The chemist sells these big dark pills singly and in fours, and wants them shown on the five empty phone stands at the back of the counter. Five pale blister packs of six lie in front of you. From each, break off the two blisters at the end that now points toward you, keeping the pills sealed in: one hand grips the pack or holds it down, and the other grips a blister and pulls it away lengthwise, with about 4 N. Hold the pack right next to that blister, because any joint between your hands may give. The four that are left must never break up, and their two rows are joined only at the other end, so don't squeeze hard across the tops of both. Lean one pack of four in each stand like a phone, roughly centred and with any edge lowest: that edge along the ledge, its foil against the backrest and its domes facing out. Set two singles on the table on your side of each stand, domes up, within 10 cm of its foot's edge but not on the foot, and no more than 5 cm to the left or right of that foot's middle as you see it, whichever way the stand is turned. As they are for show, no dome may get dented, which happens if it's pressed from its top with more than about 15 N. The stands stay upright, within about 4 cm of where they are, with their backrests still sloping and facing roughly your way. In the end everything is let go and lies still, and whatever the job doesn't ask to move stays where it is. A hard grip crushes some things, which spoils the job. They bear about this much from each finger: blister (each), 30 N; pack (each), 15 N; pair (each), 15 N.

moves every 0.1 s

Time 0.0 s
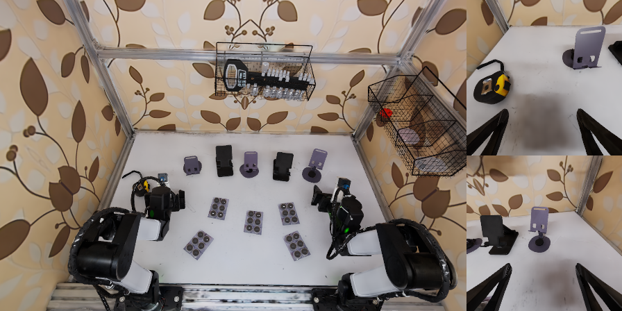C550 R593694374508527596599506490093 L437706375484555582599507514094

R495501499497500500470 L505500497500502500460
R491502497494500501470 L510499495501504500460
R481502495489500501484 L523498487501509499460
R476500494485501502500 L534495482502514498478
R481501496486503502500 L532491485504513498487
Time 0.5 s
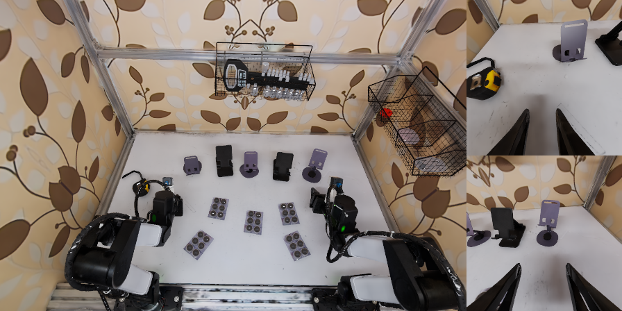C550 R586694372504535594600505494064 L442707371490556583600506507035

R484507494483505502500 L532492485504513498500
R486514490480506502500 L534494483503514498500
R483512490480505502500 L538493481503515498500
R483506490481506502500 L540491481504516497500
R483505490481506502500 L540493480504516498500
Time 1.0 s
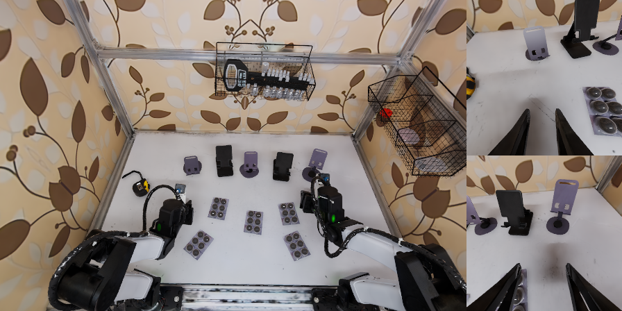C550 R577696370502553585600505494064 L456705364508552585599503488033

R483506489482506502500 L537496479502516498500
R483507488481506502500 L538494480503516498500
R482510486480506501500 L539492480504516497500
R483509487480506500500 L538494479503515497500
R482508487481506500500 L538494479503515497500
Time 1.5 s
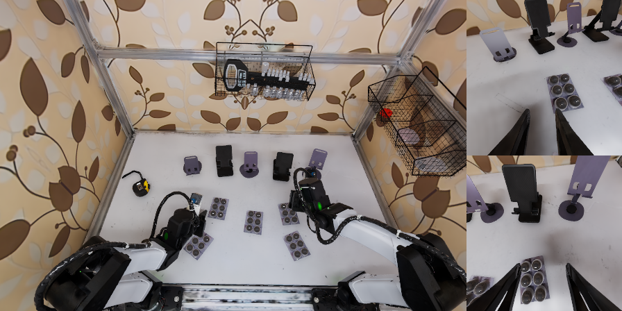C550 R566697367501570571600506493064 L473705355529551581594502466033

R483507486480506500500 L539490481504515496500
R483507486481505500500 L538489482505514495500
R483506485481505500500 L538488482505514495500
R480507484480504501500 L539488482505515494500
R479507483480504501500 L538490482504514495500
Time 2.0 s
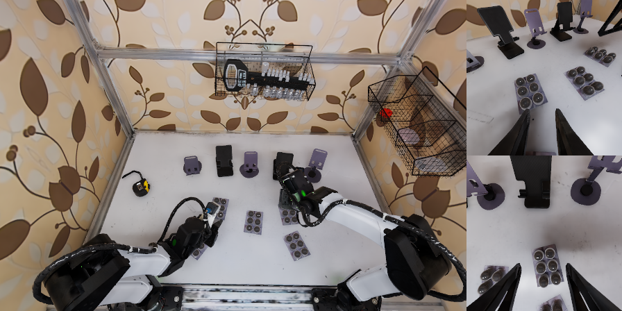C550 R556699364502585553599504489064 L489704346548549573583501444033

R478506483479504501500 L540489482504514494500
R478506482479503501500 L542486483505515494500
R479506481479503501500 L543483485506515493500
R475507479476503501500 L532481494506510492500
R471508477473503501500 L521480500505505493500
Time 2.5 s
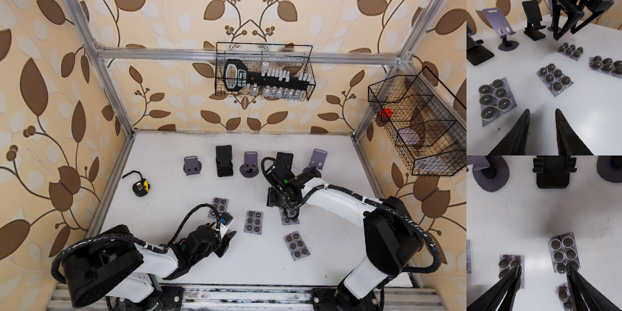C550 R545701361501595533599504487064 L501705338561548563572500430033

R467508475471503501500 L513481504505502494500
R467508472470502501500 L510483505505501494500
R482505473476503500500 L509484504504501495500
R485504473477503499500 L509485504504501495500
R487503474478503498500 L507488503503501496500
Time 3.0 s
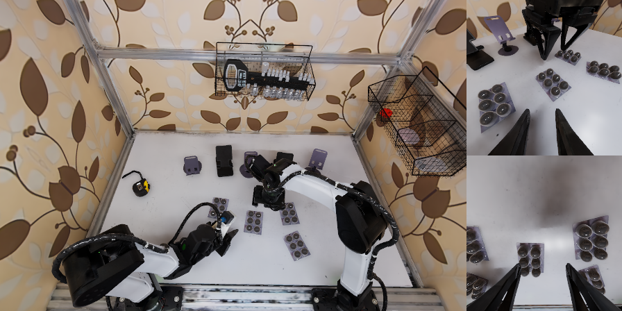C550 R532703357497600508599504485064 L503702339563545564571500430033

R483503477479502498500 L505490502503501497500
R489503479483501498500 L503495501
R494502478484501498500 L502497500
R496500480485502497500
R494500483486502498500
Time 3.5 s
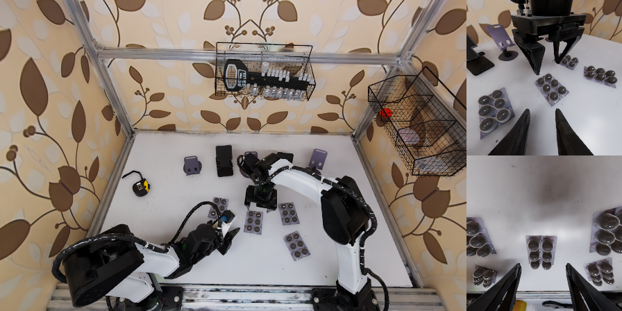C550 R525704355495600494599504485064 L504700339564542564571500429033

R495501483487502497500
R497501482487501497500
R497500483487501497500
R496500484487501497500
R498500484488501497500
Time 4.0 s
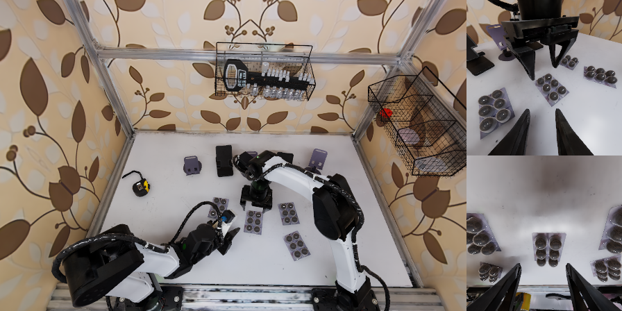C550 R522704354494599487599504484064 L504700339564542564571500429033

R501500484490501496500
R504499484492501496500
R505498486493501496500
R505498487494501496500
R505498488494501496500
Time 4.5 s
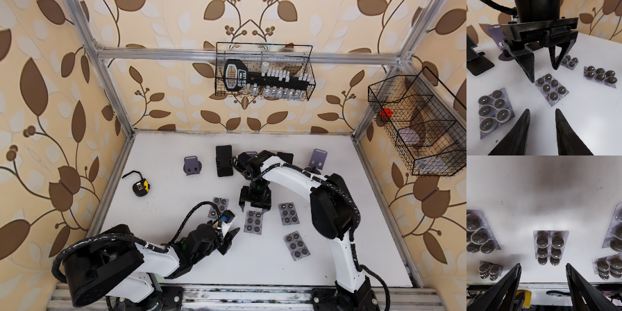C550 R521705353494598483599503484064 L504700339564542564571500429033

R505498488494501496500
R505499489494501496500
R505500492496501497500
R504501494497501498500
R502500497
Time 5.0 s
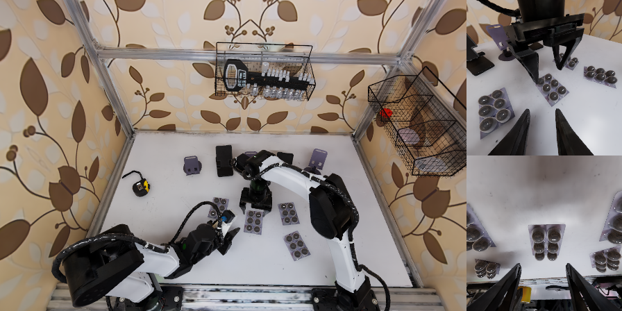C550 R522704350497598479599500483064 L504700339564542564571500429033

hold
hold
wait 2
R501506500
R501512499
R502520498
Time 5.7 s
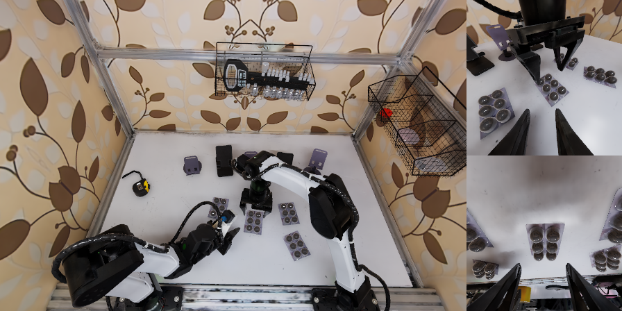C550 R523705349498597478599499483064 L504700339564542564571500429033

R502526498
R500526500
R498524503
R497519504
R497516504
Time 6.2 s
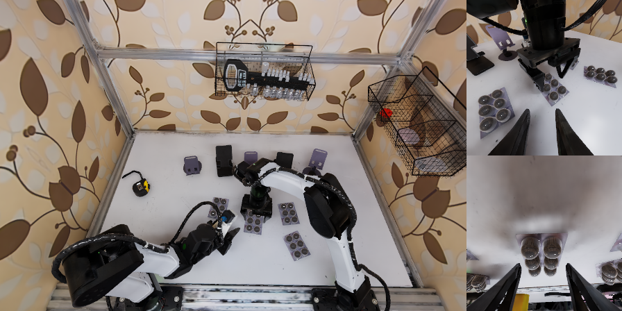C550 R523713348498597477599498483064 L504700339564542564571500429033

R498512503
R499510503
R500508502
R500507501
R501506501
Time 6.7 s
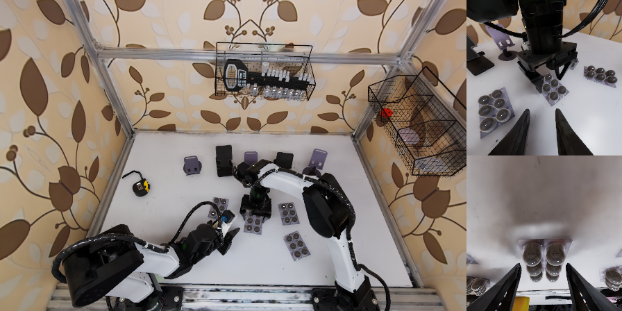C550 R523715349497597478599499483064 L504700339564542564571500429033

R501506500
R501505500500499500495
R500503501500499500495
R500501501501499500495
R500500501501499500495
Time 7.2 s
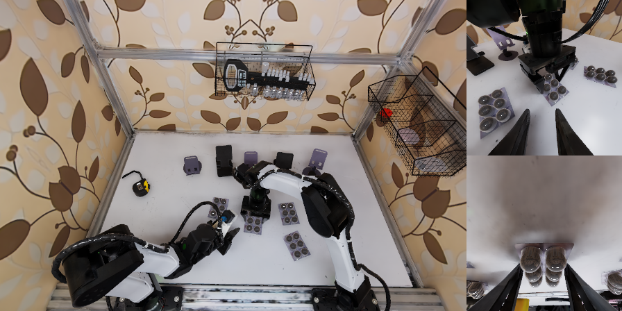C550 R523716349497597478599499483059 L504700339564542564571500429033

R500499501501500500495
R501498500500500500495
R501498500500500500495
R501498500500500500495
R501498500500500500495
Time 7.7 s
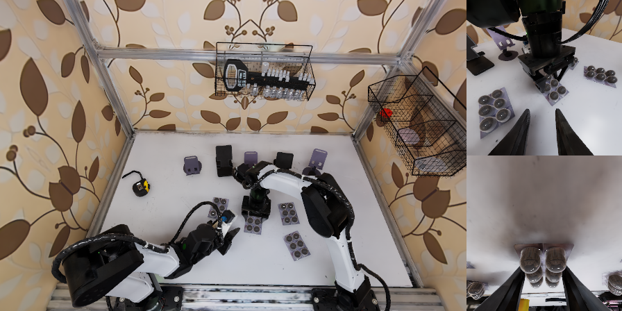C550 R523716349497597478599499483051 L504700339564542564571500429033

hold
hold
hold
R500493500500497500507 L505501500
R500487500500493500500 L510501501
R500482500500491500500 L515503501
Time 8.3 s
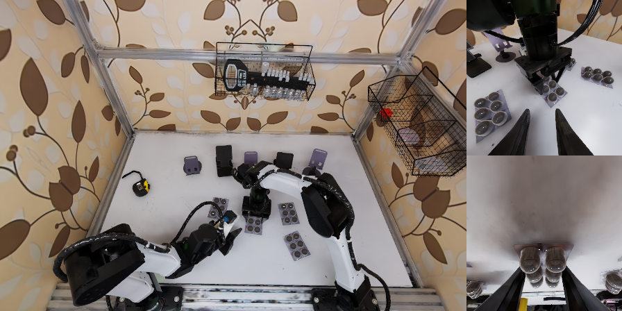C550 R523716348498597477599499486050 L507700338565542563569500428033

R498479502501491500500 L516505503
R498479502501492500500 L514504503
R499482501501493500500 L511501505500496499500
R499484500501493500500 L508500505501496498500
R499486500501494500500 L505500506501496498500
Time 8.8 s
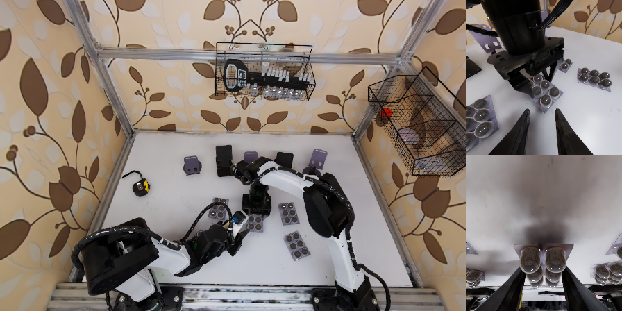C550 R523711349499597476600499493050 L513701338566543562568500427033

R498486501502495500500 L504503505500496499500
R498486502502495501500 L506502505500497499500
R498485502502495501500 L508501504501497499500
R498485503502496501500 L505502504501497499500
R497486503502497501500 L502502504501497499500
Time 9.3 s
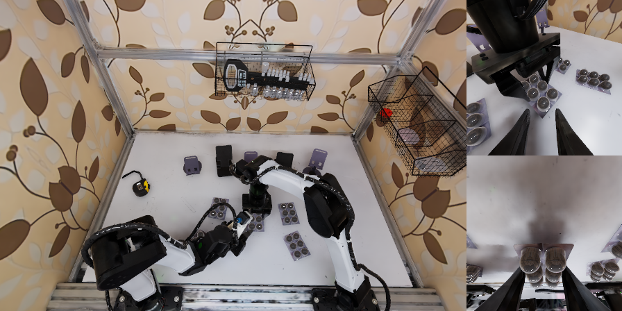C550 R523710348500597476600499497050 L516702338566543562568500427033

R497488503502498501500 L499501505500496499500
R498490502 L499500504500496499500
R498491502 L498501504500497499500
R498491502 L497502503
R498491502 L497503503
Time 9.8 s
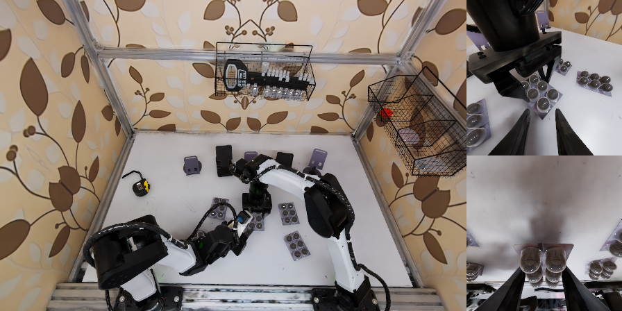C550 R523709349501597476600499498050 L516701339565543563569500428033

R498492502 L497502502
R499494501 L498502501
R499495501 L498501501
R499497501 L498501500
L499502499
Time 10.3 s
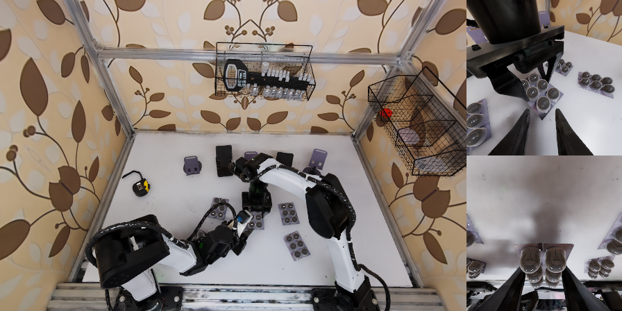C550 R523707349500597477600499499050 L516701339565542564570500429033

L499502499
L499502499
L499502499
L499502499
L499502499
L499502499
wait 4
L502502503
L505504507
L508504509501500500500
L511500511
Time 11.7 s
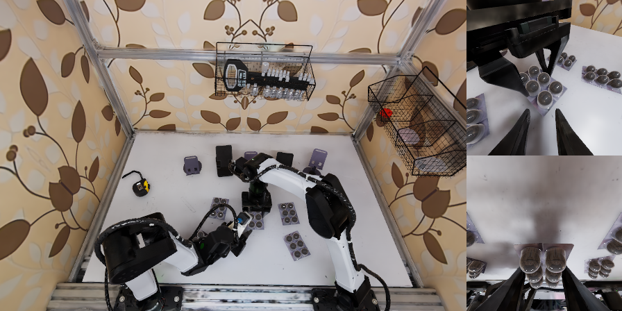C550 R523707349500597477600500499050 L515706339562546563571501429033

L514493511503500496500
L513489511503500495500
L513490510503501496500
L512492511503501496500
L513493510502501497500
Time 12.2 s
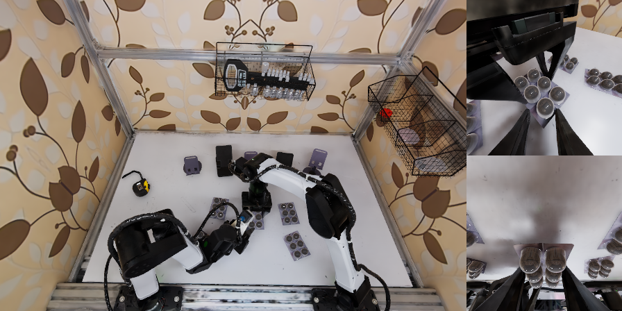C550 R523707349500597477600499499050 L517707342563545564571500430033

L511493508502501497500
L509492506502501498500
R499500498 L508491506502501498500
R499500498 L508491506502501498500
R499500498 L508491506502501498500
R499500498 L508491505502501498500
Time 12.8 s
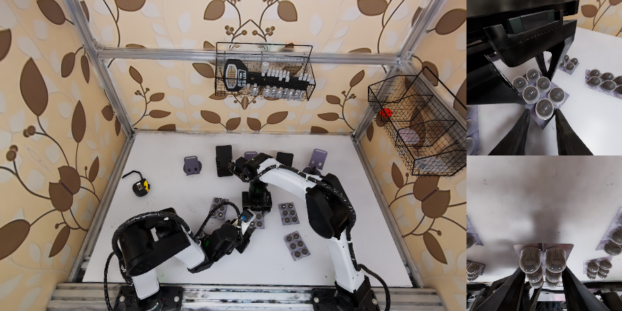C550 R523707350502598479600498499050 L519707343563545564571500430033

R499500498 L507491505502501498500
R498500498 L506491504502501497500
R498500497 L505492503502501497500
R497500497 L505492503502500497500
R497500496 L505492502502500497500
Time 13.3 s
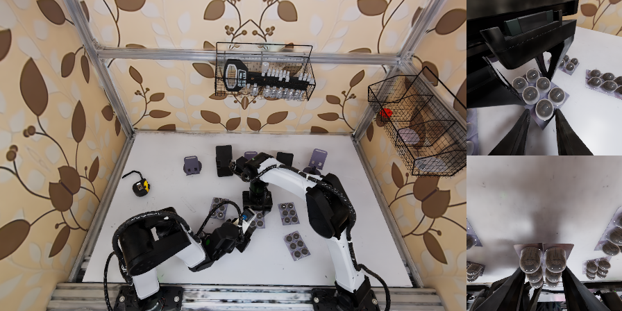C550 R524707350502598479600498499050 L519707343563545564571501429033

R497500496 L504492502502500497500
R497500496 L504492502502500497500
R497500496 L504492502502500497500
R497500496 L504492502501500497500
R497500496 L504493502501500497500
R497500496 L503493502501500497500
R497500497 L503493502501500497500
R497500497 L503493502501500497500
R497500497 L503493502501500497500
R497500497 L503493502501500497500
R497500497 L503493502501500497500
R497500497 L503493502501500497500
R497500497 L503493502501500497500
R497500497 L503493502501500497500
R497500497 L506491503501500497500
R497500497 L508488504501500497500
R497500497 L508489504
R496500496 L507489504501500497500
R497500497 L502496500
R497500498 L498501498
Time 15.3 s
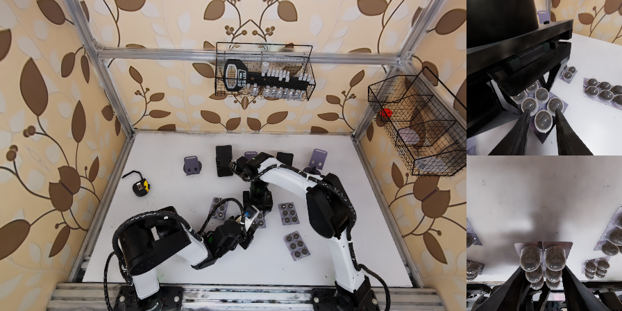C550 R524707350502598478600498500050 L522704345564541564571500429033

R497500498 L497502498
R497500498 L497503498
R497500498 L497503498
R497500498 L497503498
R497500498 L497503498
R497500498 L497503498
R497500498 L497503498
R497500498 L497504498
R498501498 L496506498
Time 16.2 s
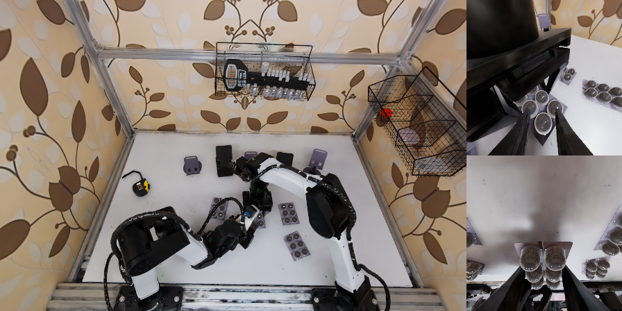C550 R524707350502598478600498500050 L522702345565540565571500429033

R498500499 L496506498
R498500499 L496507498498500503500
R498500499 L496507498498500503500
R498500499 L496507498498500503500
R498500499 L496507498499499503500
L496507498
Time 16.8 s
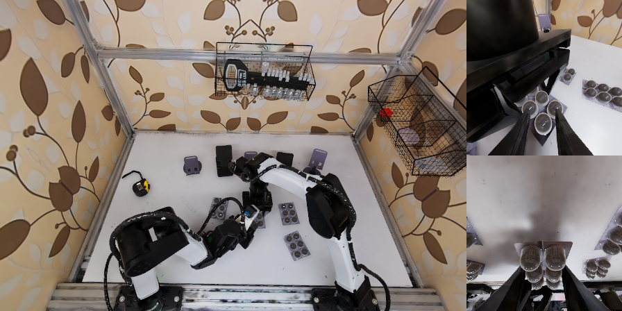C550 R524707350502598478600498500050 L522702345565540565571500429033

L497507498
L497507498
L497507498
L497507498
L497507498498500502495
L497507498499500502495
L497507498499500502495
L497507498499500502495
L497507498499500502495
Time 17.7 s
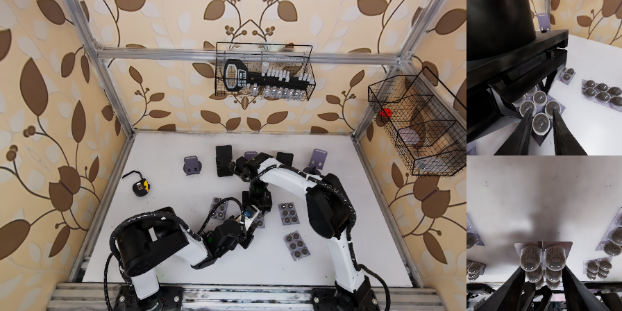C550 R523707350501598479600499499050 L522702345565540564570499429025

R500500498 L496507498499499502495
L496509498498500503495
L496510497498500503500
R503500500 L496511497498500504500
R507501504502499497500 L494515496497500505500
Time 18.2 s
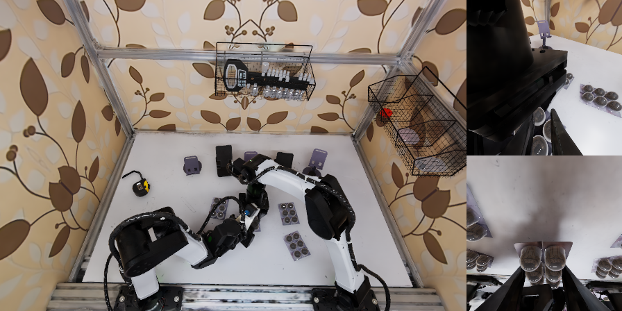C550 R519707347496597475600504499050 L523700345567537565570498429020

R516502510504499494500 L493516496497499506500
R516502511504499494500 L493516497497499506500
R516502511504499494500 L493515497497499506500
R515502509504498494500 L493515497497499505500
R515502509504498494500 L494515497497499505500
R513502508504499494500 L494514497497500505500
R511502507503499495500 L494513497498500505500
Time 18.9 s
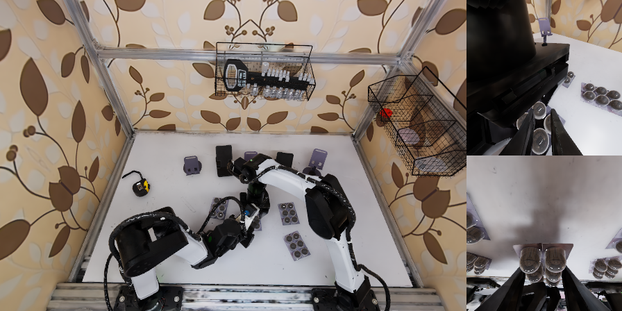C550 R521707348498597476600502499050 L523701345566539565571499429020

R508501504502499496500 L495511497498500504500
R505501501 L496509497499500503500
L498506498
R498500497
R498500497
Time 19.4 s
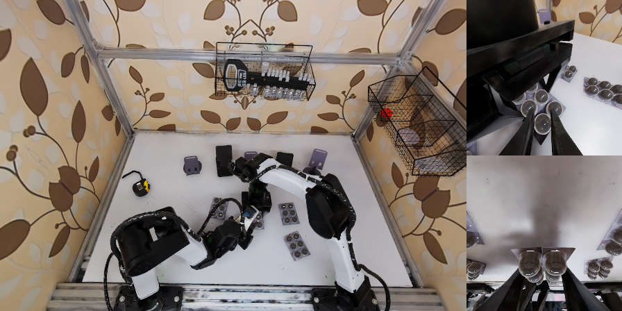C550 R523707349501598479600499500050 L521704345564542564571500430020

R498500497
R498500497
R498500497
R499500498
hold
L500499500500500500513
L500499500500500500513
L501498501501500499508
R498500499 L504491503502500497500
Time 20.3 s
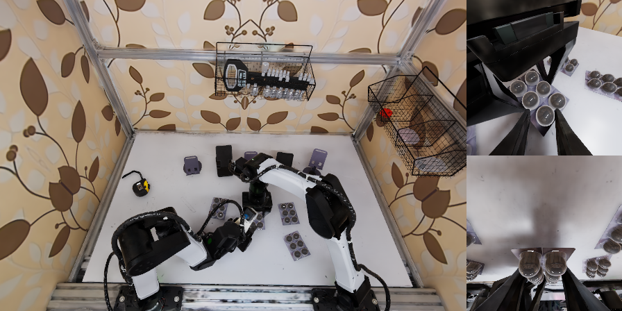C550 R524707349502598478600498500050 L520707343563546563571501429032

R497500500 L506487504503500496500
R497500500 L505487504503500496500
R497500500 L503487502504500496500
R497500501 L502488499505500496500
R497500501 L499488496507499496500
R498500501 L496489495508499496500
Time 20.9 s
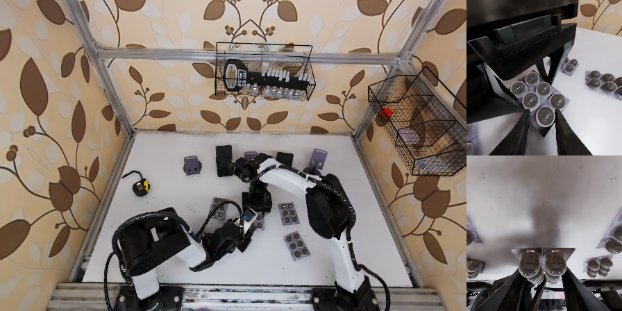C550 R523707349501597477600499499050 L520706343563544564571503429032

R499501502 L495489495509498496500
R500501503 L495490495508499496500
R500501503 L497491496507499497500
R500501503 L497492496507499497500
R500501502 L498492495507499497500
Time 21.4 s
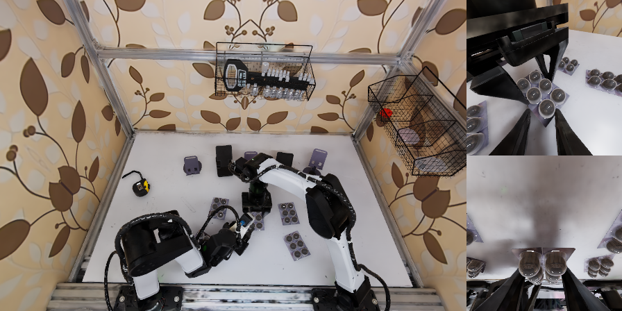C550 R523707348501597477600499499050 L517705341562539569572508431032

R499501502 L499493495505500497500
R499501502 L501492497504500497500
R499501502 L502491499503501496500
R499501502 L503493498502501496500
L503495497501501497500
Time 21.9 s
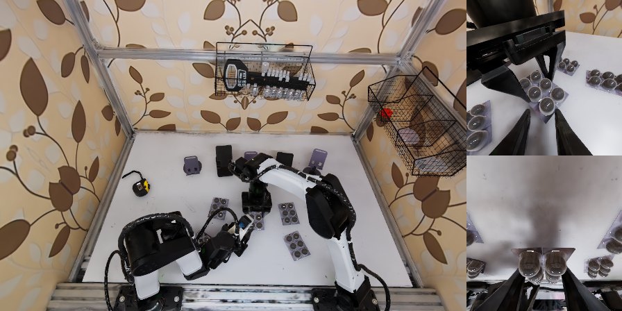C550 R523707349501597477600499499050 L516705341561536570573509432032

L502496497
L502497498
L501497499
L501498499
hold
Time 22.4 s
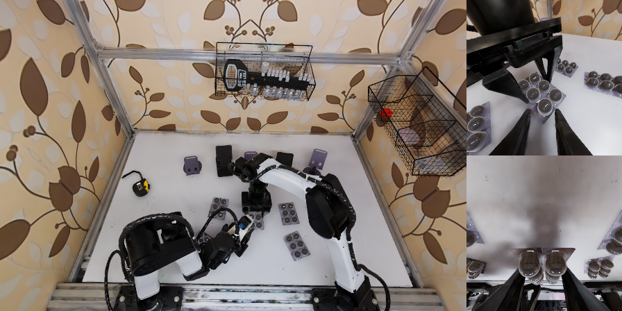C550 R523707349501597478600499500050 L517704340562534570572509432032

hold
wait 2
L503500502501501499500
L506500504502501498500
L508501506
L509501508
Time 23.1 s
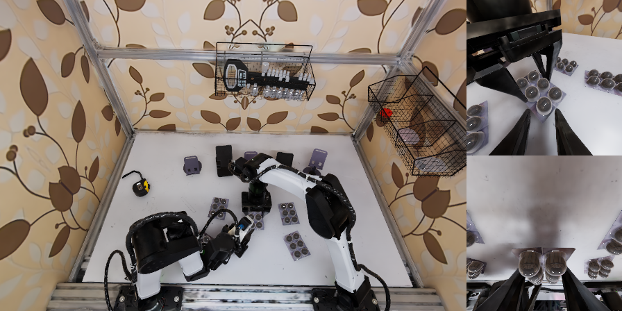C550 R523707349501598478600499500050 L517706340562534570572509431032

L511497509502501497500
L512497509502501497500
L510499510
L509499509
L507497507
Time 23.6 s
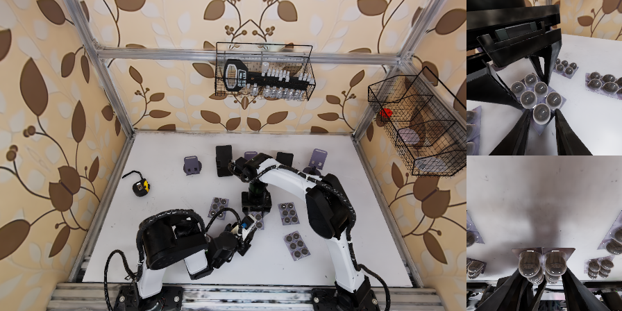C550 R523707349501598478600499500050 L520706342563533570572509431032

L505496505
L504497505
L504497505
L504497505
L503498504
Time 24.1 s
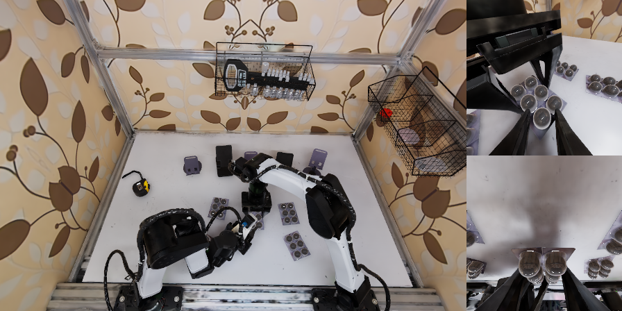C550 R523707349501598478600499500050 L521706343564532570572508431032

L502499502
hold
hold
hold
L500500500500500500495
L500500500500500500495
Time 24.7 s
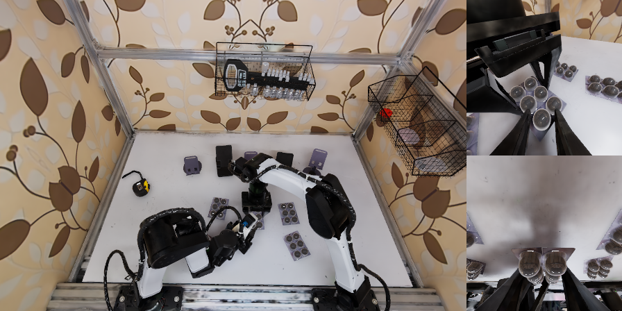C550 R523707349501598478600499500050 L521705343564531570571508431031

L500500500500500500495
L500500501500500500495
L500500500500500500495
L500500500500500500495
L500500499500500500495
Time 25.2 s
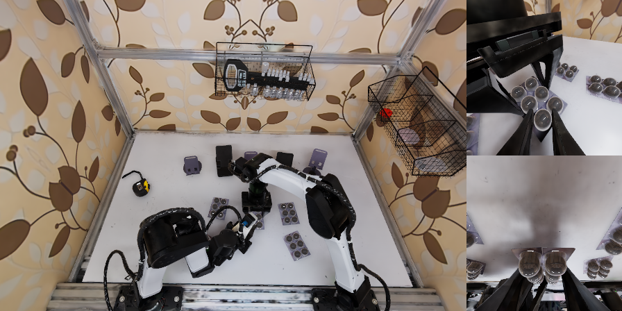C550 R523707349501598478600499500050 L521705344564531570572508431023

hold
hold
L500500499500500500507
L500501497
L500501495
L500501493
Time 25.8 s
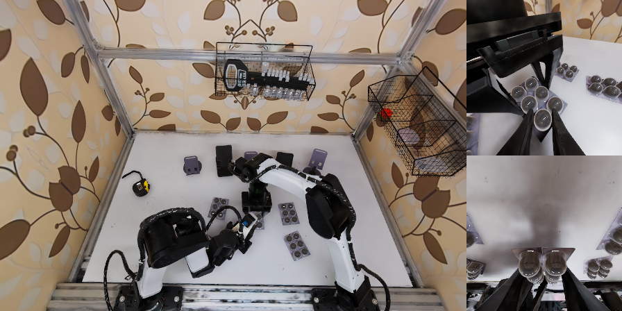C550 R523707349501598478600499500050 L521705344564531570572508431023

L499502491
L499502486
L499503483
R499501503 L491504482
R499501505 L484505483497500501500
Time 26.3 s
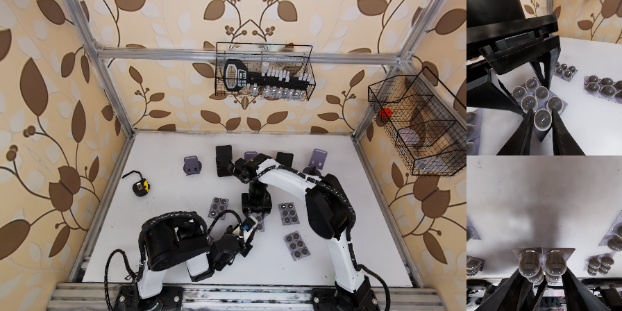C550 R522707347501597475600499501050 L520705341562530572573510433023

R499501507 L471506489495499502500
R502501508503501500500 L460506495493497503500
R507501510503501498500 L455506499492496503500
R509500506502501497500 L454504508492495503500
R504499498 L457503511492496502500
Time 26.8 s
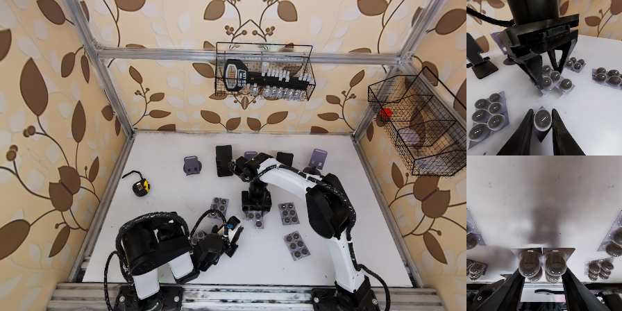C550 R523707350500598479600499499050 L506704341559534574576507436023

R499499494 L456506511491496503500
R498499493 L469509503492499504500
R499499494 L473512506492500505500
R499499494 L473513511491500506500
R499499494 L465513519490498506500
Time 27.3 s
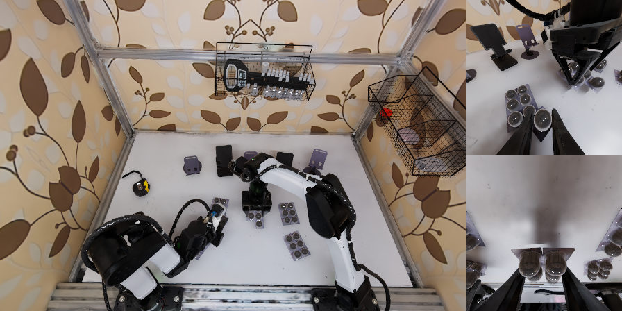C550 R523707350501598480600499499050 L492703350552539576582504443023

R499499495 L477509511492500505500
R500499496 L484508512492502504500
R500499497 L486508517492503504500
L478506527492500504500
L485505518493501503500
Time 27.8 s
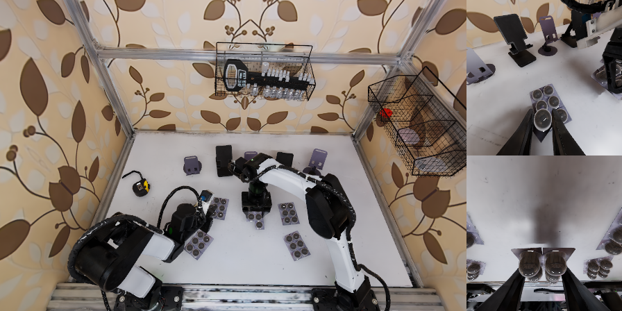C550 R523707349501598479600499500050 L482703361545545577585503448023

L489507516492502503500
L487510518491502503500
L481509528490499503500
L486509519492500503500
L488509517491501503500
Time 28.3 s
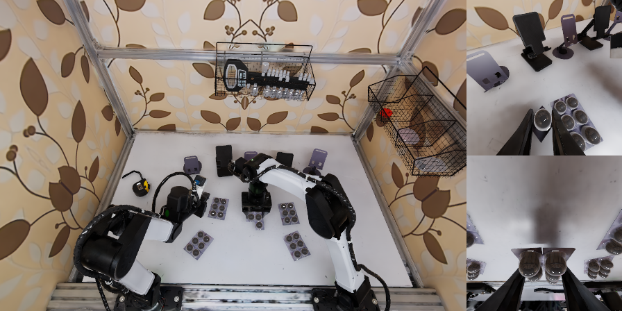C550 R523707349501598478600499499050 L476703373542549576587502451023

L486511518490501503500
L480510528490498502500
L485508519492499502500
L487510517491500502500
L487510517491500502500
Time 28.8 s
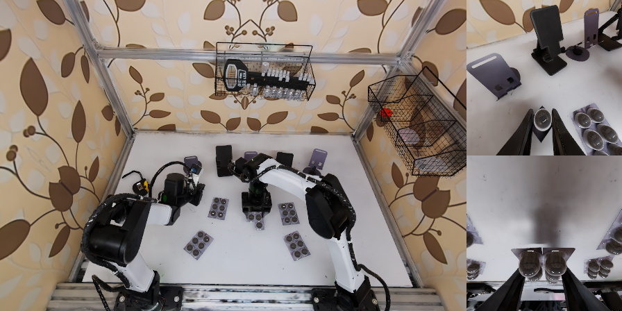C550 R523707349501598478600499499050 L469703384538555575589502454023

L484509522491499502500
L487508514492499501500
L493514506492500501500
L496520502493501500500
L496522502493501500500
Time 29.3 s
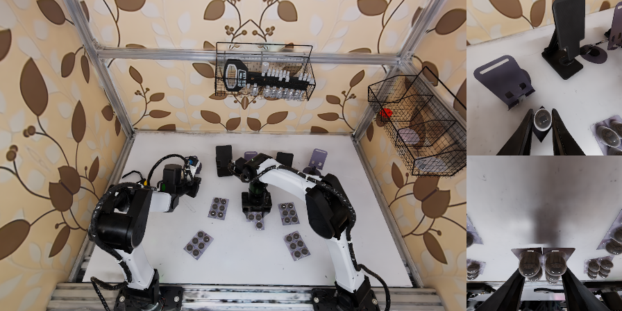C550 R523707349501598478600499499050 L465705391535558573590501456023

L495518503495500500500
L497509504
L499505503
L500505502
L500506502
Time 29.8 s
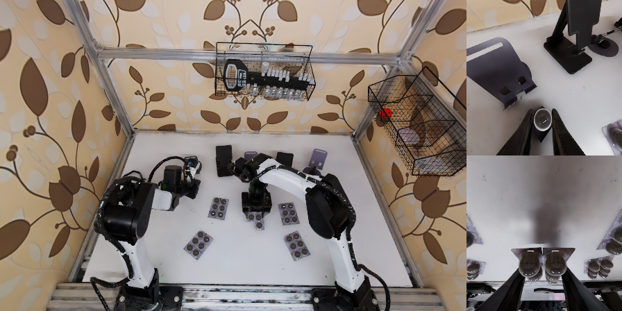C550 R523707349501598478600499499050 L464711392534562571590500457023

L500507502
L500506502
L500503502
hold
L499501499499501499514
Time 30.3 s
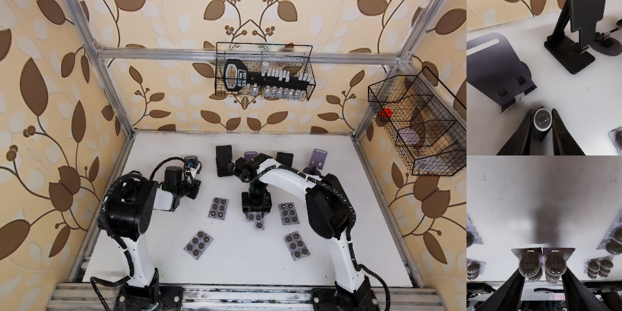C550 R523707349501598478600499499050 L464713393534561571590500457023

L499501499499501499510
L499501499499501499505
hold
L501501498
L501501498
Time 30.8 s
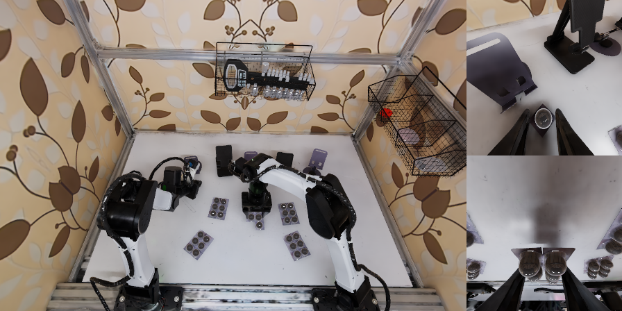C550 R523707349501598478600499499050 L464713393535561571590499456034

hold
hold
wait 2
L499495497
L498488496500501500500
L499477488503502499500
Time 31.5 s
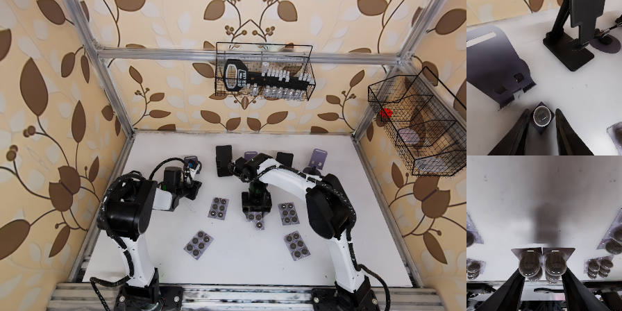C550 R523707349501598478600499499050 L464714392536563569590498456034

L502465483506502499500
L511468472507503498500
L518481463506503498500
L520495462503503499500
L523497463504503498500
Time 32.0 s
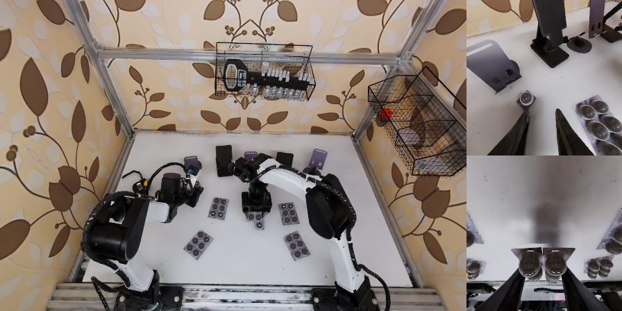C550 R523707349501598478600499499050 L467707382540559570587499451034

L521490468508500498500
L521486468510499497500
L521485467510499497500
L520484469510498497500
L519485469510498496500
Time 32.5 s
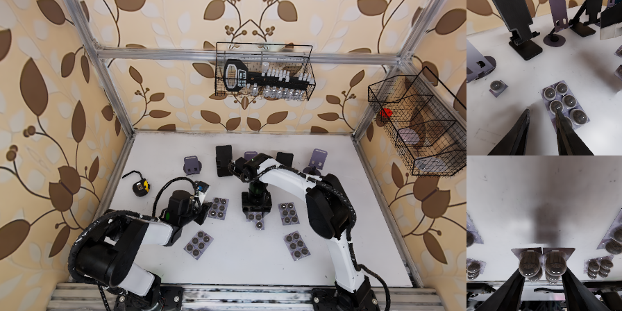C550 R523707349501598478600499499050 L478707366545556570584501445034

L519487469510497496500
L519488470510497496500
L519488471510496496500
L521486474510495495500
L522486477510495494500
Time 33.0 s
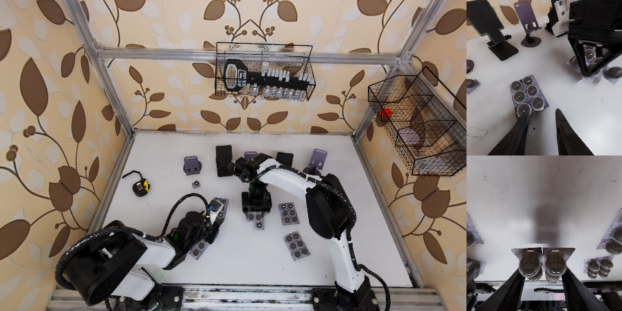C550 R523707349501598478600499499050 L491706349551550569579504439034

L523486479510494494500
L524488483510493494500
L526491486509493494500
L527491490508493494500
L533485498509493492500
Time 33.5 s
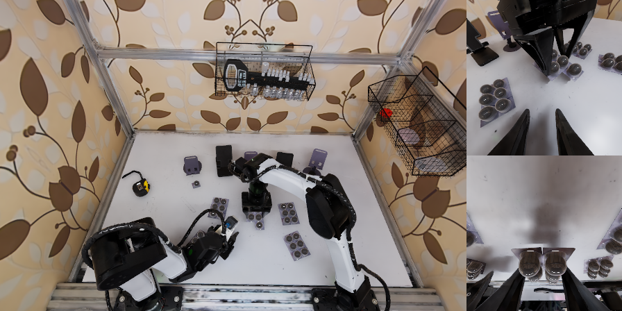C550 R523707349501598478600499499050 L505708338554546570576509435034

L539480502510493490500
L539482503509494491500
L523485503507494493500
L519487505506494493500
L517490506505494494500
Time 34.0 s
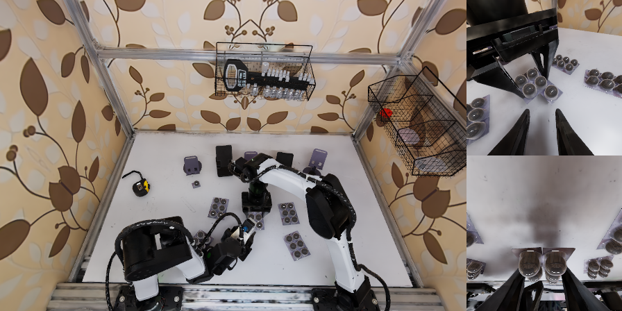C550 R523707349501598478600499499050 L519705338556538574577510436034

L521493504504496495500
L515492503503497495500
L508493507503496496500
L505496510502496496500
L505498511502496497500
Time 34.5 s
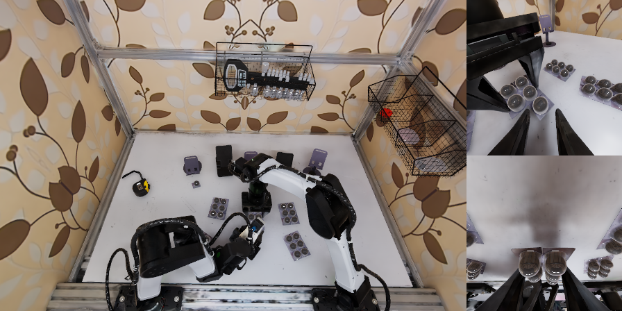C550 R523707349501598478600499499050 L525705339557536574576510436034

L504497510502496497500
L502495508502497497500
L502495508502497497500
L502497509502497497500
L503498510502498497500
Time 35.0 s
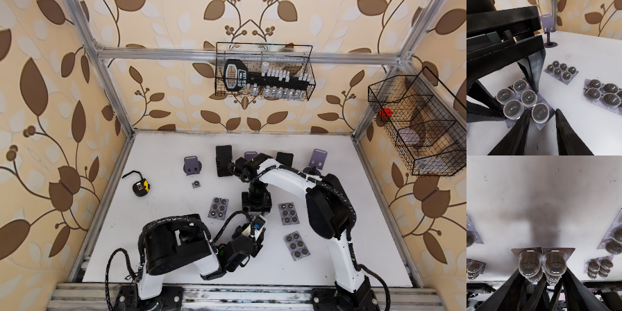C550 R523707349501598478600499499050 L527706342556535575578510438034

L503498508502498497500
L502496505502499497500
L501495503502499497500
L500495502501499498500
L499495502501498498500
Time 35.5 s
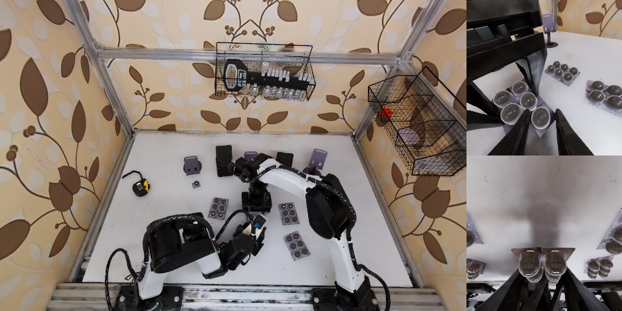C550 R523707349501598478600499499050 L528707343556535575578510438034

L499495502501498498500
L499495502
L499495502501498498500
L499495502
L499495502
L499496502
L499496501
L500497501
hold
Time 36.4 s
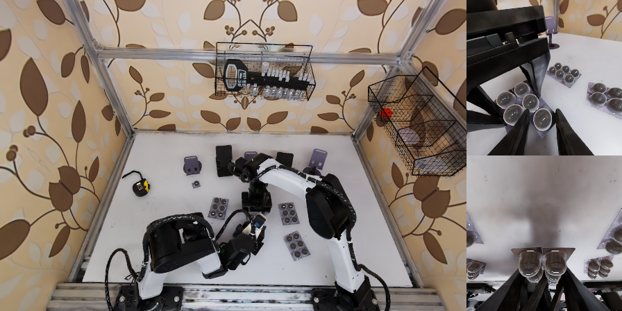C550 R523707349501598478600499499050 L527706343555534576579510439034

hold
hold
L501499500500500499495
L501499500500501499495
L501499500500501499495
L500500499500501500495
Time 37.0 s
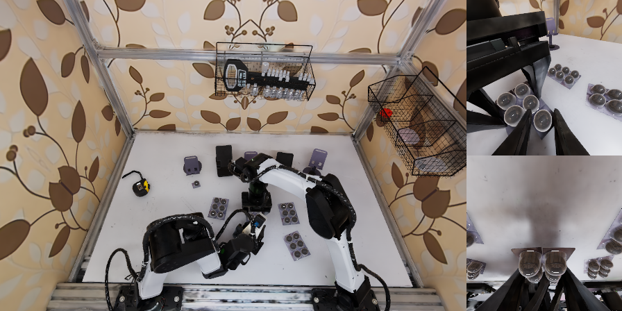C550 R523707349501598478600499499050 L527706344555533577579509439029

L500501499500501500495
L500501499500501501495
L500501499500500501495
hold
hold
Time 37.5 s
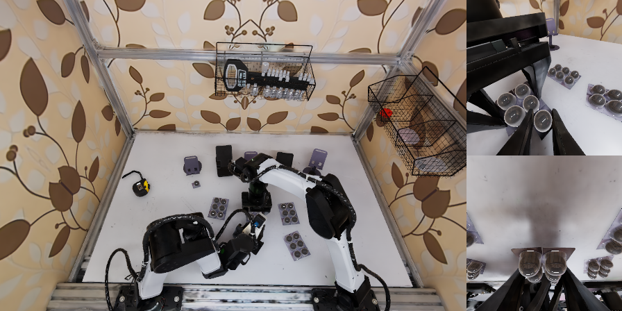C550 R523707349501598478600499499050 L527705344555533577579509439023

hold
L500501497500501501507
L500502495
L499502492
L499502490
L499503486
L499504482
R499498508504500501500 L490505481498500501500
R499496515508500501500 L482506482497500501500
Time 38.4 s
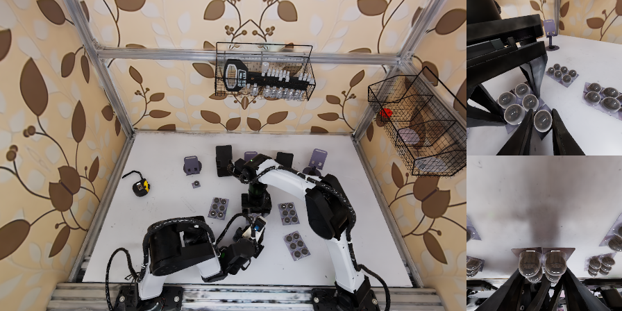C550 R522707348501597477600499500050 L527705340555532577579509440023

R499492525514500501500 L469505489496499501500
R500488529518500500500 L459503499495496501500
R501486530519500500500 L457500504495495500500
R501486531520500500500 L456500508495495500500
R502488531519500500500 L456505508494496502500
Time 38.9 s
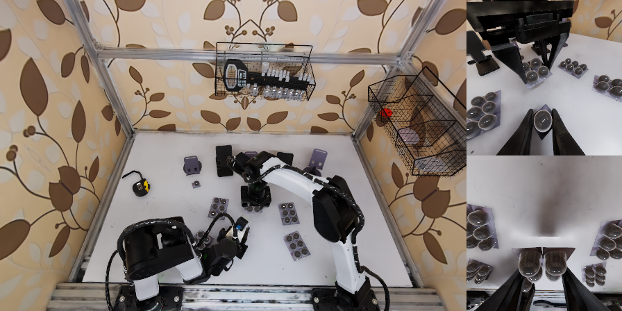C550 R522703356499600496600501501050 L511704340551534579583506444023

R502490531520500499500 L454509507493497504500
R502493525515501499500 L468510502493499504500
R501492526516500499500 L470510505493500504500
R501490529517500500500 L469512508493500505500
R500488532520500500500 L459514514492499506500
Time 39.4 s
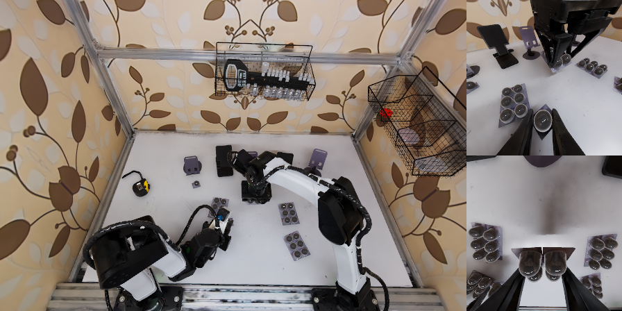C550 R522700364500599513600500501050 L497702346545538581587503451023

R500489527516500500500 L471514506493501506500
R499489529517500500500 L476514507492503506500
R499489531519500500500 L476516510491503506500
R499487534521499500500 L468515518491501506500
R499487529518500500500 L478513511493502505500
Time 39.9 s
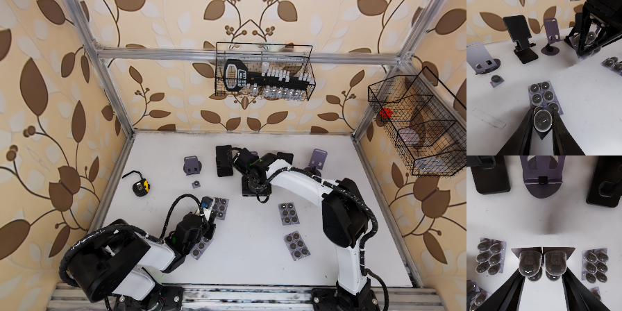C550 R523698371500595530600499502050 L482703355538544582590502457023

R498485532519500501500 L485511512493504504500
R498485534520500501500 L486507518493504503500
R499485536522500501500 L479504528493502503500
R498485531519500501500 L486505519494503502500
R497483533520500501500 L488510516493504503500
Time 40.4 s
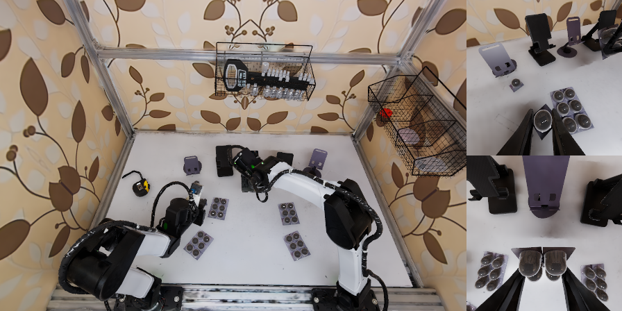C550 R522697378500589545600498504050 L473702365534547582592502461023

R497481536521500502500 L486515517491504503500
R498480539523501502500 L479513526490501503500
R499482534520501502500 L485509520493502502500
R500481531518502502500 L487510518492503502500
R500481528516502502500 L485513518491503502500
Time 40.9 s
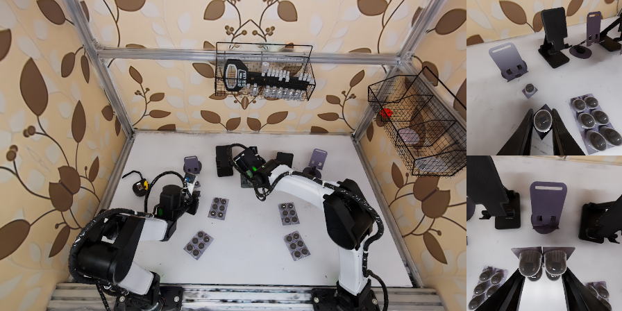C550 R521695385499581558600497506050 L465703375531552580593502463023

R500481527516502502500 L478513526490500502500
R500482523514502502500 L485511518492501501500
R501484519511502502500 L486512517492502501500
R501484516509502502500 L486514517491502501500
R501485515508503503500 L482513521491501501500
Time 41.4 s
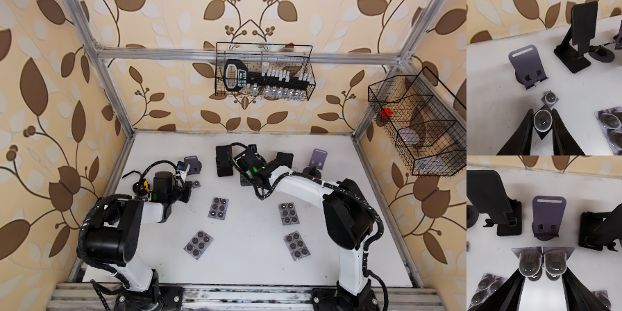C550 R521694388498578563600497507050 L456703387527556578594501467023

R502486514508503503500 L487511515493501500500
R502486514508503503500 L493517508493502500500
R502487512507503502500 L497523504493503500500
R500491508504502501500 L497525505493502500500
R499496504 L497522505495502499500
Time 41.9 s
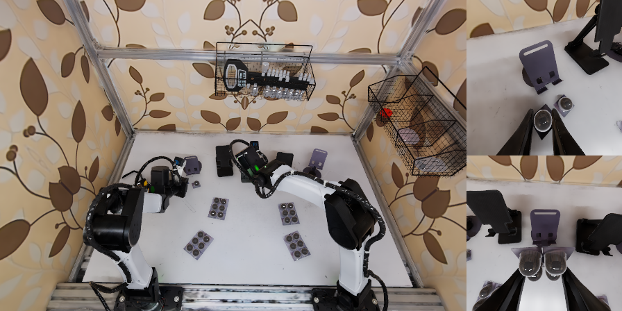C550 R522691391499574568600498504050 L451707392525560576595501468023

R498498502 L498515504497502499500
R498498501 L500513504498502499500
R498498501 L502510504
R498499501 L503510505
R498498501 L503511504
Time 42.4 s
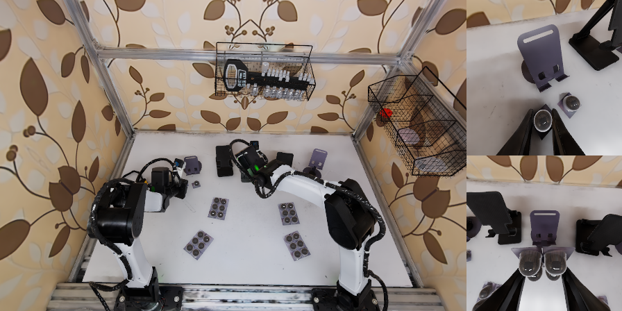C550 R522691391499573568600498504050 L450711392525562574595500469023

R498499501 L503510504
L502507503
R500503499 L502504503
R500504498 L503503502500502499514
R500504498 L503504502500502499510
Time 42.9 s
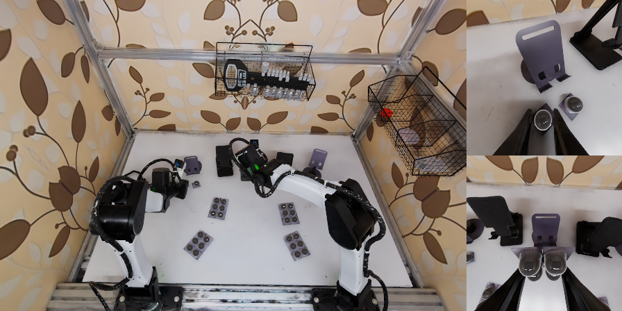C550 R521690392498573569600499504050 L451713393525562575595500469027

R501504498 L502504501500502499505
R500504498 L502504501
R500504498 L502504501
R500504498 L501502501
R500504498
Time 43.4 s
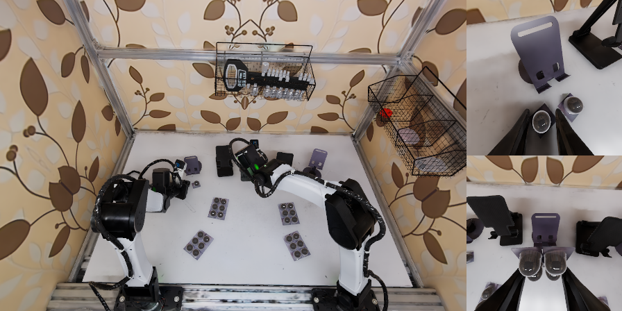C550 R521690392498573568600499504050 L451714393526562574594499467034

R500503499
R500503499
R500503499
R500503500
R500503500
R500503500
R500503500
R500503500
R500503499
R500502499
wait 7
R500502506498500500500
R500502512497501500500
R500501524493502500500
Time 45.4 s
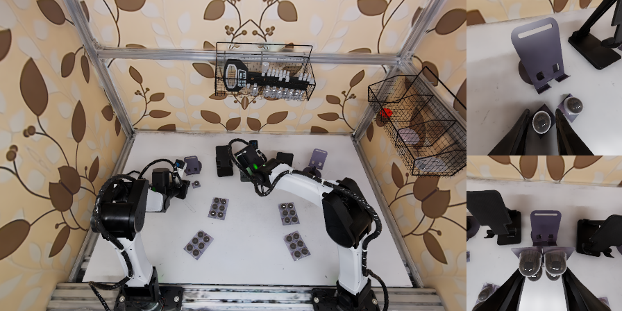C550 R521692393500575566600497504050 L451714393527561574594499467034

R500496535491504501500
R501497536491504502500
R503503528490504501500
R504508511490502500500
R503514501492501499500
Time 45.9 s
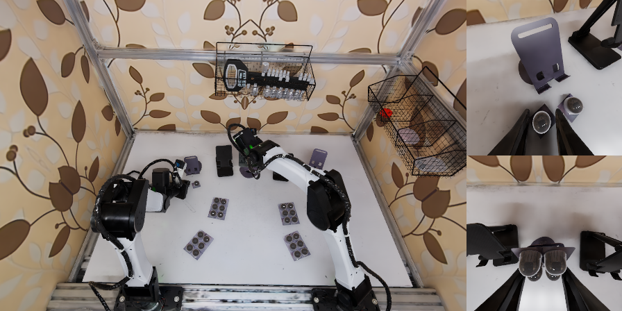C550 R521693407502580561600499499050 L451714393527561574594499467034

R502514495495500500500
R501512497
R501512498
R500511500
R498508502
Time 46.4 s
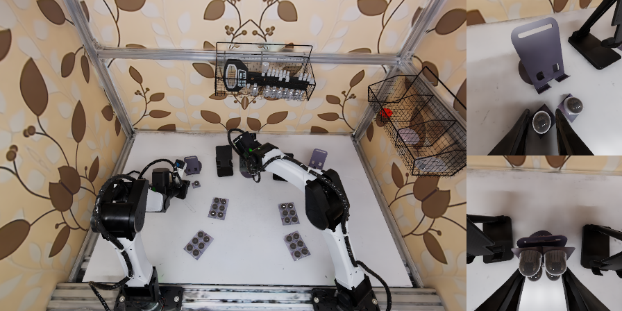C550 R522699404503583556600496500050 L451714393527561574594499467034

R498505503501501502500
R498505503
R498507502
R499508502
R499507501
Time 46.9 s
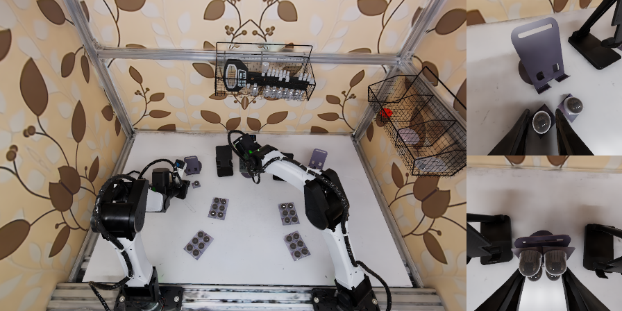C550 R522701405503582557600497500050 L451714393527561574594499467034

R499504502
R499502502
R499502502
R499502502
R499502501
R499502501
R499502501
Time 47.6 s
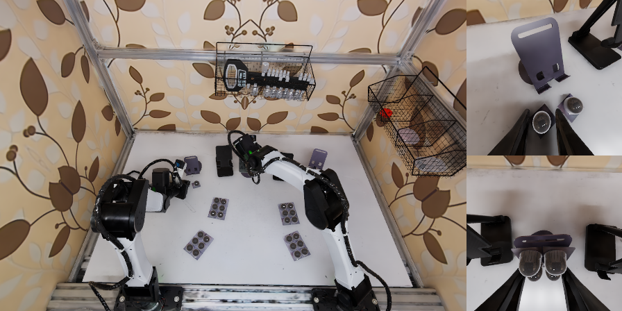C550 R521701405502582557600498499050 L451714393527561574594499467034

hold
hold
hold
hold
hold
R500499500500500500524
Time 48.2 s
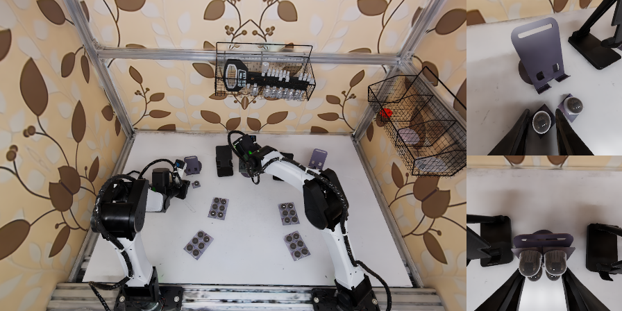C550 R521702405502582557600498499050 L451714393527561574594499467034

R500499500500500500524
R500499500500500500515
hold
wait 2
R501493496 L500493498500501500500
R501487493 L499486495500502500500
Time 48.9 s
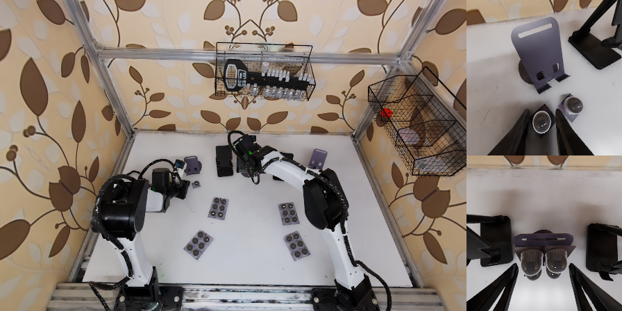C550 R521702405502582557600498499074 L451714393527562574594499467034

R504479484498500500500 L504476489501504499500
R507471475496499500500 L511464485504507498500
R515473468491499500495 L527468480505509498500
R519476465489498501495 L539483473503509497500
R521484465487498501495 L545498469499509498500
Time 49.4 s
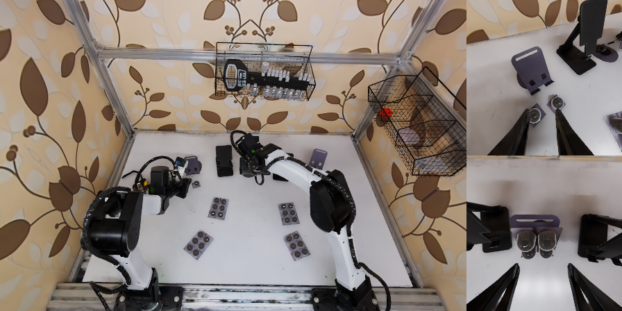C550 R524698398502587550600498500069 L457705388532558575592500461034

R524494464484497500495 L545500470500508498500
R527498464483497499495 L540492476503505497500
R528498464482497499500 L539488478505504497500
R521494470487496499500 L528487485505502497500
R519492470487495500500 L528487486506502497500
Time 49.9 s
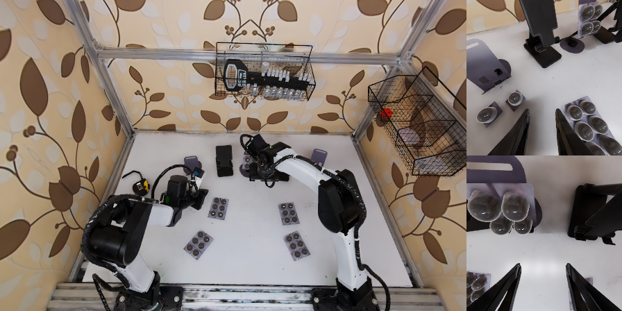C550 R532701388502595533600498500064 L473706379540559570587498452034

R520493467486495500500 L530488484506502497500
R524494464484495499500 L537488480506503497500
R520493469487496499500 L531488484505502497500
R521494468486495499500 L528486486506501496500
R521495466485494500500 L529486485506501496500
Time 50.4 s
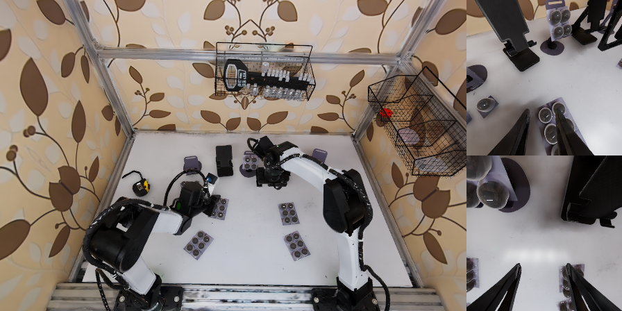C550 R538703381502598519600498502064 L485706373545557569584498446034

R525495462483494500500 L534487481506502496500
R521493468486495499500 L529488484505502496500
R520493467486495499500 L527488486505501496500
R521494465485494500500 L528489484505501496500
R525496460482494500500 L535490481505502496500
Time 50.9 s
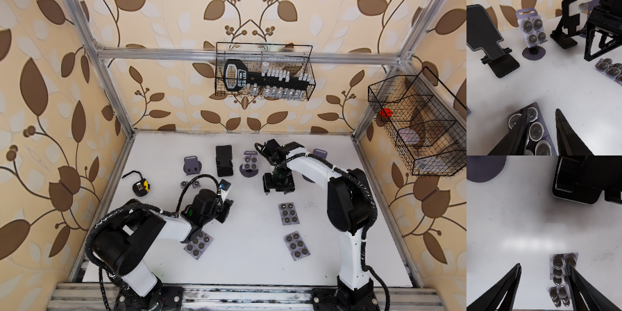C550 R545705374501600504600499505064 L498704366549554568581499442034

R522494466485495500500 L528492484504502496500
R521493465485495499500 L527494486504501496500
R520493462484494500500 L529493487504501496500
R524495458482494500500 L537492484504502496500
R521493464484495500500 L531489488504502496500
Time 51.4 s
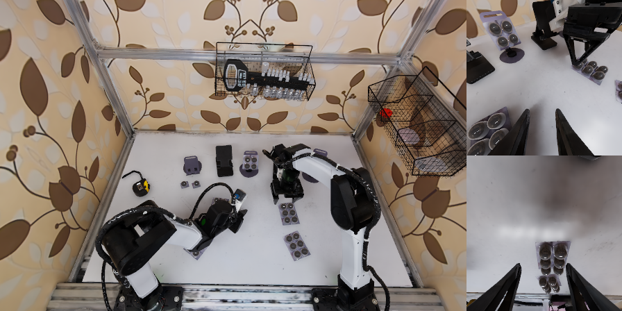C550 R553708364502599485600499507064 L513704357556551565576499435034

R514490472489496500500 L531487490505501495500
R507487479493496500500 L532488488505501495500
R504488481494496500500 L537490486505502495500
R504488482495496500500 L532490487504502496500
R504488483495497500500 L526489491504500495500
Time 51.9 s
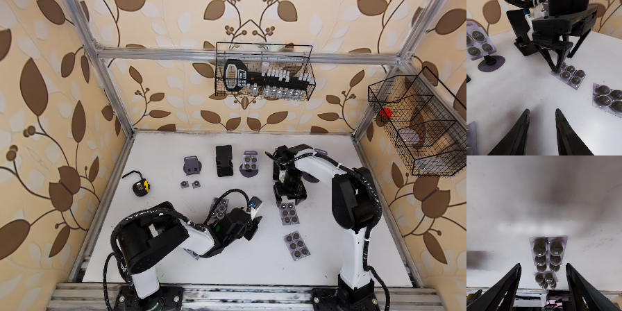C550 R555708362502598482600499508064 L525703351560548564572500431034

R504488483495497500500 L521489493503500496500
R504489485495497500500 L521491492503500496500
R503493489496498500500 L519492492502500496500
R502497492497499499500 L516493493502500497500
R501500496 L513493495502500497500
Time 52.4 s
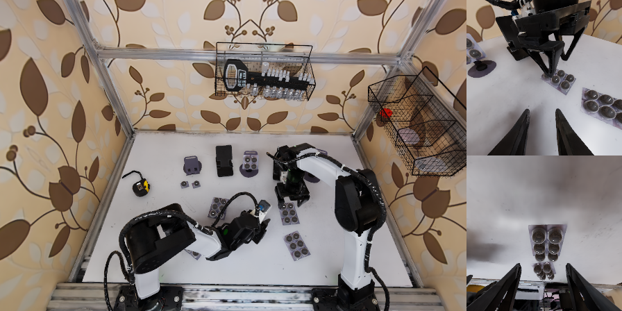C550 R556705359502597478599500511064 L532702348562546563571501430034

L512492496502500497500
L511493496502500497500
L511494495502500497500
L512494494502500497500
L510493496502500497500
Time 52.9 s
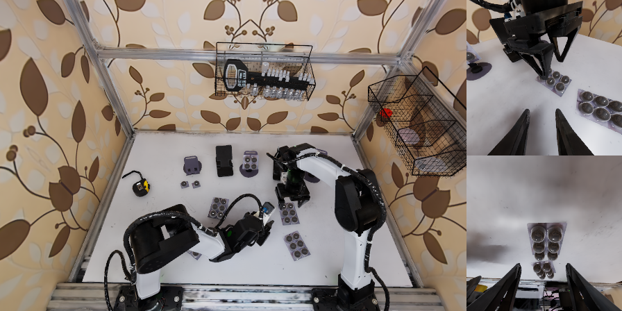C550 R556705358503597477599500511064 L535702347563545563570501429034

L507492498501500497500
L505492499501499496500
L504493499501499497500
L503493499501499497500
L503493499501499497500
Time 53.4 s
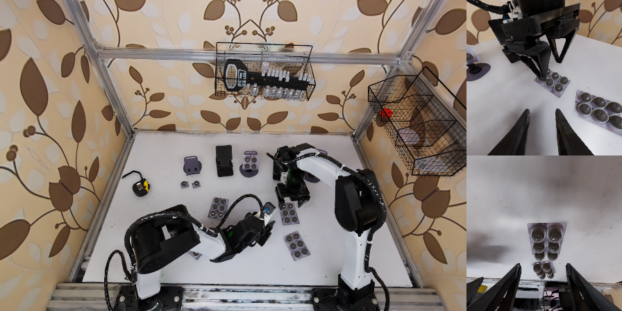C550 R556705358503597477599500511064 L536702347563545563570501429034

L503493499501499497500
L503494499
L502495500
L501497501
L500498501
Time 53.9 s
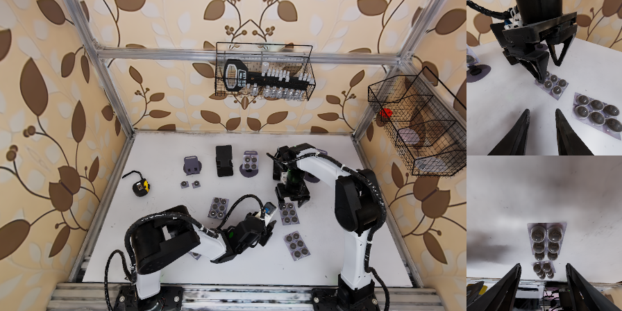C550 R556705358503597477599500511064 L537700346564543564571500429034

hold
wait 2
R501506501
R502511501
R503518500
R505525497
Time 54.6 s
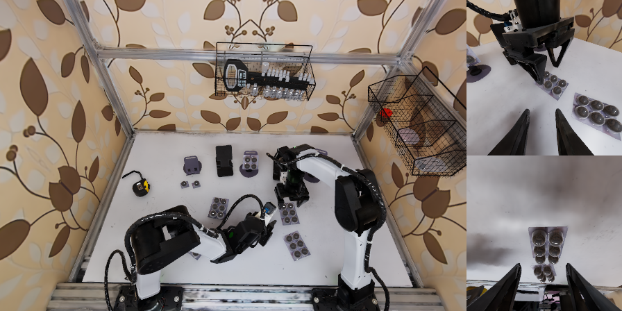C550 R556707359502598479599500511064 L537700346564543564571500429034

R505527497
R505526498
R504522499
R504518498
R504515498
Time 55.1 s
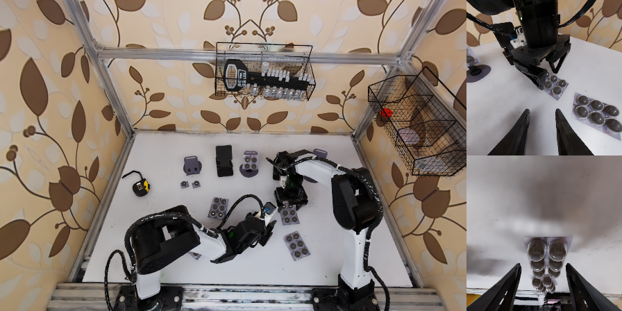C550 R556713359502598479599501510064 L537700346564543564571500429034

R504513497
R505511496
R505510495
R505509495497499499500
R505508495497499499500
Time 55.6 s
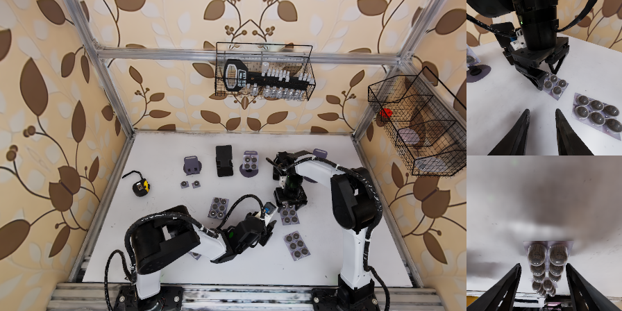C550 R556714359501598480599501510064 L537700346564543564571500429034

R505508495497499499495
R504507495497499499495
R503504497498499499495
R501502499500499500495
R501500499500500500495
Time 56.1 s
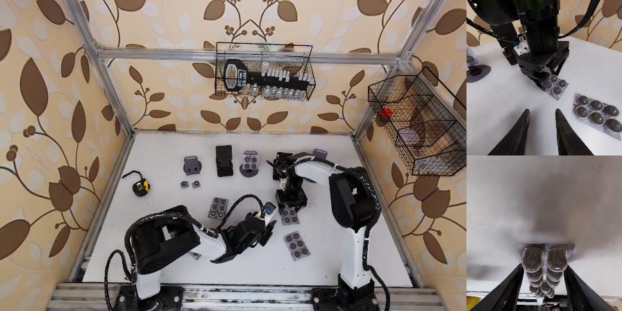C550 R557716358502597477599500511057 L537700346564543564571500429034

R501499500500500500495
R500498501501500500495
R500498501501500500495
R499498501501500500495
R500498501
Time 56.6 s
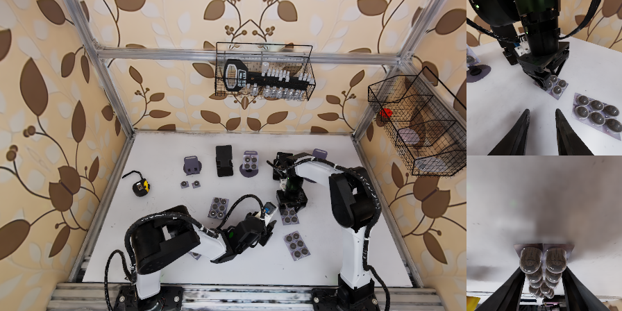C550 R557716358502597477599500511050 L537700346564543564571500429033

R500498501
R499498501
R499492501501502500507 L507500500
R500485501501505500500 L513501501
R500481501500506500500 L521502503
R500477501500507500500 L523509502
R499476502501507501500 L520519501498500505500
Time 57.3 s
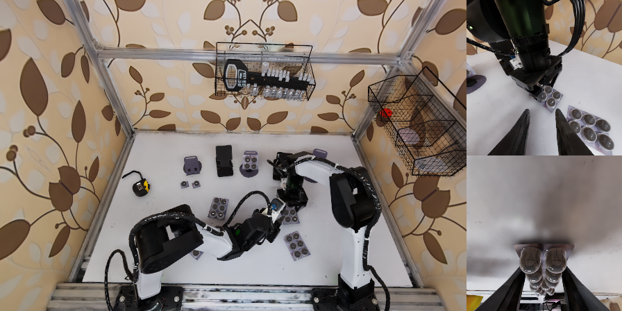C550 R558715358503597476600499509050 L543695348567538564570498429033

R499477501501507501500 L514524501497499506500
R499479500501506501500 L510523501498499506500
R499481500501506501500 L507521500498498505500
R498483501501505501500 L505520500498498505500
R498483501501505501500 L505519500498498505500
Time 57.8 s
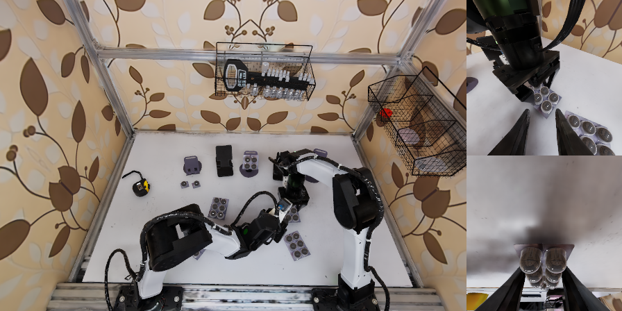C550 R558712358503597476600499505050 L549697348567539564570499428033

R498483502501505501500 L506519501498498505500
R498483501501505502500 L507520501498499505500
R498483501501504502500 L505521500497499505500
R498484501501504502500 L501521499497499505500
R498485501501504502500 L499520498497499505500
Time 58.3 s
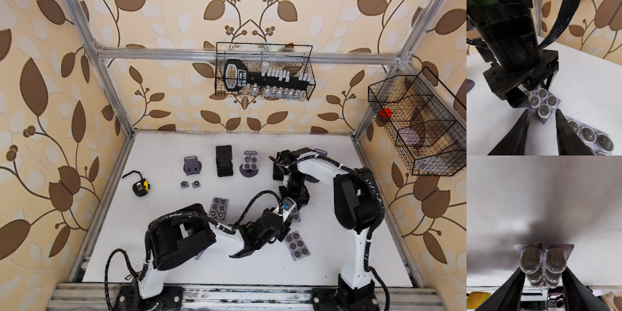C550 R558710358503597476600498503050 L552697349566539564570499428033

R497487501501503502500 L499520498498499505500
R497487501501503502500 L499519498498499504500
R497487501501503502500 L499519498498499504500
R497488501501503502500 L498516499498499504500
R498492500 L498509500
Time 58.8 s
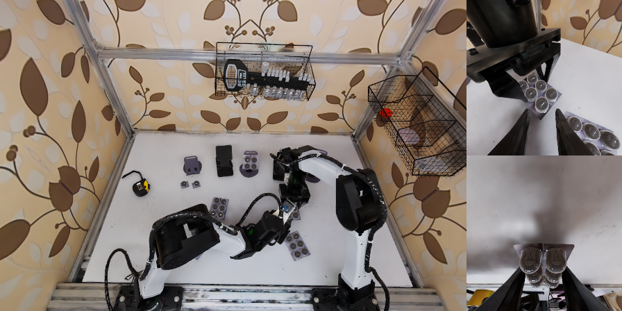C550 R558708359501597477600499501050 L551701348565542563570500429033

R499498499 L499503501
hold
hold
R500502500
R500502500
R500502500
R500502500
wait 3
L503500504501500499500
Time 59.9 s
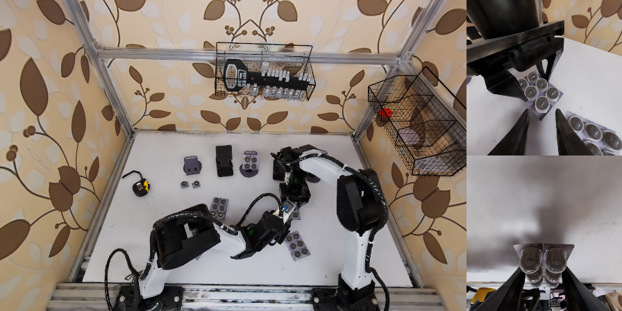C550 R557706358500597477600500499050 L551702349564543564571500429033

L505500508
L505500507
L505499508
L505498508
L506499509502500498500
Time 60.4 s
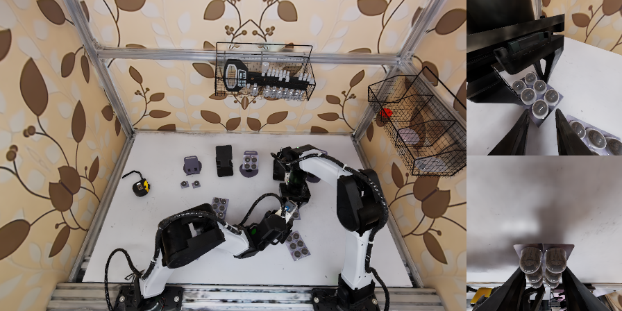C550 R557706358500597477600500499050 L553703350564543564571500429033

L504499508
L504499508
L505498509502501498500
L506496510502501497500
L504496508502501497500
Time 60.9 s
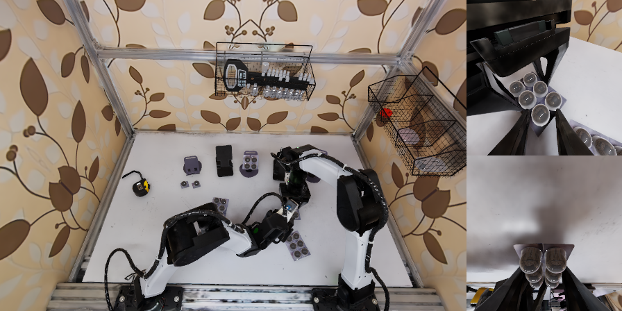C550 R557706358500597477600500499050 L555706352563543564571501430033

L503495505502501497500
L502495504502501498500
L502495504
L502495504
L502494504502501498500
L502494503
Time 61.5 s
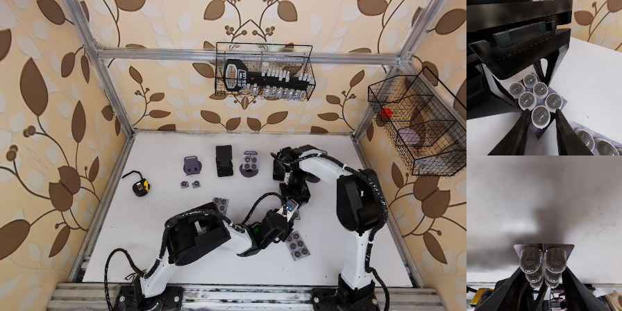C550 R557707358500597477600500499050 L555706352563543565571501430033

L502494503
L502494502
L501495502
L501496501
L500497501
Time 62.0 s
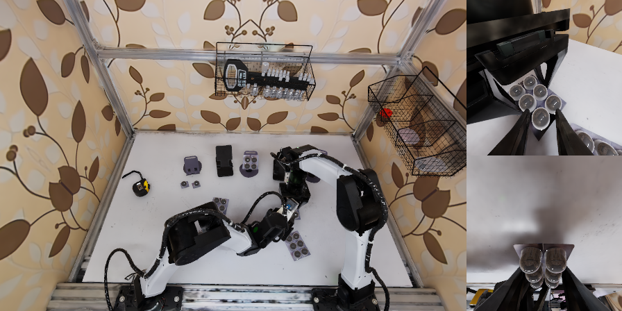C550 R557707359500598478600500499050 L555705353564541564570501429033

L500498501
hold
hold
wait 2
L500500500499500500495
L500500500499500500495
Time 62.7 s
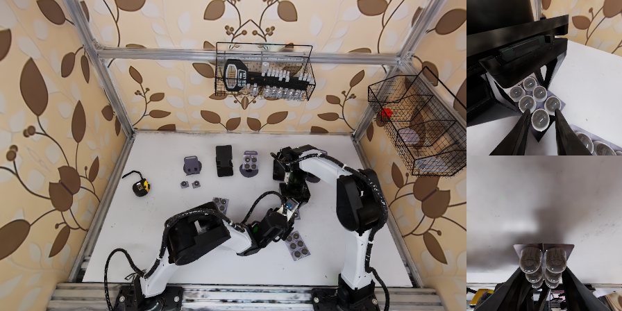C550 R557707359500598478600500500050 L556704353565541564570500429031

L499500500499500500495
L499500500500500500495
L499500500500500500495
L500500499500500500495
L500501498500500500495
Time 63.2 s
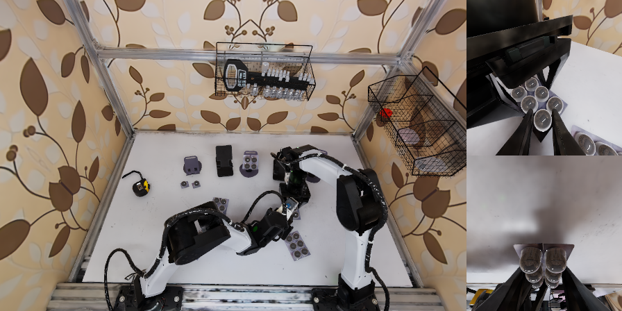C550 R558707359500597478600500500050 L555704353565541565571500429023

L500500498500501500495
hold
L500500498
L500500498500500500507
hold
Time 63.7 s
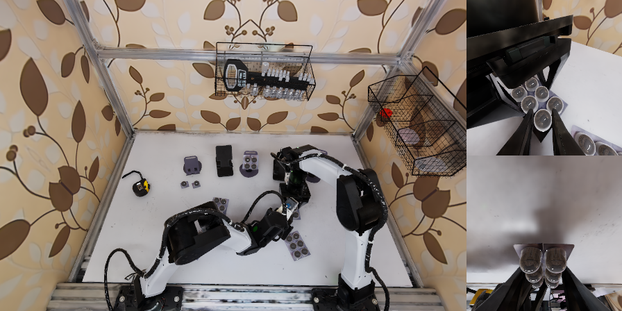C550 R558707359500597478600500500050 L555704353565541565571500429023

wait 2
L500500497
L500501495
L499501493
L499500490
L499501486
L498502482
R499500504 L490502482498500502500
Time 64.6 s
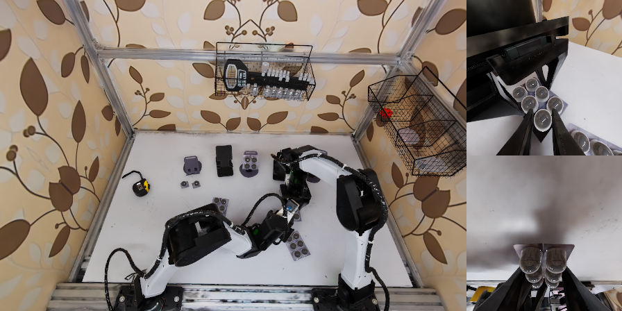C550 R558707357501597475600499499050 L556704352564539566571501430023

R499500506503500501500 L481502483497500502500
R500500509505499500500 L468503489496500503500
R504501511506499498500 L459503495495500504500
R511502514507499495500 L454504501495500505500
R511501509505500495500 L453502511495499505500
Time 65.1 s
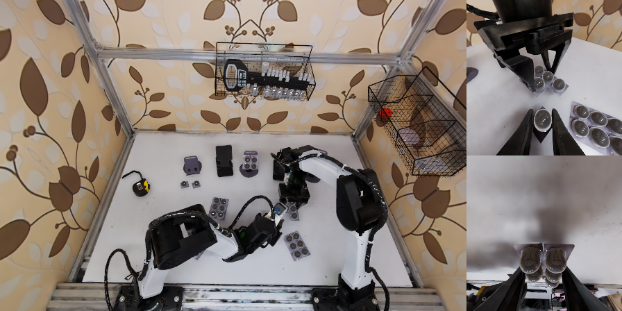C550 R557707358499597477600501498050 L543703349563543565571500430023

R503499502 L456501516495499505500
R498498497 L457503515495500506500
R497498496 L470505507496502506500
R497498496 L473507510496503506500
R497498496 L472508514495503506500
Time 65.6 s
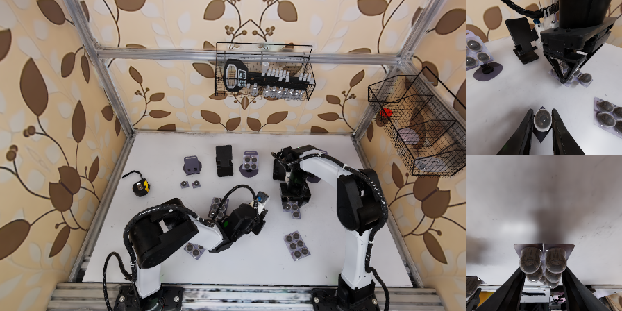C550 R558707359501598479600499499050 L530702357561546565574499432023

R497498496 L465509521494502507500
R497498496 L472507514495502506500
R498498496 L477507514495504506500
R498498496 L478509516495504506500
R499498497 L475508523494504506500
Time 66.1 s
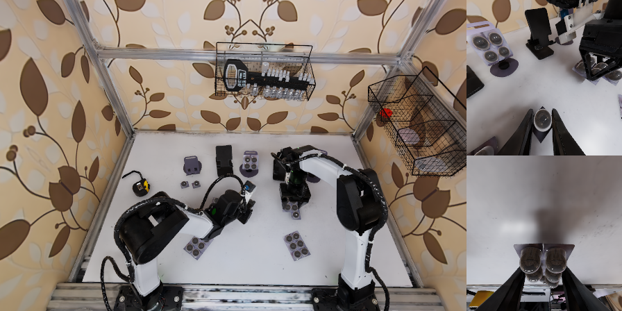C550 R558707359501598478600499499050 L518703367557551564575499434023

R499498498 L481504520496503505500
R499498499 L485501521496504504500
L485504521495504505500
L481506527494504505500
L483509521495503505500
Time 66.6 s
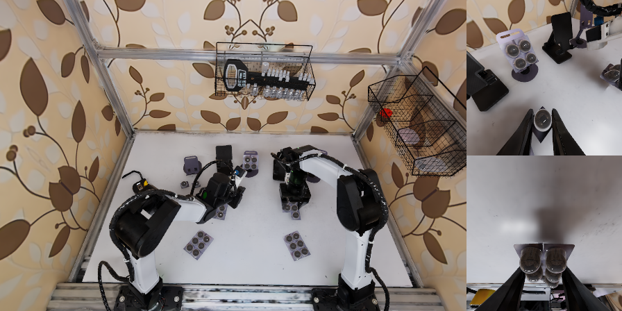C550 R558707358500597478600500499050 L509700380555553565576500435023

L483515519493504506500
L484519516492504506500
L484517520492504506500
L485515516493503505500
L490520509493503504500
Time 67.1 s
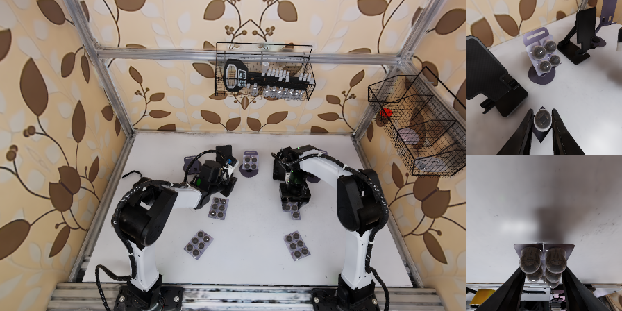C550 R558707358500598478600500499050 L502701390553556564577501436023

L495525503493504504500
L496527503493504503500
L495524504494503503500
L496518503496502502500
L499515501497502502500
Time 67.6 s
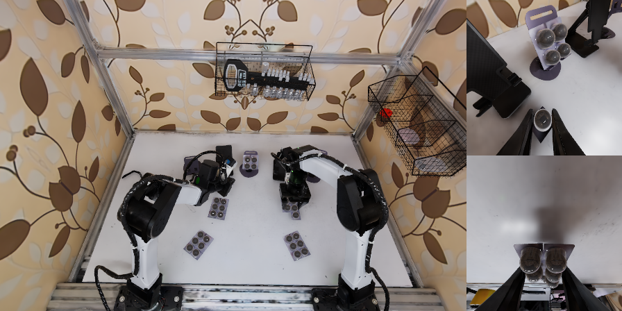C550 R558707358500598478600500499050 L500707392552560561576500435023

L500515500497502501500
L501516500497502501500
L501516501
L501513502
L501509502
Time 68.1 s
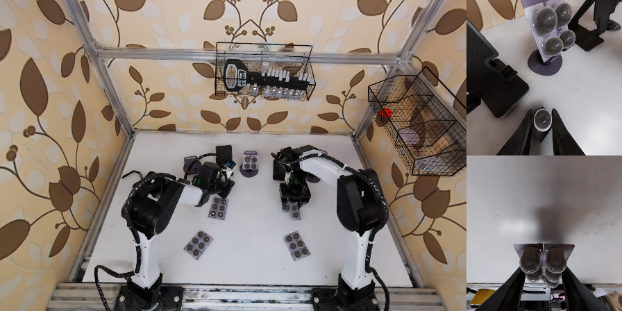C550 R558707358500598478600500499050 L500711392552562559575500434023

L501505502
L501504502500502500514
L501504502500502500510
L501505501499502500505
L500505501
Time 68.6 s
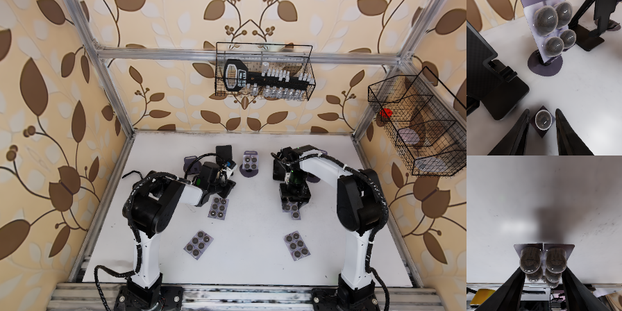C550 R558707358500598478600500499050 L501712393552561559575500434034

L500504500
L500502499
L500502498
L500502498
L500502499
L500502499
L500502499
L499502498
L499502498
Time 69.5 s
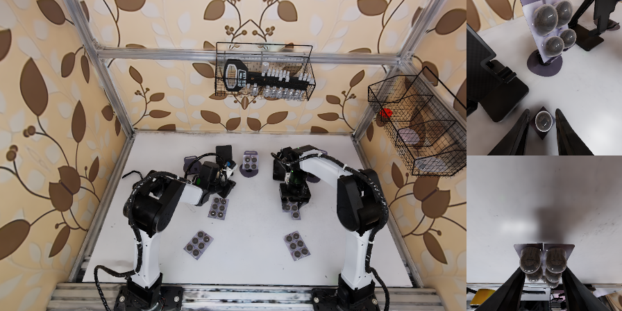C550 R558707358500598478600500499050 L501712393553561558574499433034

L499502499
hold
hold
hold
hold
L499493498
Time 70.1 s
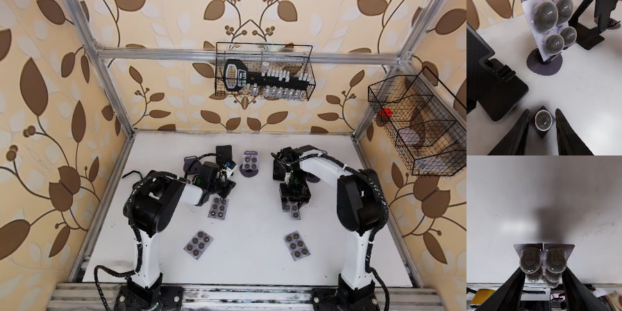C550 R558707358500598478600500499050 L501713392553562558574499433034

L497487497501500499500
L499476490502499498500
L501464484504499497500
L510464473506499496500
L519472467506498496500
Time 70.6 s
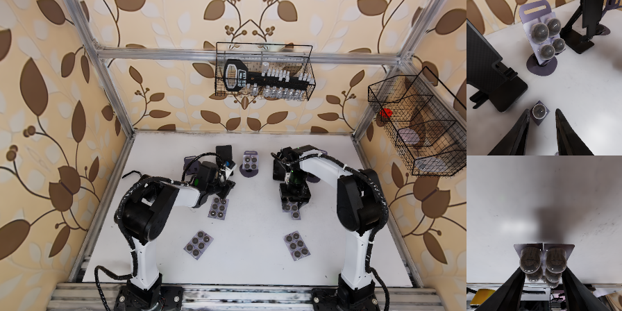C550 R558707358500598478600500499050 L500707389553561559574499433034

L522485466504498496500
L523489468504497496500
L520485472506495495500
L522479472509494494500
L516477482509494494500
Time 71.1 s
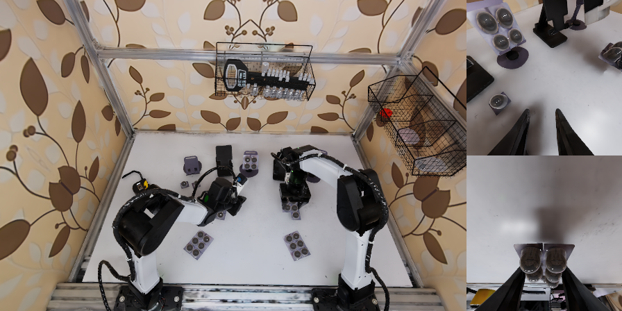C550 R558707358500598478600500499050 L511708373556561556572498431034

L517477483509494494500
L518478482508493493500
L521480475508493493500
L517481481507495494500
L517480484507494493500
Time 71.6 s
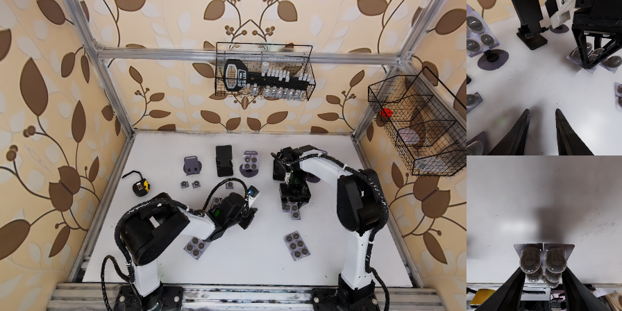C550 R558707358500598478600500499050 L521707361557557559572500430034

L520479486508493493500
L525480480508492492500
L521482484507494493500
L521485490506493493500
L525488495506492494500
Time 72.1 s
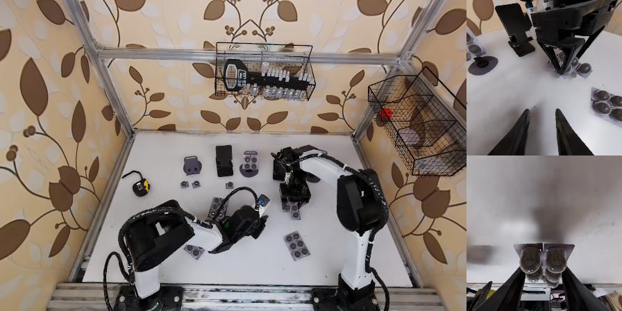C550 R558707358500598478600500499050 L531704352558552562573501431034

L534488492506493493500
L528487492505495494500
L528486497505494493500
L531487501505493493500
L539490502505493494500
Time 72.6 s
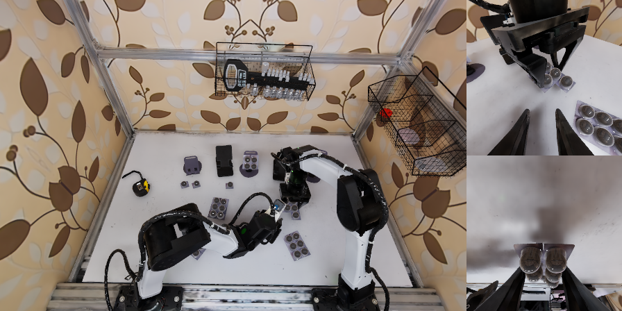C550 R558707358500598478600500499050 L543703349559548565574501432034

L528491498504494495500
L524492500504494496500
L519494504504494497500
L522497505503494497500
L516499502502496498500
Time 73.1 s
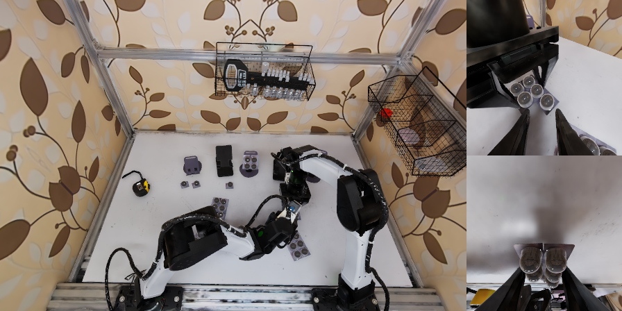C550 R558707358500598478600500499050 L557702349560542568575500434034

L510501504502496499500
L506501508501496499500
L506502510501496499500
L504501510501496499500
L502500507501497500500
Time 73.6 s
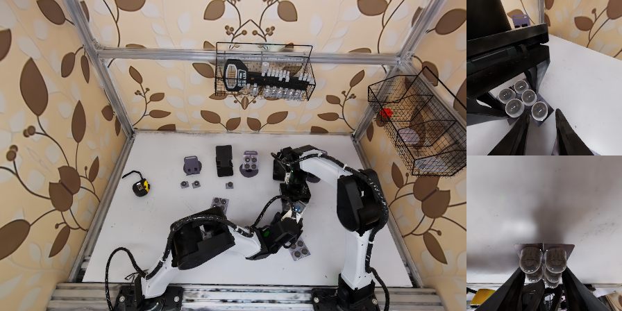C550 R558707358500598478600500499050 L561703350560542568575500434034

L501501507501497500500
L501501509501497500500
L502503510501497500500
L502503510501497500500
L500501507
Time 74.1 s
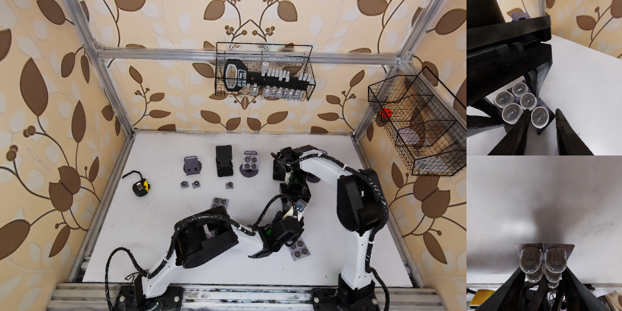C550 R558707359501598478600499499050 L563705352560542569575500434034

L499499505
L498498504
L499497504
L498497504
L498498504
L498498503
L498498503
L499498502
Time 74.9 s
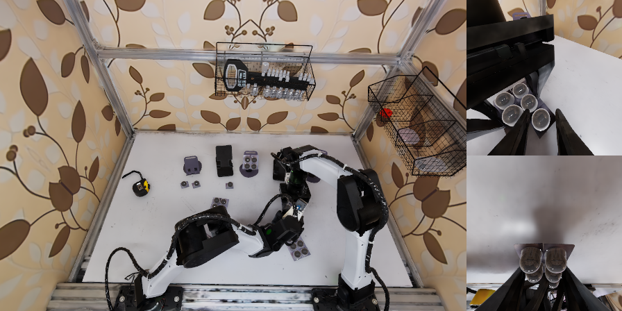C550 R558707358500598478600500499050 L562705353559542569576500435034

L499498502
hold
hold
hold
hold
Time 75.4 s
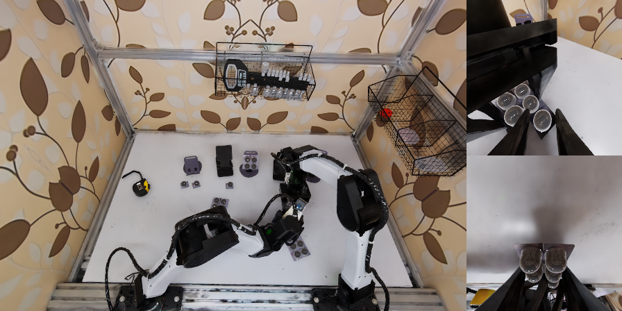C550 R558707358500598478600500499050 L562704353558541570577501436034

hold
L500500500500500499495
L500500500500500499495
L500500500500500499495
L500500500500500499495
L500500500500500500495
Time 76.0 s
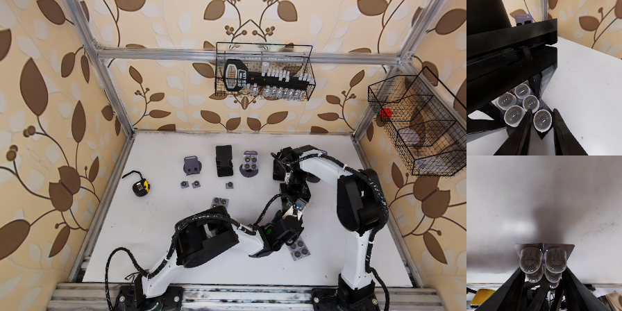C550 R558707358500598478600500499050 L562704353558541570577501436026

L500500500500500500495
L500500499500500500495
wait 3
L500500497500500500507
L501500495
L500500492
L500500490
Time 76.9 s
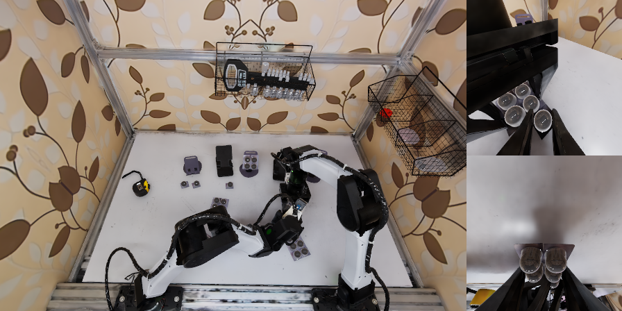C550 R558707358500598478600500499050 L562704353558541570577501436023

L499501485
L499500480
R500498505504500500500 L490501480498501500500
R500496510508500499500 L481501480497502501500
R500493516514501499500 L467501485495502503500
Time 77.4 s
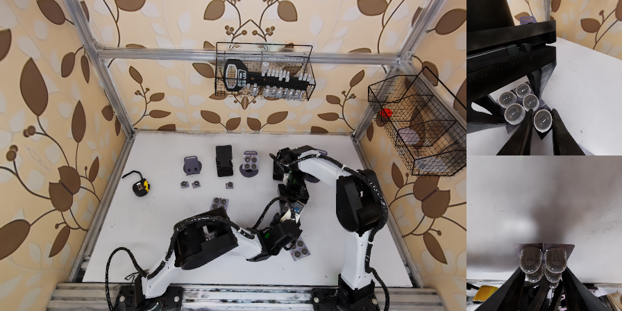C550 R555706358498598478600502500050 L558705351556540572579502438023

R503489522519502497500 L459501489493502504500
R506487521520503497500 L456496497493502503500
R505492515515503497500 L472489500495502500500
R504495514514503497500 L472488504496502500500
R502496515515503497500 L470492503495503501500
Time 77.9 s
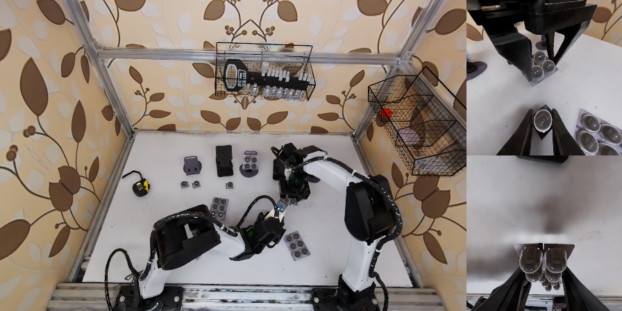C550 R556702364499600496600501499050 L545705351554546571579501439023

R500493517517504497500 L460496503494503503500
R501493516515503498500 L468494503495503503500
R500491519516504498500 L471494505496504503500
R501492520517504498500 L471496506495505503500
R500491520519504498500 L463499510494505504500
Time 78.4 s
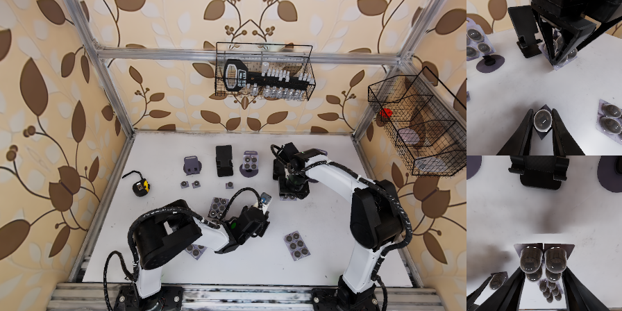C550 R556700368501599513600499497050 L530704356551552569580500440023

R500492518516503498500 L470499507495504504500
R500490520518504498500 L474498508495505504500
R500490523519504498500 L475499509495506504500
R500490524521504498500 L469501513494506504500
R500490522518504499500 L474500510495505504500
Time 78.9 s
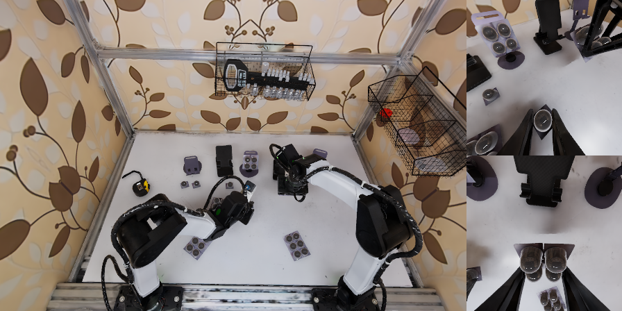C550 R555698371503596527600498496050 L518704365548556567581500442023

R500488524519505499500 L477500509495506504500
R499487525520505499500 L478500510494507504500
R499486526522505499500 L476498516494507503500
R499487523519504500500 L481493516496505502500
R499485525521505500500 L485490517497506501500
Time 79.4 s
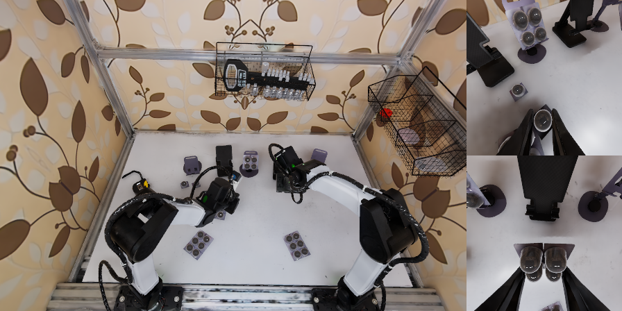C550 R554697376505590542600497494050 L504706374543563565583501444023

R499484527522505500500 L485491517496507501500
R498483528524505500500 L480493521495507502500
R499483525521504500500 L483496516496506502500
R499482524519504501500 L484501514494506503500
R500482523518504501500 L484507511493507503500
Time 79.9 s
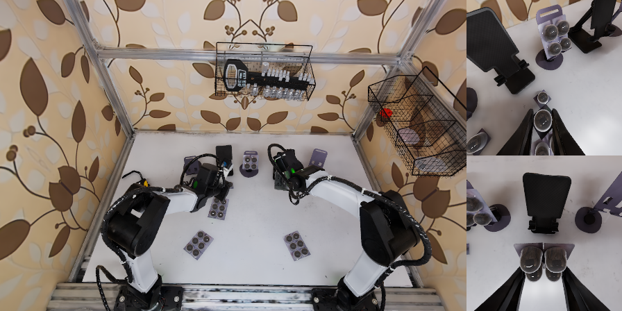C550 R554696382507583556600497492050 L495703385542564564583501444023

R500483520517504500500 L483507514492507503500
R500485517514503500500 L484505511493505502500
R500485514512502500500 L492509506494506502500
R500486512510502500500 L498514500495507501500
R501488510509502500500 L500517499495506500500
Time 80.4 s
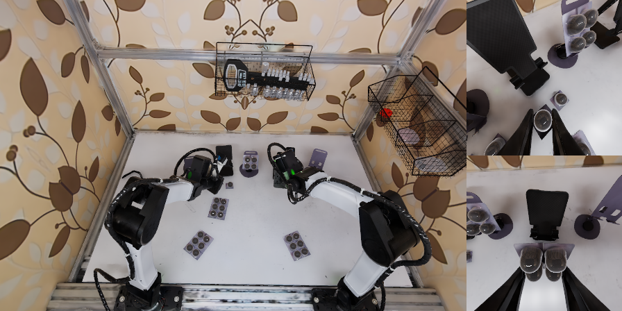C550 R553694385507578562600498491050 L488706392541569559582502442023

R501489509508502500500 L498514501496505500500
R501489509508502500500 L501507502497504499500
R501490508507502501500 L504503502499504498500
R500492506506501501500 L506503500499504498500
R500495504504501501500 L506506499499504498500
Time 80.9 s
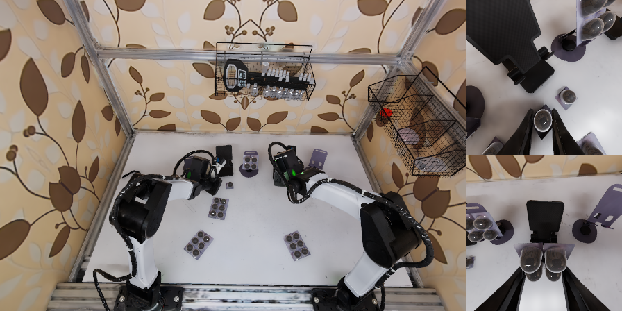C550 R554692386508574566599499489050 L487710393540572557581501442023

R499498502 L506507499500504498500
R499499501 L506505500500504498500
L506501500501504497500
L505500499500504497500
L505499498500504498514
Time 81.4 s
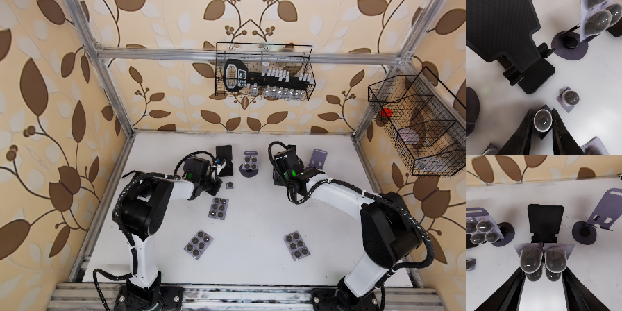C550 R553691387509573568599499489050 L487713393540571557581501441025

L505500497500504498510
L505499497500503498505
L505500497499503498500
L504500497499503498500
L503501497
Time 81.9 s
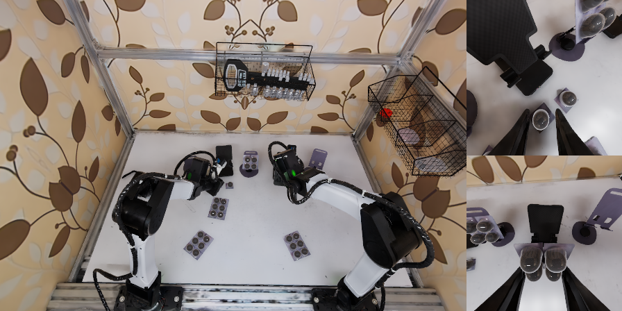C550 R553691387509573568599499489050 L488712393543571556580500440034

L502501498
hold
hold
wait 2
R501501506
R502502513
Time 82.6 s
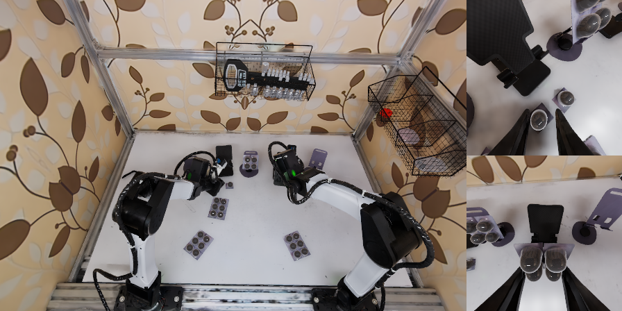C550 R553691387509573568599499489050 L488712393544571555579499439034

R503502526499502500500
R504503537499503500500
R505510539498503500500
R506515532
R504515520
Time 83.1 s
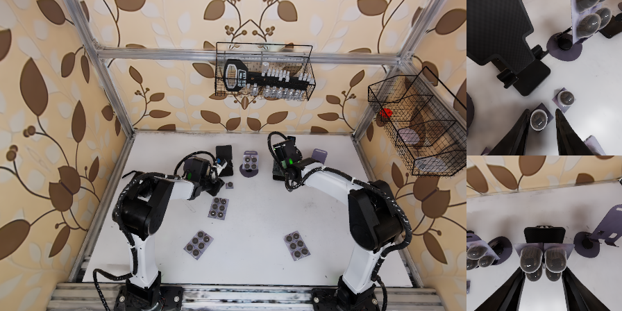C550 R555692399512573568599499484050 L488712393544571555579499439034

R501517511
R499517507
R498517507
R499519506
R500521503
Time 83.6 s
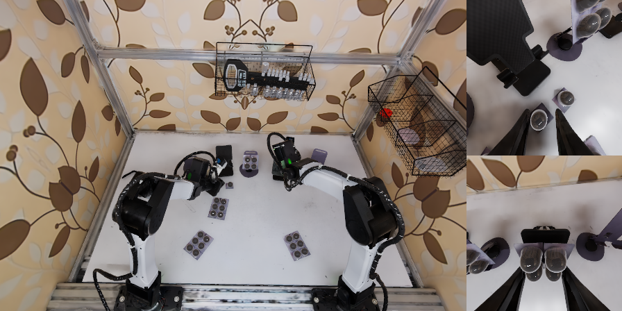C550 R555695401511573568599499484050 L488712393544571555579499439034

R501522502
R501520502
R500519502
R500520502
R501519501
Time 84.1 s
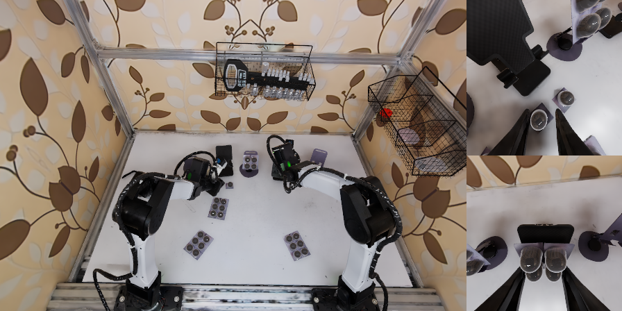C550 R555698400511573568599499484050 L488712393544571555579499439034

R501517501
R501514501
R500512502
R500513502
R501512501
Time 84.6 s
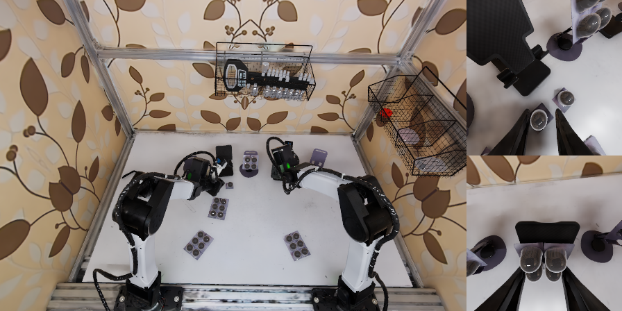C550 R554701401511573568599499485050 L488712393544571555579499439034

R502508500
R501502500
hold
hold
hold
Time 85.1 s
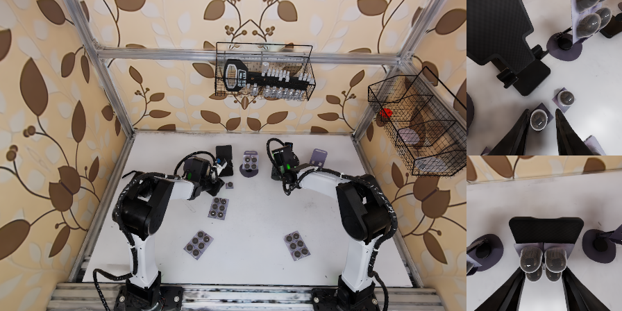C550 R555703401511574567599499485050 L488712393544571555579499439034

hold
R500499500500501500524
R500499500500501500524
R500499500500501500514
hold
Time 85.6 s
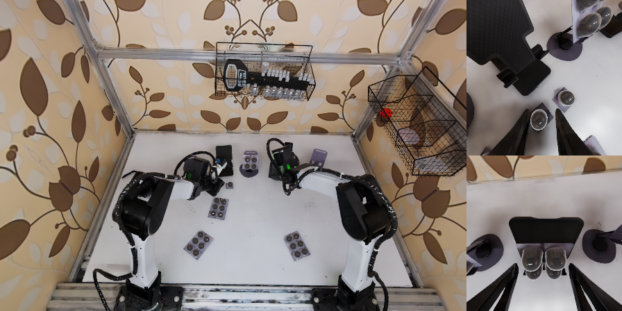C550 R555703401511574567599499485073 L488712393544571555579499439034

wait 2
R500493497 L498493498
R499487493 L497486497501501499500
R500479484498500500500 L500475490503501497500
R499469475497499500500 L504463484506502496500
R499471467494497500495 L516462474508503494500
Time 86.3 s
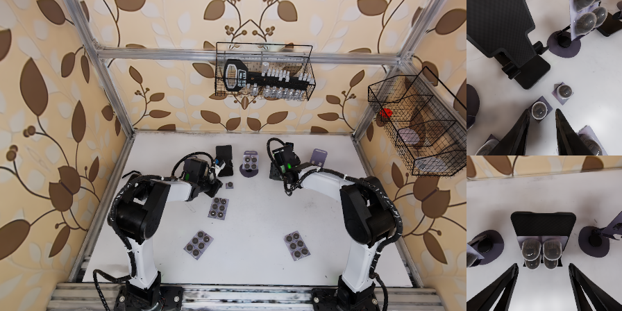C550 R555699397511575565599498486072 L487709389544571556579499439034

R499481461490495500495 L526469469508504493500
R501497460486494499495 L531480468507504494500
R502510456483493498495 L532485469507503494500
R502513454481492498500 L531481473509501493500
R501511453481491498500 L532477474511500491500
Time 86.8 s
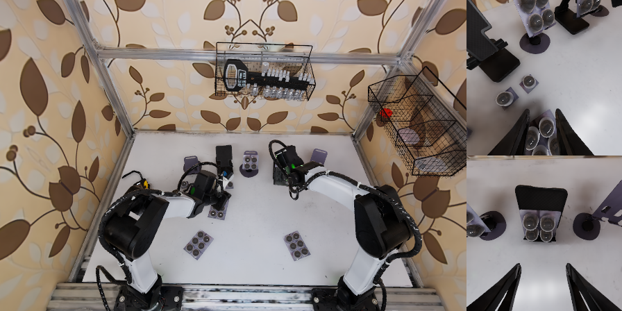C550 R556697386508583555600496491064 L497708374549568554575498434034

R500505464486493499500 L525475484511499492500
R500504463486492499500 L524475484511499491500
R500506460485491499500 L526475482511499491500
R500507455483490499500 L530476475511499491500
R500505462486492499500 L526476482509499491500
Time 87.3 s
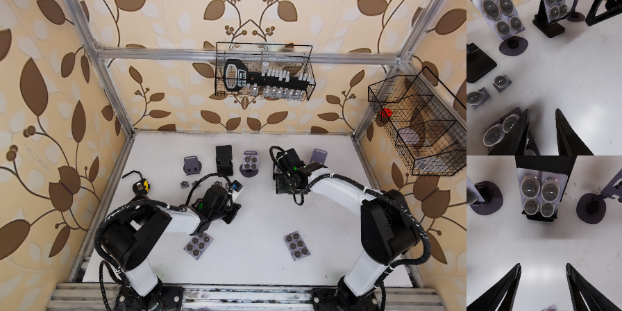C550 R556698375506590543600494499064 L507707363554563556573499431034

R500505461485492499500 L524475483510499491500
R501506459484491499500 L524475482510498490500
R502507454482490498500 L528477474510499490500
R502505461485492498500 L525477480509499490500
R502505459485492498500 L524476482509498490500
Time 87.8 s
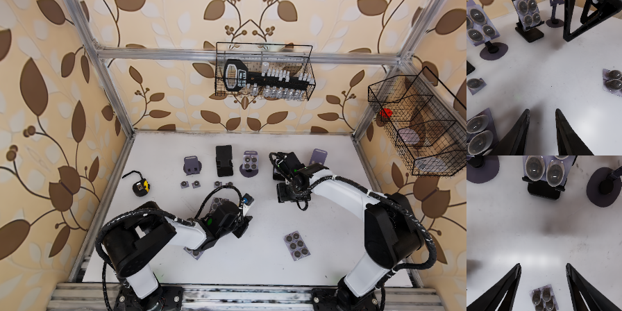C550 R556700366504595531600494506064 L516707352557559557570500429034

R502506457484491499500 L524476481509497489500
R503506452482490499500 L528478474509498490500
R503504460485492499500 L522482479507499491500
R503504459484492498500 L520484481506498491500
R503505456483492498500 L521487480506497491500
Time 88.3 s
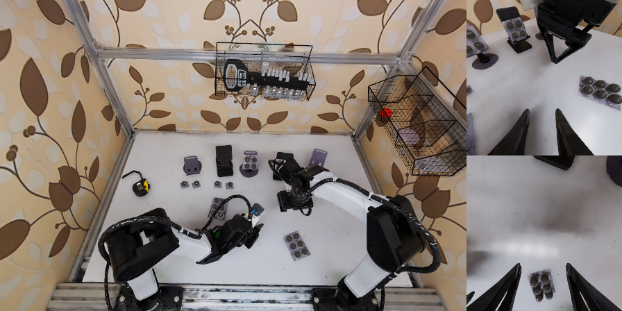C550 R557701357504598518599494513064 L525702344562551560569501428034

R504506450481491498500 L526490472506498492500
R505504457483492499500 L521490477505499492500
R505504454482491498500 L511487492504497493500
R505504453481491498500 L505484504504495492500
R505504450481491498500 L503485505503496493500
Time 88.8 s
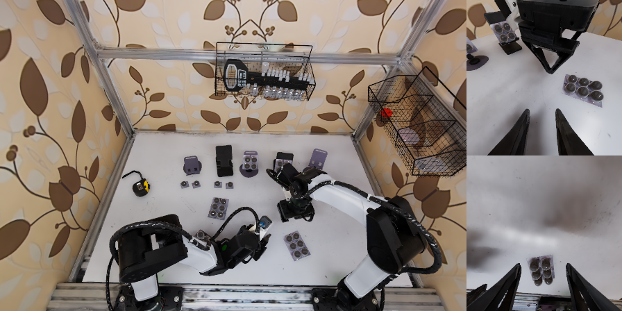C550 R556704345504600502597495523064 L531703335563547561569502427034

R506502458484493498500 L504487503502497494500
R506501462485494499500 L504488502502498495500
R506500465486494499500 L503490501502499495500
R506500464486494499500 L503491501501499496500
R506500465487494498500 L502494500
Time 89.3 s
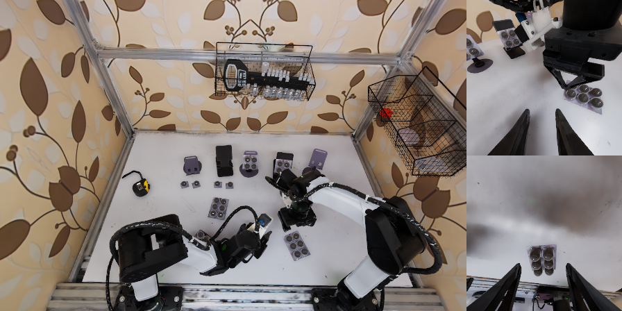C550 R557705338505600492596497528064 L531700337564543564571501429034

R506499468488495498500 L501497500
R506499470488495498500 L501498499
R506499470488496499500 L501498499
R506499469488496499500 L501498499
R507499470488496498500 L501498499
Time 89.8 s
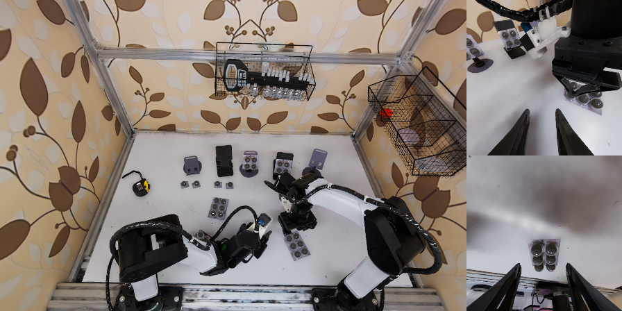C550 R557706334506599488595498531064 L531700337564543564571500430034

R506498474490496498500 L501498499
R506497477491497498500 L501498499
R506497478492497498500
R507497479492498498500
R507497479492498499500
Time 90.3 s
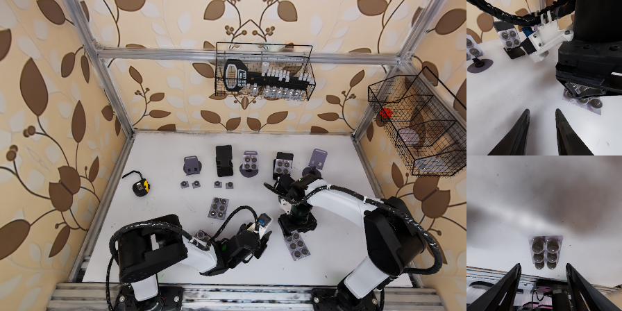C550 R557706332506599484595499533064 L532700336564543564571500429034

R506497482493498499500
R504497487494499499500
R502498493496499499500
R501499496
R500500500
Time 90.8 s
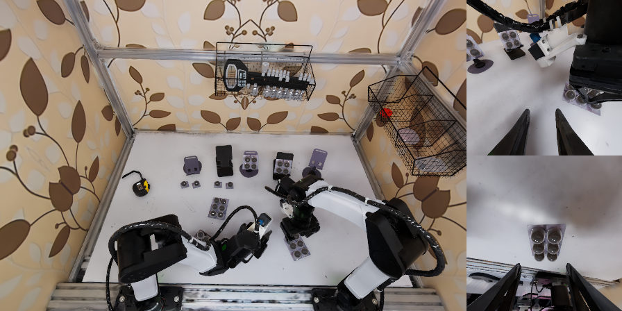C550 R559705327508597479594500534064 L532700336564542564571500429034

hold
R499501502
R499501502
R499501502
R499501502
R499501502
R499501502
R500501502
R499501502
R499500502
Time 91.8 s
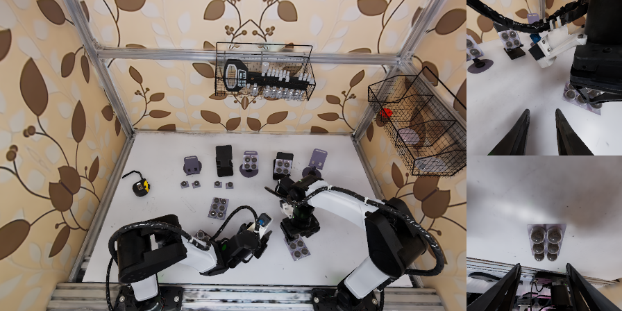C550 R559705327508597478594500534064 L532700336564543564571500429034

R499500502
R499500502
R499499502
R501505502
R502510501
R504518499
R507524496
R507526495
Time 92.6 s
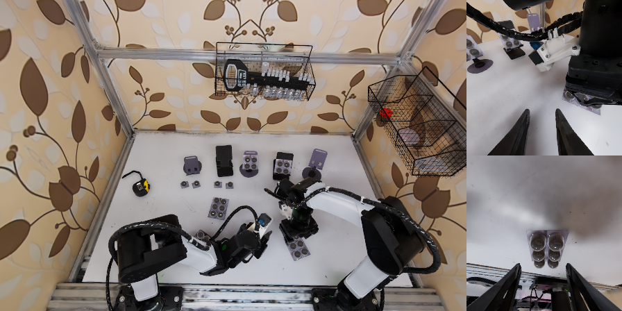C550 R558708328507598479594500534064 L532700336564543564571500429034

R505523497
R504518499
R504515499
R505512498
R506510497
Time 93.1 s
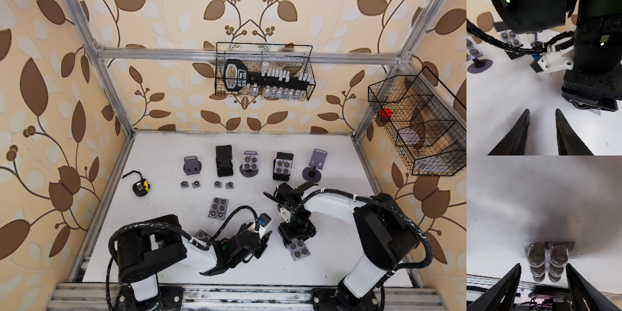C550 R558714328507598480594501535064 L532700336564543564571500429034

R506507496
R507506496
R507505495
R507505495
R507505494499500498495
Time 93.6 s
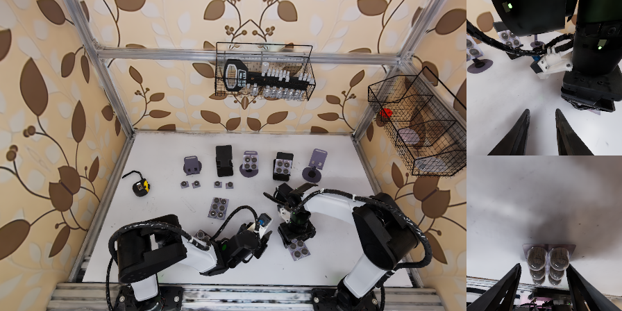C550 R558715328507598480594501535063 L532700336564543564571500429034

R506504496499500499495
R504502498499500499495
R502500501500500500495
R501500501500500500495
R500500500501500500495
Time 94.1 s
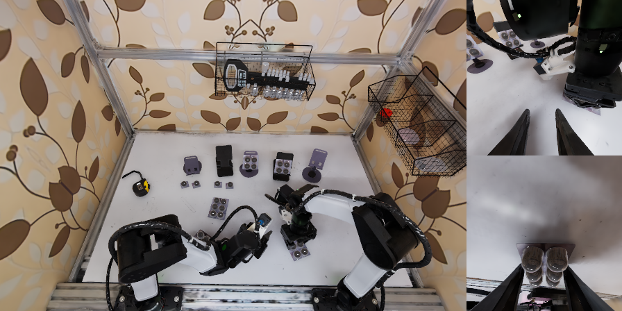C550 R560716327507597478594501535054 L532700336564543564571500429033

R500500500501500500495
R500499500500500500495
R500499500500500500495
R500499500500500500495
hold
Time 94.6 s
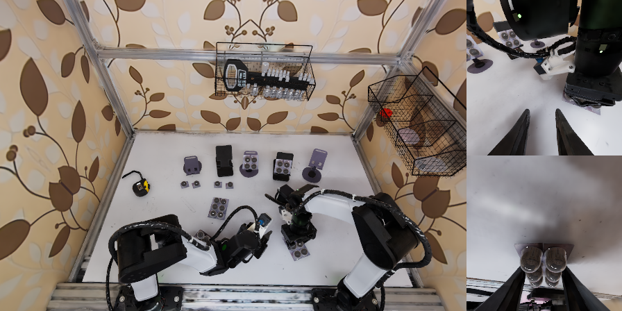C550 R560716327507597479594501535050 L532700336564543564571500429034

hold
R500493500500502500507
R500487500500504500500
R500476503500509500500
R499464508501514500500
R497467523501518500500 L505501501
R497475533500520500500 L510501501
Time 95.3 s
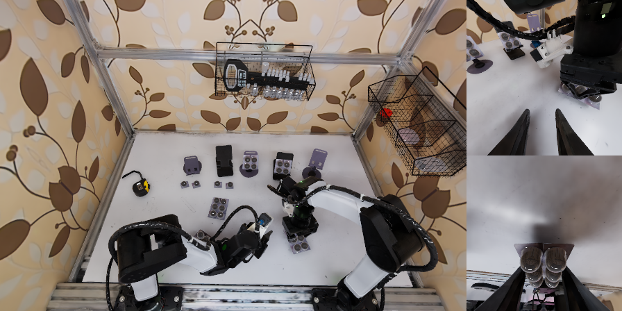C550 R559709332505598481597500524050 L533699337564542564571500429033

R499487525498516500500 L509502501
R500496525496515499500 L517508501
R499498524496514500500 L521515502499499504500
R497497529497514501500 L524517503499499504500
R496496523498511501500 L520516504499498504500
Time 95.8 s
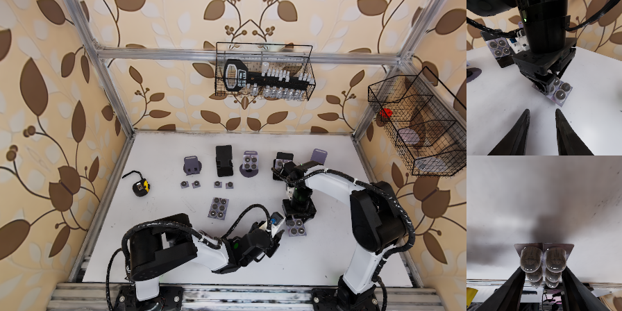C550 R560708345503598480600499508050 L543697337567540563569498427033

R496496512498508501500 L515516505499497504500
R496496505497506501500 L513515505499497504500
R497496503497506501500 L510516504499497504500
R497497504498505501500 L507516504499497504500
R497497504498505501500 L504517503499496505500
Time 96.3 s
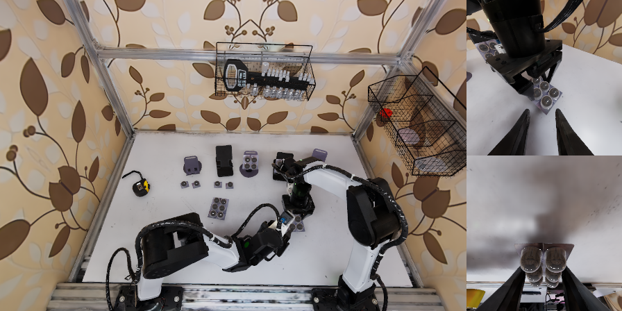C550 R559708348502598479600499504050 L550697337567539562568498427033

R497497503498504501500 L501516503499496504500
R497496502498504501500 L501516503499497504500
R497496501498503501500 L501516504499497504500
R497496500498503502500 L503516504499497504500
R497496501499503502500 L502516504499497504500
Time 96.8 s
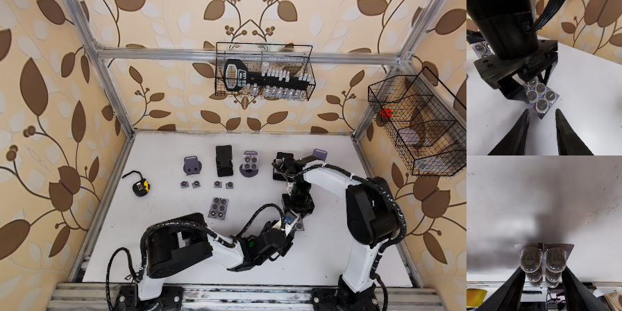C550 R559707348501598479600499502050 L553697337567540562569498427033

R498497500499503501500 L499516503499497504500
R498498500 L496516503499497504500
R499499499 L495516503500497504500
L496516503500497504500
L496513502500497503500
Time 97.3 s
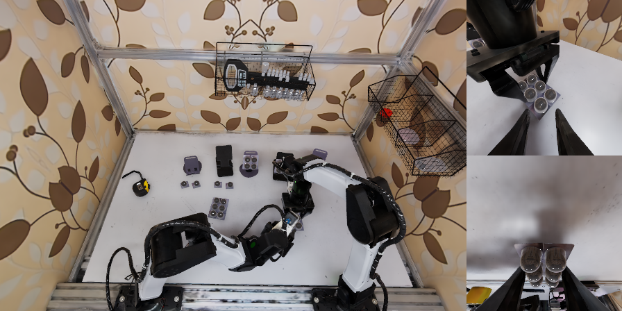C550 R559707348500598478600500499050 L552700338565542563570500428033

L498507502
hold
hold
hold
hold
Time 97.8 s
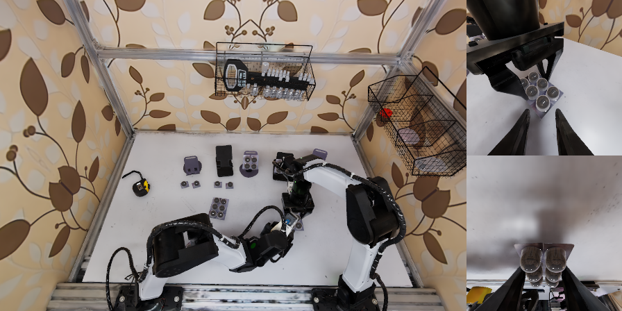C550 R559707348500597478600500499050 L552702338564542564571501430033

hold
L503500504
L506501508
L505501508
L505503508501501499500
L504504509
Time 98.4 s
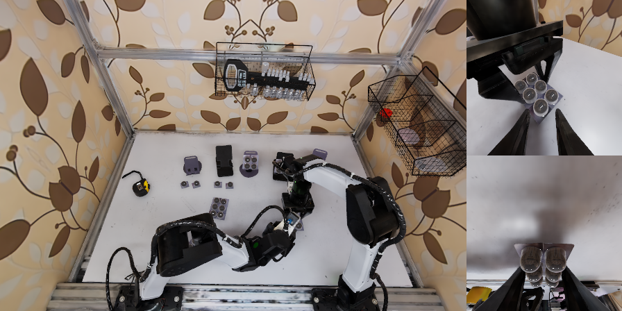C550 R559707348500597478600500499050 L554702339564542565571501430033

L506503510
L506500508
L507497507501502498500
L507498507501502498500
L507500507501502498500
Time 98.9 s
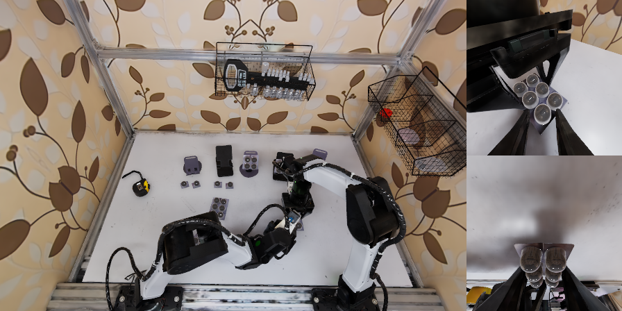C550 R559707348500597478600500499050 L555705342563542566572501431033

L505500505501502498500
L504499504501503498500
L503496503501503498500
L503496503501503498500
L503496503
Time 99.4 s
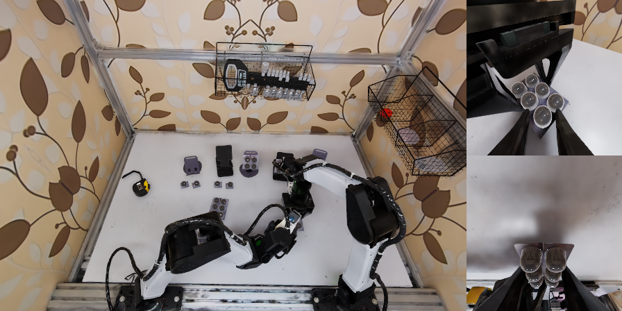C550 R559707348500597478600499499050 L556706342563542565572501430033

L502495503
L502496502
L501496502
L501496501
L500497501
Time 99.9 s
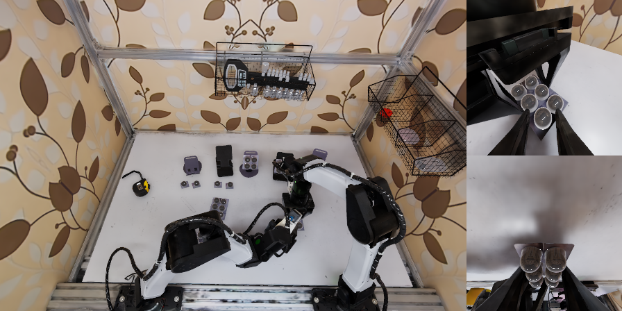C550 R559707348501598478600499500050 L557705343565541564570501429033

L500498501
hold
hold
hold
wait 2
L499501500499499501495
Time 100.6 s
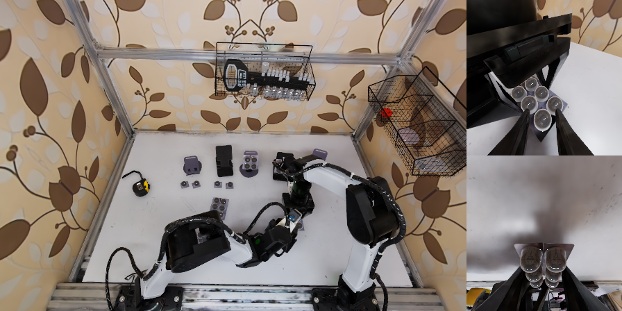C550 R559707349501598478600499500050 L557705343565540564570500429032

L499501500499499501495
L499501500499499501495
L499501500500499501495
L499501500500499501495
L499501500500499501495
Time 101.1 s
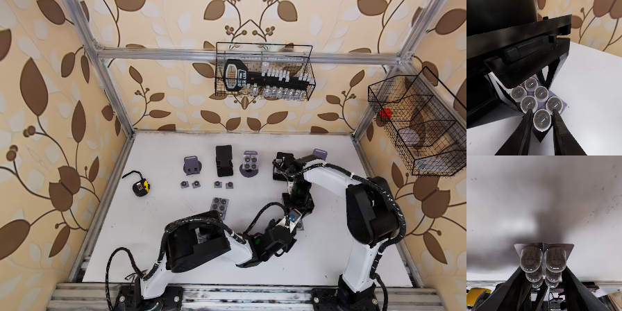C550 R559707349501598478600499500050 L557705343565540564570500429024

L499501499499500501495
L499501499499500501495
hold
hold
L500501497499500501507
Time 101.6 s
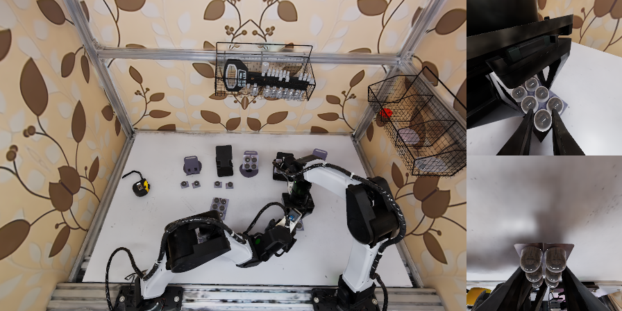C550 R559707349501598478600499500050 L557705343565540565571500429023

L499501494
L499501491
L499501489
L498501485
L498501480
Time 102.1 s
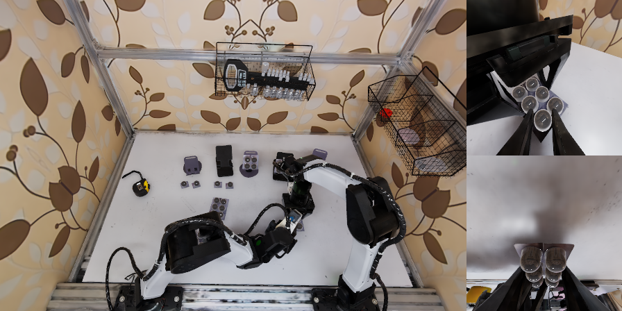C550 R559707347501597476600499499050 L557704342564540566572500430023

R500500502 L488502482
R499501505 L477503485498501503500
R500502508504499500500 L465503495497501504500
R505502510505499497500 L458504504496501504500
R511503513506499495500 L453505511495500505500
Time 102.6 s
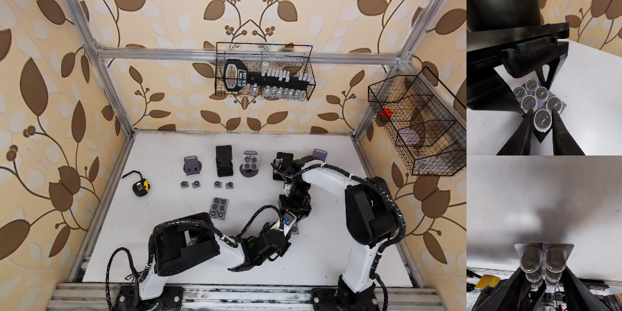C550 R553706345490596472600510498050 L550703339566542562569498428023

R518503514506499491500 L454506526496498506500
R525503512506498488500 L457507537497496508500
R532504507504497485500 L457507547498494510500
R520502498500497490500 L472503534499497507500
R507501495499497495500 L489500523498503504500
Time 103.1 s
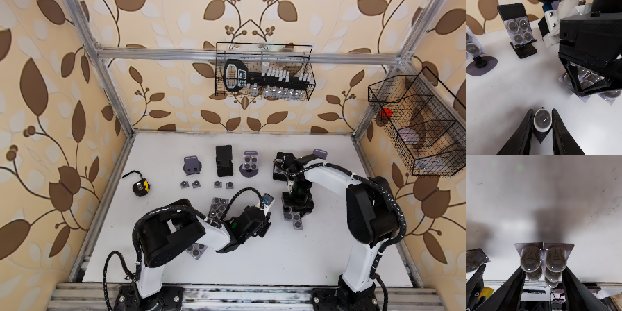C550 R559707349499598479600500499050 L534706355556551565576500435023

R500501496 L499496524498506503500
R498500497 L500493533498506502500
R496500498 L498495530499504502500
R496500499 L498504526497505504500
R496500499 L500512525496506505500
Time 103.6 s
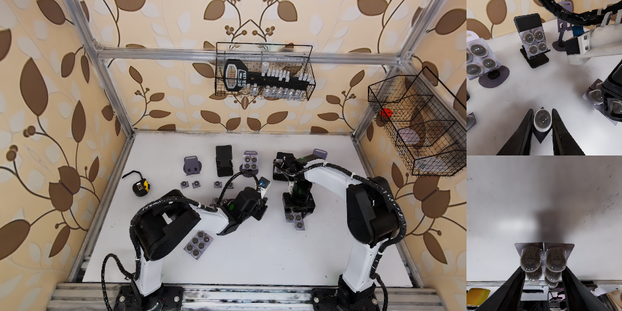C550 R560707349502598478600498500050 L531701368555552565577499436023

R496500499 L500513532495506506500
R497500499 L498511526496505505500
R497500499 L498510526496505505500
R498500500 L500511525496505504500
L500511528496505504500
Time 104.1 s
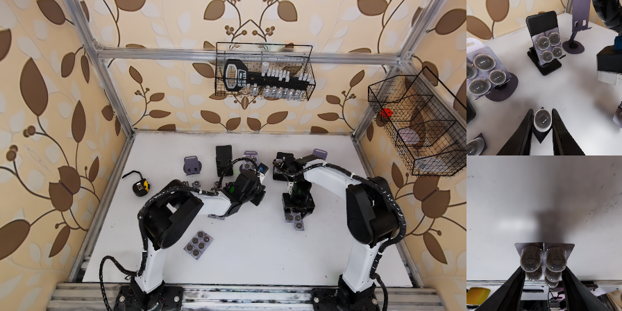C550 R559707348501597478600499500050 L530702381553557563577499436023

L498512523496504504500
L499516515497505504500
L503520509497505503500
L504523507498505502500
L503521507498505502500
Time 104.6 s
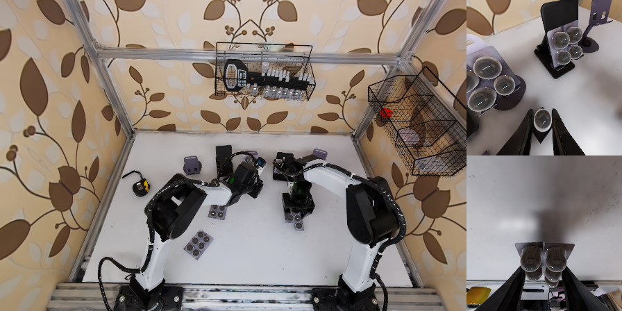C550 R559707348501597478600499500050 L529706390551561561577499436023

L503515506499504501500
L504510504500504500500
L505510502501504500500
L505513500501504500500
L505514501501504500500
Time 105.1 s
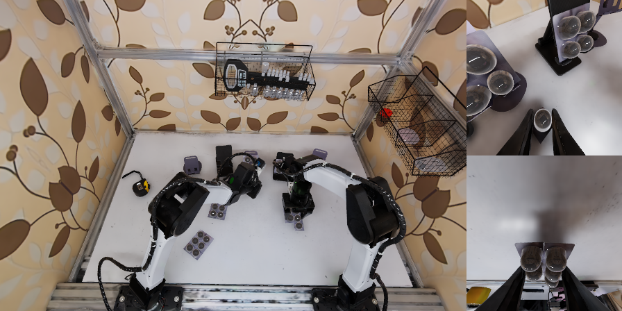C550 R559707348501597478600499500050 L528711392550564559577500436023

L506512502502504499500
L506507503502504498500
L507503503503504497500
L506503502502503498514
L506503501502503498510
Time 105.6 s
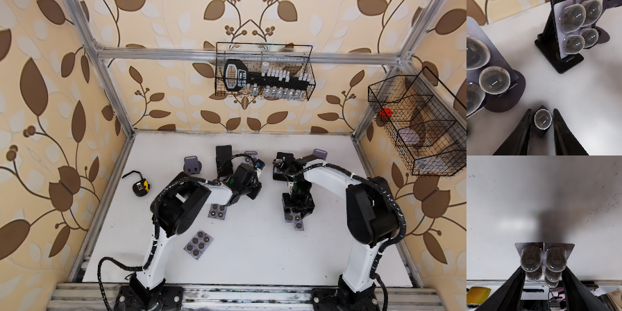C550 R559707348501597478600499500050 L528712392550564559576499435027

L506503501502503498505
L506503501502503498500
L505502501502503499500
L503501500502502499500
L502498501
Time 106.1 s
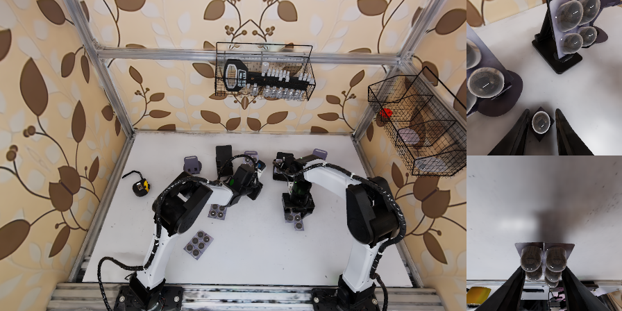C550 R559707348501597478600499500050 L529714392552563558575500434034

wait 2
L499502499
L499503499
L499503499
L499502499
L499503499
L499502499
L499502499
L499502499
L499502499
L499502499
L497495497
L496487496
L495477486501500499500
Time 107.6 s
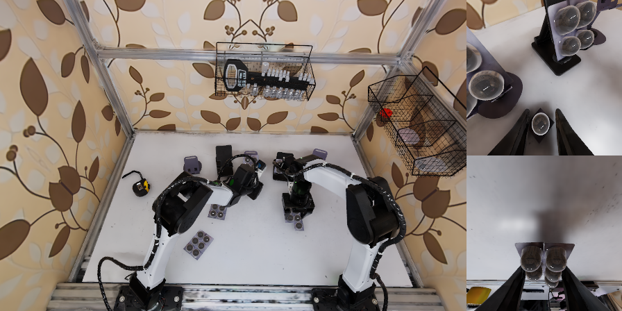C550 R559707348501597478600499500050 L529713392553562558574500433034

L495467478502499497500
L500463467504499496500
L508463463506499494500
L513470461507499494500
L512476461507498494500
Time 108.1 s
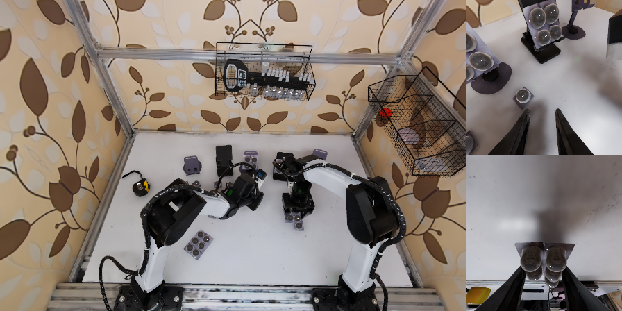C550 R559707348501597478600499500050 L529710377554562557573500432034

L510476463507496493500
L509472464508495492500
L508470478508495491500
L509470478508495491500
L510472476508495491500
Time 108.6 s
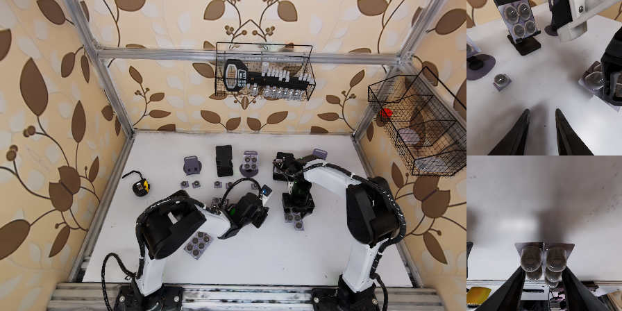C550 R559707348501598478600499500050 L532709362555558560573501432034

L509474467508494491500
L510475474507496492500
L512474476507495491500
L515473477507494491500
L517475471507493491500
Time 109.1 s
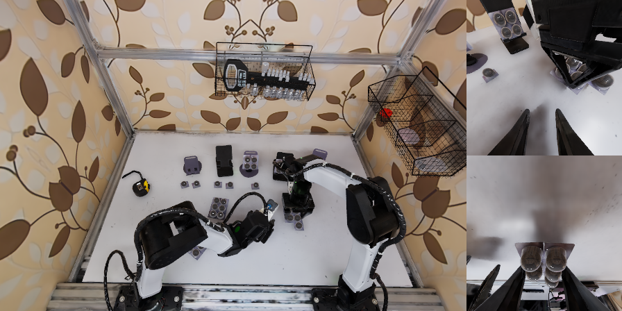C550 R559707348501598478600499500050 L536708350557554563573502432034

L514477477505495492500
L519478485505494492500
L525481491505493492500
L535481490506493492500
L530485490505495493500
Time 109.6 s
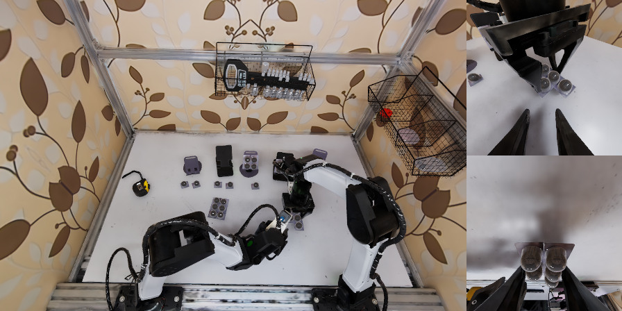C550 R559707348501598478600499500050 L548704339559546566574501433034

L527489496504495494500
L524490503503495495500
L528490505503495495500
L522490503503496496500
L516494504502496497500
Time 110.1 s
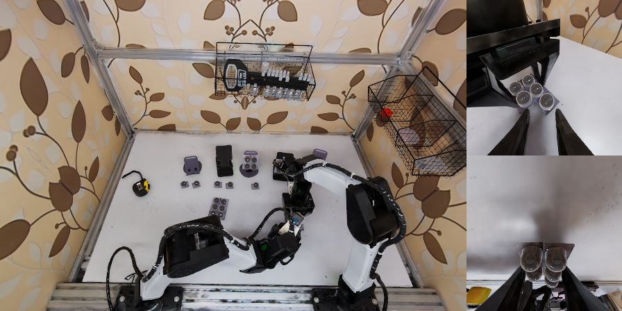C550 R559707348501598478600499500050 L558703339560542568575500434034

L511497507502497499500
L510499510501497499500
L508498510501497499500
L506496508
L505496509
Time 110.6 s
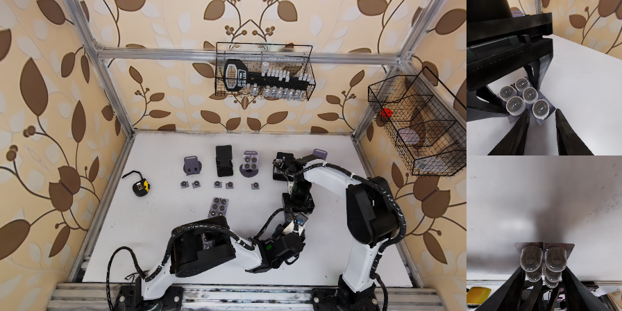C550 R559707348501598478600499500050 L561705340560541569575499434034

L505497509
L506499510
L505500510
L504498507
L503495505
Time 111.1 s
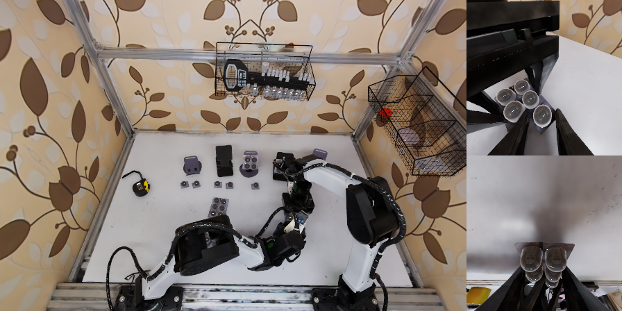C550 R559707349500598478600499500050 L562706342559542569576500435034

L503494504
L503494503
L503494503
L502496503
L501498502
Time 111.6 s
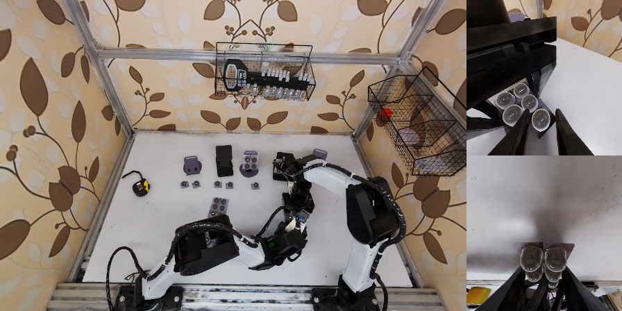C550 R559707349500598478600499500050 L563705343559540570576499436034

hold
hold
L498502501
L498502501
L498502501
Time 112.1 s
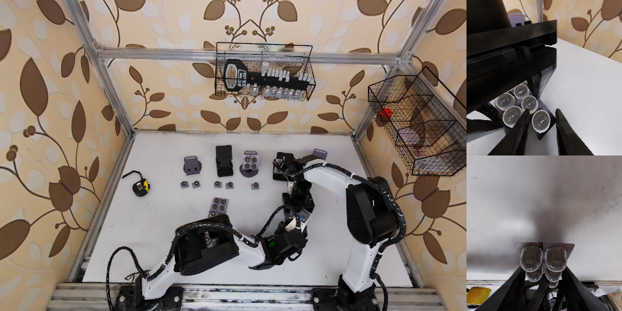C550 R559707349500598478600499500050 L564704343559540570577499436033

hold
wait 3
L500500500500500500495
L500500500500500500495
L500500499500500500495
L500500500500500500495
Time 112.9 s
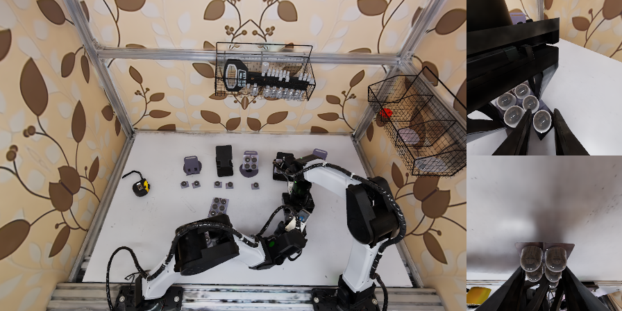C550 R559707349500598478600499500050 L563705343559540570577499436027

L500500499500500500495
L500500499500500500495
L500500499500501500495
hold
hold
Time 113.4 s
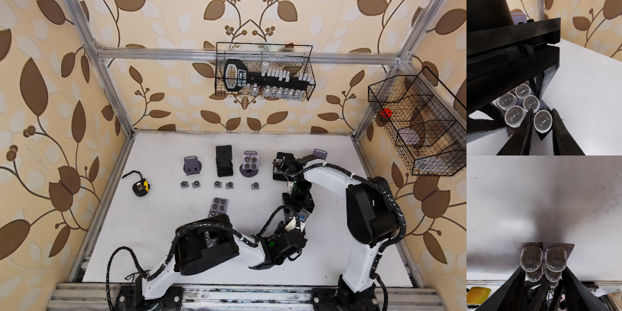C550 R559707349500598478600499500050 L563705343558540570577500436023

hold
L500500497500501500507
L500500495
L500501492
L500501489
L499501487
L499501482
R502498504502501500500 L493501480
R504496510506502500500 L486501479498501501500
R508492520512503498500 L472502484496502502500
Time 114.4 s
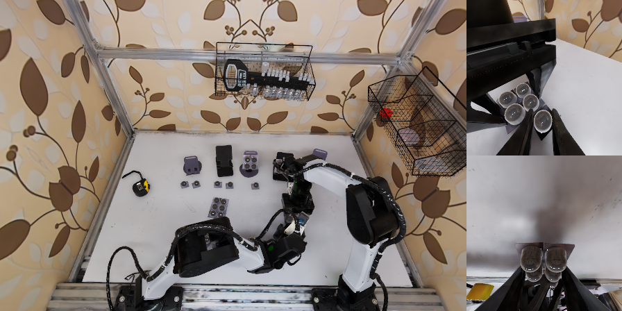C550 R558707348499597476600500499050 L561705340558540571577501437023

R515488529517504496500 L460502489495502503500
R516485530519505496500 L461494498496501501500
R516483532520506497500 L464483505496501497500
R515483532521506497500 L465479509497501496500
R516484533521507497500 L463482509497502497500
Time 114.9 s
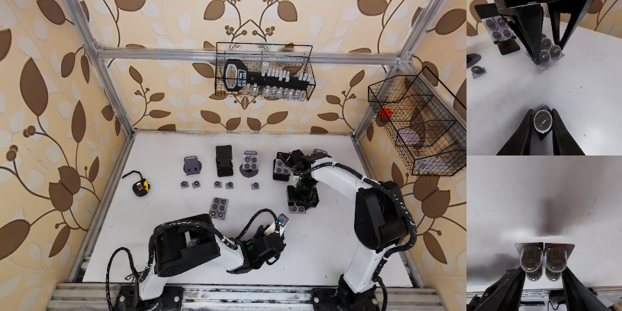C550 R563702357502600495600497494050 L543708340554548569578503437023

R517484533521507497500 L466484514497503497500
R518485532521507496500 L470485518497504497500
R519486532521507496500 L472485522497504498500
R519486532521507496500 L478486526497505498500
R519485533522508496500 L483487528497506499500
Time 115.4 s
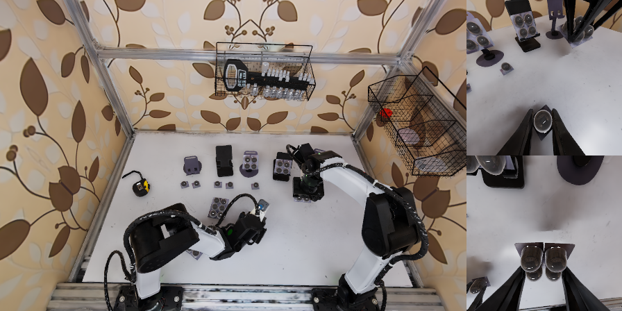C550 R568698365506599512599495488050 L529706350552551568579502438023

R518484534522508496500 L484491529496506500500
R518483535523508496500 L489492531496507501500
R518482537523508497500 L495488534497507499500
R519482537524508497500 L500485537498507498500
R515484530520506498500 L504490523499507499500
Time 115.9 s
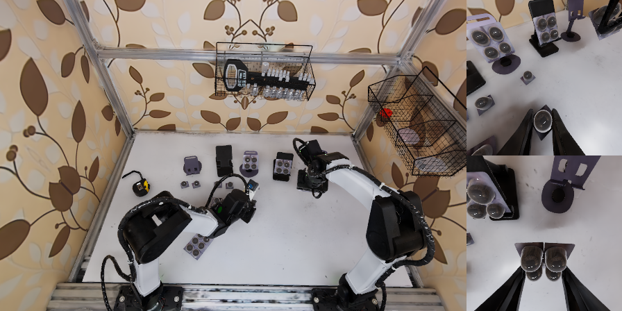C550 R574695374511595530598494480050 L521704367551555566578501438023

R514483530520506497500 L502498521497507501500
R515481532521506497500 L500503524496507502500
R518479536524507497500 L499501533496506502500
R515481530520506497500 L498498526497504501500
R516479532522506497500 L499498524497505501500
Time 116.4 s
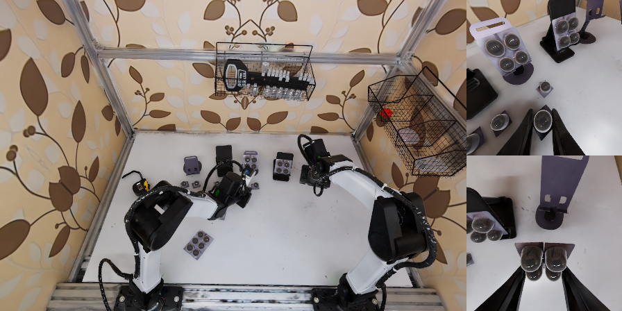C550 R579693382517588544596495474050 L517705381550559564578501437023

R515477533523506497500 L500499523496505501500
R517477534523506497500 L501500527496505500500
R514477529520505497500 L499499521497504500500
R511477526518504497500 L501505512497504500500
R509480521516503497500 L505509506498505500500
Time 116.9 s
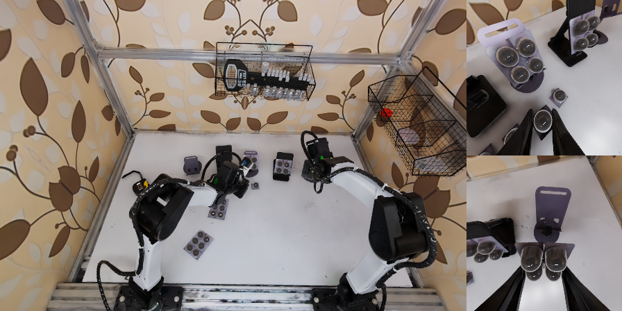C550 R582691389520581554595497469050 L515706390550562561576501436023

R509483519515503498500 L506511506498504499500
R510484517514503498500 L504508507499503498500
R509484516513503498500 L504502508500502497500
R507483514512503498500 L506497507501503497500
R506484513511503499500 L508496506502503496500
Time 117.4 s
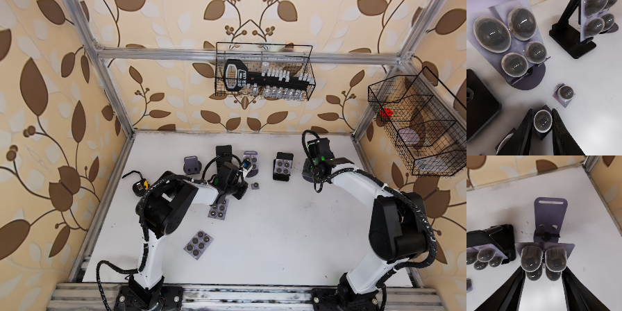C550 R583690392522579558595497468050 L514712391549565558576501435023

R506485511510502499500 L508497506502503496500
R505486511510502499500 L508499505502502496500
R505486510510502499500 L507499505502502496500
R504486510509502499500 L506498504502502497500
R503486509508502500500 L505498502501502497500
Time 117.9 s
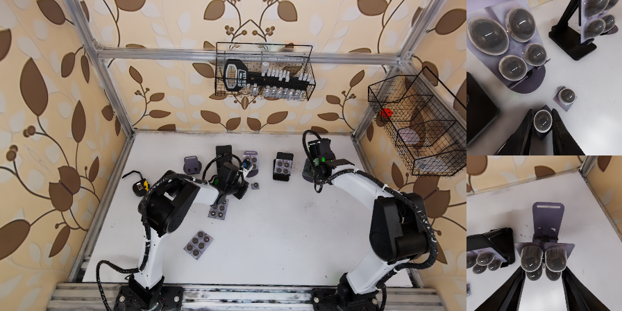C550 R584689393524576561594497467050 L515713392551563559575501434023

R502488508506501500500 L505498502501502498514
R500493505504500500500 L505498501500501498510
R500498502 L505498501500501498505
L505495502501501497500
R499502499 L505493502501501497500
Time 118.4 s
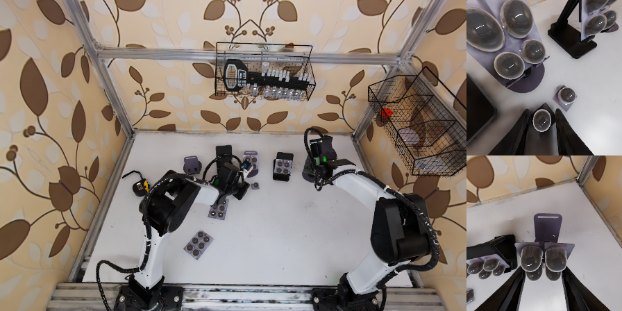C550 R585687395524572565594499466050 L515714392551563558575500433034

R499502498 L504494502
L502495502
R499501499 L501497502
L500498501
hold
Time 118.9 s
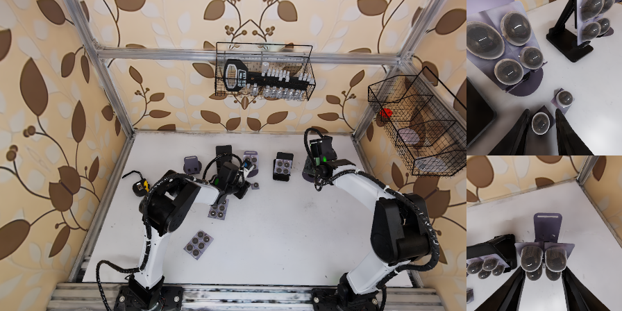C550 R585687395524573564594499466050 L516713393553562558574500433034

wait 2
R503501505
R506502511
R511502523499500501500
R514503534
R513509537
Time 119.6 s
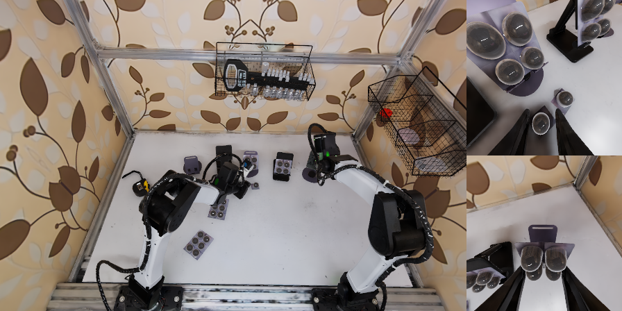C550 R589686399526572565593499464050 L516713393553562558574499433034

R510516531497499502500
R504516521497498502500
R499517515499498502500
R496517509500498502500
R496518508
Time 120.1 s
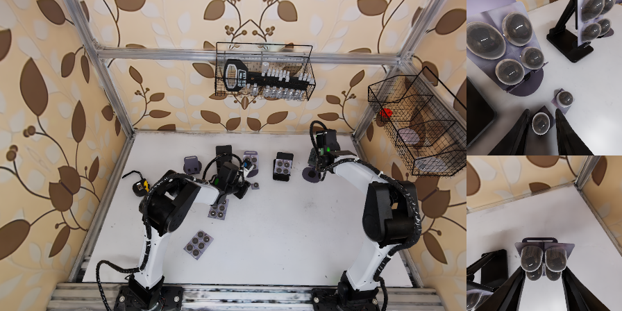C550 R592689406526573563593498464050 L516713393553562558574499433034

R496522506
R496526504498498502500
R496525503498498502500
R496521503
R497520503
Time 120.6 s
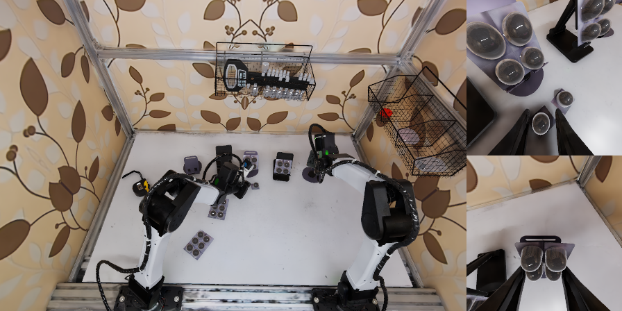C550 R592693406525573564593499464050 L516713393553562558574499433034

R497521503
R497521503
R497520503
R497516503
R497514503
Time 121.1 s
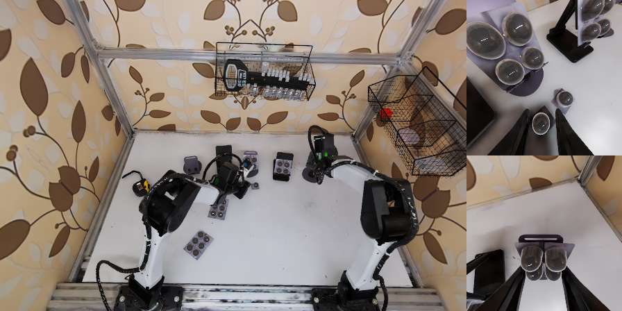C550 R592695406525573564593499464050 L516713393553562558574499433034

R497514502
R497514502
R498513501
R499509501
R500503501
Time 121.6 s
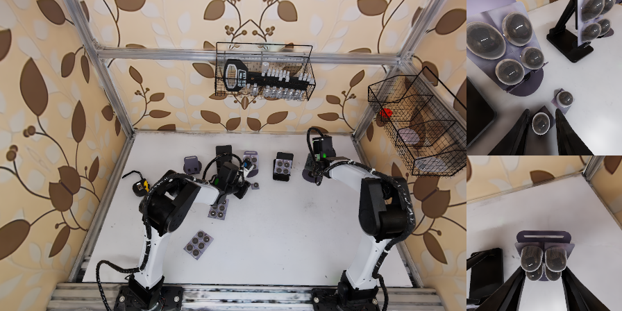C550 R591699406524574563594500465050 L516713393553562558574499433034

R500499501
hold
hold
R500499500500500499524
R500499500500500499524
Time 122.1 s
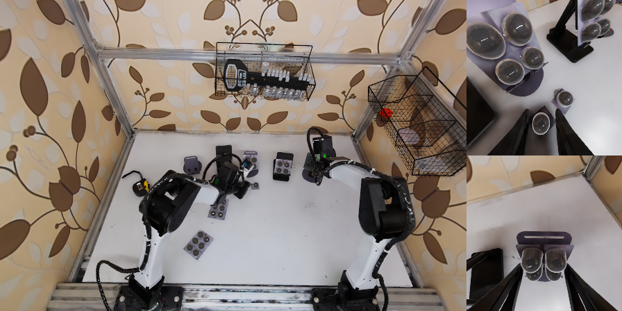C550 R591699406523574563594500466059 L516713393553562558574499433034

R500499500500500499515
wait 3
R499493496 L499497499498499502500
R497486492 L498493498495498503500
R490478484501498500500 L496486496489495506500
R484470475502496500500 L495475494485493508500
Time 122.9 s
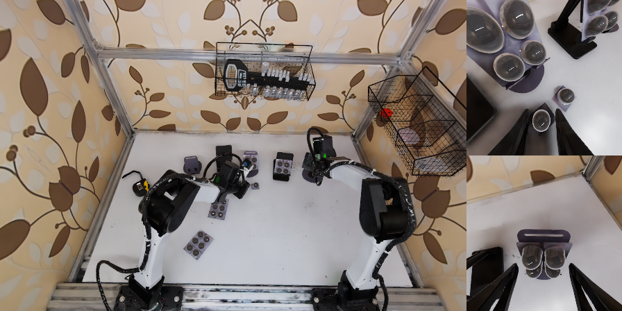C550 R591698406523574563594499466074 L516714392551566556575498434034

R472473471504492501495 L493472491484492508530
R464483470505488501495 L489479486482491509530
R463496473504486501495 L486493480481492510517
R461501475505485501495 L484505476480493511500
R458497479507484502495 L483506474480493511500
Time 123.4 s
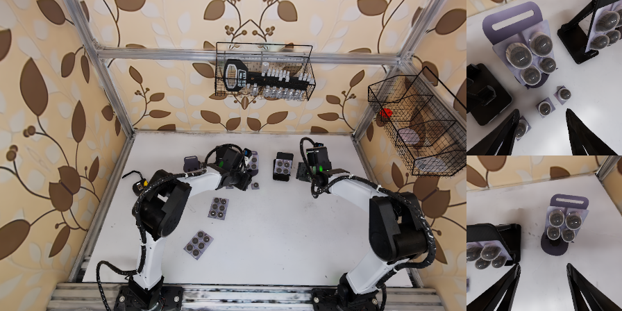C550 R578696392514573567598500480066 L512705392539579548582494443063

R455492481510483503495 L483503474482493510500
R465487489510486504495 L488500479486495508500
R466488489510486504495 L487500479486495508500
R464489487509486504495 L486499479486495508500
R456492481509483504495 L485498478485494509500
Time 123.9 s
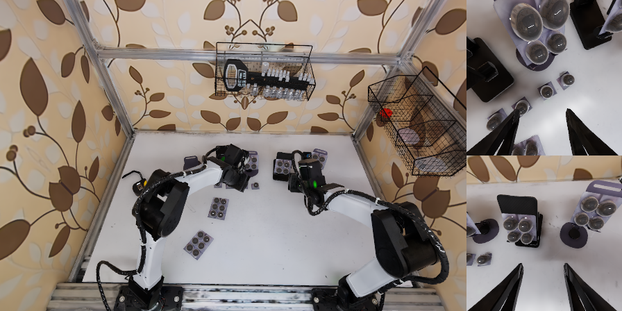C550 R567697386502568573600502496058 L508705387531587538586492450063

R464491486508486504495 L487500480487495508500
R465491486509486504495 L485502479486495508500
R464491485509486504495 L483505477485495509500
R456492479509483505495 L481506476483494510500
R464490485508486505495 L485507478486495509500
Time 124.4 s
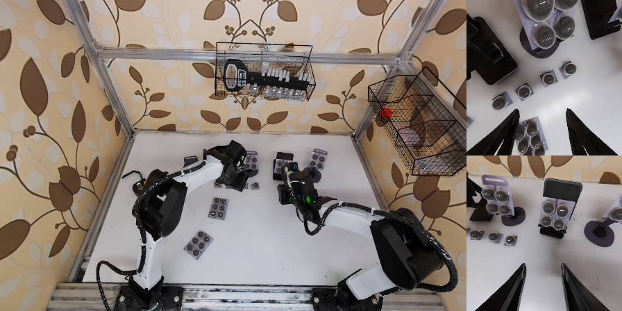C550 R552699377485564575599503517048 L505702383523593528589491456063

R465489486509487505495 L483510477484495509500
R463490485509486505495 L481514475482494511500
R457492479509483505495 L479513475481494511500
R466491484508487505495 L481513478483495510500
R466490485508487505495 L479514476482494511500
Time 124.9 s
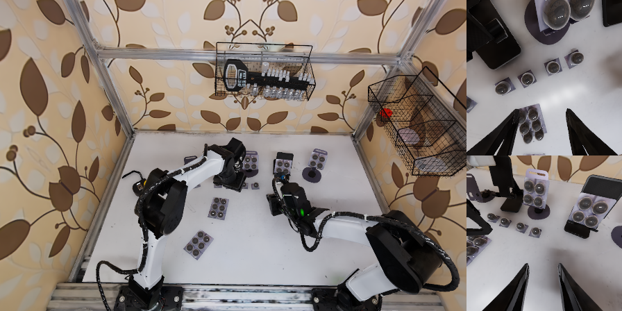C550 R540700369472559575594503533040 L501702379516597518592492462063

R463490484509486505495 L479514474481494511500
R456493478509483505495 L478513472480493511500
R466495482507487504500 L480512474482494510500
R466498483506487504500 L479511473481494510500
R464498482506486504500 L479511472480494511500
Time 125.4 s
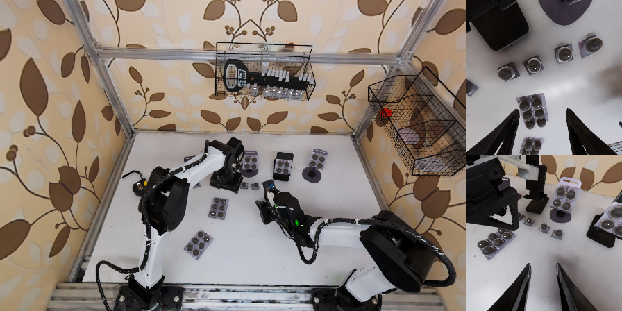C550 R528700363458553574588502548034 L497702375509599507595494469063

R459500478507484504500 L478511471479494511500
R467499481506486504500 L480511472481494510500
R471497484505488504500 L481510472481495510500
R474494487505490504500 L483508473482495509500
R474495486505490504500 L484508475483496508500
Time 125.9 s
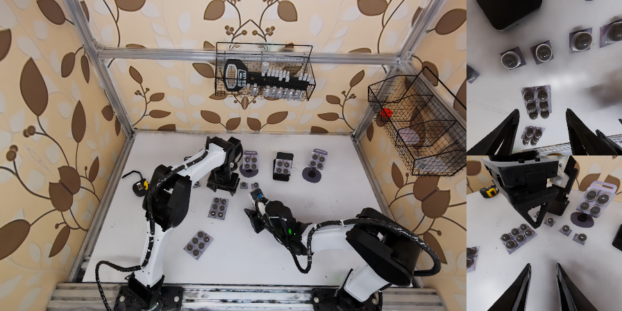C550 R517702356447549569579500561034 L493703373502600497597497475063

R477496487504491503500 L485508474484496507500
R481496490503492503500 L486507475485496507500
R484496491503493503500 L488507477486497507500
R485496492503493503500 L489507478486497506500
R485496492502494503500 L489507479486497506500
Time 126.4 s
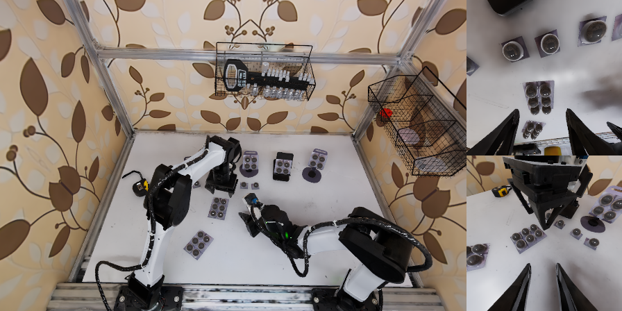C550 R512702353442546567575499566034 L491703371500600491597498477063

R485496491502494503500 L489507478486497506500
R485496491502494503500 L489507479486497506500
R487496493502495503500 L490506479487498506500
R490496495501496503500 L490506480488498506500
R492495497501497503500 L491506480489498505500
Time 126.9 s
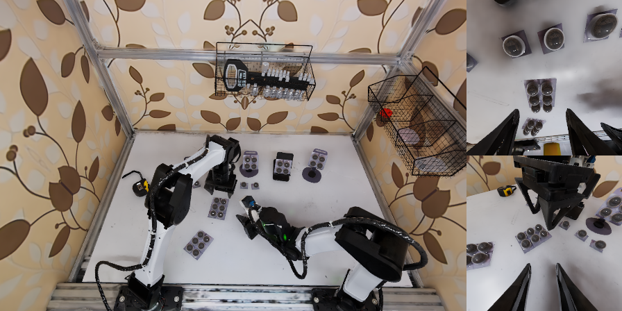C550 R510703351440546566573498568034 L490703370499599488598499479063

R492495497501497503500 L492506481489499505500
R492495497501497503500 L492506481489499505500
R493495497501497503500 L492506481489499505500
R494496497501497503500 L492505483490499505500
R496496498 L494502486493499504500
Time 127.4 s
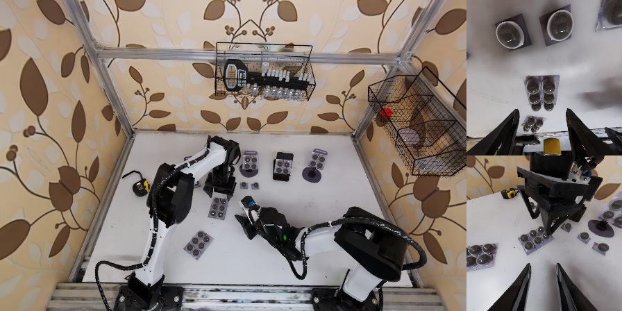C550 R508701351437543565572499570034 L489705367496598482598500480063

R497498499 L496499490495499502500
L498498494
L499499497
hold
hold
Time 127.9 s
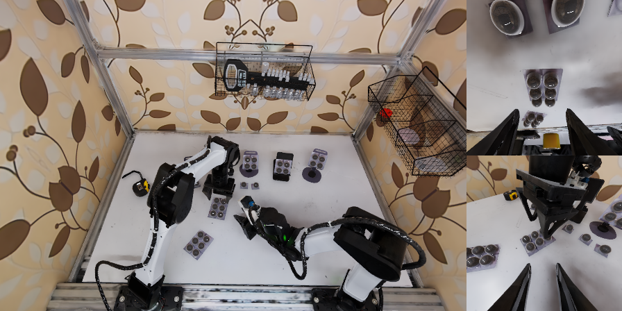C550 R508701351436543564571500571034 L488705365495597478598501480063

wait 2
L500505499
L499510498
L499518496
L499524494501499500500
L500524497
L502520501503499499500
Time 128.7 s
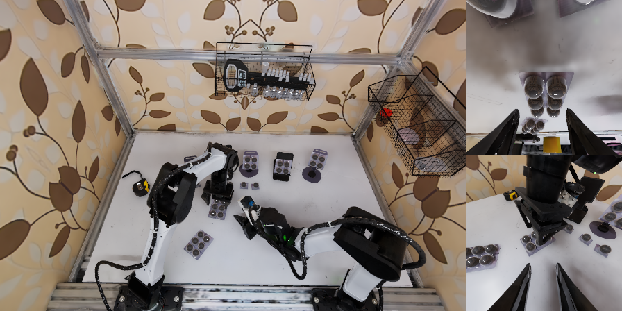C550 R508701351436543564571500571034 L487712362493597476598502481063

L504514504504500498500
L504512503503500498500
L502511501
L502510500
L501508499
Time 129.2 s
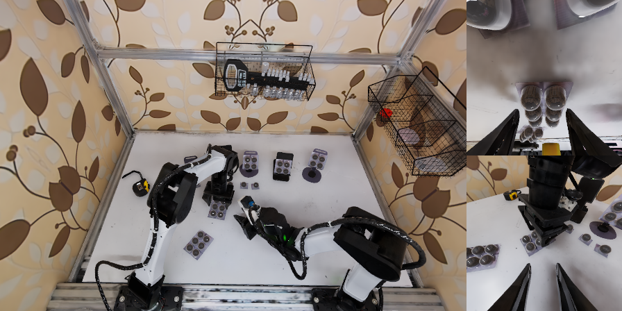C550 R508701351436543564571500571034 L488714363495598479598501482063

L501507499
L500506498
L500506498
L500506498500500500495
L500505498500500500495
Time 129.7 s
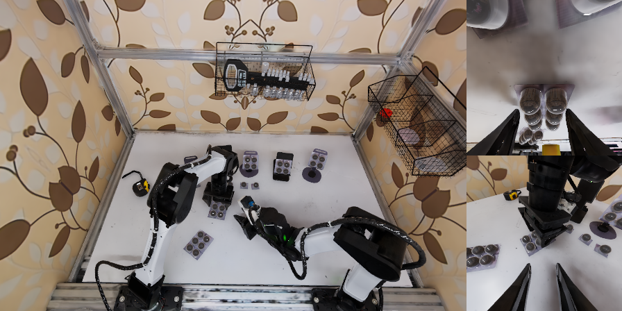C550 R508701351436543564571500571034 L487715363495598479598501482061

L501503499500501500495
L501501500500501500495
L501500500500500500495
L500500500500500500495
L500500500500500500495
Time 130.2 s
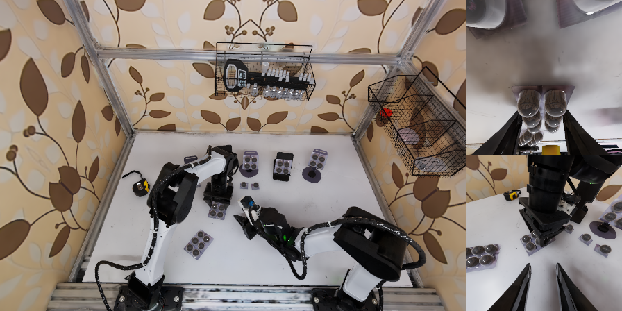C550 R508701351436543564571500571034 L487716363496598479598501482053

L500500500500500501495
L500500500500500501495
L499500500500500501495
hold
hold
L500497500500498500507
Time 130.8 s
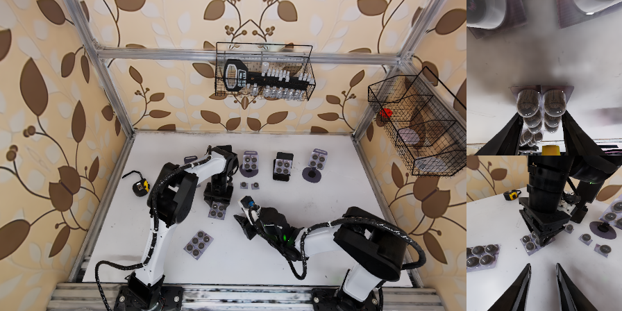C550 R508701351436543564571500571034 L487716363496598479598501482050

L500494500500496500500
R495501500 L500486500500492500500
R489502501 L499478500500488500500
R481501501 L500476500500489500500
R477497504 L501476500501491499500
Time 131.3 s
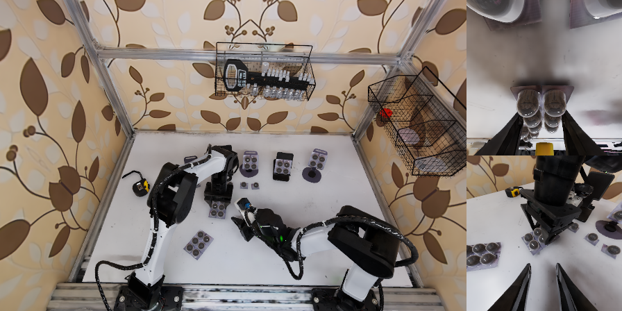C550 R505703350436544563569499572034 L488714363496597478599502490050

R479495506 L500478500501493499500
R484497506500503501500 L500479500501494498500
R489498505499504501500 L500479502502495498500
R492498504499504501500 L501479502502496497500
R493499504499504501500 L500479503502497497500
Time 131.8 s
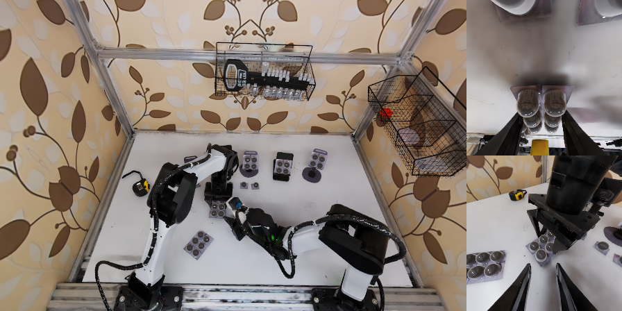C550 R498703350435543562569499573034 L488713362496597476600504496050

R493500505499503500500 L500479503503497497500
R492500505499503500500 L500478503503497497500
R492499504499503501500 L501478502503497497500
R494498504499503501500 L501478502503497497500
R497499503499503501500 L501479503503498497500
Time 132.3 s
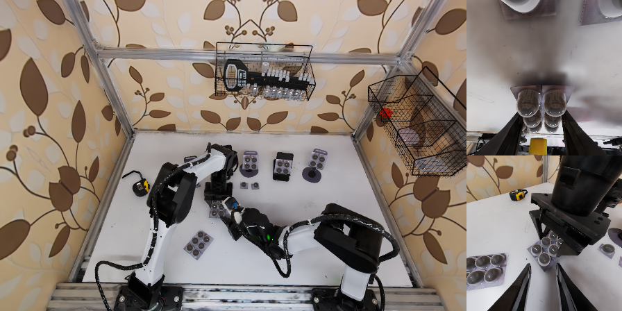C550 R495703350435543562569498573034 L487712362496597476600504498050

R499498504499503501500 L501479503503498497500
R500498504499503501500 L501479504504498497500
R500498504499503501500 L501479503503499497500
R500498504499503501500 L500482503503499497500
R500498503 L500487502502499498500
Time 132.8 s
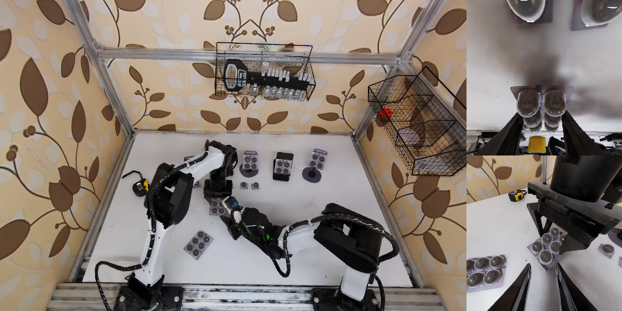C550 R495703351436543563570499572034 L488707363499598478600501500050

R500499502 L500495500
hold
L501503499
L501503500
L501503500
L501503500
L501503500
L501503501
L501503500
L500502500
L500502501
R497500505501500501500 L500502501
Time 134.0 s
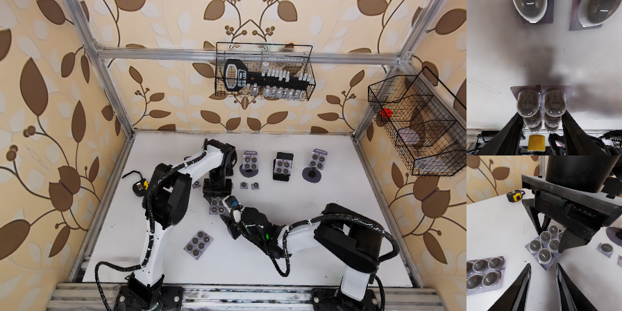C550 R495703351436543564571500571034 L488706363499598478600501500050

R494500510 L500502501
R495499510501501501500 L500502500
R495499511 L500502500
R496500510 L500502500
R496502511501501501500 L500502501
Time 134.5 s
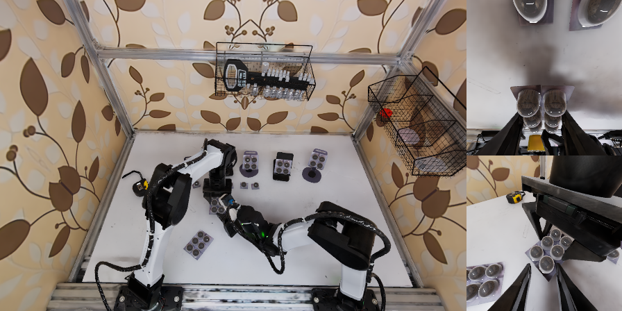C550 R492704354436543564571500571034 L488706363499598478600501500050

R498502511 L500502501
R499501511 L500502500
R498500511
R497501511
R498500508
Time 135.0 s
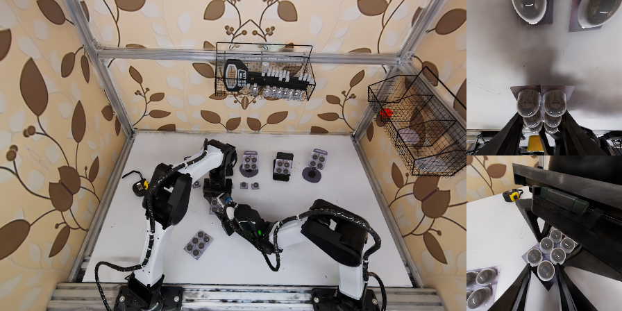C550 R491706356437544564571500570034 L488706363499598479600501500050

R499498507502500503500
R500495506502500503500
R500495506502500503500
R501495505502500503500
R501494505502500503500
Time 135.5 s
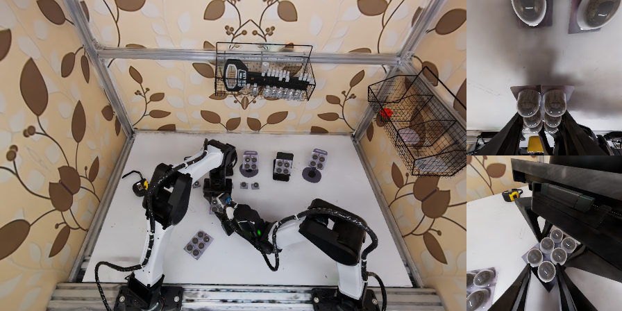C550 R490707356437544564572500570034 L488707364499598479600501500050

R501495505
R501494504 L500500498
R501495503 L500500497
R501496502 L500500497
R501498501 L499500497
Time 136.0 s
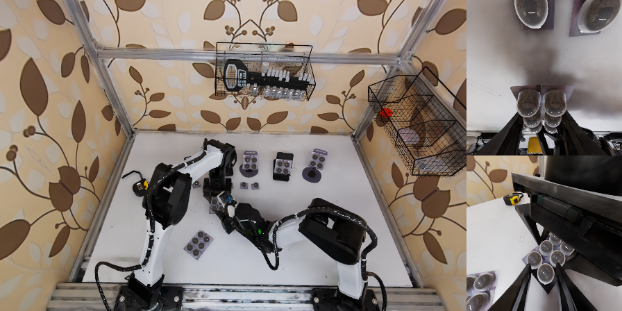C550 R490705357436541565571501570034 L487707364499598480600501501050

L500500497
R502501500 L500500497
R502502500 L499500497
R502503499 L500500497
R502503499 L500500497
R502503499 L500500498
R502503499 L500500498
R502503499 L500500498
R502503499
R502503500
R502503500
R501502500
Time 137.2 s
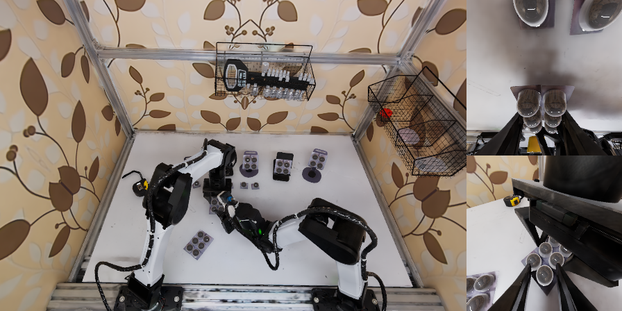C550 R490705357436540565571501570034 L487707364499598479600501501050

R501502500499500498495
R501502500499500498495
R502502500499500498495
R501502500499500499495
R501502500499500499495
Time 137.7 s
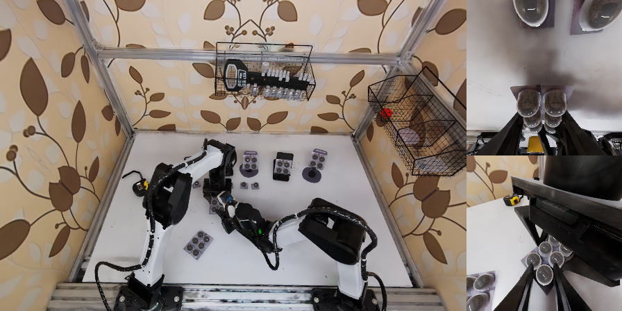C550 R490705357436541565571501570026 L487707364499598479600501501050

R501501500500500499495
R501500500500500499495
R500500500500500500495
hold
hold
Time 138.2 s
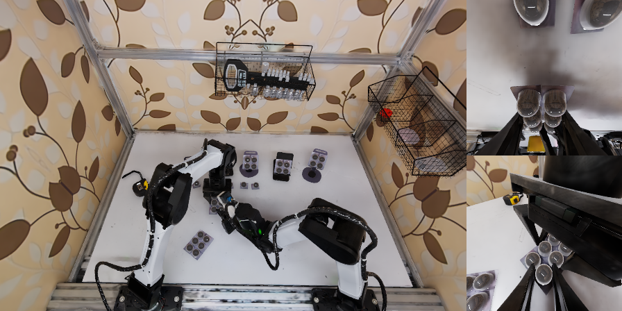C550 R490705357436541565571500570023 L487707363499598478600501501050

hold
R500500498500500500507
R500500496
R500500493
R500500490
R500500486
R500500483
R506501482499501500500 L498500503
R512501482 L497501505
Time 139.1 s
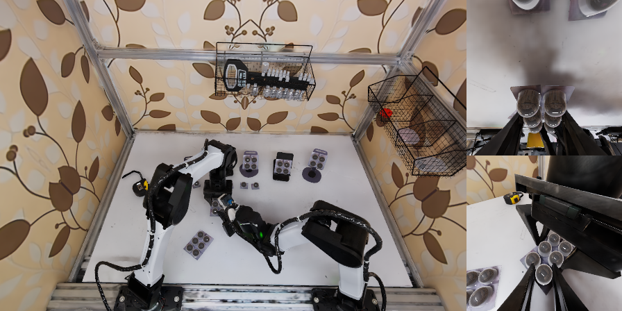C550 R492705354437541566572499569023 L489706361501597475600499500050

R524502488497501499500 L497501507504501501500
R535502495496502498500 L494501510505500502500
R537503498495502498500 L489502513506500504500
R544504506495504497500 L483503516507500506500
R551505513495506496500 L476503516507501509500
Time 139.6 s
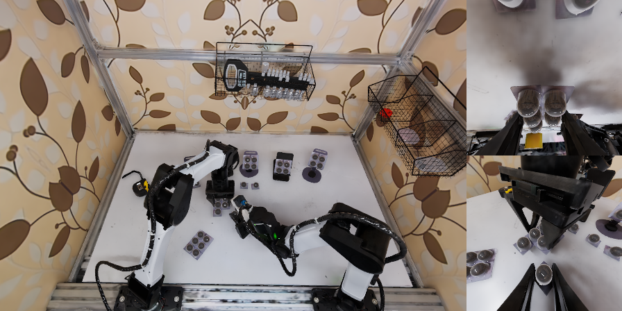C550 R506705354441547566575499567023 L489707362502597476600499501050

R544500513496504498500 L488501508503500504500
R533496511497499499500
R527495511497497500500 L507499498
R526497513496496500500 L508499497
R525498514496495499500 L508499497
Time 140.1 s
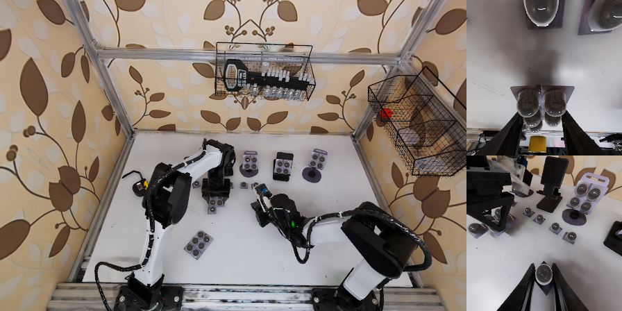C550 R523705363450552570581499559023 L486707364497598478600503501050

R524499515495495499500 L507499498
R521499517496494499500 L505499499
R518496521496494500500 L504499500
R514491525498494501500 L503499501
R513490527498494502500 L502499501
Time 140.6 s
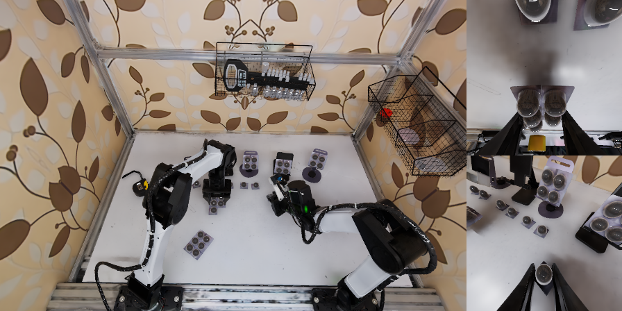C550 R541706374457559568584499555023 L487707363499597478600501500050

R514494526498494501500 L501499502
R513499524497494500500 L501499502
R509502520496494500500
R500502512497493501500
R495506509498493502500
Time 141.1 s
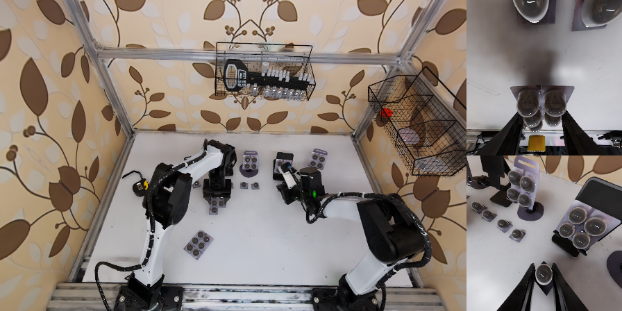C550 R550705383460562567585498553023 L487707363499597478600501501050

R492510507499493503500
R492512508499494503500
R492508509501494503500
R489500510503495504500
R487497510504495505500
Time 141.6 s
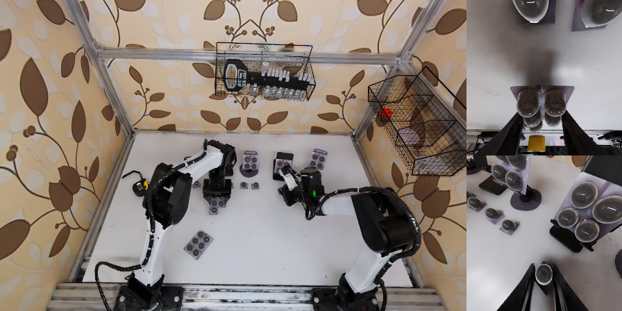C550 R553712383460567563584499554023 L487707363499598478600501501050

R486497510505495505500
R486498510505495505500
R486499510505495505500
R487499509504495505500
R487498507503495504500
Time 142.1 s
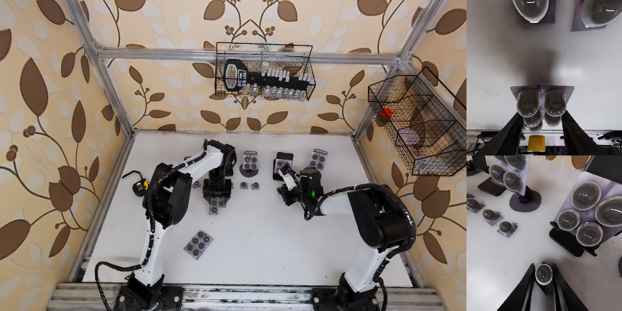C550 R552713385460565564584499554023 L487707363499598478600501501050

R488498505502495504500
R488499504502495504514
R488499504502496504510
R488498504502496504505
R489495505503496504500
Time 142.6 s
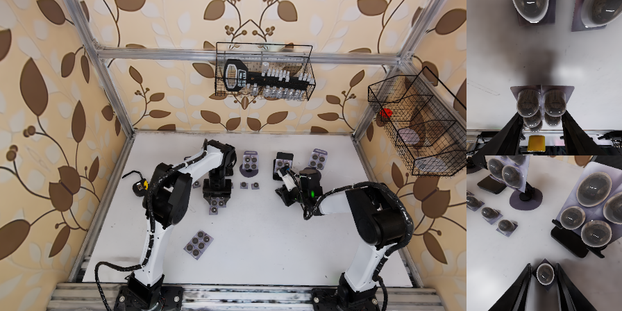C550 R552715385458565563583500555033 L487707363499598478600501501050

R490492505503497503500
R493493504503498502500
R497497501
hold
R499502498
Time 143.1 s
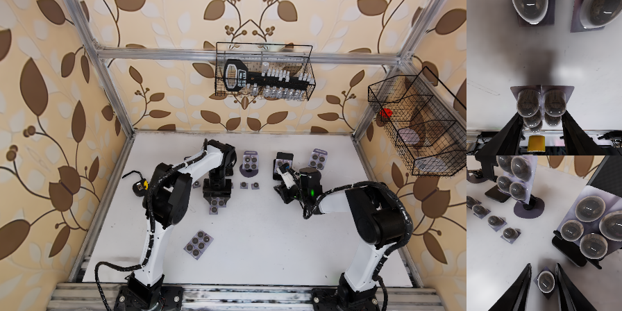C550 R550712387455562564582501557033 L487707363499598478600501501050

R500503498
R500503498
R500503498
R500502498
R500502498
R501502498
R501502499
R501502499
R501502499
R501502499
R501502499
R503496497
R504489495500500500500
R501479489501500501500
R499468484503499502500
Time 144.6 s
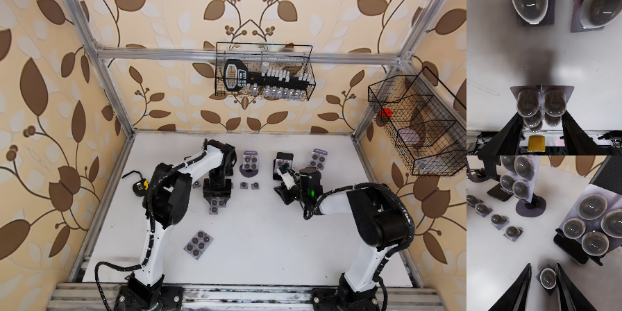C550 R550711385454562564582501558033 L487707363499598478600501501050

R487470478504499503500
R476478473504499504500
R476491474501500503500
R476494476502502503500
R477488481505503504500
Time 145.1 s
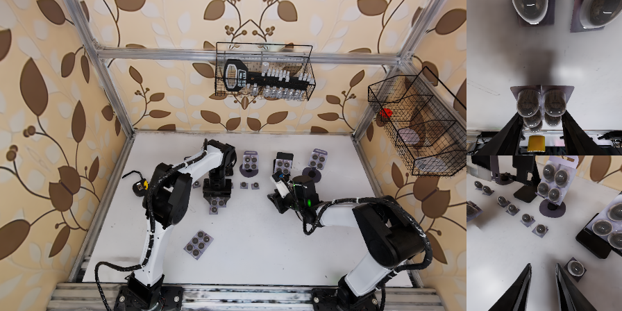C550 R540708373451561562578501562033 L487707363499598478600501501050

R473483480507503506500
R470481481508504507500
R470481483508505507500
R470481484508505507500
R470481487507505507500
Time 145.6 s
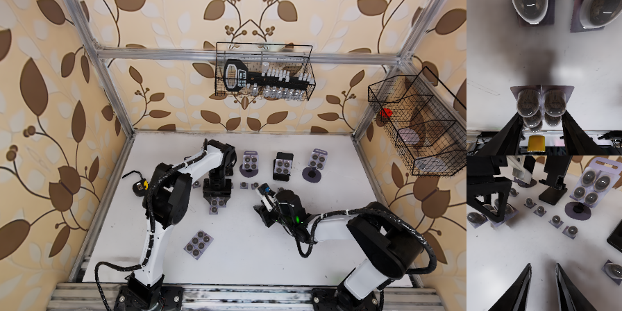C550 R525707361447557562576500565033 L487707363499598478600501501050

R469481488507506507500
R468483489507506508500
R466486492506506507500
R464488496506506507500
R461485501506506508500
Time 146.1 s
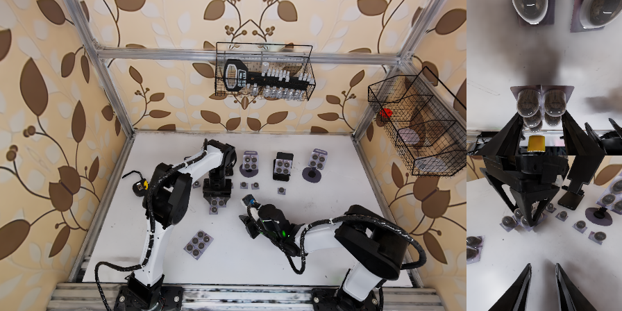C550 R513707353445554564575498566033 L487707363499598478600501501050

R457481505507506509500
R456480507507506509500
R457482507507506509500
R472483508505506508500
R476485510504505507500
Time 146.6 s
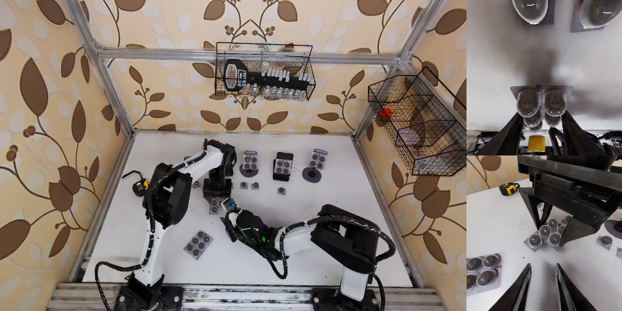C550 R496706350442548566574497567033 L487707363499598478600501501050

R478486512504505507500
R474487512504504507500
R479488509503503506500
R485489512503503506500
R488489515502504506500
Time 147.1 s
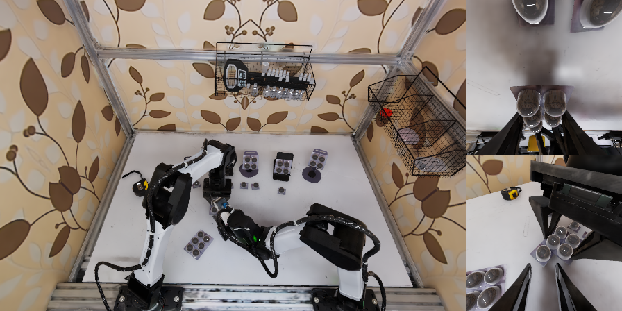C550 R489706352442545568575497566033 L487707363499598478600501501050

R489491516502504505500
R491491516502504505500
R494490514502504505500
R494491514502503505500
R494491515502503505500
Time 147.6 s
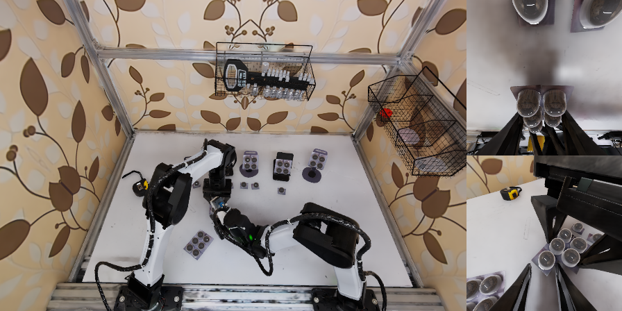C550 R486708353442545568575498566033 L487707363499598478600501501050

R493491517502503505500
R494490517502503505500
R495488514502503505500
R496488512502503505500
R496487512502503505500
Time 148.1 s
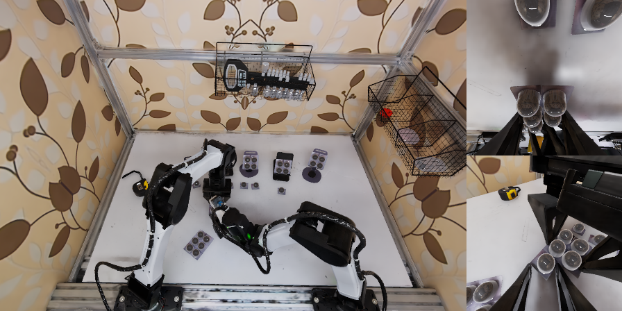C550 R485709355442545568576498566033 L487707364499598479600501500050

R496488511502503505500
R496487512502503505500
R497488511502503505500 L501500498
R498488509502502504500 L502500497
R498488508502502504500 L502500496
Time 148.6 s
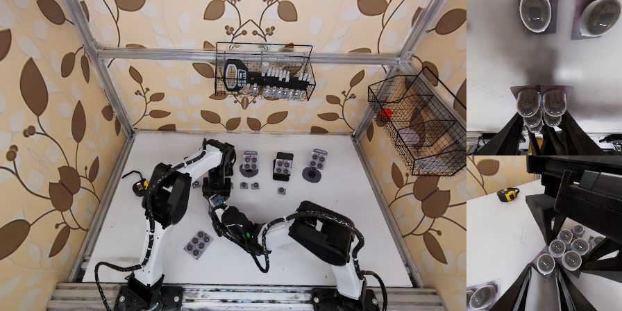C550 R484709356443544569576498565033 L487707365499598481600501500050

R498489506502501504500 L502501494
R498490505502501503500 L502501494
R498491504502501503500 L502501494
R498491504502501503500 L501501493
R498491504501501503500 L501501494
R498491503501501503500 L501501494
R498492503502501503500 L501501494
R498492503 L501501494
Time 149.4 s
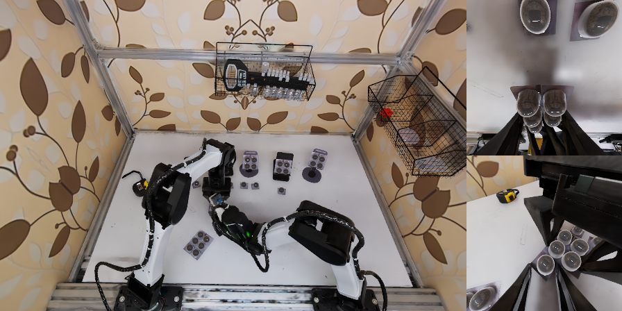C550 R484708357443544569577499564033 L487707365499598481600501500050

R498492503 L501501494
R498492503 L501501494
R498492503 L501501494
R498492503 L501501494
R498492503 L501501494
R498492503 L501501494
R498492503 L501501494
R498492503 L501501494
R501490500 L501501494
R503489498 L501501494
R504488495 L501501494
R505488496 L501501494
R506486494 L501501494
R508486492 L501501495
R511492488 L499502498
R513507483497498495500 L496503506503501502500
R515520482495498491500 L491504513506502504500
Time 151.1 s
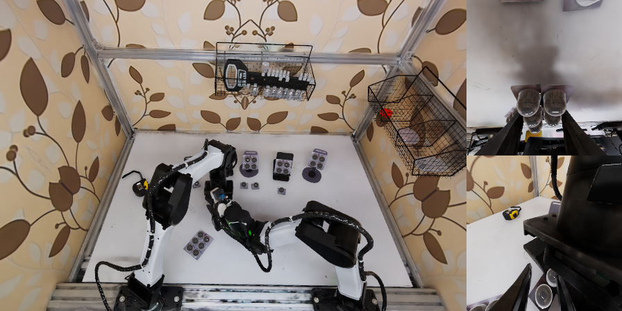C550 R483698359440534573578503563033 L490706360504596473600496502050

R514522483495498491500 L489504514507502506500
R513523483495498491500 L489504514507502506500
R513523483495498490500 L490504514507502505500
R513523483495498490500 L490504513506502505500
R513524483495498490500 L492503511505501504500
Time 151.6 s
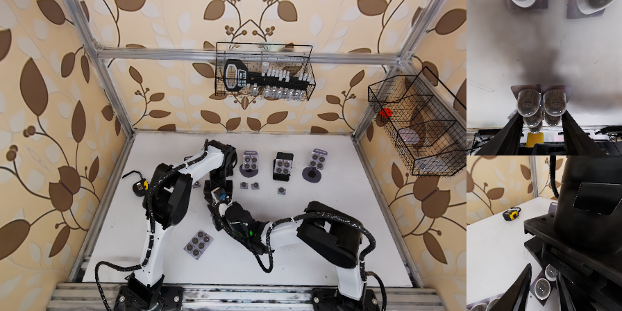C550 R484697358441533573578503562033 L489706361501597476600499501050

R511524484495497490500 L495502508504501502500
R508525487495497491500 L499501506
R505524489495497491500 L501500505
R502519491496497493500 L502499505
R500513493497498495500 L502499503
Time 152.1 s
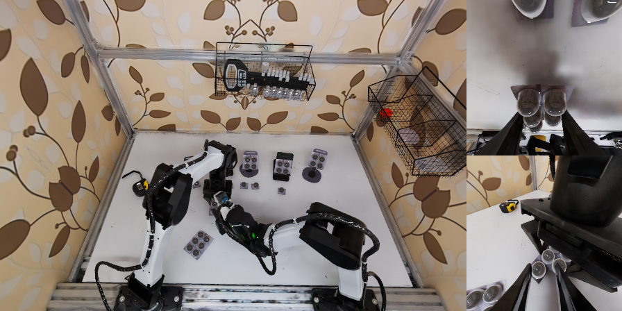C550 R487701356443538572578501562033 L487707362498598478600502499050

R500509495498498497500 L502498502
R500507497 L502498502
R499504499 L501498501
R499502500 L501498501
L501498501
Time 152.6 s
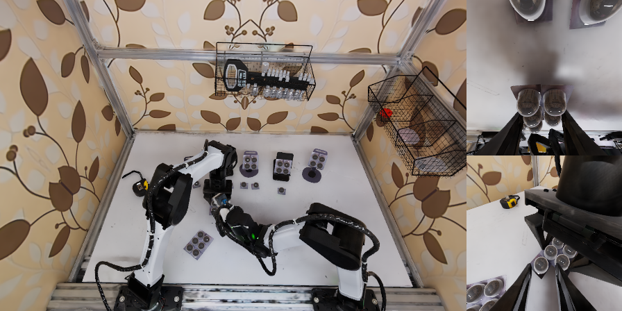C550 R487703355442541571577500563033 L488707363499598478600501499050

L501498501
L501498501
L501498501
L501498501
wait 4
R498501503
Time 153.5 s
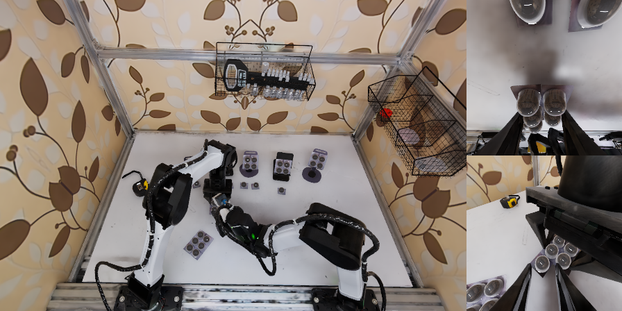C550 R487703355442542570577500563033 L488707363499598479600501500050

R496501506499499501500
R494502507
R492500509
R493498510
R493497510
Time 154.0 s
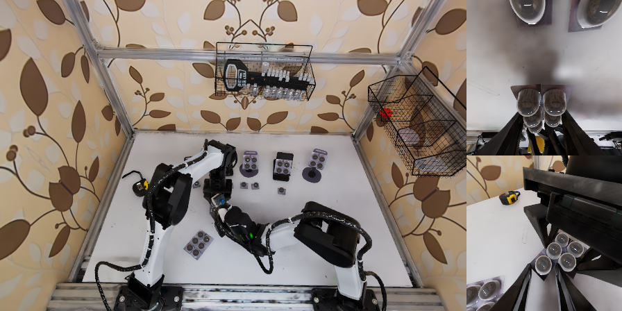C550 R486706355442543569576500565033 L488707363499598479600501500050

R493497510501500503500
R494496509501500503500
R495495507501500503500
R496494506502500503500
R497493506
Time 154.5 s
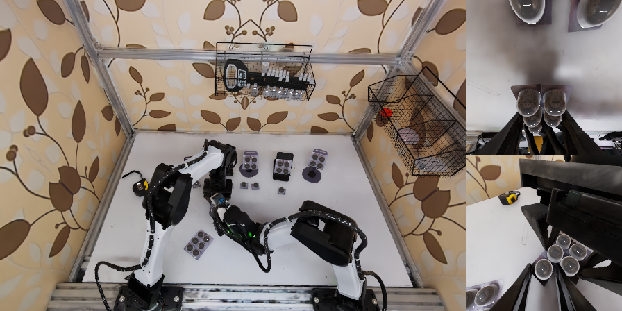C550 R485707356441543568576501565033 L488707363499598479600501500050

R497494506
R497494505
R497494505
R498494503
R498495502
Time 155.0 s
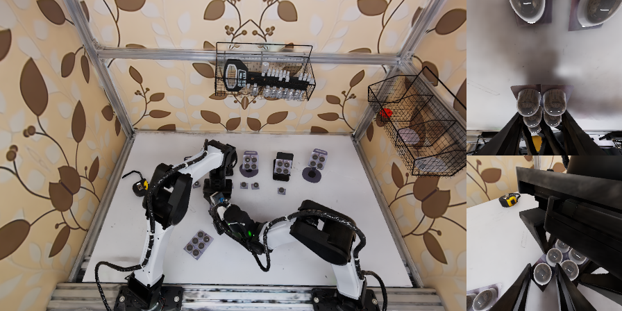C550 R484707357441542569576501565033 L488707363499598479600501500050

R499496501
R499497501
R499497501
R499497501
R500498501
R500498501
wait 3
R500499500500500500495
R500499500500501500495
R500499499500500500495
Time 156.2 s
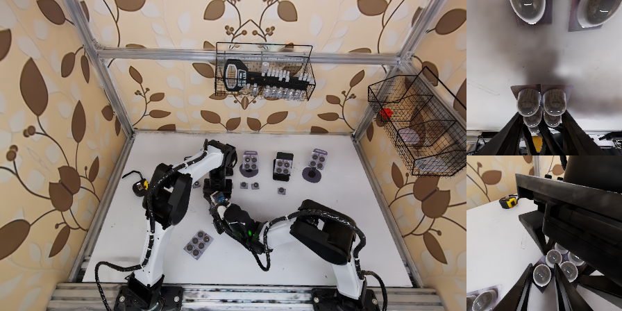C550 R484706358440541569576502565029 L488707363499598479600501500050

R500499499500500500495
R500500499500500500495
R500500500500501499495
R500499500500501499495
hold
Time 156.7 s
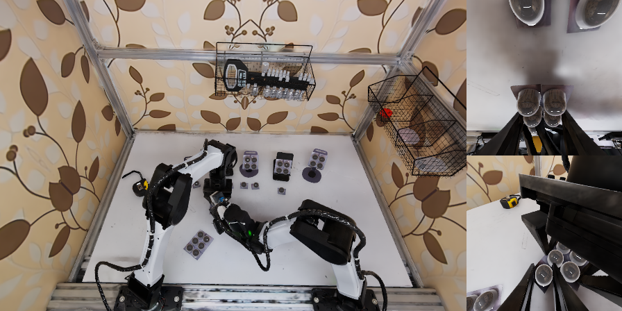C550 R484706358440541568576502565023 L488707363499598479600501500050

hold
hold
R502500498500501500507
R502500496
R502500493
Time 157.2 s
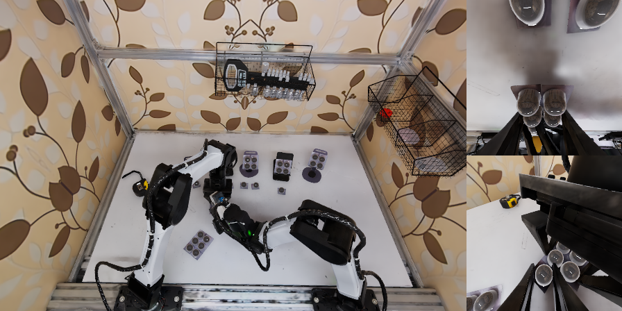C550 R484706358440541569576502565023 L488707363499598479600501500050

R502500491
R502500486
R502500481
R511500481498500500500 L501499505504499501500
R521501481497500499500 L502497511508499501500
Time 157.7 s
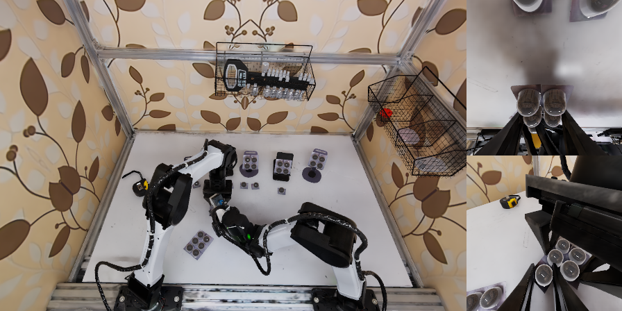C550 R485705355442541571577500563023 L489706361500597476600500500050

R534502487496501499500 L503493520515498501500
R543503492495502498500 L500491529521498502500
R549506497495502497500 L495491534523497504500
R550505504495502498500 L499492533522496503500
R549506504494501498500 L502492532522496502500
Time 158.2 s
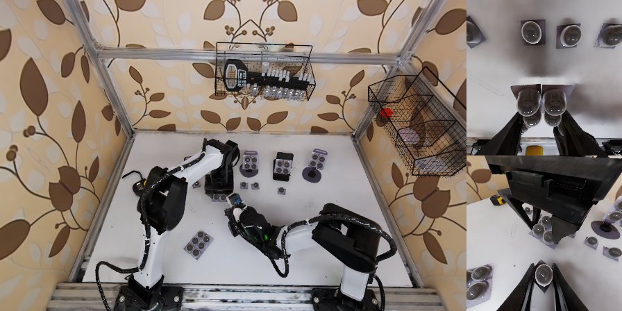C550 R499703355446543573580500560023 L489702367499600493600501501050

R547508502494500497500 L503493531522496502500
R532508496494498497500 L504494525518497502500
R531511497494497496500 L507492526519497501500
R534513499493496495500 L507491528520497501500
R544515503492498494500 L507490530522497501500
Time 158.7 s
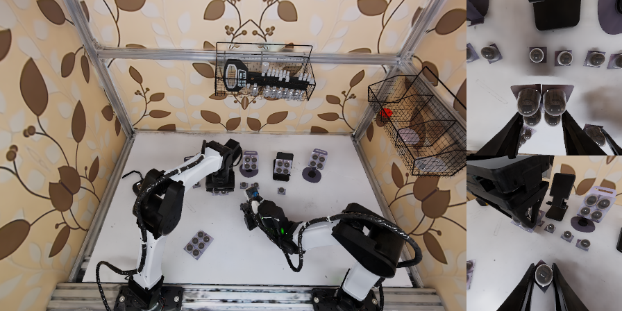C550 R515701361451545574584502554023 L490700373496599512600503505050

R534515500493497495500 L506491527519497501500
R529515499493496496500 L506490529520497500500
R531517500493495495500 L507489531521497500500
R538517503492496495500 L507487533523497500500
R530515500493497496500 L508487529520497500500
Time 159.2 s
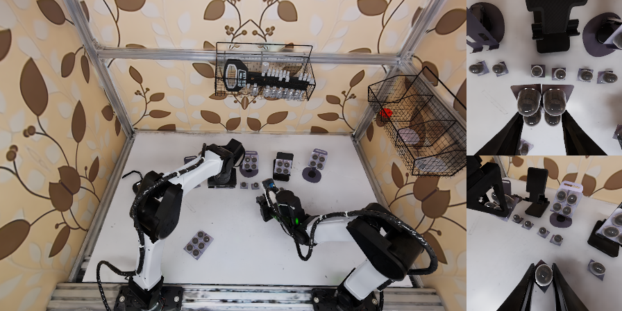C550 R529702367456549575586501551023 L490698378494596526600504506050

R526514500493495496500 L508486530522497500500
R527517501492495496500 L508485532523496500500
R534516506491496496500 L508485534525496500500
R525512502493496497500 L508485531522496499500
R520508503493495498500 L508483532523496499500
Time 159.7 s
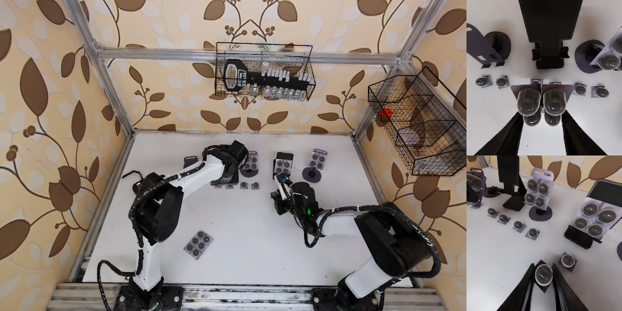C550 R544704374462555574589499546023 L492696385492590543599505509050

R520505507494494499500 L508481534524496498500
R528505513494496499500 L509479536526496498500
R521506508495496499500 L509480531522497498500
R518511505493495499500 L509480528521497498500
R518515504492494499500 L508480526519498498500
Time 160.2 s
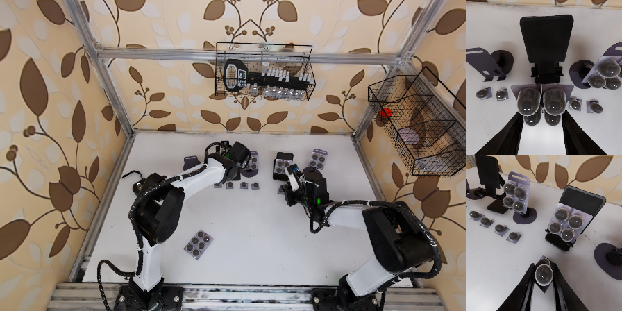C550 R555702382464556575590498544023 L493694391490582557599504512050

R522516507491495499500 L507482524518498499500
R517516503492496499500 L506483521516498499500
R507522498492494500500 L506484518514498499500
R502526495492494501500 L505486515511499499500
R501529495492494501500 L504487514510499499500
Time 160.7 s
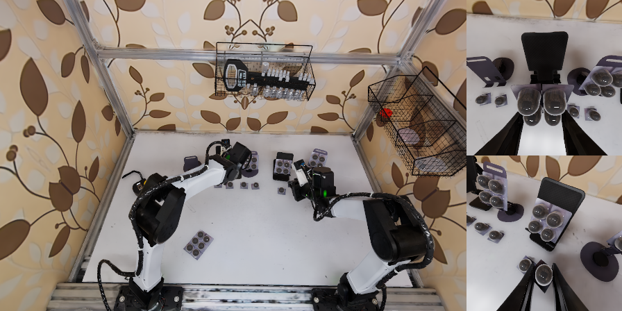C550 R563705387467560573590497543023 L494693393490578562599503512050

R502524496494495502500 L504488513510499498500
R499517497496495502500 L504488513509499498500
R496514497498495503500 L504489512508499498500
R494513497498495503500 L505489510507499498500
R494514497498496503500 L504491507505500498500
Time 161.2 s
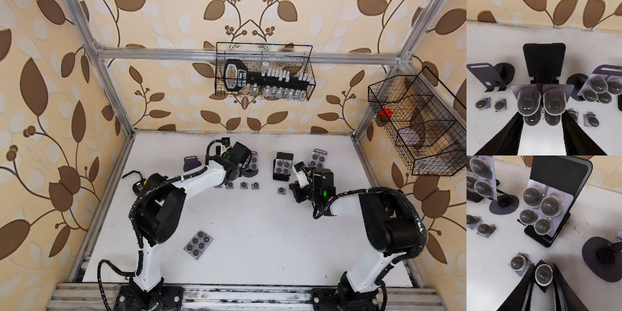C550 R565710387467562571590498544023 L494691396489574566599502514050

R494515497498496503500 L504494504503500499500
R494514497499496503500 L502496502
R495511496499496503500 L501498501
R495508495499496503500
R495507494498496503514
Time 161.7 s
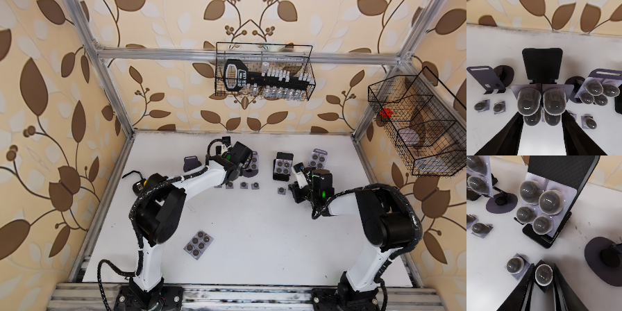C550 R565712388467562571590498544025 L495690397490573568599502514050

R495508493498496503510
R495508493497496503505
R495508493497496503500
R496509492497497502500
R497508493497498501500
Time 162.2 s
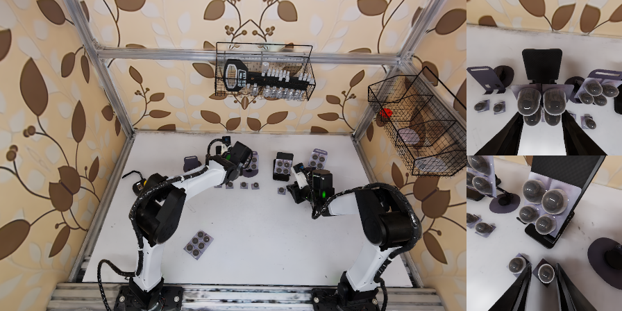C550 R564712388464561570589500546033 L495690397490572568599501514050

R498506494
R499505495
R500505496
R500504497
R500503498 L499501499
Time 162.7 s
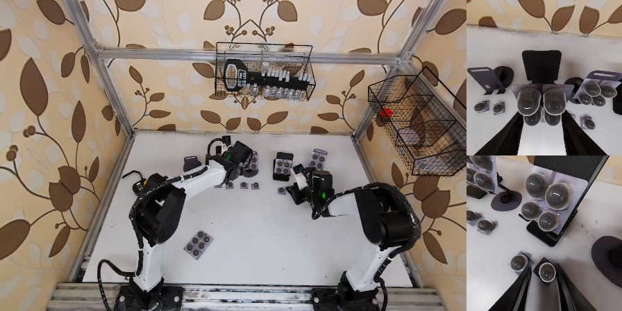C550 R563713387463562569588501547033 L495690397490572568599501514050

R500502498 L500501499
L500502499
hold
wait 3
L499501505
L498501511
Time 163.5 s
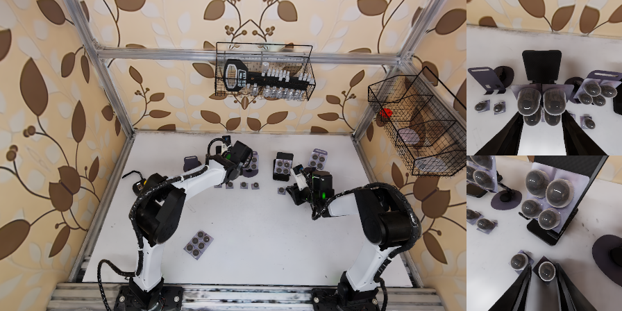C550 R563714387463562569588501547033 L495690397490572568599501514050

L497502523501501499500
L495507531
L495515525
L497526522
L501530517498502500500
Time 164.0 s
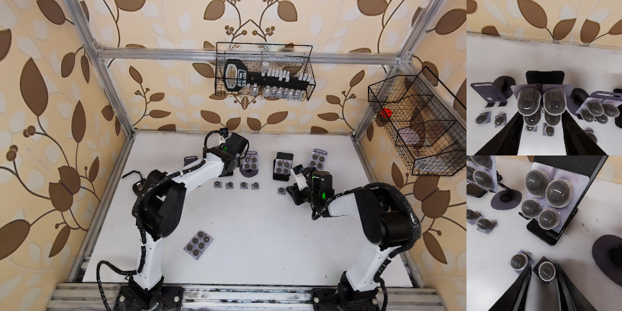C550 R563714387463562569588501547033 L493688405489571570599501514050

L503526515
L503526511
L502524508
L503525506
L501530503
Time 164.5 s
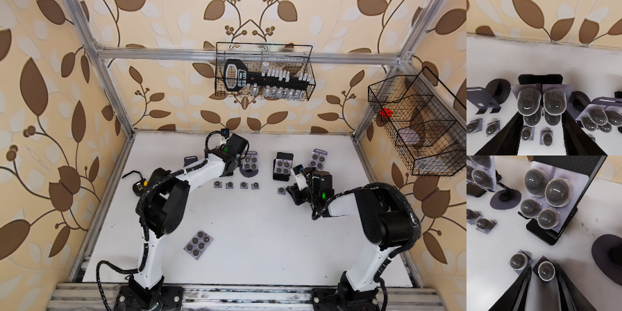C550 R564714387463563569589501546033 L494690408491570571599499513050

L499534501
L499535500497501501500
L499531500
L499530500
L499530500
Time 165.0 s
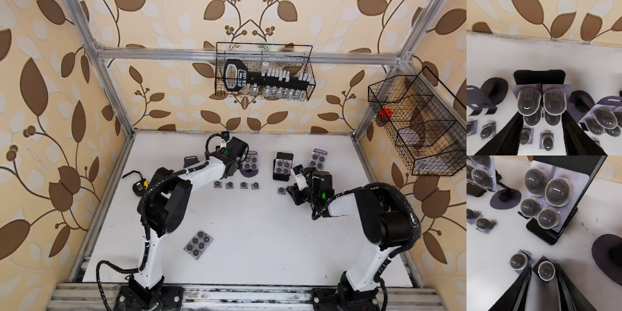C550 R564714387463563569589501546033 L494694408491570571599499513050

L499529500
L499528499497501501500
L498525499497501501500
L498524499497500500500
L499524499
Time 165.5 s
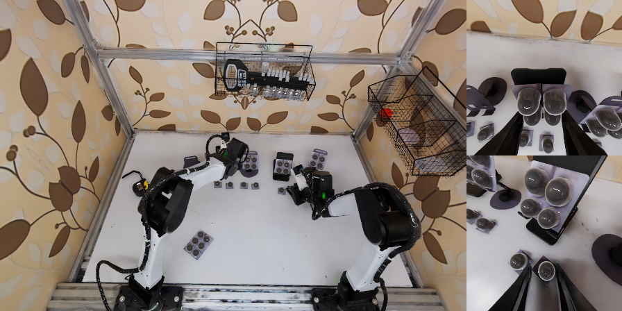C550 R564714387463563569589501546033 L494695408491569571599499513050

L498524499497500500500
L498521499497500501500
L498514499
L499503501
hold
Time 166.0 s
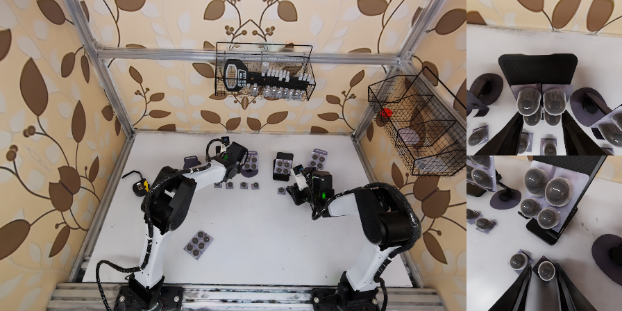C550 R564714387463563569589501546033 L494701408491571570599501513050

hold
hold
L500499500500500500524
L500499500500500500524
L500499500500500500514
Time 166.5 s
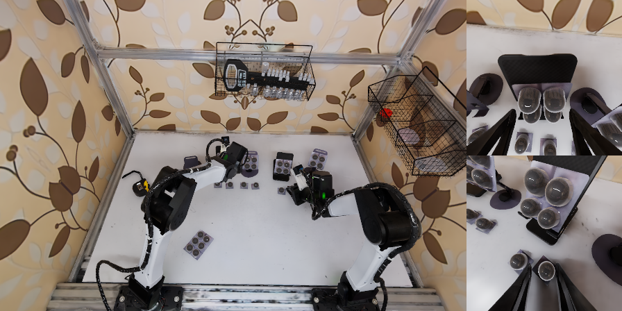C550 R564714387463563569589501546033 L494701408491571570599501512072

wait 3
R501493499501499500500 L501494496
R502486497 L501488493
R498475490503499501500 L500479483498501500500
R494465485504499502500 L500471473497503501500
R483472478504499503500 L496473464493505501500
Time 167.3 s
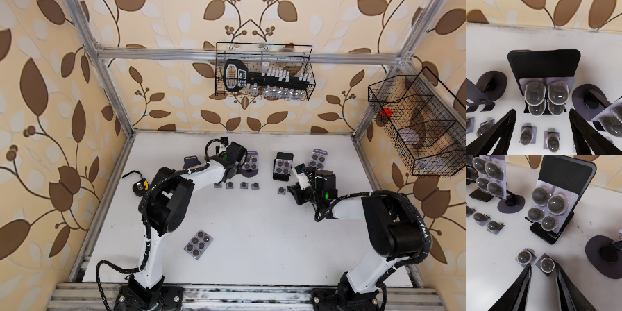C550 R564709384463561570588500547033 L492700406490573568599502512072

R472484473503499503500 L495478459490508502500
R470496473 L495490461488509503500
R471497475502501503500 L493500460486510504495
R472490480505503504500 L493504459485511505495
R469486480507503504500 L491503457484511505495
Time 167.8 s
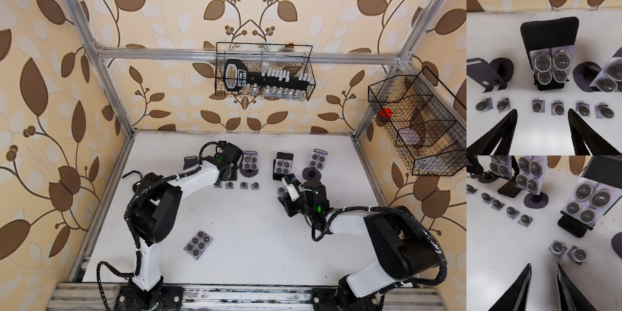C550 R550707371459561568586500552033 L490697393494581558600505503068

R478485490507504504500 L494498468489509503495
R480484491507505505500 L494497468489509503500
R477484488508505505500 L493499465488510503500
R470485481508504505500 L491501460486511504500
R478485488507504505500 L493499467489509503500
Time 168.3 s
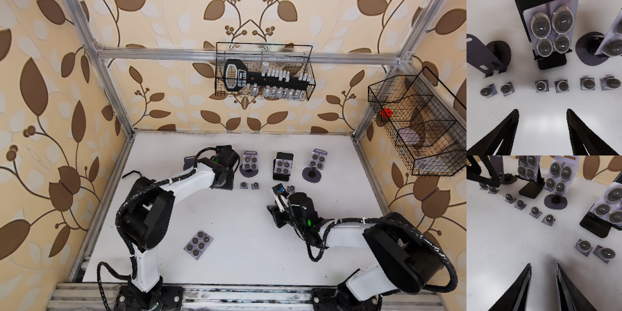C550 R538707361457559568584499554033 L487698382497588547599508492065

R481484491507505506500 L493498467489509503500
R479484490507506506500 L492499465487509504500
R470484482507504506500 L489501459485511504500
R477485488506504506500 L492500466488509503500
R480486489506506506500 L490500464488509504500
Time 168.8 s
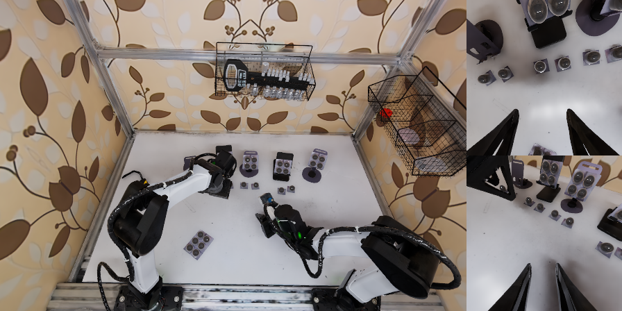C550 R528705353455555570583498555033 L485700373498593536598509481065

R479487488506507506500 L490500463487509504500
R470487481506505506500 L488502458485510505500
R479489489505505506500 L490500466488508504500
R479488492505507507500 L490500464487509504500
R474485491506507508500 L489500462486509504500
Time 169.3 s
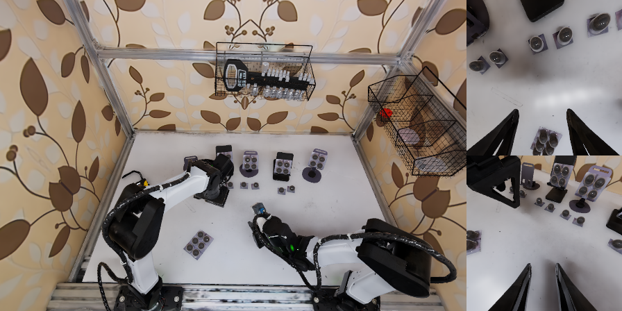C550 R521705345455553572584496555033 L482701365497597525596510473065

R463483484506505508500 L487502456484511504500
R472483491505505508500 L489500464488508503500
R475483492505506508500 L489500463487509504500
R474486489505507507500 L489500461486509504500
R466488481505505506500 L486501456484510505500
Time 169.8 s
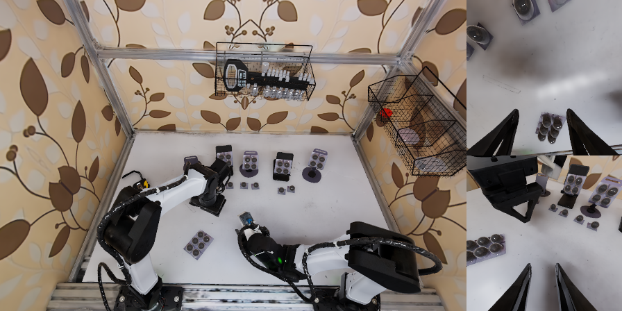C550 R508703336452547574583496556033 L479703354496599512592508462065

R474489487504505506500 L488500462487508504500
R490491498503506505500 L488500459485510504500
R501494506502507503500 L488500457485510504500
R501495507502506503500 L487500455484511505500
R500495506501505503500 L489499462487508504500
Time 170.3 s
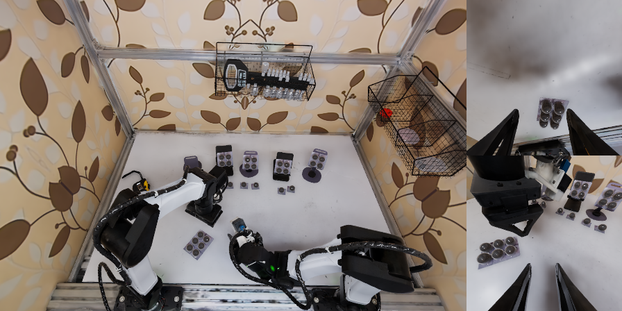C550 R503701333452544576583497555033 L476705345494600501588506453065

R499496505501504502500 L490497466488507504500
R498495504501503503500 L491497469489507503500
R498496503 L490497468488507504500
R499498502 L490497470489506504500
R499498501 L491497471490505503500
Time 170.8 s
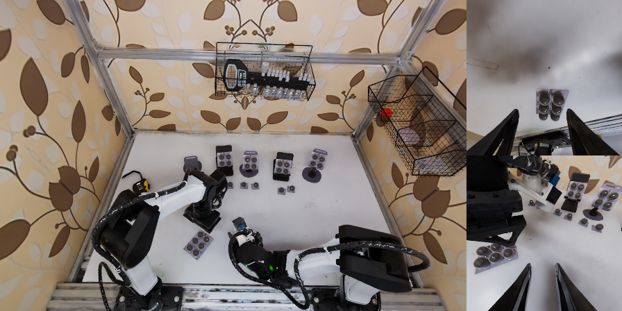C550 R503701334454543578585497552033 L474706339491599493584504447065

R498497501 L491497472490505503500
R498497501 L491496473490505503500
R499498500 L491496474491505503500
L492496475491504503500
L492495477492503503500
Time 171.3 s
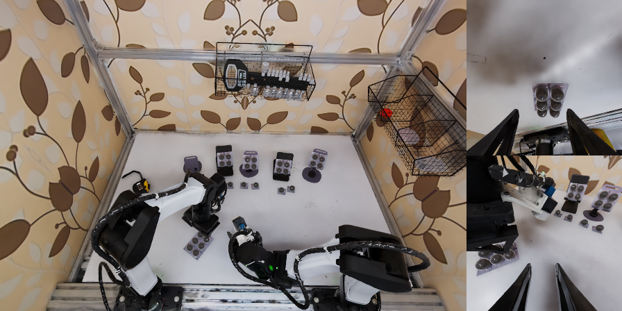C550 R503700334453542578585499552033 L473707335490599488582502443065

L493494480493502503500
L493494482494502503500
L494494482494502503500
L494494482494502503500
L494494483494501503500
L494495485495501503500
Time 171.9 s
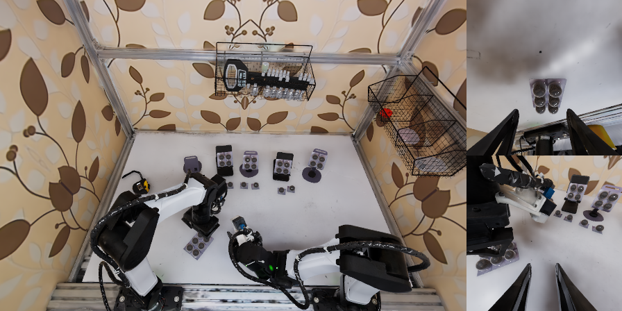C550 R503700334453542578585499552033 L473706333489598486581501442064

L494497489496500502500
L496498492497500502500
L498499496
hold
hold
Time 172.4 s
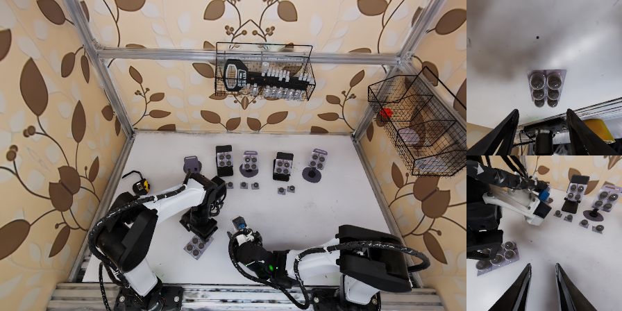C550 R503700334453542578585499552033 L471705330486598483581501442065

hold
L501501502
hold
L501500502
hold
L501501502
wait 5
L501505499
L501510497
L500518494
L499525491
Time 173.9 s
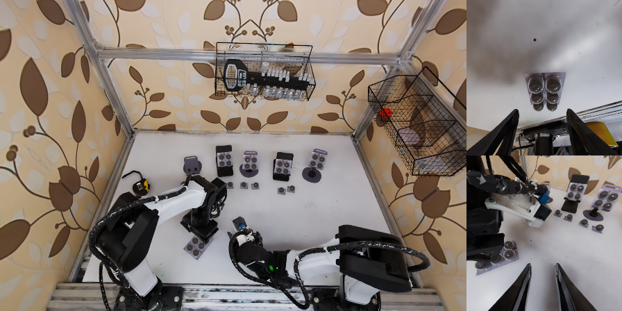C550 R503700334454542578585498552033 L472707330487598484581501441064

L499525493
L501524496
L501519499
L501515499
L500511499
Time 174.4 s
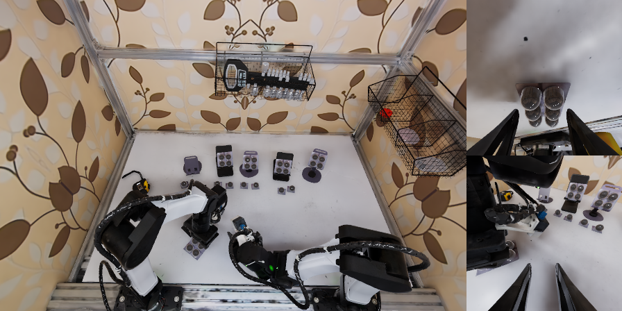C550 R503700334454542578585498552033 L472714329487598484581501441064

L499510498
L498508496
L498507495
L497505495
L498505496
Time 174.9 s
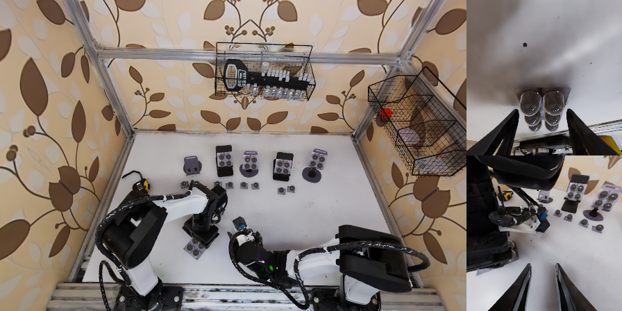C550 R503700334454542578585498552033 L472715329488598485581501441064

L497505495498499501495
L497505495498499501495
L497504496498499501495
L499502498499499501495
L500501499499499500495
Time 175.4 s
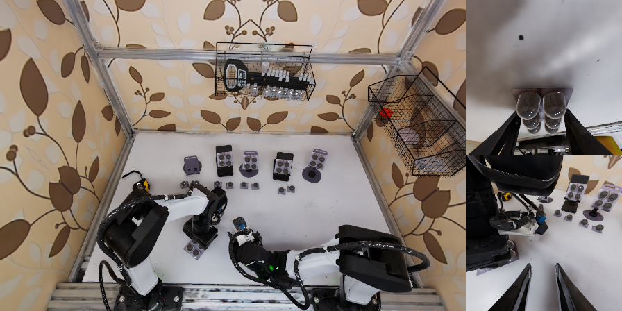C550 R503700334454542578585498552033 L472716328487598483581501442056

L500500500500499500495
L500500500500500500495
L500500500500500500495
L500500500500500500495
L499500500500500500495
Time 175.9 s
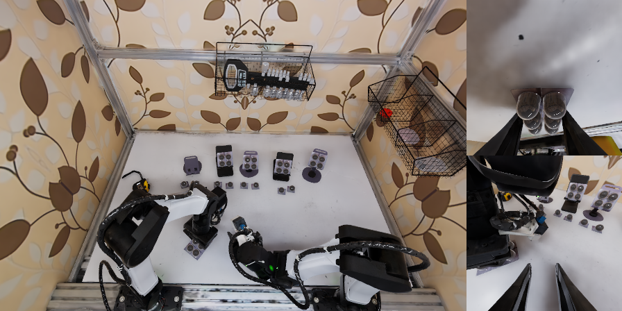C550 R503700334454542578585498552033 L472716328487598483581501442050

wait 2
L500500500500500500507
L500493500500498500500
L500487500500496500500
L501475504500491500500
L503464508500487500500
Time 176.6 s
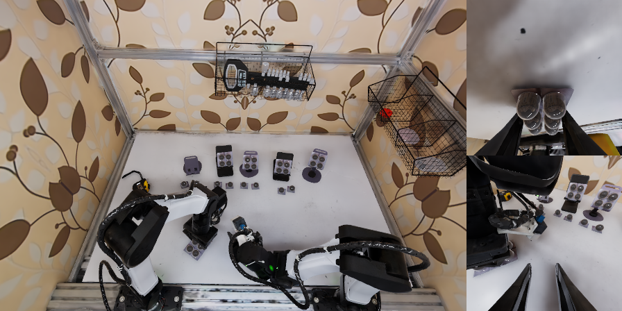C550 R503700334454542578585498552033 L472715327486597481583501444050

R495500501 L508466524501483499500
R491500502 L509474534501481499500
R490500502 L506484528500484500500
R478501505 L506494528498485502500
R470503506 L507496527497486502500
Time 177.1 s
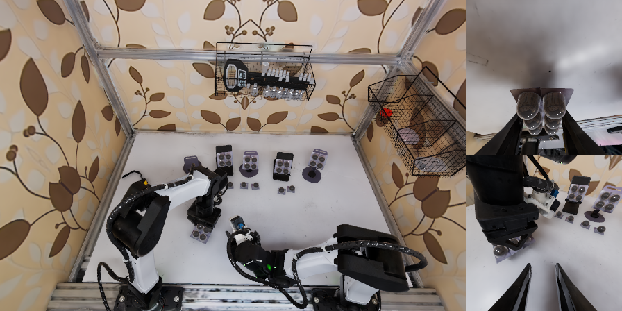C550 R500700335453542578585499552033 L476708340492598481593501462050

R466504507 L509495532498486501500
R469505506 L506495525499489500500
R474505505 L502494514499492500500
R478506504 L500494506499495501500
R482506503 L500494505499496501500
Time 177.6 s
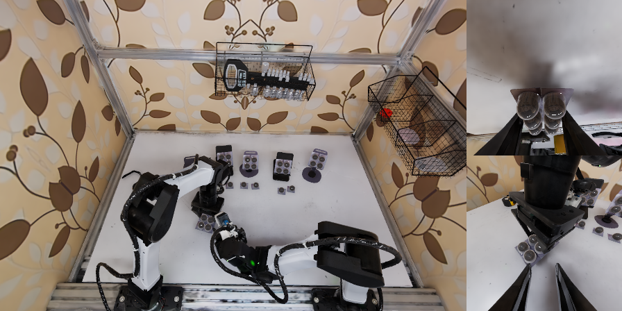C550 R490700337453541578585499552033 L479708348494598480596501472050

R485506503 L501494506499496501500
R486506502 L500494507499497500500
R489506501 L499494505
R489506501 L499494503
R489505501 L499495502
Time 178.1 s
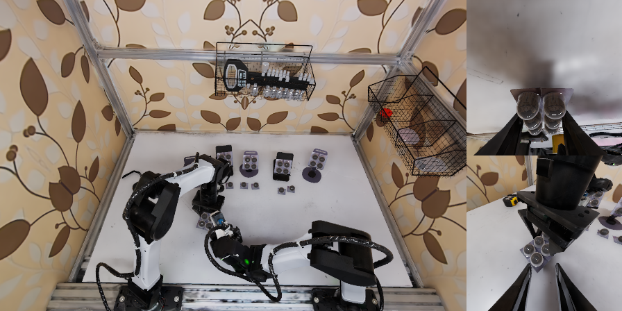C550 R486701338453542578585499552033 L479708349494598480597501474050

R487505501 L499495502
R488505501 L499495502
R491505500 L499495502
R494506500 L499497501
R495505499
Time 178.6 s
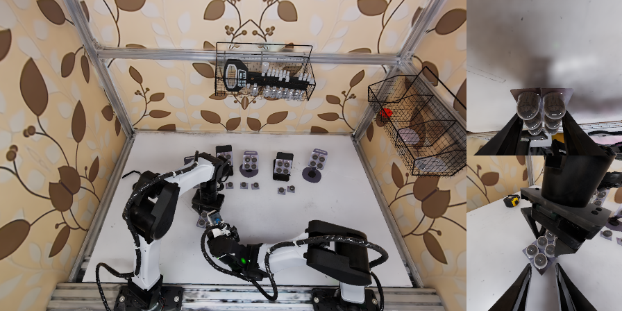C550 R484701338453542578585499552033 L479707350494598480597501475050

R495505499
R495505500
R495505500
R496504499
R498502499
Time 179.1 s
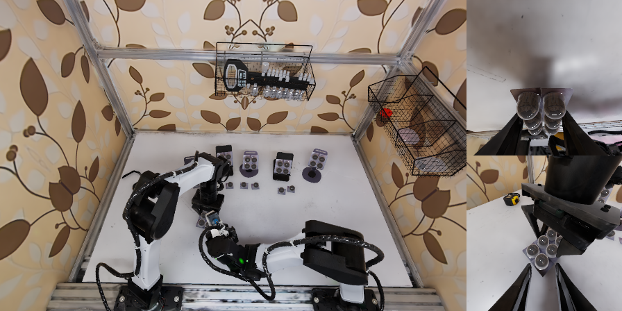C550 R483702338453543578585498552033 L479707350494598479597501475050

hold
hold
hold
hold
hold
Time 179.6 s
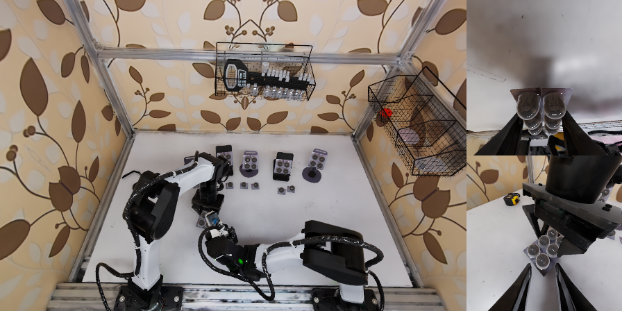C550 R483702338454543578585498552033 L479707350494598479597501475050

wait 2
R499501504500501500500
R497502508500502501500
R498502508
R498503509
R499503510
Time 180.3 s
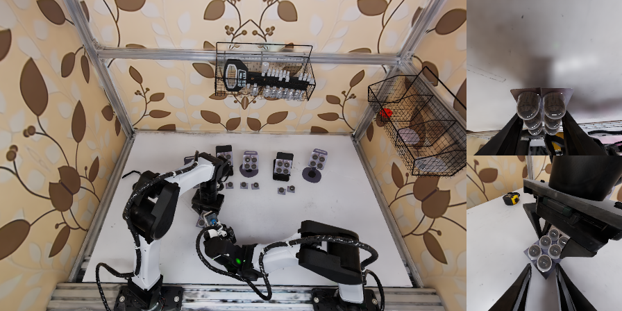C550 R482703339454543578586498551033 L479707350494598479597501475050

R498503512501502502500
R498501510
R497500509
R496498510501500503500
R496498511501500503500
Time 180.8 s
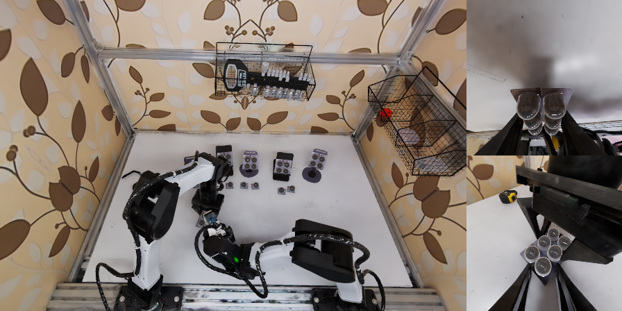C550 R481706341456543579586498550033 L479707350494598479597501475050

R497497509
R497497506
R497495504
R497495504
R497496504
R497496504
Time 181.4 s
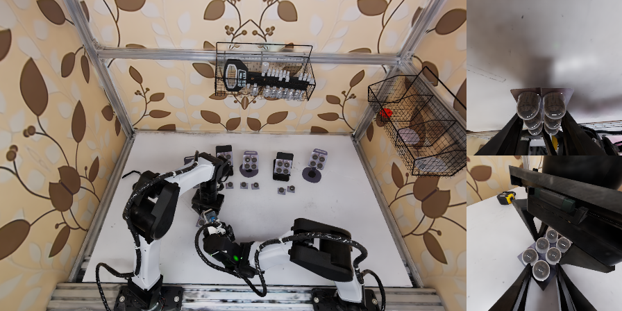C550 R481706342456542579587498549033 L479707350494598479597501475050

R497496504
R498498502
R498499501
hold
hold
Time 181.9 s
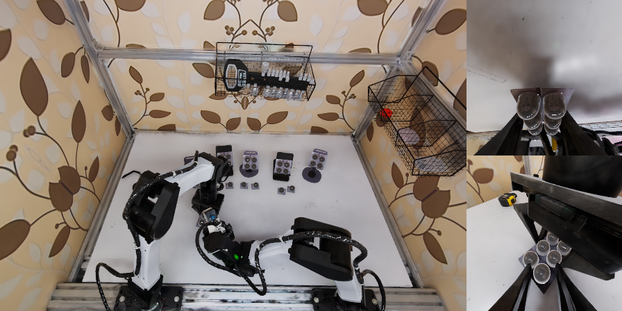C550 R481705343455542579587499550033 L479707350494598479597501475050

hold
R499499500500500501495
R500500500500500500495
R500500500500501500495
R501500500500501500495
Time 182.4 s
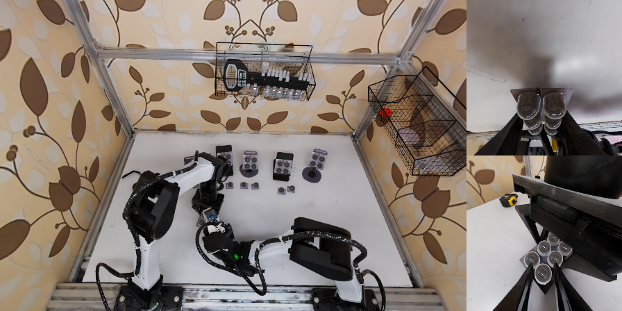C550 R480705343454541579586500551028 L479707350494598480597501475050

R501500500500501500495
R501501500500501499495
R502501500500501499495
hold
hold
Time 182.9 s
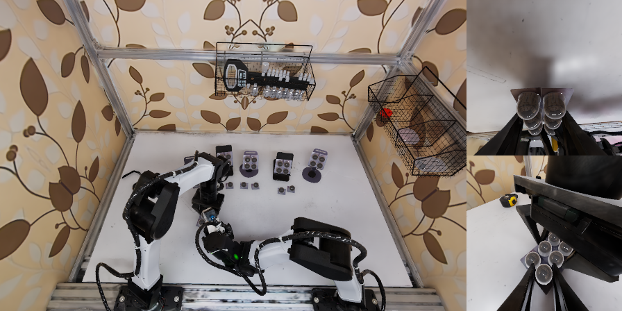C550 R480705343454541579586500551023 L479707350494598480597500476050

hold
R501501498500501499507
R500501496
R500501493
R500501492
R499501488
R498501484
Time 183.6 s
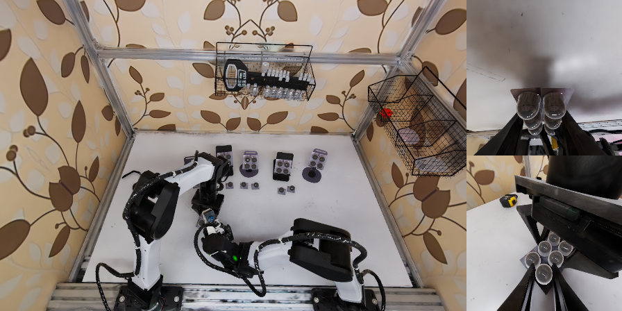C550 R480705342455541579587499549023 L479707349494597478597500476050

R504502483
R510502483 L501501503
R525503488497500499500 L502502506503500500500
R539503492496501498500 L501502507503500500500
R545503495496501498500 L498501508504500501500
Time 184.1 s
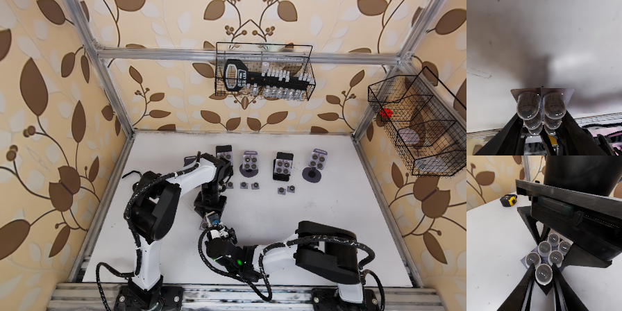C550 R483704339455541580587500549023 L482707347498597475597496476050

R550503500496502497500 L490501511505500504500
R556504506497504496500 L482502514506501507500
R563504510497506495500 L476502514506502510500
R554506510499507493500 L468503513506503514500
R551505514499507494500 L471502504502502512500
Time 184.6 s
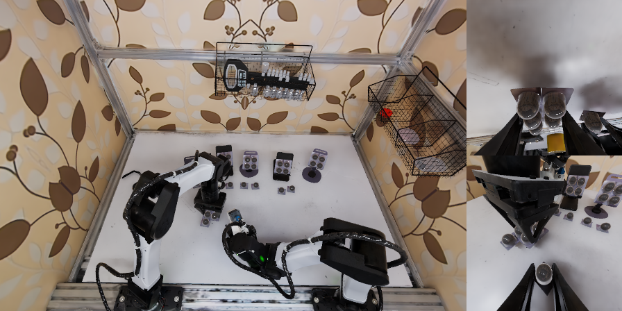C550 R501704342458545579589501546023 L481707351498598480598498478050

R540500510498503497500 L488501496499502506500
R545499510498502497500 L499501493498502501500
R532497507 L504500493
R529499506497498498500 L506500494
R531503506496497498500 L506499496
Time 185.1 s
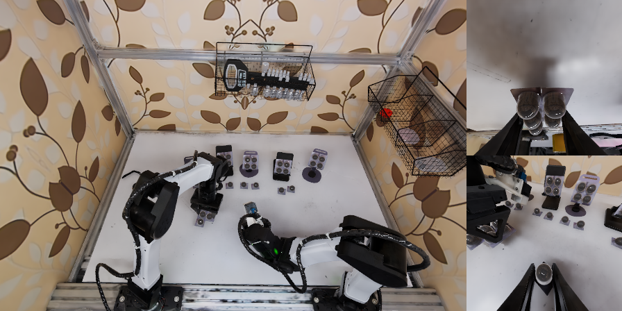C550 R515703347464547581592501540023 L477707351492598480597503476050

R541504510496498497500 L505499497
R529504506497497498500 L504499499
R525504505497496498500 L503499499
R527504506496495498500 L503499500
R536503511496496498500 L502499500
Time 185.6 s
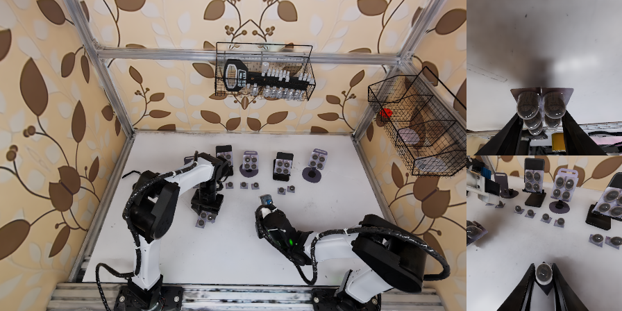C550 R527704353468550580593500537023 L478707350493598479597501476050

R525501506497496499500 L502499501
R522504504497494498500 L501499501
R524507504496494498500 L501499501
R535507509496496498500 L501499502
R523504504497495498500 L500499502
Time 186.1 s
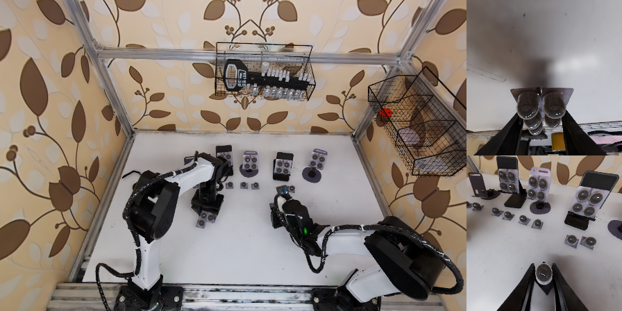C550 R543703362473553581595500531023 L478707350494598479597501476050

R519503503497493499500 L500499502
R521505504496493499500 L500499502
R532504510496495499500 L500499502
R521503504497494499500 L500499502
R517501504497493499500
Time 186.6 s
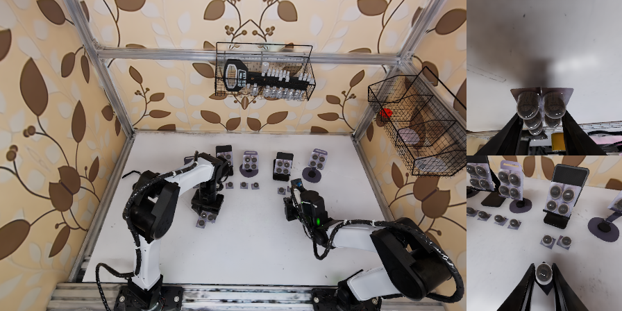C550 R556705368476556579596500529023 L478707350494598479597501476050

R517500507498493500500
R527498513498495500500
R516495510499494500500
R513497510499493500500
R516501511497493500500
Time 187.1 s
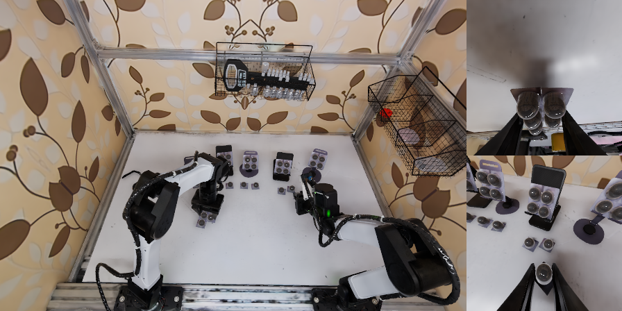C550 R567704374478558578596500527023 L479707350494598479597501476050

R526503515496495500500
R517502510497495500500
R514501509498493500500
R514502508497493501500
R519503511497494501500
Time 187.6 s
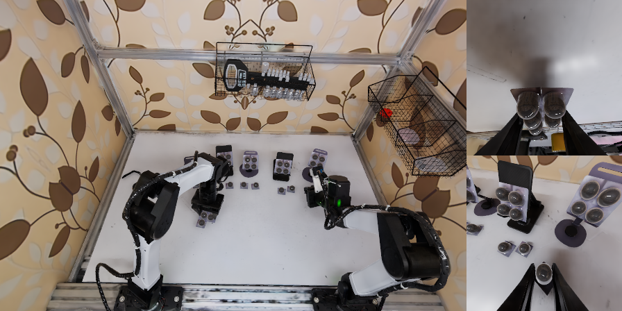C550 R580705381481561577597499524023 L479707350494598479597501476050

R512502507498494501500
R502507503498493501500
R497512501499493501500
R498514502499494502500
R499510504500495502500
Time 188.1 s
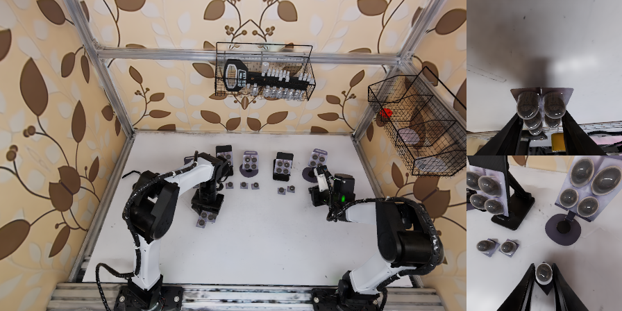C550 R585710382481565573597500525023 L479707350494598479597501476050

R497501505503495502500
R495497507505494502500
R493498506505494502500
R493501505504495502500
R493502504504495501500
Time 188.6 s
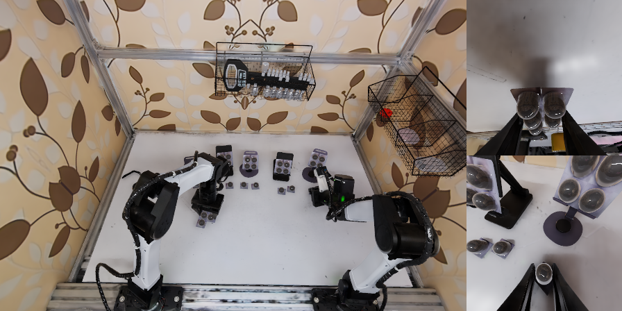C550 R585713384480564574597500525023 L479707350494598479597501476050

R493501503503495501500
R493501501502495502500
R493501499501496502500
R493501498501496502514
R493501497501496502510
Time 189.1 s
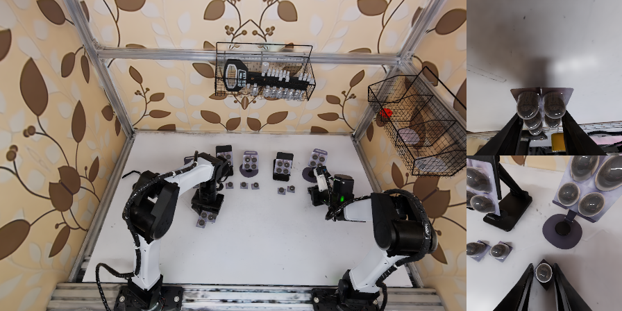C550 R585713385480563575597500526031 L479707350494598479597501476050

R493500497501496502505
R494500497501496502500
R495500497501497501500
R497501497
R499502496
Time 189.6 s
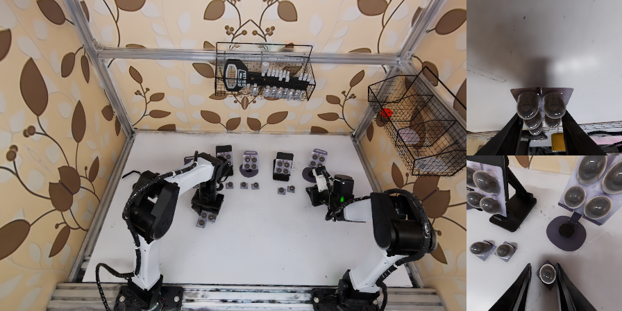C550 R584713385477562575596501529033 L479707350494598479597501476050

R500502497
R500501498
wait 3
R501492498
R502485496
R497476490501499501500
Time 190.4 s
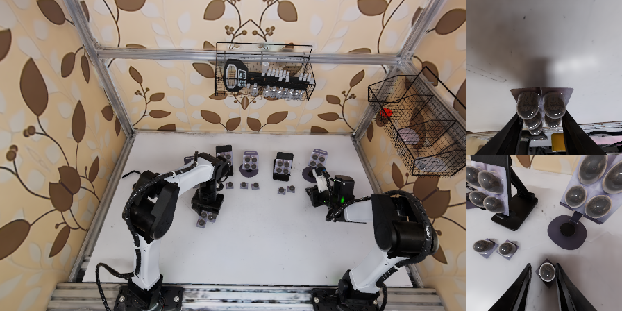C550 R584712384476562575596501530033 L479707350494598479597501476050

R491470484502499501500
R478479477
R467491474499498501500
R462502475497499502500
R466505476497502502500
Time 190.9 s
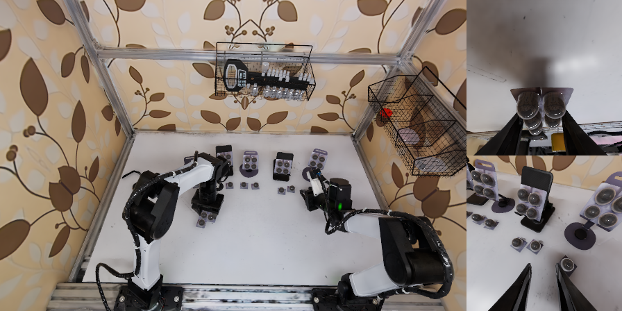C550 R573704376471559576593500536033 L479707350494598479597501476050

R469501480499504502500
R467495482502505502500
R479492491504505501500
R480491491504506502500
R478490490505507502500
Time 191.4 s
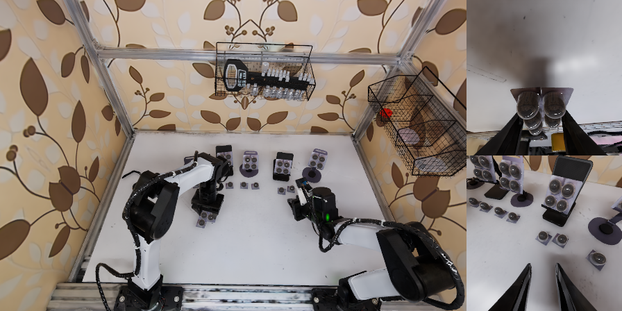C550 R559706367469559574592500538033 L479707350494598479597501476050

R468490486505505502500
R477491491504505502500
R481491493504507502500
R479491491505508503500
R469491485505506503500
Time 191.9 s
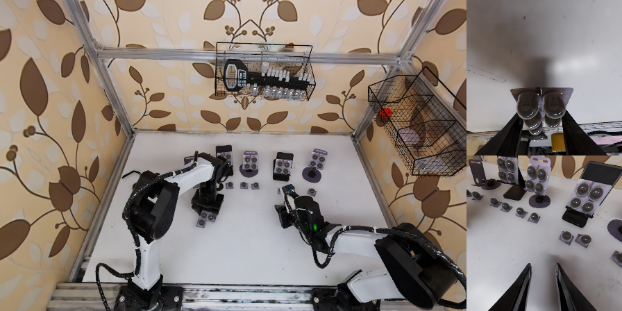C550 R546705360466557575591500541033 L479707350494598479597501476050

R478492490504506503500
R481493492504508502500
R478494492504508502500
R468493487504506502500
R476490495505506503500
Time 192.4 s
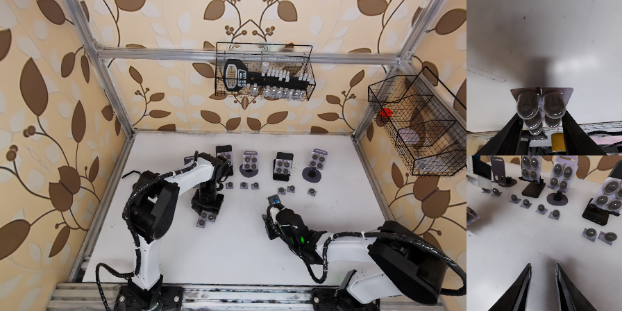C550 R533706351465556575590498544033 L479707350494598479597501476050

R475486498506508505500
R472486496506508505500
R463487491506506504500
R472486496505506504500
R474487498505508504500
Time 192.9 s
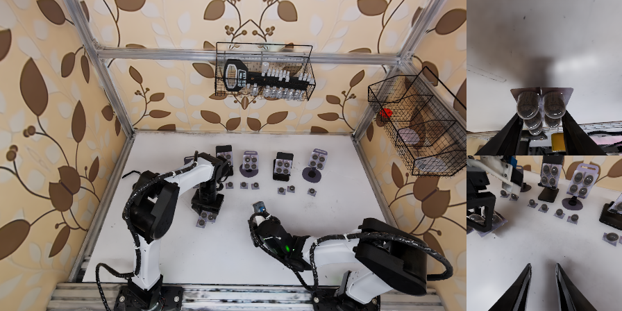C550 R521704346463552577590499544033 L479707350494598479597501476050

R472489496505508504500
R464491491504506503500
R474492493503505502500
R475492496504506501500
R473493497504507501500
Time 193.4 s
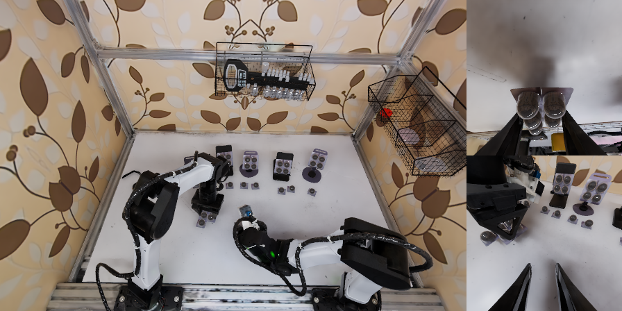C550 R508702343461548579590500544033 L479707350494598479597501476050

R463495494504506500500
R473495495503505500500
R474494498503505500500
R473495499504506500500
R463495498504505500500
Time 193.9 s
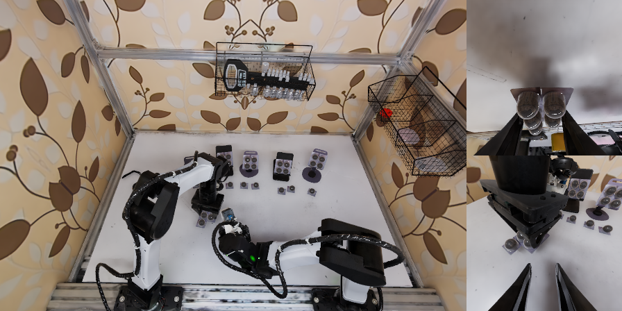C550 R493702340460546580590501545033 L479707350494598479597501476050

R472496497503504500500
R473496499503504499500
R475496501504505499500
R470496500504504499500
R480497499503504499500
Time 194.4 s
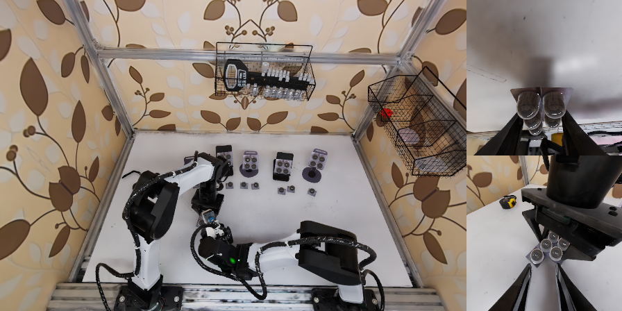C550 R480701339459543580589501546033 L479707350494598479597501476050

R487499505503504499500
R492502510503505498500
R492503513502505498500
R494503513502504498500
R497501514502505499500
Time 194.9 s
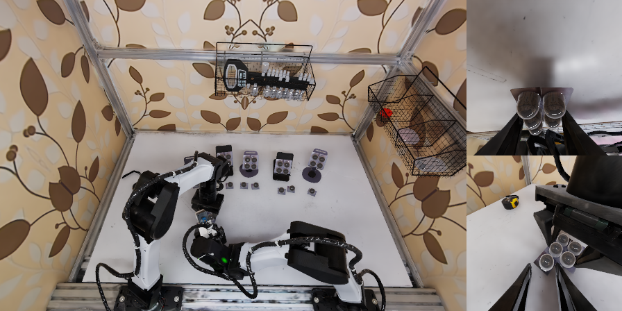C550 R475703340459543580589501545033 L479707350494598479597501476050

R499502513502504499500
R498501510502503499500
R497501510502503499500
R495500510502503500500
R494500511502502501500
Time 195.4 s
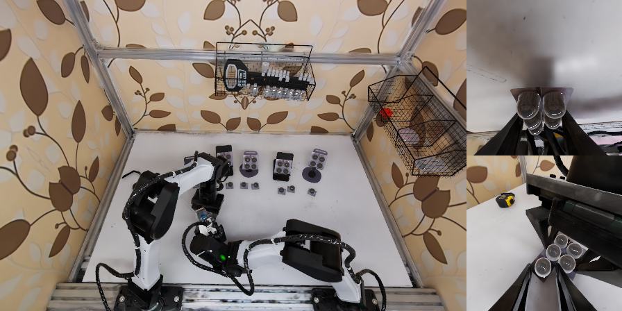C550 R475706343461544581590499544033 L479707350494598479597501476050

R495498509502502501500
R496496506502502501500
R496495505502502501500
R495494504502502501500
R495494504502502501500
R496495504502502501500
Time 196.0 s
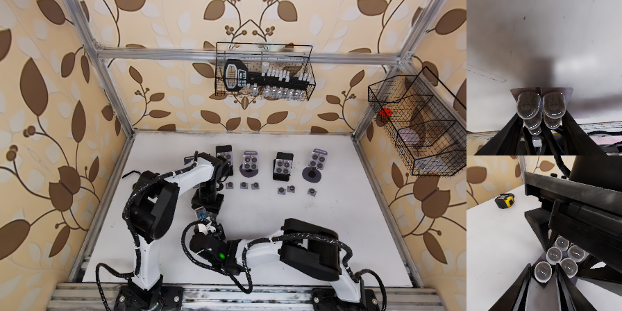C550 R474706344461543581590499544033 L479707350494598479597501476050

R498497503
R501499502
R502499502
R502498502
R501498501
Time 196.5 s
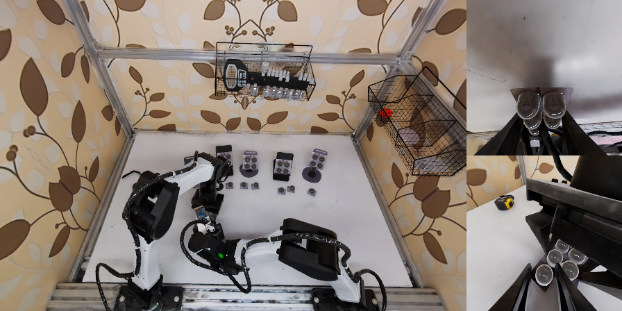C550 R473705345461542582590499543033 L479707350494598479597501476050

hold
hold
hold
hold
R500501499500500500495
R500501499500500500495
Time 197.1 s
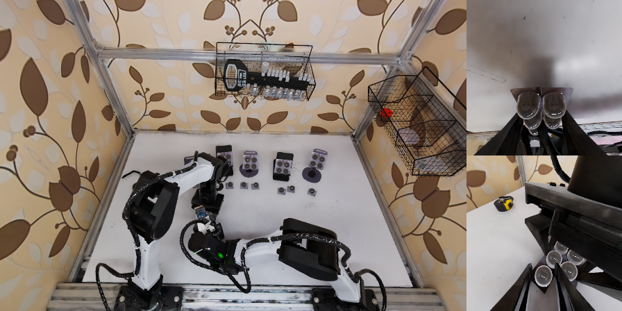C550 R473705345462542583591499542030 L479707350494598479597501476050

R500501499500500500495
R500501499500499500495
R500501500500500500495
R500501500500500500495
R500501499500500500495
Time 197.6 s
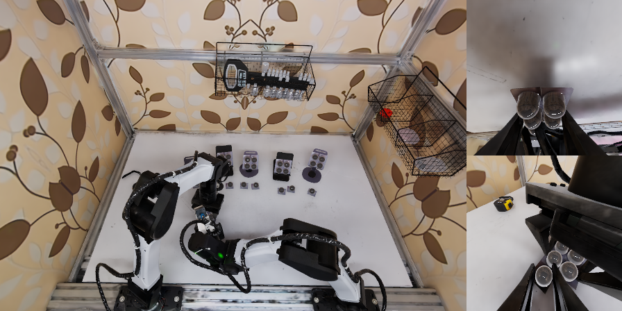C550 R473705345462541583591499542023 L479707350495598480597500476050

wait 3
R500501498499500500507
R500501496
R499501493
R498501491
R497501486
R496501481
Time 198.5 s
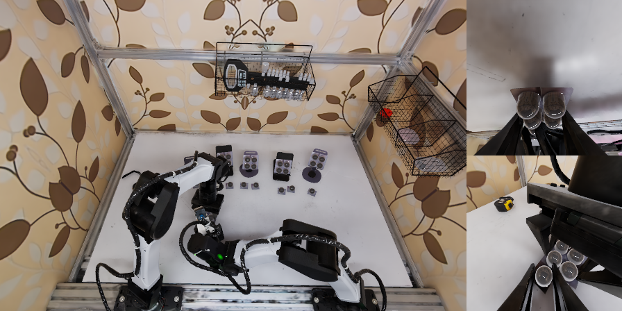C550 R473705345463541583591499542023 L479707350495598479597500476050

R504502481 L499499505503499500500
R513502482 L498498512508498500500
R528503487497500499500 L496496521513496500500
R542503490496501498500 L492494528518495500500
R548500494495501498500 L486493531519494502500
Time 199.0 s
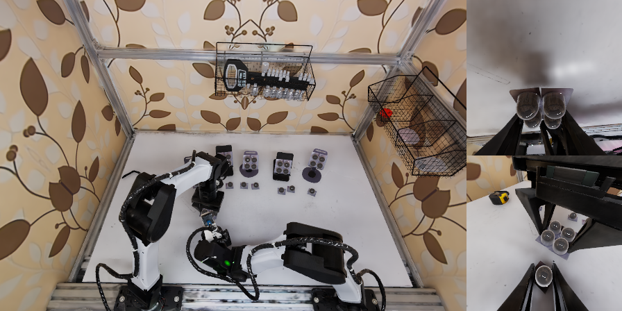C550 R480707341465542583591496541023 L479705352497599485598500479050

R545491501496502501500 L484495526517493502500
R543486505496502504500 L486498525516493502500
R543487508496503504500 L486498525517493501500
R530490505496501505500 L490498520513494501500
R528492505496501505500 L490497522514494501500
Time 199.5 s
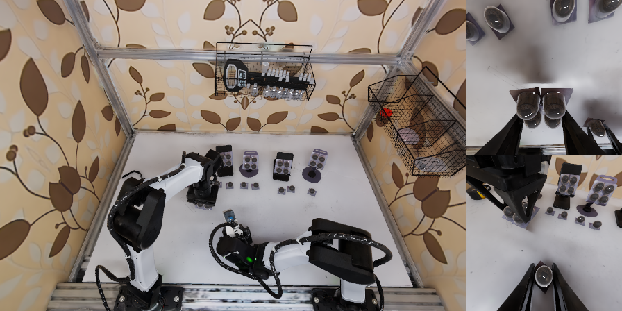C550 R499706343470546584593494536023 L475703360497600504599504487050

R531493506496500505500 L490497524515493501500
R540494508496501504500 L488497526517492501500
R529492506497500504500 L490497522514494501500
R526491507498499504500 L490496524515494500500
R527493508497498503500 L490496526516493500500
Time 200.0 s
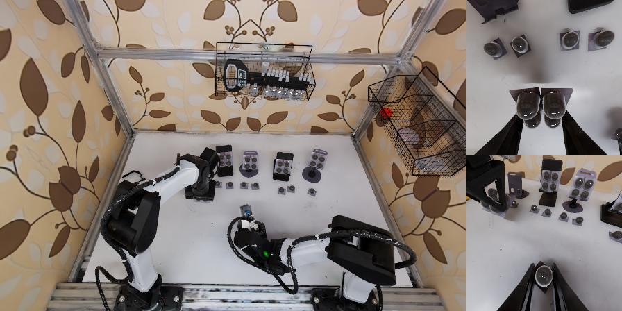C550 R513705346473548583595497532023 L472702367496598518600505494050

R538495511497499502500 L488496528518492500500
R528495508498499503500 L491495525516494500500
R525495507498498503500 L491494527517494500500
R526496509497497503500 L491493529518493500500
R535496513497498502500 L489493531519492500500
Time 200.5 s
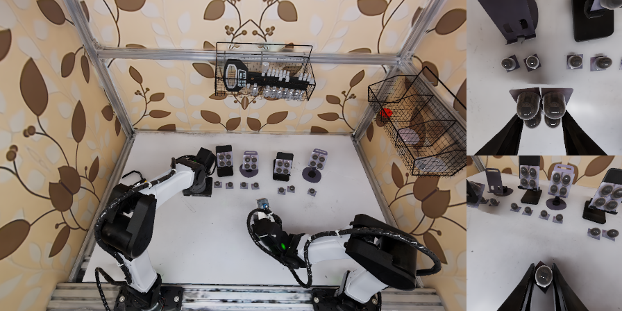C550 R528705352477551583596497528023 L469701373494594532600506501050

R525495510498498502500 L490493527516493500500
R521495508498496502500 L490492528518493500500
R524497509498496502500 L490492530519493500500
R534498512497497502500 L489491532521492500500
R524497508498496502500 L491490529518493500500
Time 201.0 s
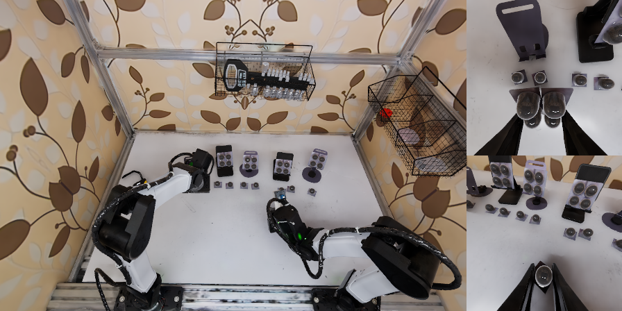C550 R543705359482554582597498523023 L466701380492589545600505508050

R520496507499495502500 L490489530519493499500
R522497508498495502500 L490488532520493499500
R531498512498496502500 L488488533521492499500
R522497508499496502500 L490488529519493500500
R519499505498494502500 L493488526517494500500
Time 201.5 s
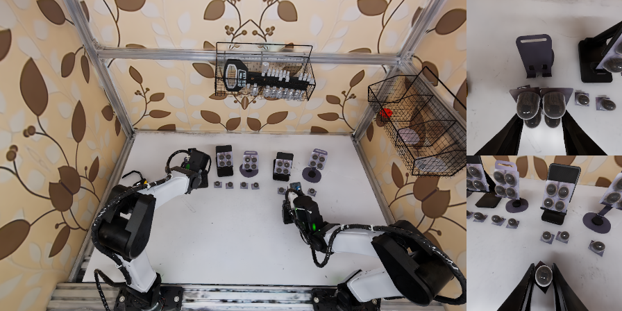C550 R555705365485555582598498519023 L464700386489582557599503514050

R521499506498494502500 L493490522515495500500
R531498511498496502500 L493492521514495499500
R521499506498495501500 L493494517511495500500
R517499505498493501500 L494494514509496500500
R519498508498493501500 L496495512508496500500
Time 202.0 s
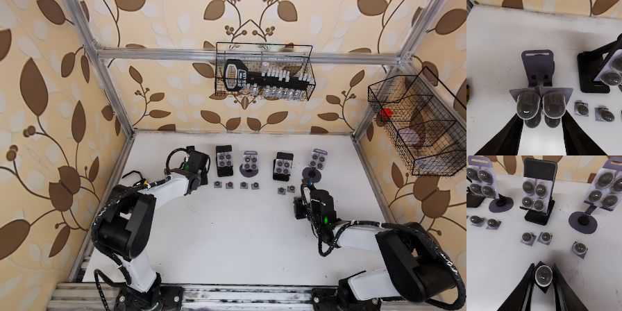C550 R568706370486558580598499517023 L463698390488576564599502517050

R528496513498495502500 L496496511507497500500
R518495512499495502500 L496497510506497500500
R515495512499494502500 L496498509505497500500
R518498512498494502500 L496499508504498500500
R528498516497495502500 L497500506503498500500
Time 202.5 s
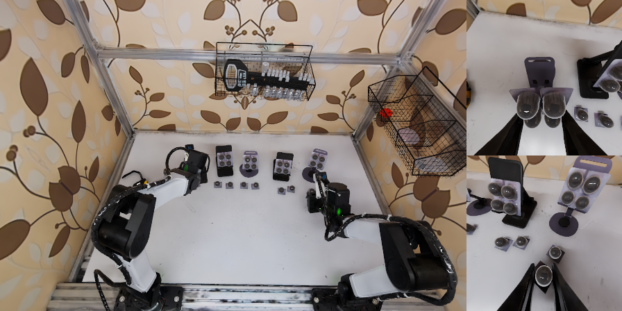C550 R580705375489559580599499515023 L462697392487574566598501519050

R519497512498495502500 L499502503
R516497512499494502500 L500503501
R516498511498494502500 L501503500
R520499512498495502500 L501502499
R516497510499495502500
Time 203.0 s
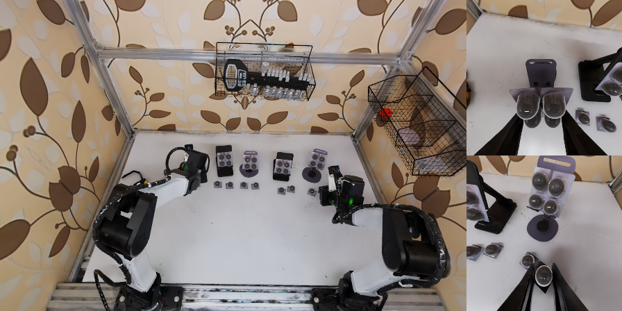C550 R594706381492562578599499511023 L461697393486573567598501520050

R506502507499494502500
R501508505499494503500
R500510505499494503500
R501506506501495503500
R499497508504495502500
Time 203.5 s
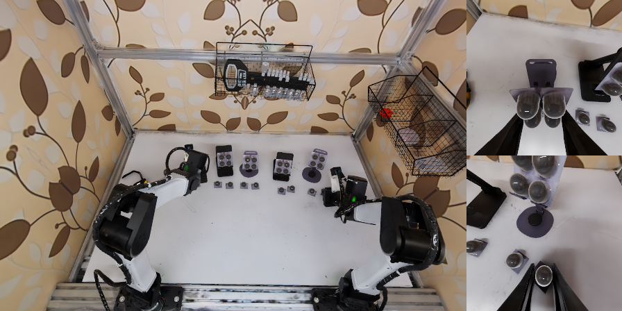C550 R599712382491566575599499512023 L461697393486573567598500520050

R497494509505495502500
R495495509505496502500
R495497508505496502500
R495498507505496502500
R494499506504496503500
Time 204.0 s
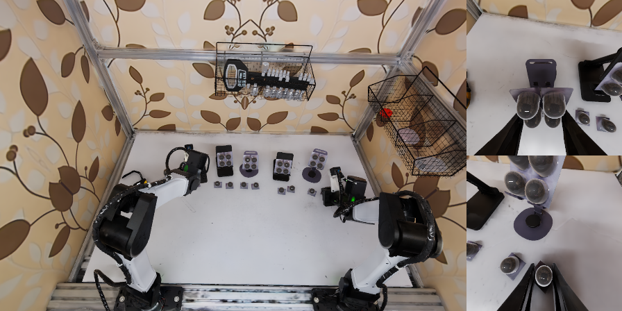C550 R599713384491564576599499513023 L461697393486573567598500520050

R494498504503496503500
R494498501502496503500
R494498500501496503514
R494498500501496503511
R494498500501496503506
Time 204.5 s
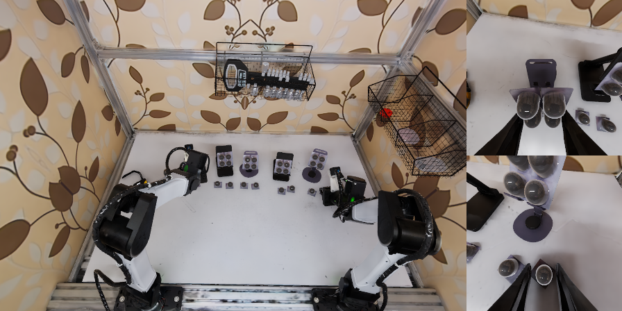C550 R599714385491563577599498513034 L461697393486573567598500520050

R494497500501496503500
R495497500501497502500
R496497500
R498497500
R499497500
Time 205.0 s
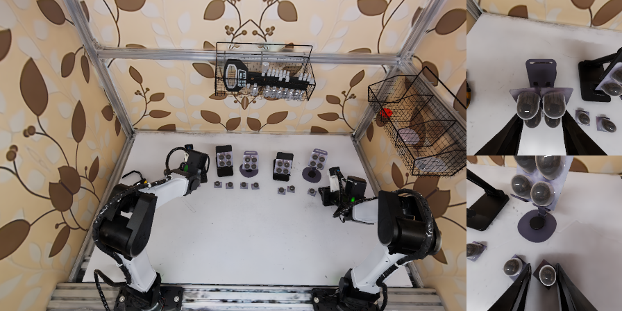C550 R598713385487563577599501516034 L461697393486573567598501520050

R500498500
R500498500
R500498500
R501498500
R501498500
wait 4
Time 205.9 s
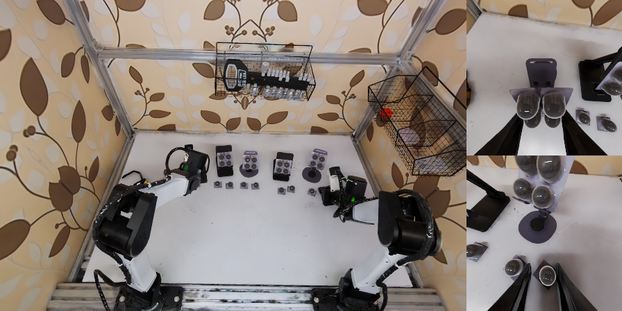C550 R598713385487562577599501516034 L461697392485573567598501520050

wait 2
L499500506
L497500512
L495501524
L493499535499501500500
L495496531
L498500525
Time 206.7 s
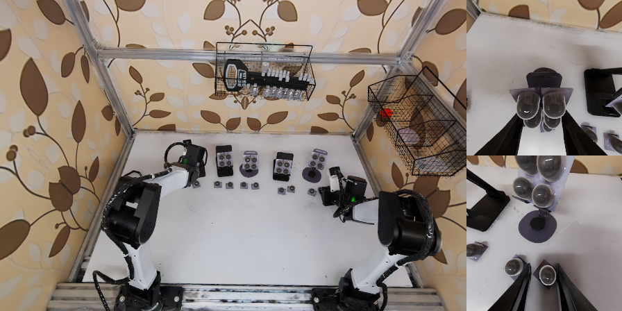C550 R597713385487562577599501516034 L459699400484574566597501522050

L499507519
L500508516
L500508514
L502504513504502499500
L503503513505502499500
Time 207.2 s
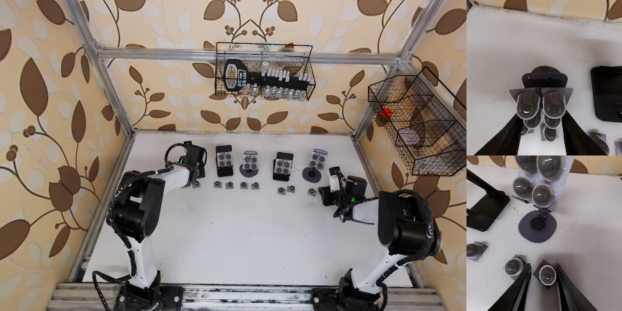C550 R598713385487562577599501516034 L458704402484576564598502521050

L502506511504502499500
L502508508503501500500
L501510506
L501507505
L501507505
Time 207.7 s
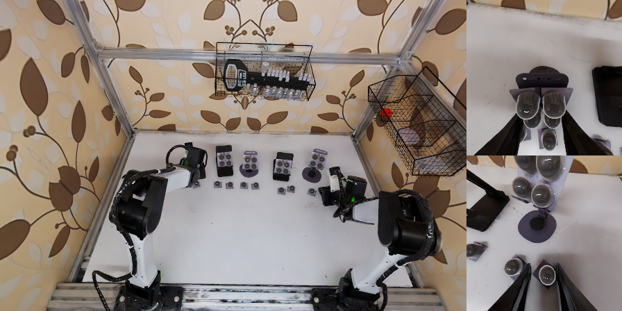C550 R598713385487562577599501516034 L458707402485575564598502521050

L501507505
L501506505
L501504505
L501502505
L500502504
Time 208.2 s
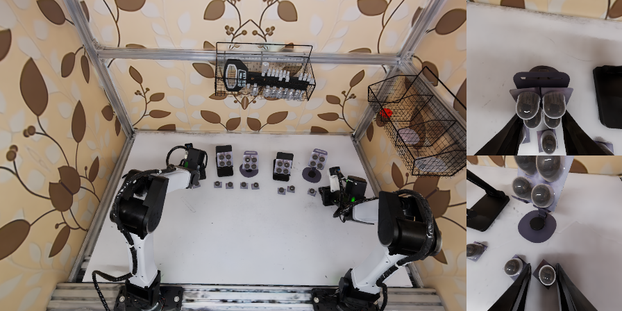C550 R598713385487562577599501516034 L458708403485574565598501521050

L500502504
L500502504
L500502504
L500501502
hold
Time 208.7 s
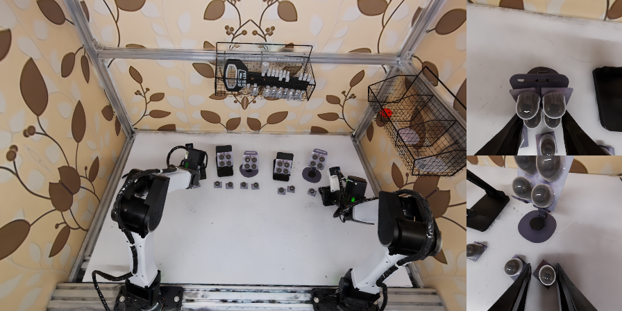C550 R598713385487562577599501516034 L459709404485574566598501520050

hold
hold
L499500500500500500524
L499500500500500500524
L499500500500500500514
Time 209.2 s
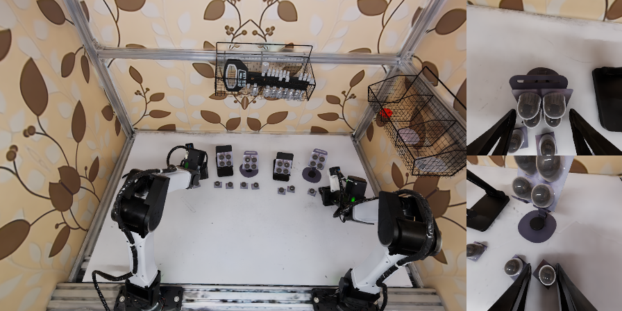C550 R598713385487562577599501516034 L459708404485573566598501520072

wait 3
R500496499500501500500 L500494496
R500491497500502500500 L501488493
R501480492500506500500 L502477483500502500500
R501472486499509501500 L504466473501504499500
R499471475497512502540 L504462463504509499507
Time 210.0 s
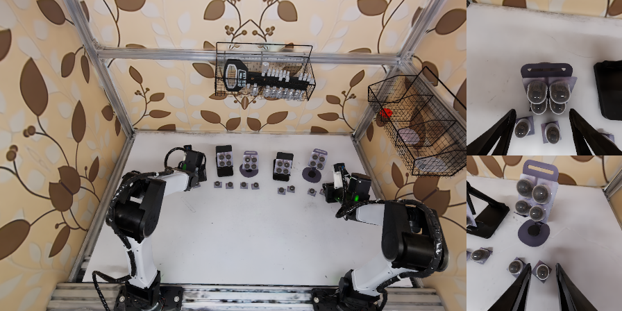C550 R600703384493559581599498510043 L457705399485574566598502519074

R497479465495513503540 L505465460506514499507
R495494463492512503528 L508477465505516499500
R497502463491512504507 L510481467506518498500
R497505466491511504500 L511480470508519497500
R498505468492511503500 L511478470509519497500
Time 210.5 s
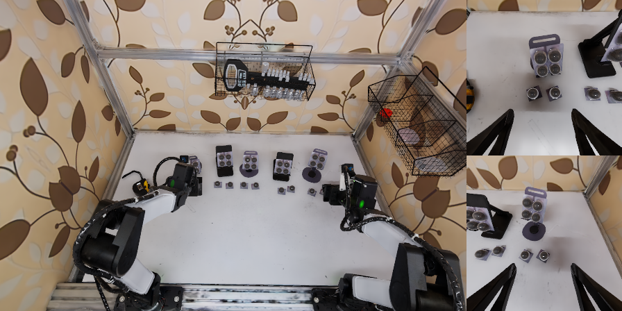C550 R599692375502558581600498499079 L457701383495572569600502504079

R497506475493508503500 L510476476510517497500
R498510481493506503500 L509477483509515497500
R498514485493505503500 L508481486508513497500
R497515488493504502500 L508484488506512497500
R496512490495503502500 L508486490506510497500
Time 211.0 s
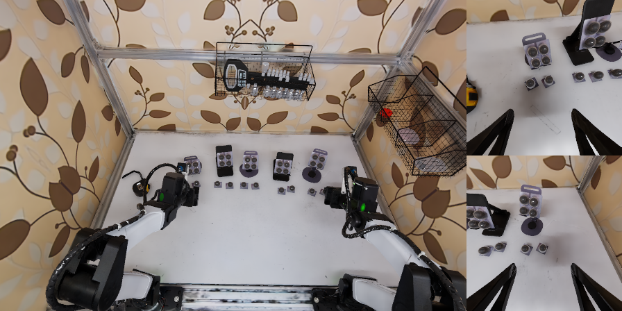C550 R599690369507561579600499492079 L457697373508568573599501489079

R497511491496502502500 L508486492505509498500
R497510493497502502500 L507487496505506498500
R497510494497501502500 L507487496504506498500
R497511495497501502500 L506489495504506497500
R497511495497501502500 L505489493504506497500
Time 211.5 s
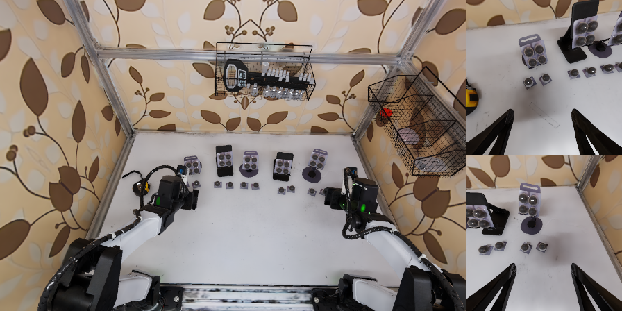C550 R599690368508562578600499491079 L458695370512566574598501482079

R497510496497501502500 L505489493504506498500
R497508497 L506489496504505498500
R498505498 L506490498503504498500
R499505499 L505492499502503498500
R500504499 L505492499502502498500
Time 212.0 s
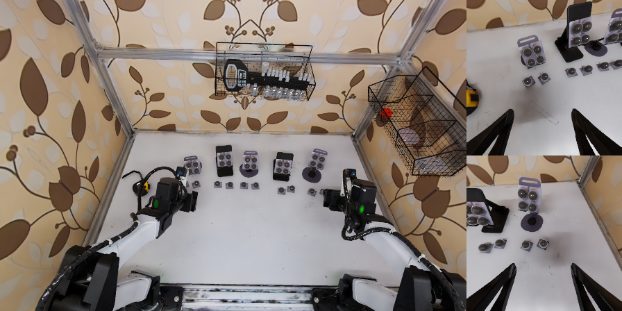C550 R598692367508563577599501490079 L458695369514565575598501480079

R500502500 L505492499502502498500
L504492500502502498500
L504493499502502498500
L503497499
L502499499
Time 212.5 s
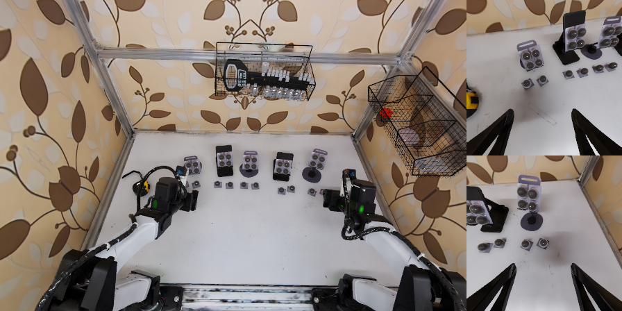C550 R598693367508564577599501490079 L459692369517563576598500478079

hold
hold
hold
hold
hold
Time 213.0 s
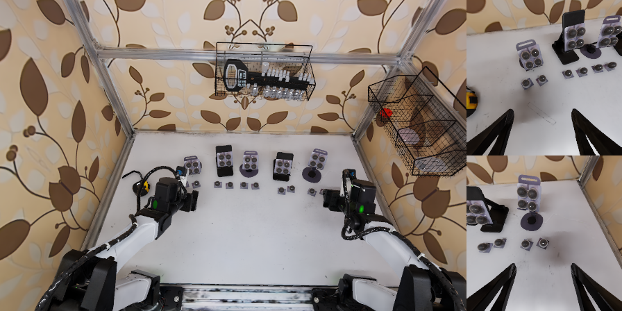C550 R598693367508564577599501490079 L459693369517563576598500478079

hold
hold
hold
hold
hold
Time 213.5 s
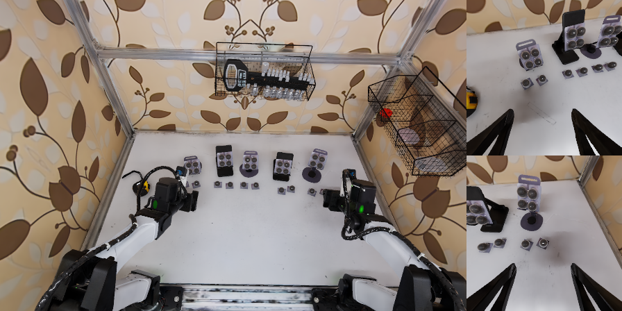C550 R598693367508564577599501490079 L459693369517563576598500478079

hold
hold
hold
hold
hold
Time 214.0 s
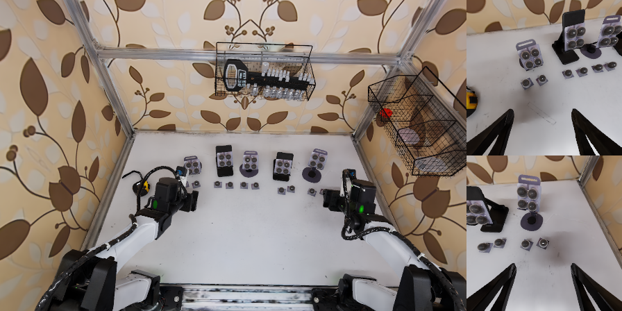C550 R598693367508564577599501490079 L459693369517563576598500478079

done
